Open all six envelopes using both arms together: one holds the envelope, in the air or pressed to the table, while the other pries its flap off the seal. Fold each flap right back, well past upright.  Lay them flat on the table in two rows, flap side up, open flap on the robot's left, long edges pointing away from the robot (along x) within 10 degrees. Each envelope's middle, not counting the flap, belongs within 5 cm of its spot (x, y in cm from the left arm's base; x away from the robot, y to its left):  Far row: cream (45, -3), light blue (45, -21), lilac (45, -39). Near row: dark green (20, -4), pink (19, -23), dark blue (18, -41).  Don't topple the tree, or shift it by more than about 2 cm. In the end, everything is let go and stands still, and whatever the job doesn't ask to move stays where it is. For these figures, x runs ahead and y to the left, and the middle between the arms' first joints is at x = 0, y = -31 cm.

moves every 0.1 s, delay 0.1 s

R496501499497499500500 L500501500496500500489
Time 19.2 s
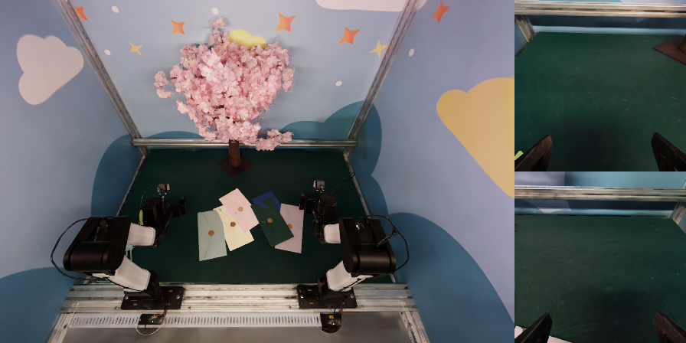C550 R566700392497540592600502503096 L409705384496541591600498505097

R493501497494498500500 L500501500492500500489
R482502494486495500500 L500501500482499499494
R473498493481492500500 L500496502475499499500
R460499488471488498500 L500499500461498498500
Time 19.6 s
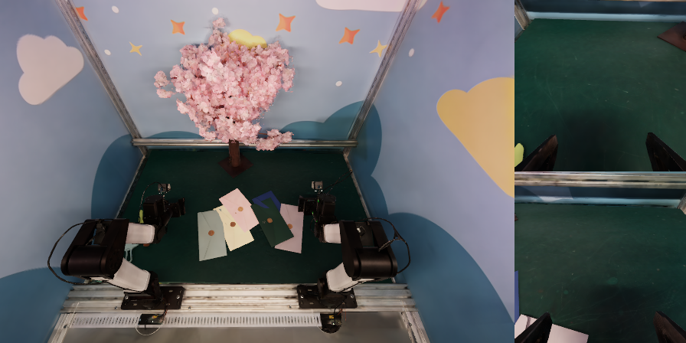C550 R561701391493549587600502507096 L409704385496552585600499506086

R453508479460486496500 L499511491448497497500
R447519468449484493500 L499523480437497496500
R447526458443484490500 L499535467430497495500
R451533451440485486500 L501537457431497494500
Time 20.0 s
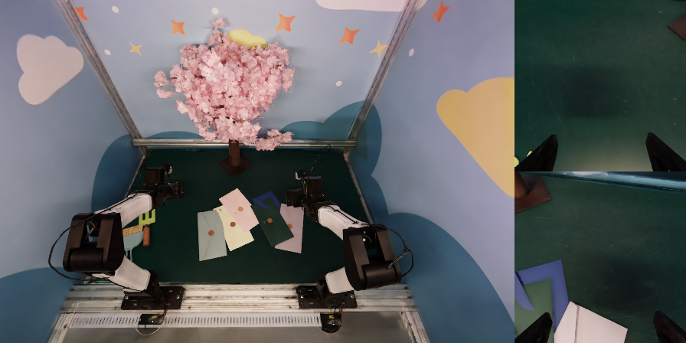C550 R541699392481574564597503524096 L409702395496582557600500507086

R455534445440485483500 L501529454437497494500
R467527446448488483500 L501517454451497495500
R476517450455491483500 L500509457463497496500
R490510456466495486500 L501504463475498497500
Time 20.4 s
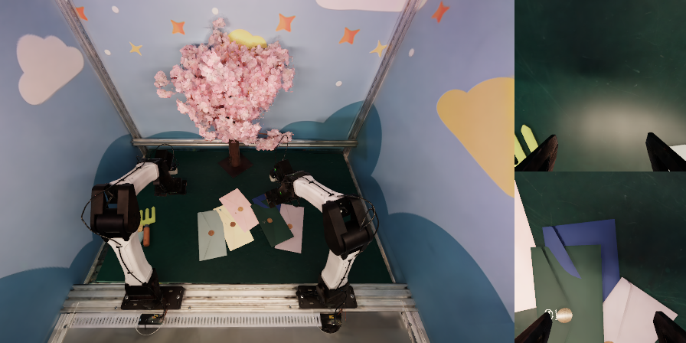C550 R523710383487597519592505540096 L409709390499599513600500508086

R497504465474497489500 L501500474484498498500
R504502471483500492500 L500500482490498498500
R506500479488501495500 L500499487493498498500
R505499484492501496500 L500499491495498498500
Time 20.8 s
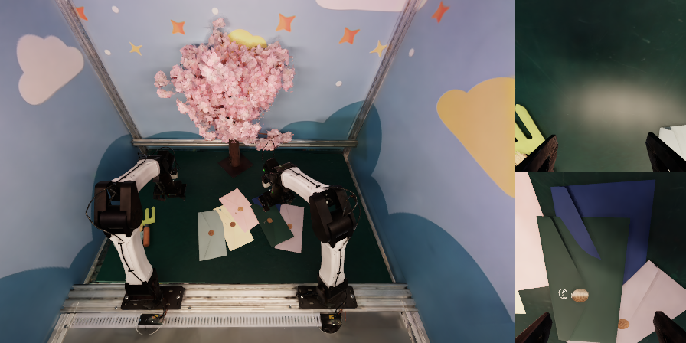C550 R522712377493600503591505542096 L409710386499600504600501508086

R504499489494501497500 L500499493496498498500
R503499491495501498500 L500499495497498499500
R502499493496501498500 L500500497
R502499494497501498500 L500501498
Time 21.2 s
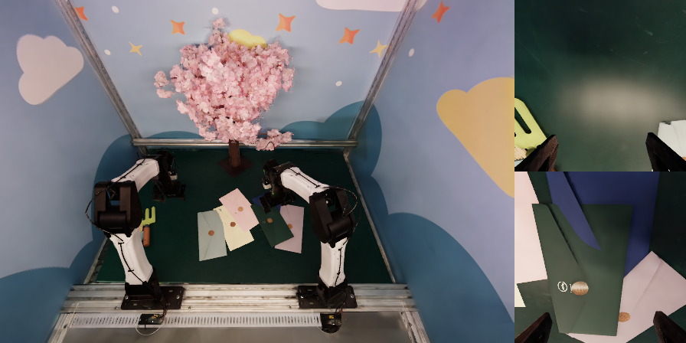C550 R522712376495600500591505541096 L409709384500600501600500510086

R501500496
R501500497
hold
hold
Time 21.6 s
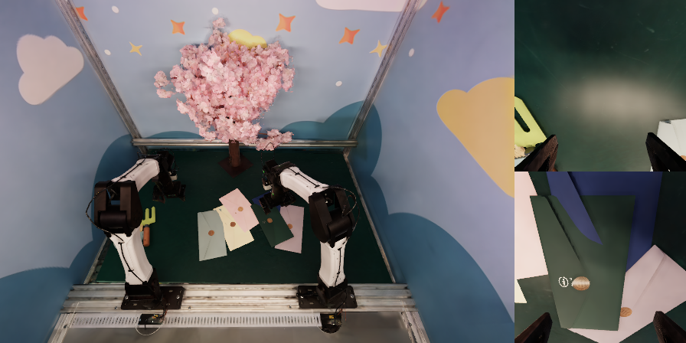C550 R523712374496600498591505541096 L409710384500600500599500510086

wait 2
R500504500
R500508499
R500518497
R501528494500501500500
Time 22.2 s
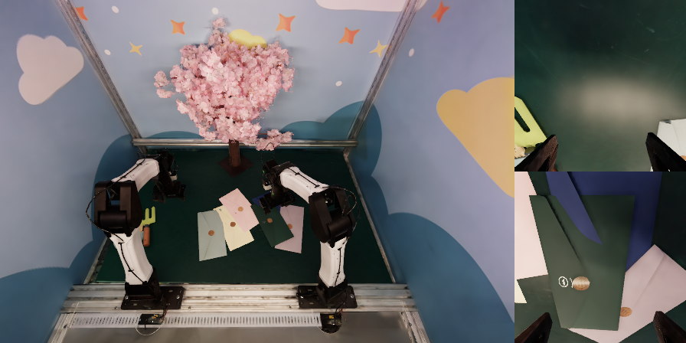C550 R522713374496600498591505541096 L409710384500600500599500510086

R501529493
R500524497
R499514501
R499509502
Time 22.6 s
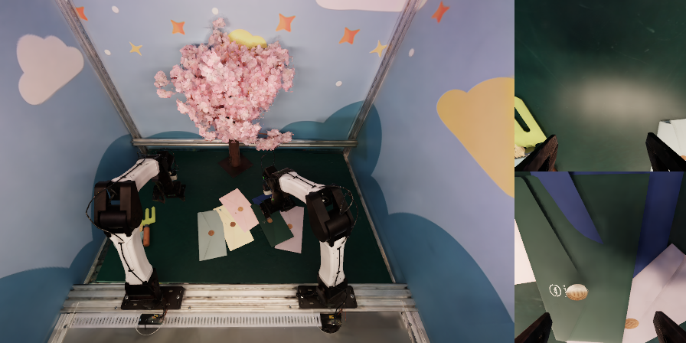C550 R523719372496600497592505540096 L409710384500600500599500510086

R500506500
R501506498
R501506497
R502506497
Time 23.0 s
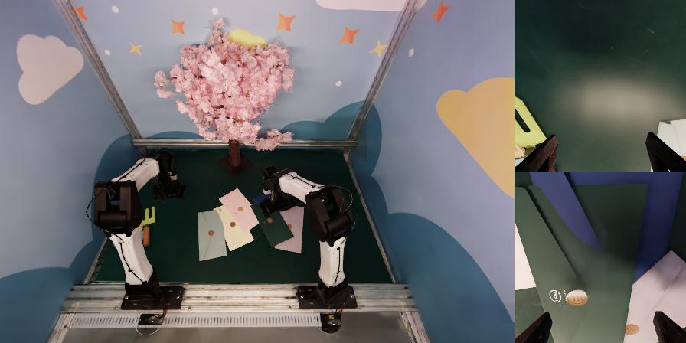C550 R523720373496600498592505540096 L409710384500600500599499510086

R501504498
hold
hold
hold
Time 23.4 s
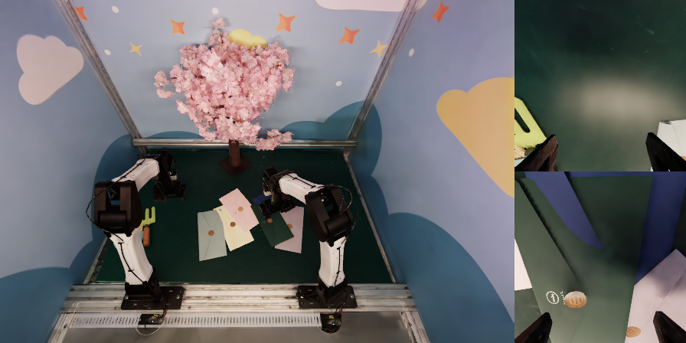C550 R523721373496600498592505540096 L409710384500600501599499510086

hold
hold
R499505497
R498510496
R498512495
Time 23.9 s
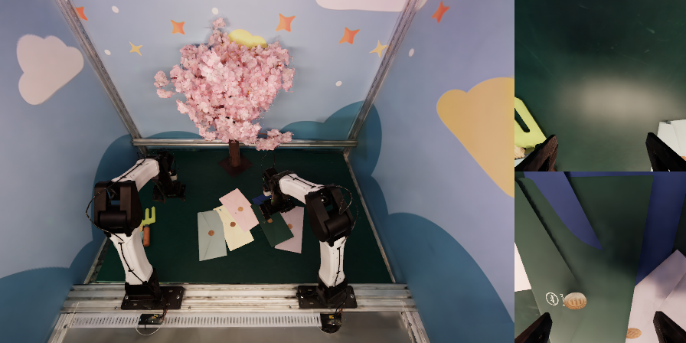C550 R523722372496600498592505540096 L409710384500600500599500510086

R497511497
R497508500
R498505501
R498503502
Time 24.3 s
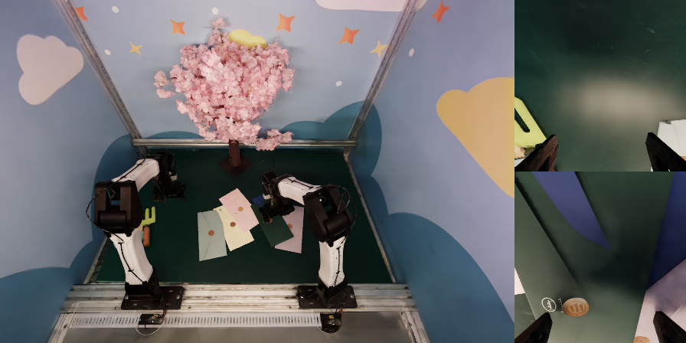C550 R522725371496600498592505540096 L409710384500600500599500510086

R499502501
R500503500
R500505500
R500507500
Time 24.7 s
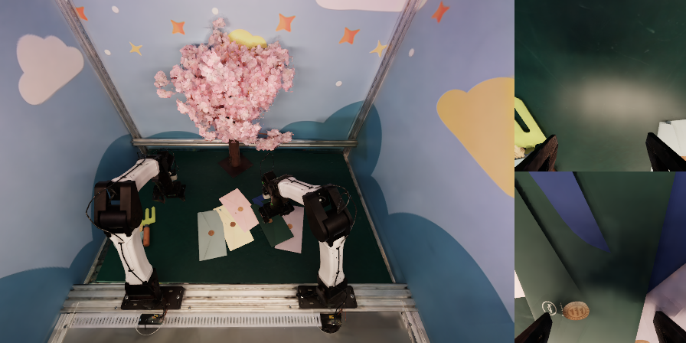C550 R522725371496600498592505540096 L409710384500600500599500510086

R500507500
R500507500
R500508500
R500507500
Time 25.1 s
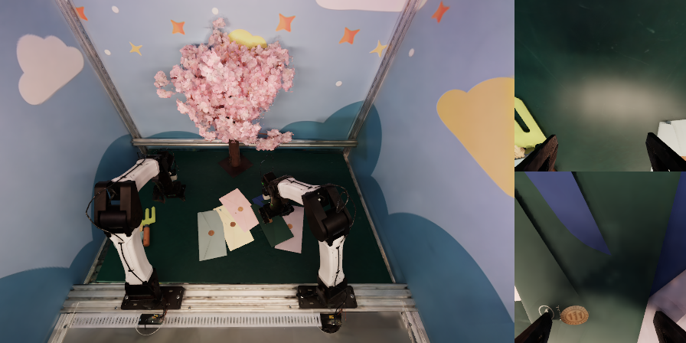C550 R522726371496600498592504540096 L409710384500600500599500510086

R500507499
R501507499
R501507499
R501507499
R501507499
R501507499
R501507499
R501507499
R501507499
R501507499
R501507499
R501507499
R501505498499501500476
R502504498499501500476
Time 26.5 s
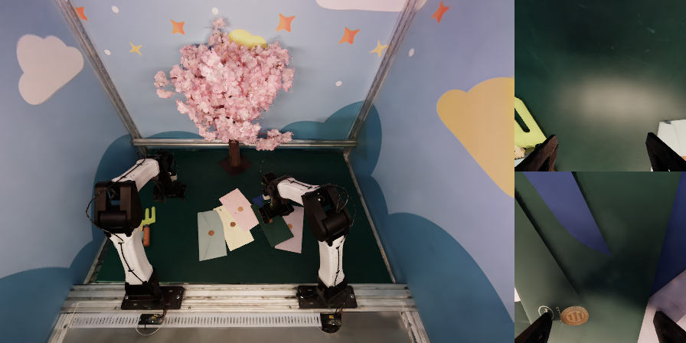C550 R522726371496600499592504540086 L409710384500600500599500510086

R502504497499501500487
R501505496
R501504496
R501504496
R501503496
R501502496
R501502497
R500501497
R500498497
R500494497
R500488498
R500482498
R500478498
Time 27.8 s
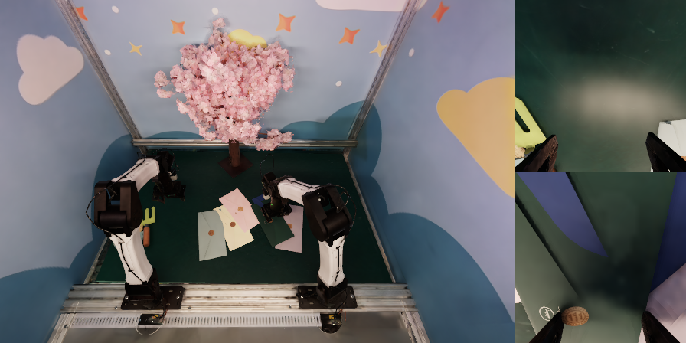C550 R522726371496600499592504539074 L409710384500600500599500510086

R500475499
R498476501
R497478503
R497480503
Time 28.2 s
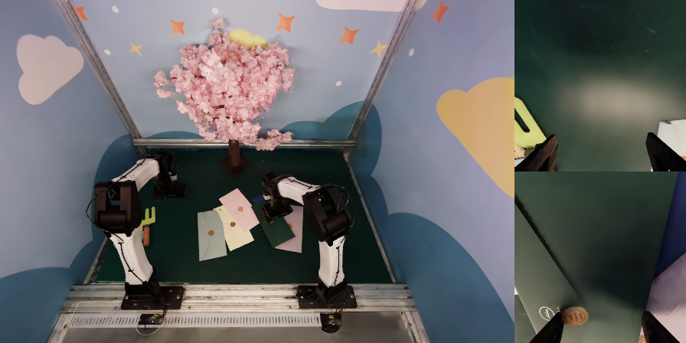C550 R523725370498600496592504539074 L409710384500600500599500510086

R497480504
R496480505503500502500
R496482505503500502500
R497487504
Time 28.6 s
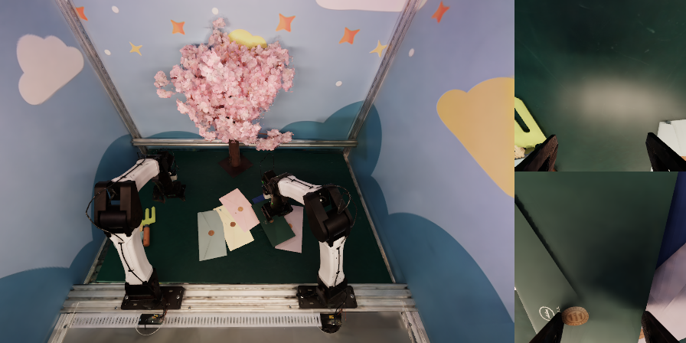C550 R523721371497600498592504539074 L409710384500600500599500510086

R499495500
hold
R500502499
hold
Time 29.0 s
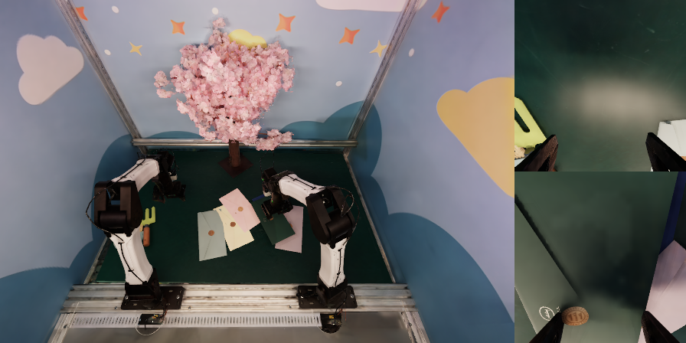C550 R523719371496600499592504539074 L409710384500600500599500510086

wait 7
R494501498499501501500
R488501496
R470500490499503503500
R456499486498505504500
R436498480497508506500
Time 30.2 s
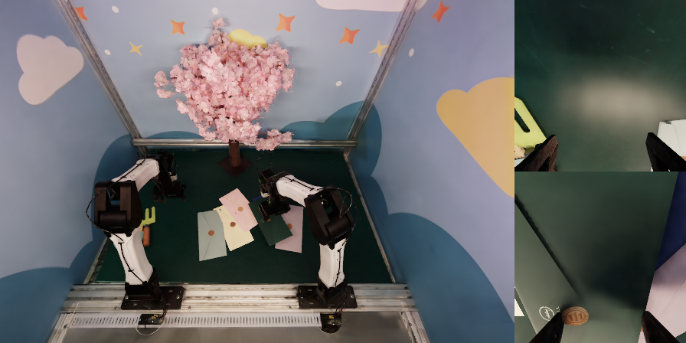C550 R515719368494600498592506539074 L409710384500600500599500510086

R424499476496512507500
R417501472495514508500
R415501470494516508500
R414501471494518509500
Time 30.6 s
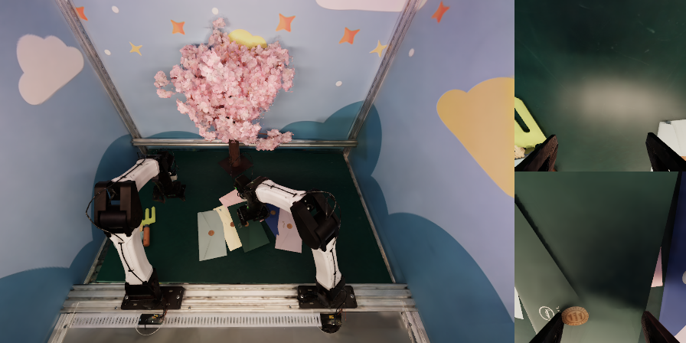C550 R489717359485599497593515533074 L409710384500600500599500510086

R413500473495519509500
R413500474495519509500
R412500475496518509500
R414501475496518509500
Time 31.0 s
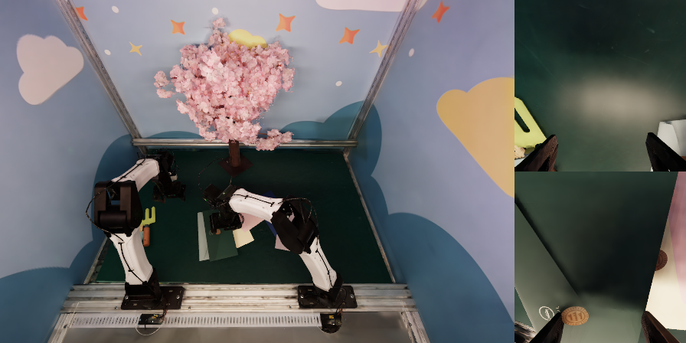C550 R460715350475597496594526521074 L409710384500600500599500510086

R416502475496517508500
R428505478496516506500
R439508481497514505500
R461514488497512501500
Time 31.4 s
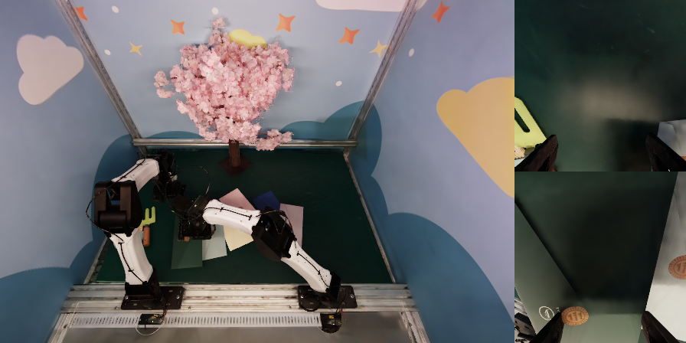C550 R432714341464593497593536510074 L409710384500600500599500510086

R476517494498510500500
R490520500499508498500
R499521503500505497500
R499518506501504498500
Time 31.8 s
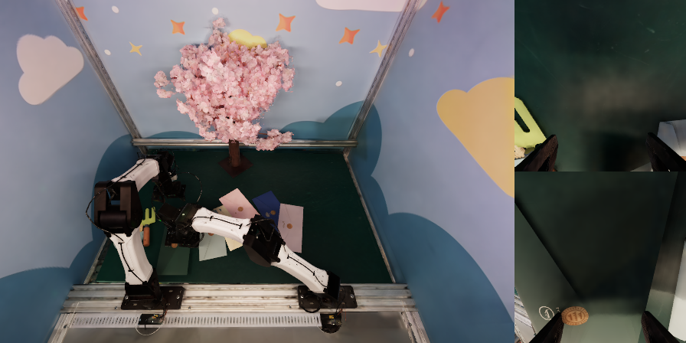C550 R427717337463593496593537503074 L409710384500600500599500510086

R499517507502502499500
R499518507
R500520507
R501520506
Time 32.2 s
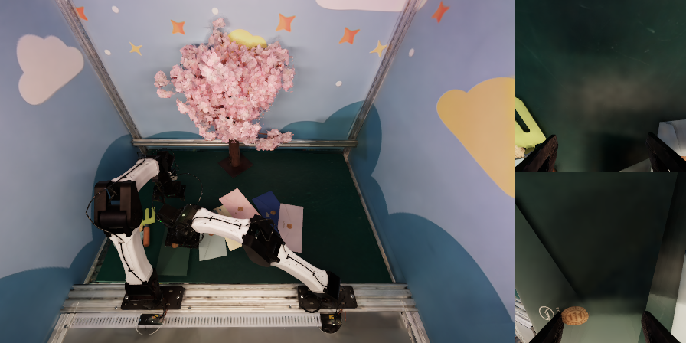C550 R426718337463593496593537502074 L409710384500600500599500510086

R500519506
R499516506
R499514506
R500514506
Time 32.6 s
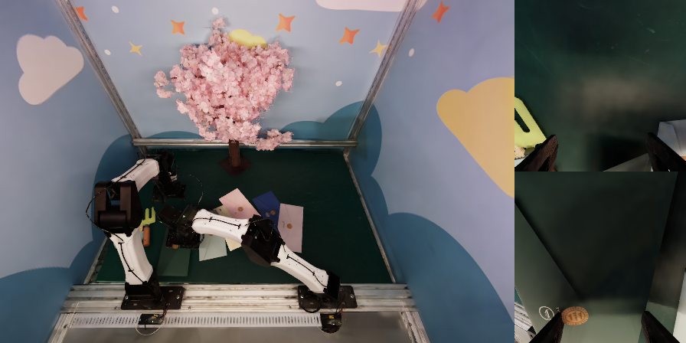C550 R426719337462593496593538502074 L409710384500600500599500510086

R501514506
R501514506
R501514506502502498500
R501513505
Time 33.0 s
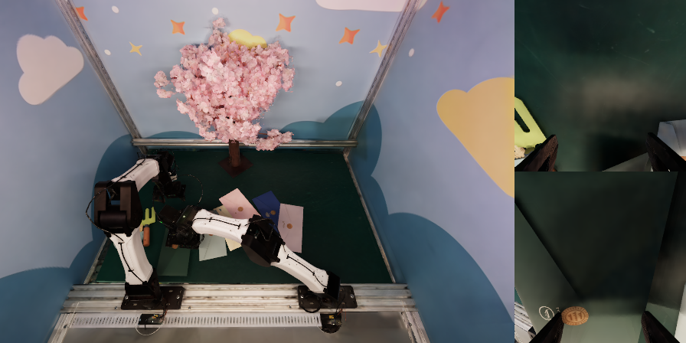C550 R426720338462593497593538502074 L409710384500600500599500510086

R502511504
R501506503
R500501502
R499498501
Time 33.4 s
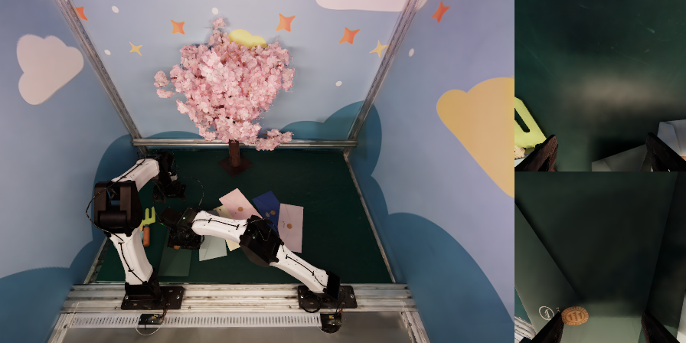C550 R427724338464593498593536501074 L409710384500600500599500510086

R499497501
R499497501
R499497500
R499497500
R499497500
R499497500
R499497500
R499497500
R499496500500500501521
R499496500500500501521
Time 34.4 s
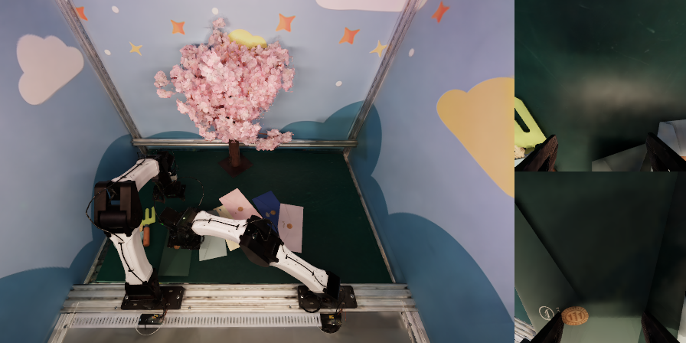C550 R427723339464593498593536501082 L409710384500600500599500510086

R500494500500500500512 L500500499
R503494499 L500501497
R503487499 L500503492
R502483499 L500504488500501500500
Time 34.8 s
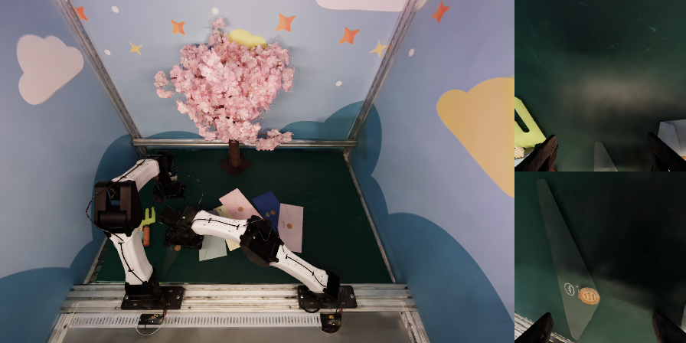C550 R426721339463593499593537501094 L409711383501600499599500510086

R507481492502496498500 L500504479502502500500
R513482485504493497500 L500501474504503500500
R522486472510485495500 L501500462505504500500
R527482463515478496500 L501501456506504500500
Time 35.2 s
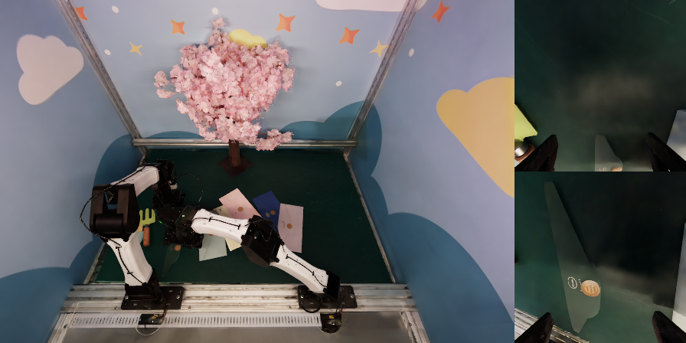C550 R430721337468595499595532504094 L410715371501600495600500509086

R523476457523468501500 L504503445505504500500
R518474459528462505500 L507504438505504500500
R512478470532458509500 L510503440505504500500
R505481481533457511500 L512503445505504500500
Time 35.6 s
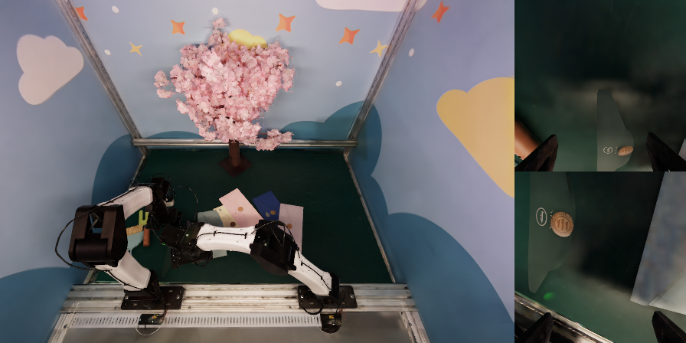C550 R440717320471595507588524541094 L411717348500600496600500507086

R499483491534456515500 L512502462505503500500
R494482495533455518500 L510501474504502500500
R491480498532456522500 L506500489
R485476498530456526500 L504500497
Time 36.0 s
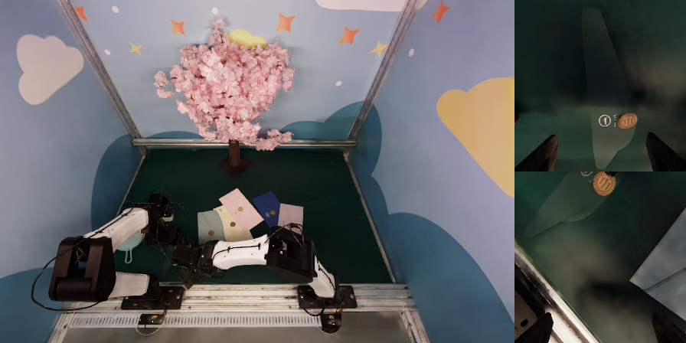C550 R444718314457589515560515579094 L413717336500600499600500503086

R483473497525461527500 L503500501
R481472495521465526500 L503500502
R481471493515473523500 L503500502
R483472494511479520500 L503500502
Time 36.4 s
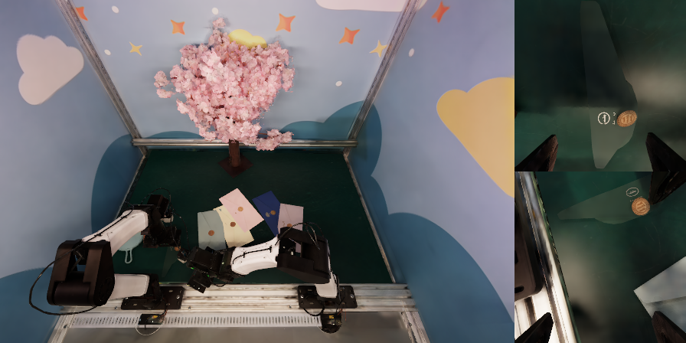C550 R443716311438578514529506596094 L414717336500600500600500504086

R486474495507486515500 L502500501
R489477496504490512500
R492480497502494509500
R495483497501495507500
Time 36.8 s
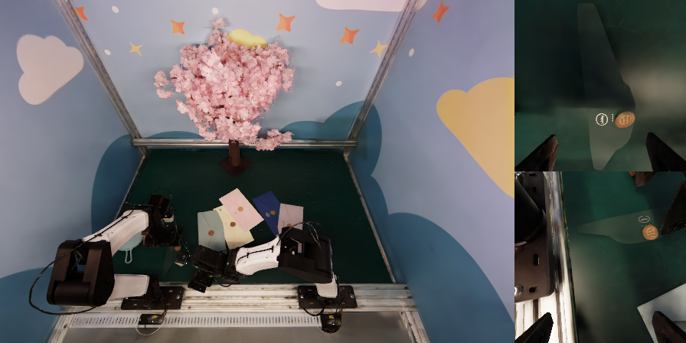C550 R440713310431572511520503598094 L414717336500600500600500504086

R497485497501496506500
R497486497501497506500
R498487498501498505500
R498492499501498504500
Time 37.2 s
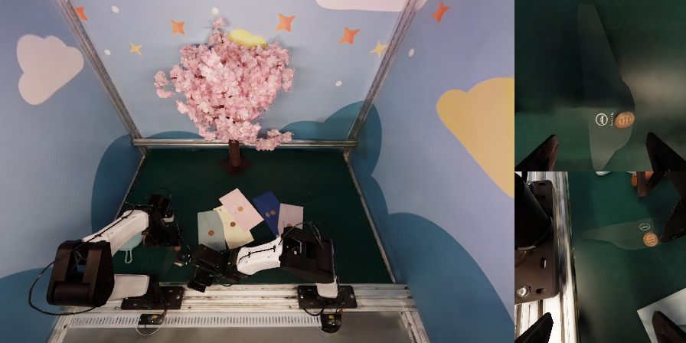C550 R439710309428569510517503598094 L414717336500600501600500504086

R499497499
hold
R501502500
R501502500
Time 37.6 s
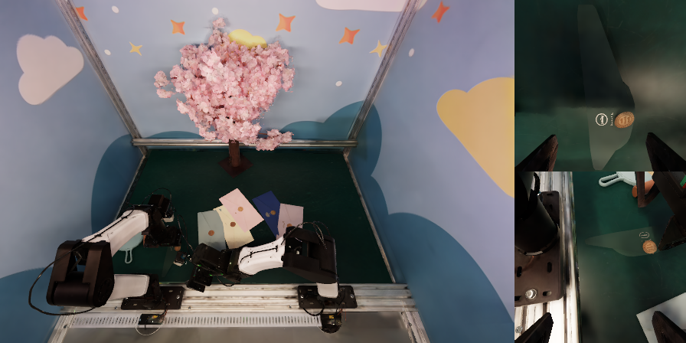C550 R439708309426567510516503599094 L414717336500600501600500504086

R501502500
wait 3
R500501500499501499460 L503507498
R500501500499501499460 L507513497
R500501500500501499460 L508516496500499500500
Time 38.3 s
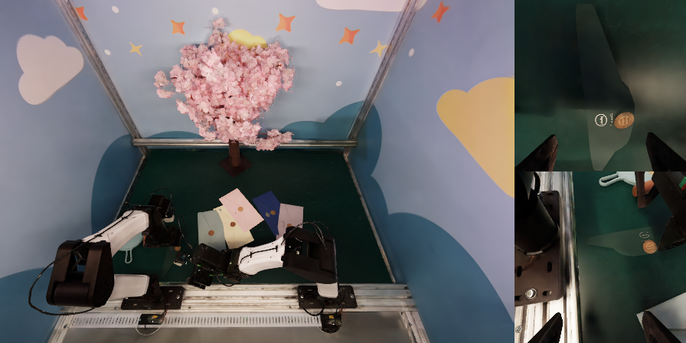C550 R439708309427567509516503599055 L415718335500600500600500503086

R500501500500500499460 L508515498
R500501500500500499460 L504510501501497500500
R500501500500500499473 L502507503
R500501500500500499490 L500504503
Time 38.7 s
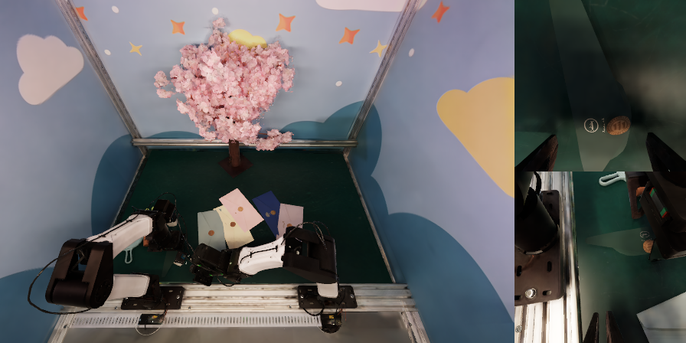C550 R439709309427568509516503599000 L417721334500600501600500503086

L500504502
L500505500
R498499501 L500507499
R498499501 L500508499
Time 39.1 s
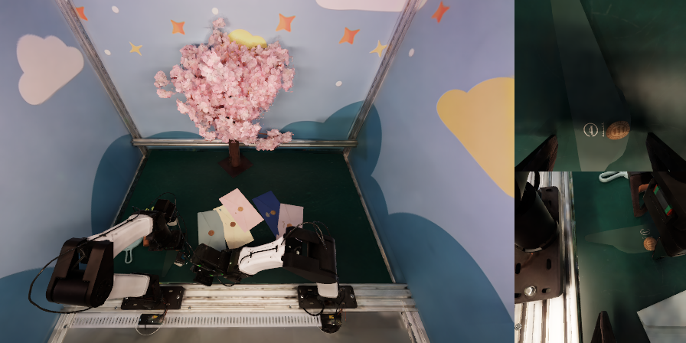C550 R440709309428568509516503599000 L417722335500600501600500505086

R498498501 L500508500
L500508500
L500508500
L500508500
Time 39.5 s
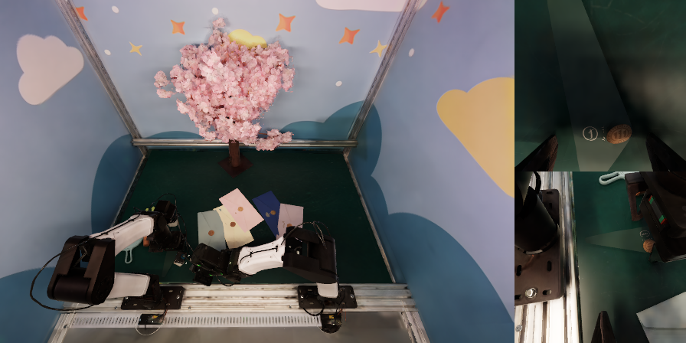C550 R439708309427568509516503599000 L417723334500600501600500505086

L500508500
L500508500
L500508500
L500508500
L500508500
L500508500
L500508500
L500508500
L500508500
L500508500
L500508500
L500508500
R498501500501498500500 L500506499499500500476
R497501500503495499500 L499504498499499500476
R493502500508486498500 L497503498499499501486
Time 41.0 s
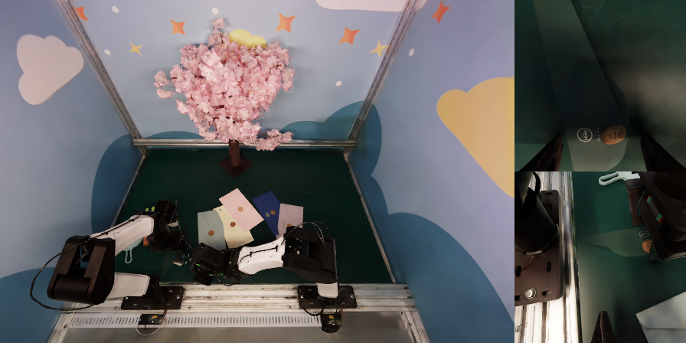C550 R439708310427568510515502599000 L418723335502600502600498504064

R491504500513478496500 L496504496
R488508499519469496500 L497504496
R486511497523462496500 L497504496
R483517495523461498500 L497503497
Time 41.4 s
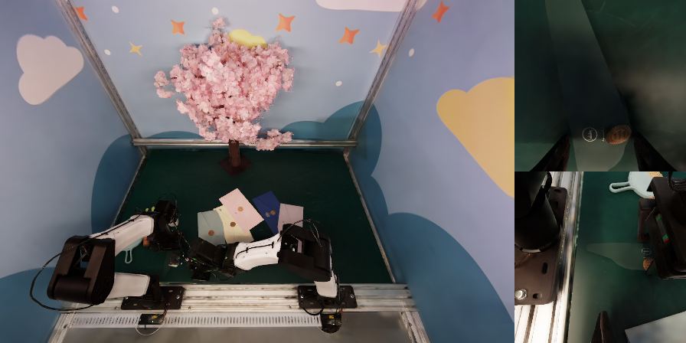C550 R434709310427568504493487599000 L418723335502600502600498504063

R481520494522462499500 L497503497
R485522493516470500500 L498502498
R488522493512477501500 L498501498
R493514493507485502500 L498501498
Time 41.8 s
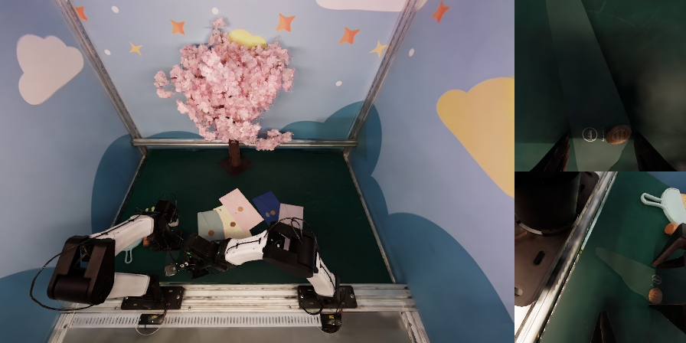C550 R430716309429570495465471589000 L418723335502600502600498504063

R494505494504490503500 L498501498
R495498495501494503500 L498501498
R495496496500495503500 L498501499
R497497497500497503500 L498501499
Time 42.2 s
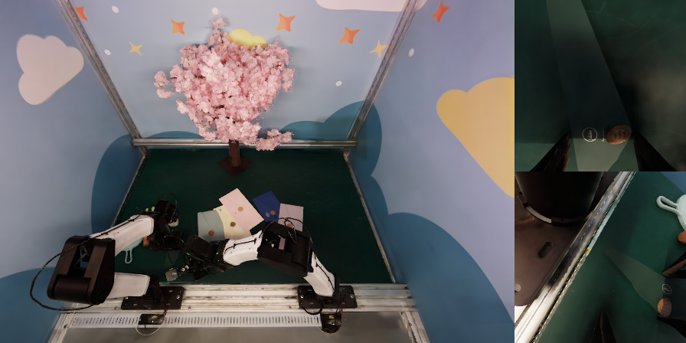C550 R430718308429570493459468585000 L418723335502600502600498504063

R498499496499497502500 L498501499
R499501497 L498501499
R500502497 L498501499
R501503498 L498501499
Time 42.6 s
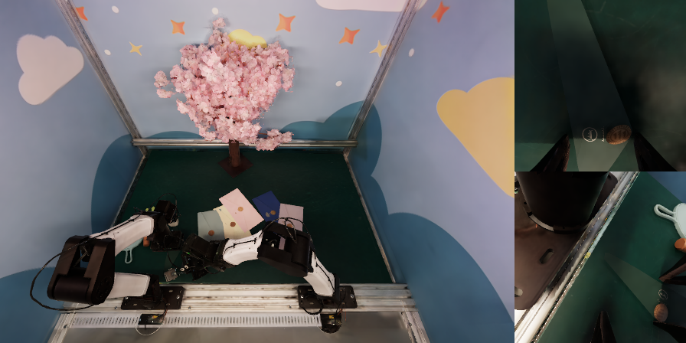C550 R429717307427568490458467584000 L418723335502600502600498504063

R501503499 L498501499
R502503500 L498501499
R502503500 L498501499
R502502500 L498501499
R502502500 L498501499
R502502500 L498501499
R502502500 L498501499
R502508500500500499509 L498501499
R501513500 L498501500
R502515500
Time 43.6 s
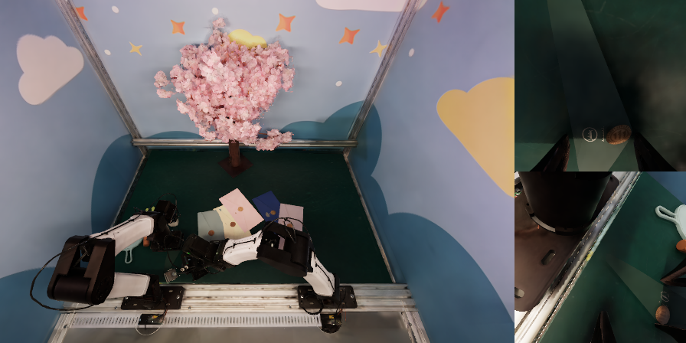C550 R429718307427568490458467584000 L418723335502600502600498504063

R502513500
R502508500
R501505500
R502505500
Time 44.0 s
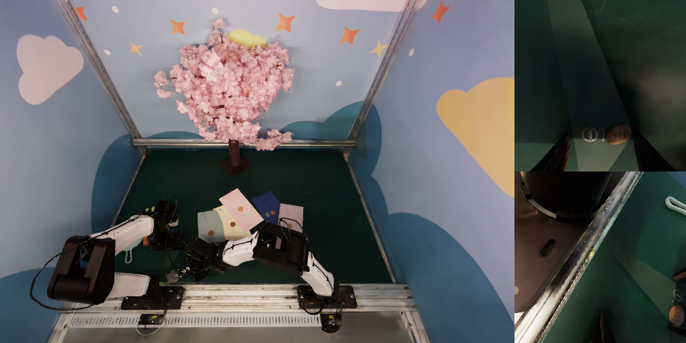C550 R429722307428569490457468585000 L418723335502600502600498504063

R503506500
R503505500 L498500500499500500500
R503505500 L498500500499500498500
R503504500 L498499500499500496500
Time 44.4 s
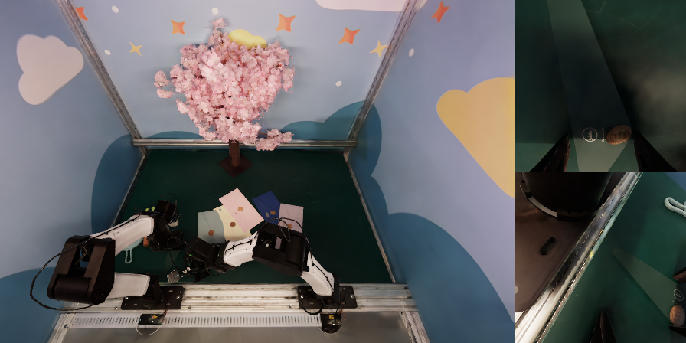C550 R429722307427568490458467584000 L418723335503600501600497505063

R503505501 L498498500499500494500
R503505500 L499498499500501491500
R503505499 L499497499500501490500
R503505499 L499497499500502489500
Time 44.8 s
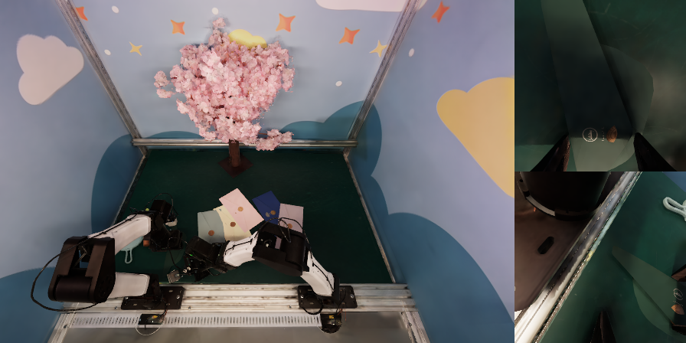C550 R429722307427568490458467584000 L417723335511599501599489507063

R503505499 L499497499500503489500
R502504499 L499497499500503489500
R502504498 L499498499501503489500
R503504499 L499498499500503490500
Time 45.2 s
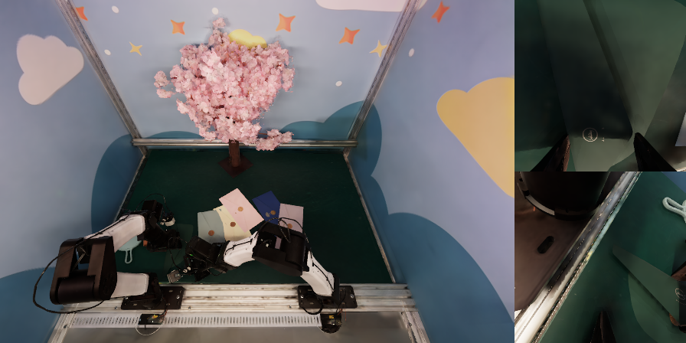C550 R429722308427567490458467584000 L417722335523597502597477507063

R502504499 L499498499500503491500
R502504499 L499499499500503494500
R502504499 L500500499500503497500
R502504499
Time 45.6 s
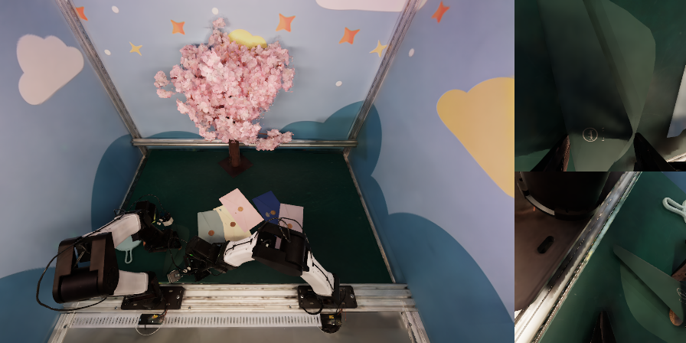C550 R429722308427567490458466584000 L417721335530595503595470507063

R502504499
R503504499
R503504499
R502504499
R502504499
R503504500
R502503500
R502503500
R502504499
R502503500
R501502500
R501502500
R501502500
R501502500
R501502500
R501502499
R501502500
R501502500
R501502500
R501502500
R504506500500500500490 L501501499499502509511
R508511500 L502501500499502518511
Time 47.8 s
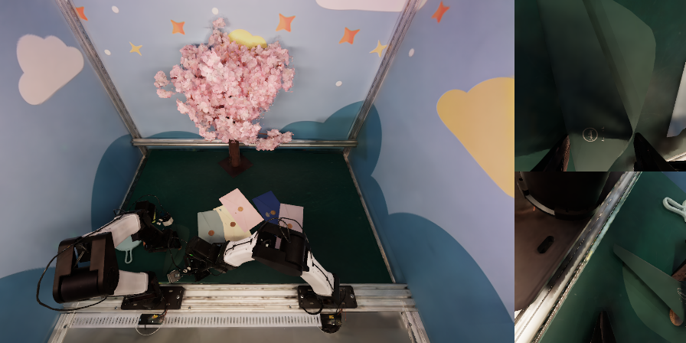C550 R429722308427567490458467584000 L417721335530595503595470507066

R508511500 L499502500499501524508
R507510500 L493503500499498527500
R507510500 L488499501500496520500
R508511500500501497500 L485496503501496515500
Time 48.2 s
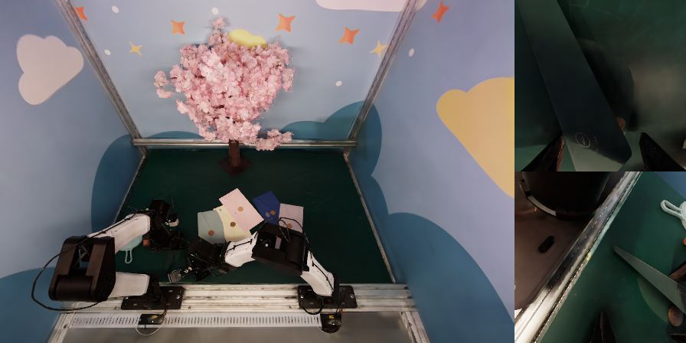C550 R429722307425566490458465584000 L419723334507600499600493501074

R508510500500501497500 L484490503502496509500
R508510500500501497500 L487484503501498505500
R508511500500501497500 L487478503501498503500
R508511500500501497500 L486472505503499502500
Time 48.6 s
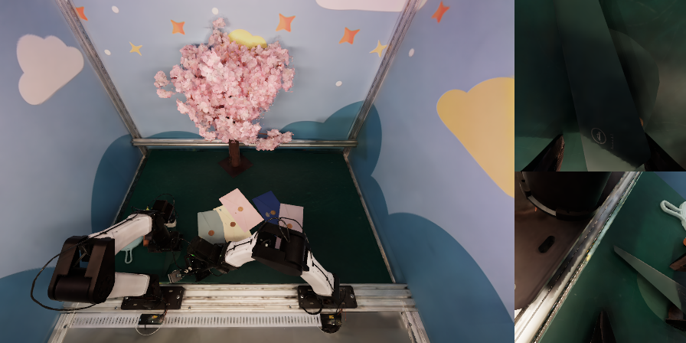C550 R429722307425565490458465584000 L415722333500600497600500505074

R508510500500501496500 L484471507504501501500
R508511500500501496500 L482472505503502501500
R508511500500501496500 L477474503501503504500
R508510500500501496500 L472475502501504506500
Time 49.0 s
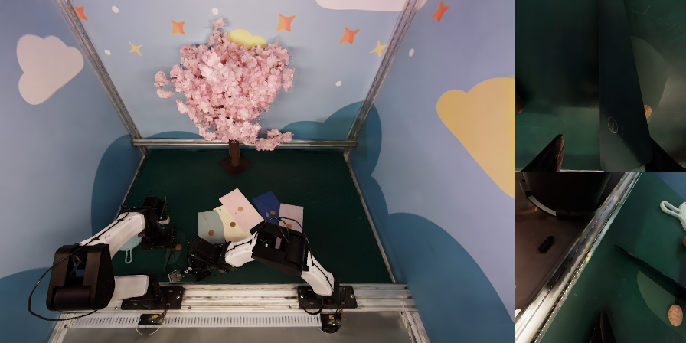C550 R429722307425565490458465584000 L409716334499600499600501508074

R508510500500501496500 L465479502501504513500
R508511500500501496500 L459483501501504518500
R508510500500501496500 L460490502501505521500
R508511500500501496500 L460494503501504522500
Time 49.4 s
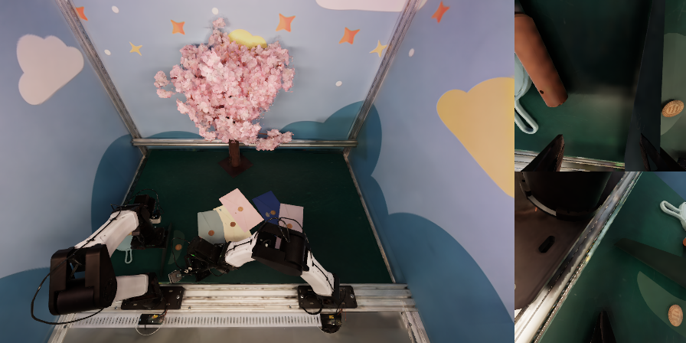C550 R429722307425565490458465584000 L399714333486599496599514507074

R508510500500501496500 L468501505502504521500
R508511500500501496500 L474507504502503519500
R508511500500501496500 L484510506502502514500
R508510500500501496500 L491510508503502511500
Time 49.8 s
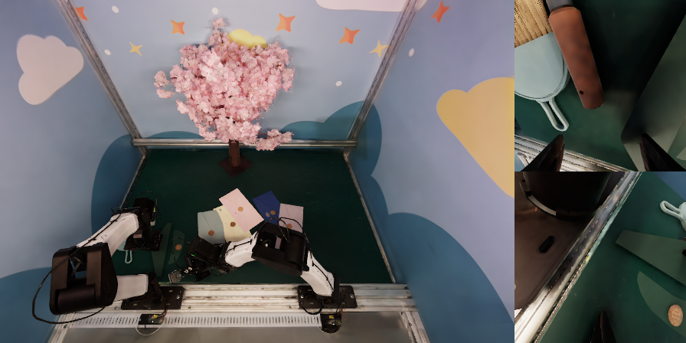C550 R429722307425565490458465584000 L392717331470595495595531504074

R508510500500501496500 L497504511504502507500
R508510500500501496500 L499500511505500505500
R508511500500501496500 L498496510505499503500
R508511500500501496500 L499495508504500502500
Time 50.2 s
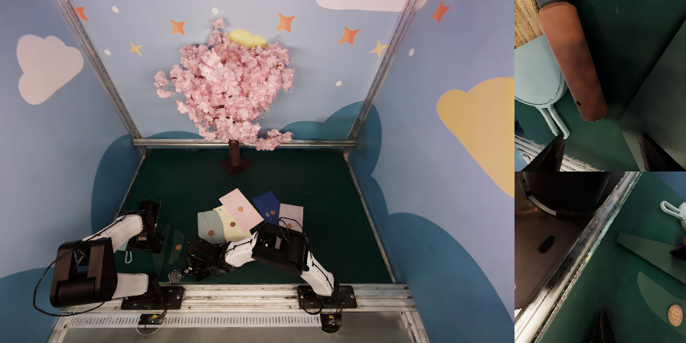C550 R429722307425565490458465584000 L392719332465594496594535503074

R506508500500501496500 L499491506
R504506500500501496500 L500487506502500500500
R502501501500501496500 L501483506502500498500
R500495501500501496500 L502478506503500496500
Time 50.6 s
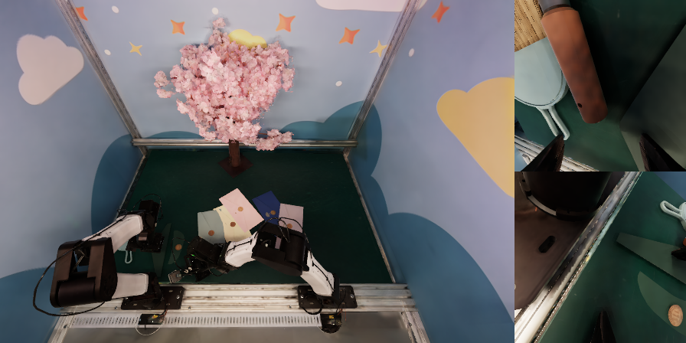C550 R429722307425566490458465584000 L392719332465594495594535503074

R500490502500501497500 L505476508504500494500
R500484502 L507477507504501493500
R500484502 L506482506503501494500
R500484502 L505487505502502496500
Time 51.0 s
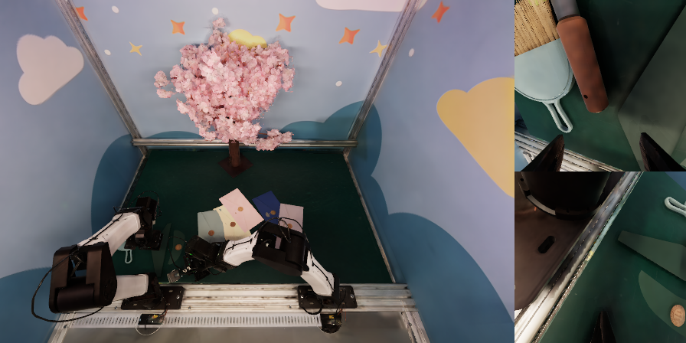C550 R429722307428569489457468584000 L393715333469595497595531505074

R500484502 L503489505502501497500
R500484503 L502489506503501498500
R500484502 L501489507503501498500
R500484503 L501489508503501499500
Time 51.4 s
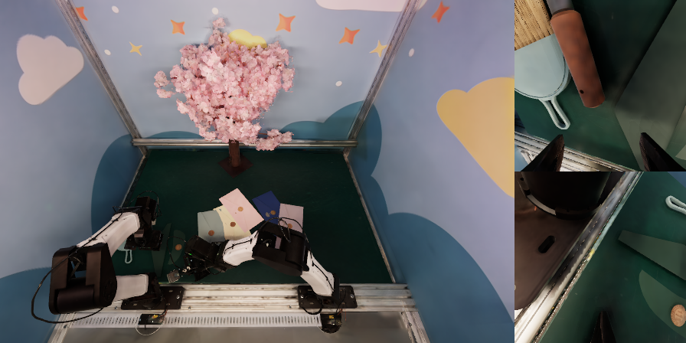C550 R430722307429569489457468584000 L393714332471596496596529504074

R499485502 L500491507503501499500
R496485503502501504500 L501494504
R494486502502501505500 L501498500
R493486503502501505500
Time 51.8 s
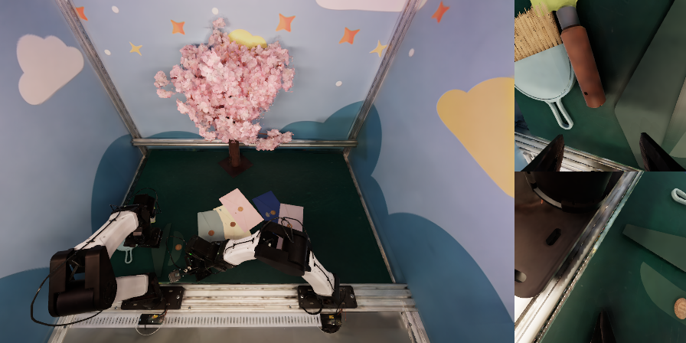C550 R432722307431572489456470585000 L393712334472596498596528504074

R492486503502501506500
R491487502501500506500
R491487501501500506500
R491487501501500506500
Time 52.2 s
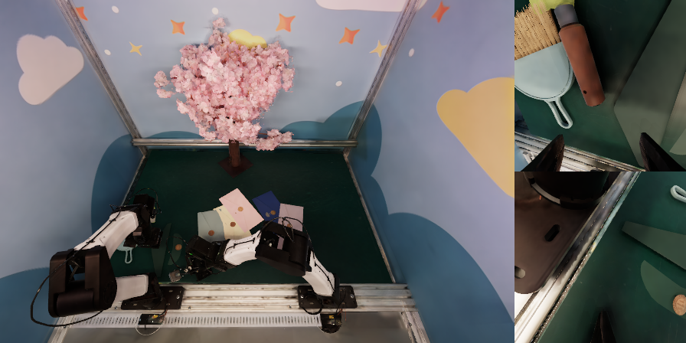C550 R432722308431572491457470585000 L394712334472596498596528504074

R491488501500500505500
R493490501500500504500
R496495500
R497497500
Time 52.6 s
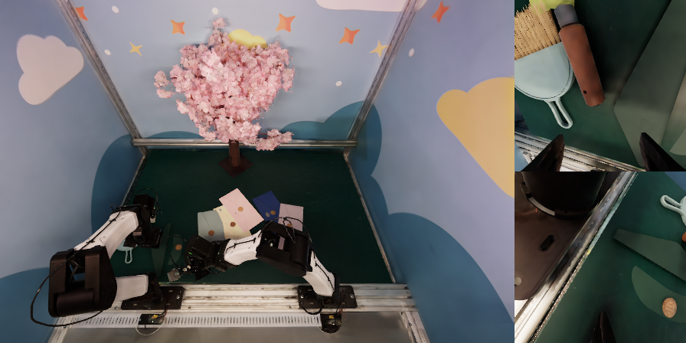C550 R430720308428569491458467584000 L394712334472596498596528504074

R498497499
R498498499
R499499499
R499495499 L505500503501499500512
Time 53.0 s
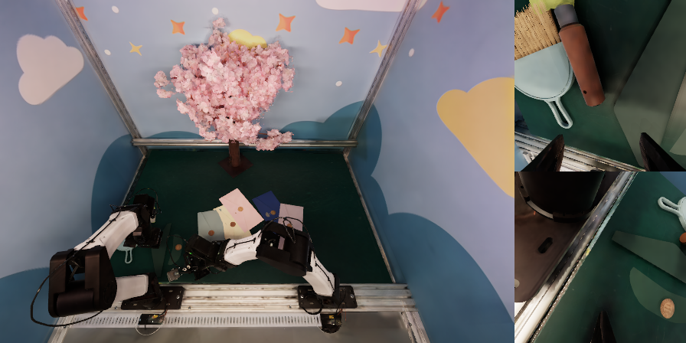C550 R430719308428569491458467585000 L394712334472596498596528504074

R499492499 L511500505501499499512
R499485499 L527500510501496497507
R500480499 L541502514500493495500
R508478503500503499500 L561505518499489493500
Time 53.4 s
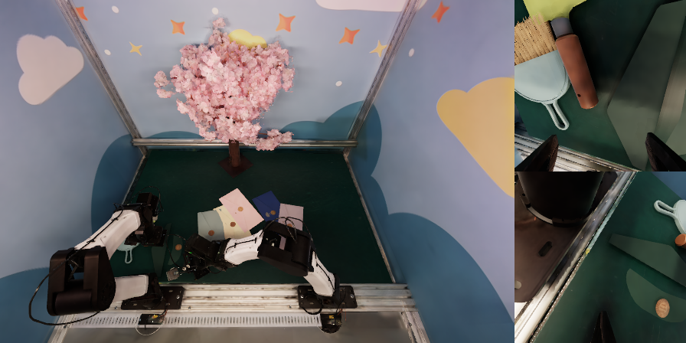C550 R430716308427568492459466585000 L400711338473596501596527504086

R516480507499507499500 L573507519499484491500
R534486516499516498500 L582508520499481490500
R550496524499523496500 L585508521499478490500
R556503529499528495500 L586509521499476490500
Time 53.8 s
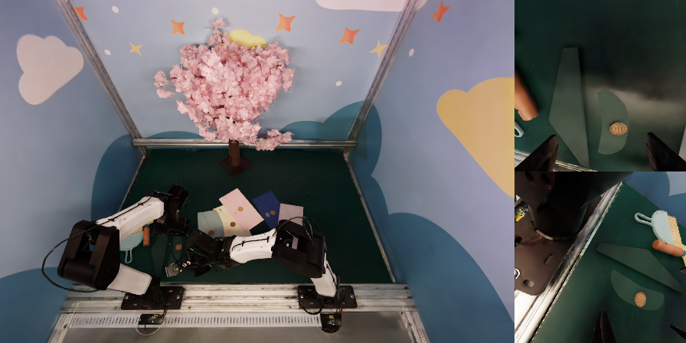C550 R436707310425566498467466588000 L424712347482598501598518511086

R552501535500530496500 L586509520499476490500
R539500531501525498500 L584509519499477490500
R529501524501519498500 L582510520500478491500
R517505516501512498500 L571510517499480492500
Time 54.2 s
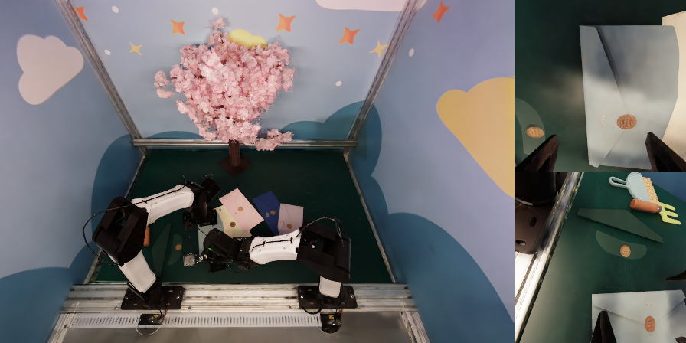C550 R449704318427567515488467594000 L451713357493600502596507527086

R511509511500508498500 L561511514499482493500
R508510508500505497500 L541510507498486496500
R507510507501504497500 L528510503498489498500
R507509506501503497500 L514510498497493500500
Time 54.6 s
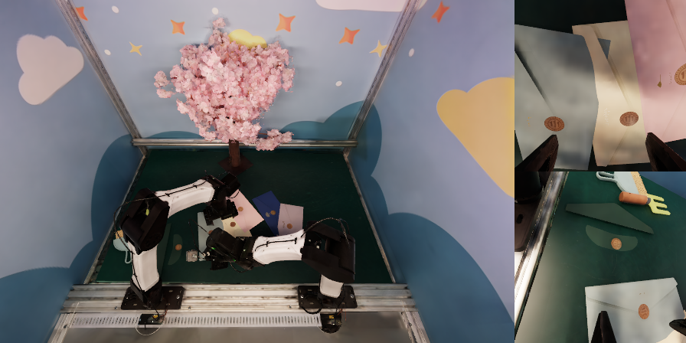C550 R450704320428567517492467594000 L467713362500600503592499539086

R507509506501503497500 L507510495497495501500
R506509504500502498500 L503510494497497502500
R504507503 L502510494497498502500
R502505501 L502510494497499502500
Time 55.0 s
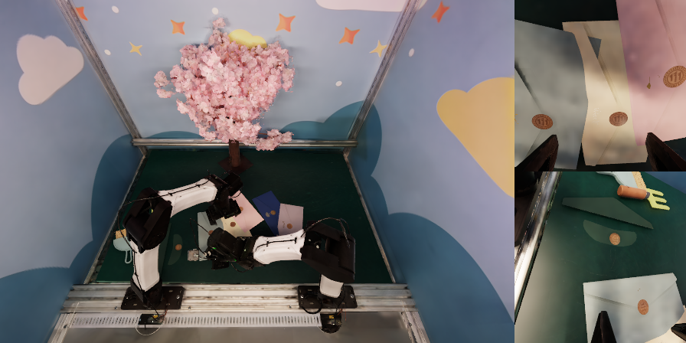C550 R451705321430568519494467594000 L469713363500600503591498542086

R500502500 L502510494497499502500
R499502500 L501509494497499502500
R500502500 L501506496
R500503499 L500502498
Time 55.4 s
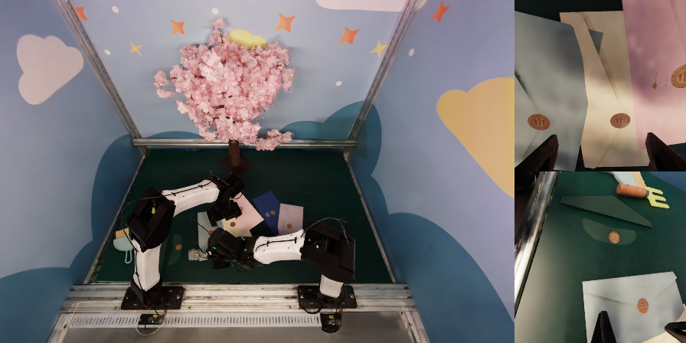C550 R451705321429568519494467594000 L469716361499600501590501543086

R500503500
R500503500
R500503500
R500503500
R500502500
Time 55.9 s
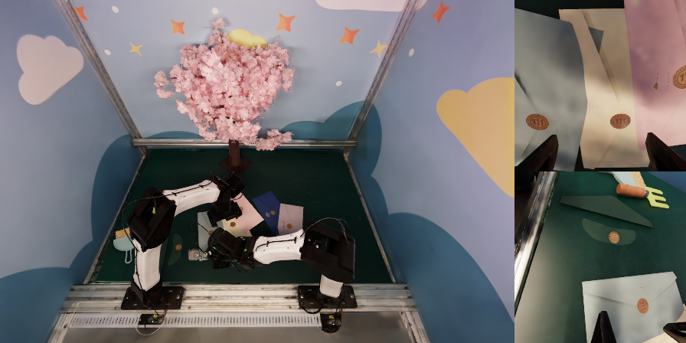C550 R451706321429568519494467594000 L469716361499600501590501544086

hold
hold
hold
L502507497
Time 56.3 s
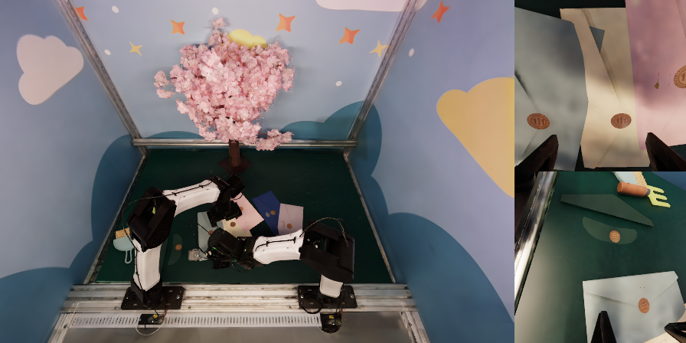C550 R451706321430568519494467594000 L469716361498600501590501543086

L504513495
L505517494
L505519493
L502516495
L501511498
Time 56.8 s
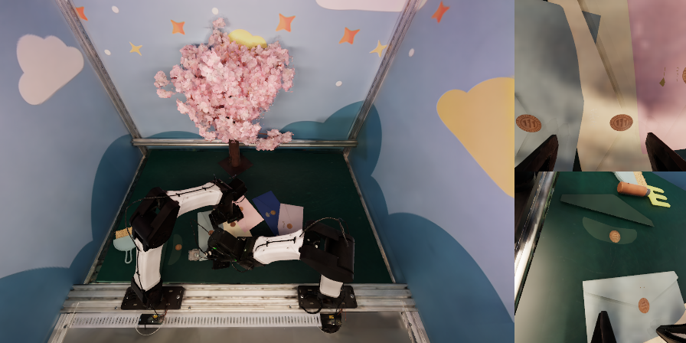C550 R451706321430568519494467594000 L471720359498600500590502543086

L500507500
L499506499
L498508498
L498509498
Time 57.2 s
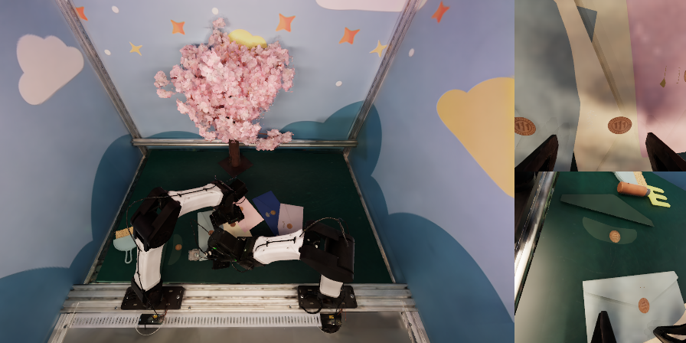C550 R451706321430568519494467594000 L471720359499600501590501543086

L498510498
L499509500
L499508499
L499506499
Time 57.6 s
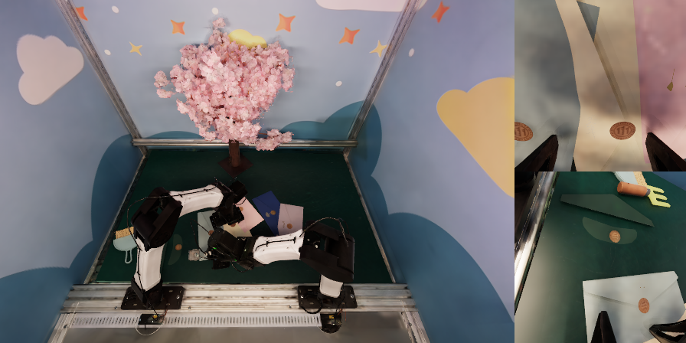C550 R451706321430568519494467594000 L471722359498600501590501543086

L499505499
L499504499
L498505499
L498504499
L498504499
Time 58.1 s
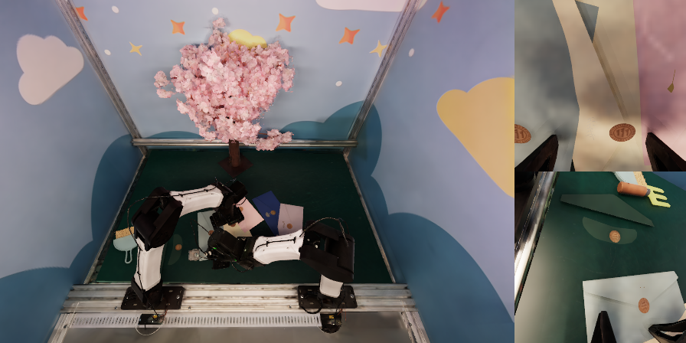C550 R451706321430568519494467594000 L471722359499600501590501543086

L498504499
L498504498
L498504498
L498504498
L497504498
L497504498
L497504497499500500480
L497504497499500500480
L495503496499500502488
L495504497
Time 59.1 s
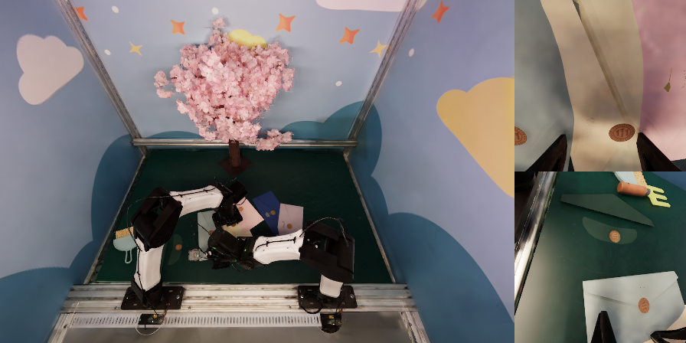C550 R451706321430568519494467594000 L472723359500600501590499543068

L495503497
L495503498
L496502498
L496501498
L496501498
L496500498
L496497498
L496493498
L496487498
L496481498
L496478498
L497475500
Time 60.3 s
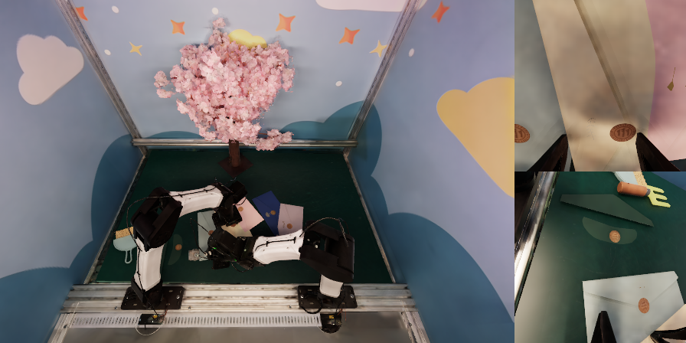C550 R451706321430568519494467594000 L471722358498600499590502543067

L500477503
L502478505503500498500
L503480506503500498500
L503481506504500498500
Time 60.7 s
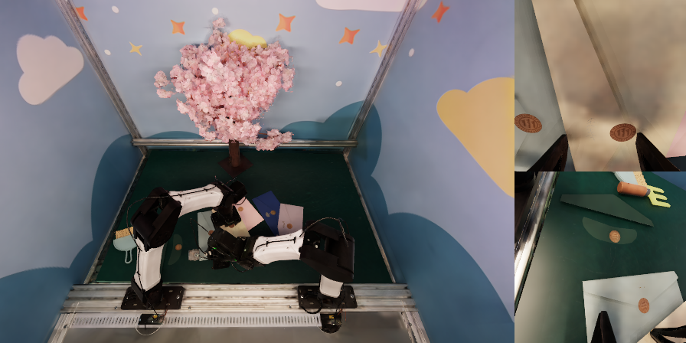C550 R451706321430568519494467594000 L470721357497600497590504543067

L503481506504500498500
L504481507504500497500
L504482507504500497500
L503485506504500498500
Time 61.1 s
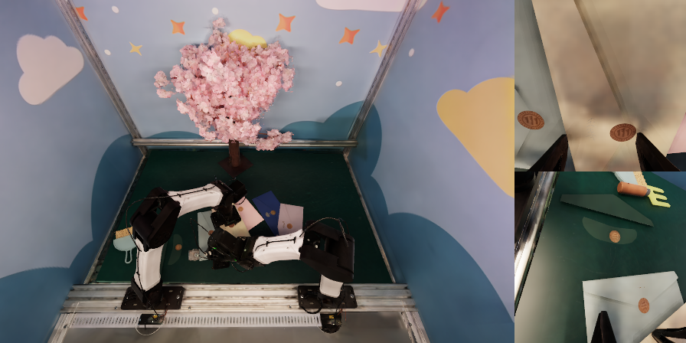C550 R451706321430568519494467594000 L471718358498600499590502543067

L501492504
hold
L499503500
L499503500
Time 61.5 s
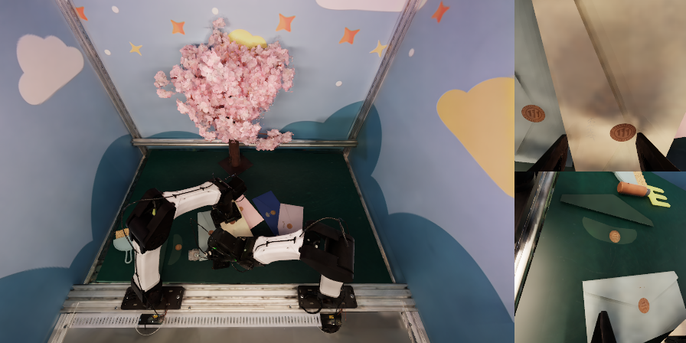C550 R451706321430568519494467594000 L471715359499600501590500543067

L500503500
L500503500
L500502500
L500502500
L500502500
L500502500
L500502500
L495502503499501500500
L490502506499502500500
R500500501 L475502516499506500500
R499500502 L461503525499509500500
R492501512500502500500 L442503536499514500500
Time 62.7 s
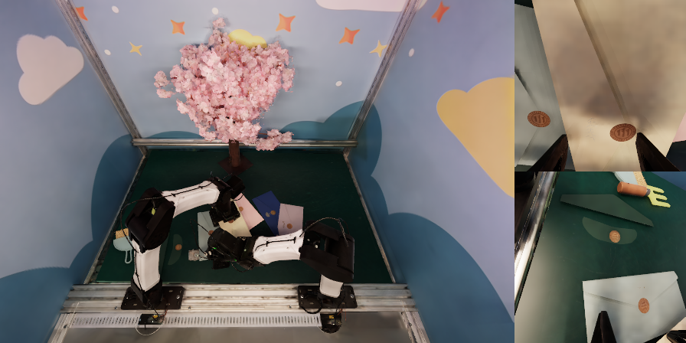C550 R451706321430568519494467594000 L466716363499600501591501541067

R486502521501503500500 L431503542499519500500
R475503539501505499500 L426503544499524499500
R468504551500506499500 L425503546499527499500
R459504564500508499500 L428503547499529499500
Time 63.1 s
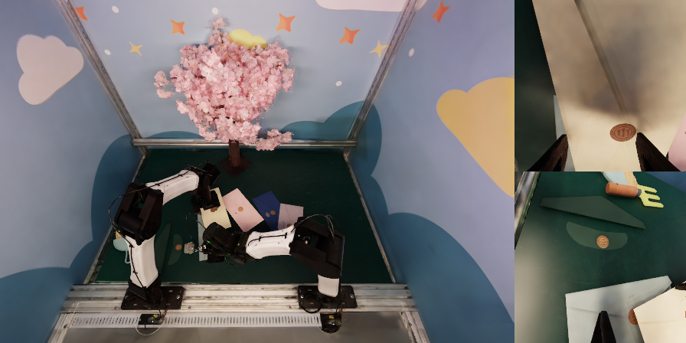C550 R443706332430568524499466594000 L442715378499600502595500531067

R455506568500508499500 L429504546498529499500
R454510568499507498500 L439506538498528499500
R456514566498507497500 L447508531497525498500
R464520557498506496500 L464511518497521498500
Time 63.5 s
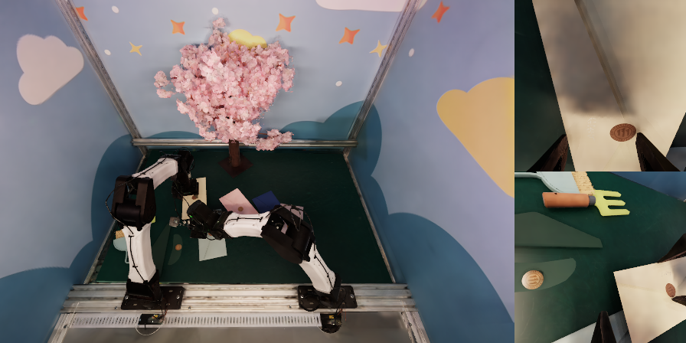C550 R424706358431565532510465593000 L419716394499600503599500512067

R471526548497506496500 L477514511497517498500
R484531531497504495500 L491515503497512498500
R491533520497503495500 L497516500498508498500
R500532508497502495500 L501513500499505498500
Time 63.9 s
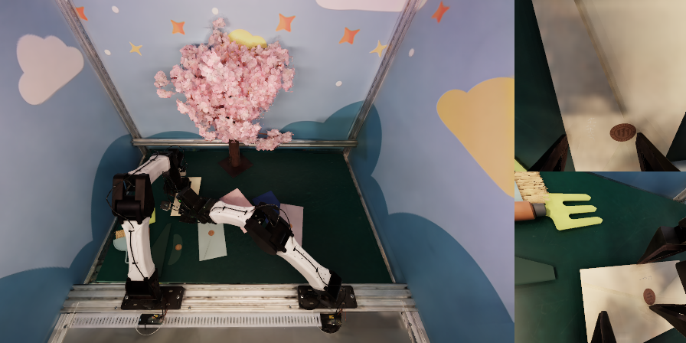C550 R414713372434566535514465593000 L413719397499600500600501501067

R502527503498501497500 L502512501499504498500
R504520501 L502513500499503498500
R503516501 L502515500499502498500
R503515501 L502515500
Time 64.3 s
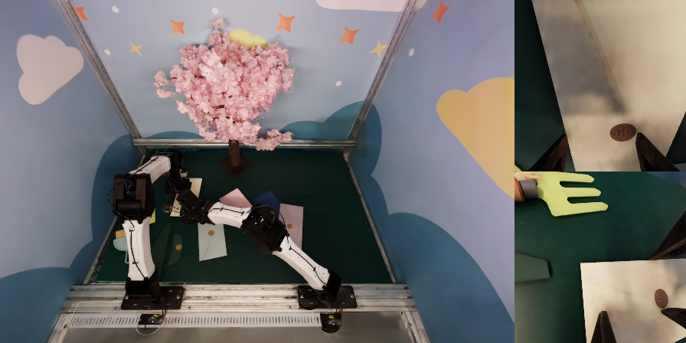C550 R414717372435568534514466593000 L413720397499600500600501499067

R504518501 L502515500
R506521499 L502515498499502498500
R508522498 L502513498499502498500
R508519499 L502512497498502498500
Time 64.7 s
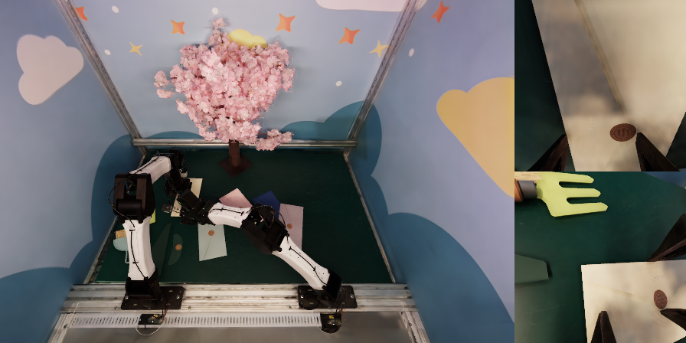C550 R415719372435568535514466593000 L413721398499600501600501499067

R505514500 L502511498499502498500
R503509501 L501510498499502498500
R503509501 L502509498
R503509501 L502506499
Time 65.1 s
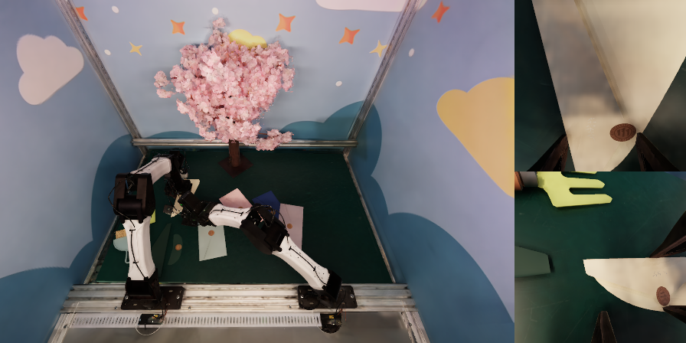C550 R415720372435568534514466593000 L413723397500600500600500498067

R504510501 L502504499
R504509501 L501504498
R504508501 L501503498
R502505501 L501503498
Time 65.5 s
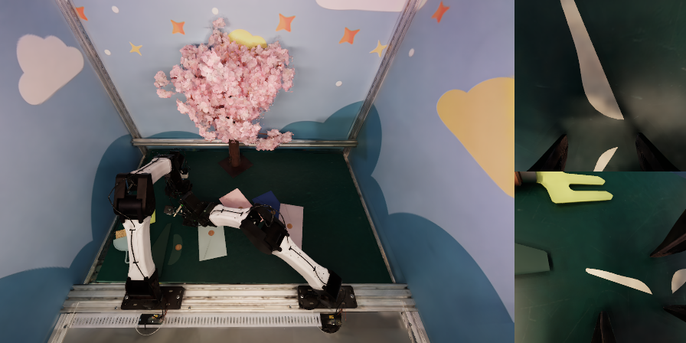C550 R416722372436568534514466593000 L413723398501600501600500497067

R501503500 L501503498
R501502499 L500503498
R501502499 L500502498
R501502499 L500502498
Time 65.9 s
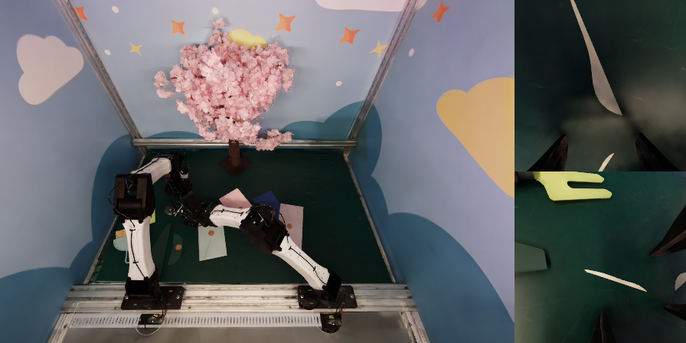C550 R416722372435568535514466593000 L413723398501600501600499497067

R501502499 L500502498
R501502499 L500502498
R501502499 L500502498
R501502499 L500502498
R501502499 L500502499
R501502499 L500502499
R501502499 L500502499
R501502499499500499508 L499502499499499500495
R501503499 L499502499499499500495
R501503499 L500502499499499500495
R501502499 L500502500499500500508
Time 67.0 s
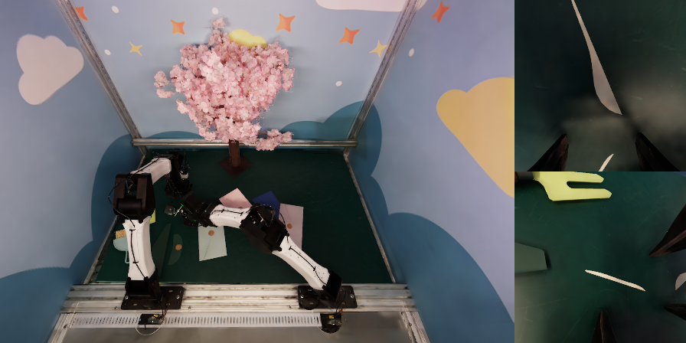C550 R416722372435568535515466593000 L413723398501600501600499497066

R501502499 L500502500499500498500
R501502499 L500501500499499497500
R501502499 L501500500499500494500
R501502499 L501499500499500492500
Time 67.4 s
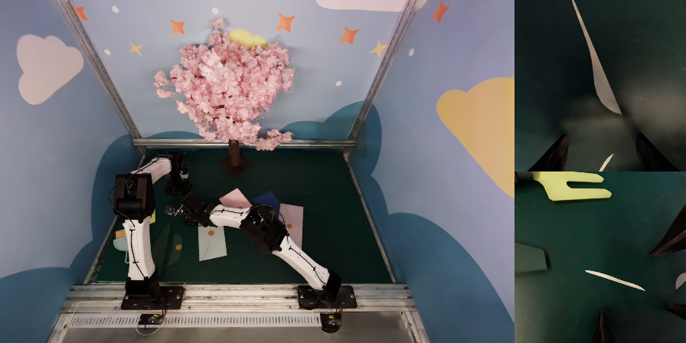C550 R416722372435568535515466593000 L413723398501600501600499497066

R501502499 L501499500499500489500
R501502499 L501498500499500487500
R501502499 L501497500499500486500
R501502499 L501497500499500485500
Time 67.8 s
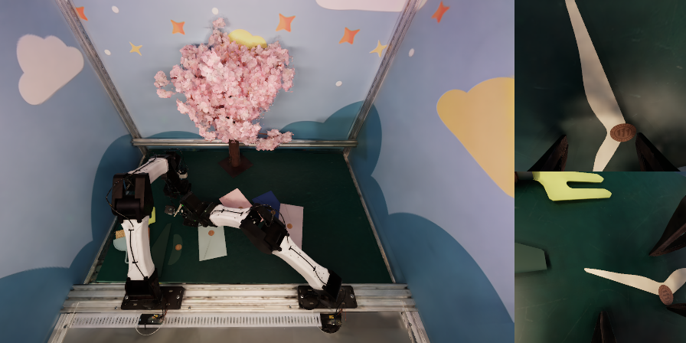C550 R416722372435568535515466593000 L413723398510599501599490497066

R501502499 L501497499499500485500
R501502499 L500497499499500485500
R501502499 L501498499499500487500
R501502499 L501498499498501488500
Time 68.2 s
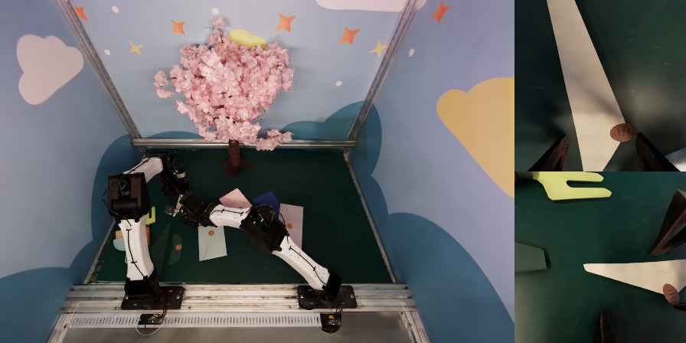C550 R416722372436568535515466593000 L413722398523597501597477498066

R501502499 L501499499498501492500
R500502499 L501500499498501495500
R500502499 L501501499499501497500
R500502499
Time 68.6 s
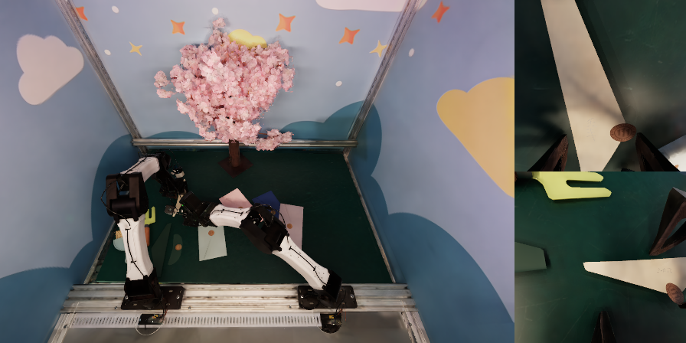C550 R416722372436568535515466593000 L413721398528596500596472498066

R500502499
R500502499
L501501499
L501501499
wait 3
L501501499
L501501499
R503505498500500500490 L502502499499500507514
R505508497 L504502500500500517508
R505508497 L499504500500500524500
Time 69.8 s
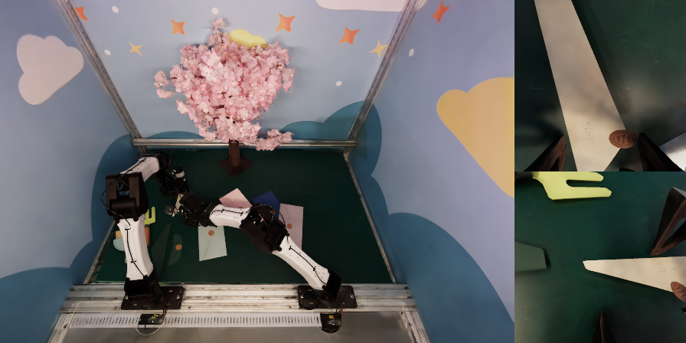C550 R416722372435568535515466593000 L414721398527596500596473498077

R505508497 L494505499500500528500
R506508497 L490501500501499522500
R506508497 L486498500501498516500
R506508496 L483489501501498510500
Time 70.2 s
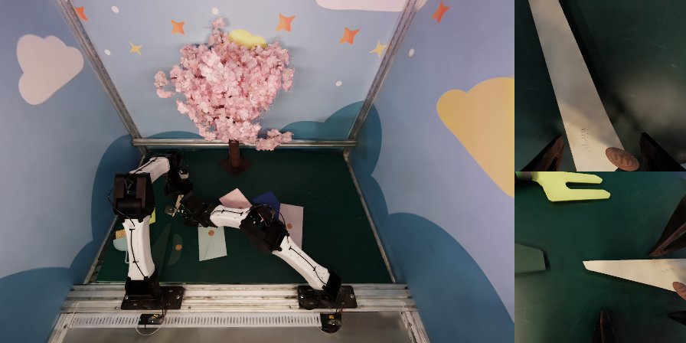C550 R416722372435567535515466593000 L414723397504600499600496495074

R506508496 L483482501501498506500
R506508496 L480475501501498505500
R506508496 L478468503502498504500
R506508496 L475463505503499504500
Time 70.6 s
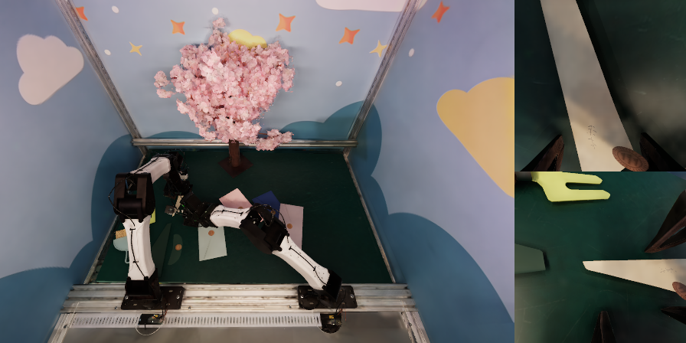C550 R416722372435567536515466593000 L411723396502600496600498497074

R506508496 L475461508505500503500
R506508497 L468463508505501506500
R506507497 L461464508505501509500
R506507497 L453467508506501516500
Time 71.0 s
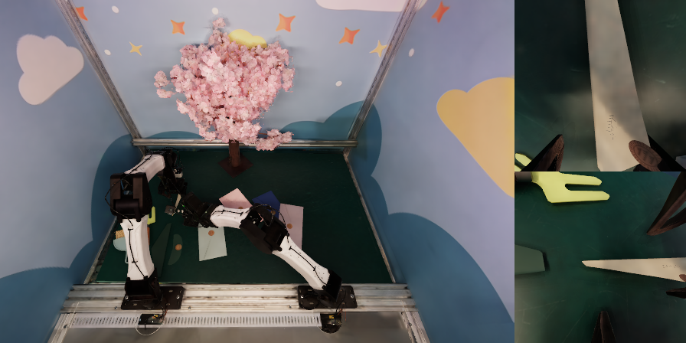C550 R415722372434566536516465593000 L405719396500600495600500498074

R506507497499500497500 L450470508506502521500
R506507496499500497500 L454476507505502524500
R506507496499500497500 L456481509506502525500
R506507497499500497500 L463487510506502523500
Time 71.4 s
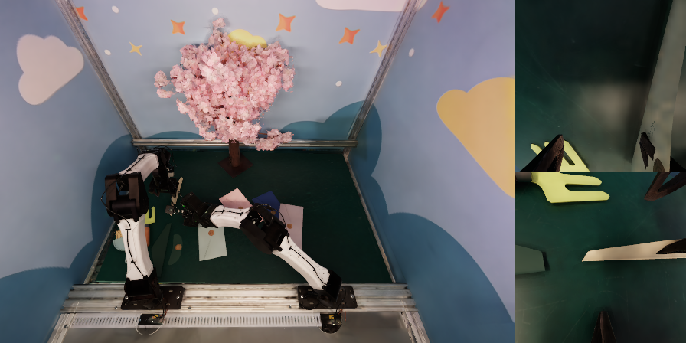C550 R415722372434566536516465592000 L393718396483598495599517497074

R506507497499500497500 L469493509506502521500
R506507497499500497500 L478494510506501517500
R506507497499500497500 L486495511507501513500
R506507497499500497500 L489493510506501510500
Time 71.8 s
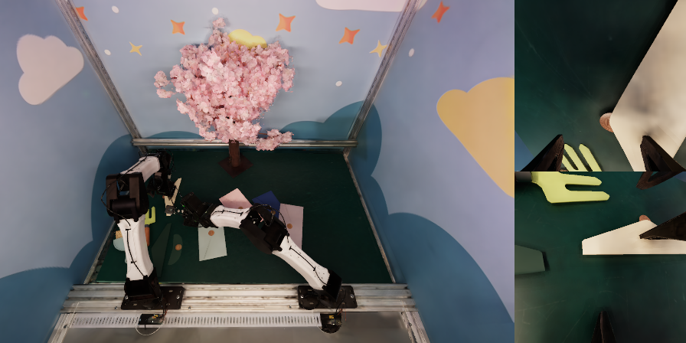C550 R415722372434566536516465592000 L389720395472596495596528495074

R506507497499500497500 L489493509506500509500
R506507498498500497500 L490493509505500508500
R506507498498500497500 L491493510505500507500
R504504498498500497500 L491489509505500505500
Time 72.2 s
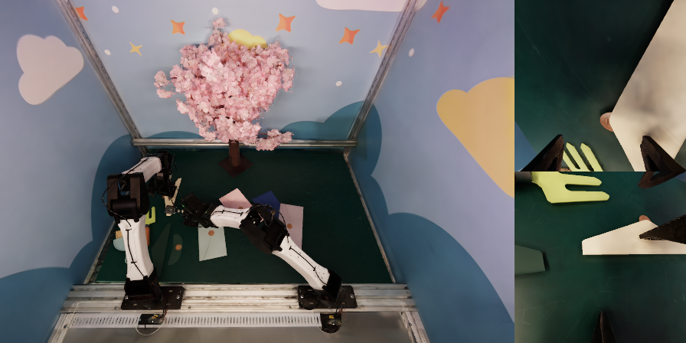C550 R415722372434566536516465592000 L389720396469595496595531494074

R502501498498500497500 L492486509505499504500
R500496499498500497500 L493481509505499502500
R498490500499500497500 L494476509505499500500
R497485500 L497473510505499498500
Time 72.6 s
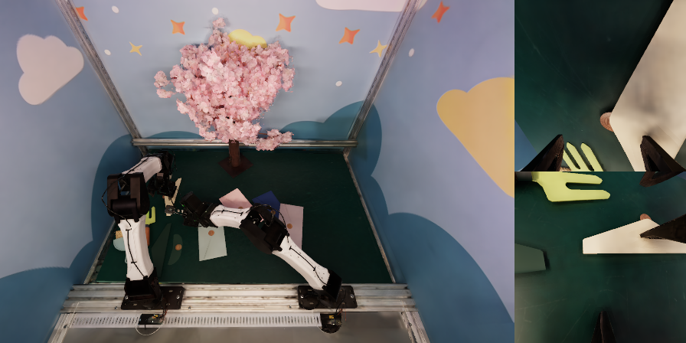C550 R416722372436568535515466593000 L389720396469595496595531494074

R497480501 L499470510506499496500
R496480503 L499471510506500497500
R496480504502501503500 L498474508505500498500
R495480505502501504500 L497475508505500500500
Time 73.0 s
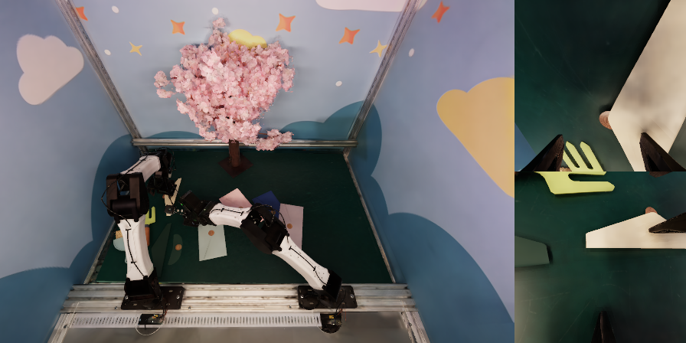C550 R417723372438571533513468594000 L390719396473596496596527495074

R494480505502501504500 L496474509506500501500
R494480505503500504500 L495475509506500501500
R494480504503500504500 L495475509506500501500
R493480504503500504500 L495477508506500501500
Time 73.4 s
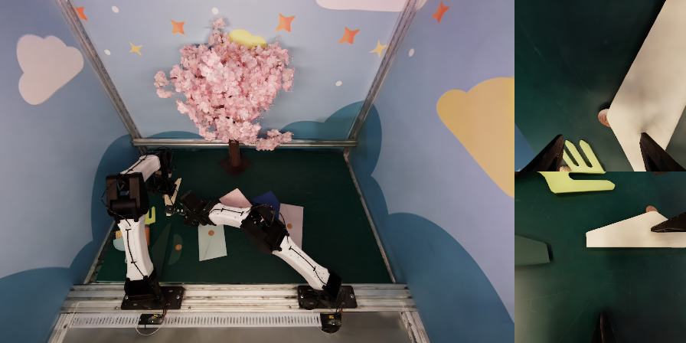C550 R417723372439572533514468594000 L390717397473596497596527496074

R493480504503500504500 L496481506505500501500
R494481505503500504500 L498484503503500501500
R493481506503500505500 L499486503503500501500
R493481505503500505500 L500491503
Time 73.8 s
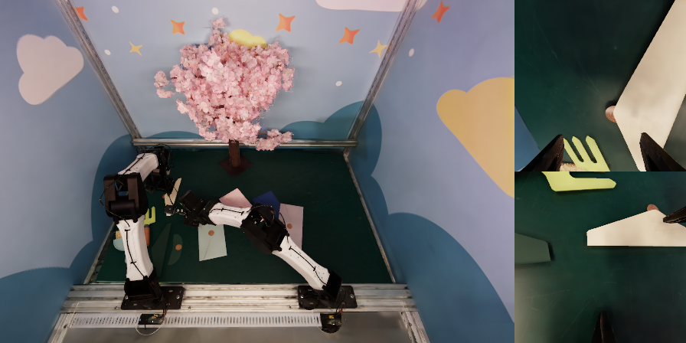C550 R417723371439573533513469594000 L389713398473596500596527497074

R492482504503500505500 L500496501
R493483504503500505500
R494485504503500504500 L500503499
R495487503503500504500 L500502499
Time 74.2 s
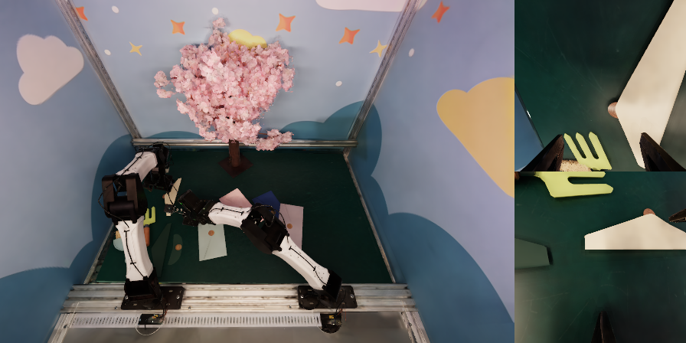C550 R417721372438571533514468594000 L389712398472596501596528497074

R496488502502500503500 L500502500
R498490502 L500503500
R499493502 L500503500
R500496501 L500502500
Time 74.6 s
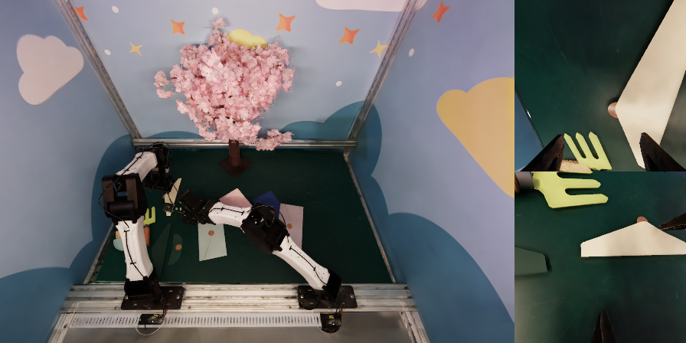C550 R415718372436569534515467593000 L389712398472596501596528497074

L500502500
L500502499
R501502499 L500502499
R501502499 L500503500
L500503499
R501502500 L500502499
R501502499 L500502499
R501502499 L500502499
L500502499
R501502500 L500502499
R501499500 L506502498499499499512
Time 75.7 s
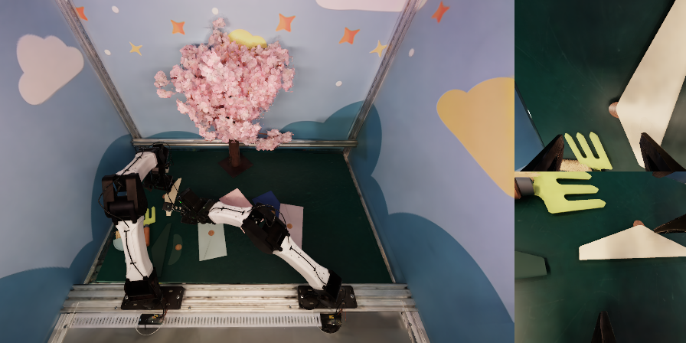C550 R415718373436568535515467593000 L389712398472596501596528497074

R501496500 L511501497499498499512
R504492495 L526501494500494497507
R506487490500498499500 L541501491500491496500
R515488476500496499500 L564501485500487493500
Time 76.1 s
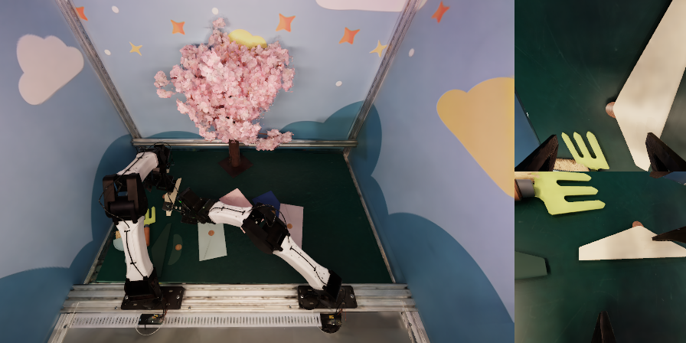C550 R416715372436568535515467593000 L392713397472596499596528500086

R523493465500495499500 L579499483501482491500
R532500446499492499500 L587497480502478490500
R534500435500489500500 L590495478503475489500
R536498427501487502500 L590495477503473489500
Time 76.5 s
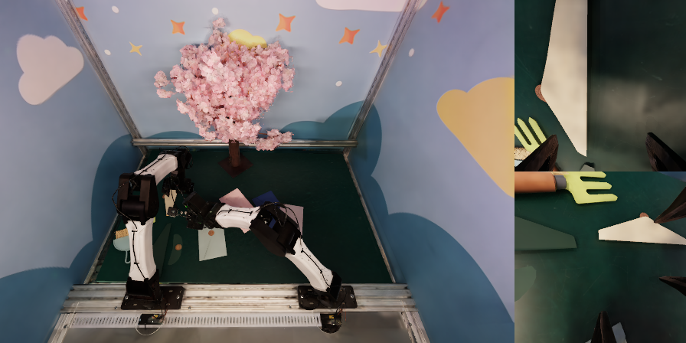C550 R428714358437571531509468594000 L418716393478597497597522511086

R535493425501486504500 L589495476503472489500
R535492425501485505500 L589496477503471489500
R536493425501485505500 L589497476503471489500
R537496427500486504500 L587497478503471489500
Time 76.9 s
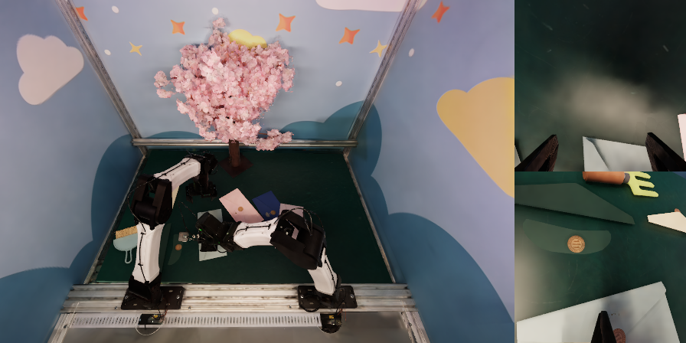C550 R443711333432570523497467594000 L445716386486599497594514531086

R537498427500486502500 L586498482504471489500
R532500437499488502500 L576499488504473490500
R528502447499490501500 L566503491503476491500
R520505465499494500500 L546507493500481494500
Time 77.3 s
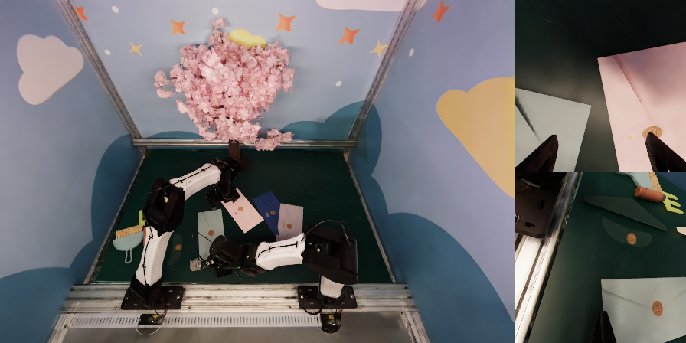C550 R455707310428568513484465592000 L469714380495600502587503550086

R515508477499497499500 L531508495499485496500
R509509489 L518506498498489497500
R506511495 L511504500498492498500
R504510498498502498500 L508504500498495498500
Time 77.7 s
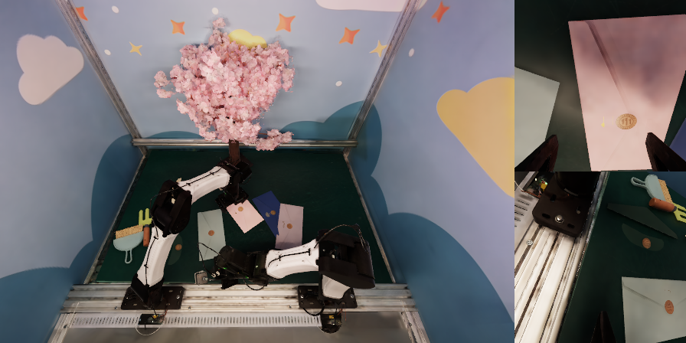C550 R458706305427567510481465592000 L475715379497600502581501559086

R503510498498501498500 L507504499498497498500
R504511497498501498500 L506505498498498499500
R504511497 L506505498498498499500
R503510498 L505504499
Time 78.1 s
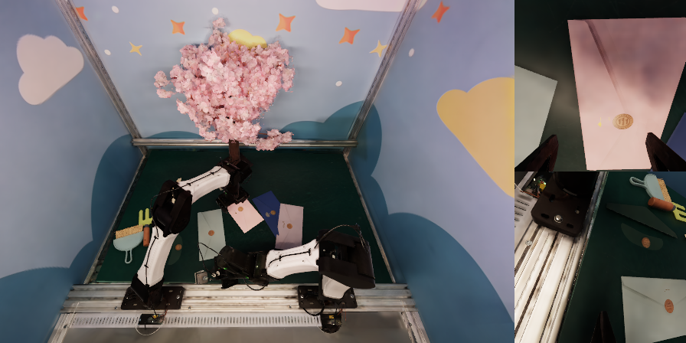C550 R458707304427567510482466592000 L476716379498600502580501561086

R502508498 L504503498
R501506499 L502500499
R501507500
R501506500
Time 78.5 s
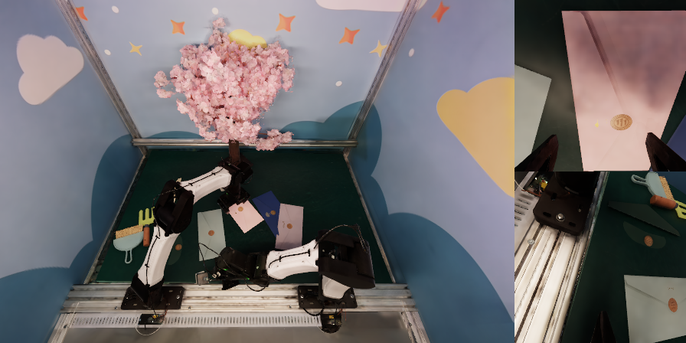C550 R458708304427567510482467592000 L477716379498600501579501561086

R501504500
L498501499
L499501499
L499501499
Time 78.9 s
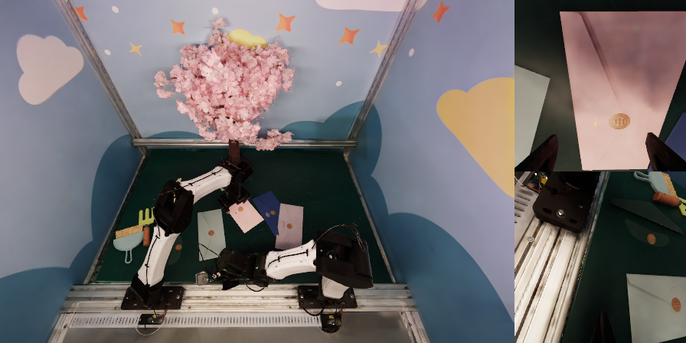C550 R459709304427568510482467593000 L477717379498600501579501561086

L499501499
L499501499
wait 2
L501507498
L503514496
L505518495500501500500
L505521495
L504516498
L503511501
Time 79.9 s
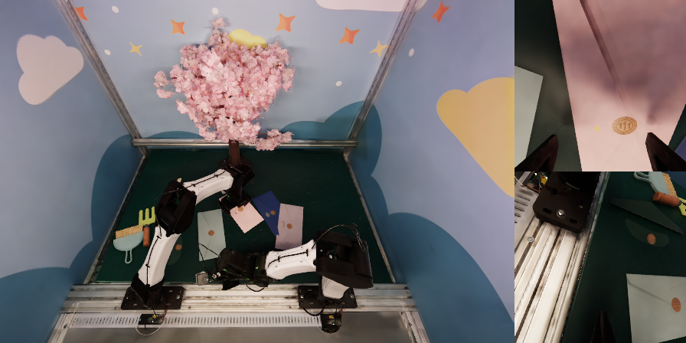C550 R459709304427568510482467593000 L478721377497600500580502560086

L501506502
L501504501
L500506500
L500507500
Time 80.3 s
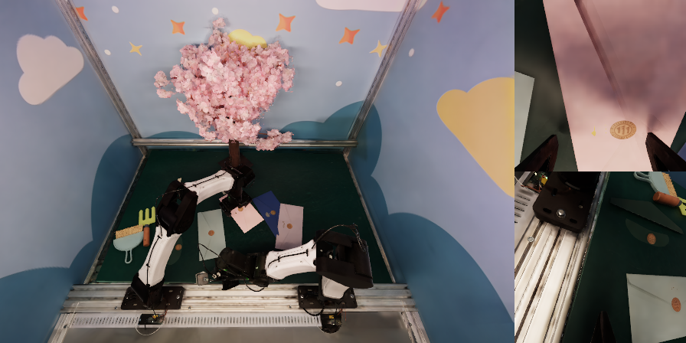C550 R459709304428568510482467593000 L479722378498600500580501560086

L500508500
L500508500
L500508500
L499507499
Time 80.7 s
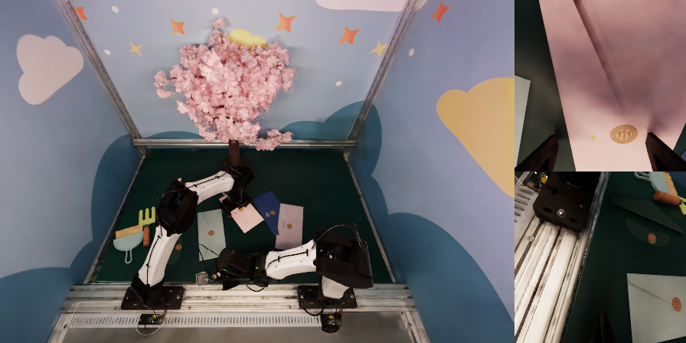C550 R459709304428568510481467593000 L479723377498600501580501560086

L500505500
L500505500
L500505500
L500505500
L500505500
L499504499
L499504499
L499504499
L499504499
L499504499
L499504499
L499504499499500500478
L499504499499500500478
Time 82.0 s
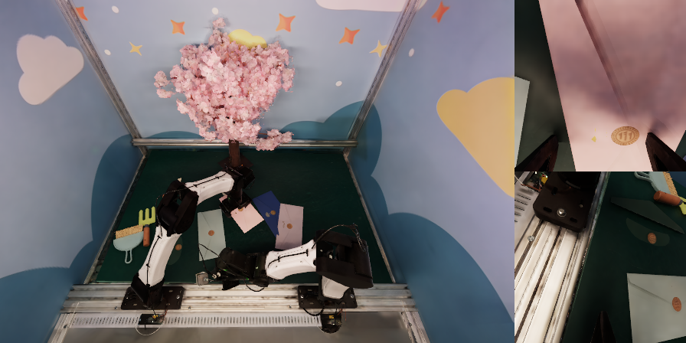C550 R459709304428568510481467593000 L480723378500600502580499560076

L497504497499500501488
L496504496
L496504496
L496504497
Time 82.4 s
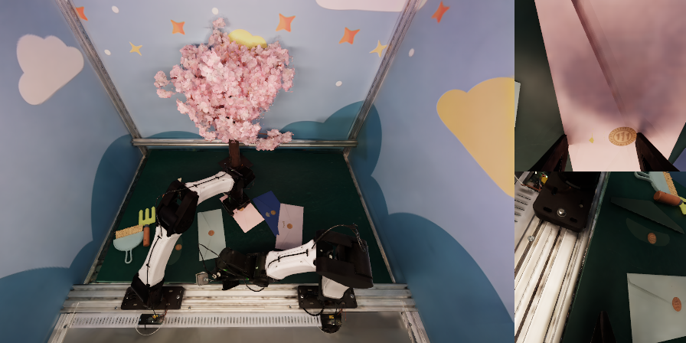C550 R459709304428568510481467593000 L480723378500600502580499560066

L496503497
L496502497
L496502497
L496501497
L496498497
L496494497
L496488497
L496482497
L496478497
L497476497
L499477501
L501479503
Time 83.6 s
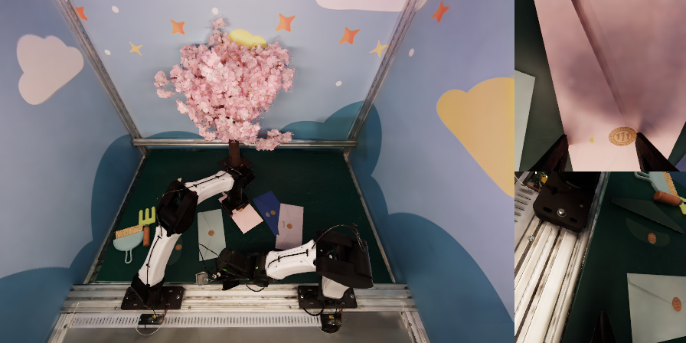C550 R459709304428568510481467593000 L478722377497600499580503560066

L502481504
L502481504
L502482505
L502482505
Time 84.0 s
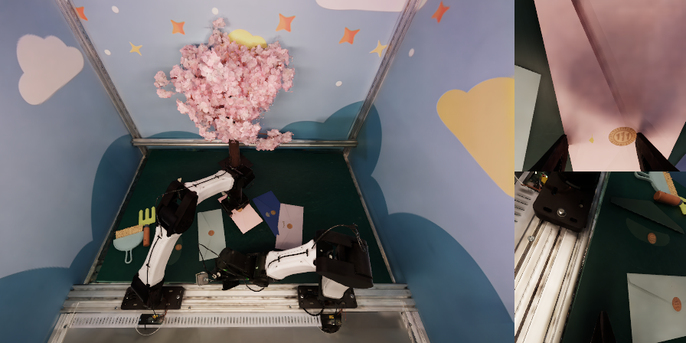C550 R459709304428568510481467593000 L478721376497600498580504560066

L503483505
L501487503
L500490502
L500492501
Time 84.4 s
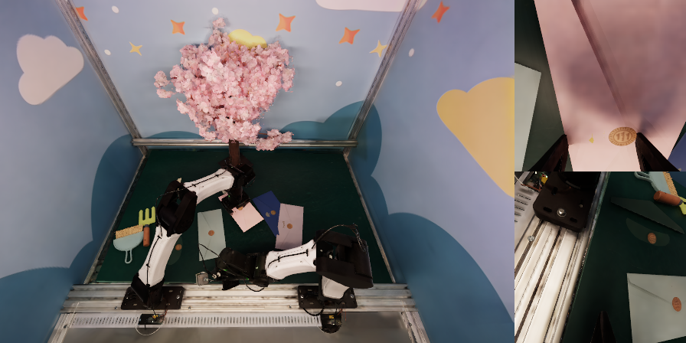C550 R459709304428568510481467593000 L479719377498600499580503560066

L500492502
L500494502
L500498501
hold
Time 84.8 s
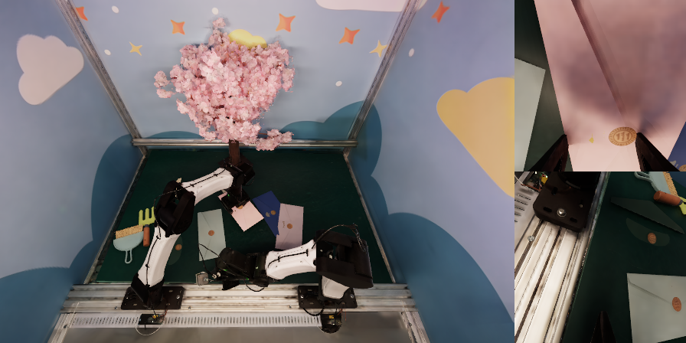C550 R459709304428568510481467593000 L479717377499600500580501560066

hold
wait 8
L501502495500503500500
L502502489500506501500
L506501472500515501500
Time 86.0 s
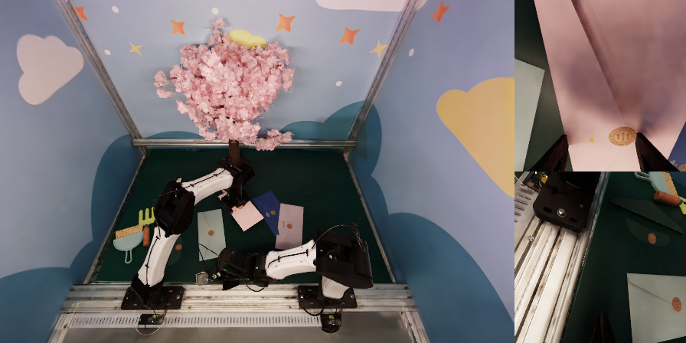C550 R459709304428568510481467593000 L478718376498600500580502560066

L512497458500523500500
L519494440501533499500
L524494432502540497500
L522498436501539497500
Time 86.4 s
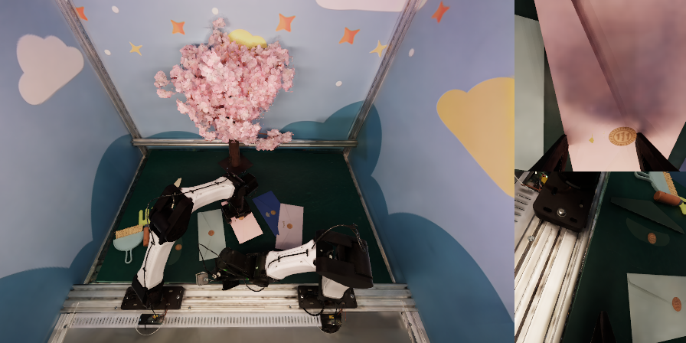C550 R459709304428568510481467593000 L482717359496600499593504536066

L520501444501536497500
L515507464501527497500
L511511475500519498500
L508512489500511498500
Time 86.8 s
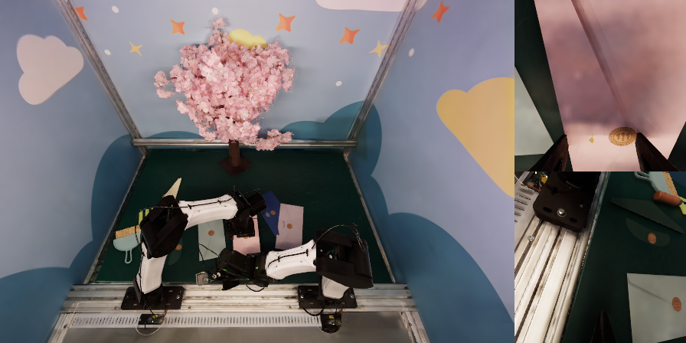C550 R459709304428568510481467593000 L487718344497600500600503506066

L506511495500506498500
L504510498500504498500
L503510497500503499500
L503510497
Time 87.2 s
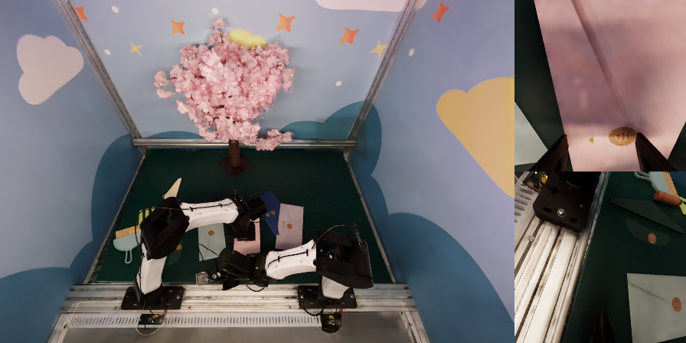C550 R459709304428568510481467593000 L488721344499600502600501503066

L503510497
L502510497
L501511496
L501511496498502501500
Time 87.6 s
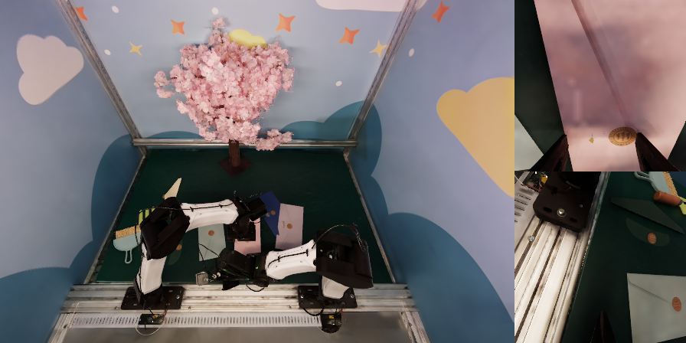C550 R459709304428568510481467593000 L488721344500600502600500503066

L501510496498502501500
L501509496498502501500
L500509496498502501500
L500509495498502502500
L500509495498502502500
L500509495498502502500
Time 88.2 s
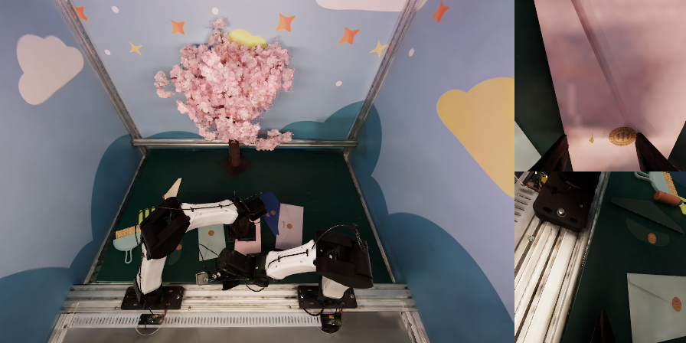C550 R459709304428568510481467593000 L489722344501600503600499502066

L499508496498502501500
L499506497
L499503498
L499503498
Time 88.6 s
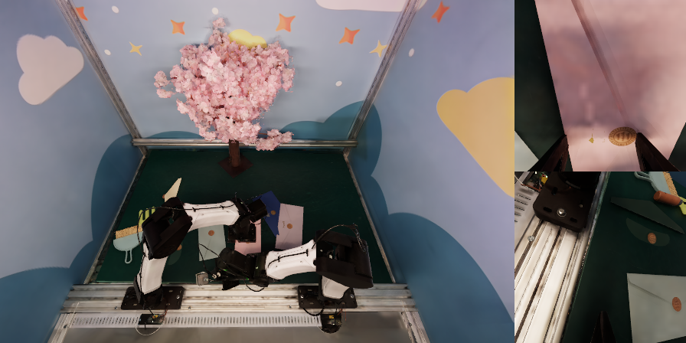C550 R459709304428568510481467593000 L489723344500600502600500501066

L499503498
L499503498
L498503499
L498502499
L499502499
L499502499
L499502499
L498502499
L499501499499500501520
L499500499499500501520
R500500502 L500498498499500500513
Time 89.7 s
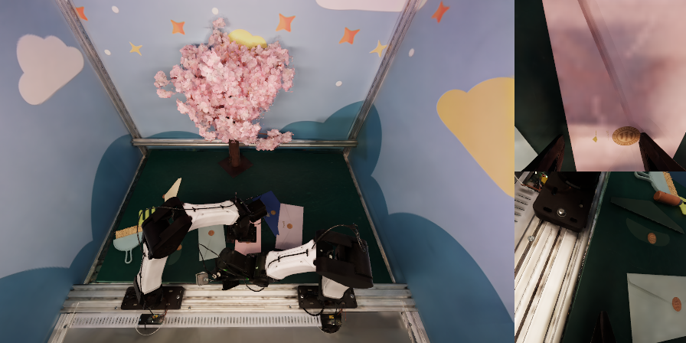C550 R459709304428568510481467593000 L487723343497600501600503501084

R501500505500501500500 L505496499
R501500508500503500500 L505488499
R502500510500505500500 L505481499
R503500514500507500500 L497476503501499498500
R504500516500509500500 L489471507502497498500
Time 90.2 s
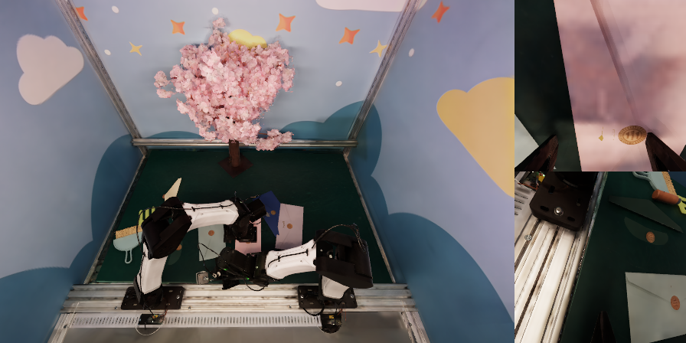C550 R459709306428568512483466593000 L487723343497600500600503500086

R507500524500510500500 L470471514505494498500
R509501530499510500500 L454473520508491498500
R509501531499508500500 L434478524510487498500
R508501526499506500500 L428482529514486498500
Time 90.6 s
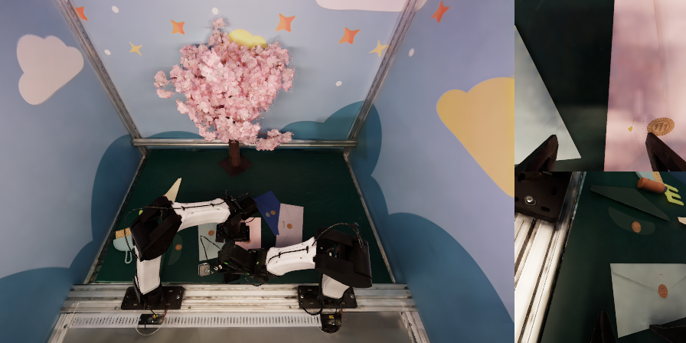C550 R461709315430568519492466594000 L473720344496600499600504507086

R505501514 L435484527515488498500
R502501504 L446485526515491498500
L467485524514494498500
R500501498 L478486521512496498500
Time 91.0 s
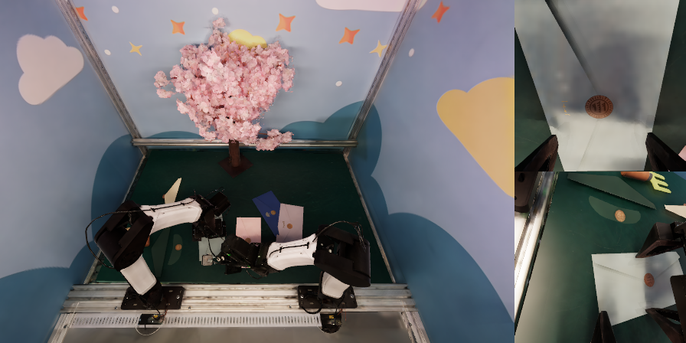C550 R462709319431568522496465594000 L452720346495600505598504519086

R500501498 L491485518511498498500
R500501498 L496485516509498499500
L499484515508498499500
L500485514508498499500
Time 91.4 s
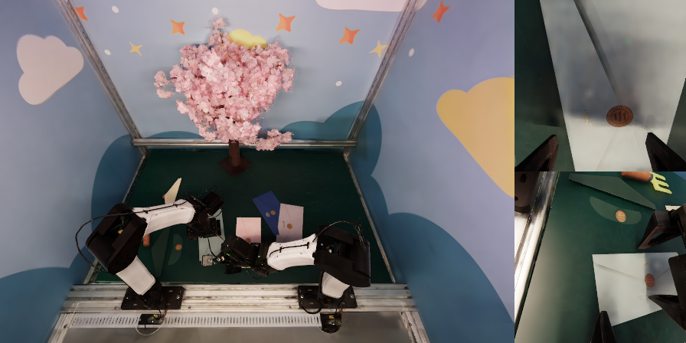C550 R462709319430568521495466594000 L450720347496600508598503519086

L500485514508498499500
L500485514508498499500
L500486512506498499500
L500489510505498499500
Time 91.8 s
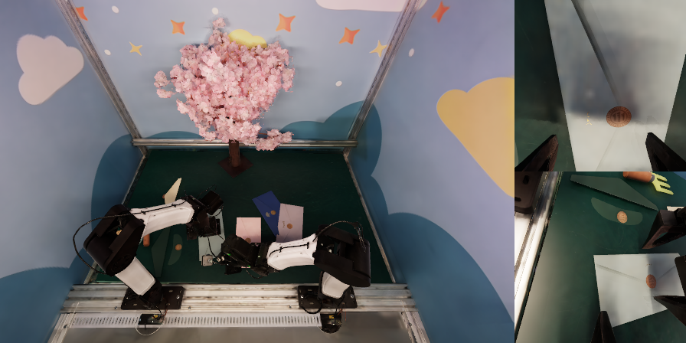C550 R462709318430568520495466594000 L449718349496599512598502519086

L501493507503498499500
L501496504
L501498502
hold
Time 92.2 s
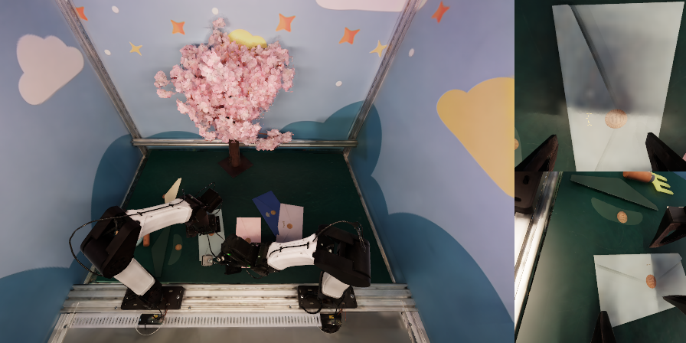C550 R462709318430568520495466594000 L449716351496599514598501520086

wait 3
L499507501
L497514504
L496519504
L495523502498500501500
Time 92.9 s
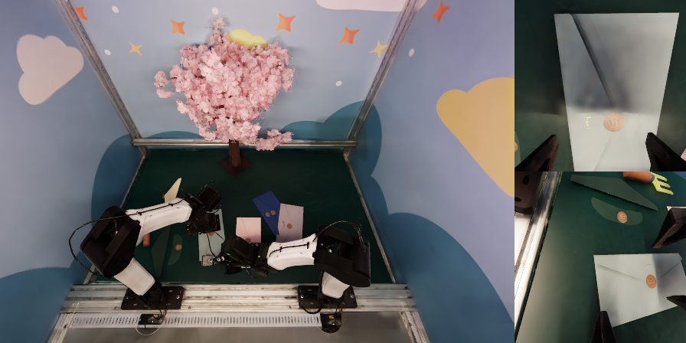C550 R462709318430568520495466594000 L449716353498599517597499522086

L495523497496501502500
L496520495496501502500
L497515494497502502500
L497514493497502502500
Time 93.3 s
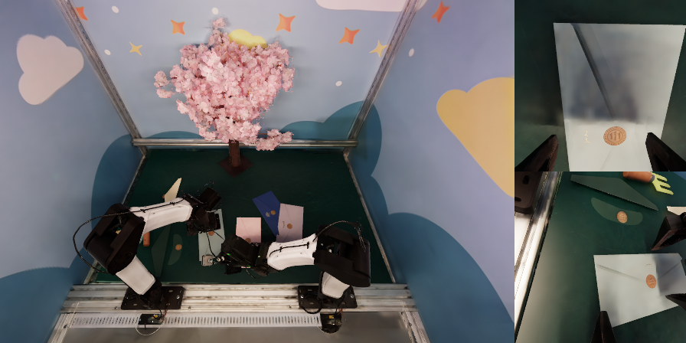C550 R462709318430568520495466594000 L449719354498599517597498524086

L496516492496502502500
L496517491496502502500
L497517492496502502500
L498514494497502501500
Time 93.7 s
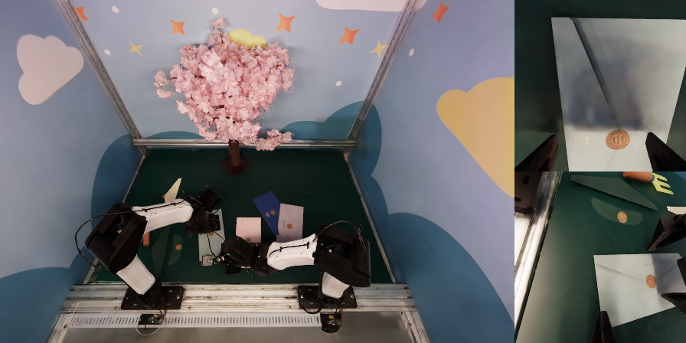C550 R462709318430568520495466594000 L448721353497599516597500524086

L499512495498502501500
L498511495498502501500
L498509495498502501500
L498509494497502501500
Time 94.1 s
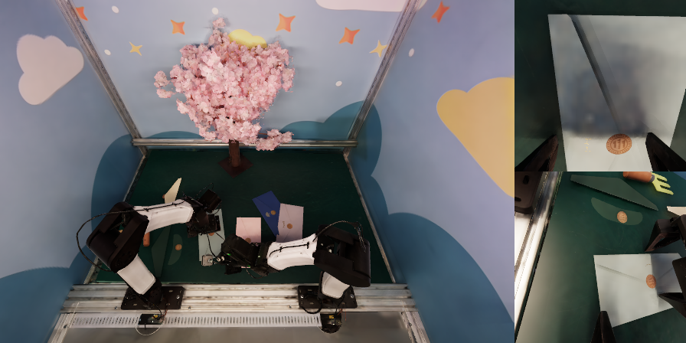C550 R462709318430568520495466594000 L448722354497599516597499524086

L498509494497502501500
L498509494497502501500
L498507494497502501500
L499505496
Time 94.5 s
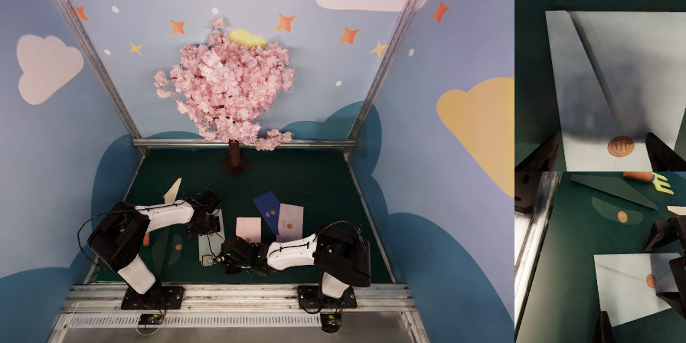C550 R462709318430569520494466594000 L448723353497599516597500523086

L499505496
L499505495
L499504495
L499504495
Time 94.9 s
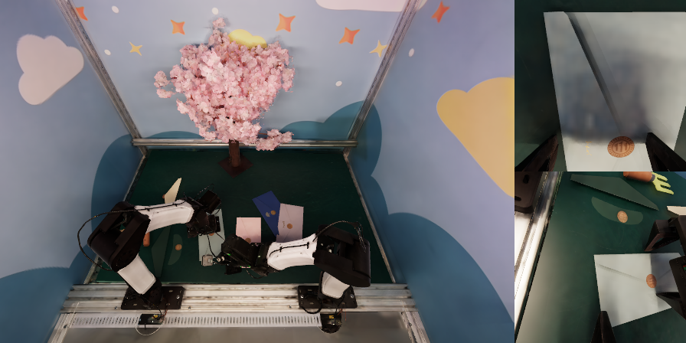C550 R462709318430569520494466594000 L448723353497599516598500522086

L499504496
L499504496
L499504496
L499504496
L499504496
L499498496
L499492496
L499487496
L500482497
L500481497
L501481500
L503482504
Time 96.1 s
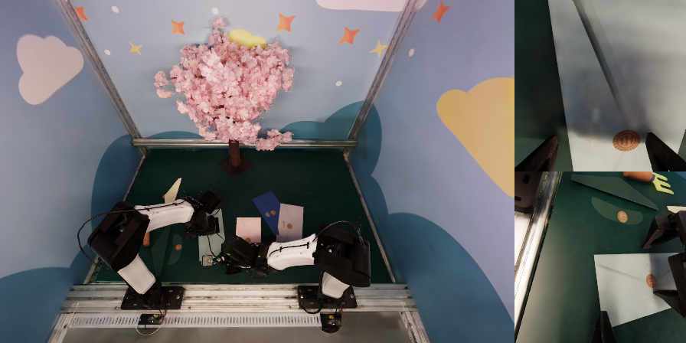C550 R462709318430569520494466594000 L447722351495599511598503521086

L505482506504499498500
L506487507504499498500
L507492507504499498500
L506495507504499498500
L506498507504499498500
L505499506504499498500
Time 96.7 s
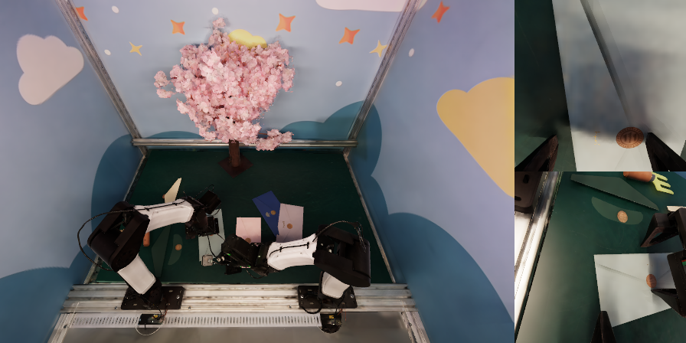C550 R462709318430569520494466594000 L447722351495599511598503521086

L505499506504499498500
L505498506504499498500
L505498506504499498500
L505500506504499498500
L505502506504499498500
L505504506504499498500
L505506506503499498500
L505506506503499498500
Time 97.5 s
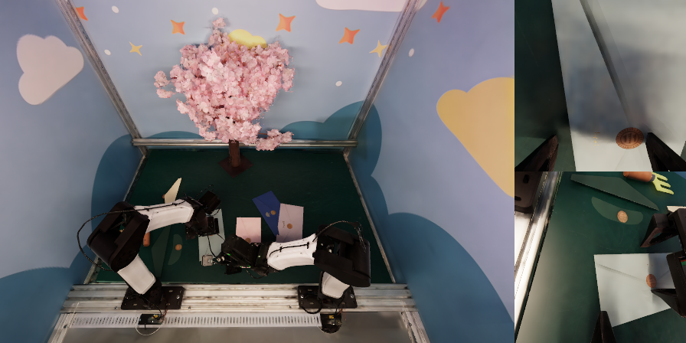C550 R462709318430569520494466594000 L447723351495599511598503521086

L505505506503499498500
L505505506503499498500
L505505506503499498500
L505505506503499498500
L505505505503499498500
L505505505503499498500
L505505505503499498500
L505505506503499498500
L505505506503499499500
L505505505503499499500
L505505506503499498500
L505505506503499499500
L505499506503499499500
L505493506503499498500
L505488506503499499500
L505483506503499499500
L505483506503499498500
L505482507504499498500
L506483507504499498500
L507483508504499498500
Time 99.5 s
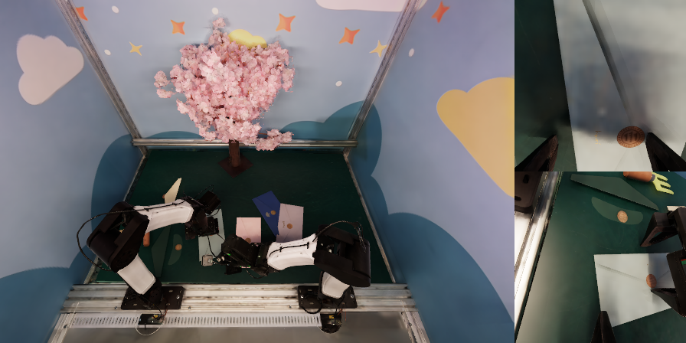C550 R462709318430569520494466594000 L447722350495599510598503521086

L507488507504499498500
L507492507504499498500
L506497505504499498500
L506500504504499498500
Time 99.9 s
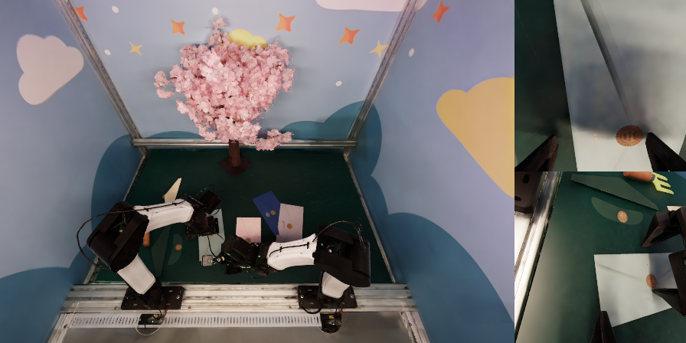C550 R462709318430569520494466594000 L447722351495599510598503521086

L505500504504499498500
L504500502503499498500
L504499502503498499500
L504498503503498499500
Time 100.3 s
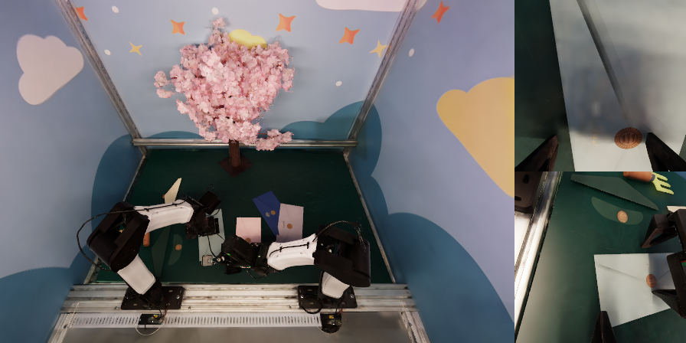C550 R462709318430569520494466594000 L447723351495599512598502521086

L504500502503499499500
L504502503503499499500
L503504503
L503506502
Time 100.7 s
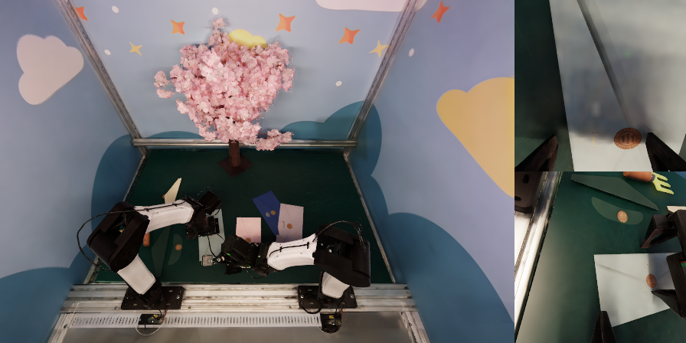C550 R462709318430569520494466594000 L447723351495599512598502521086

L503505502
L503505503
L503505503
L503505502
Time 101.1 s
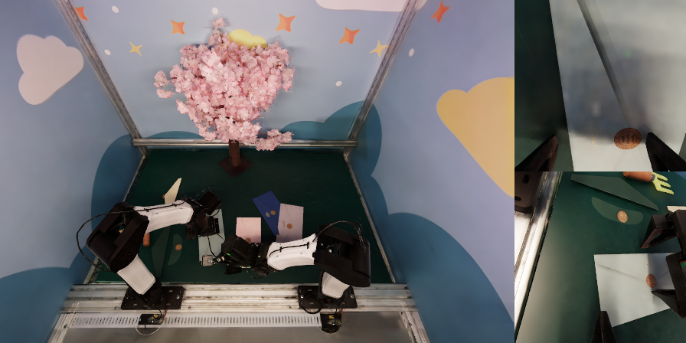C550 R462709318430569520494466594000 L447723351496599512598502522086

L503505502
L503505503
L503505502
L503505502
L503505502
L503505502
L503505502
L503505503
L503505502
L503505502502499499481
L502505501502499499481
L499505500501499501489
L498505499
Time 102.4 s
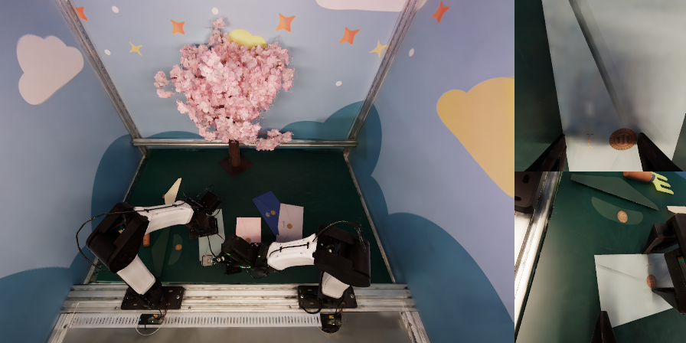C550 R462709318430569520494466594000 L448723351497599514598499521069

L498504498
L498504499
L498503499
L498502500
L499502500
L499501500
L499498500
L499494500
L499488500
L499482501
L499479501
L500477502
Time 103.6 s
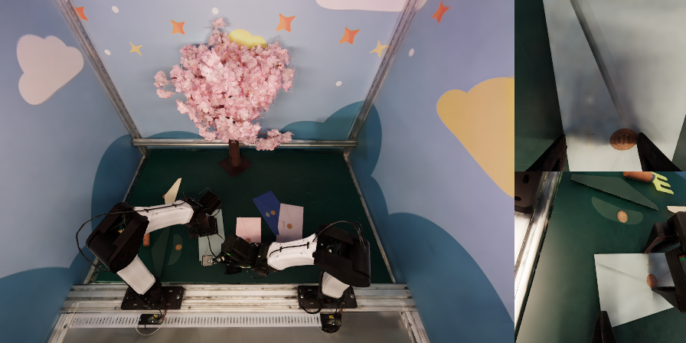C550 R462709318430569520494466594000 L448722351496599512598501521068

L501479503
L501481504
L501484504503499499500
L502485504503499499500
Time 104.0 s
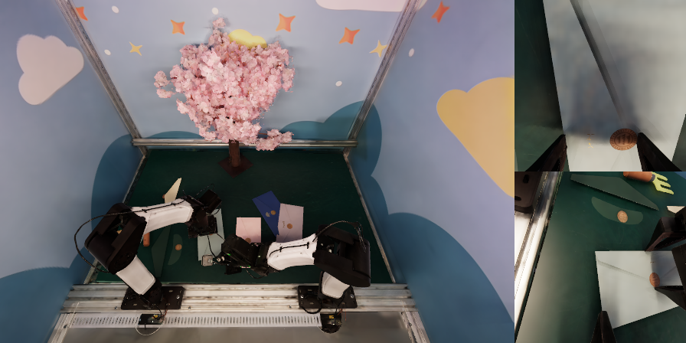C550 R462709318430569520494466594000 L448720350496599511598502521068

L502485505503499499500
L502486505503499499500
L502488505503499499500
L501492503
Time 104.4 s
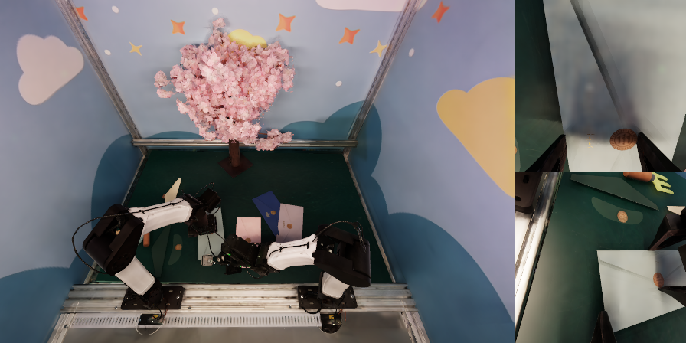C550 R462709318430569520494466594000 L448717352497599514598500522068

L500497501
hold
hold
hold
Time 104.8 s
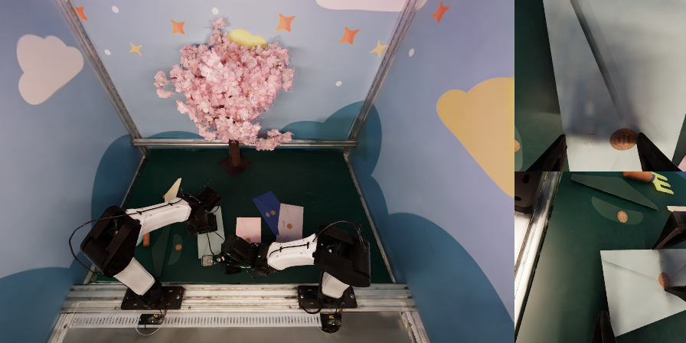C550 R462709318430569520494466594000 L448716352496599514597500523068

hold
L501501506500501500500
R500500501 L503501511500502500500
R500500509500502500500 L506501526500505500500
R500500518500504500500 L507504537499507501500
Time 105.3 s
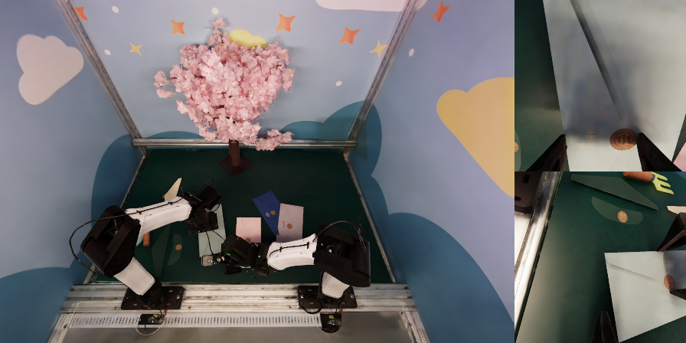C550 R462709319430569521495466594000 L450715355498599516598499522068

R500500536500507500500 L509506554498510501500
R497500549500510501500 L510507566497513501500
R494497566500513502500 L512506571497515501500
R492496574500514502500 L513507570496517501500
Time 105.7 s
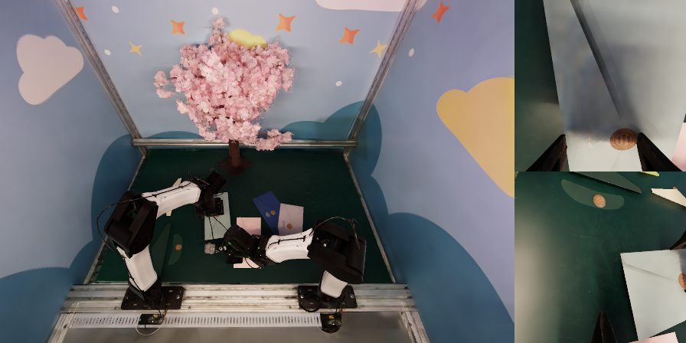C550 R464711335435570530506466594000 L455714377498598518599499514068

R492498578500515502500 L511511555495516501500
R493502576499514502500 L507515543494514501500
R495510562498512501500 L502520523493511501500
R496516551498510500500 L498523511493508501500
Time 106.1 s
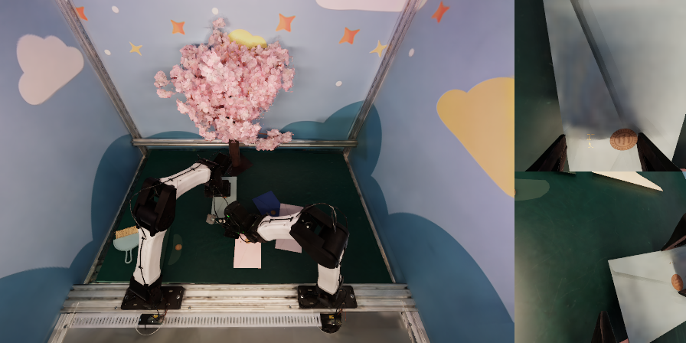C550 R462711363440568543525465590000 L460714396500598519600500502068

R496518532498506500500 L496524501494506500500
R495518521498504501500 L496523498495504500500
R494515511 L497521498495503499500
R493512508500501503500 L497522499496502499500
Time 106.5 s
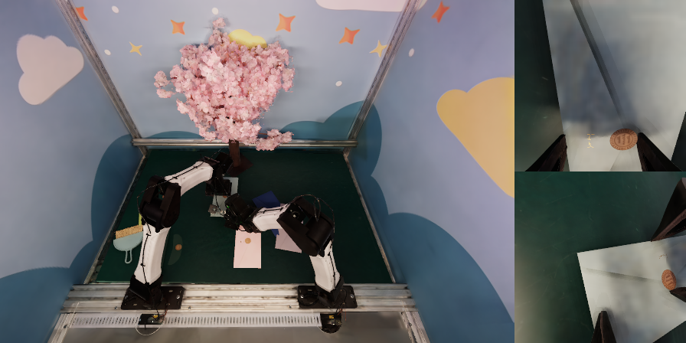C550 R463719370444570544528466590000 L460717397499599517600501499068

R493508506501501503500 L497523499496502499500
R494505505501501503500 L497523499496501499500
R495503503501501503500 L497523499496501499500
R497505502 L496524498496501499500
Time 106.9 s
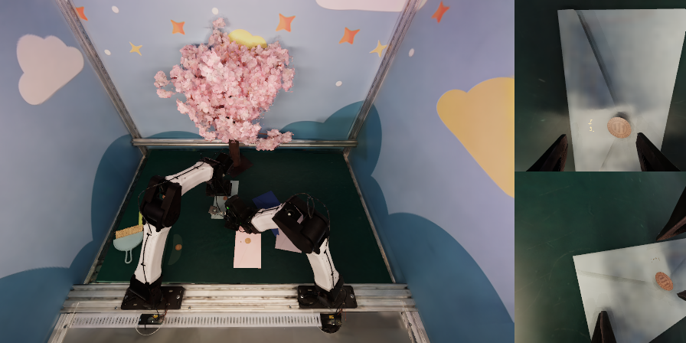C550 R462721371444569545529466589000 L460718397499599517600501498067

R499507500 L496523498496501499500
R501510498 L496521498496501499500
R502510498 L496521497496501499500
R501509498 L496521497496501499500
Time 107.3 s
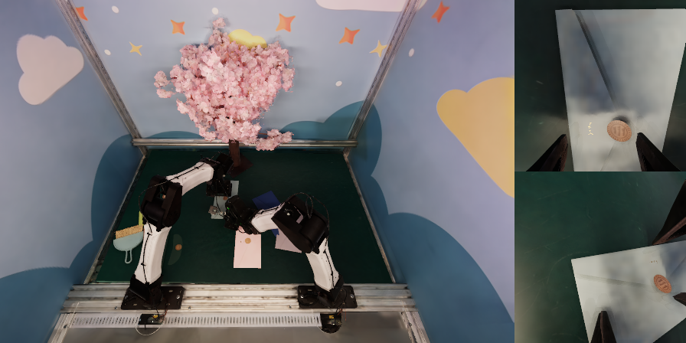C550 R462722371443568545529465589000 L460718397499599517600501498067

R500507499 L496521497496501499500
R500506499 L496518497496501499500
R501507498 L497511498
R501507498 L500504499
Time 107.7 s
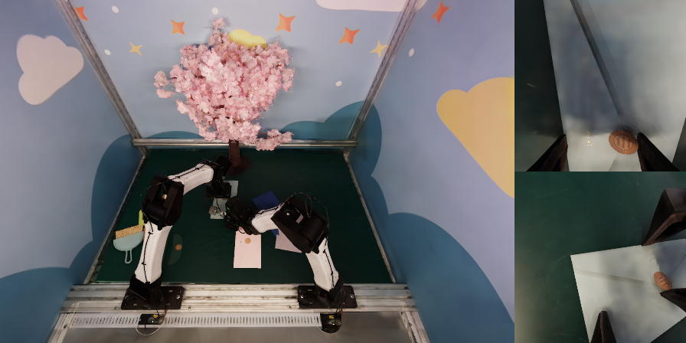C550 R462722371442568546529465589000 L459723397500599514600501498067

R501506498 L499504500
R500504499 L499504499
R501504498 L499504500
R501504498 L499504500
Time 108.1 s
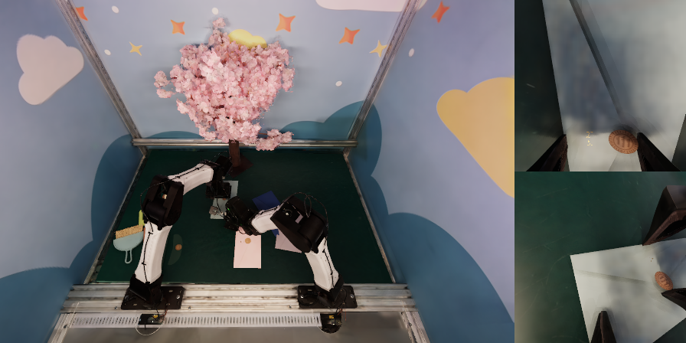C550 R462722372442567546530465589000 L459723397500599514600500497067

R501504498 L499504500
R502504498 L499504500
R502504499 L499504500
R502504499 L499504500
R502504498 L499503500
R502504498 L499504499
R502504499 L499503500
R502504499 L498502500500500500519
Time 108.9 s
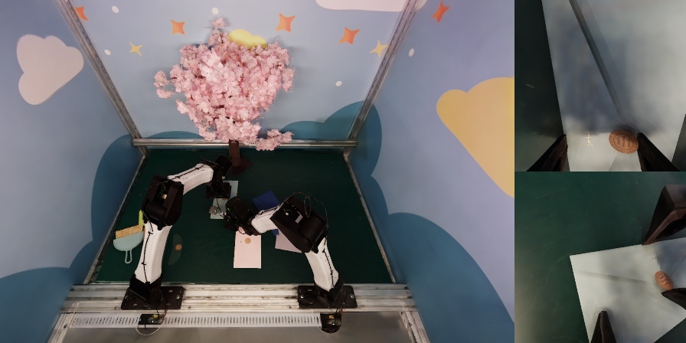C550 R462722372442567546531466589000 L459723397500599514600500497067

R502504498 L497500500500500500519
R501503498 L494499499500500501511
R502503498 L488498499500499504500
R502504499 L488495500500499504500
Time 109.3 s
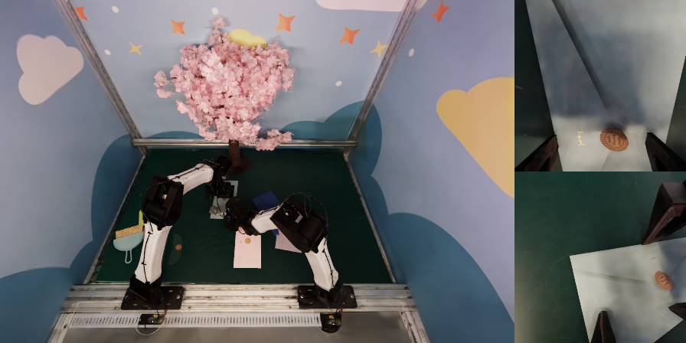C550 R462722372442567546531466589000 L461722397504599514600497496085

R502503499 L488491500500498504500
R502503498 L489488500500498504500
R502503498 L490485500500498504500
R502503498 L488473501501498510500
R502503499 L486462501501498518500
R502503499 L484463502502499516500
R502503498 L480473500501499512500
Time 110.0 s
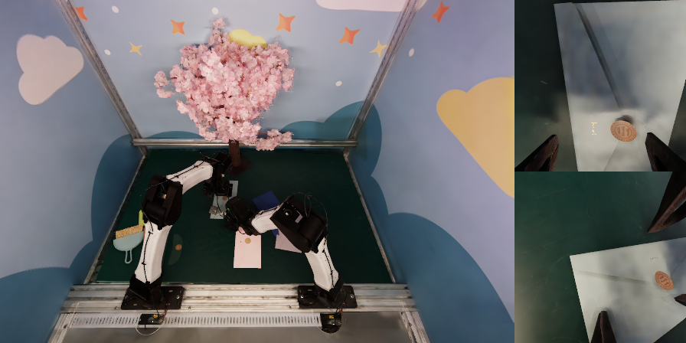C550 R462722372442567546531466589000 L458716400496599516600505497085

R501503498 L483487491499499508500
R501503498 L489491491499500506500
R502503499 L493495494500500504500
R502503499 L495496497501500503500
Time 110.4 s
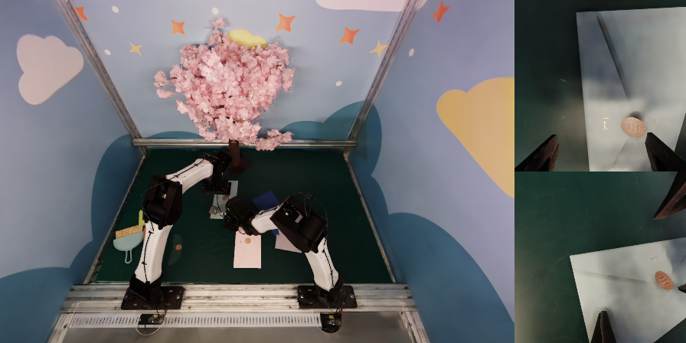C550 R462722372442567546531466589000 L456717397491599512600509497085

R501502499 L496500499502499503500
R501502499 L497502501503499503500
L498504502503499502500
L499505503503499502500
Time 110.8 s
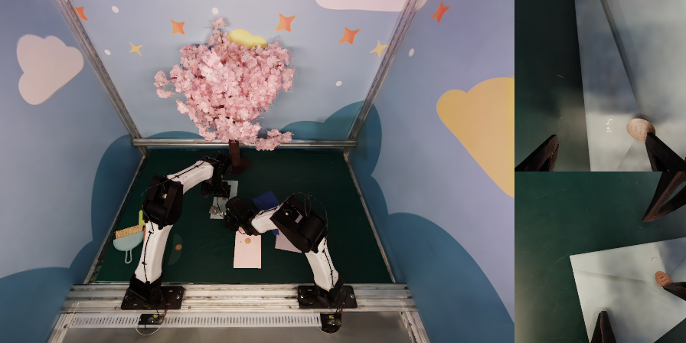C550 R462722372442567546531466589000 L455720396490599511599510496085

L500506503503499502500
L500507503503499502500
L500507503503499503500
L500509503502499503500
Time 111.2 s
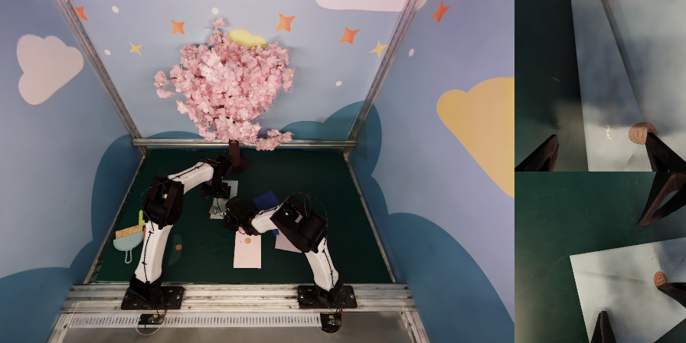C550 R462722372442567546531466589000 L455722396491599512599510496085

L500509503502500503500
L500509503502500503500
R499497501 L500507503502500503500
R497493502 L500505503502499503500
R498489502 L501496503502499503500
R498485501 L502488503502499503500
R501478499 L505485503502499499500
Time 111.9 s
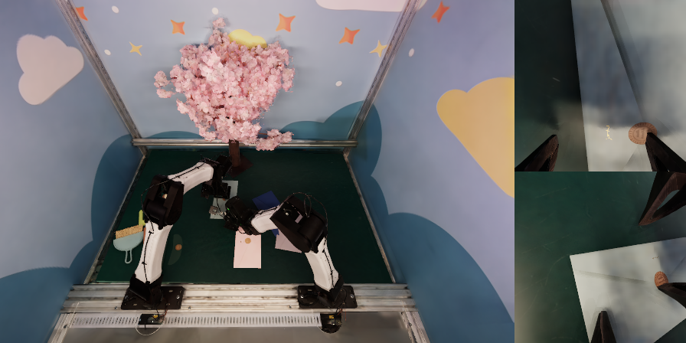C550 R462722372443568546530466589000 L455722396491599512599510496085

R504472496 L508483504502499495500
R507466494 L510481504502500492500
R507461495502500503500 L512478504502499489500
R502459498504500505500 L510478505503499491500
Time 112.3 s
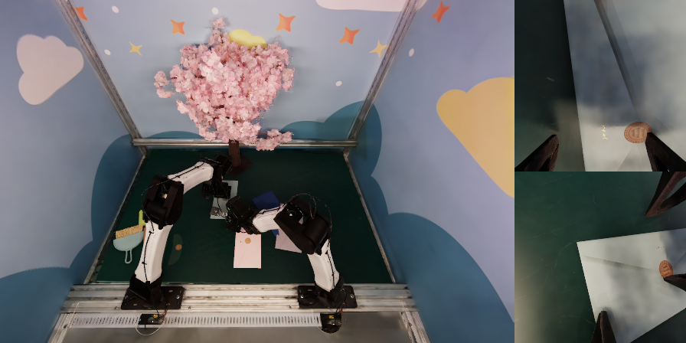C550 R467723368448575541528469591000 L456722396495599510600505497085

R496455503506500508500 L508478505504499494500
R489453509508500510500 L507478504504500497500
R485453513509500512500 L506477503504500498500
R481453515510500513500 L505478503504500498500
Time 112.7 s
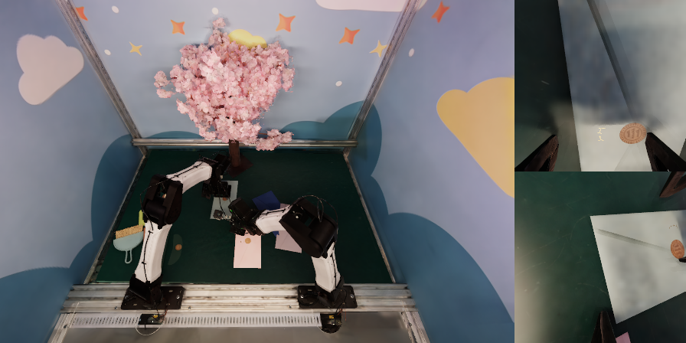C550 R471724364451578538527471592000 L457722397498600510600502497085

R481453516511500513500 L505478503504500498500
R481453516510500513500 L505478503504500498500
R481453516510500513500 L504479504504500499500
R481455515510500513500 L503484504503500499500
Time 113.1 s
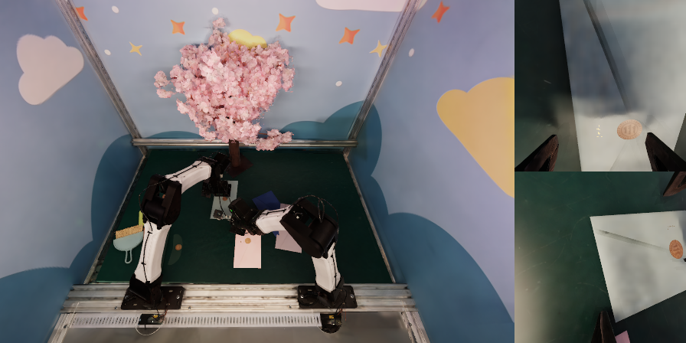C550 R470722365450577539527471592000 L457718397500599513600500497085

R483462514509500511500 L501493502
R485473512507500509500 L499501498
R489484509504500506500 L499505497
R493491505502500503500 L499505497
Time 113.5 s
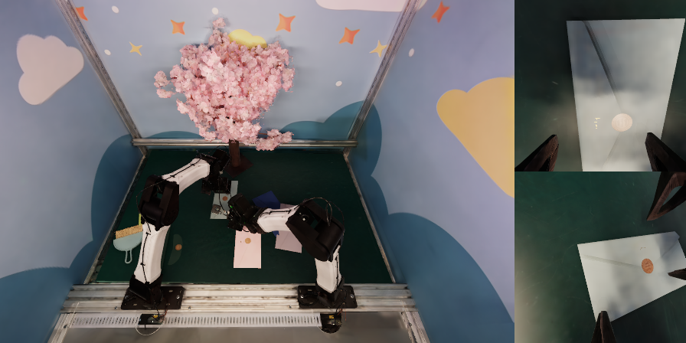C550 R466713368444570544530467590000 L458715398501599514600500497085

R497497502 L499504498
L500504499
L500504499
R500502499 L500504499
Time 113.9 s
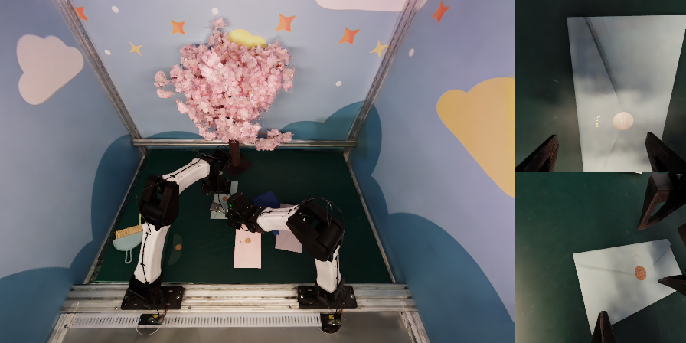C550 R465711368443568545530466589000 L458715398501599514600500497085

R500502499 L500504499
R501502499 L500504499
R501502499 L500504499
R500502499 L500504499
R501502499 L500504499
R501502499 L500504499
R501502499 L500504499
R501502499 L502511499
R501502499 L505518498
L506522498
R501502499 L508523499500499500500
L507516501
L505510503
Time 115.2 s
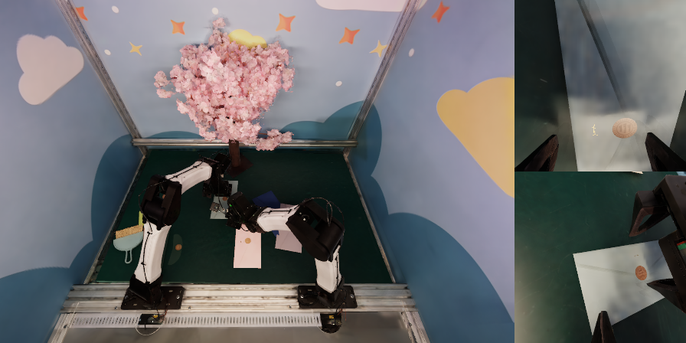C550 R466711368443569545530467589000 L459721396500599512600500498085

L504505504
L502504503
L502506501
L502508501
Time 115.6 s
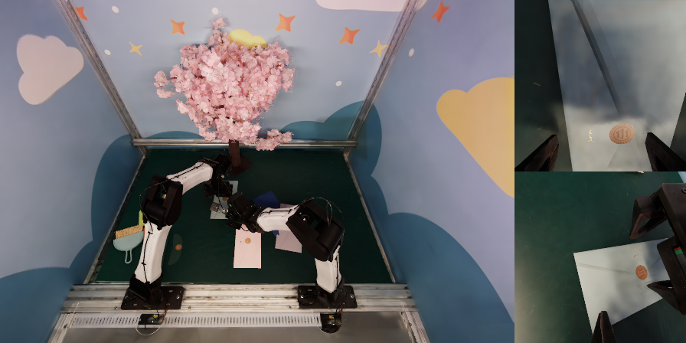C550 R466711368443569545530467589000 L459721397501599513600500499085

L501510500
L501511500
L501509500
L502506501
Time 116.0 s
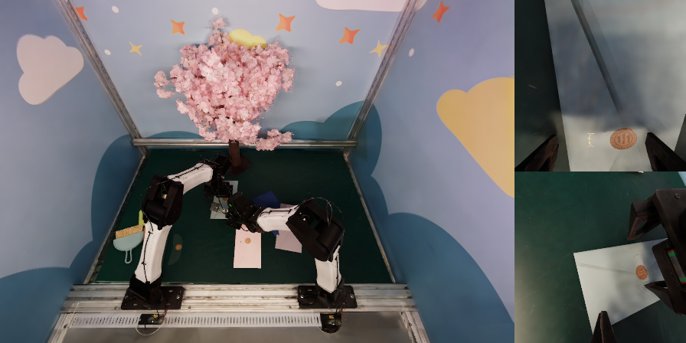C550 R466711368443569545530467589000 L459723397501599513600500499085

L501505501
L502505501
L502505501
L501505501
L502505501
L501505501
L501504501
L501504501
L501504501
L501504501
L501504501
L501498501
L501492501
L501487501
L501482501
L501481500
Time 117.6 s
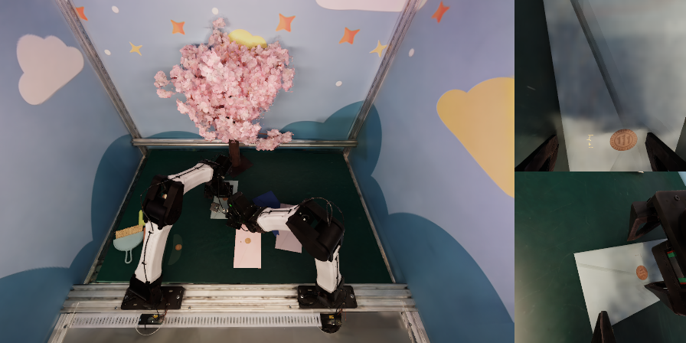C550 R466711368443569545530467589000 L460723398501599514600500498085

L499481499
L497481499
L496482499
L496487501
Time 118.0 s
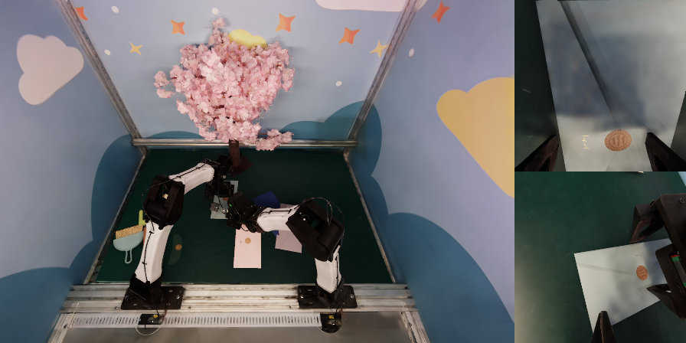C550 R466711368443569545530467589000 L461723398501599514600499498085

L496492503
L495495503
L495497504
L495497504
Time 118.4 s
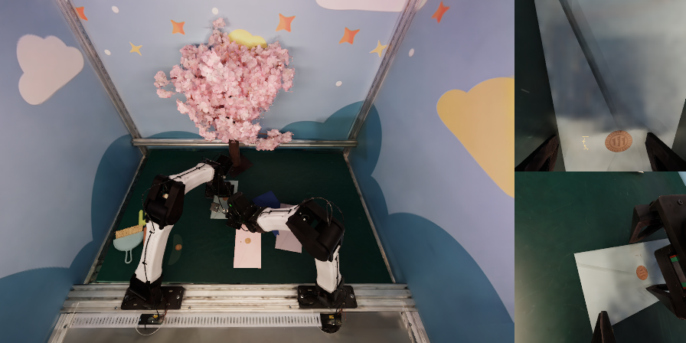C550 R466711368443569545530467589000 L461723398501599513600500498085

L495497504
L495497504
L495497504
L496499503
L497500502
L497503501
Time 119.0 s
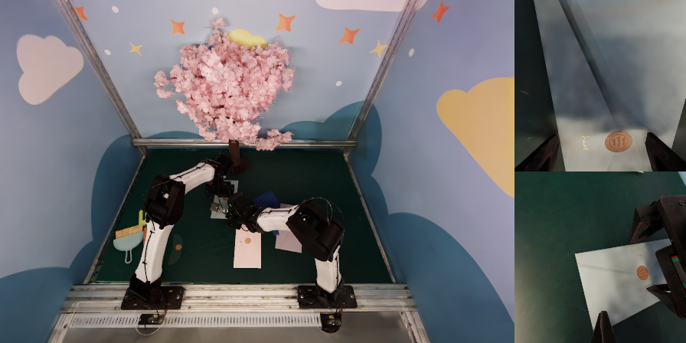C550 R466711368443569545530467589000 L461723398501599513600499498085

L497505501
L497504501
L497504501
L497504501
L497504501
L497505501
L497504501
L497504501
L497504501
L497504501
L497504501
L497504501
L497504501
L497504501
L497504501500500501481
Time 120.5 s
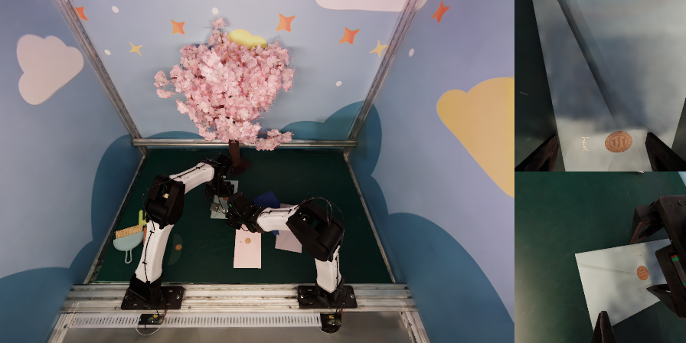C550 R466711368443569545530467589000 L461723398501599513600499498085

L497505501500500501481
L496505500500500502488
L497505497
R497502505 L498505497
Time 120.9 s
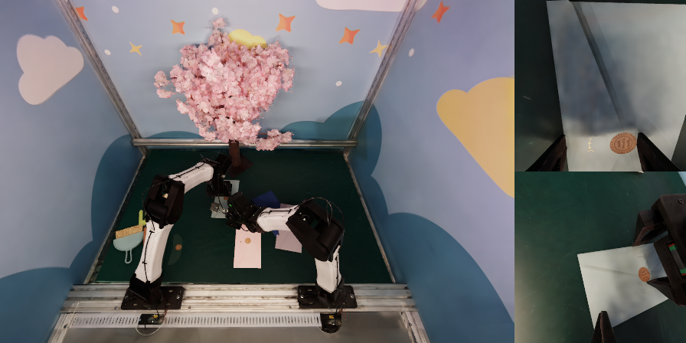C550 R466711368443569545530467589000 L460723399503599514600498498068

R494504509 L498505497
R489509515 L498505497
R485510521501501501500 L498504497
R487509519 L498504497
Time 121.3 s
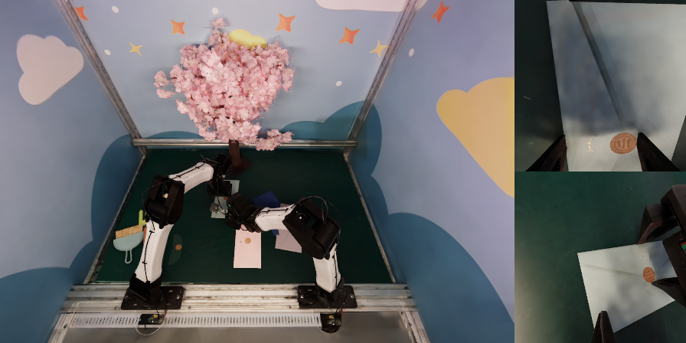C550 R464716370445571544530468590000 L460723399503599514600498498068

R490509514502500503500 L498503497
R492502510503500503500 L498503497
R493496509503500503500 L498503497
R493492508503500503500 L498503497
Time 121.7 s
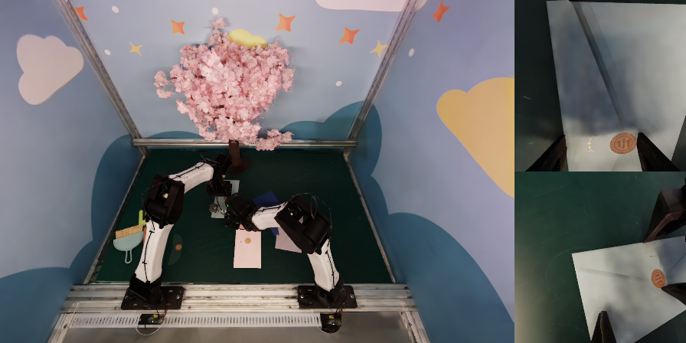C550 R463720372445571544530468590000 L460723399503599514600498498068

R494492507503500503500 L498503497
R494492507503500503500 L498503497
R494493507503500503500 L497503497
R495494506502500502500 L497503497
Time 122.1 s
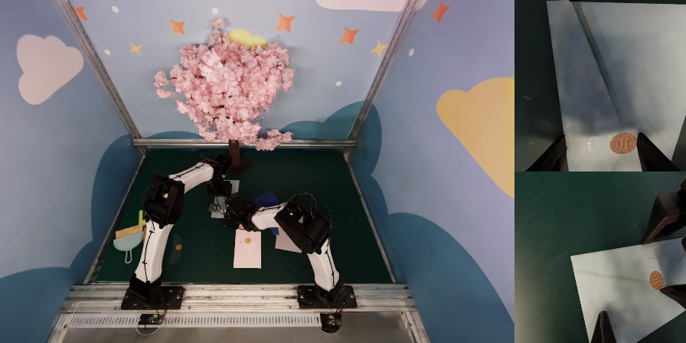C550 R463719372444570545531467589000 L460723399503599514600498498068

R496495505 L497503497
R498497503 L497503497
L496503497
L496503498
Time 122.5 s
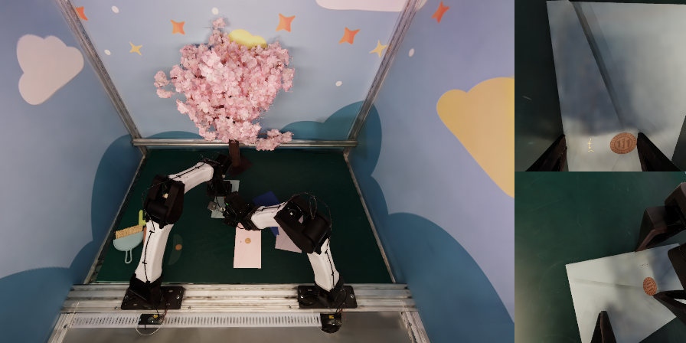C550 R462718374443568546531466589000 L460723399503599514600498498068

L496503497
L497503497
R501506500500499500506 L497503497500500502495
R501511500 L497503497500500502495
R500512499 L496503497500500502495
R500511498 L497503497499500502506
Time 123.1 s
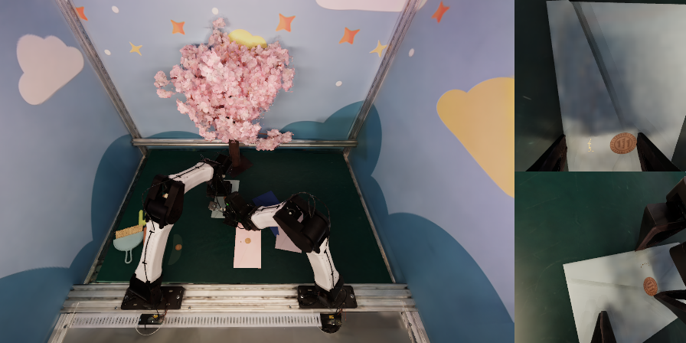C550 R462720375444568546532467589000 L460723399503599514600498498068

R501509496 L497503497
R502508495 L497503497
R504510494 L497503497
R506512492 L497502497
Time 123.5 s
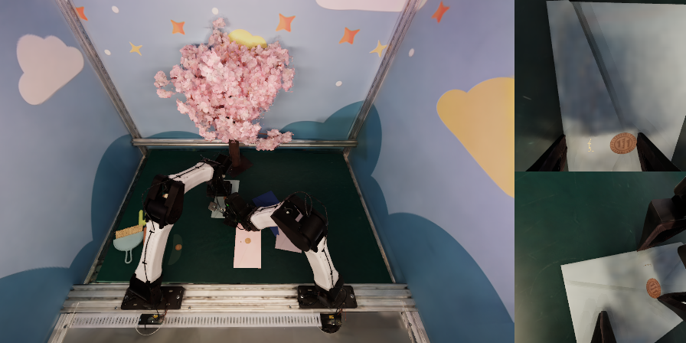C550 R461720375443567547532466588000 L460723399503599514600498498068

R506512492 L497502497499500501500
R505510493 L497502497499500499500
R504508494 L497501497499500497500
R504507494 L498500497499500494500
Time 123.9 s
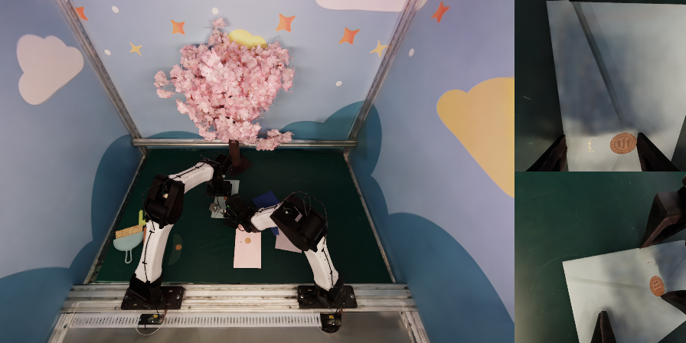C550 R462722375443567547532466588000 L460723399503599514600498498068

R504508493 L498499497499501491500
R503507494 L497498497498500489500
R503505495 L497498497498501487500
R502505496 L498497497498501485500
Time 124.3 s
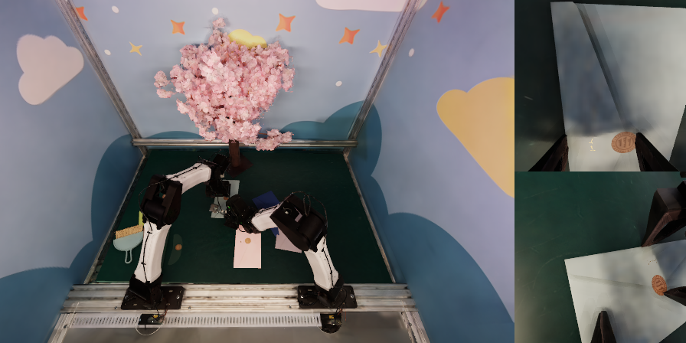C550 R462722374442567547532466588000 L460723399509598515600491499064

R502505496 L499497497498501485500
R502505496 L499498497498501485500
R502505496 L499498496498501487500
R502505496 L500499496498501488500
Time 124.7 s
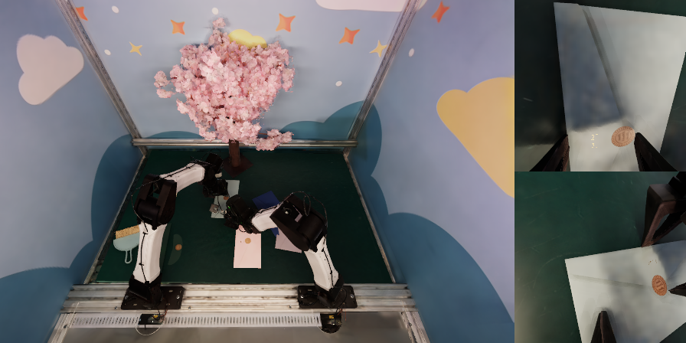C550 R462722374442567547532466588000 L459722399522596515597478499064

R502505496 L500500496498501492500
R502504497 L500500496498502494500
R502504497 L500501496499502497500
R503504497 L500502496499502498500
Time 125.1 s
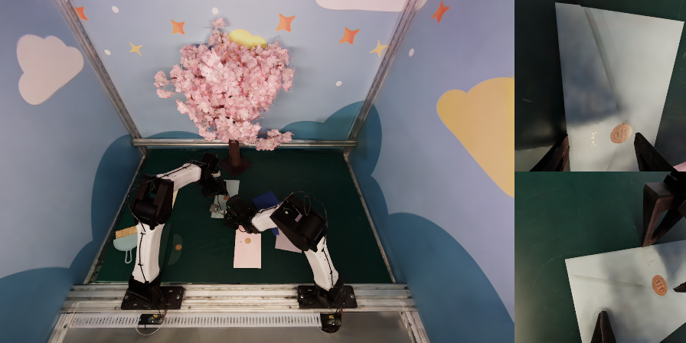C550 R462722374442567547532466588000 L459721399527595514596472500064

R503504497 L500502496
R503504497 L499502496
R502504497 L500502496
R502504497 L499502496
R502504498 L500502496
R502503498 L500502496
R502503498 L499502496
R502503498 L499502496
R502503498 L499502496
R502503498 L500502496
R502503499 L500502496
R502502499 L500502496
R502502499 L499502496
R502503498 L499502496
R502503498 L500502496
R502502498499500499490 L498500496499501498522
R501502499 L497499496499501498522
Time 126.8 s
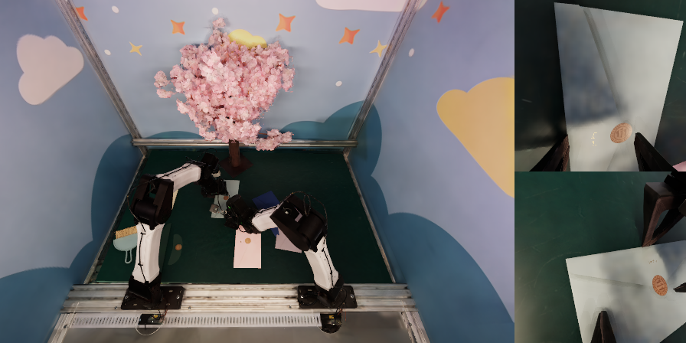C550 R462722374442567546531466589000 L460721399529595514596470499072

R501502499 L494498496499501500513
R501502499 L489499495
R500498501 L489496495
R498494502 L489493495
R498490502 L489489495
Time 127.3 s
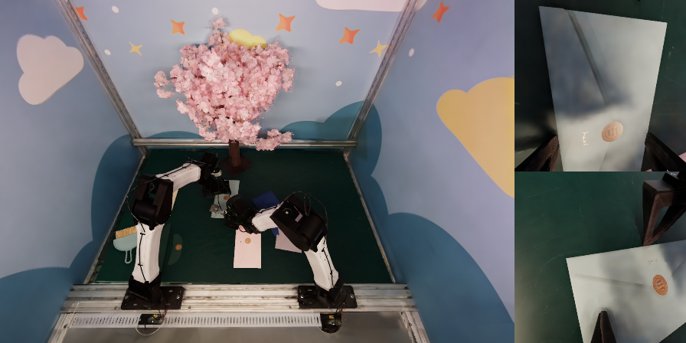C550 R462722373442567546531466589000 L461720399531594514595468498084

R498486502 L490487495
R501479500 L490487496498499506500
R502472500 L491487496498499510500
R502466499504501503500 L493486497499499518500
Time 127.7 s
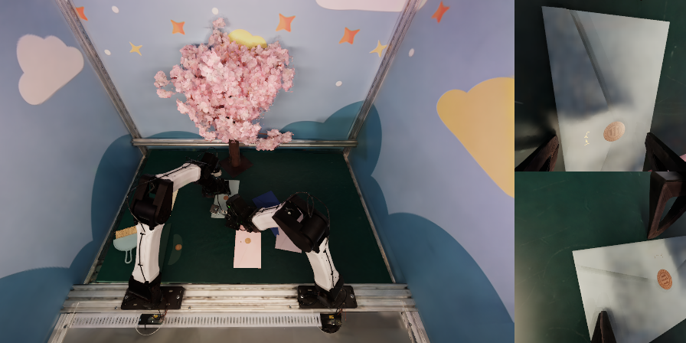C550 R465723371446573542529469591000 L459720400528595514596472498085

R501461501506501505500 L497485497499500524500
R496459506508502507500 L500484495499500523500
R490454514510502510500 L501481493500500519500
R484453519512502512500 L496480492499498513500
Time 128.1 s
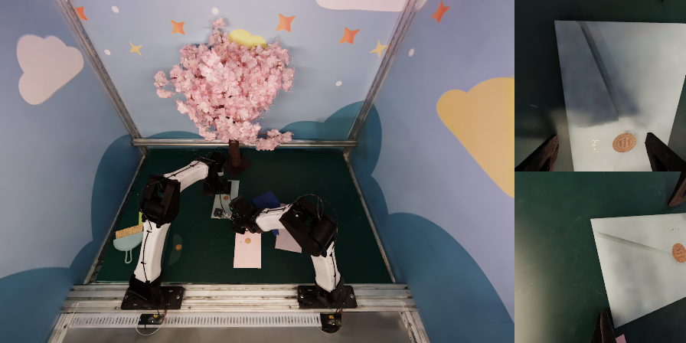C550 R471724365451580536526474593000 L460722401507599514600493496085

R480453522513502513500 L493479494499497507500
R477453524514502514500 L495479497500497503500
R476453525515502515500 L497480497
R476453526515502515500 L499479497
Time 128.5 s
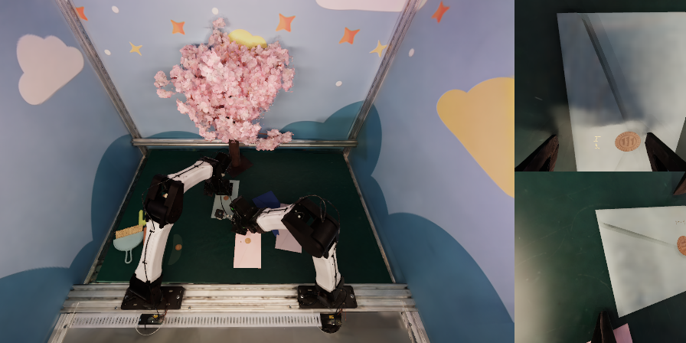C550 R472724364453581535526474593000 L459721400501599514600500496085

R476453525515502515500 L500479497
R477455525514502515500 L501480498
R478460524513502514500 L501481500
R481468521511502511500 L501484501
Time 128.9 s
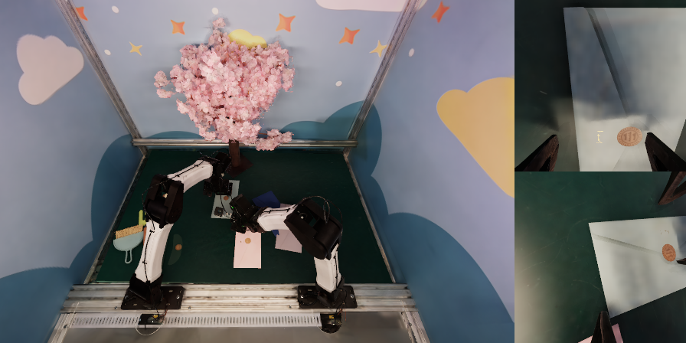C550 R470718366449576539528471592000 L458720399500599512600501498085

R484476516509501509500 L501485502
R488483512507501507500 L502488503
R492488508504501505500 L502492503
R495492505503500504500 L501498501
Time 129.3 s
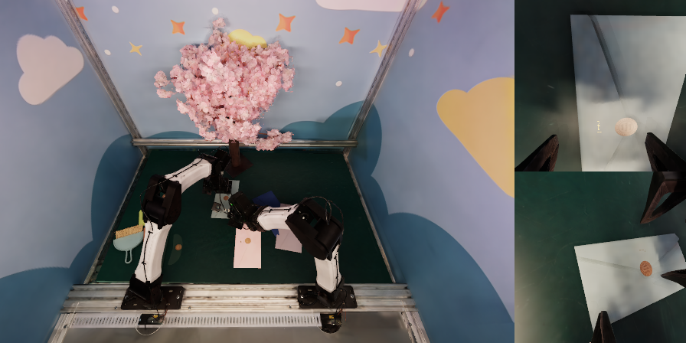C550 R467713370445570544530467590000 L459716400501599514600500499085

R497496503 L500502500
R499499501 L500503499
L500503499
R501503498 L500503498
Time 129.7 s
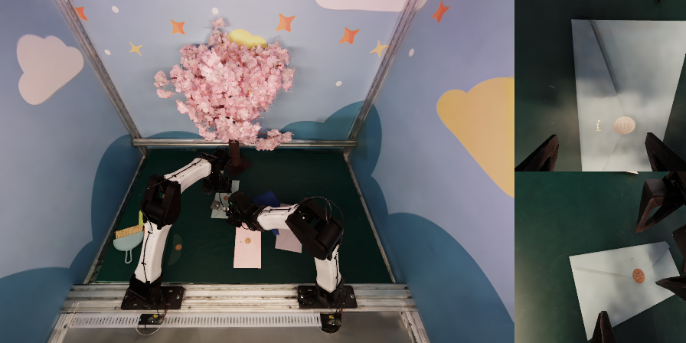C550 R466711371443568546531466589000 L459716400501599514600500499085

R502503498 L500503498
R502503498 L500503498
R502503498 L500503498
R502504498 L500503498
R502503498 L500503498
R502503498 L500503499
R501503498 L500502499
R501503498
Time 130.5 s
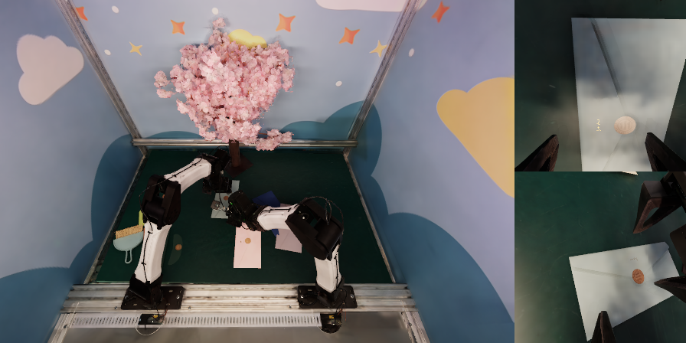C550 R466711371443568546531466589000 L458716399500599514600500499085

R502503498
R502503498
R502503498
R501502499
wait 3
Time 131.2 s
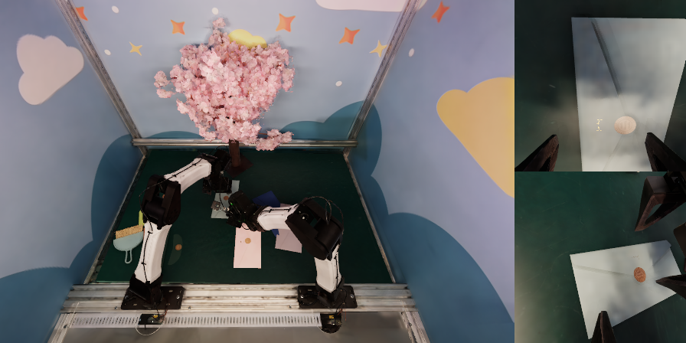C550 R466712370443568546531466589000 L458716399500599514600500499085

hold
L502509500
L504516499500501500500
L506520500
L508521501500502500500
L509517503
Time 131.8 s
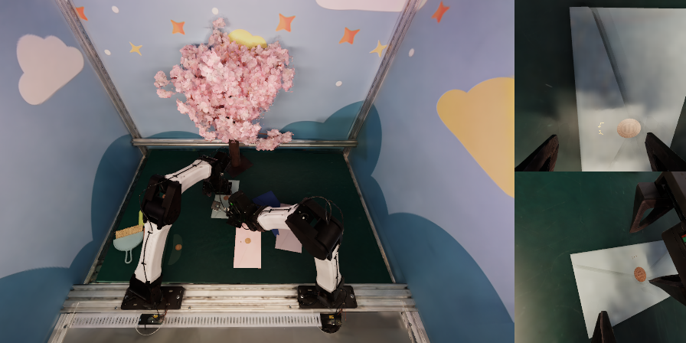C550 R466712370443568546531466589000 L458719399500599514600500498085

L507516502
L505515500
L504513499
L503514499
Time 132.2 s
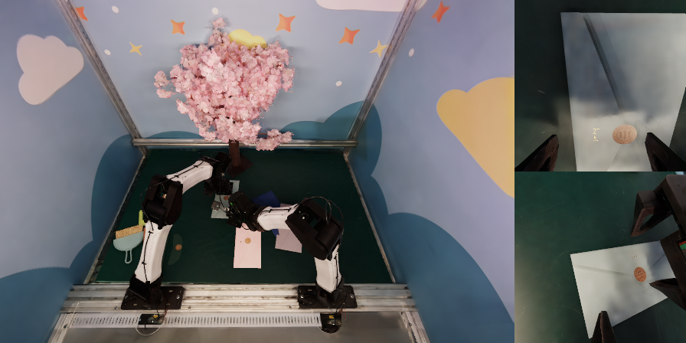C550 R466712370443568546531466589000 L459720399501599515600499498085

L503516499
L503516498
L502515499
L503512499
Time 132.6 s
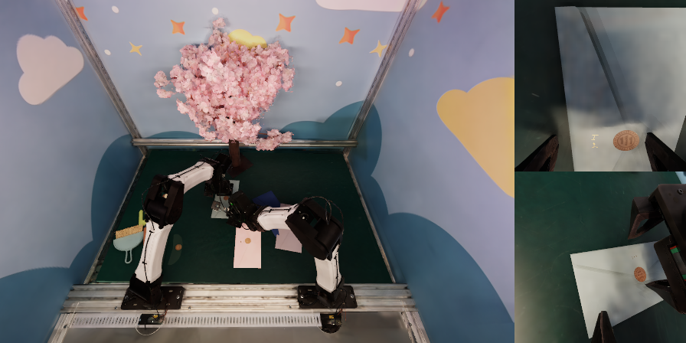C550 R466712370443568546531466589000 L460722399501599514600500498085

L503510500
L503508500
L502508499
L502507499
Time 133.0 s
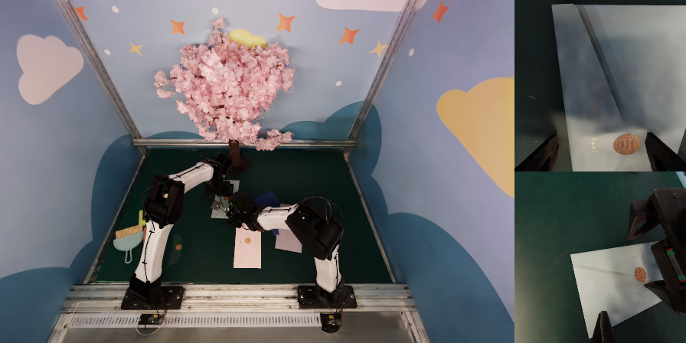C550 R466712370443568546531466589000 L460723399501599514600500498085

L502507499
L502507499
L502507499
L502507499
L502507499
L502506499
L502506499
L502506499
L502506499
L502506499
L502506499
L502506499499500501481
L502505499499500501481
L499504499499500502489
L495505498
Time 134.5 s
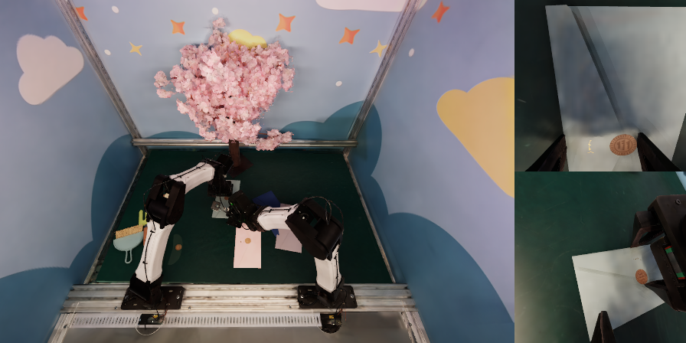C550 R466712370443568546531466589000 L462723400502599515600498497068

R497502503 L495504498
R495504506 L495504498
R492509510500501500500 L495504498
R489514513 L495503498
R492522510 L495503498
R496524507 L495502498
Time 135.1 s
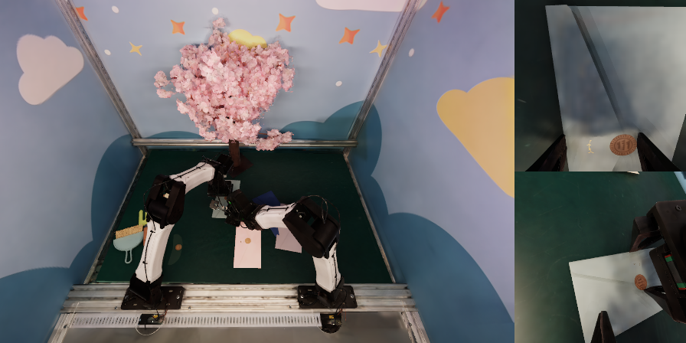C550 R464714372443569545531467589000 L462723400502599515600498497068

R498517505 L495502498
R498510505 L495502498
R499506504 L495503498
R500507503 L495502498
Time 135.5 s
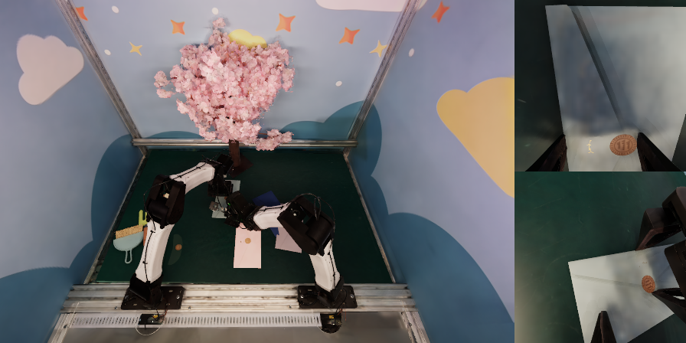C550 R463716373443568546531466589000 L462723400502599515600498497068

R500508503 L495503498
R500508503 L495502498
R501508502 L495503498
R501505502 L495503498
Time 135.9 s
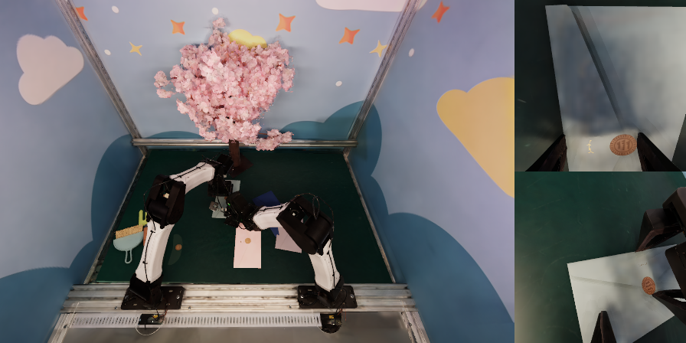C550 R463718373443568546531467589000 L462723400502599515600498497068

R501501502 L495502498
L495503498
L495503498
L495503498
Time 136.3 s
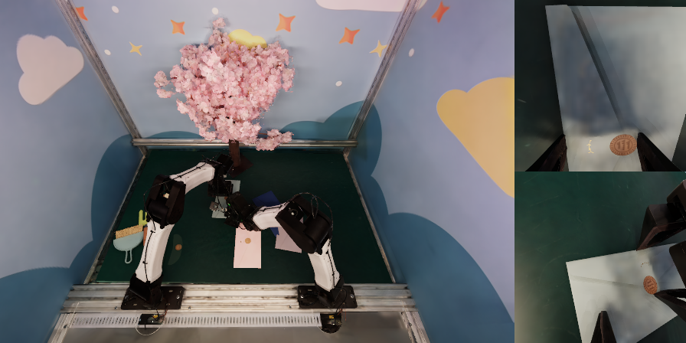C550 R463718374443568546531466589000 L462723400502599515600498497068

L495502498
R501506500500500499506 L495503498499499502495
R501510500 L495503498499499502495
R501512500 L495503498499500502495
R501511500 L495503498499500502506
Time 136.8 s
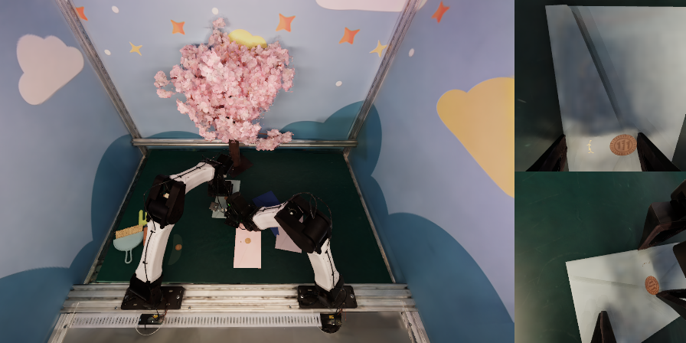C550 R463720374443569546531467589000 L462723400502599515600498497068

R502508499 L495503498
R503508498 L495503498
R504509497 L495503498
R506511495 L495503498
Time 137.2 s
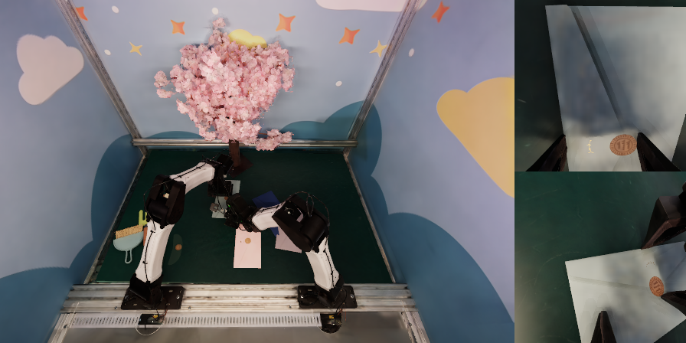C550 R463721374443568546531466589000 L462723400502599515600498497068

R506510495 L495503498
R505507496 L495503498
R503505497 L495503498
R504505497 L495503498
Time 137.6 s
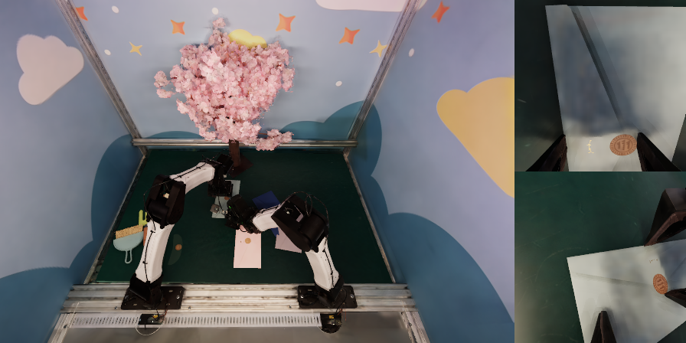C550 R463722373443568546532466589000 L462723400502599515600498497068

R503505497 L495503498
R503505498 L495503498
R503505498 L495503498
R503505497 L495503498
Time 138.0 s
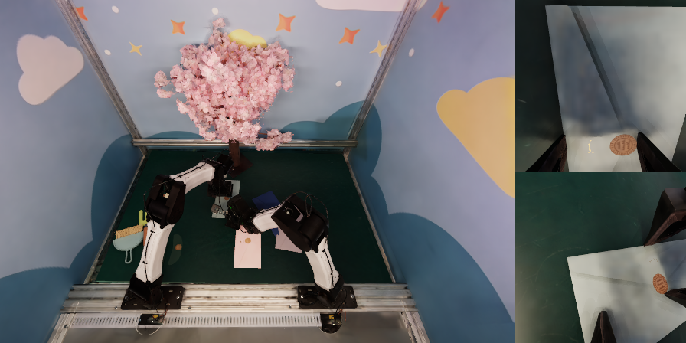C550 R463722373442567547532466589000 L462723400502599515600498497068

R503505497 L495503498
R503505497 L495503498
R503505497 L495503498
R502505497 L495503498
R502504497 L495503498
R502504497 L495503498
R502504498 L495503498
R502504498 L495503498499499501500
R502504498 L495503498499499500500
R502504498 L495502498499499499500
R502504498 L495502498499499498500
R502504498 L495502498499499496500
R502503499 L494501498499499495500
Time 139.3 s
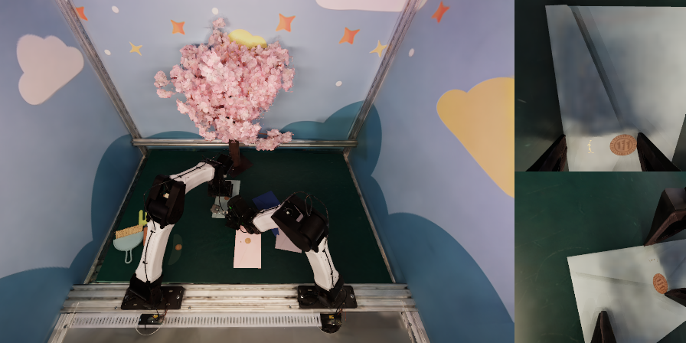C550 R463722373442567547532466588000 L462723400502599515600498497068

R502503499 L495500497498500493500
R502503499 L497500497498500491500
R501503498 L496499497497500489500
R501503499 L496498497497500487500
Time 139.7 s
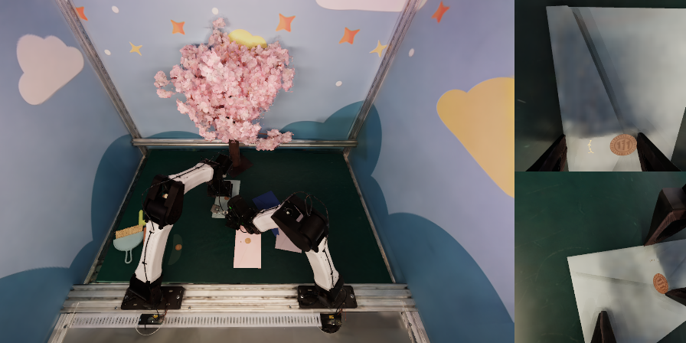C550 R463722373442567547532466588000 L461723400506599516600495497068

R501502499 L496498497497500486500
R502502499 L496498497497500486500
R501502499 L497498497498500486500
R501502499 L497499496498501487500
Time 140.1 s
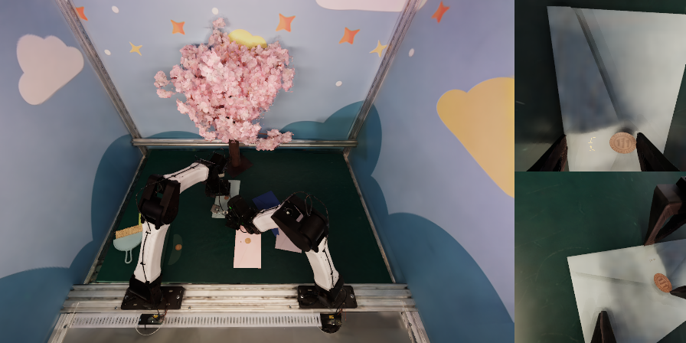C550 R463722373442567547532466588000 L461722400517597515599483497066

R501502499 L497499496498501488500
R501502499 L497499496498501489500
R501502499 L498500496498501491500
R501502499 L498501496498501494500
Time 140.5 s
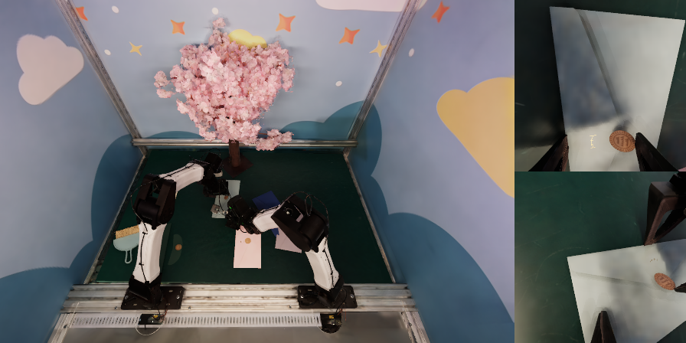C550 R463722373442567547532466588000 L460721400525596514597475498064

R501502499 L498502496498501496500
R501502499 L498502496499501497500
R501502499 L498502496499501497500
R501502499 L498502496499501497500
R501502499 L498502496499501497500
R501502499 L498502497499501497500
R501502499 L498502496499501497500
R501502499 L497502497499500497500
R501502499 L497502497499501497500
R501502499 L497502497499501497500
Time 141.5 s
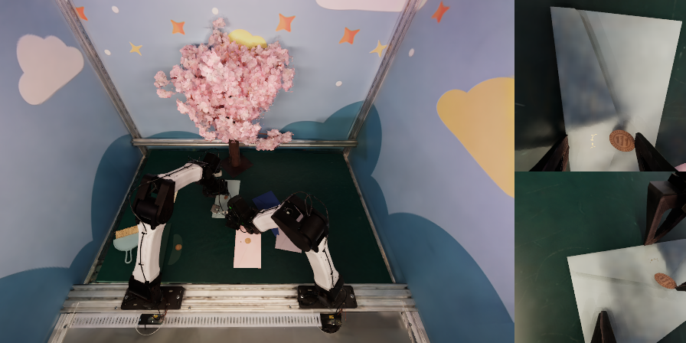C550 R463722373442567546532466589000 L460721400527595514596473498064

R501502499 L498502496499501497500
R501502499 L500502496499501499514
R501502499 L501502496499501501506
R501502499 L499505497499500508500
R501502499 L496508497499499515500
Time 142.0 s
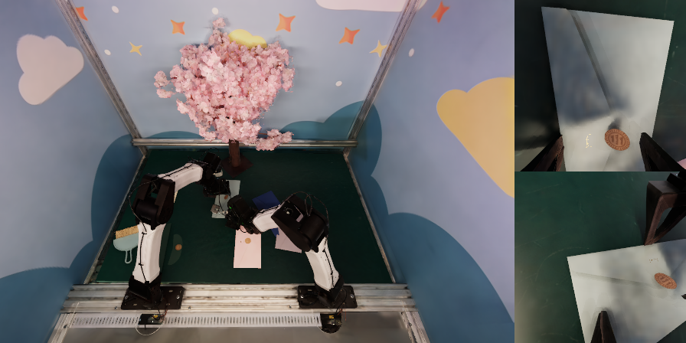C550 R463722373442567546532466589000 L461721400527595514596473497071

R501502499 L497508498499499518500
R501502499 L496508498499499520500
R501502499 L496506498499498513500
R501502499 L495504498499498508500
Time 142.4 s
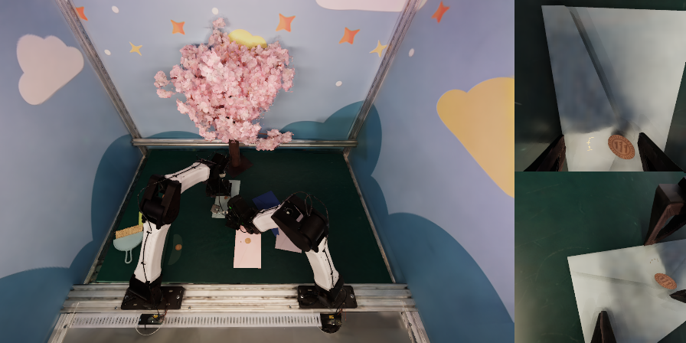C550 R463722373442567546532466589000 L462723399508599514600492495070

R502502499 L495503498499498503500
R501502499 L495502499498497501500
R501502499 L495502499498497500500
R501502499 L496502498498497500500
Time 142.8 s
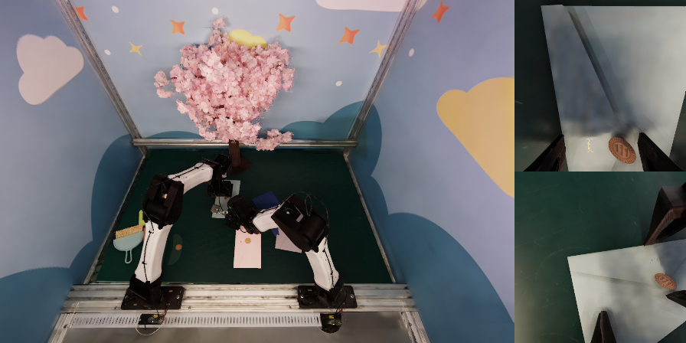C550 R463722373442567546532466589000 L462723399506599515600494495070

R501502499 L496502498
R501502499 L496502498
R501502499 L496502498
R501502500 L497502498
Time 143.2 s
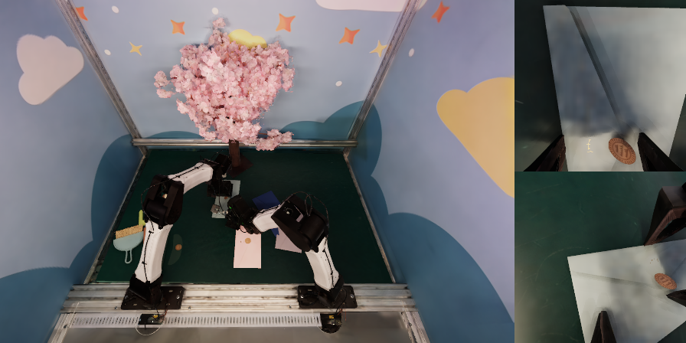C550 R463722373442567546532466589000 L462723400506599515600494496070

R501502499 L498501497
R501502499 L498501497
R501502499 L499501498
R502502500 L499501498
R501502499 L499501498
R501502499 L499501498
R501502499 L499501498
R501502499 L499501498
R501502499 L499501498
R501502499 L499501498
R501502499 L498501497499500500495
R501502499 L497501496499500499495
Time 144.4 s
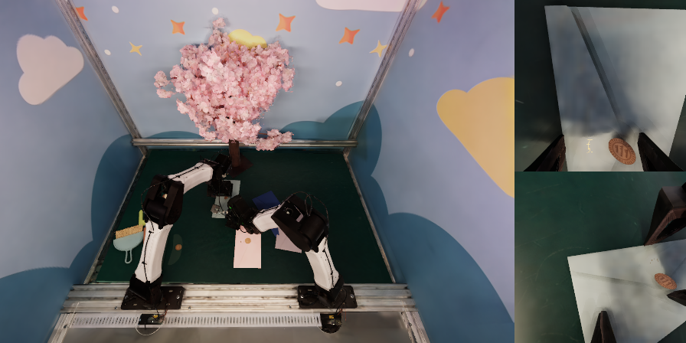C550 R463722373442567546532466589000 L462723400506599515600495497069

R501502499 L497501495499501497495
R501502499 L498500494498501494495
R501502499 L497499494498501491495
R501502499 L497499494498501488495
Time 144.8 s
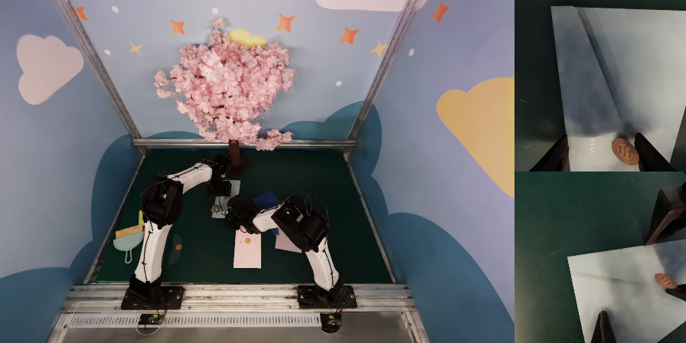C550 R463722373442567546532466589000 L461723400508598516600492498062

R501502499 L497499494497502487495
R501502499 L497499494498502486495
R501502499 L497499495498503486495
R501502499 L497499494498503486495
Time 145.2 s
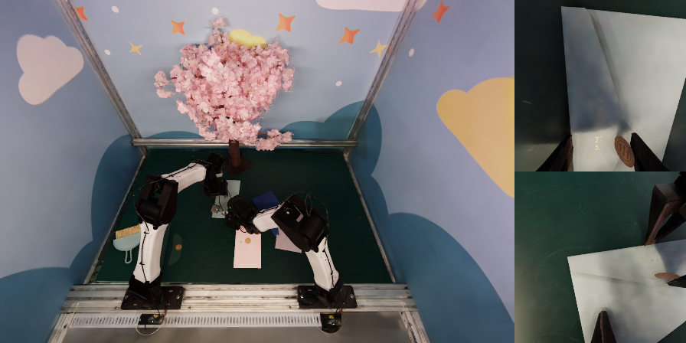C550 R463722373442567546532466589000 L459722400520597515598479499054

R501502500 L497500494498503487495
R501502500 L497501493499503488495
R501502499 L498501493499504492495
R501502499 L499502493499504496495
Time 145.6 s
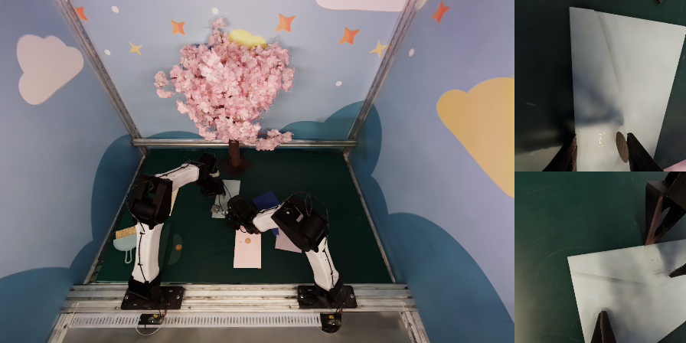C550 R463722373442567546532466589000 L458722400533593514594467501047

R501502499 L500502493499504499500
R501502499 L500502494500504500500
R501502499 L500502494500503500500
R501502499 L500502494500503500500
R501502499 L500502494500503500500
R501502499 L499502494500503500500
R501502499 L499502494500503500500
R501502499 L499502494
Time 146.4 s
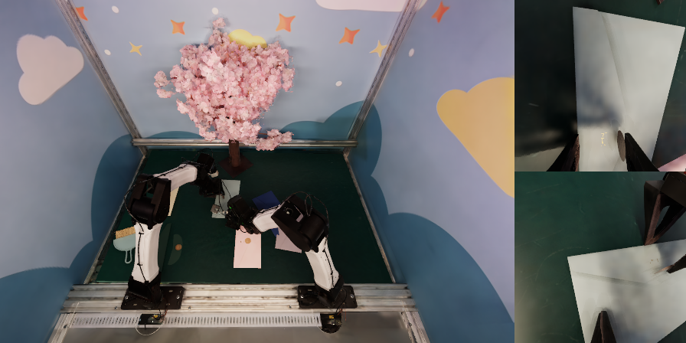C550 R463722373442567546531466589000 L458722400534593514594466500044

R501502499 L499502494500503501500
R501502500 L499502494500503501500
R501502500 L499502494500503501500
R503504498 L498504494500503501495
R504507497 L497505494500503501495
R504506497 L497505494500503501494
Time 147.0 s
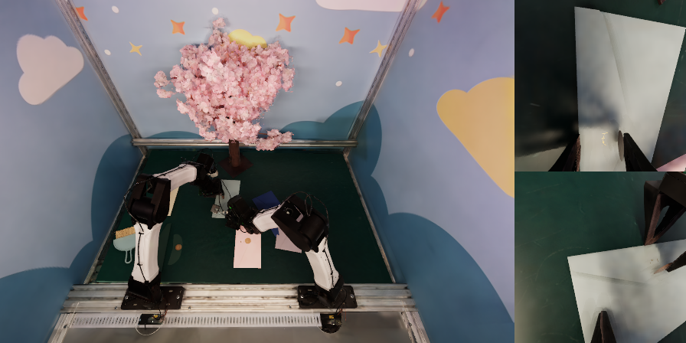C550 R463722373442567546532466589000 L457722400534593514594465501039

R504506497 L497506494500503501495
R503506497 L497505494500503501500
R503506497 L498505494500504501500
R504506497 L499505494500504501500
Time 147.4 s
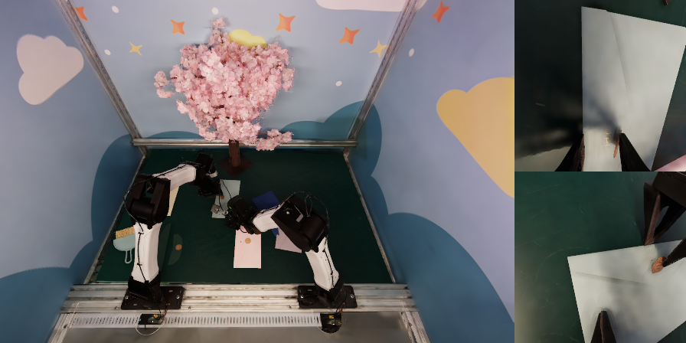C550 R463722373442567547532466588000 L456722400534593514594465501035

R504506497 L499505494500504501500
R503506497 L499505494500503501500
R503506497 L499505494500503501500
R503506497 L499505494500503501500
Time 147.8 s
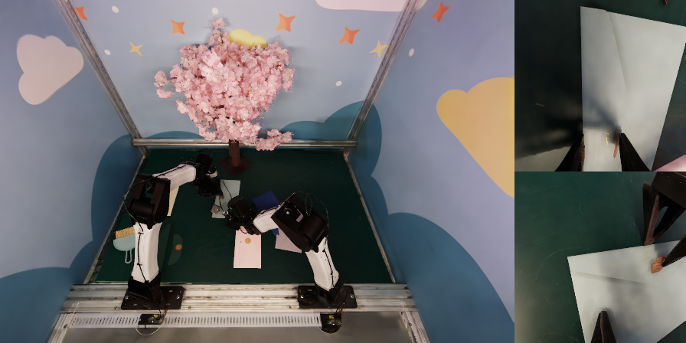C550 R464722373442566547532465588000 L456722400534593514594465501035

R503506497 L499505494500503501500
R503506497 L499505494500503501500
R503506497 L499505494500503501500
R503506497 L499505494500503501500
R503506497 L499505494500503501500
R503506497 L499505494500503501500
R503506497 L499505494500503501500
R503506497 L499505495500503501500
R503506497 L500501492500503507500
R503506497 L501498489500503513500
R503506497 L505497489500503519500
R504506497 L509496491501503522500
R503506497 L513496491500502519500
R503506497 L517496491499502516500
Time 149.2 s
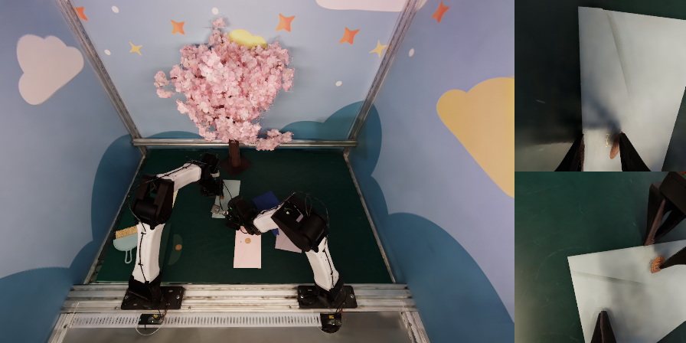C550 R464722373442566547532465588000 L457722400517597515599483499035

R503506497 L519497491499502510500
R503506497 L519497492499502505500
R503506497 L515497492
R503506497 L512496494
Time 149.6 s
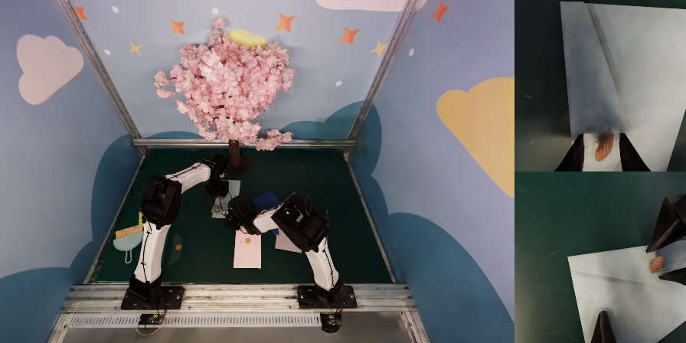C550 R464722373442566547532465588000 L460722399506599515600494499035

R503506497 L511496494499502498500
R503506497 L512496494499502498500
R503506497 L512495494499502498500
R503506497 L512495494499502498500
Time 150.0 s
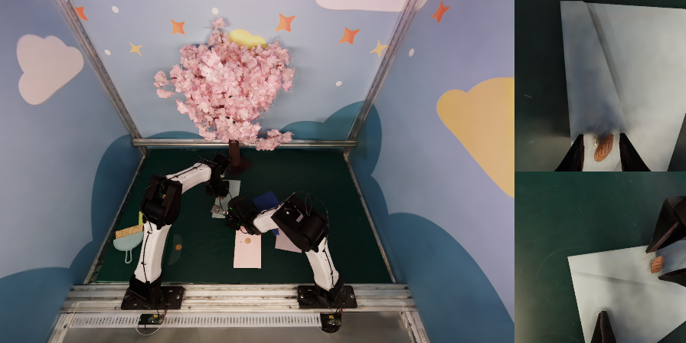C550 R464722373442566547532465588000 L460722399506599515600494499035

R503506497 L511496494499502497500
R503506497 L509496496499502497500
R503506497 L505496498
R503506497 L503496499
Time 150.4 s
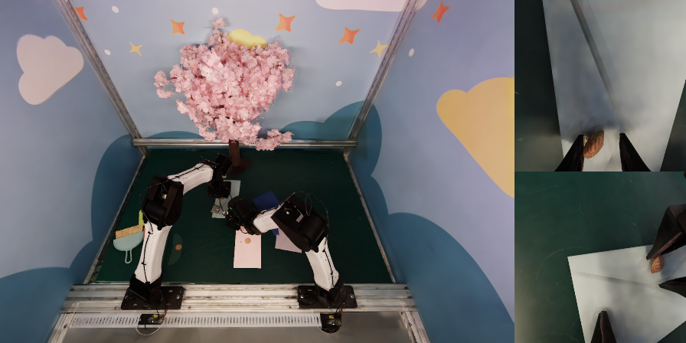C550 R464722373442566547532465588000 L463722398507599514600493497035

R503506497 L501496500
R503506498 L500496501
R503506497 L500496501
R503506497 L500496501
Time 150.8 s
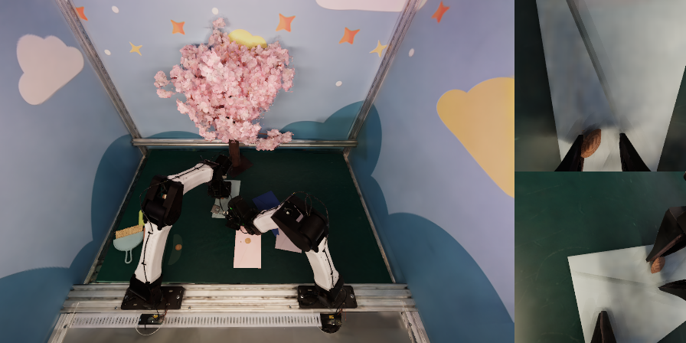C550 R464722373442566547532465588000 L463722397508599513600492497035

R503506497 L500496501
R503506497 L500496502
R503506497 L499497502
R503506497 L499497502
R503506497 L498497503
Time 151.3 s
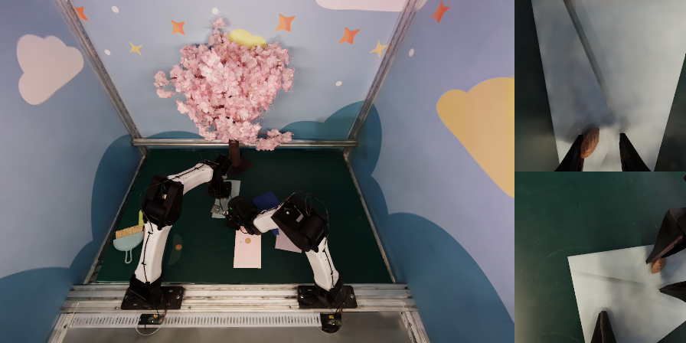C550 R464722373442566547532465588000 L464722397510599512600491497035

R503506497 L498497503
R503506497 L497497504
R503506497 L497497503
R503506498 L496496506502500502495
R503506497 L494494508502500501495
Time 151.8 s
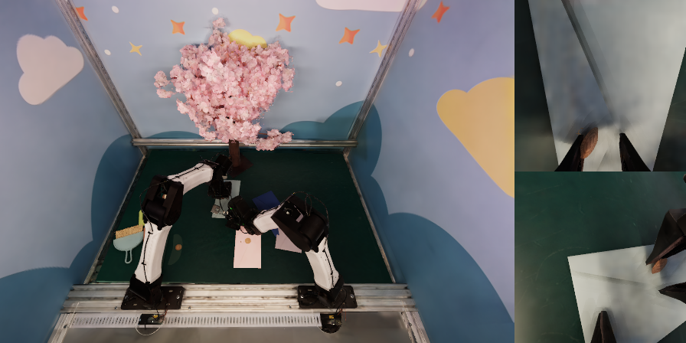C550 R464722373442566547532465588000 L464722397510599512600490497033

R503506497 L495494508502500501495
R503506497 L495495508503500501495
R503506497 L497496508503500501495
R503506497 L497496508503500501495
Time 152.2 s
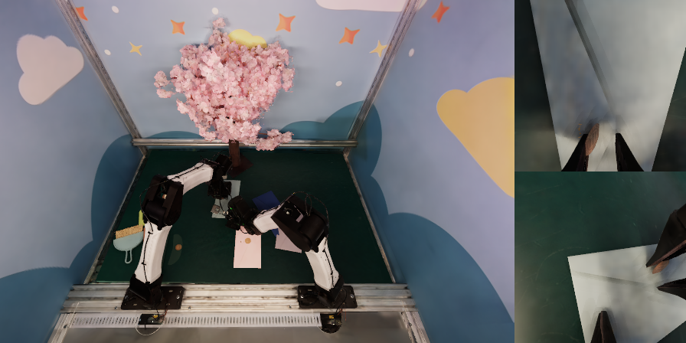C550 R464722373442566547532465588000 L464722396509599511600491497025

R503506497 L497496508503500501495
R503506497 L497496508503500501495
R503506497 L498497508503500501495
R503506497 L498498507502500501495
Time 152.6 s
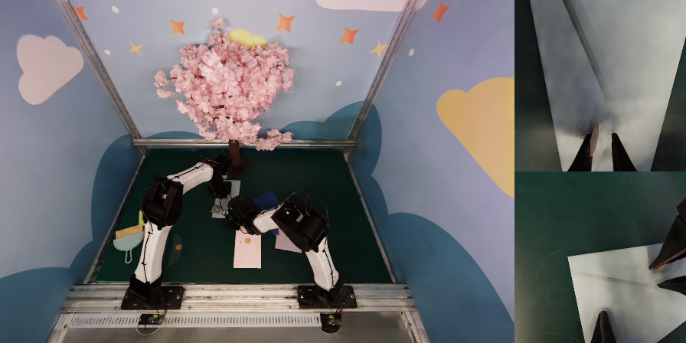C550 R464722373442566547532465588000 L464721397510599512599491496019

R503506498 L498499505502499501495
R504506497 L497501503501499501495
R503506497 L496502501500499501495
R503506497 L497502501500499501495
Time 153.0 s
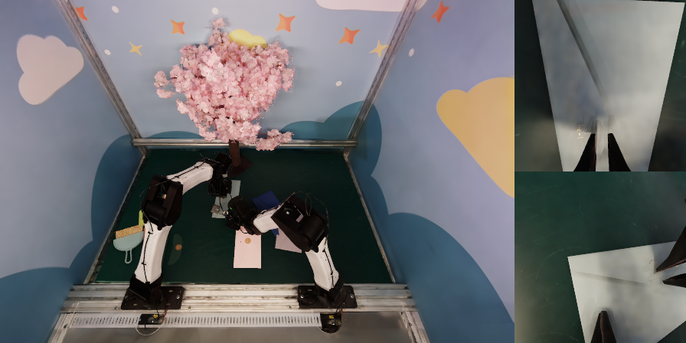C550 R464722373442566547532465588000 L464720398510599513600491496011

R503506497 L498502501500499501495
R503506497 L499502500500500500495
R503506497 L500502500500500500495
R503506497 L500502499
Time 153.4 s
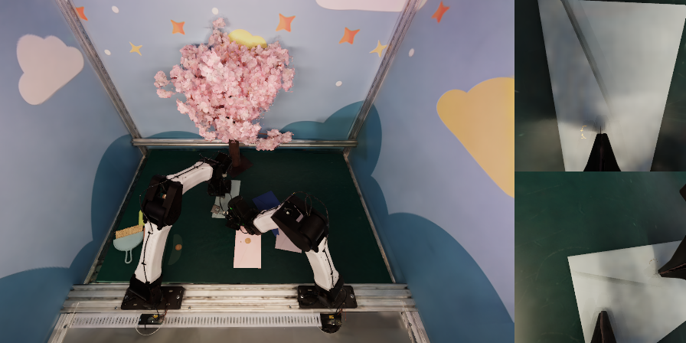C550 R464722373442566547532465588000 L463720398509599513600491496001

R503506497 L500502499
R503506497 L500502499
R503506497 L500502499
R503506497 L500502499500499500507
R503506497 L500502499
R503506497 L500502499
R503506497 L500502499
R505509496498500499490 L499502500500499500490
R506511495 L500502499
R506511495 L500502499
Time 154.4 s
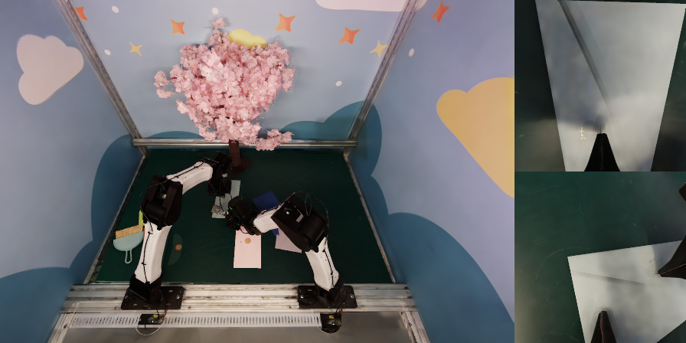C550 R464722373441565548532465588000 L463720398509599513600491495001

R506511495497501498500 L500502499
R505511495497501497500 L499501500
R505511495497501497500 L499499499
R505511495497501497500 L499497500499499499500
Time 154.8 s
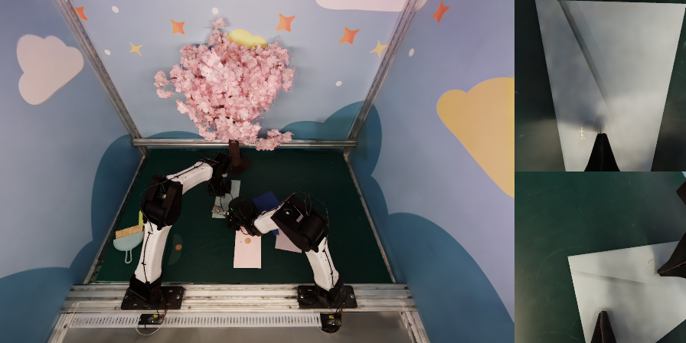C550 R464722373441565548532464588000 L463720398509599513599491495001

R506511496497500497500 L499496499499499498500
R506511496497501497500 L498493500499499497500
R506511496497500497500 L498491499499499496500
R505511495497500497500 L496489500499499494500
R505511495497500497500 L495487500499499493500
R505511495497500497500 L495487500500499494500
R505511495497500497500 L496487500500499496500
R505511495497500497500 L497487499500499497500
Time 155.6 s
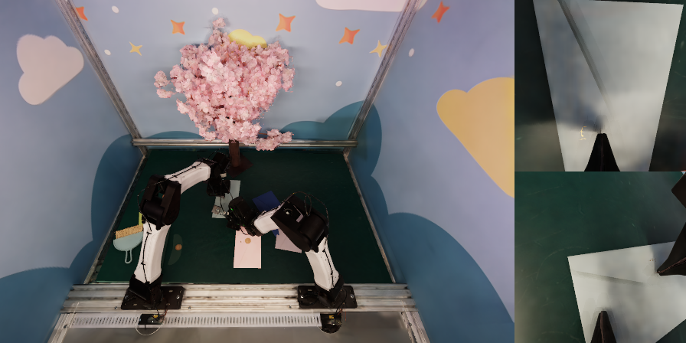C550 R464722373441565548532464588000 L463720398514598512599486495001

R505511495497500497500 L497487499
R505511495497501497500 L497487499
R505511495497500497500 L496487500
R505511496497501497500 L496487500
R506511496497501497500 L497488499
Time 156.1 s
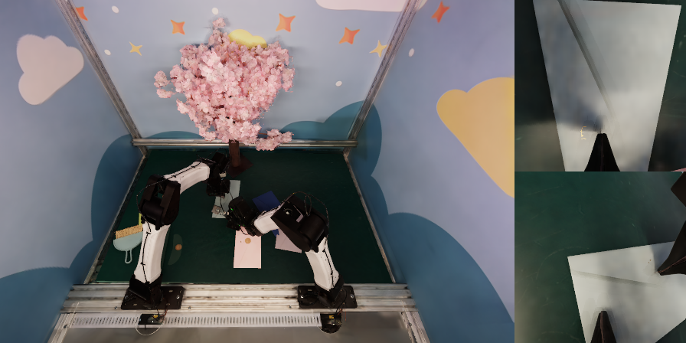C550 R464722373441565548532464588000 L463719398516598512599485495001

R505511495496500497500 L498491500
R506511496496500497500 L499495500
R505511495496500497500
R505511495497501497500 L502501500
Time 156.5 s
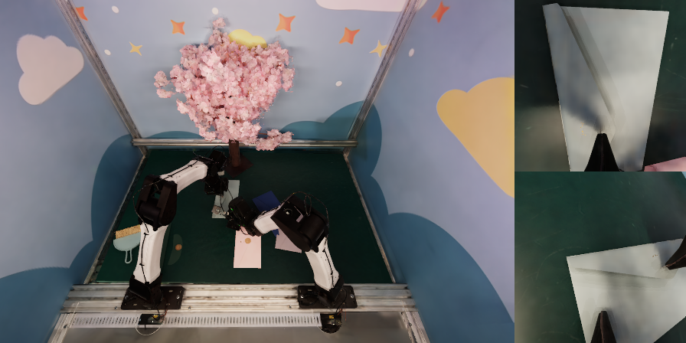C550 R464722373441565548532464588000 L462717398517598513599484497001

R505511496497501497500 L502501501
R505511496497501497500 L502501501
R505511496496500497500 L502501501
R505511495496500497500 L502501501
R505511495496500497500 L502501501
R505511495497501497500 L501502500
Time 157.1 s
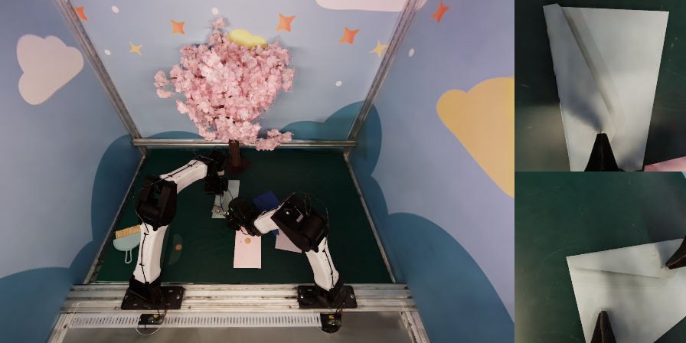C550 R464722373441565548532464588000 L462716398516598513599484497001

R505511495497501497500 L501502500
R505511496497501497500 L501502501
R506511496496501497500 L501502501
R506511496496500497500 L498499501
R505511495496500497500 L497496501500500498499
R505511495497500497500 L495493501
R505511495497501497500 L494491500500500496499
R505511495497501497500 L492488501500500495499
R505511496497501497500 L489486500500501495499
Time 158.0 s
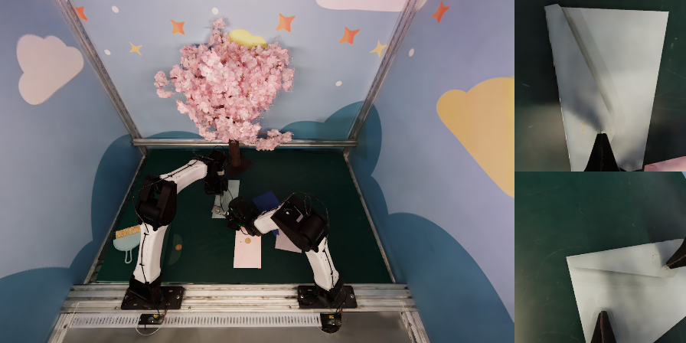C550 R464722373441565548532464588000 L462716398517598512599483497001

R506511496496500497500 L490487500500501495499
R506511496496500497500 L492490500501500496499
R505511495497500497500 L493493500
R505511495497501497500 L495495500
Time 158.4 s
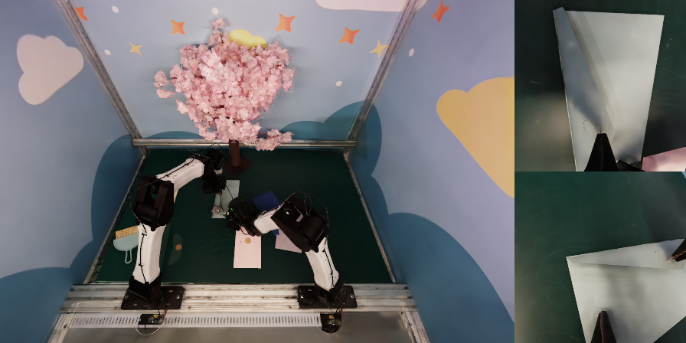C550 R464722373441565548532464588000 L460714398519597512598481497001

R505511496497501497500 L495496501
R505511496497501497500 L496496500
R506511496496500497500 L496496500
R505511495496500497500 L497497501
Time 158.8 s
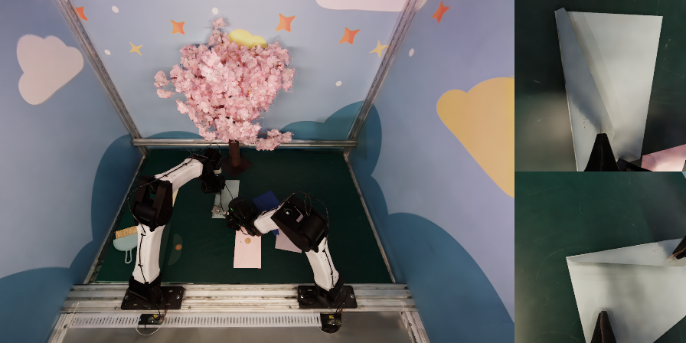C550 R464722373441565548532464588000 L459713398521597512598479498001

R505511495496500497500
R505511495497501497500
R505511496497501497500
R505511496497501497500
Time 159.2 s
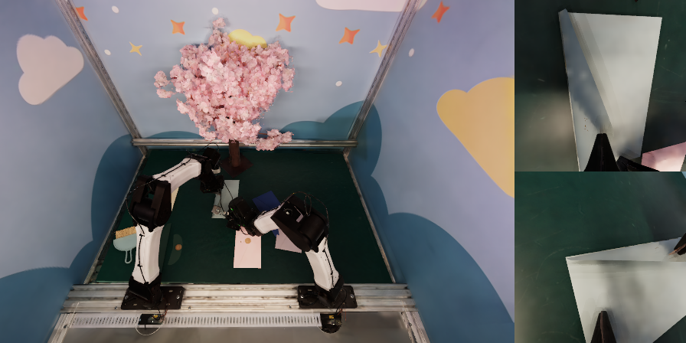C550 R464722373441565548532464588000 L459713398521597513598479498001

R506511496497501497500
R505511495496500497500
R505511495496500497500 L501500501500501500540
R505511495496500497500 L501499501500501500540
R505511495497500497500 L501499500500501500540
R505511495497501497500 L503498499499501500534
R505511496497501497500 L503499498499500506527
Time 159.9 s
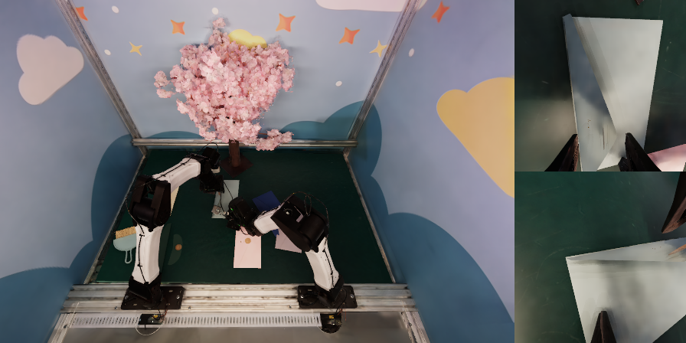C550 R464722373441565548532464588000 L458713398521597513598479497062

R505511496497501497500 L502500498500498512512
R506511496497501497500 L499507497500498517500
R505511496496500497500 L498518494499498520500
R505511496496500497500 L490524492499498516500
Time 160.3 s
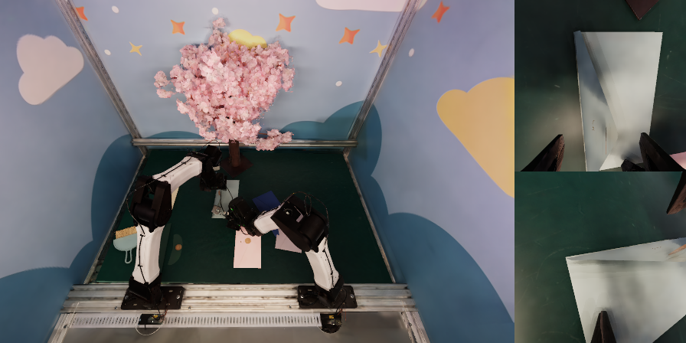C550 R464722373441565548532464588000 L458710400510598519600491497074

R505511495496500497500 L481525492500497513500
R505511495497501497500 L476517493501497508500
R505511495497501497500 L477505496503498505500
R505511496497501497500 L476488503505498504500
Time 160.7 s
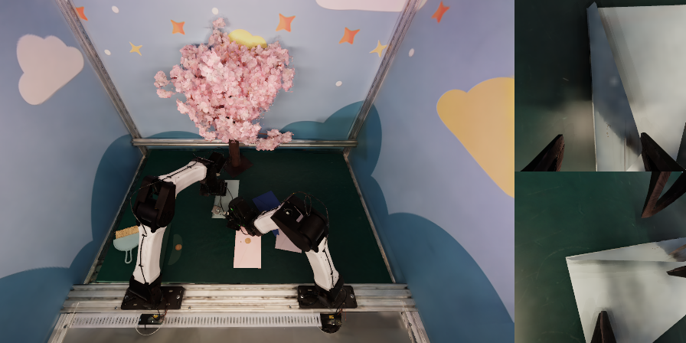C550 R464722373441565548532464588000 L452718396499599516600502497074

R506511496496501497500 L475477506506499506500
R506511496496500497500 L470480504504500512500
R505511495496500497500 L465489499501501518500
R505511495497500497500 L464499496499501522500
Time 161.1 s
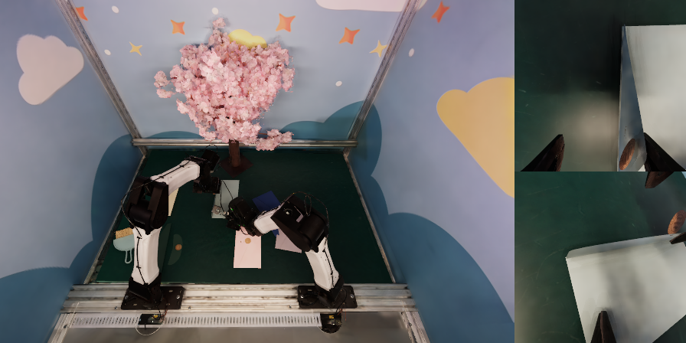C550 R464722373441565548532464588000 L444712399491597523600509499074

R505511495497501497500 L464503496499500523500
R505511496497501497500 L470508496499500521500
R505511496497501497500 L476514495498500520500
R505511496496500497500 L484520493496500516500
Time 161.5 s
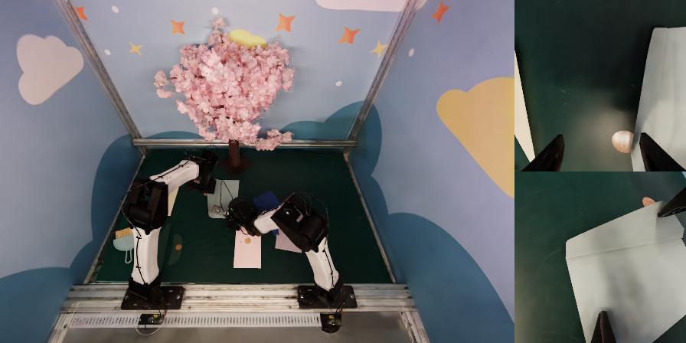C550 R464722373441565548532464588000 L437711400474593526596527499074

R505511496496500497500 L491525492495500512500
R505511495496500497500 L495525492495499509500
R505511495497501497500 L499522491495500506500
R505511495497501497500 L501517492496500504500
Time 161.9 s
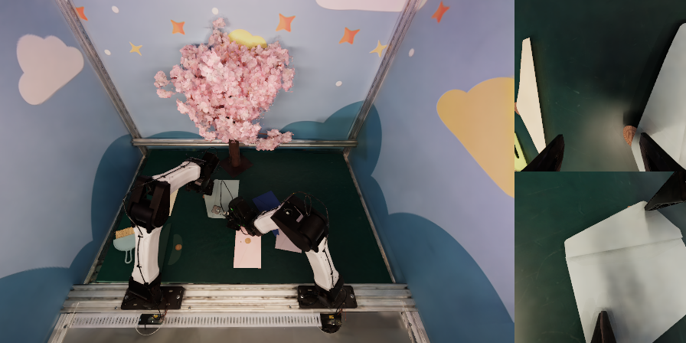C550 R464722373441565548532464588000 L433713400467591525594535499074

R505511496497501497500 L502515493496500503500
R504508497496501497500 L503511492496500502500
R503505498496500497500 L502508492496500501500
R501500498496500497500 L503502493496500499500
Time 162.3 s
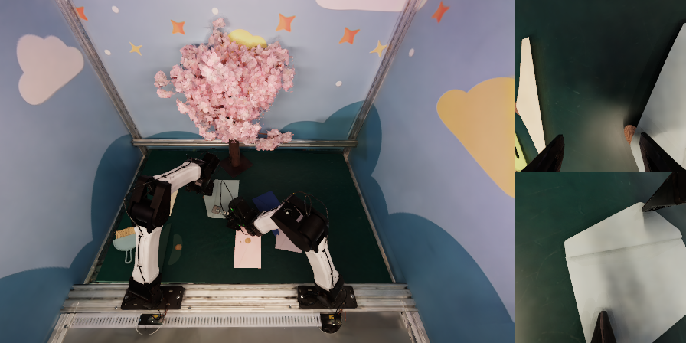C550 R464722373441565548532464588000 L434714400466591525594535499074

R499495499497500497500 L503498493496500497500
R500489499497501498500 L505495493496500495500
R500484500 L508491494497500493500
R501484500 L508490496498500494500
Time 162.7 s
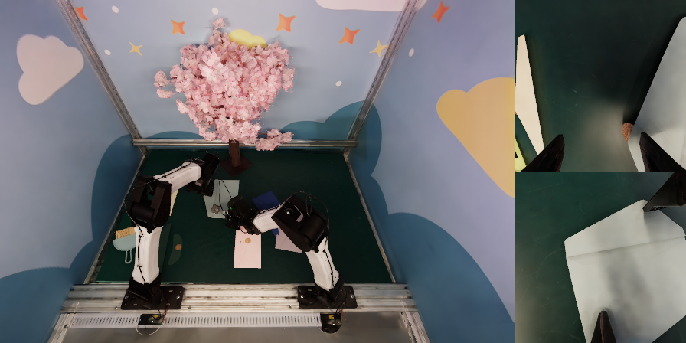C550 R464722373443568546531466589000 L434714399468592523594533498074

R498484501 L507489498499500495500
R496484503 L506489499500500496500
R495484504502501503500 L505490499500500497500
R495484505502501503500 L504490499
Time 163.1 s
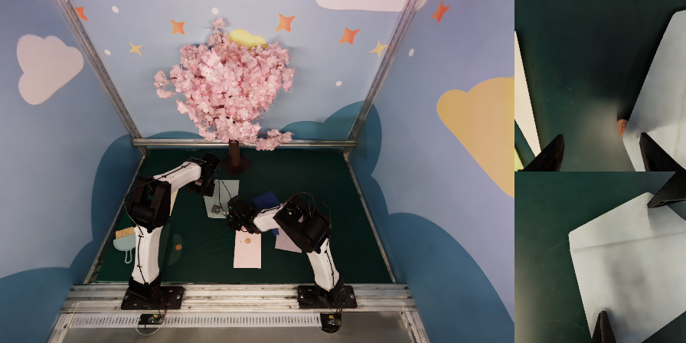C550 R465723372445570545530467589000 L435714399470593523595531497074

R495484505502501503500 L504490499
R494484505502500504500 L503490499
R493484506503500504500 L503492499
R492484506503500505500 L502495500
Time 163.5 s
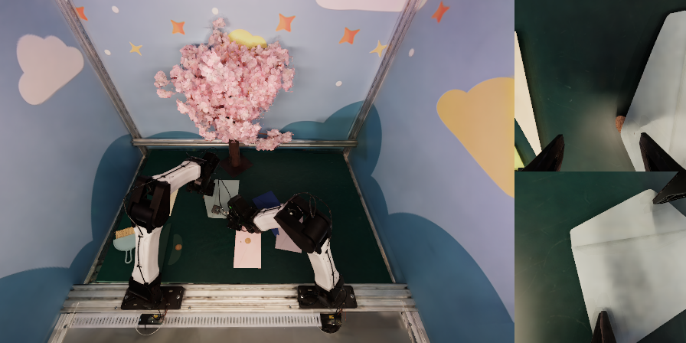C550 R466723371446572544530468590000 L436712398472593522595530497074

R492485507504501505500
R492485507504501505500
R492486507504500505500
R492486507504500505500
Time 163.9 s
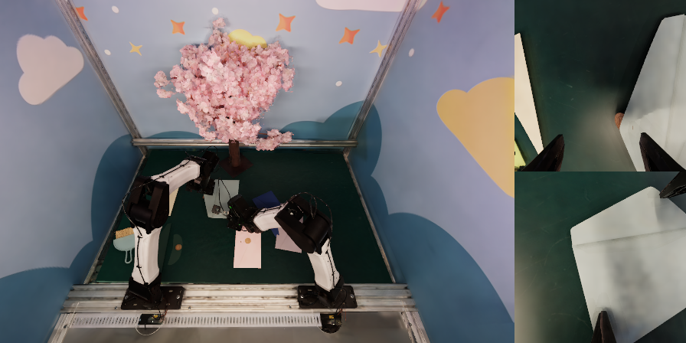C550 R466723371446572543530468590000 L436711398472593523596529497074

R492486507504500505500
R492486506504500504500
R493487506504500504500
R493487506504500504500
R493487507504500504500
R494488506503500504500
R495491504502500503500
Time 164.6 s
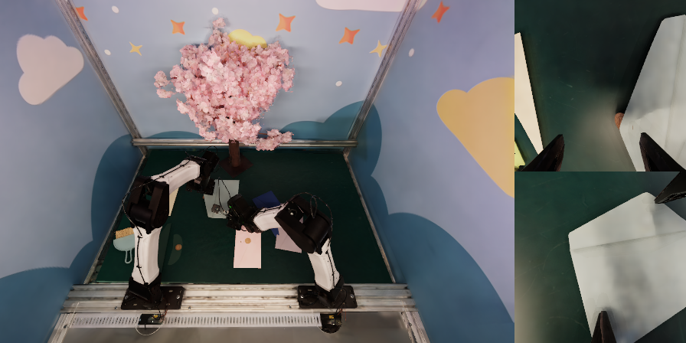C550 R465720372444570545531467589000 L436711398472593523596529498074

R498495502
R500500500
hold
R501502499
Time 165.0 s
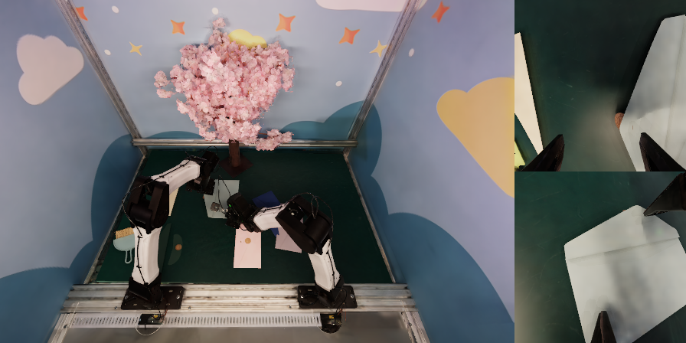C550 R464719373443568546532467589000 L436711398472593523596529498074

R501502499
R501502499
R501502499
R501502499
R501502499
R501502499
R501502499
R501499499 L502501496499500499512
R501495499 L506502493499500499512
R502489493500498499500 L515502483497500497507
R503484486500496499500 L524503473496499495500
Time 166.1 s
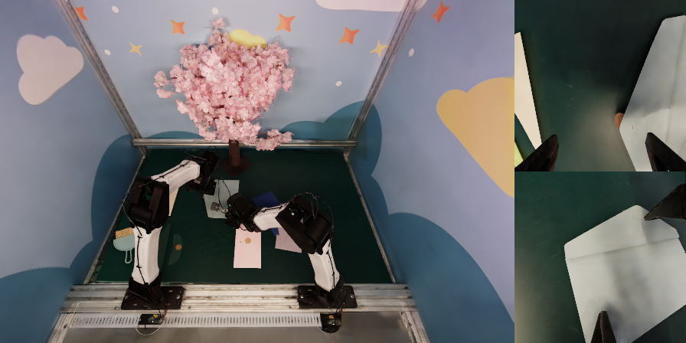C550 R464718373443568546532467589000 L436711398472593523596529499085

R507485468500490499500 L540504457494499493500
R511493450499484498500 L551502447493499491500
R515504425498475497500 L559498440493498489500
R515506411498469497500 L562497436493496487500
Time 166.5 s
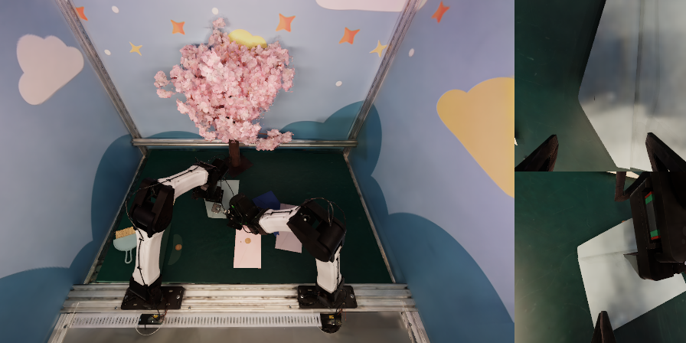C550 R467711362439567541524466591000 L451715385478596516597524495086

R516504403499465498500 L561499432493495487500
R513499401500463500500 L561501430492494487500
R514499402500462500500 L560501430491494488500
R516502402499463499500 L559501431491494488500
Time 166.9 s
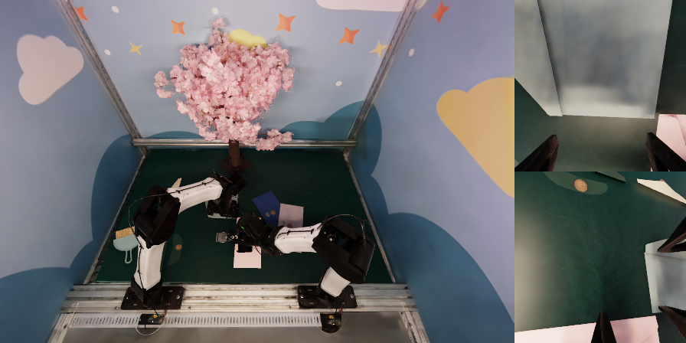C550 R473709331428567520494465594000 L471716365488599510599513494086

R517506412499467497500 L550500439492494489500
R518509422498471496500 L541499446493493490500
R516511444498479495500 L529497463495493492500
R515514460498484495500 L520496475496494493500
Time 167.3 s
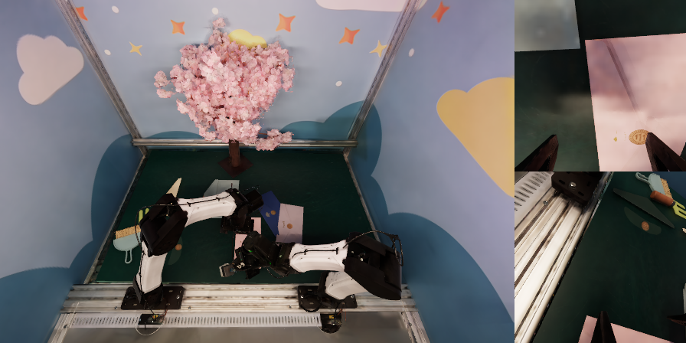C550 R476706305424565499467464587000 L485718348495600503600505496086

R513514476498490495500 L511496486498496495500
R511515484498493495500 L505496492499497496500
R509513488498495495500 L503496494499499497500
R508512490498495496500 L502496494
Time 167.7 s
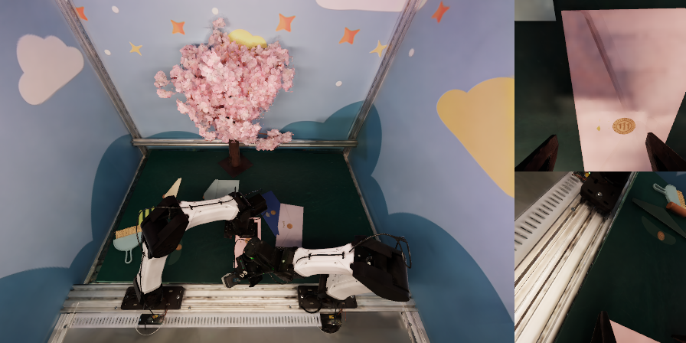C550 R477707302425566495463464586000 L487718346497600501600503500086

R508512490498495496500 L501495494
R508512491498496496500 L501495495
R507511492498497496500 L501496495
R505508494499497497500 L501497497
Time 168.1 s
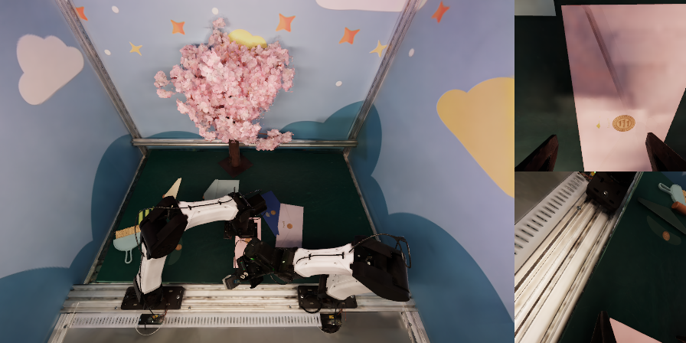C550 R479708300426567493460466585000 L488717345499600501600501500086

R503505497 L501499498
R501503499
R501503500
R501502501
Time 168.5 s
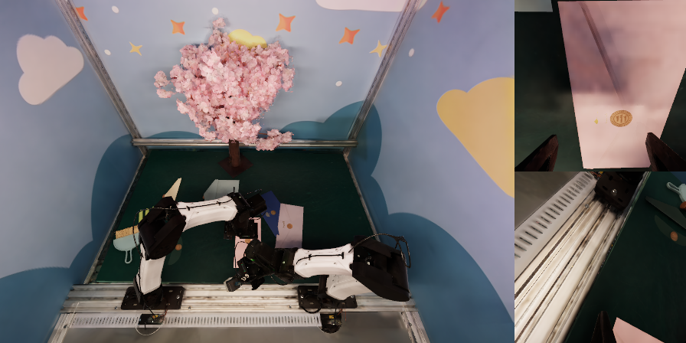C550 R479709299427568491458467584000 L488717344499600501600501500086

hold
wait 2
L501508499
L502515497
L503519497
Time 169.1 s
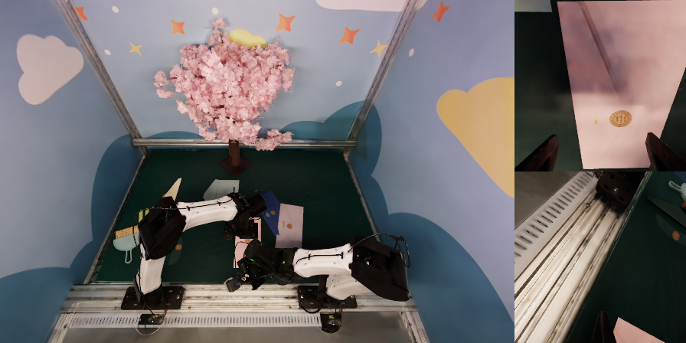C550 R480710299428568491458467584000 L488717344500600501600500500086

L503520497
L503517499
L501516500
L500514500
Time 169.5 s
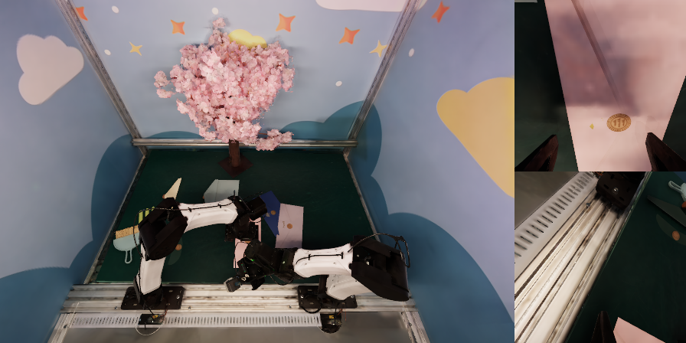C550 R480710299428568491458467584000 L489719344502600502600498500086

L498513499
L498515499498499503500
L497516498498499503500
L497516498499500503500
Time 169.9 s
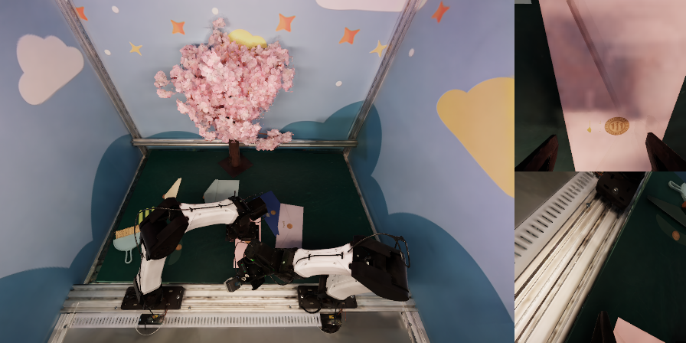C550 R480710299428568491458467584000 L489721344501600502600499500086

L498514499
L499511500
L499510500
L498508500
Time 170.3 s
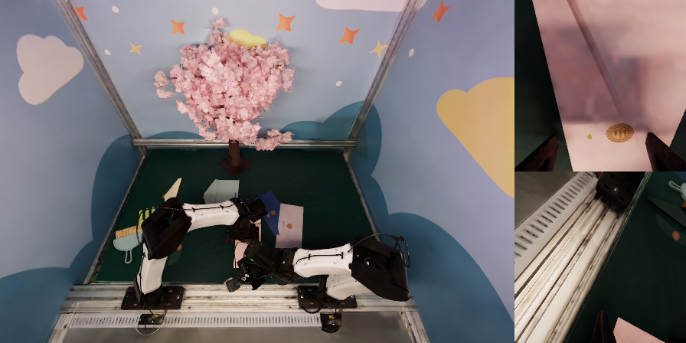C550 R480710299428568491458467584000 L489723343501600502600499500086

L498508500
L498508500
L498508500
L498506500
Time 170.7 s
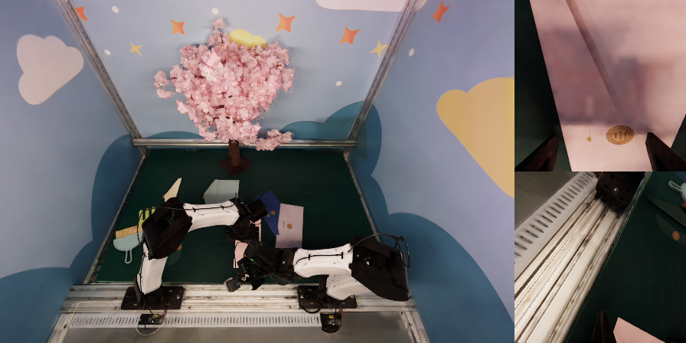C550 R480710299428568491458467584000 L489723343501600502600499500086

L498505500
L498505500
L498505500
L498505500
L498505500
L498504500
L498505500
L498505500
L498505500
L498504500
L498505500499500501478
L497505499499500501478
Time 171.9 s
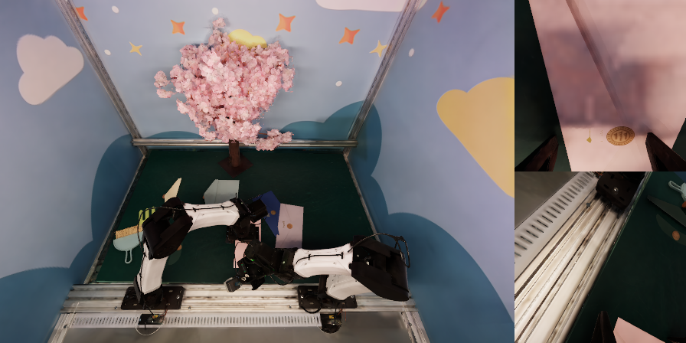C550 R480710299428568491458467584000 L490723343502600502600498500077

L494504499499500503487
L494505499
L495505499
L495505499
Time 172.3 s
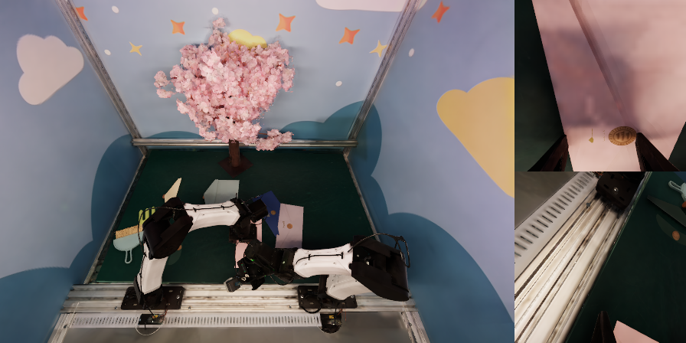C550 R480710299428568491458467584000 L490723343501600502600499500066

L495504499
L496503499
L496503499
L496502500
L496498500
L496495500
L496489500
L496483499
L496480500
L497477500
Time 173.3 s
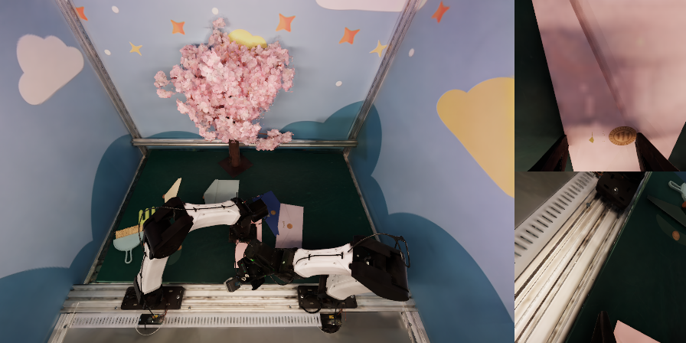C550 R480710299428568491458467584000 L489723343499600500600501500066

L499479501
L501481503
L502483503
L503483504502500497500
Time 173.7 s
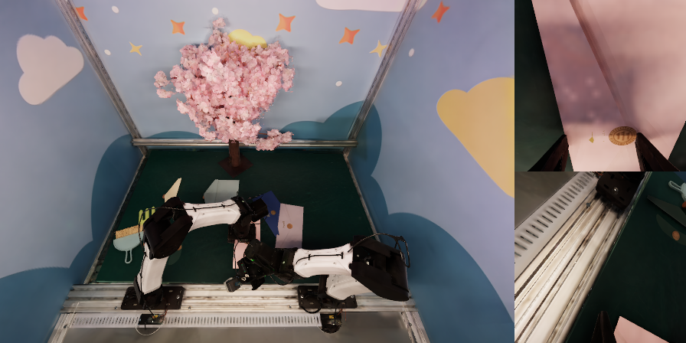C550 R480710299428568491458467584000 L488722342497600499600503500066

L503483504502500497500
L503483504502500497500
L503483504502500497500
L503485504502500497500
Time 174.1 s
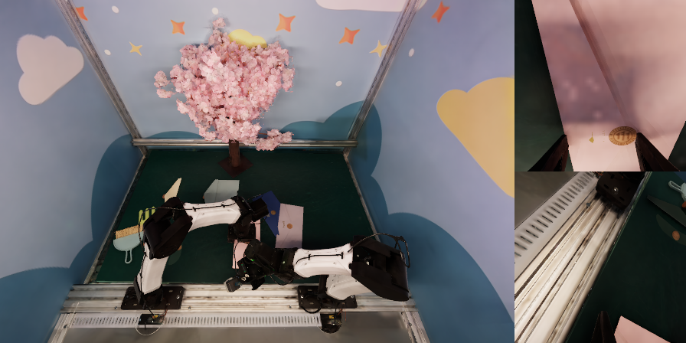C550 R480710299428568491458467584000 L488721342497600499600503500066

L502488503502500497500
L502492502
L501496501
hold
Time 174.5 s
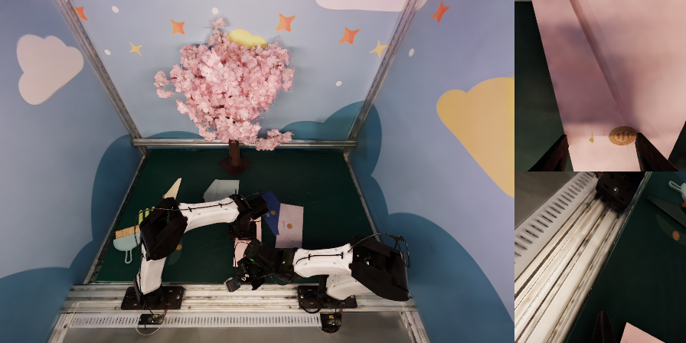C550 R480710299428568491458467584000 L489717343499600501600501500066

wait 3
L495502498
L489501497
L473502492
L458502489500501500500
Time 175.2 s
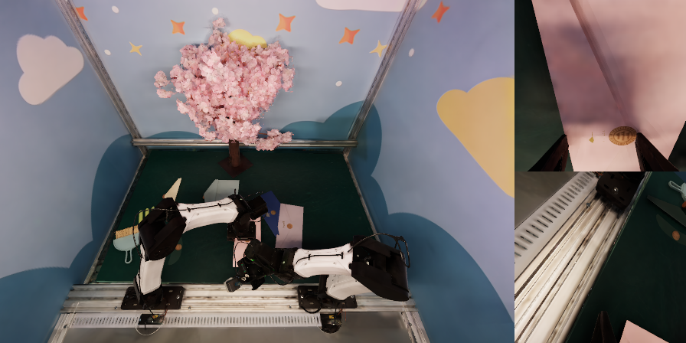C550 R480710299428568491458467584000 L487717342499600501600501499066

R498503505500502500500 L449505488
R496506511500504500500 L450506490501502499500
R493511521500507501500 L464511493501503498500
R490512531501510502500 L477514496501503499500
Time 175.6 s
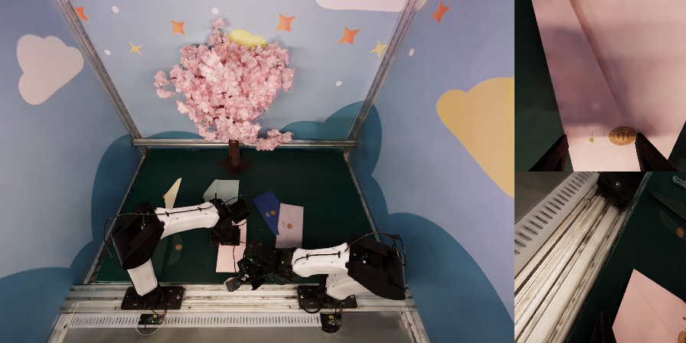C550 R480713300429570491458469586000 L470717337498600500600502500066

R489512527501508503500 L491517499501503499500
R489511519502506505500 L497518501
R489507511502503506500 L498515501
R491507508502502506500 L498514501
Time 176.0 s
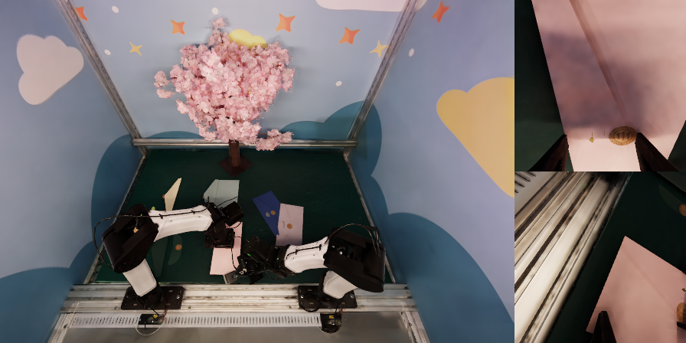C550 R479720306430571495463470588000 L468720337499600501600501497066

R493504507502502505500 L498514500
R493503506501502504500 L498515500
R495501505501502504500 L497516499
R497503504501502503500 L497517498
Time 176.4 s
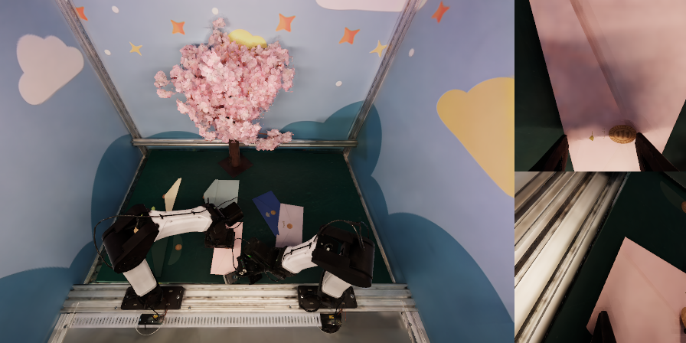C550 R477722307428569496464468588000 L468720337500600502600500497065

R501505503 L496517498
R503507503 L496515497
R503506502 L496514497
R503506502 L496514497
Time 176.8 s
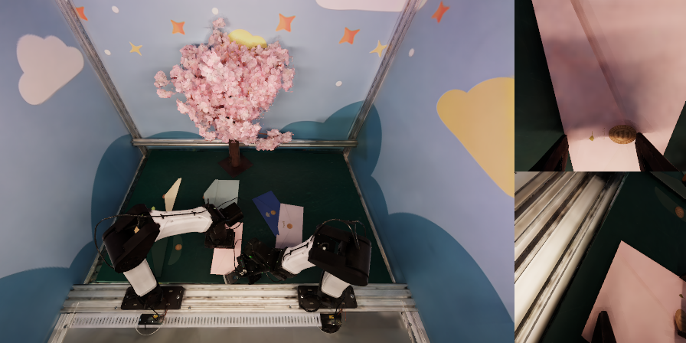C550 R477722307426567497465465587000 L468721337500600503600500497065

R504507502 L496513497
R504506502 L496512497
R504506502499502498500 L497508498
R504506502499502498500 L497505498
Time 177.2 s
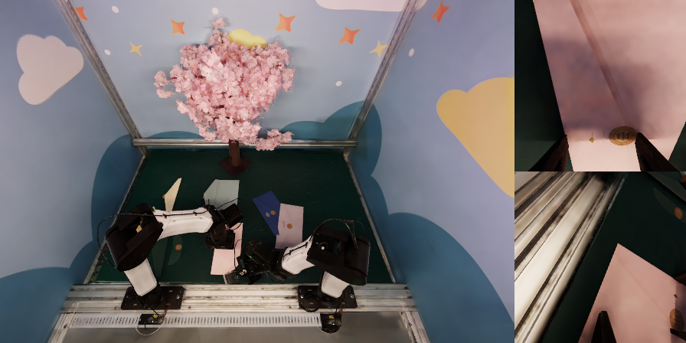C550 R477722307426567497466465587000 L468723337500600502600500497066

R504506502499502498500 L497505497
R505506501499502497500 L497505497
R504505501499501497500 L497505497
R504505500499501497500 L496505497
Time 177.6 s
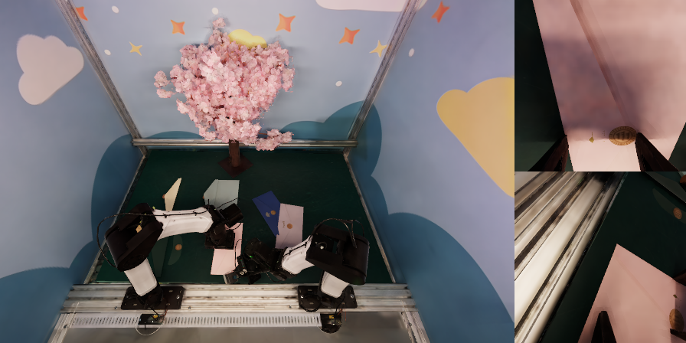C550 R477722308425566497466466588000 L468723337501600502600499497066

R505505500499501497500 L496505497
R504505500499501497500 L496505497
R504505500 L497505497
R503504501 L497504497
R503504501 L496505497
R503504501 L496505497
R503504500 L497504497
R503504500 L496505497
R503503501 L496504497
R503504500 L497505497
R503503500 L496505497
R503503500 L497504497
R503504500 L496504497
R504505500 L496504497499500502493
R505506500 L497504497499500502493
R505506500 L497504497499500502494
R505506500 L496505497499500502504
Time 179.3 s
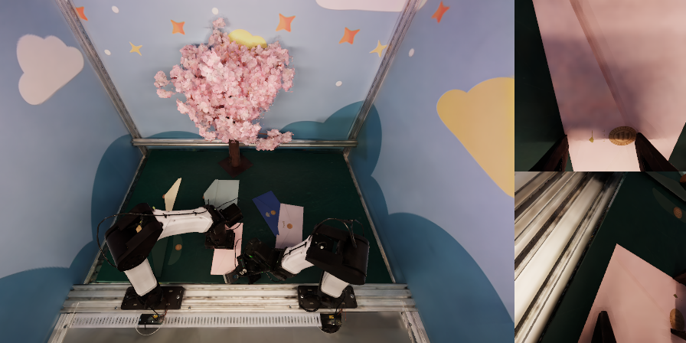C550 R477722308425566497466466588000 L468723337501600502600499497065

R505506500 L497504497499500500500
R505506500 L496504497499500499500
R505506500 L496503497499500496500
R505506500 L496502497498500494500
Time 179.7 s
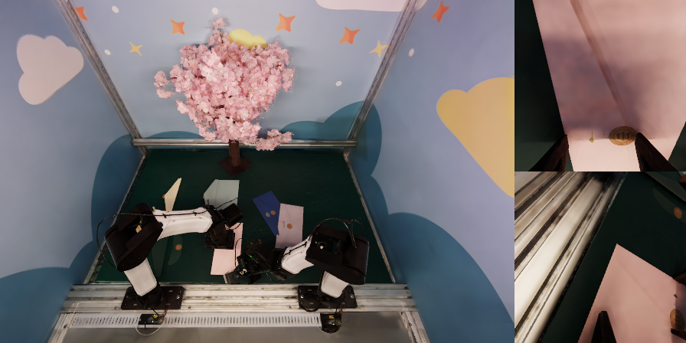C550 R477722308425566497466466588000 L468723337502600502600498497065

R505506500 L496502497498500492500
R505506500 L496501497498500491500
R505506500 L496501497498500490500
R505506500 L496501497498500489500
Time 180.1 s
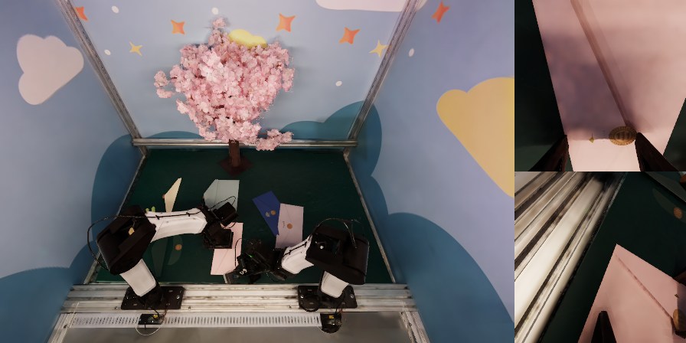C550 R477722308425566497466466588000 L468723337512599502599488497065

R505506500 L496501497498500489500
R505506500 L496501496498500489500
R505506500 L496501496498500491500
R505506500 L496501496498500492500
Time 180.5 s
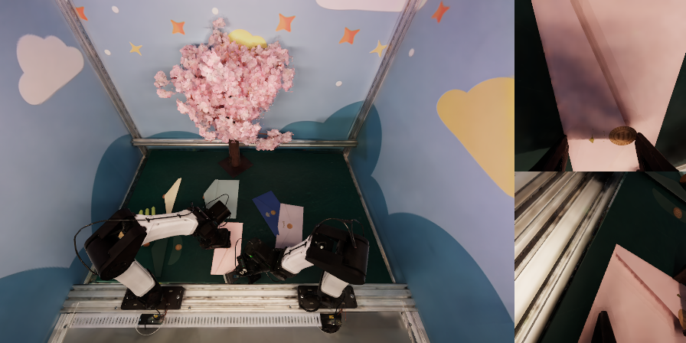C550 R477722308425566497466466588000 L467722337525597501597475497065

R505506500 L496502496498500495500
R505506500 L497503496
R505506500 L497504496
R505506500 L496504496
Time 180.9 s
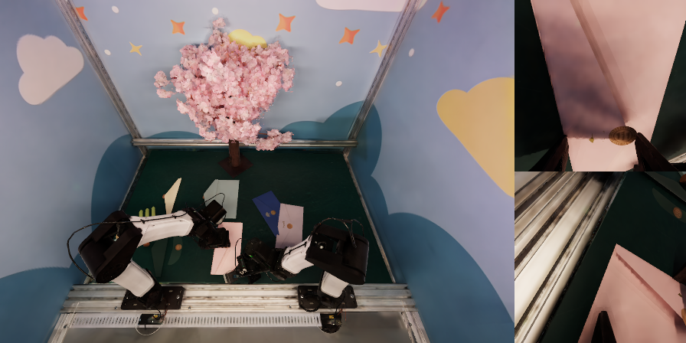C550 R477722308425566497466466588000 L467721337529596501596471497065

R505506500 L496504497
R505506500 L496504497
R505506500 L496504497
R505506500 L496504497
R505506500 L496504497
R505506500 L496504497
R505506500 L496504497
R505506500 L496504497
R505506500 L496504497
R507509500 L500504498499500510514
R510512500 L504503499500500519509
R510512499 L501504500500499525506
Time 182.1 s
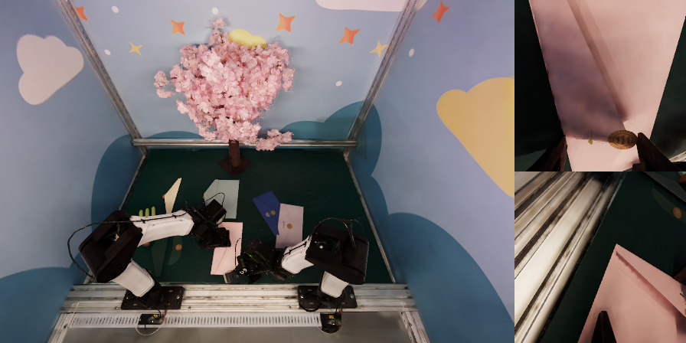C550 R477722308424565496466466588000 L469721337525597499597475497076

R509512499500501497500 L495504500501499528500
R509512499500501496500 L491500501502498520500
R509512499500501496500 L488497501502498515500
R509512499500501495500 L486489501502498509500
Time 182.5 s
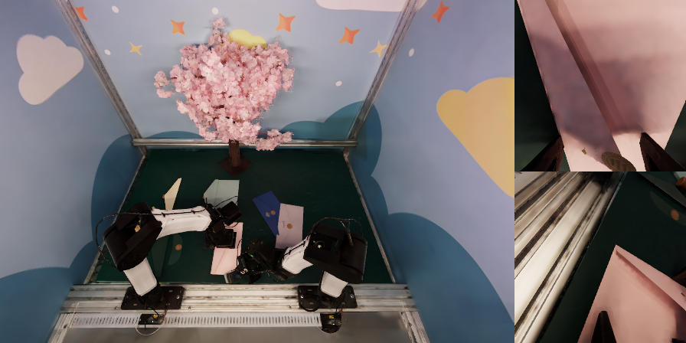C550 R477722308423564496467465588000 L468723337504600499600496496074

R509512499500501495500 L486482501502498506500
R510512499500501495500 L485476501501499504500
R510512499500501495500 L484470501502499503500
R510512499500501495500 L483466503
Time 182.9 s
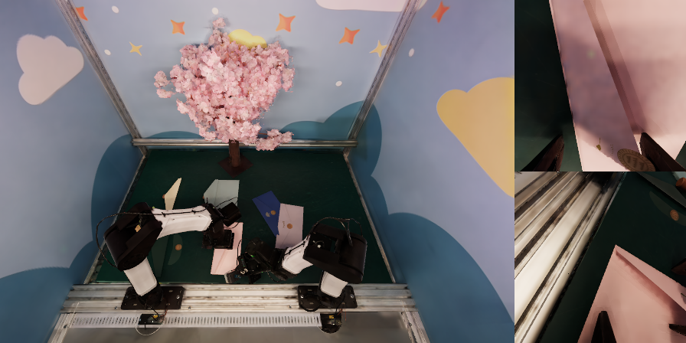C550 R477722308423564496467465588000 L464722336498600498600502497074

R510512499500501495500 L482464505503500500500
R510512499500501495500 L475468505503501503500
R510512499500501495500 L470472504503502506500
R510512499500501495500 L463477503503502512500
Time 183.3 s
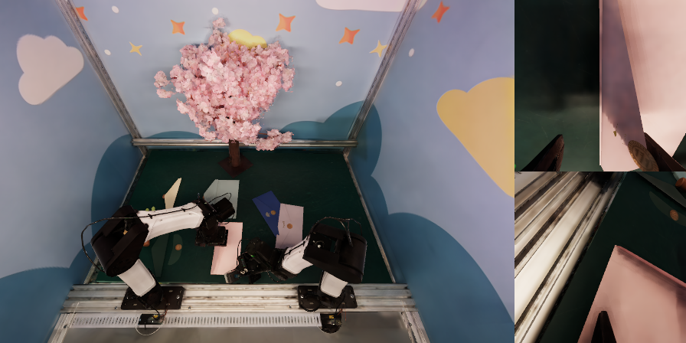C550 R477722308423564496467465588000 L458716337496600499600504499074

R510512499500501495500 L458480502503502518500
R510512499500501495500 L457487501502502521500
R510512499500501495500 L459492502503502522500
R510512499500501495500 L468499502503502520500
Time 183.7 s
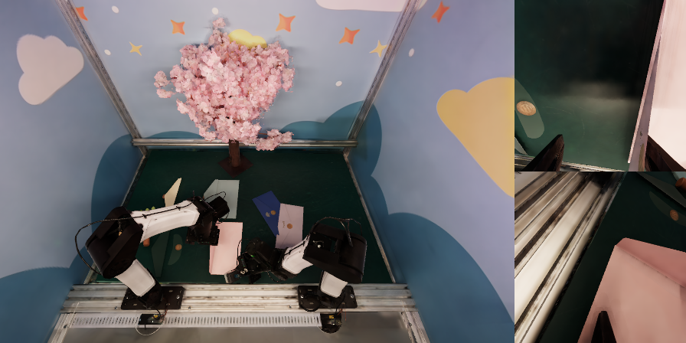C550 R477722308423564496467465588000 L447714338480598500598520498074

R510512499500501495500 L474505501502502519500
R510512499500501495500 L483508500501502514500
R510512499500501495500 L490508500501501510500
R510512499500501495500 L497502501503500506500
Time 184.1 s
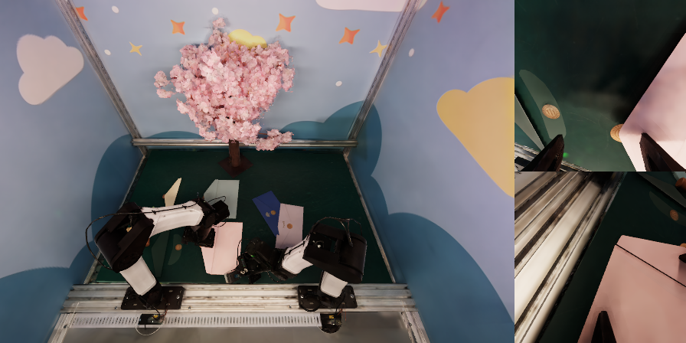C550 R476722308423564496467465588000 L441718338465594499594534496074

R510512499500501495500 L501499502504500503500
R510512499500501495500 L502495502504500502500
R510512499500501495500 L502495502503500501500
R507509499500501495500 L502491502
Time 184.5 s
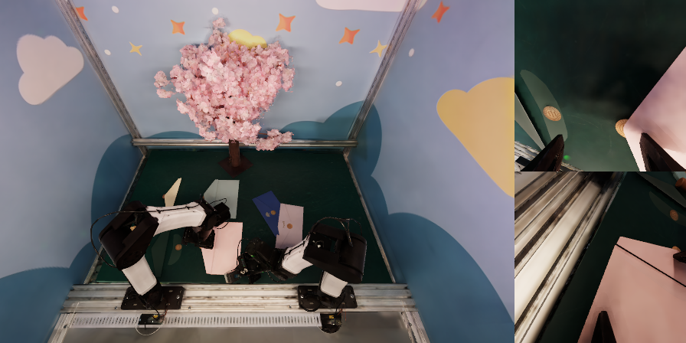C550 R476722308423564496467465588000 L441719338464593499593536496074

R505506499500501495500 L503488502503500499500
R503501499500501495500 L504483502502500497500
R501496499500501495500 L505478502502500495500
R501490499500501496500 L508475502502500493500
R501484499501501497500 L510473501502500492500
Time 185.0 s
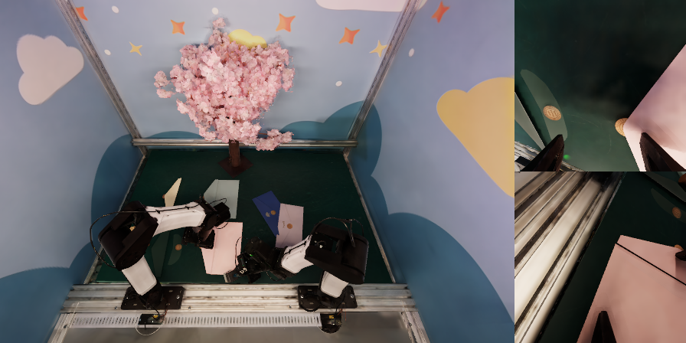C550 R477722308426567497467467588000 L442718338465594500594535497074

R499485498 L509476502502500493500
R495485497501498502500 L506481501501500495500
R491485496501497505500 L504484500501501497500
R489484496501497507500 L503484501
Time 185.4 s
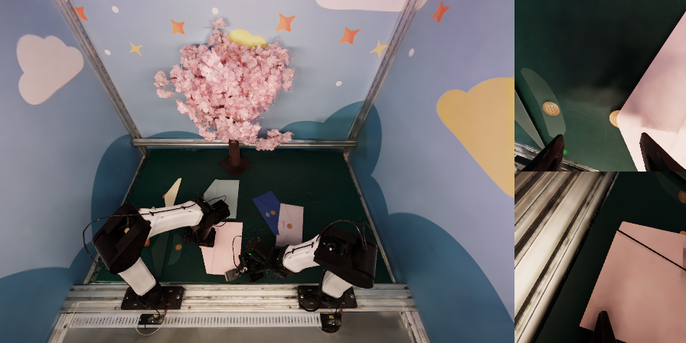C550 R479722309430572499467470589000 L443716338469595500595531497074

R489484496501497507500 L503484501
R489484496501497507500 L503485501
R489485496501497507500 L503487501
R489485498501497507500 L501492500
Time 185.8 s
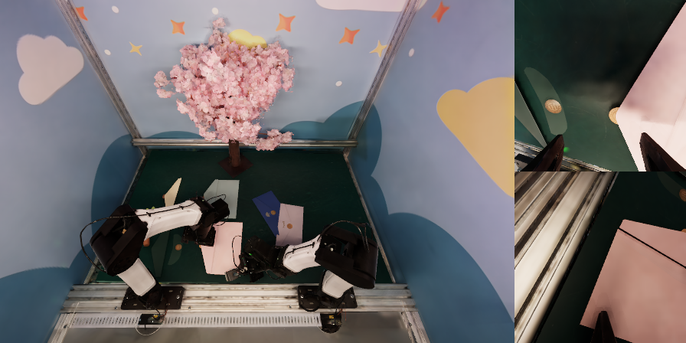C550 R480722309431572499467470589000 L444713338471596502596529497074

R489486499502498507500 L500497499
R489486499502498507500
R489487499501498506500
R491490500501498505500
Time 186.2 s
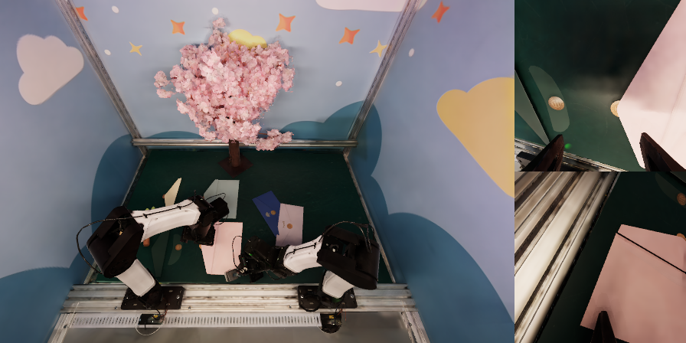C550 R479721309430571499467469589000 L443712338471596501596529497074

R493493500501499504500
R494494501501499503500
R496496501
R498498500
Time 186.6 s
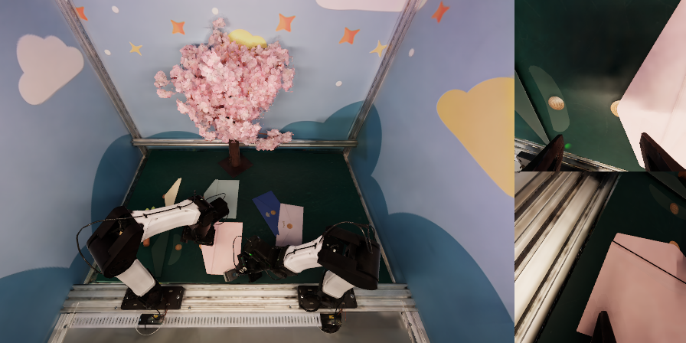C550 R478719308427569498467467588000 L443712338471596501596529497074

R498498501
R499499501
hold
hold
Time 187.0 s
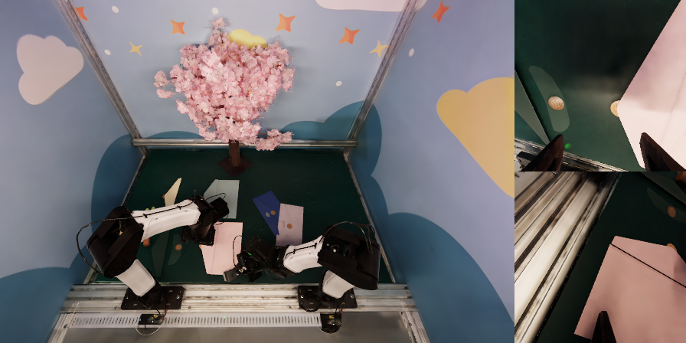C550 R477719309427568498467467588000 L444712338471596501596529497074

hold
hold
R501497500500500500540 L501500501500500500460
R501494500500500500540 L501500501500500500460
R501488500500500499540 L501500501500500500460
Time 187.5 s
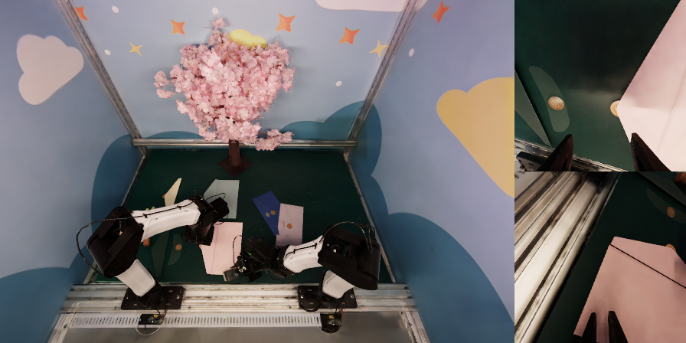C550 R477718309426568499467466588039 L444712338471596502596529497035

R502484500499500499540 L500501500500499500465
R512484505499505496540 L499501499500499500473
R522487510498510493520 L499501499500500500495
R541498522496520488500 L500501499
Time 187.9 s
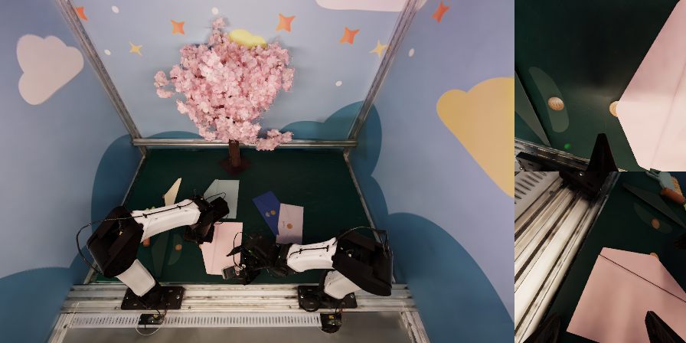C550 R477709309424566500469464588085 L444712338471596502596529497000

R555506535495531484500 L501501498500502500500
R570515546492543480500 L508501494503506500500
R580522549489550477500 L514500491505510501500
R583527549485556475500 L528500484510518500500
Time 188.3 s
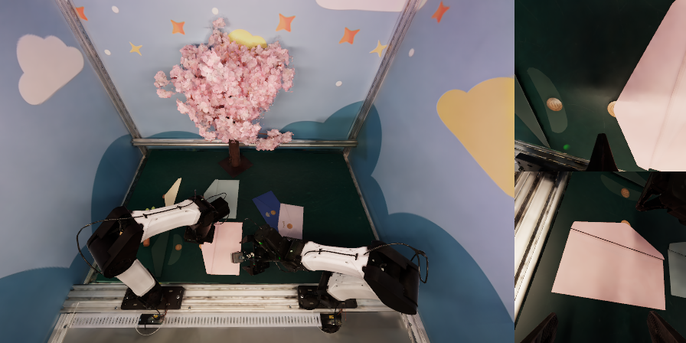C550 R491706324434572521498469595085 L447712337472596504596528493000

R582527548483559475500 L536498482514523500500
R573521544481560478500 L550497480518527498500
R567518542480560481500 L561495481520529497500
R560517535478560484500 L572495483521529494500
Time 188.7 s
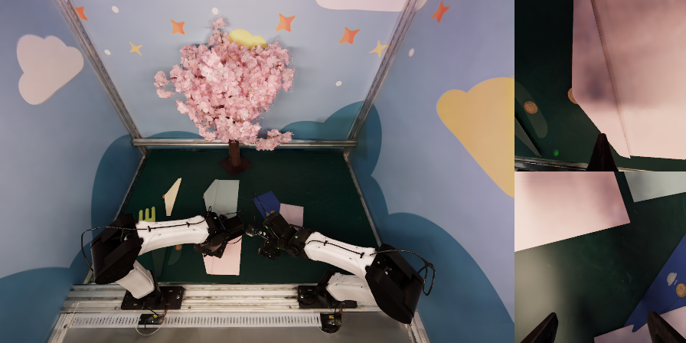C550 R510712344466587536547482587085 L463711328478595524589529465000

R555516530477561486500 L581495486522529493500
R548515524476561489500 L589496488522529490500
R544515519475561492500 L592495488521531489500
R540514512475560495500 L591494488520531487500
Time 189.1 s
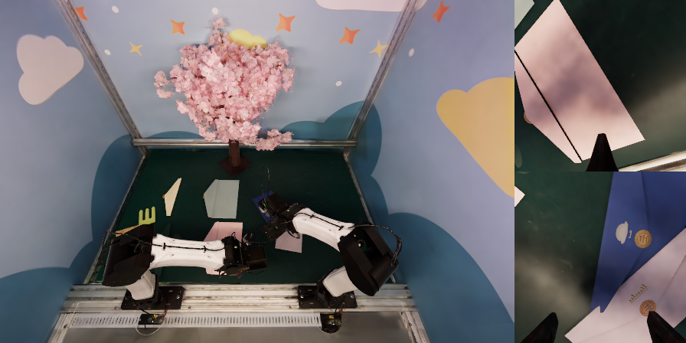C550 R523715359492596527587493549085 L489711320497590544576530442000

R535513506475558497500 L590493489519532486500
R527512499477551499500 L578493491517528487500
R520512493479544501500 L569492493515525488500
R516510487483533500500 L552492496512518490500
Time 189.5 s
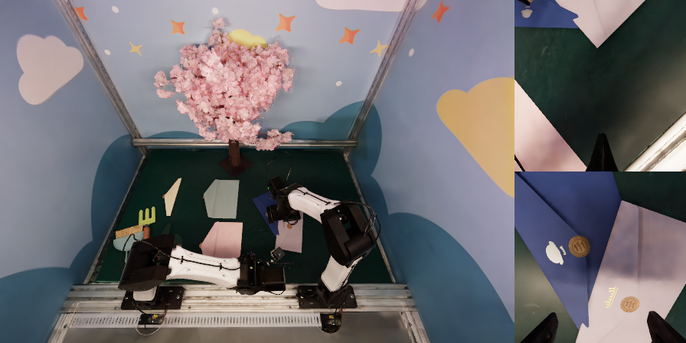C550 R531717367499599512600501500085 L512711314521583552558532425000

R513509486486524499500 L539492498510514491500
R510508486489515498500 L526493500507508494500
R509507488491509497500 L517495502506504495500
R509507488492505496500 L511497502504502497500
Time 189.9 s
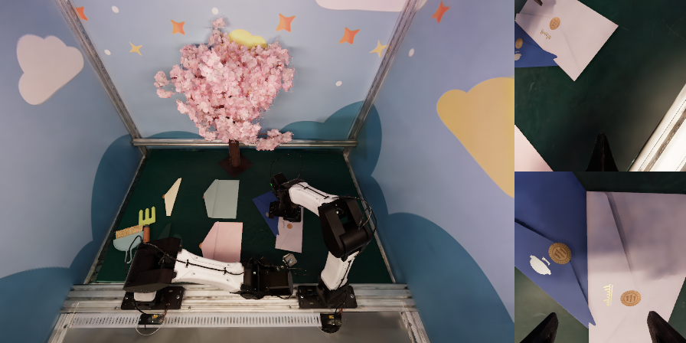C550 R533718366497600506598504482085 L520709313531579553552533421000

R510507489493503496500 L509498502504501497500
R510507490494503496500 L508498501503501498500
R510507490494502495500 L508499501503500497500
R509507491494502496500 L506499501503500498500
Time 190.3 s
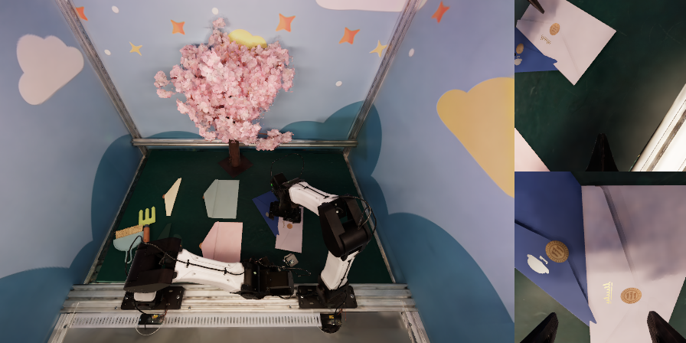C550 R534719365498600503598503480085 L521709313532578554551533421000

R507505493496501497500 L505498501
R504502497 L503498501
R502499499 L502498501
hold
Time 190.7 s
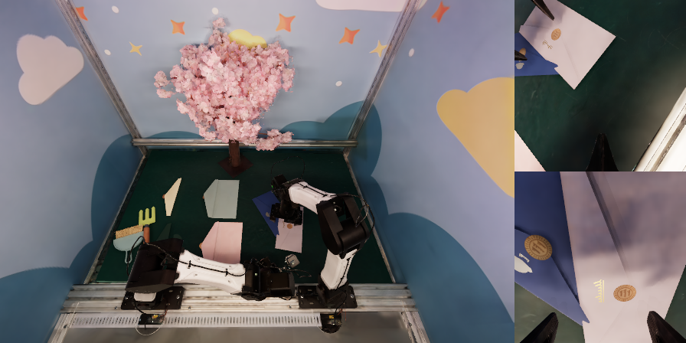C550 R535720363500600499598500479085 L522709313534576555552534422000

hold
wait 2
R502506501
R503512501
R503516500
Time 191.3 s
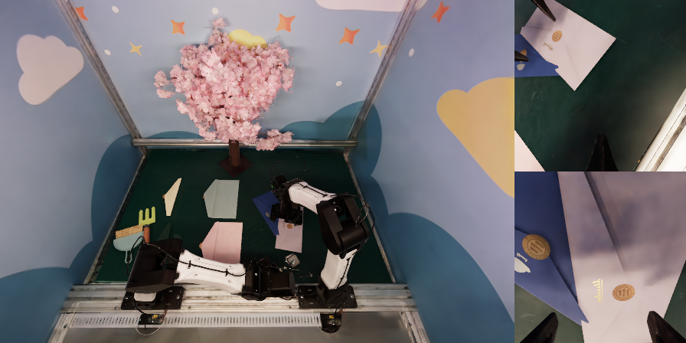C550 R535721364500600500598500479085 L522709313534576556552534422000

R504519499
R503516499
R502512501
R501508501
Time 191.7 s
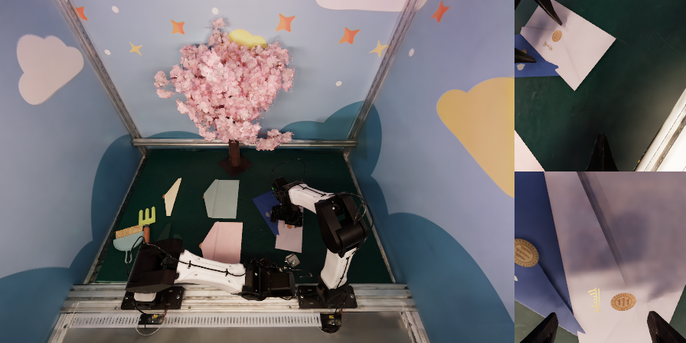C550 R536724363500600500598500478085 L522709313534576556552534422000

R501507500
R502509499
R502511498
R502511498
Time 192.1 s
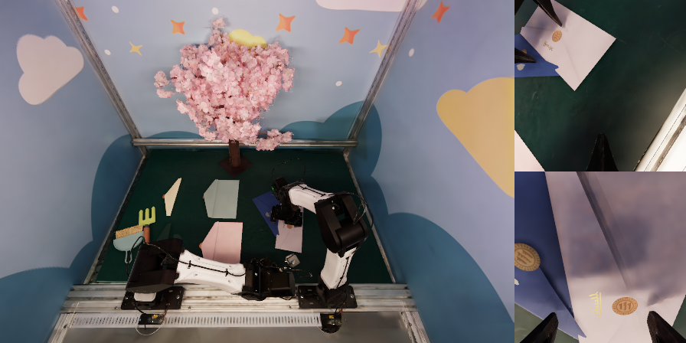C550 R536725363500600500597500478085 L522709313534576556552534422000

R501510499
R501508500
R501506500
R501505499
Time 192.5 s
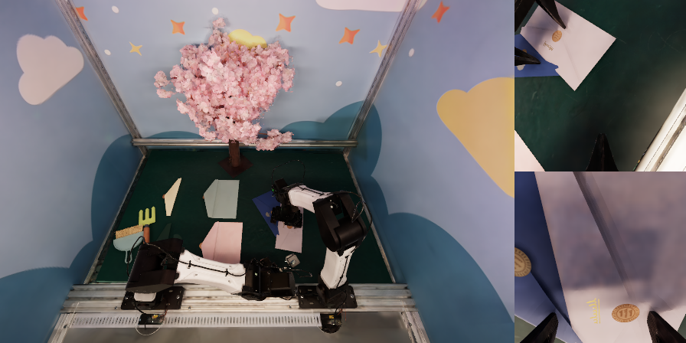C550 R536727364500600500597500478085 L522709313534576556552534422000

R501504499
R501504499
R501504499
R501504499
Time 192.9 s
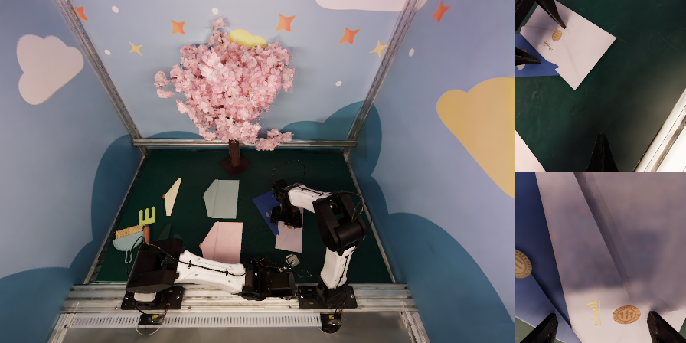C550 R536727364500600500598500478085 L522709313534576556552535422000

R501504499
R501504499
R501504499
R501503499
R501503498
R502503498
R502503497499499499477
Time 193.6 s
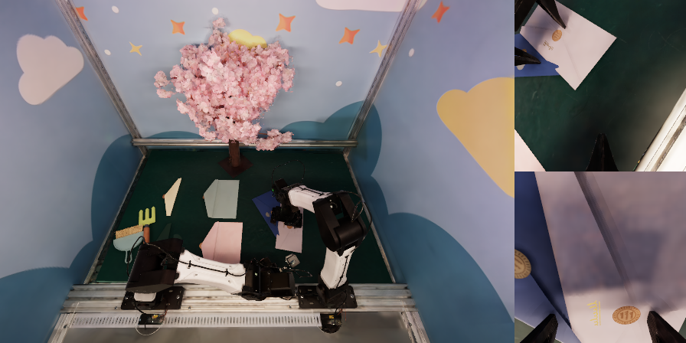C550 R536727364500600500598500479085 L522709313534576556552535422000

R502503497499499499477
R500503497499500500487
R499502497
R499502497
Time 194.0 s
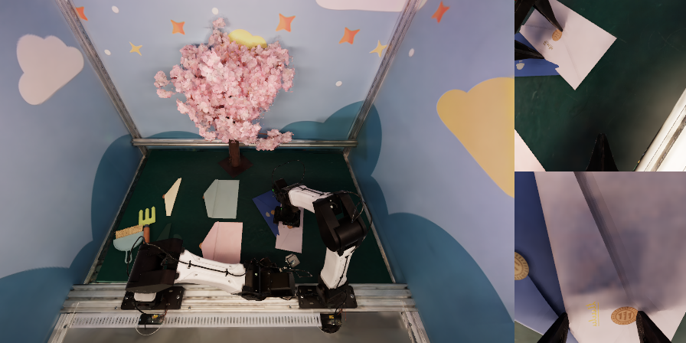C550 R537727364501600501598499479064 L522709313534576556552535422000

R499502497
R499502497
R499501498
R499500498
R499500498
R499496498
R499493498
R499487498
R499480498
R499477498
R498474500
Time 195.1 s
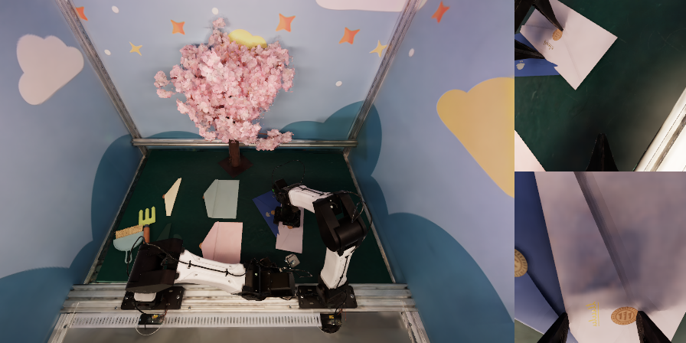C550 R537726362502600498598498479064 L522709313534576555552534422000

R496475504
R496477505503500502500
R496479505503500502500
R496480506503500502500
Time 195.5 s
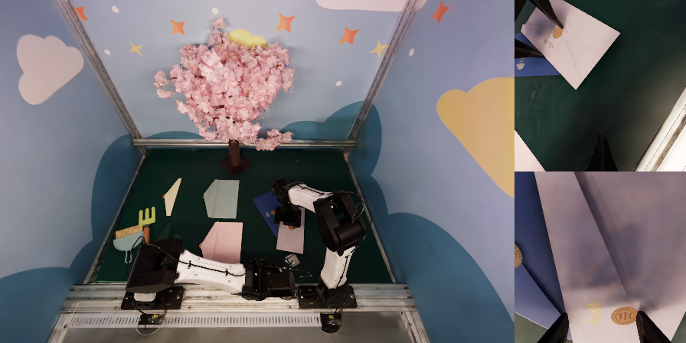C550 R538725362503600496598496479064 L522709313534576555552534422000

R495480506504500502500
R495480507504500503500
R495483506504500503500
R497488503502500502500
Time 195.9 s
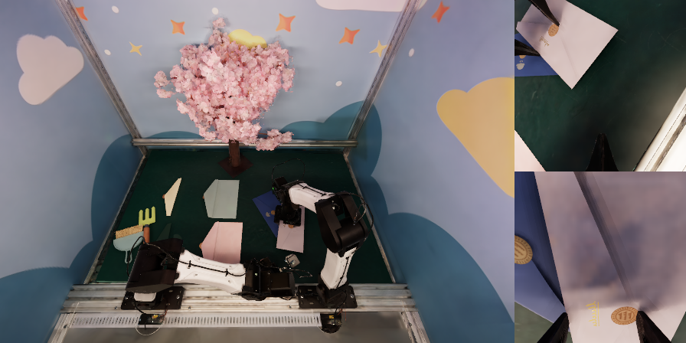C550 R537721363502600499598498480064 L522709313534576555552534422000

R498496500
hold
hold
hold
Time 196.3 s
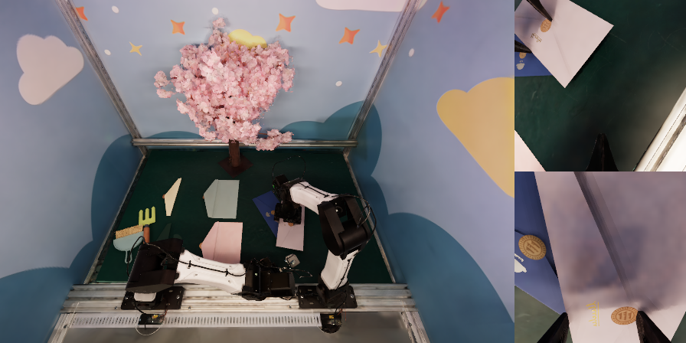C550 R537720363501600500598499480064 L522709313534576555552534422000

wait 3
R501501507500498500500
R502501513500496500500
R507501531500491500500
R511503545499486499500
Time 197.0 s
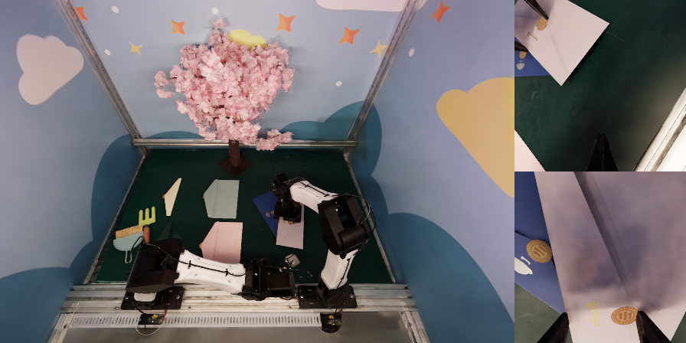C550 R537719368500600501598500482064 L522709313534576555552534422000

R516504563499478499500
R519504572498472499500
R519506568498470499500
R518508559497470499500
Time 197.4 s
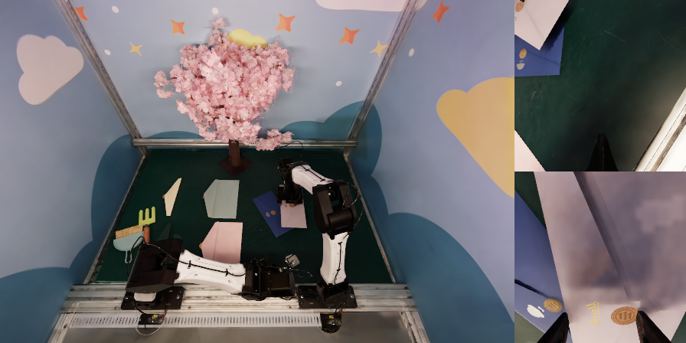C550 R540718393499600504600501501064 L522709313534576555552534422000

R513512535495476498500
R508516521494481498500
R504518504494487498500
R503520497495492499500
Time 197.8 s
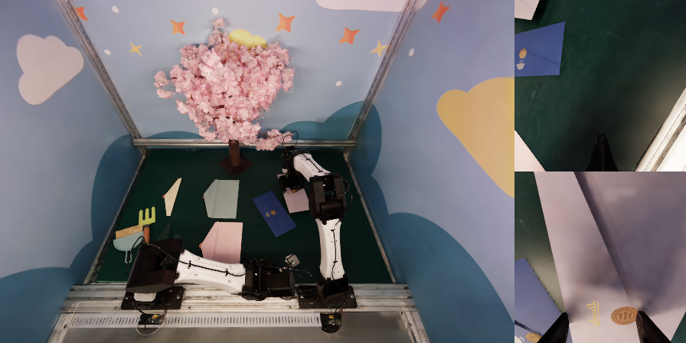C550 R542721405499600503598500520064 L522709313534576555552534422000

R503518495496496499500
R503517496497498499500
R503518496497499499500
R503520496497499499500
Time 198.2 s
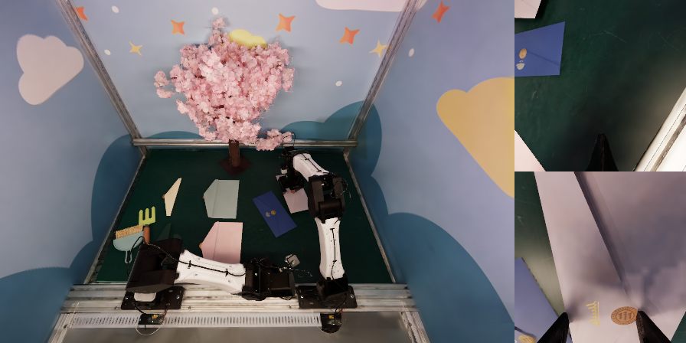C550 R542721405499600503597500523064 L522709313534576555552534422000

R503521495497499499500
R503522495497499499500
R502520496497500499500
R502517497
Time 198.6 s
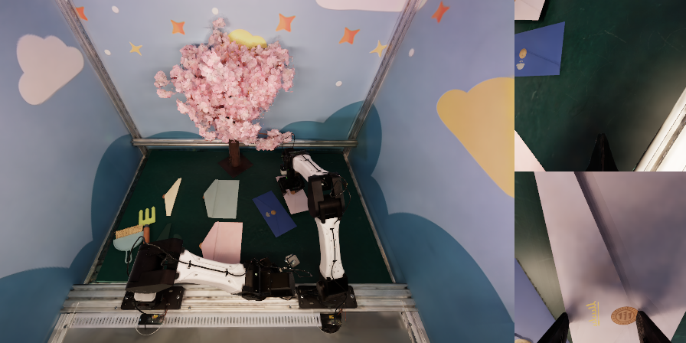C550 R542723404499600502597500524064 L522709313534576555552534422000

R502516497
R502514497
R502514497
R502514497
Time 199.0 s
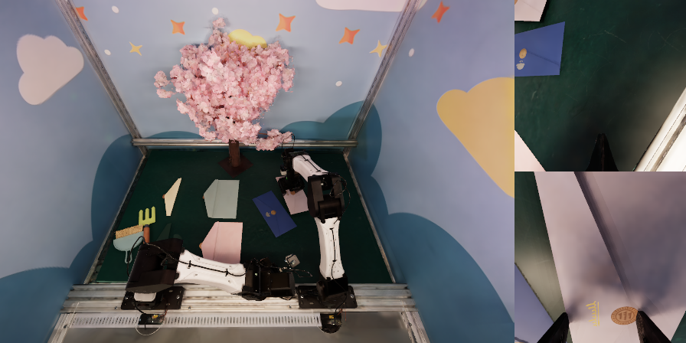C550 R542724404499600502597500524064 L522709313534576555552534422000

R502513496
R502509497
R502503499
hold
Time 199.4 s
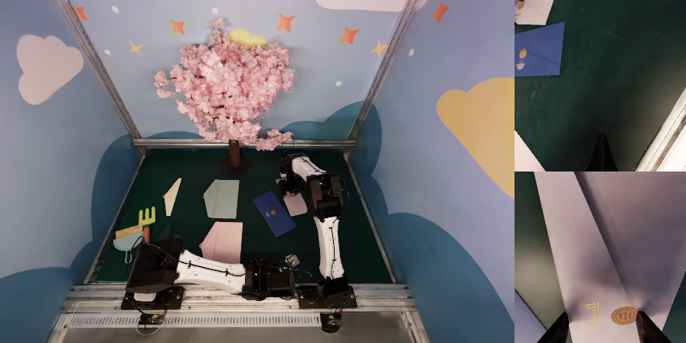C550 R543727403500600500597500524064 L522709313534576555552534422000

hold
R501499500500500500521
R501498500500500500522
R501496500500500500513 L497500497
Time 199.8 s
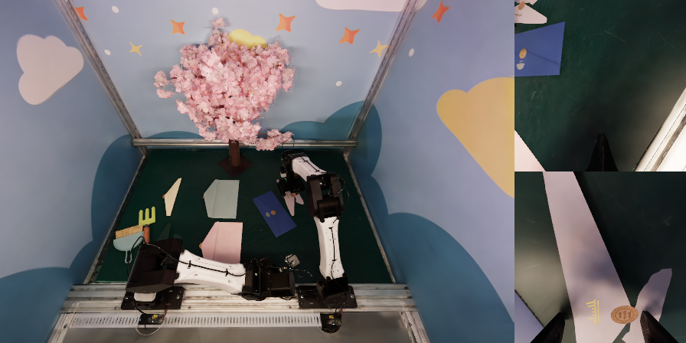C550 R543727403500600500597500524085 L522709313534576555552534422000

R500494500 L493500495
R499487499 L486500490500502500500
R499480499 L477500485500503500500
R494474495500498500500 L477498486
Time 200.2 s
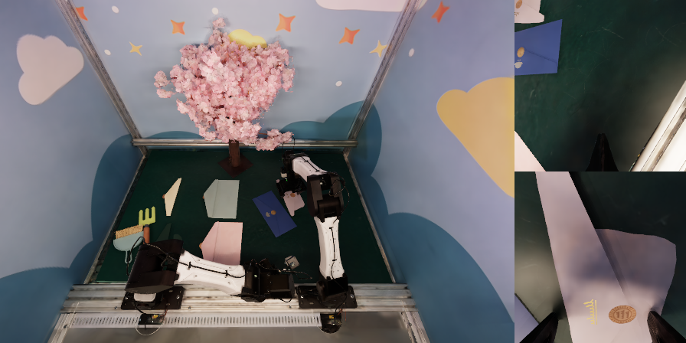C550 R543727403500600499597500524085 L519711311532577555549536420000

R488469492501496500500 L484491489500502496500
R476472480501493500500 L494488494500500495500
R466472470503490501500 L496491498500499495500
R452475457503486501500 L498492499500499496500
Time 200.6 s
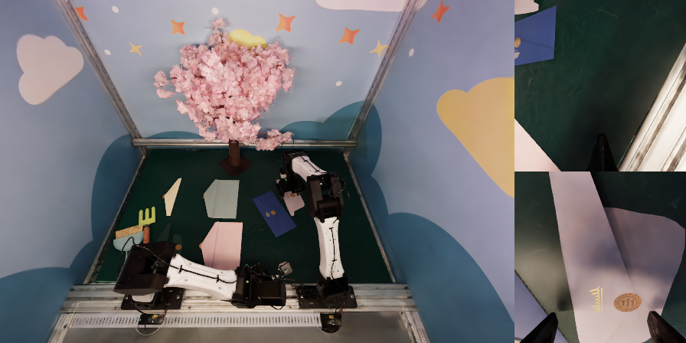C550 R540725397501600495596500527085 L515710308534577554546536419000

R445480454505485502500 L498493500500498496500
R449484461506486502500 L498493500500498496500
R455487468506489502500 L498493500500498496500
R468486482506494503500 L498493500500499497500
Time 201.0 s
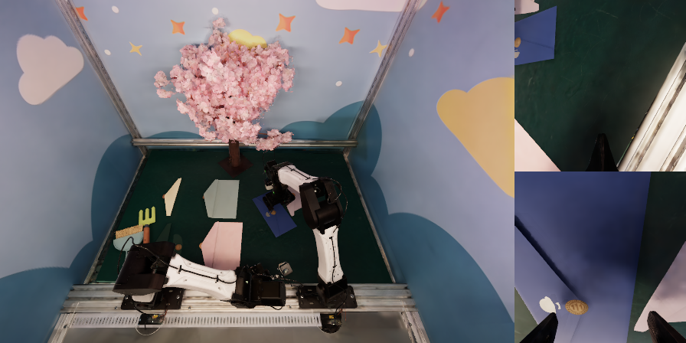C550 R523724380502600495589500545085 L515710308534577554547535419000

R478485490506497503500 L499494500
R488484498505500503500 L500497500
R493484501505501503500
R495484502504501502500
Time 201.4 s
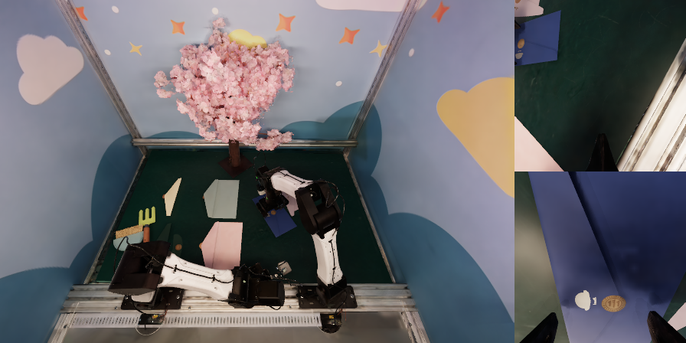C550 R519724377502600496588500548085 L515708308536576554548534419000

R495484502504501502500
R495484502504501502500
R495484502504501502500
R495485501504501502500
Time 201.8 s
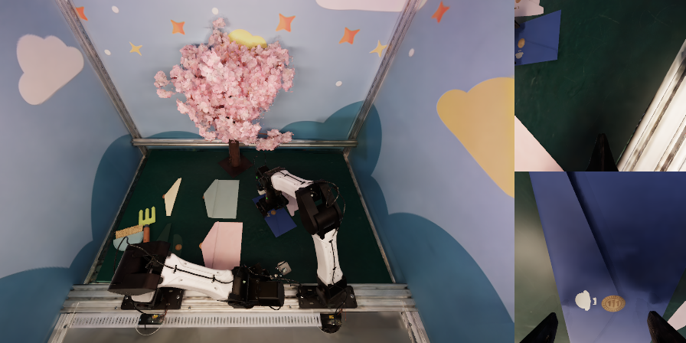C550 R519723377501600498588500547085 L515708308536576554549534420000

R496490500
R498496499
hold
R501503499
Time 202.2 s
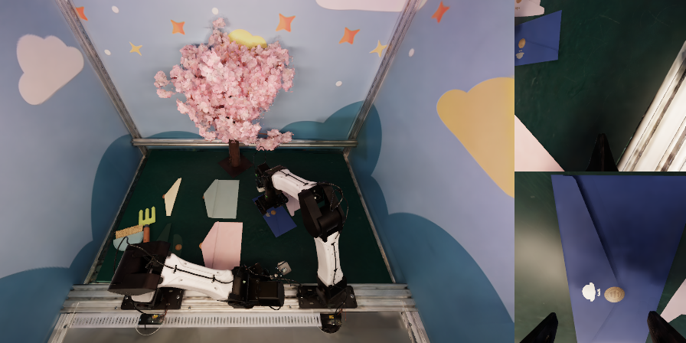C550 R518719378499600501588500547085 L515708308536576554549534420000

R501503499
R501503499
R501502499
R501502499
R501502499
R501502499
R501502499
R501502499
R499510498
R498517496
R496521496499501500500
R494521498
R494516502
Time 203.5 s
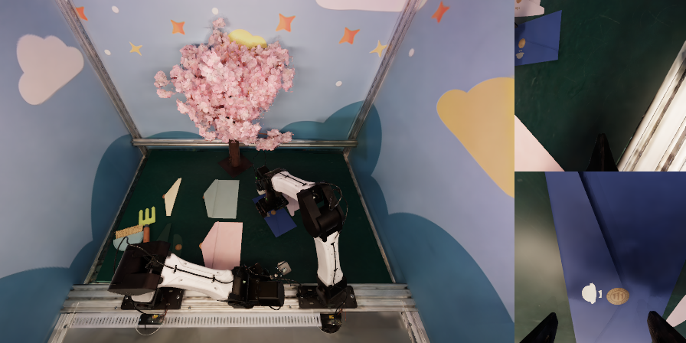C550 R518724376501600499589500546085 L515708308536576554549534420000

R495511503
R496507504
R497505503
R497507502
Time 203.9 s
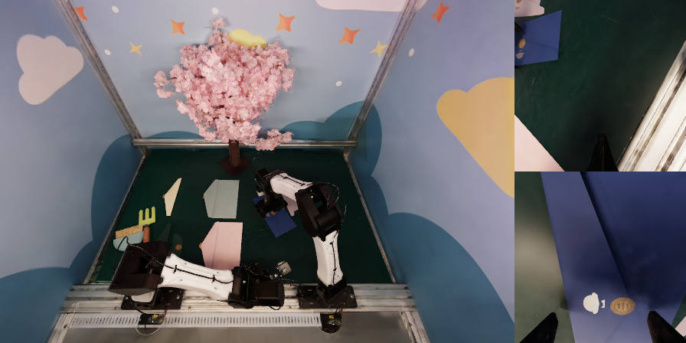C550 R517725376500600500589500546085 L515708308536576554549534420000

R498509502
R498510501
R498510501
R498508501
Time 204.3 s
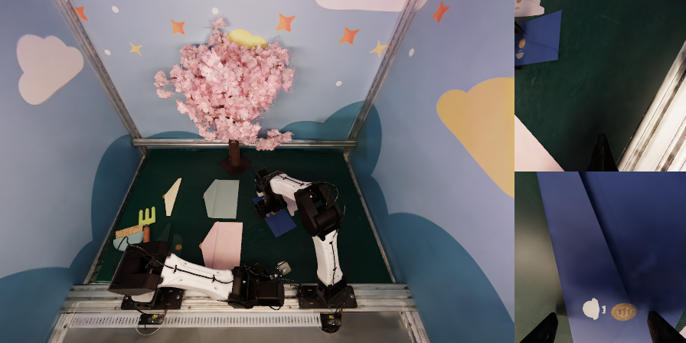C550 R517727376500600500589500546085 L515708308536576554549534420000

R498506502
R498504502
R498504501
R498503501
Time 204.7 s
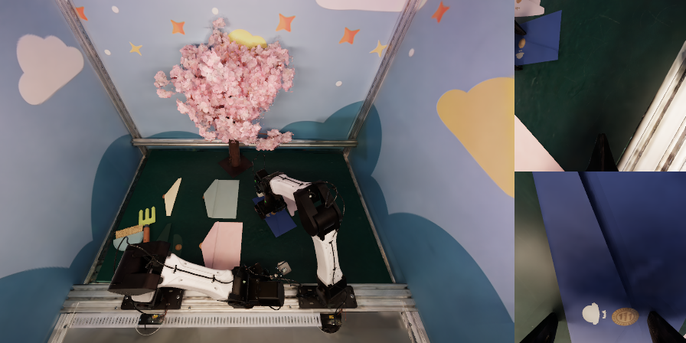C550 R517727376500600500589500546085 L515708308536576554549534420000

R498503501
R499503501
R499503501
R499503501
R499503501
R499503500
R500502500
R500502500
R500502500
R500502500
R500502499
R500502500
R500502500
R500503499499500500477
R500503499499500500477
R499503498499500500487
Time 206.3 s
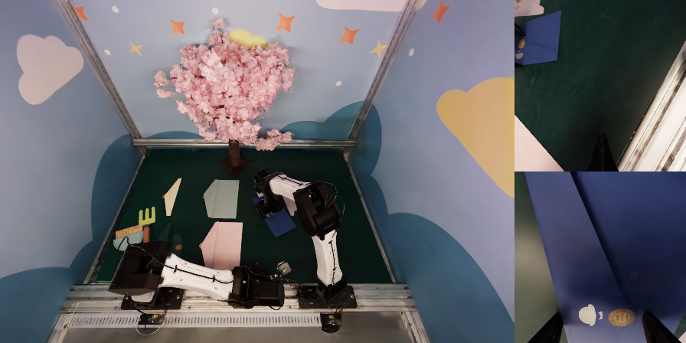C550 R517727377501600501589499546065 L515709308536576554549534420000

R500503497
R500503497
R501503498
R501503498
R501502498
R501502498
R500501499
R500498498
R500494499
R500488499
R500482500
R500478500
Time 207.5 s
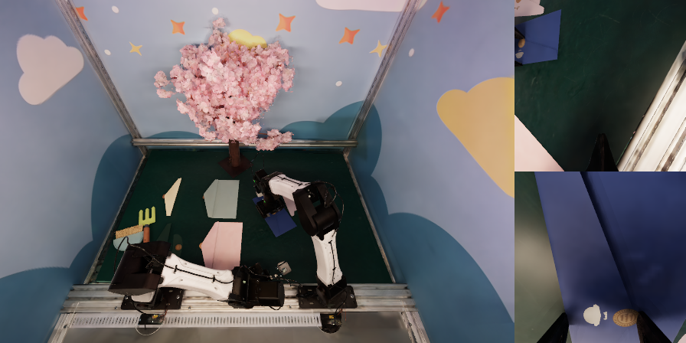C550 R517727377501600500589499546065 L515709308536576554549534420000

R500475500
R500477501
R501479501
R501481501
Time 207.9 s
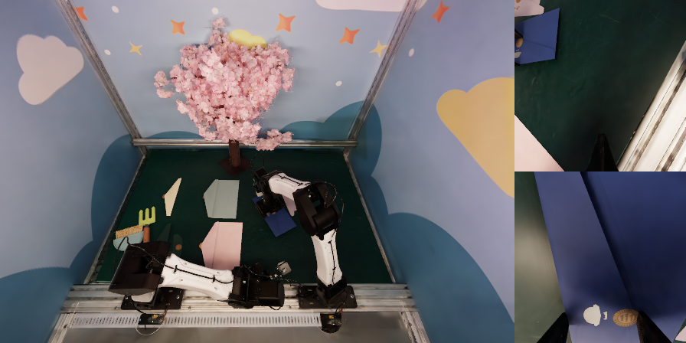C550 R516726376501600498589500546065 L515709308536576554549534420000

R501481502
R500481503
R500481503
R500482503
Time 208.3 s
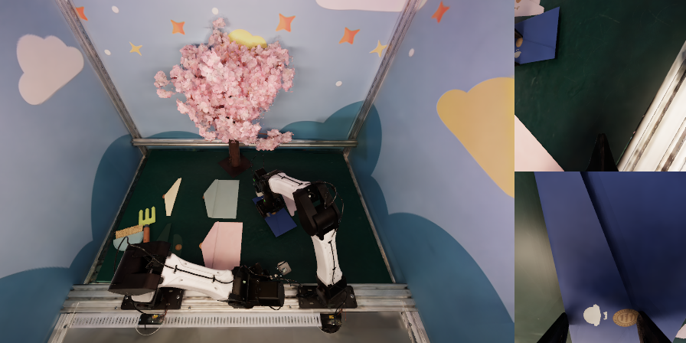C550 R517725376501600497589500546065 L515709308536576554549534420000

R500485502
R500487502
R500491503
R500496503
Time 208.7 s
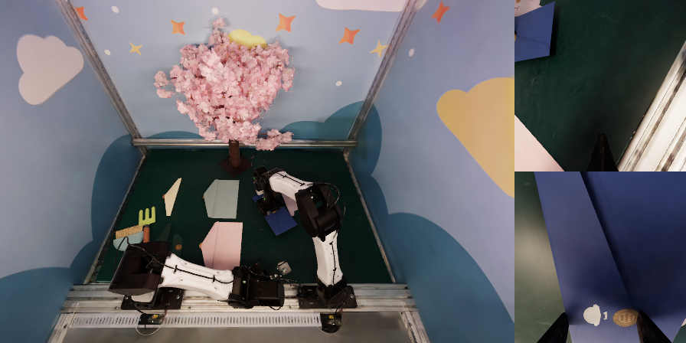C550 R516721376500600499589500546065 L515709308536576554549534420000

hold
hold
hold
R499501494500503500500
R498501488500505500500
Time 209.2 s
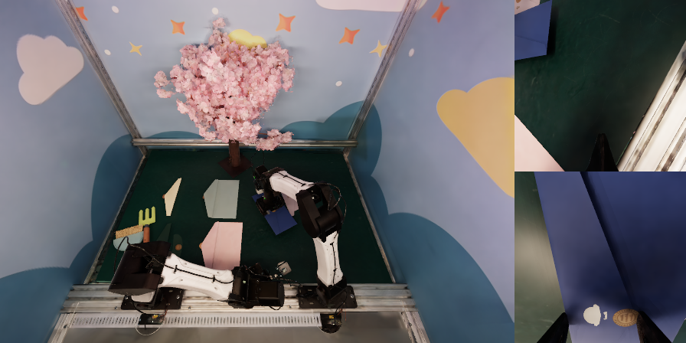C550 R516721376500600500589500546065 L515709308535576554549534420000

R496502470500512500500
R494503453500517500500
R490503433500525500500
R487503425501532500500
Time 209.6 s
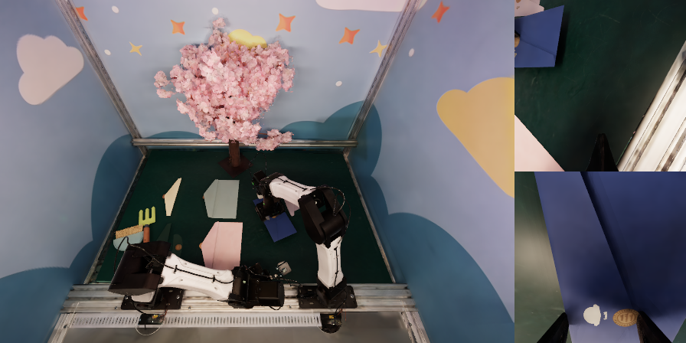C550 R516721363501600499594499535065 L515709308535576554549534420000

R488505429501534500500 L504502503
R490508437501534501500 L507504506500499500500
R493513457501529501500 L517510512500498499500
R496516469501523500500 L527513516500497498500
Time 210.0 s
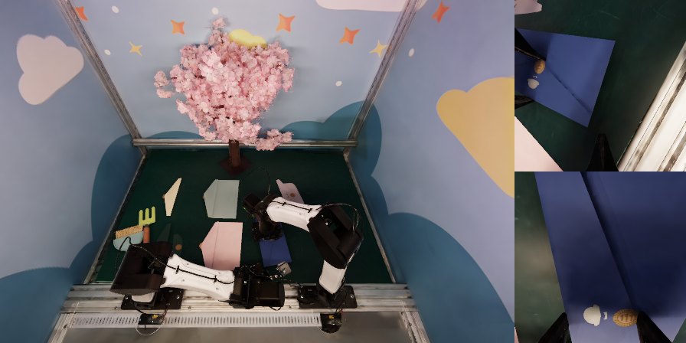C550 R513721341502600500600498510065 L515711308533577554547536420000

R497518485501516500500 L527514516499497496500
R499518493500510500500 L521513513499497495500
R500516497500506501500 L514511506499499495500
R501515498500503500500 L512511503499500495500
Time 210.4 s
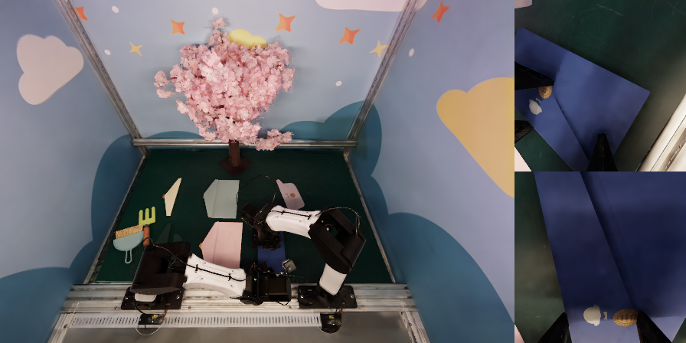C550 R512723339500600501600500497065 L520717312531577555550537421000

R503516497 L510510502499500496500
R503516496 L507509502499500497500
R504516496 L504509501
R504517495498501498500 L502509501
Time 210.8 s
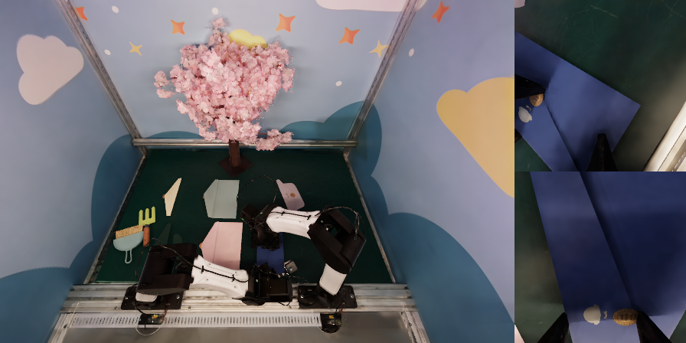C550 R512724339499600502600501496065 L522720312533576555550536421000

R505516495497500497500 L500509500
R506515494497500497500 L499510499
R506514494497500497500 L499509499
R506513494497500497500 L498509499
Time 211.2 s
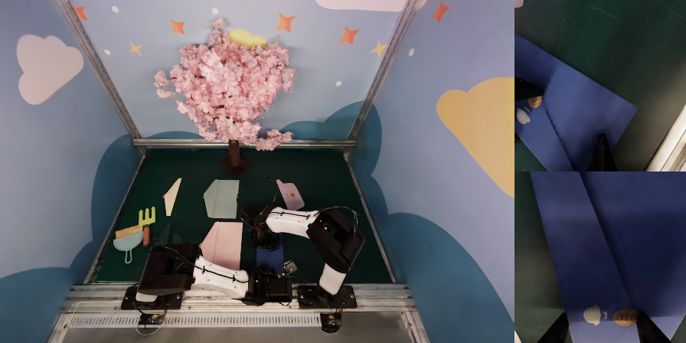C550 R512725339499600502600501495065 L522720312534576556551535421000

R506513494497500497500 L498509500
R506513494497500497500 L498509500
R506511494497500497500 L497508500
R505508495498500498500 L497508500
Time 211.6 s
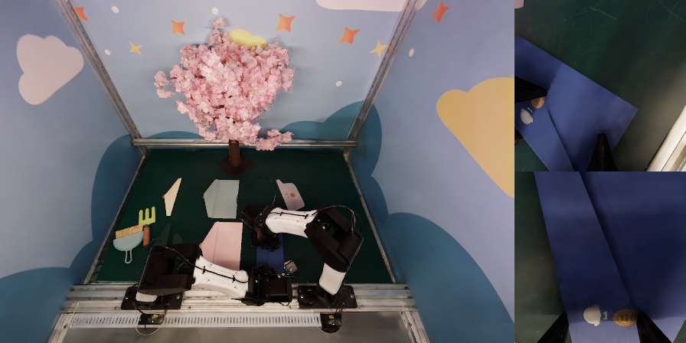C550 R512727339499600502600501495065 L522721312535576556551535421000

R505505495 L497508500
R505505495 L497508499
R505505495 L497507498
R505505495 L497507498
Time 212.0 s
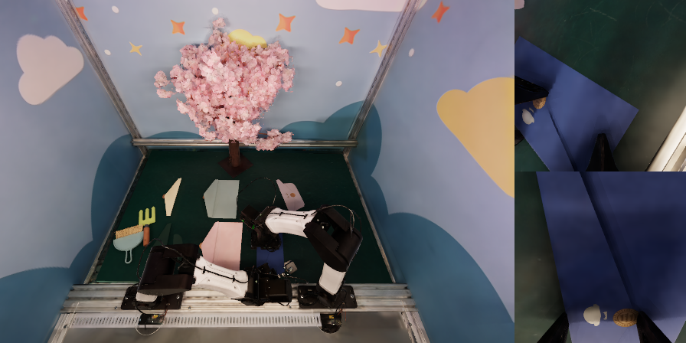C550 R512727339500600502600501495065 L522721312535575556551535421000

R505505495 L497507498
R505505496 L497507498
R506505496 L497507498
R506505496 L497507498
R505505496 L497507498
R505505495 L497507498
R505505495498500498495 L497507498499500501507
R506505496498500498495 L497507498
R505505496498500498495 L497507498
R506505495498500498507 L497507498
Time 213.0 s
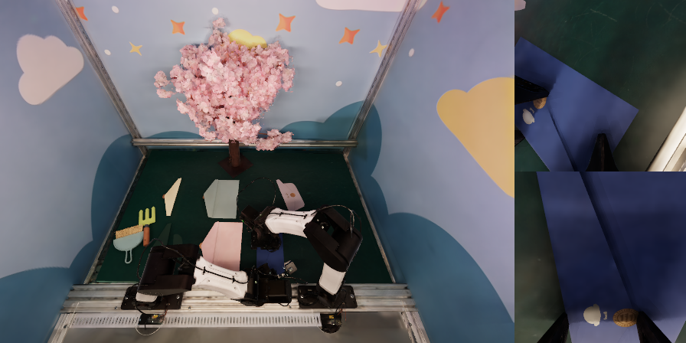C550 R512727339500600502600500495064 L522721312536574557552535422000

R505505495 L497507498498500502500
R505505495 L497507498498500502500
R505505495498500498500 L497507498498500502500
R505504496498500496500 L497507498498500502500
R505504496498500495500 L497507498498500502500
R505503495498500493500 L497507498498500502500
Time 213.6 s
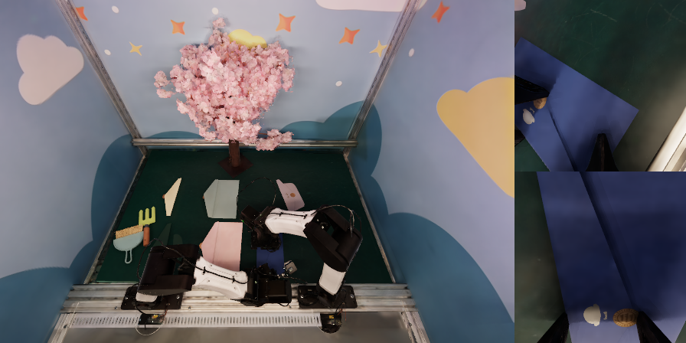C550 R512727339500600502600500495064 L522721312536574557552535422000

R505502495497500491500 L497507498498500502500
R505501495497500488500 L497506498
R505500495497501486500 L497506499
R504500495498501485500 L497506499
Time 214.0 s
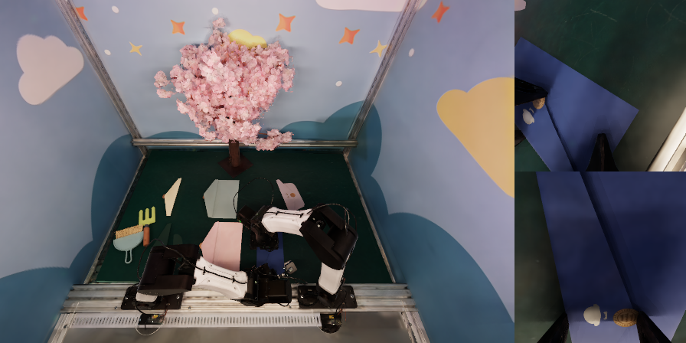C550 R512727339508600501600492495064 L522721312536574557552535422000

R504500495498501485500 L497506499
R504500495498501485500 L497506499
R504500495498501486500 L497506499
R504501495498501487500 L496506499
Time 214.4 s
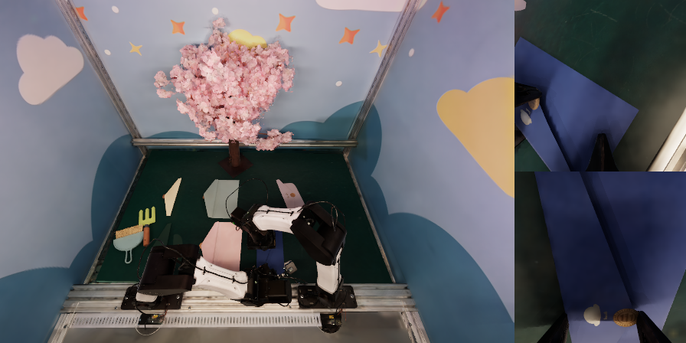C550 R512726339520598501598480496064 L522721312536574557552535422000

R504501495498501488500 L497506499
R504502495498501491500 L496506499
R504503495498501493500 L497506499
R504504495498501495500 L496506499
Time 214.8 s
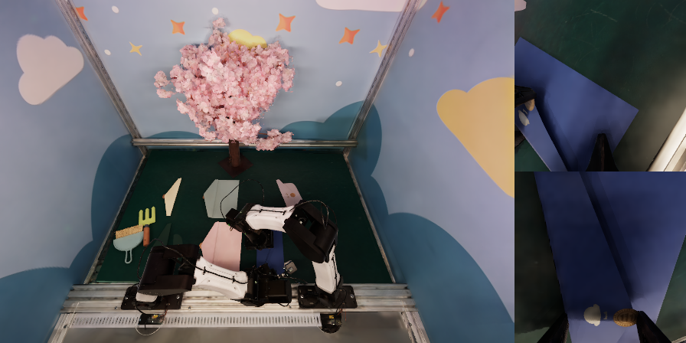C550 R512725339527596501596473496064 L522721312536574557552535422000

R504504495498501496500 L496506499
R504504495498501496500 L496506499
R505504495498501496500 L496506498
R504504495498501496500 L497506499
R504504495498501496500 L497506499
R504504495498501496500 L497506499
R504504495498501496500 L497506499
R504504495498501496500 L497506499
R504504495498501496500 L497506499
R504504495498501496500 L497506499
R503503497498501506514 L495509497498500502490
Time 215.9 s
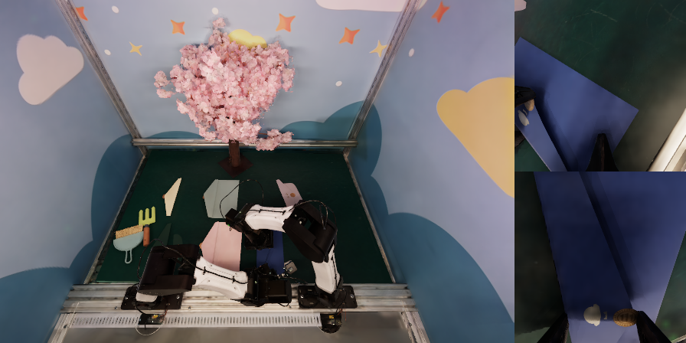C550 R512725339527596501596473496064 L522721312536574557552535422000

R502502500498501516510 L494512494
R499503500499500522505 L494512495
R493503500499498525500 L494512495498500503500
R489500500499497520500 L493512496497500503500
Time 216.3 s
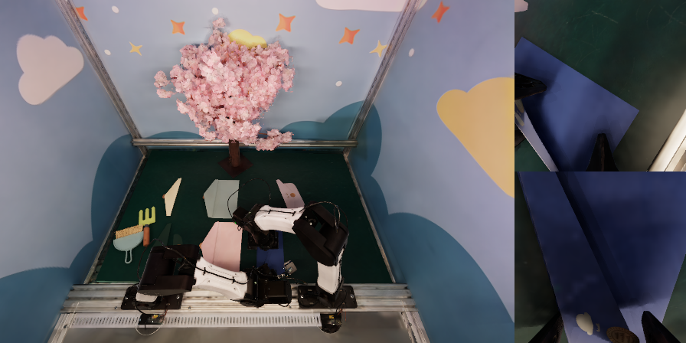C550 R514726339511599501599489492074 L522721312536573557552535422000

R485497500499496515500 L493512496497500503500
R483489501500496510500 L493512496497500503500
R482483502501497507500 L493512496497500504500
R481476504502497506500 L493512496497500504500
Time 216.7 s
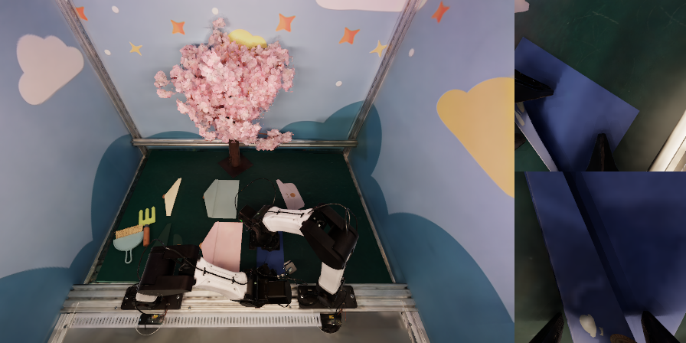C550 R512727338503600498600497493074 L522721312536573558553535423000

R478470506502498505500 L493512496497501504500
R475468507503498505500 L493512496497501504500
R475469506503499504500 L493512495497501504500
R469473505503499506500 L493512495497501504500
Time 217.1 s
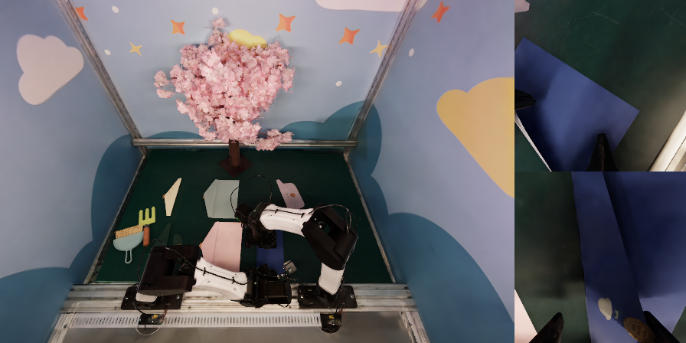C550 R507721338500600499600499495074 L522721312536573558553535423000

R465476504502500508500 L493512495497501504500
R460482504501500514500 L493512496497501504500
R456487503501501519500 L493512496497501504500
R455493504501501522500 L493512496497501504500
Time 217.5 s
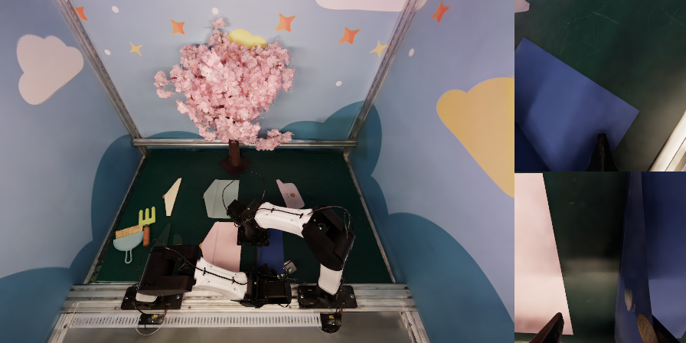C550 R497717339492600499600508495074 L522721312536573558553535423000

R453497506502501524500 L493512495497501504500
R461503505502500523500 L493512495497501504500
R467506505503500521500 L493512495497501504500
R475507506503500518500 L493512495497501504500
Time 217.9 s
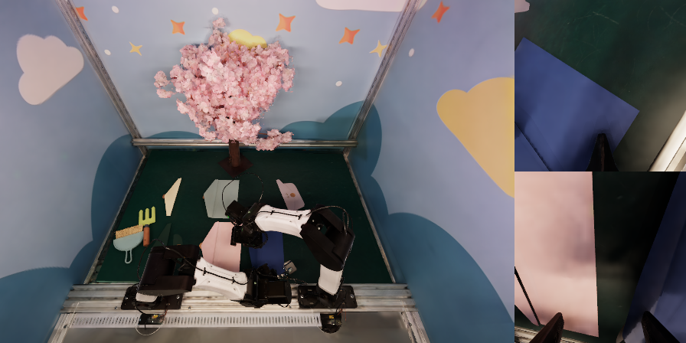C550 R489721338476597498597524494074 L522721312536573558553535423000

R480504509504500515500 L493512495497501504500
R483498510504500512500 L493512496497501504500
R486494510504500509500 L493512496497501504500
R486493510504500509500 L493512496497501504500
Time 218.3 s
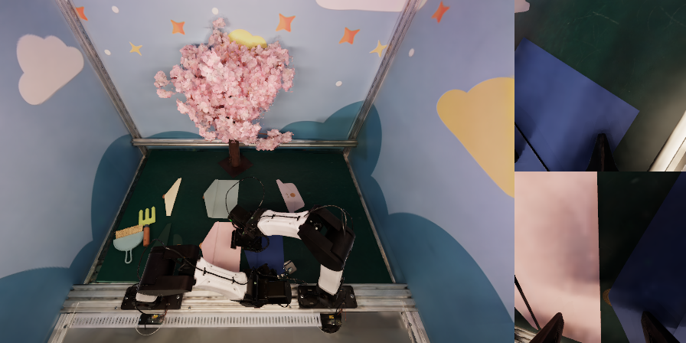C550 R488724337470595498595529494074 L522721312537573558553535423000

R486493509504499508500 L493512495497501504500
R486489509504499507500 L495509496497501504500
R486485509504499506500 L496506498497501504500
R488481509504499504500 L497501499497501504500
R489476509504499502500 L499496499497501504500
R492473510504500500500 L499490499497501504500
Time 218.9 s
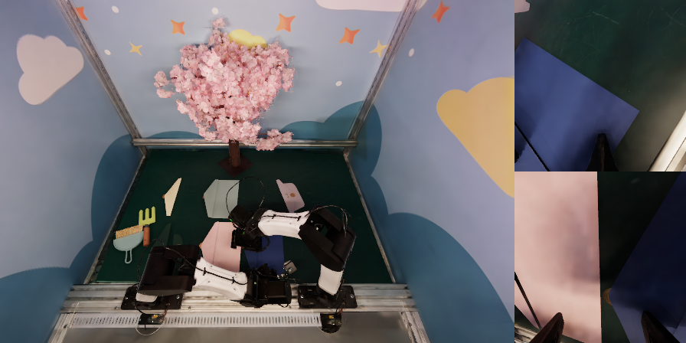C550 R488723337470595497595530494074 L522721312536573558553535423000

R494472510504500498500 L499484499497501504500
R496478508504500499500 L499485499498501503500
R497483507504500500500 L499485499
R497486506503499501500 L500485500
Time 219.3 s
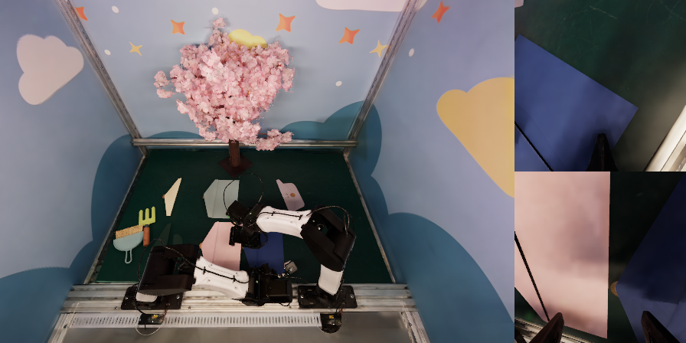C550 R488720338472596497596527494074 L522721312534576556551535421000

R494486507504499502500 L502485500
R493486508504499503500 L502485500
R491485509505500503500 L502485500
R492486508505500503500 L502485501
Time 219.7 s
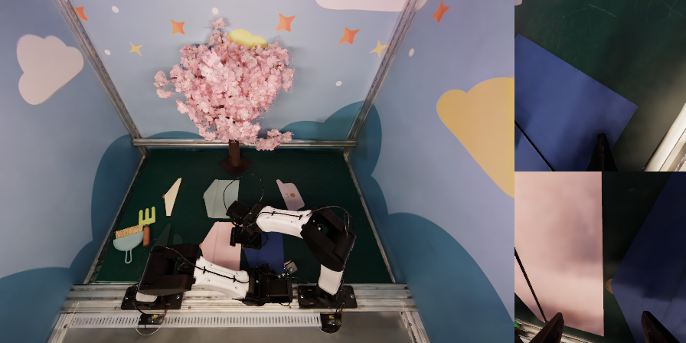C550 R488719338473596497596527493074 L521721312533577555550535421000

R494489506504500503500 L503486501
R497492503502499502500 L505486502501500497500
R498495501 L508486503501499495500
R499497501 L509488503501499495500
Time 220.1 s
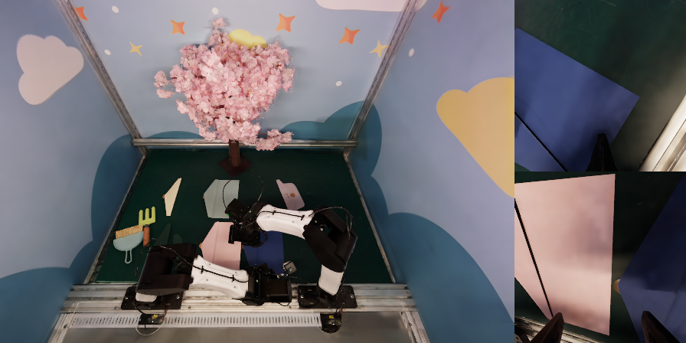C550 R486716340472596500596528494074 L520720311531578554549535420000

L508491503501499495500
L505495502502500497500
L503498501
L502499501
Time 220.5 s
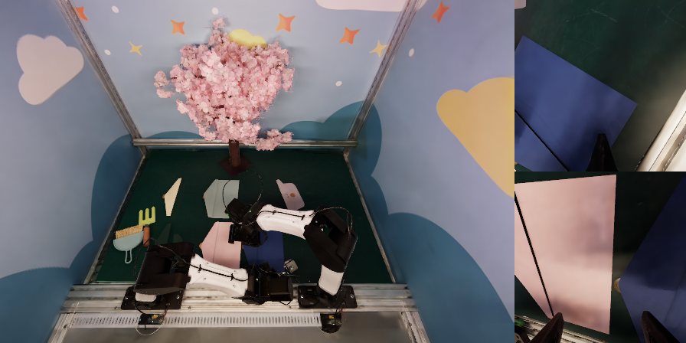C550 R487716339472596500596528495074 L522717312533577554550534420000

hold
hold
hold
L498502500
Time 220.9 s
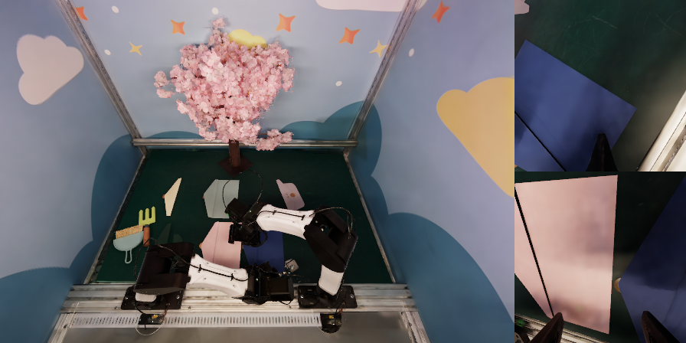C550 R486716340472596500596528495074 L523717312535576555551534421000

L498502500
L497503499
L498503499
L498503499
L498502500
L498502500
R504500504501500499512 L498499500
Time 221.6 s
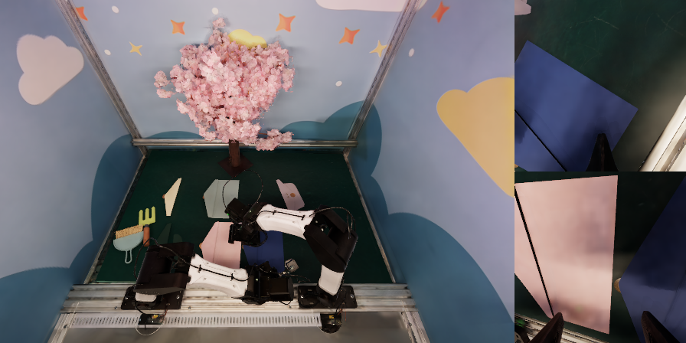C550 R486716340472596500596528495074 L522717312534576555551534421000

R508500509501499499512 L499495500
R520500522502497497507 L499490505
R530501535502496495500 L498485510
R545503551503494493500 L495484525501500499500
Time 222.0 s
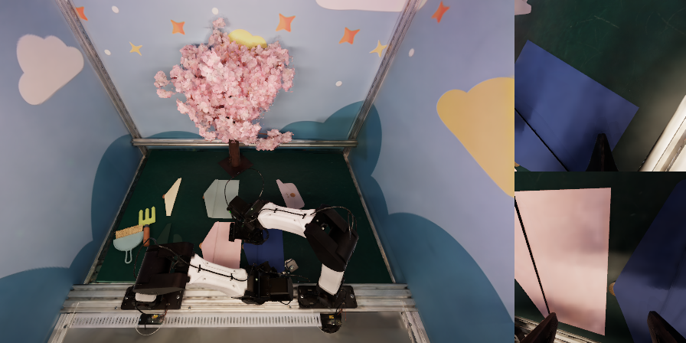C550 R491715345473596501596527496085 L522716313534576556551535421000

R554506558503491491500 L493485539
R562513562503488488500 L488490558502500498500
R565518562503486486500 L488493568502502497500
R566519561503484485500 L490494575503504496500
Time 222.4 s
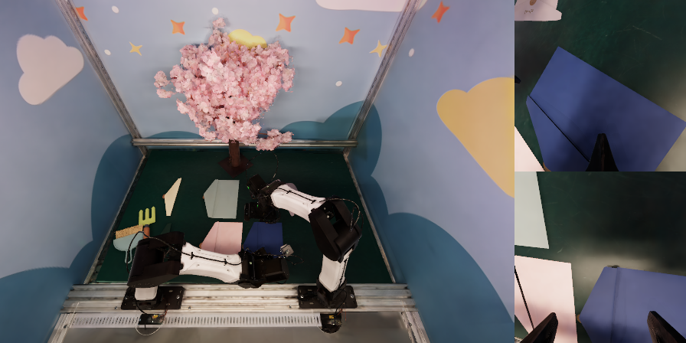C550 R507713368478597507597522501085 L516712330532574559554537425000

R565518561503484485500 L495491578503506495500
R564517561503484486500 L499488576504508494500
R563518561502484486500 L501487574504509493500
R556518551501485488500 L503490563504510494500
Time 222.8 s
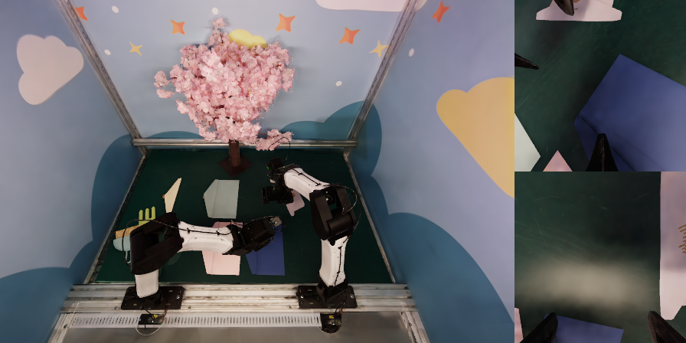C550 R527715392487598513599511512085 L509711357532571563557539427000

R548518543500487489500 L507492554503510494500
R534517525498489491500 L514495537502509495500
R523517515497491493500 L516498525501509495500
R513517504496494495500 L516500512500507496500
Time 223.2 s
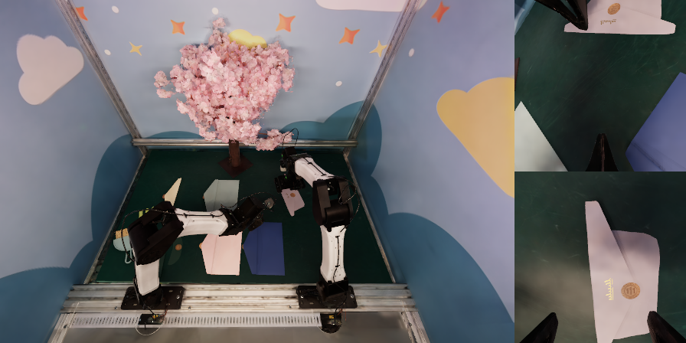C550 R540715405494598517598503521085 L506708372535568564555540427000

R507517498496496497500 L515501505500506497500
R503517496495498498500 L514501504499504497500
R502517495496499498500 L513502504499504496500
R502517496496500498500 L513502504499503496500
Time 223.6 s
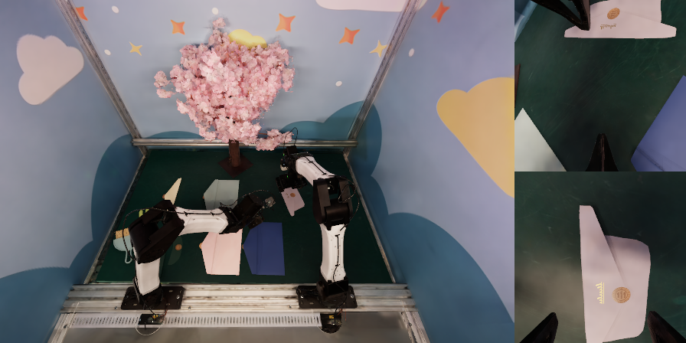C550 R540715406495598517597501524085 L507708372537568563553540426000

R502517496496500499500 L512503504499503497500
R502515495496500499500 L509502503499502497500
R501511496497500499500 L506500503
R501506497 L503498502
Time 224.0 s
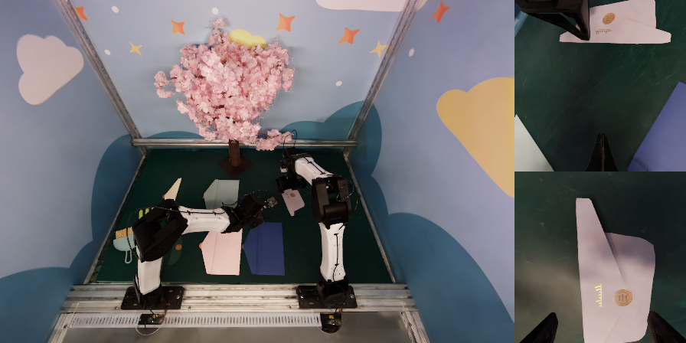C550 R541719405496599514597501525085 L510709373540568562552538424000

R501503498 L502499501
R501502498
R500502498
R500502498
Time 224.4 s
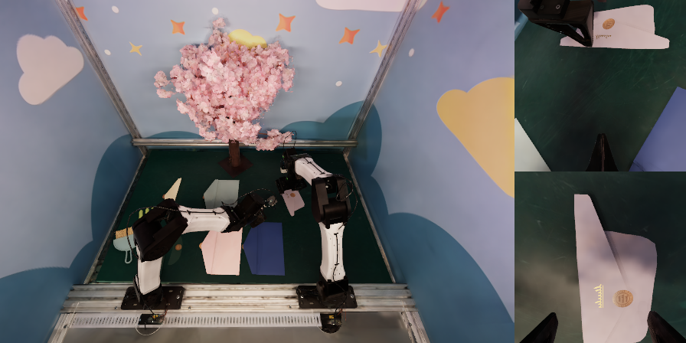C550 R541719405496599513597501524085 L510708373541567562553538424000

hold
hold
hold
hold
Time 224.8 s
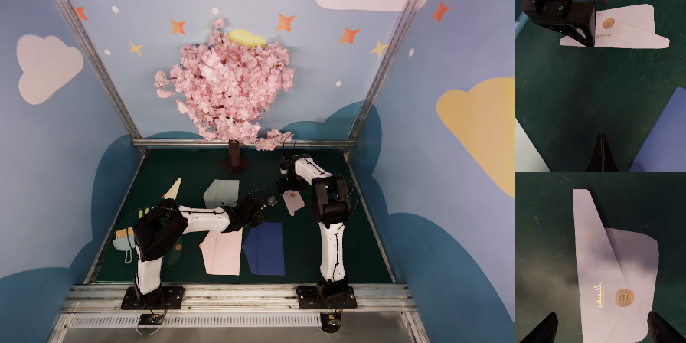C550 R541720404496599513597501524085 L510708373541567562553538424000

R501506502
R502513503
R502517504
R503518505
R503512506
R503505506
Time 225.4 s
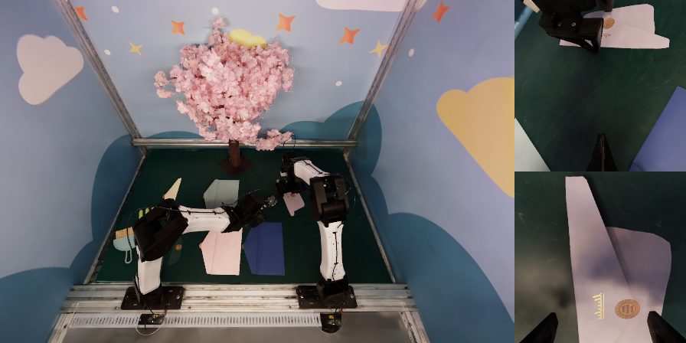C550 R541726404496599511597501525085 L510708373541567562553538424000

R502501505
R502500504
R501501503
R501502503
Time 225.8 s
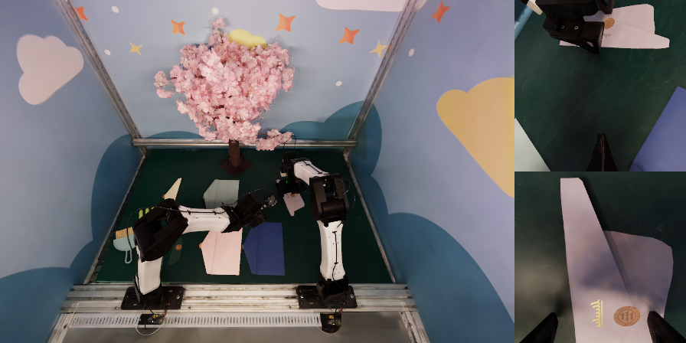C550 R541726404496599512597501524085 L510708373541567562553538424000

R502504503
R502506502
R502506502
R502504502
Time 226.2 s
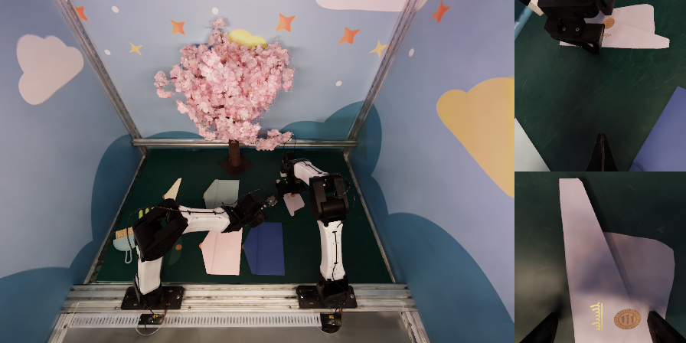C550 R541727405496599512597501524085 L510708373541567562553538424000

R502503502
R502503502
R502503502
R501503502
R501503502
R501503502
R501503502
R501503502
R501503502
R501503502
R501503502
R501503502500500500477
R501503502500500500477
R499503501500500501487
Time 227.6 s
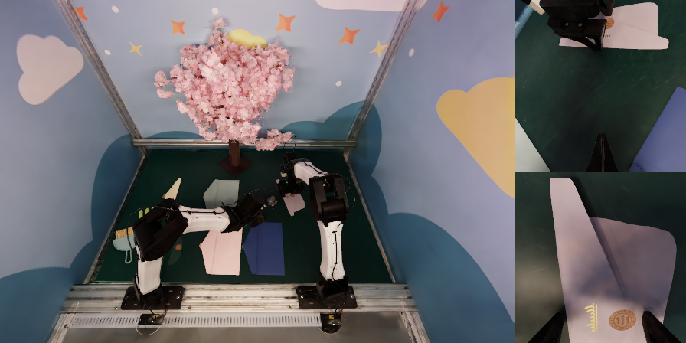C550 R543727406498599514597499524065 L510708373541567562553538424000

R497503498
R497503498
R497503498
R498503498
R498502498
R498501498
R498500498
R498497498
R498494498
R498488498
R498481498
R497478499
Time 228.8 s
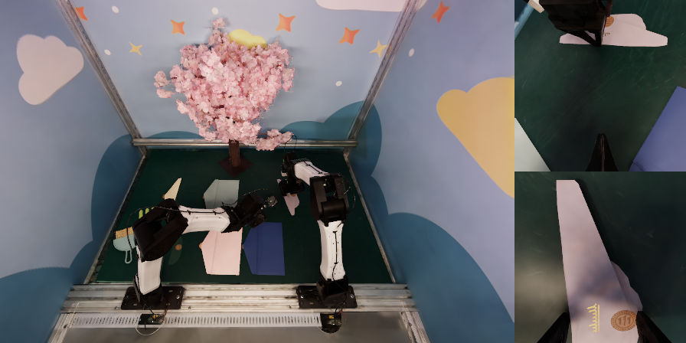C550 R543727406497599514597499524064 L510709373541567562553538424000

R497474499
R498475500
R499477502
R500478504
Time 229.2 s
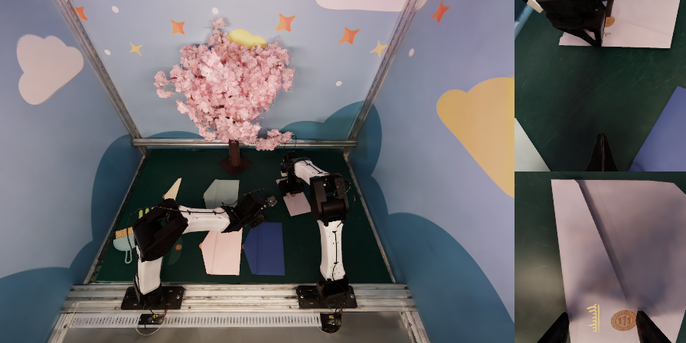C550 R542726404496599511597501524064 L510709373541567562553538424000

R500478504
R500479505
R500479505
R500480505503500500500
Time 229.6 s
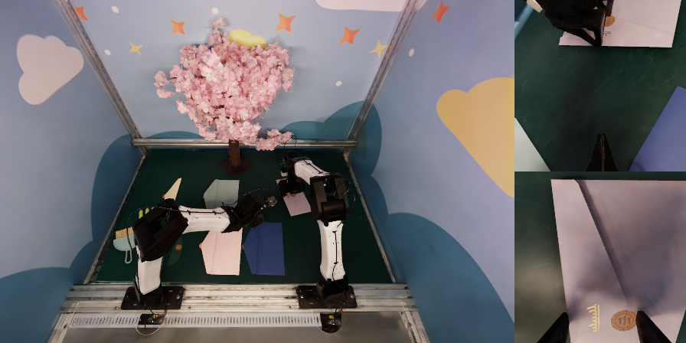C550 R542725405496599511597501524064 L510709373541567562553538424000

R500484503
R501487502
R501489502
R501489503
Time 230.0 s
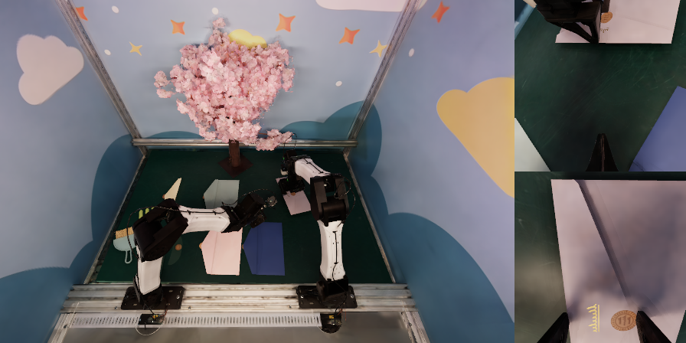C550 R542723405496599511597501524064 L510709373541567562553538424000

R500492503
R500496502
hold
hold
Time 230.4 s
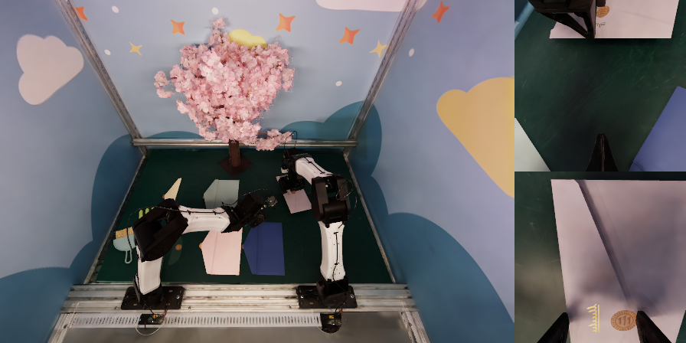C550 R542720405496599513597501524064 L510709373541567562553538424000

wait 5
R494501500500502500500
R488501499500503500500
R473501496500507499500
R457501494500511499500
R437502491499516500500
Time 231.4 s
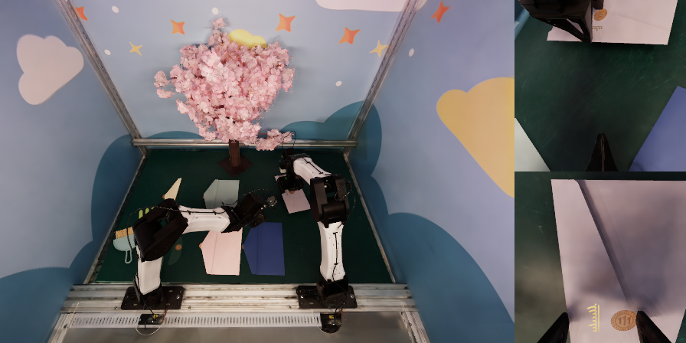C550 R536719405496599514598500522064 L510709373541567562553538424000

R427505489498520500500
R434513488497522499500 L500503500
R445522485495523498500 L500506500
R468528486493520496500 L500512500
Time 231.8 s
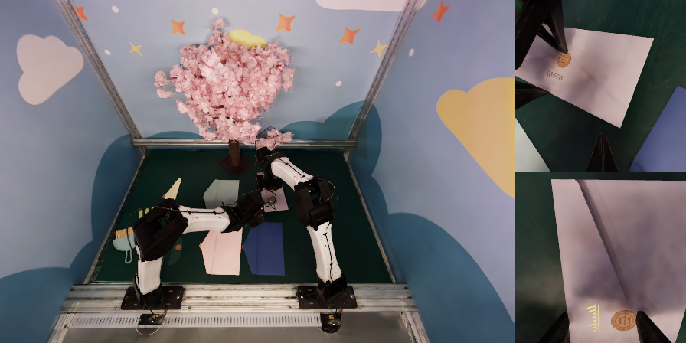C550 R510716403495598518599503511064 L510709373541567562552538424000

R484529490494517496500 L500517500
R499529494495513496500 L501519501
R506528496496509496500 L502518502
R506526496496506496500 L504515502
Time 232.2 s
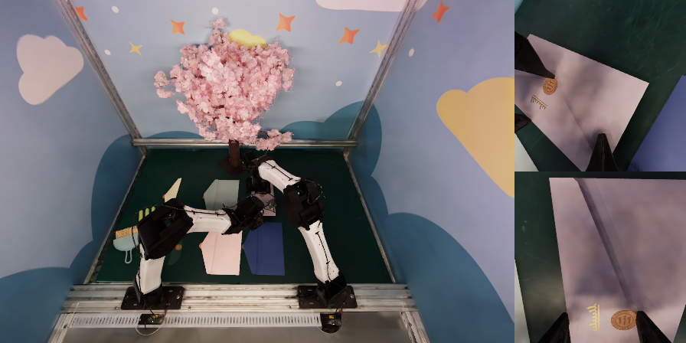C550 R505719402498599516600502500064 L509715372540569561552538423000

R506526496496505497500 L503515502
R506527495496504496500 L504511502
R506529495496503496500 L504505504502500497500
R506530494496503496500 L504502503503500497500
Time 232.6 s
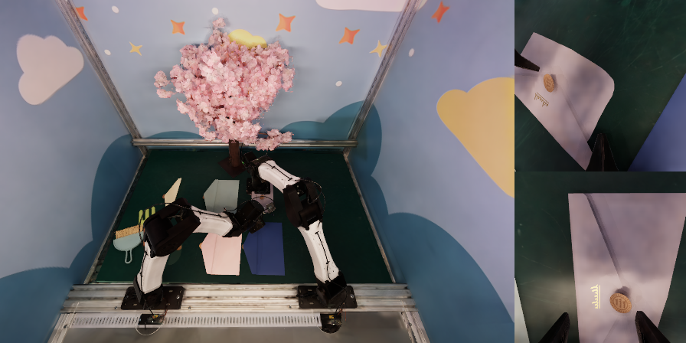C550 R505719402498599517600503498063 L509720372540569561552538423000

R507532494495503496500 L502504501
R506530494495503496500 L501506499
R506528494496502496500 L499508498
R506525494496502496500 L498508499
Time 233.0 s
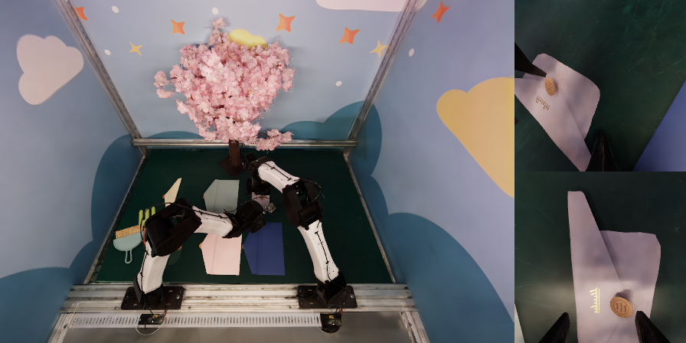C550 R505721402498599516600502498063 L510720373541567562553538424000

R506524494496502497500 L497508499
R506523495496502497500 L497508499
R506523495496502496500 L497508499
R505521494496502497500 L497508499
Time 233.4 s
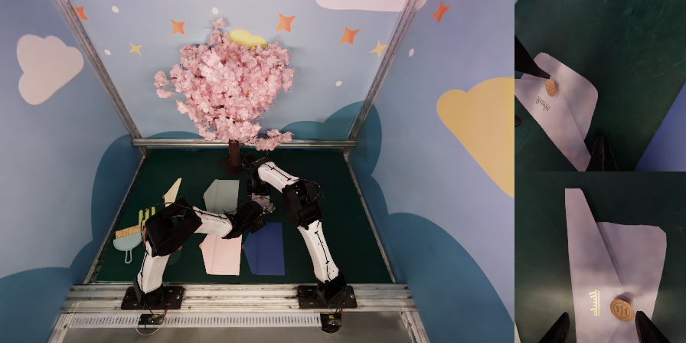C550 R506724402499599515600502498063 L510720373542566562553538424000

R504515495497502497500 L496508499
R503506498 L496508498
R503505498 L496508497498500502500
R503505498 L496507497498500503500
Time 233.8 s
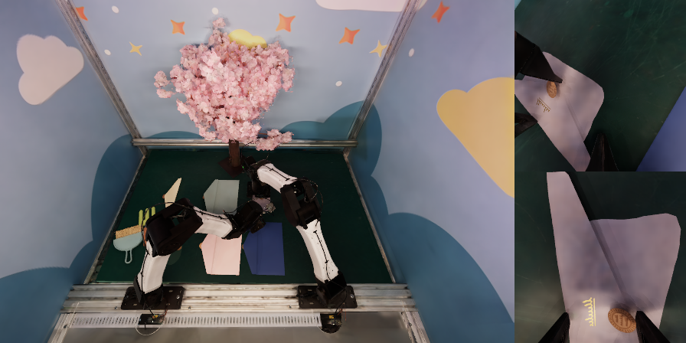C550 R506726401500599514600500496063 L510720373542565563554538425000

R502505498 L496508497498500503500
R502505498 L496507497498500503500
R502505499 L496507498498500503500
R502504499 L496507497498500503500
R502504499 L496507497498500503500
R502504500 L496507497498500503500
R502504500 L496507498498500502500
R502504500 L497506498
R502504500 L497506498
R502504500 L497506497
R501504499 L497506497
R501504499 L498505497
R501504499 L497506497
R502504500 L497506498
R502504500 L497505498
R502504500 L497506497
R502504500 L498505497
R501503500500500498495 L497507496499500502508
R501502499500500497495 L496509495
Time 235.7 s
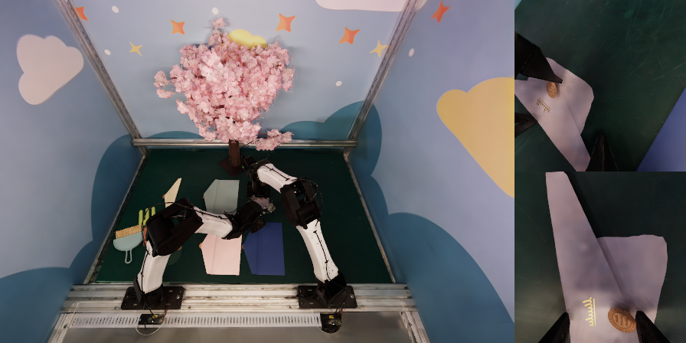C550 R506726401500599514600501496061 L510720373542565563554538425000

R501502499499500495495 L496508496
R502501499499500493495 L495509496
R502501499499500490495 L495509496
R502501499499499489495 L495509496498500502500
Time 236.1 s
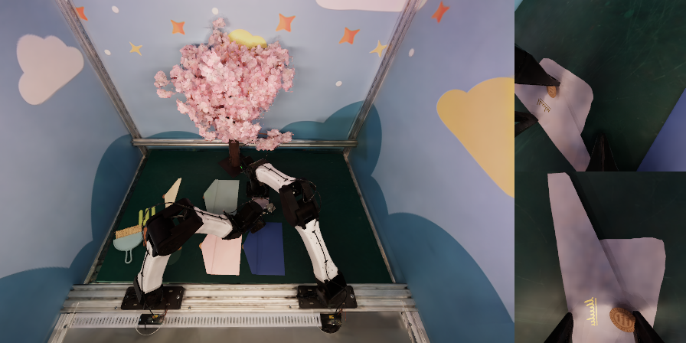C550 R506726401505599514600496495055 L510720373542565563554538425000

R501501500499499488495 L495509496498500502500
R501501499498499489495 L495509496498500502500
R500502498498500489495 L495509496498500502500
R500502498498500490495 L495509496498500502500
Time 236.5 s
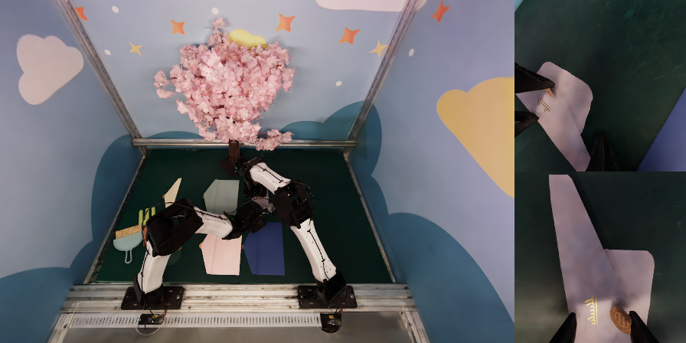C550 R506725401516598514599484496048 L510720373542565563554538425000

R499502498499500490495 L495509496498500502500
R499503498498501492500 L495509496498500502500
R500499498499501499500 L495509496498500502500
R500496498498501506500 L495509496498500502500
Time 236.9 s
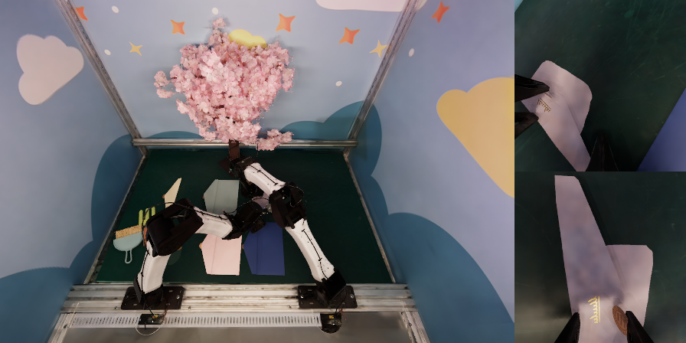C550 R505725401525596514597475496044 L510720373542565563554538425000

R503496497499500513500 L495509496498500503500
R507496498498500517500 L495509496498500503500
R510496499498500516500 L495509496498500502500
R512495499497499512500 L496508496
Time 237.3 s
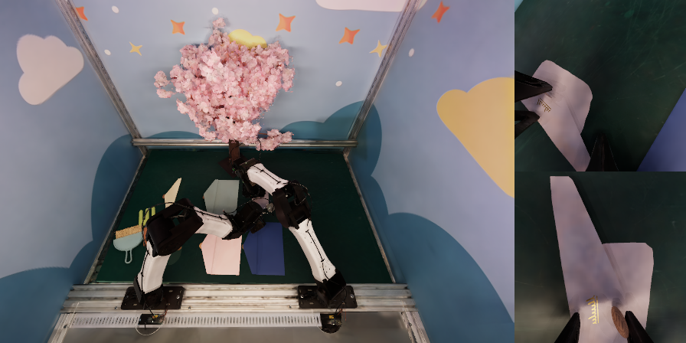C550 R507725401515598515599486494044 L510720373542565564554538425000

R508494499498498507500 L495508496
R506493499498497504500 L495509496498500502500
R506493499498497502500 L495509496498500502500
R506493499498498502500 L495509496498500502500
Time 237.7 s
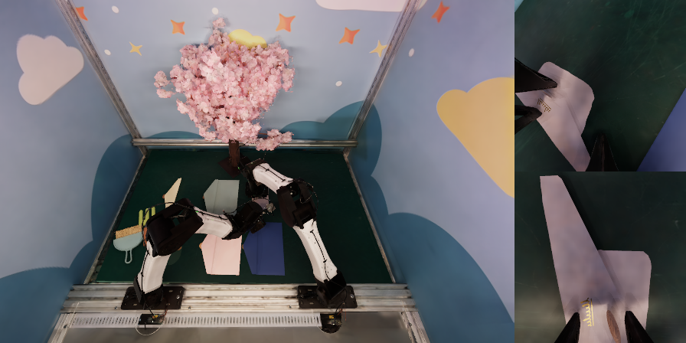C550 R507726401510598515599491494044 L510720373542565564554538425000

R506493498498498502500 L495508496498500502500
R506492498 L495509496498500502500
R506492498 L495509496498500502500
R506492498 L496508496498500502500
R506492498 L495509496498500502500
R506492498 L495509496498500502500
R506492498 L495509496498500502500
R506493498 L495509496498500502500
R506492498 L495509496498500502500
R505492498498499501495 L495509496498500502500
R504491498498499501495 L495509496498500502500
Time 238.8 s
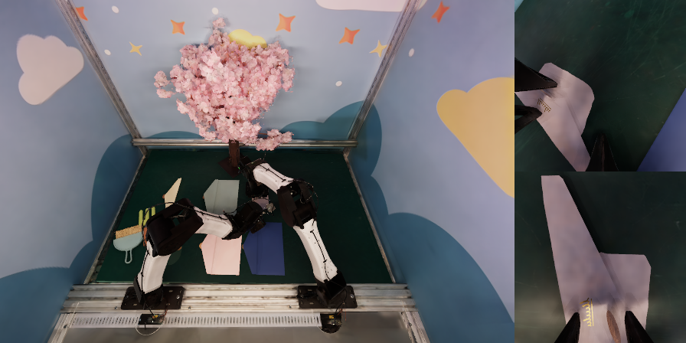C550 R507726401509598515599491495042 L510720373542565564554538425000

R505492498498499501495 L495509496498500502500
R505493498498499501495 L495509496498500502500
R504493498498499501495 L495509496498500502500
R503493498498499501495 L495509496498500502500
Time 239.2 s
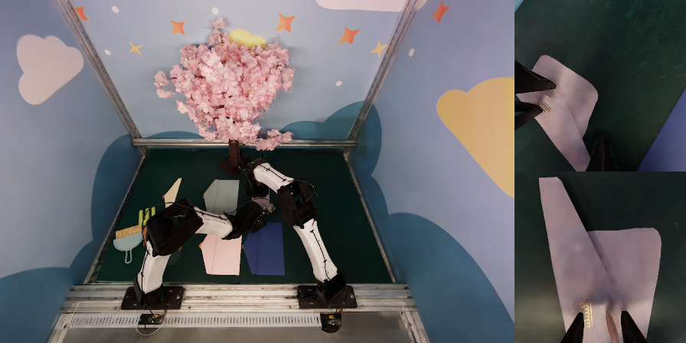C550 R507726402509598515599491495035 L510720373542565564554538425000

R503493497498498501495 L495509496498500502500
R502493497499498501495 L495509496498500503500
R501493497499498501495 L495509495498500503500
R500493497499499501495 L495509496498500502500
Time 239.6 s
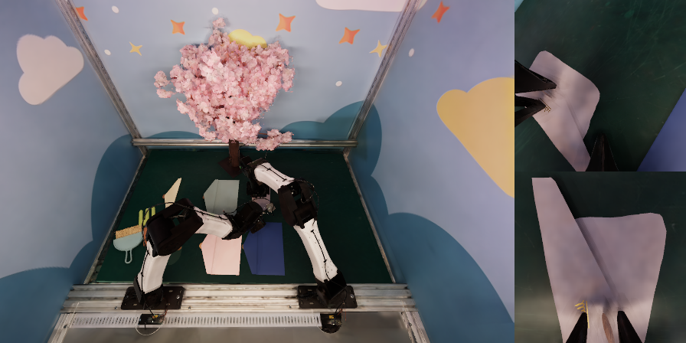C550 R508726402509599514600492495028 L510720373542565564554538425000

R501493497499499501495 L495508496498500502500
R501493497499500500495 L495509496498500502500
R501493498499500500495 L496509496498500502500
R499493499500500501495 L496508496498500502500
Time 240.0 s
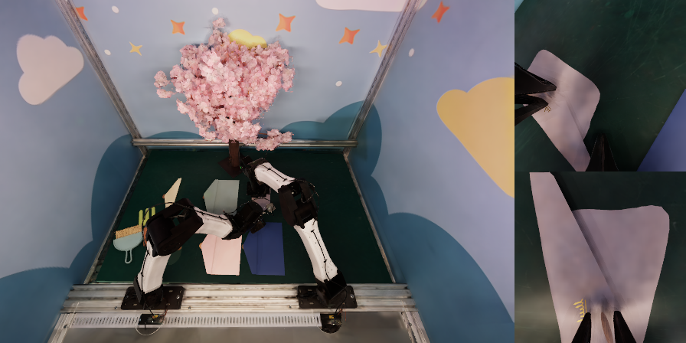C550 R509726401510599512599491496022 L510720373542565564554538425000

R497493501501500501495 L496508496498500502500
R495493503502500502495 L495508496498500502500
R494493504503500502495 L495509496498500502500
R495493505503500502495 L495509496498500502500
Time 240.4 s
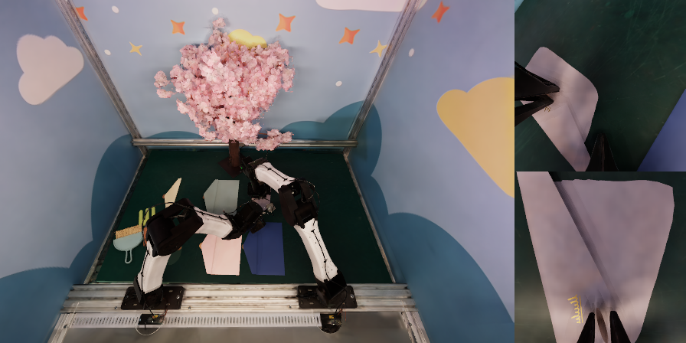C550 R509726400510599510599490496015 L510720373542564564554538425000

R496493505503500501495 L495509496498500502500
R496493505503500501495 L495509496498500502500
R496493504503500501495 L495508496498500502500
R497494505503500501495 L495509496498500502500
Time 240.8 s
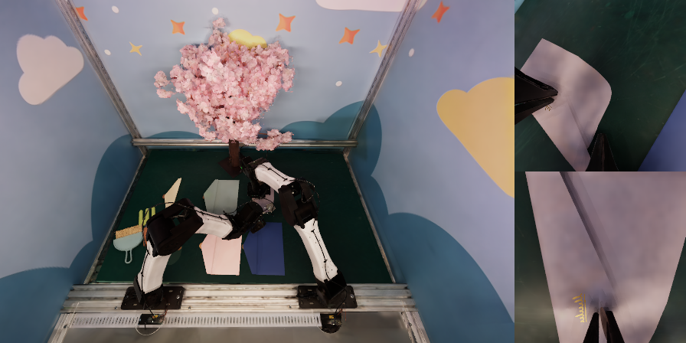C550 R509726400509599511600491496006 L510720373542564564554539425000

R498495504503500501495 L495509496497500503500
R499497504 L495508495497500503500
R499498504 L495508495497500503500
R500499504 L495509495497500503500
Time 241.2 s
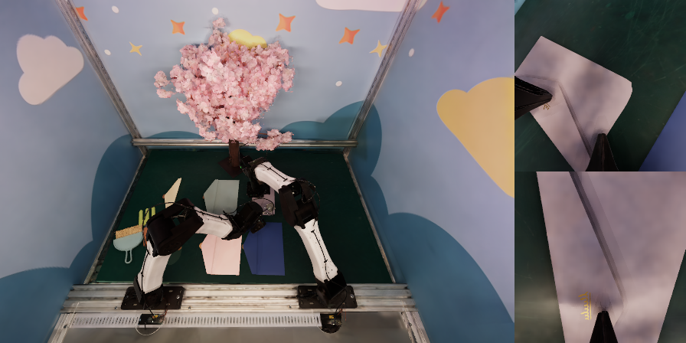C550 R508724400509599512600492496001 L510720373543564564554539425000

R500500504 L495508495497500503500
R500500503501500500507 L495508495497500503500
R501500502 L495508495497500503500
R501500502 L495508496497500503500
R501500502 L495508496497500503500
R501500502 L495508496497500503500
R501500502 L495508495497500503500
R501500502 L495508496497500503500
R501500502 L495508496497500503500
R501500502 L495508496497500503500
R501500502 L495508496497500503500
R501500502 L495508495497500503500
R501500502501500500490 L494510494497500503490
R501501502 L493513493497500503500
R501500502 L493512493497500502500
R501499502 L493512493497500503500
R500497502501500499499 L493512493497500503500
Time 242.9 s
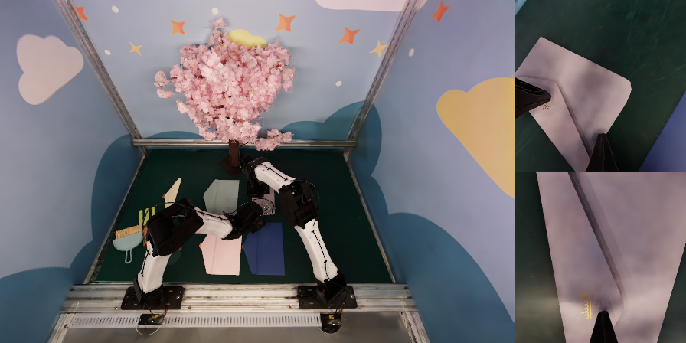C550 R508724400509599512600492496002 L510720373543564564554539426000

R500495502501500497499 L493513493497500503500
R499492502500500496499 L493512493497500503500
R499492502500500494499 L494512493497500503500
R499497502500500492499 L494512493497500503500
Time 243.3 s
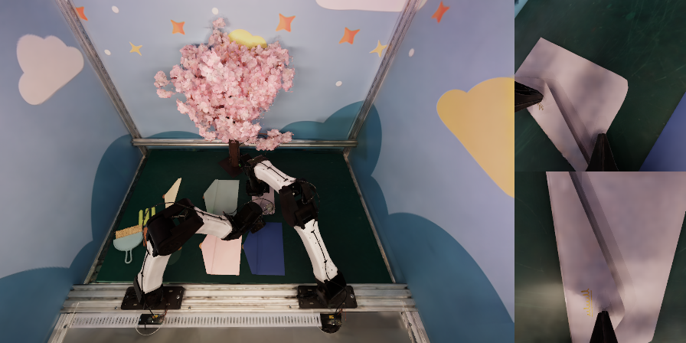C550 R506719400508599513600493497002 L510720374542563565555539426000

R503504500499501489499 L494512493497501503500
R504507498498502487499 L495512492496501503500
R503504498499502486499 L495512493496501503500
R504505498499502488499 L495512492496501503500
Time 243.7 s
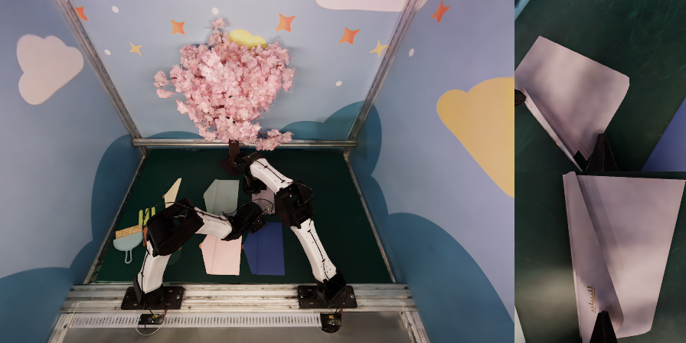C550 R504718401515598513599486497002 L509720374542563565555540427000

R506506498499502491499 L495512492496501503500
R507507498499502494499 L495512492496501503500
R507507498499502495499 L495512492496501503500
R506507499499502495499 L496512492496501503500
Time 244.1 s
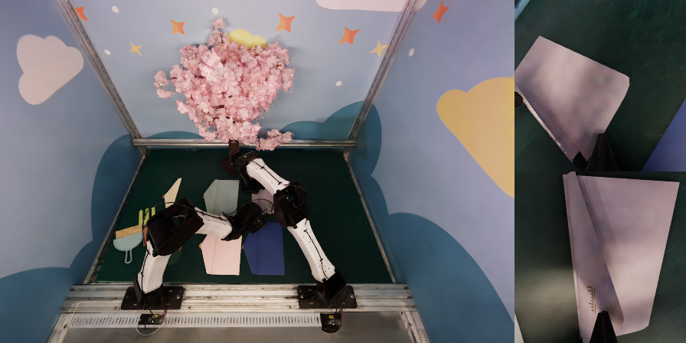C550 R504717401518597513598482497002 L509720374542563566555540427000

R506507499499502495499 L496512492496501503500
R505507499499501495499 L496512492496501503500
R505506498500501496499 L496512492496501503500
R503505498 L496512492496501503500
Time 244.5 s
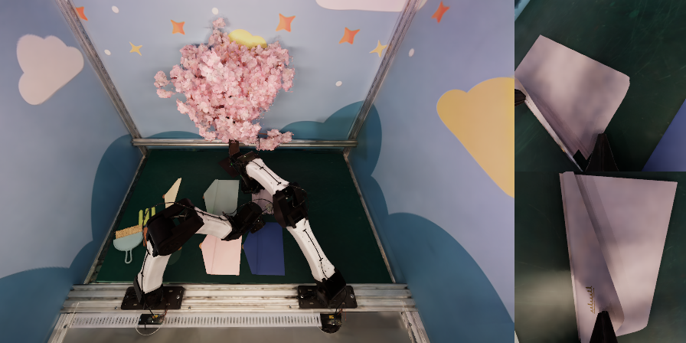C550 R505718401521597513598480496002 L509720374542563566555540427000

R502505498 L496512492496501503500
R502505498 L496512492496502503500
R502505498 L496512492496501503500
R501504499 L496512492496501503500
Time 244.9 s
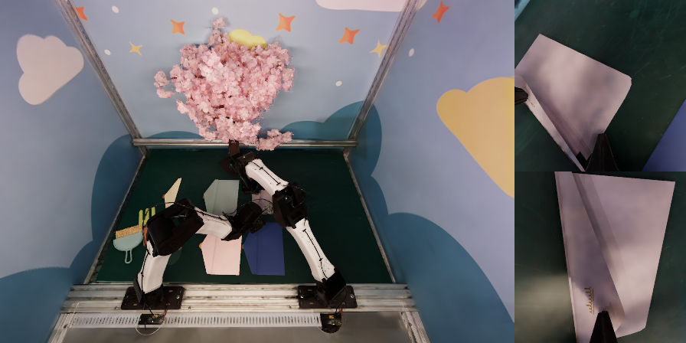C550 R506718401523596514597477496002 L509720374542563566555540427000

R499502499 L496512492496502503500
R499501498 L496512492496501503500
R499501498 L496512492496501503500
R498501499 L496512492496501503500
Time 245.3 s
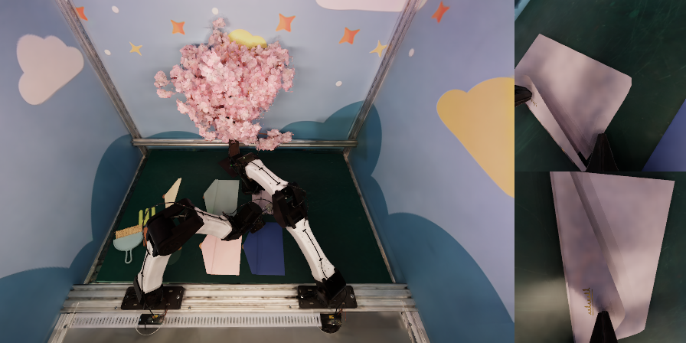C550 R506719401524596514597476496002 L509720374542563566555540427000

R498499499 L496512492496501503500
R497499499 L496512492496501503500
R497499498 L496512492496501503500
R497499499 L496512492496501503500
R498499499 L496512492496501503500
R497498499499500502540 L496512492496501503500
R498496499499500502540 L496512492496501503500
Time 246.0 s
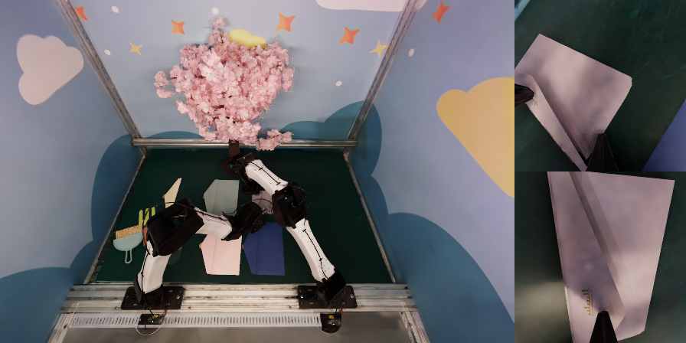C550 R507719402524596514597477496015 L509720374542563566555540427000

R497497498499500502540 L496512492496501503500
R497500494497499501534 L496512492496501503500
R497504493497498508527 L496512492496501503500
R499508494497497515510 L496512492496501503500
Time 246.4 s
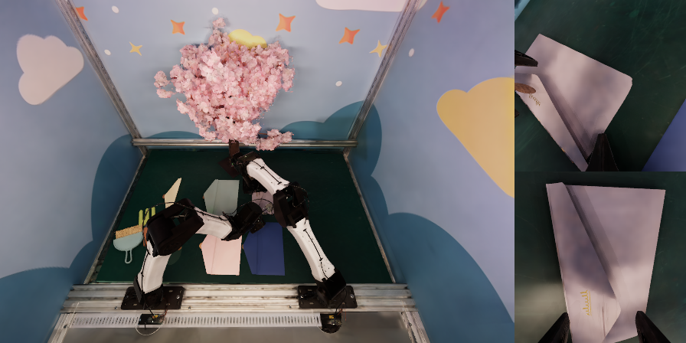C550 R507719403522596515598478495073 L509720374542563566555540427000

R497510494498497519500 L496512492496501503500
R489503502502498524500 L496512492496501503500
R475496506506497520500 L496512492496502503500
R466496503507496516500 L496512492496502503500
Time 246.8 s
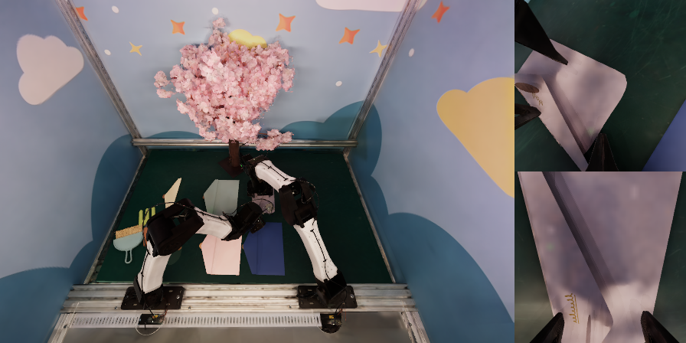C550 R510724401508599511600493494073 L509720374542563566555540427000

R464490501507496511500 L496512492496502503500
R466484496506497507500 L496512492496501503500
R468478495506497505500 L496512492496501503500
R471473496507499504500 L496512492496502503500
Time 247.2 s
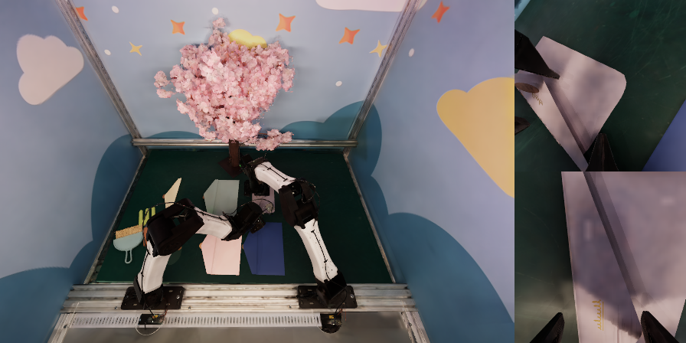C550 R503724402502599516600498497073 L509720374542563566555540427000

R468470499507500507500 L496512492496502503500
R464469498505500510500 L496512492496502503500
R456473497503500516500 L496512492496502503500
R452479495501500521500 L496512492496502503500
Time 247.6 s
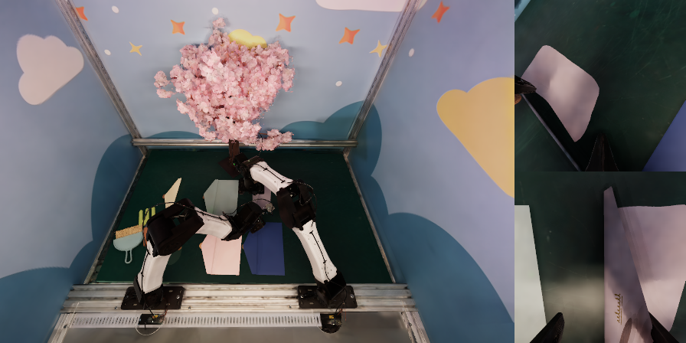C550 R495717404496598522600504497073 L509720374542563566555540427000

R454491492499500523500 L496512492496502503500
R455496493500500525500 L496512492496502503500
R461501493500499523500 L496512492496502503500
R465502494501499522500 L496512492496502503500
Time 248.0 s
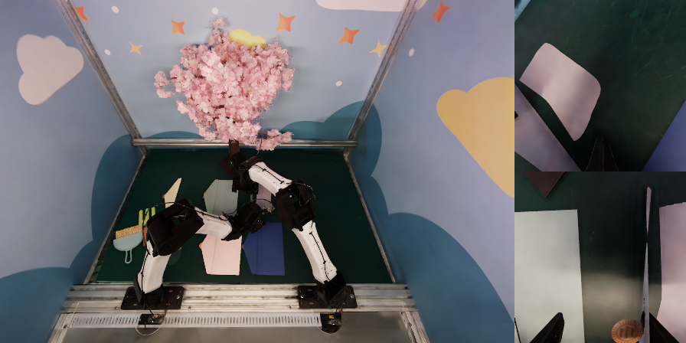C550 R487720403481596520598521495073 L509720374542563566555540427000

R472499497502499519500 L496512492496502503500
R479497498503499515500 L496512492496502503500
R482493498503499512500 L496512492496502503500
R485491498502499509500 L496512492496502503500
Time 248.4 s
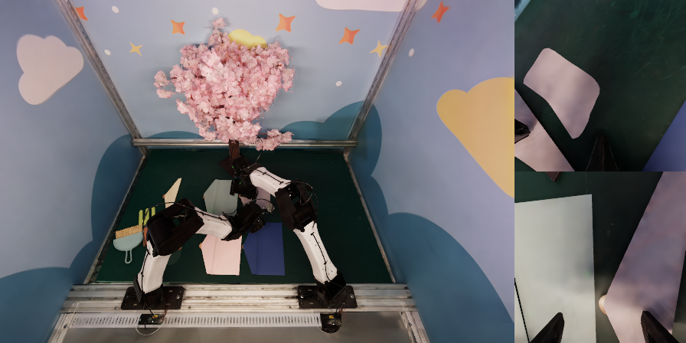C550 R483723402471593521595531495073 L509720374542563566556540427000

R487492497501499508500 L496512492496502503500
R489492496501499506500 L496512492496502503500
R491489495500499504500 L497509494496502503500
R492485495500499502500 L498507495496502503500
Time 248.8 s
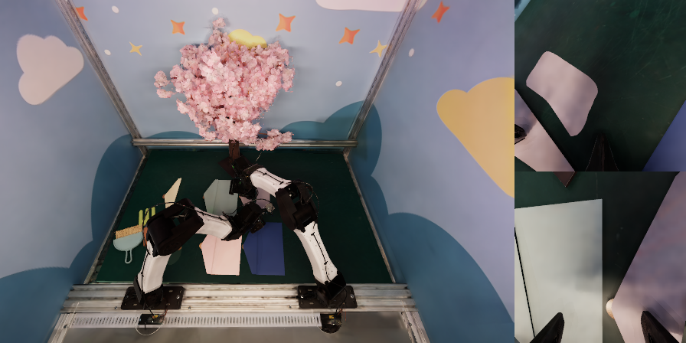C550 R481722403468592522594533496073 L509720374542563566556540427000

R493481495500499500500 L499502497496502503500
R494477495500499499500 L499497499496502503500
R496478495500499497500 L500491498496502503500
R500482493499499495500 L501485497497502502500
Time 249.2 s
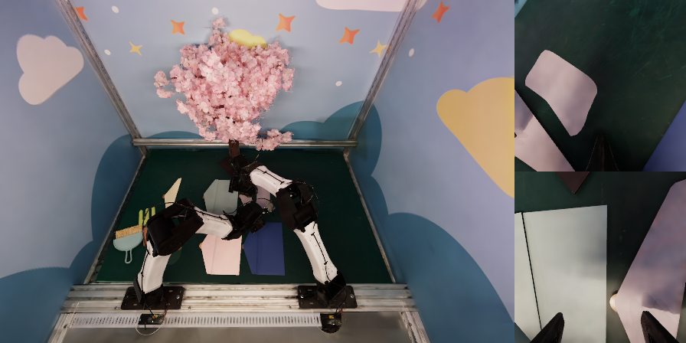C550 R481718404469592522594533496073 L509720374540565565555540426000

R500489492499499496500 L501485496497502501500
R500495491499499497500 L501486497
R498500491 L503485499500502498500
R496500492 L506484501501502496500
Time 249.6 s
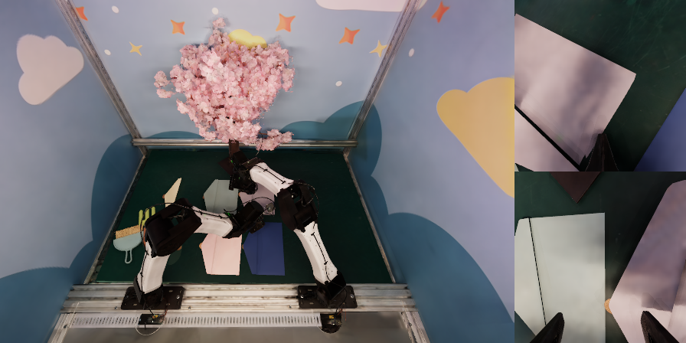C550 R483715404472593523595529495073 L508721373538568562553540425000

R495499492 L506484501501502496500
R494499493 L506484501501502496500
R494499493 L506484502501502496500
R496499494 L507484503502501495500
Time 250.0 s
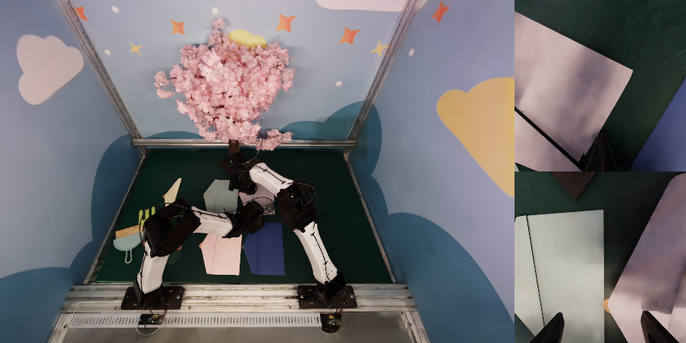C550 R482715403473594522596529496073 L508721371538570560551538423000

R499499496 L508484506504501495500
R501499498 L508484507504500495500
R501497500 L508485507504500495500
R500496501 L508485507504500495500
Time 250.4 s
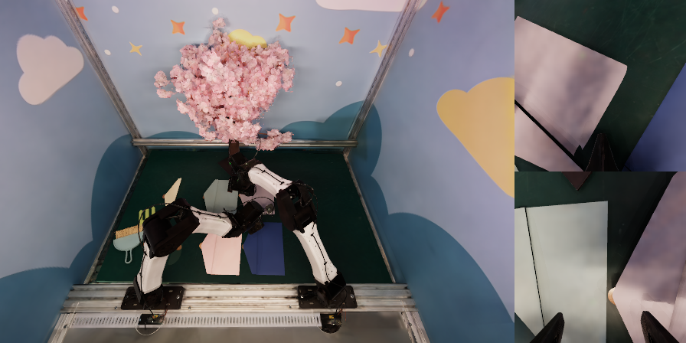C550 R481716402473594521596528496073 L507721371538571559551538423000

R500496501 L508485507504500495500
R500496501 L508485507504500495500
R500496501 L507486507504499495500
R500497500 L507486507504499495500
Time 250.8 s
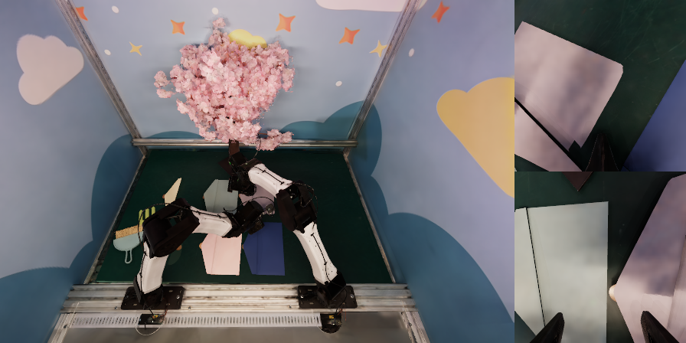C550 R481715402473594522596529496073 L508721371538571559550537422000

L506487507504499496500
L506487507504499496500
L505489506504499497500
L504492505503499498500
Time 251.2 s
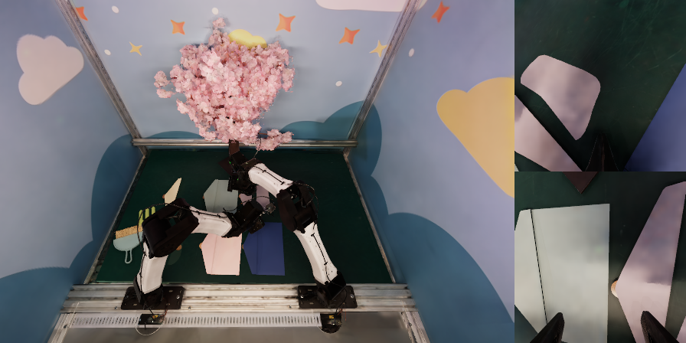C550 R481715402472594522596529496073 L509719372540569560552537423000

L502496503
L501498502
L500498502
L500498502
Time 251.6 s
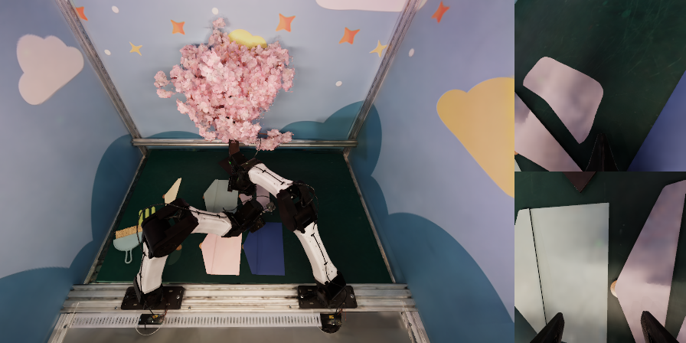C550 R481715402473594522596529496073 L509718372541568561552538423000

L501499501
hold
hold
hold
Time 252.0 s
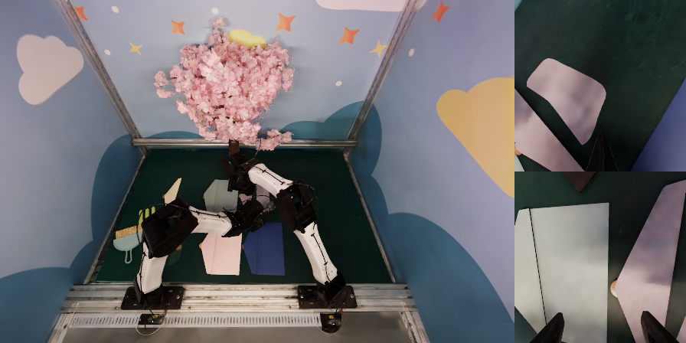C550 R481715402473594522596529496073 L509717373541567562553538424000

L500502499
L500502499
L500501499
L500501499
R505499501500500500512 L500498499499500500540
R510497501500501500512 L499494499499500500540
R524492500501502499507 L498487499499500500540
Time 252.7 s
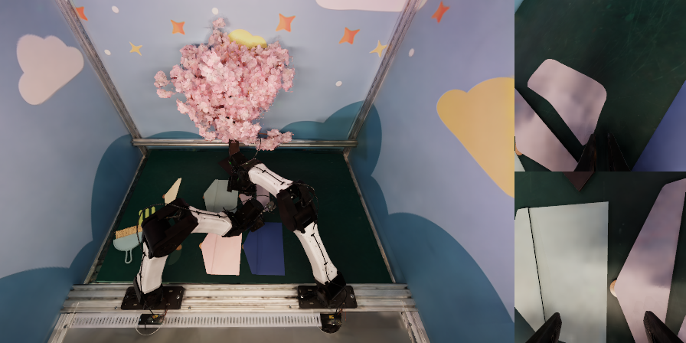C550 R482716401473594521596528496084 L510717373541567562553538424039

R536486501502503498500 L498480498499500500540
R554478500504504497500 L488475495498497501540
R564474499505504496500 L479474493496494501521
R573475492506504495500 L457479487493487502505
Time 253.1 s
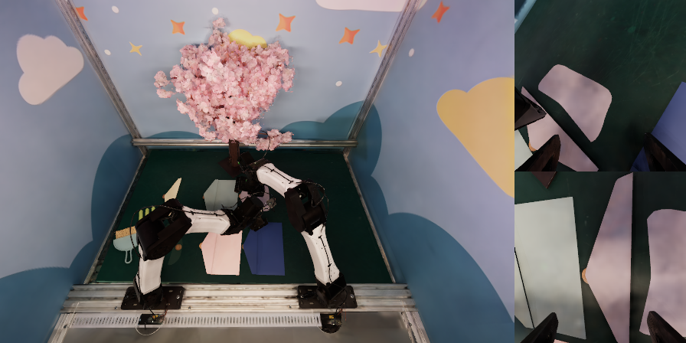C550 R497712398477595521596526491085 L509708373541566563554538425085

R576476489506504494500 L439487483489480503500
R576478483506504493500 L415496479485473504500
R575479480505504492500 L402501477482468504500
R574480475505503492500 L394502476481466504500
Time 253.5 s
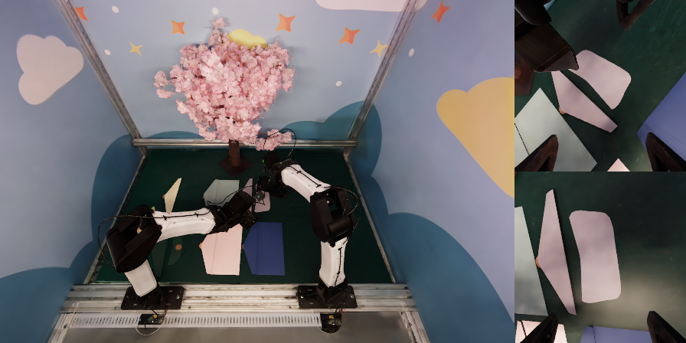C550 R523703391483595526596521484085 L490698369530569566569532435086

R575480471504503491500 L393502475480465503500
R575482466502503491500 L393503474480465502500
R575482463501503490500 L394505472479465501500
R574484459500503490500 L395506470478466500500
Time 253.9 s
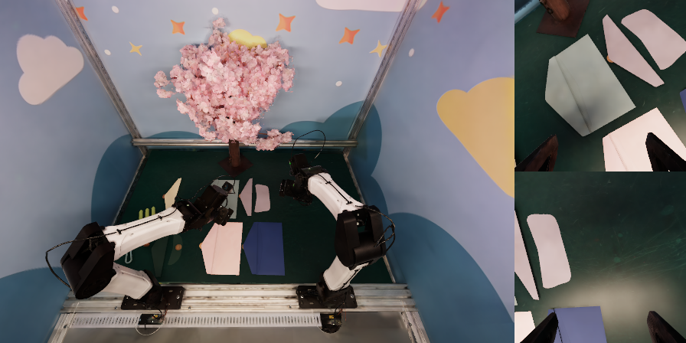C550 R548695382491594533596517478085 L459690367509576564589523460086

R574485456499503490500 L398506469477468498500
R571486456498502490500 L402506467477469495500
R568487457497501491500 L407504466477471493500
R556491463496500492500 L414500467479473491500
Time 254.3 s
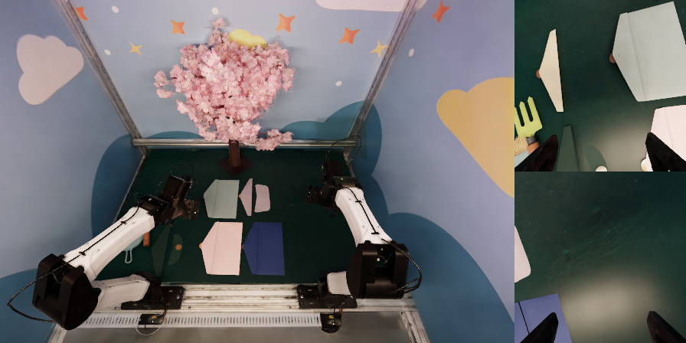C550 R573687369502593537595510469085 L424687363490584553599514495086

R546495468495498494500 L421495471481475489500
R528499477495496496500 L436495474484480489500
R518501484495496497500 L449497477486485488500
R507503491496495499500 L471505481487492489500
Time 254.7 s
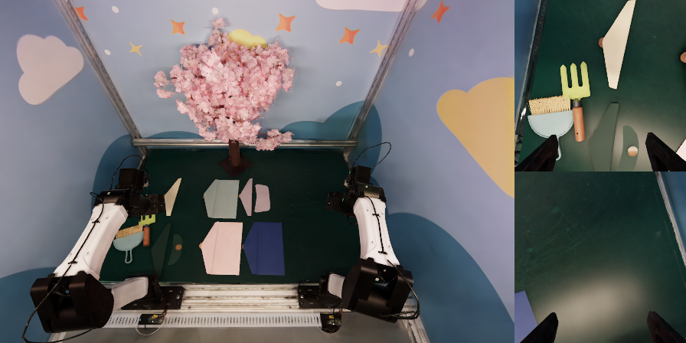C550 R587684361509593536594504467085 L395680358482589541596507527086

R502504495496496500500 L484509484489496490500
R499504498497497501500 L498510487491500492500
R499504499498498501500 L505509491493502494500
R499503500 L506509493494502495500
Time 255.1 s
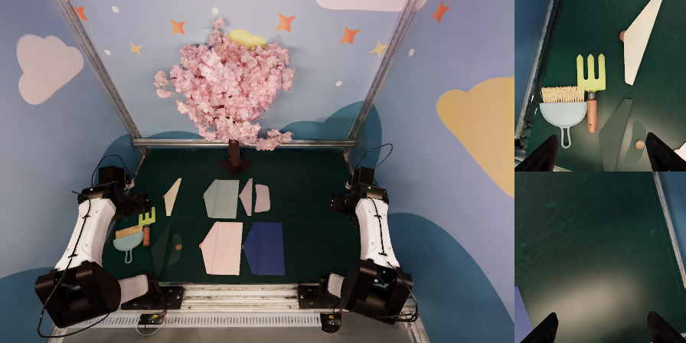C550 R587684360509593534595502468085 L390680355485592536595504531086

R499503500 L506509494494502496500
R499503500 L505509495495502496500
R499503500 L505509495495501496500
R500503500 L504507495496501496500
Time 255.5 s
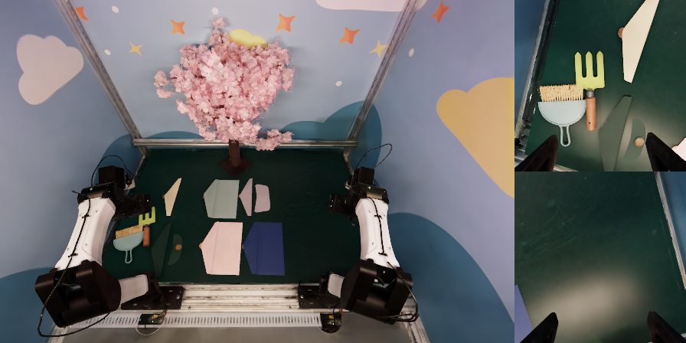C550 R587684360508594534595503470085 L391682355487593534595503530086

R500502500 L503505496497500498500
L501503497
L501501499
hold
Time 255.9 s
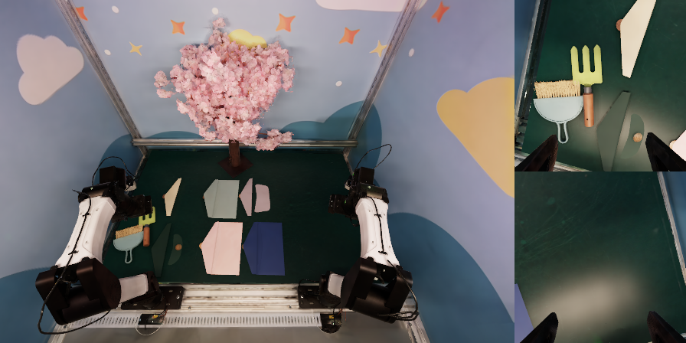C550 R587685360508594533595503470085 L391683354488594532596502530086

hold
hold
hold
hold
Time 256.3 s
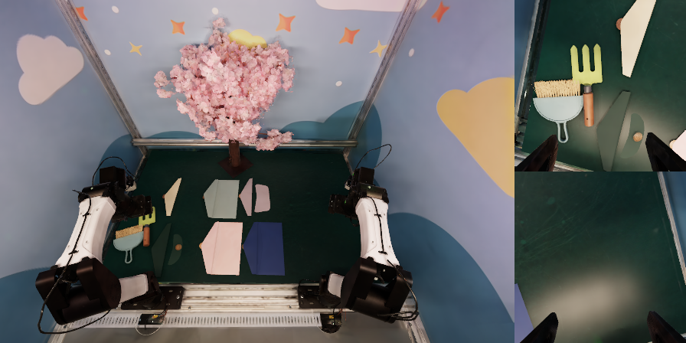C550 R587685360508594533595503470085 L391683354489594532596502530086

hold
hold
hold
hold
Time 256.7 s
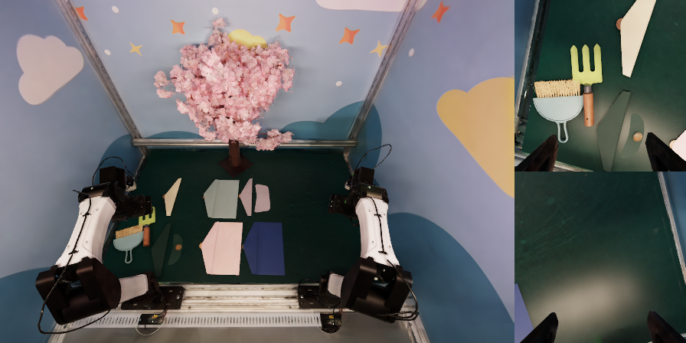C550 R587685360508594533595503470085 L391683354489594532596502530086

hold
hold
hold
hold
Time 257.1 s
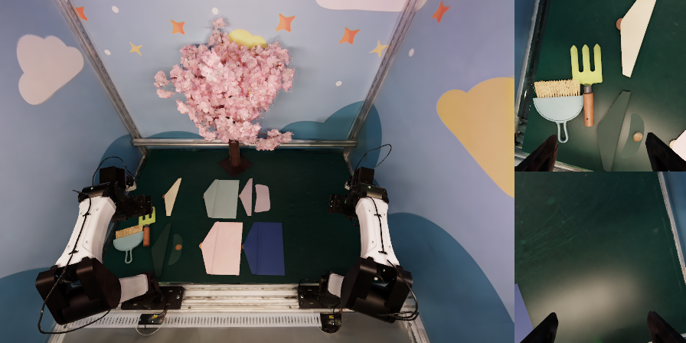C550 R587685360508594533595503470085 L391683354489594532596502530086

done
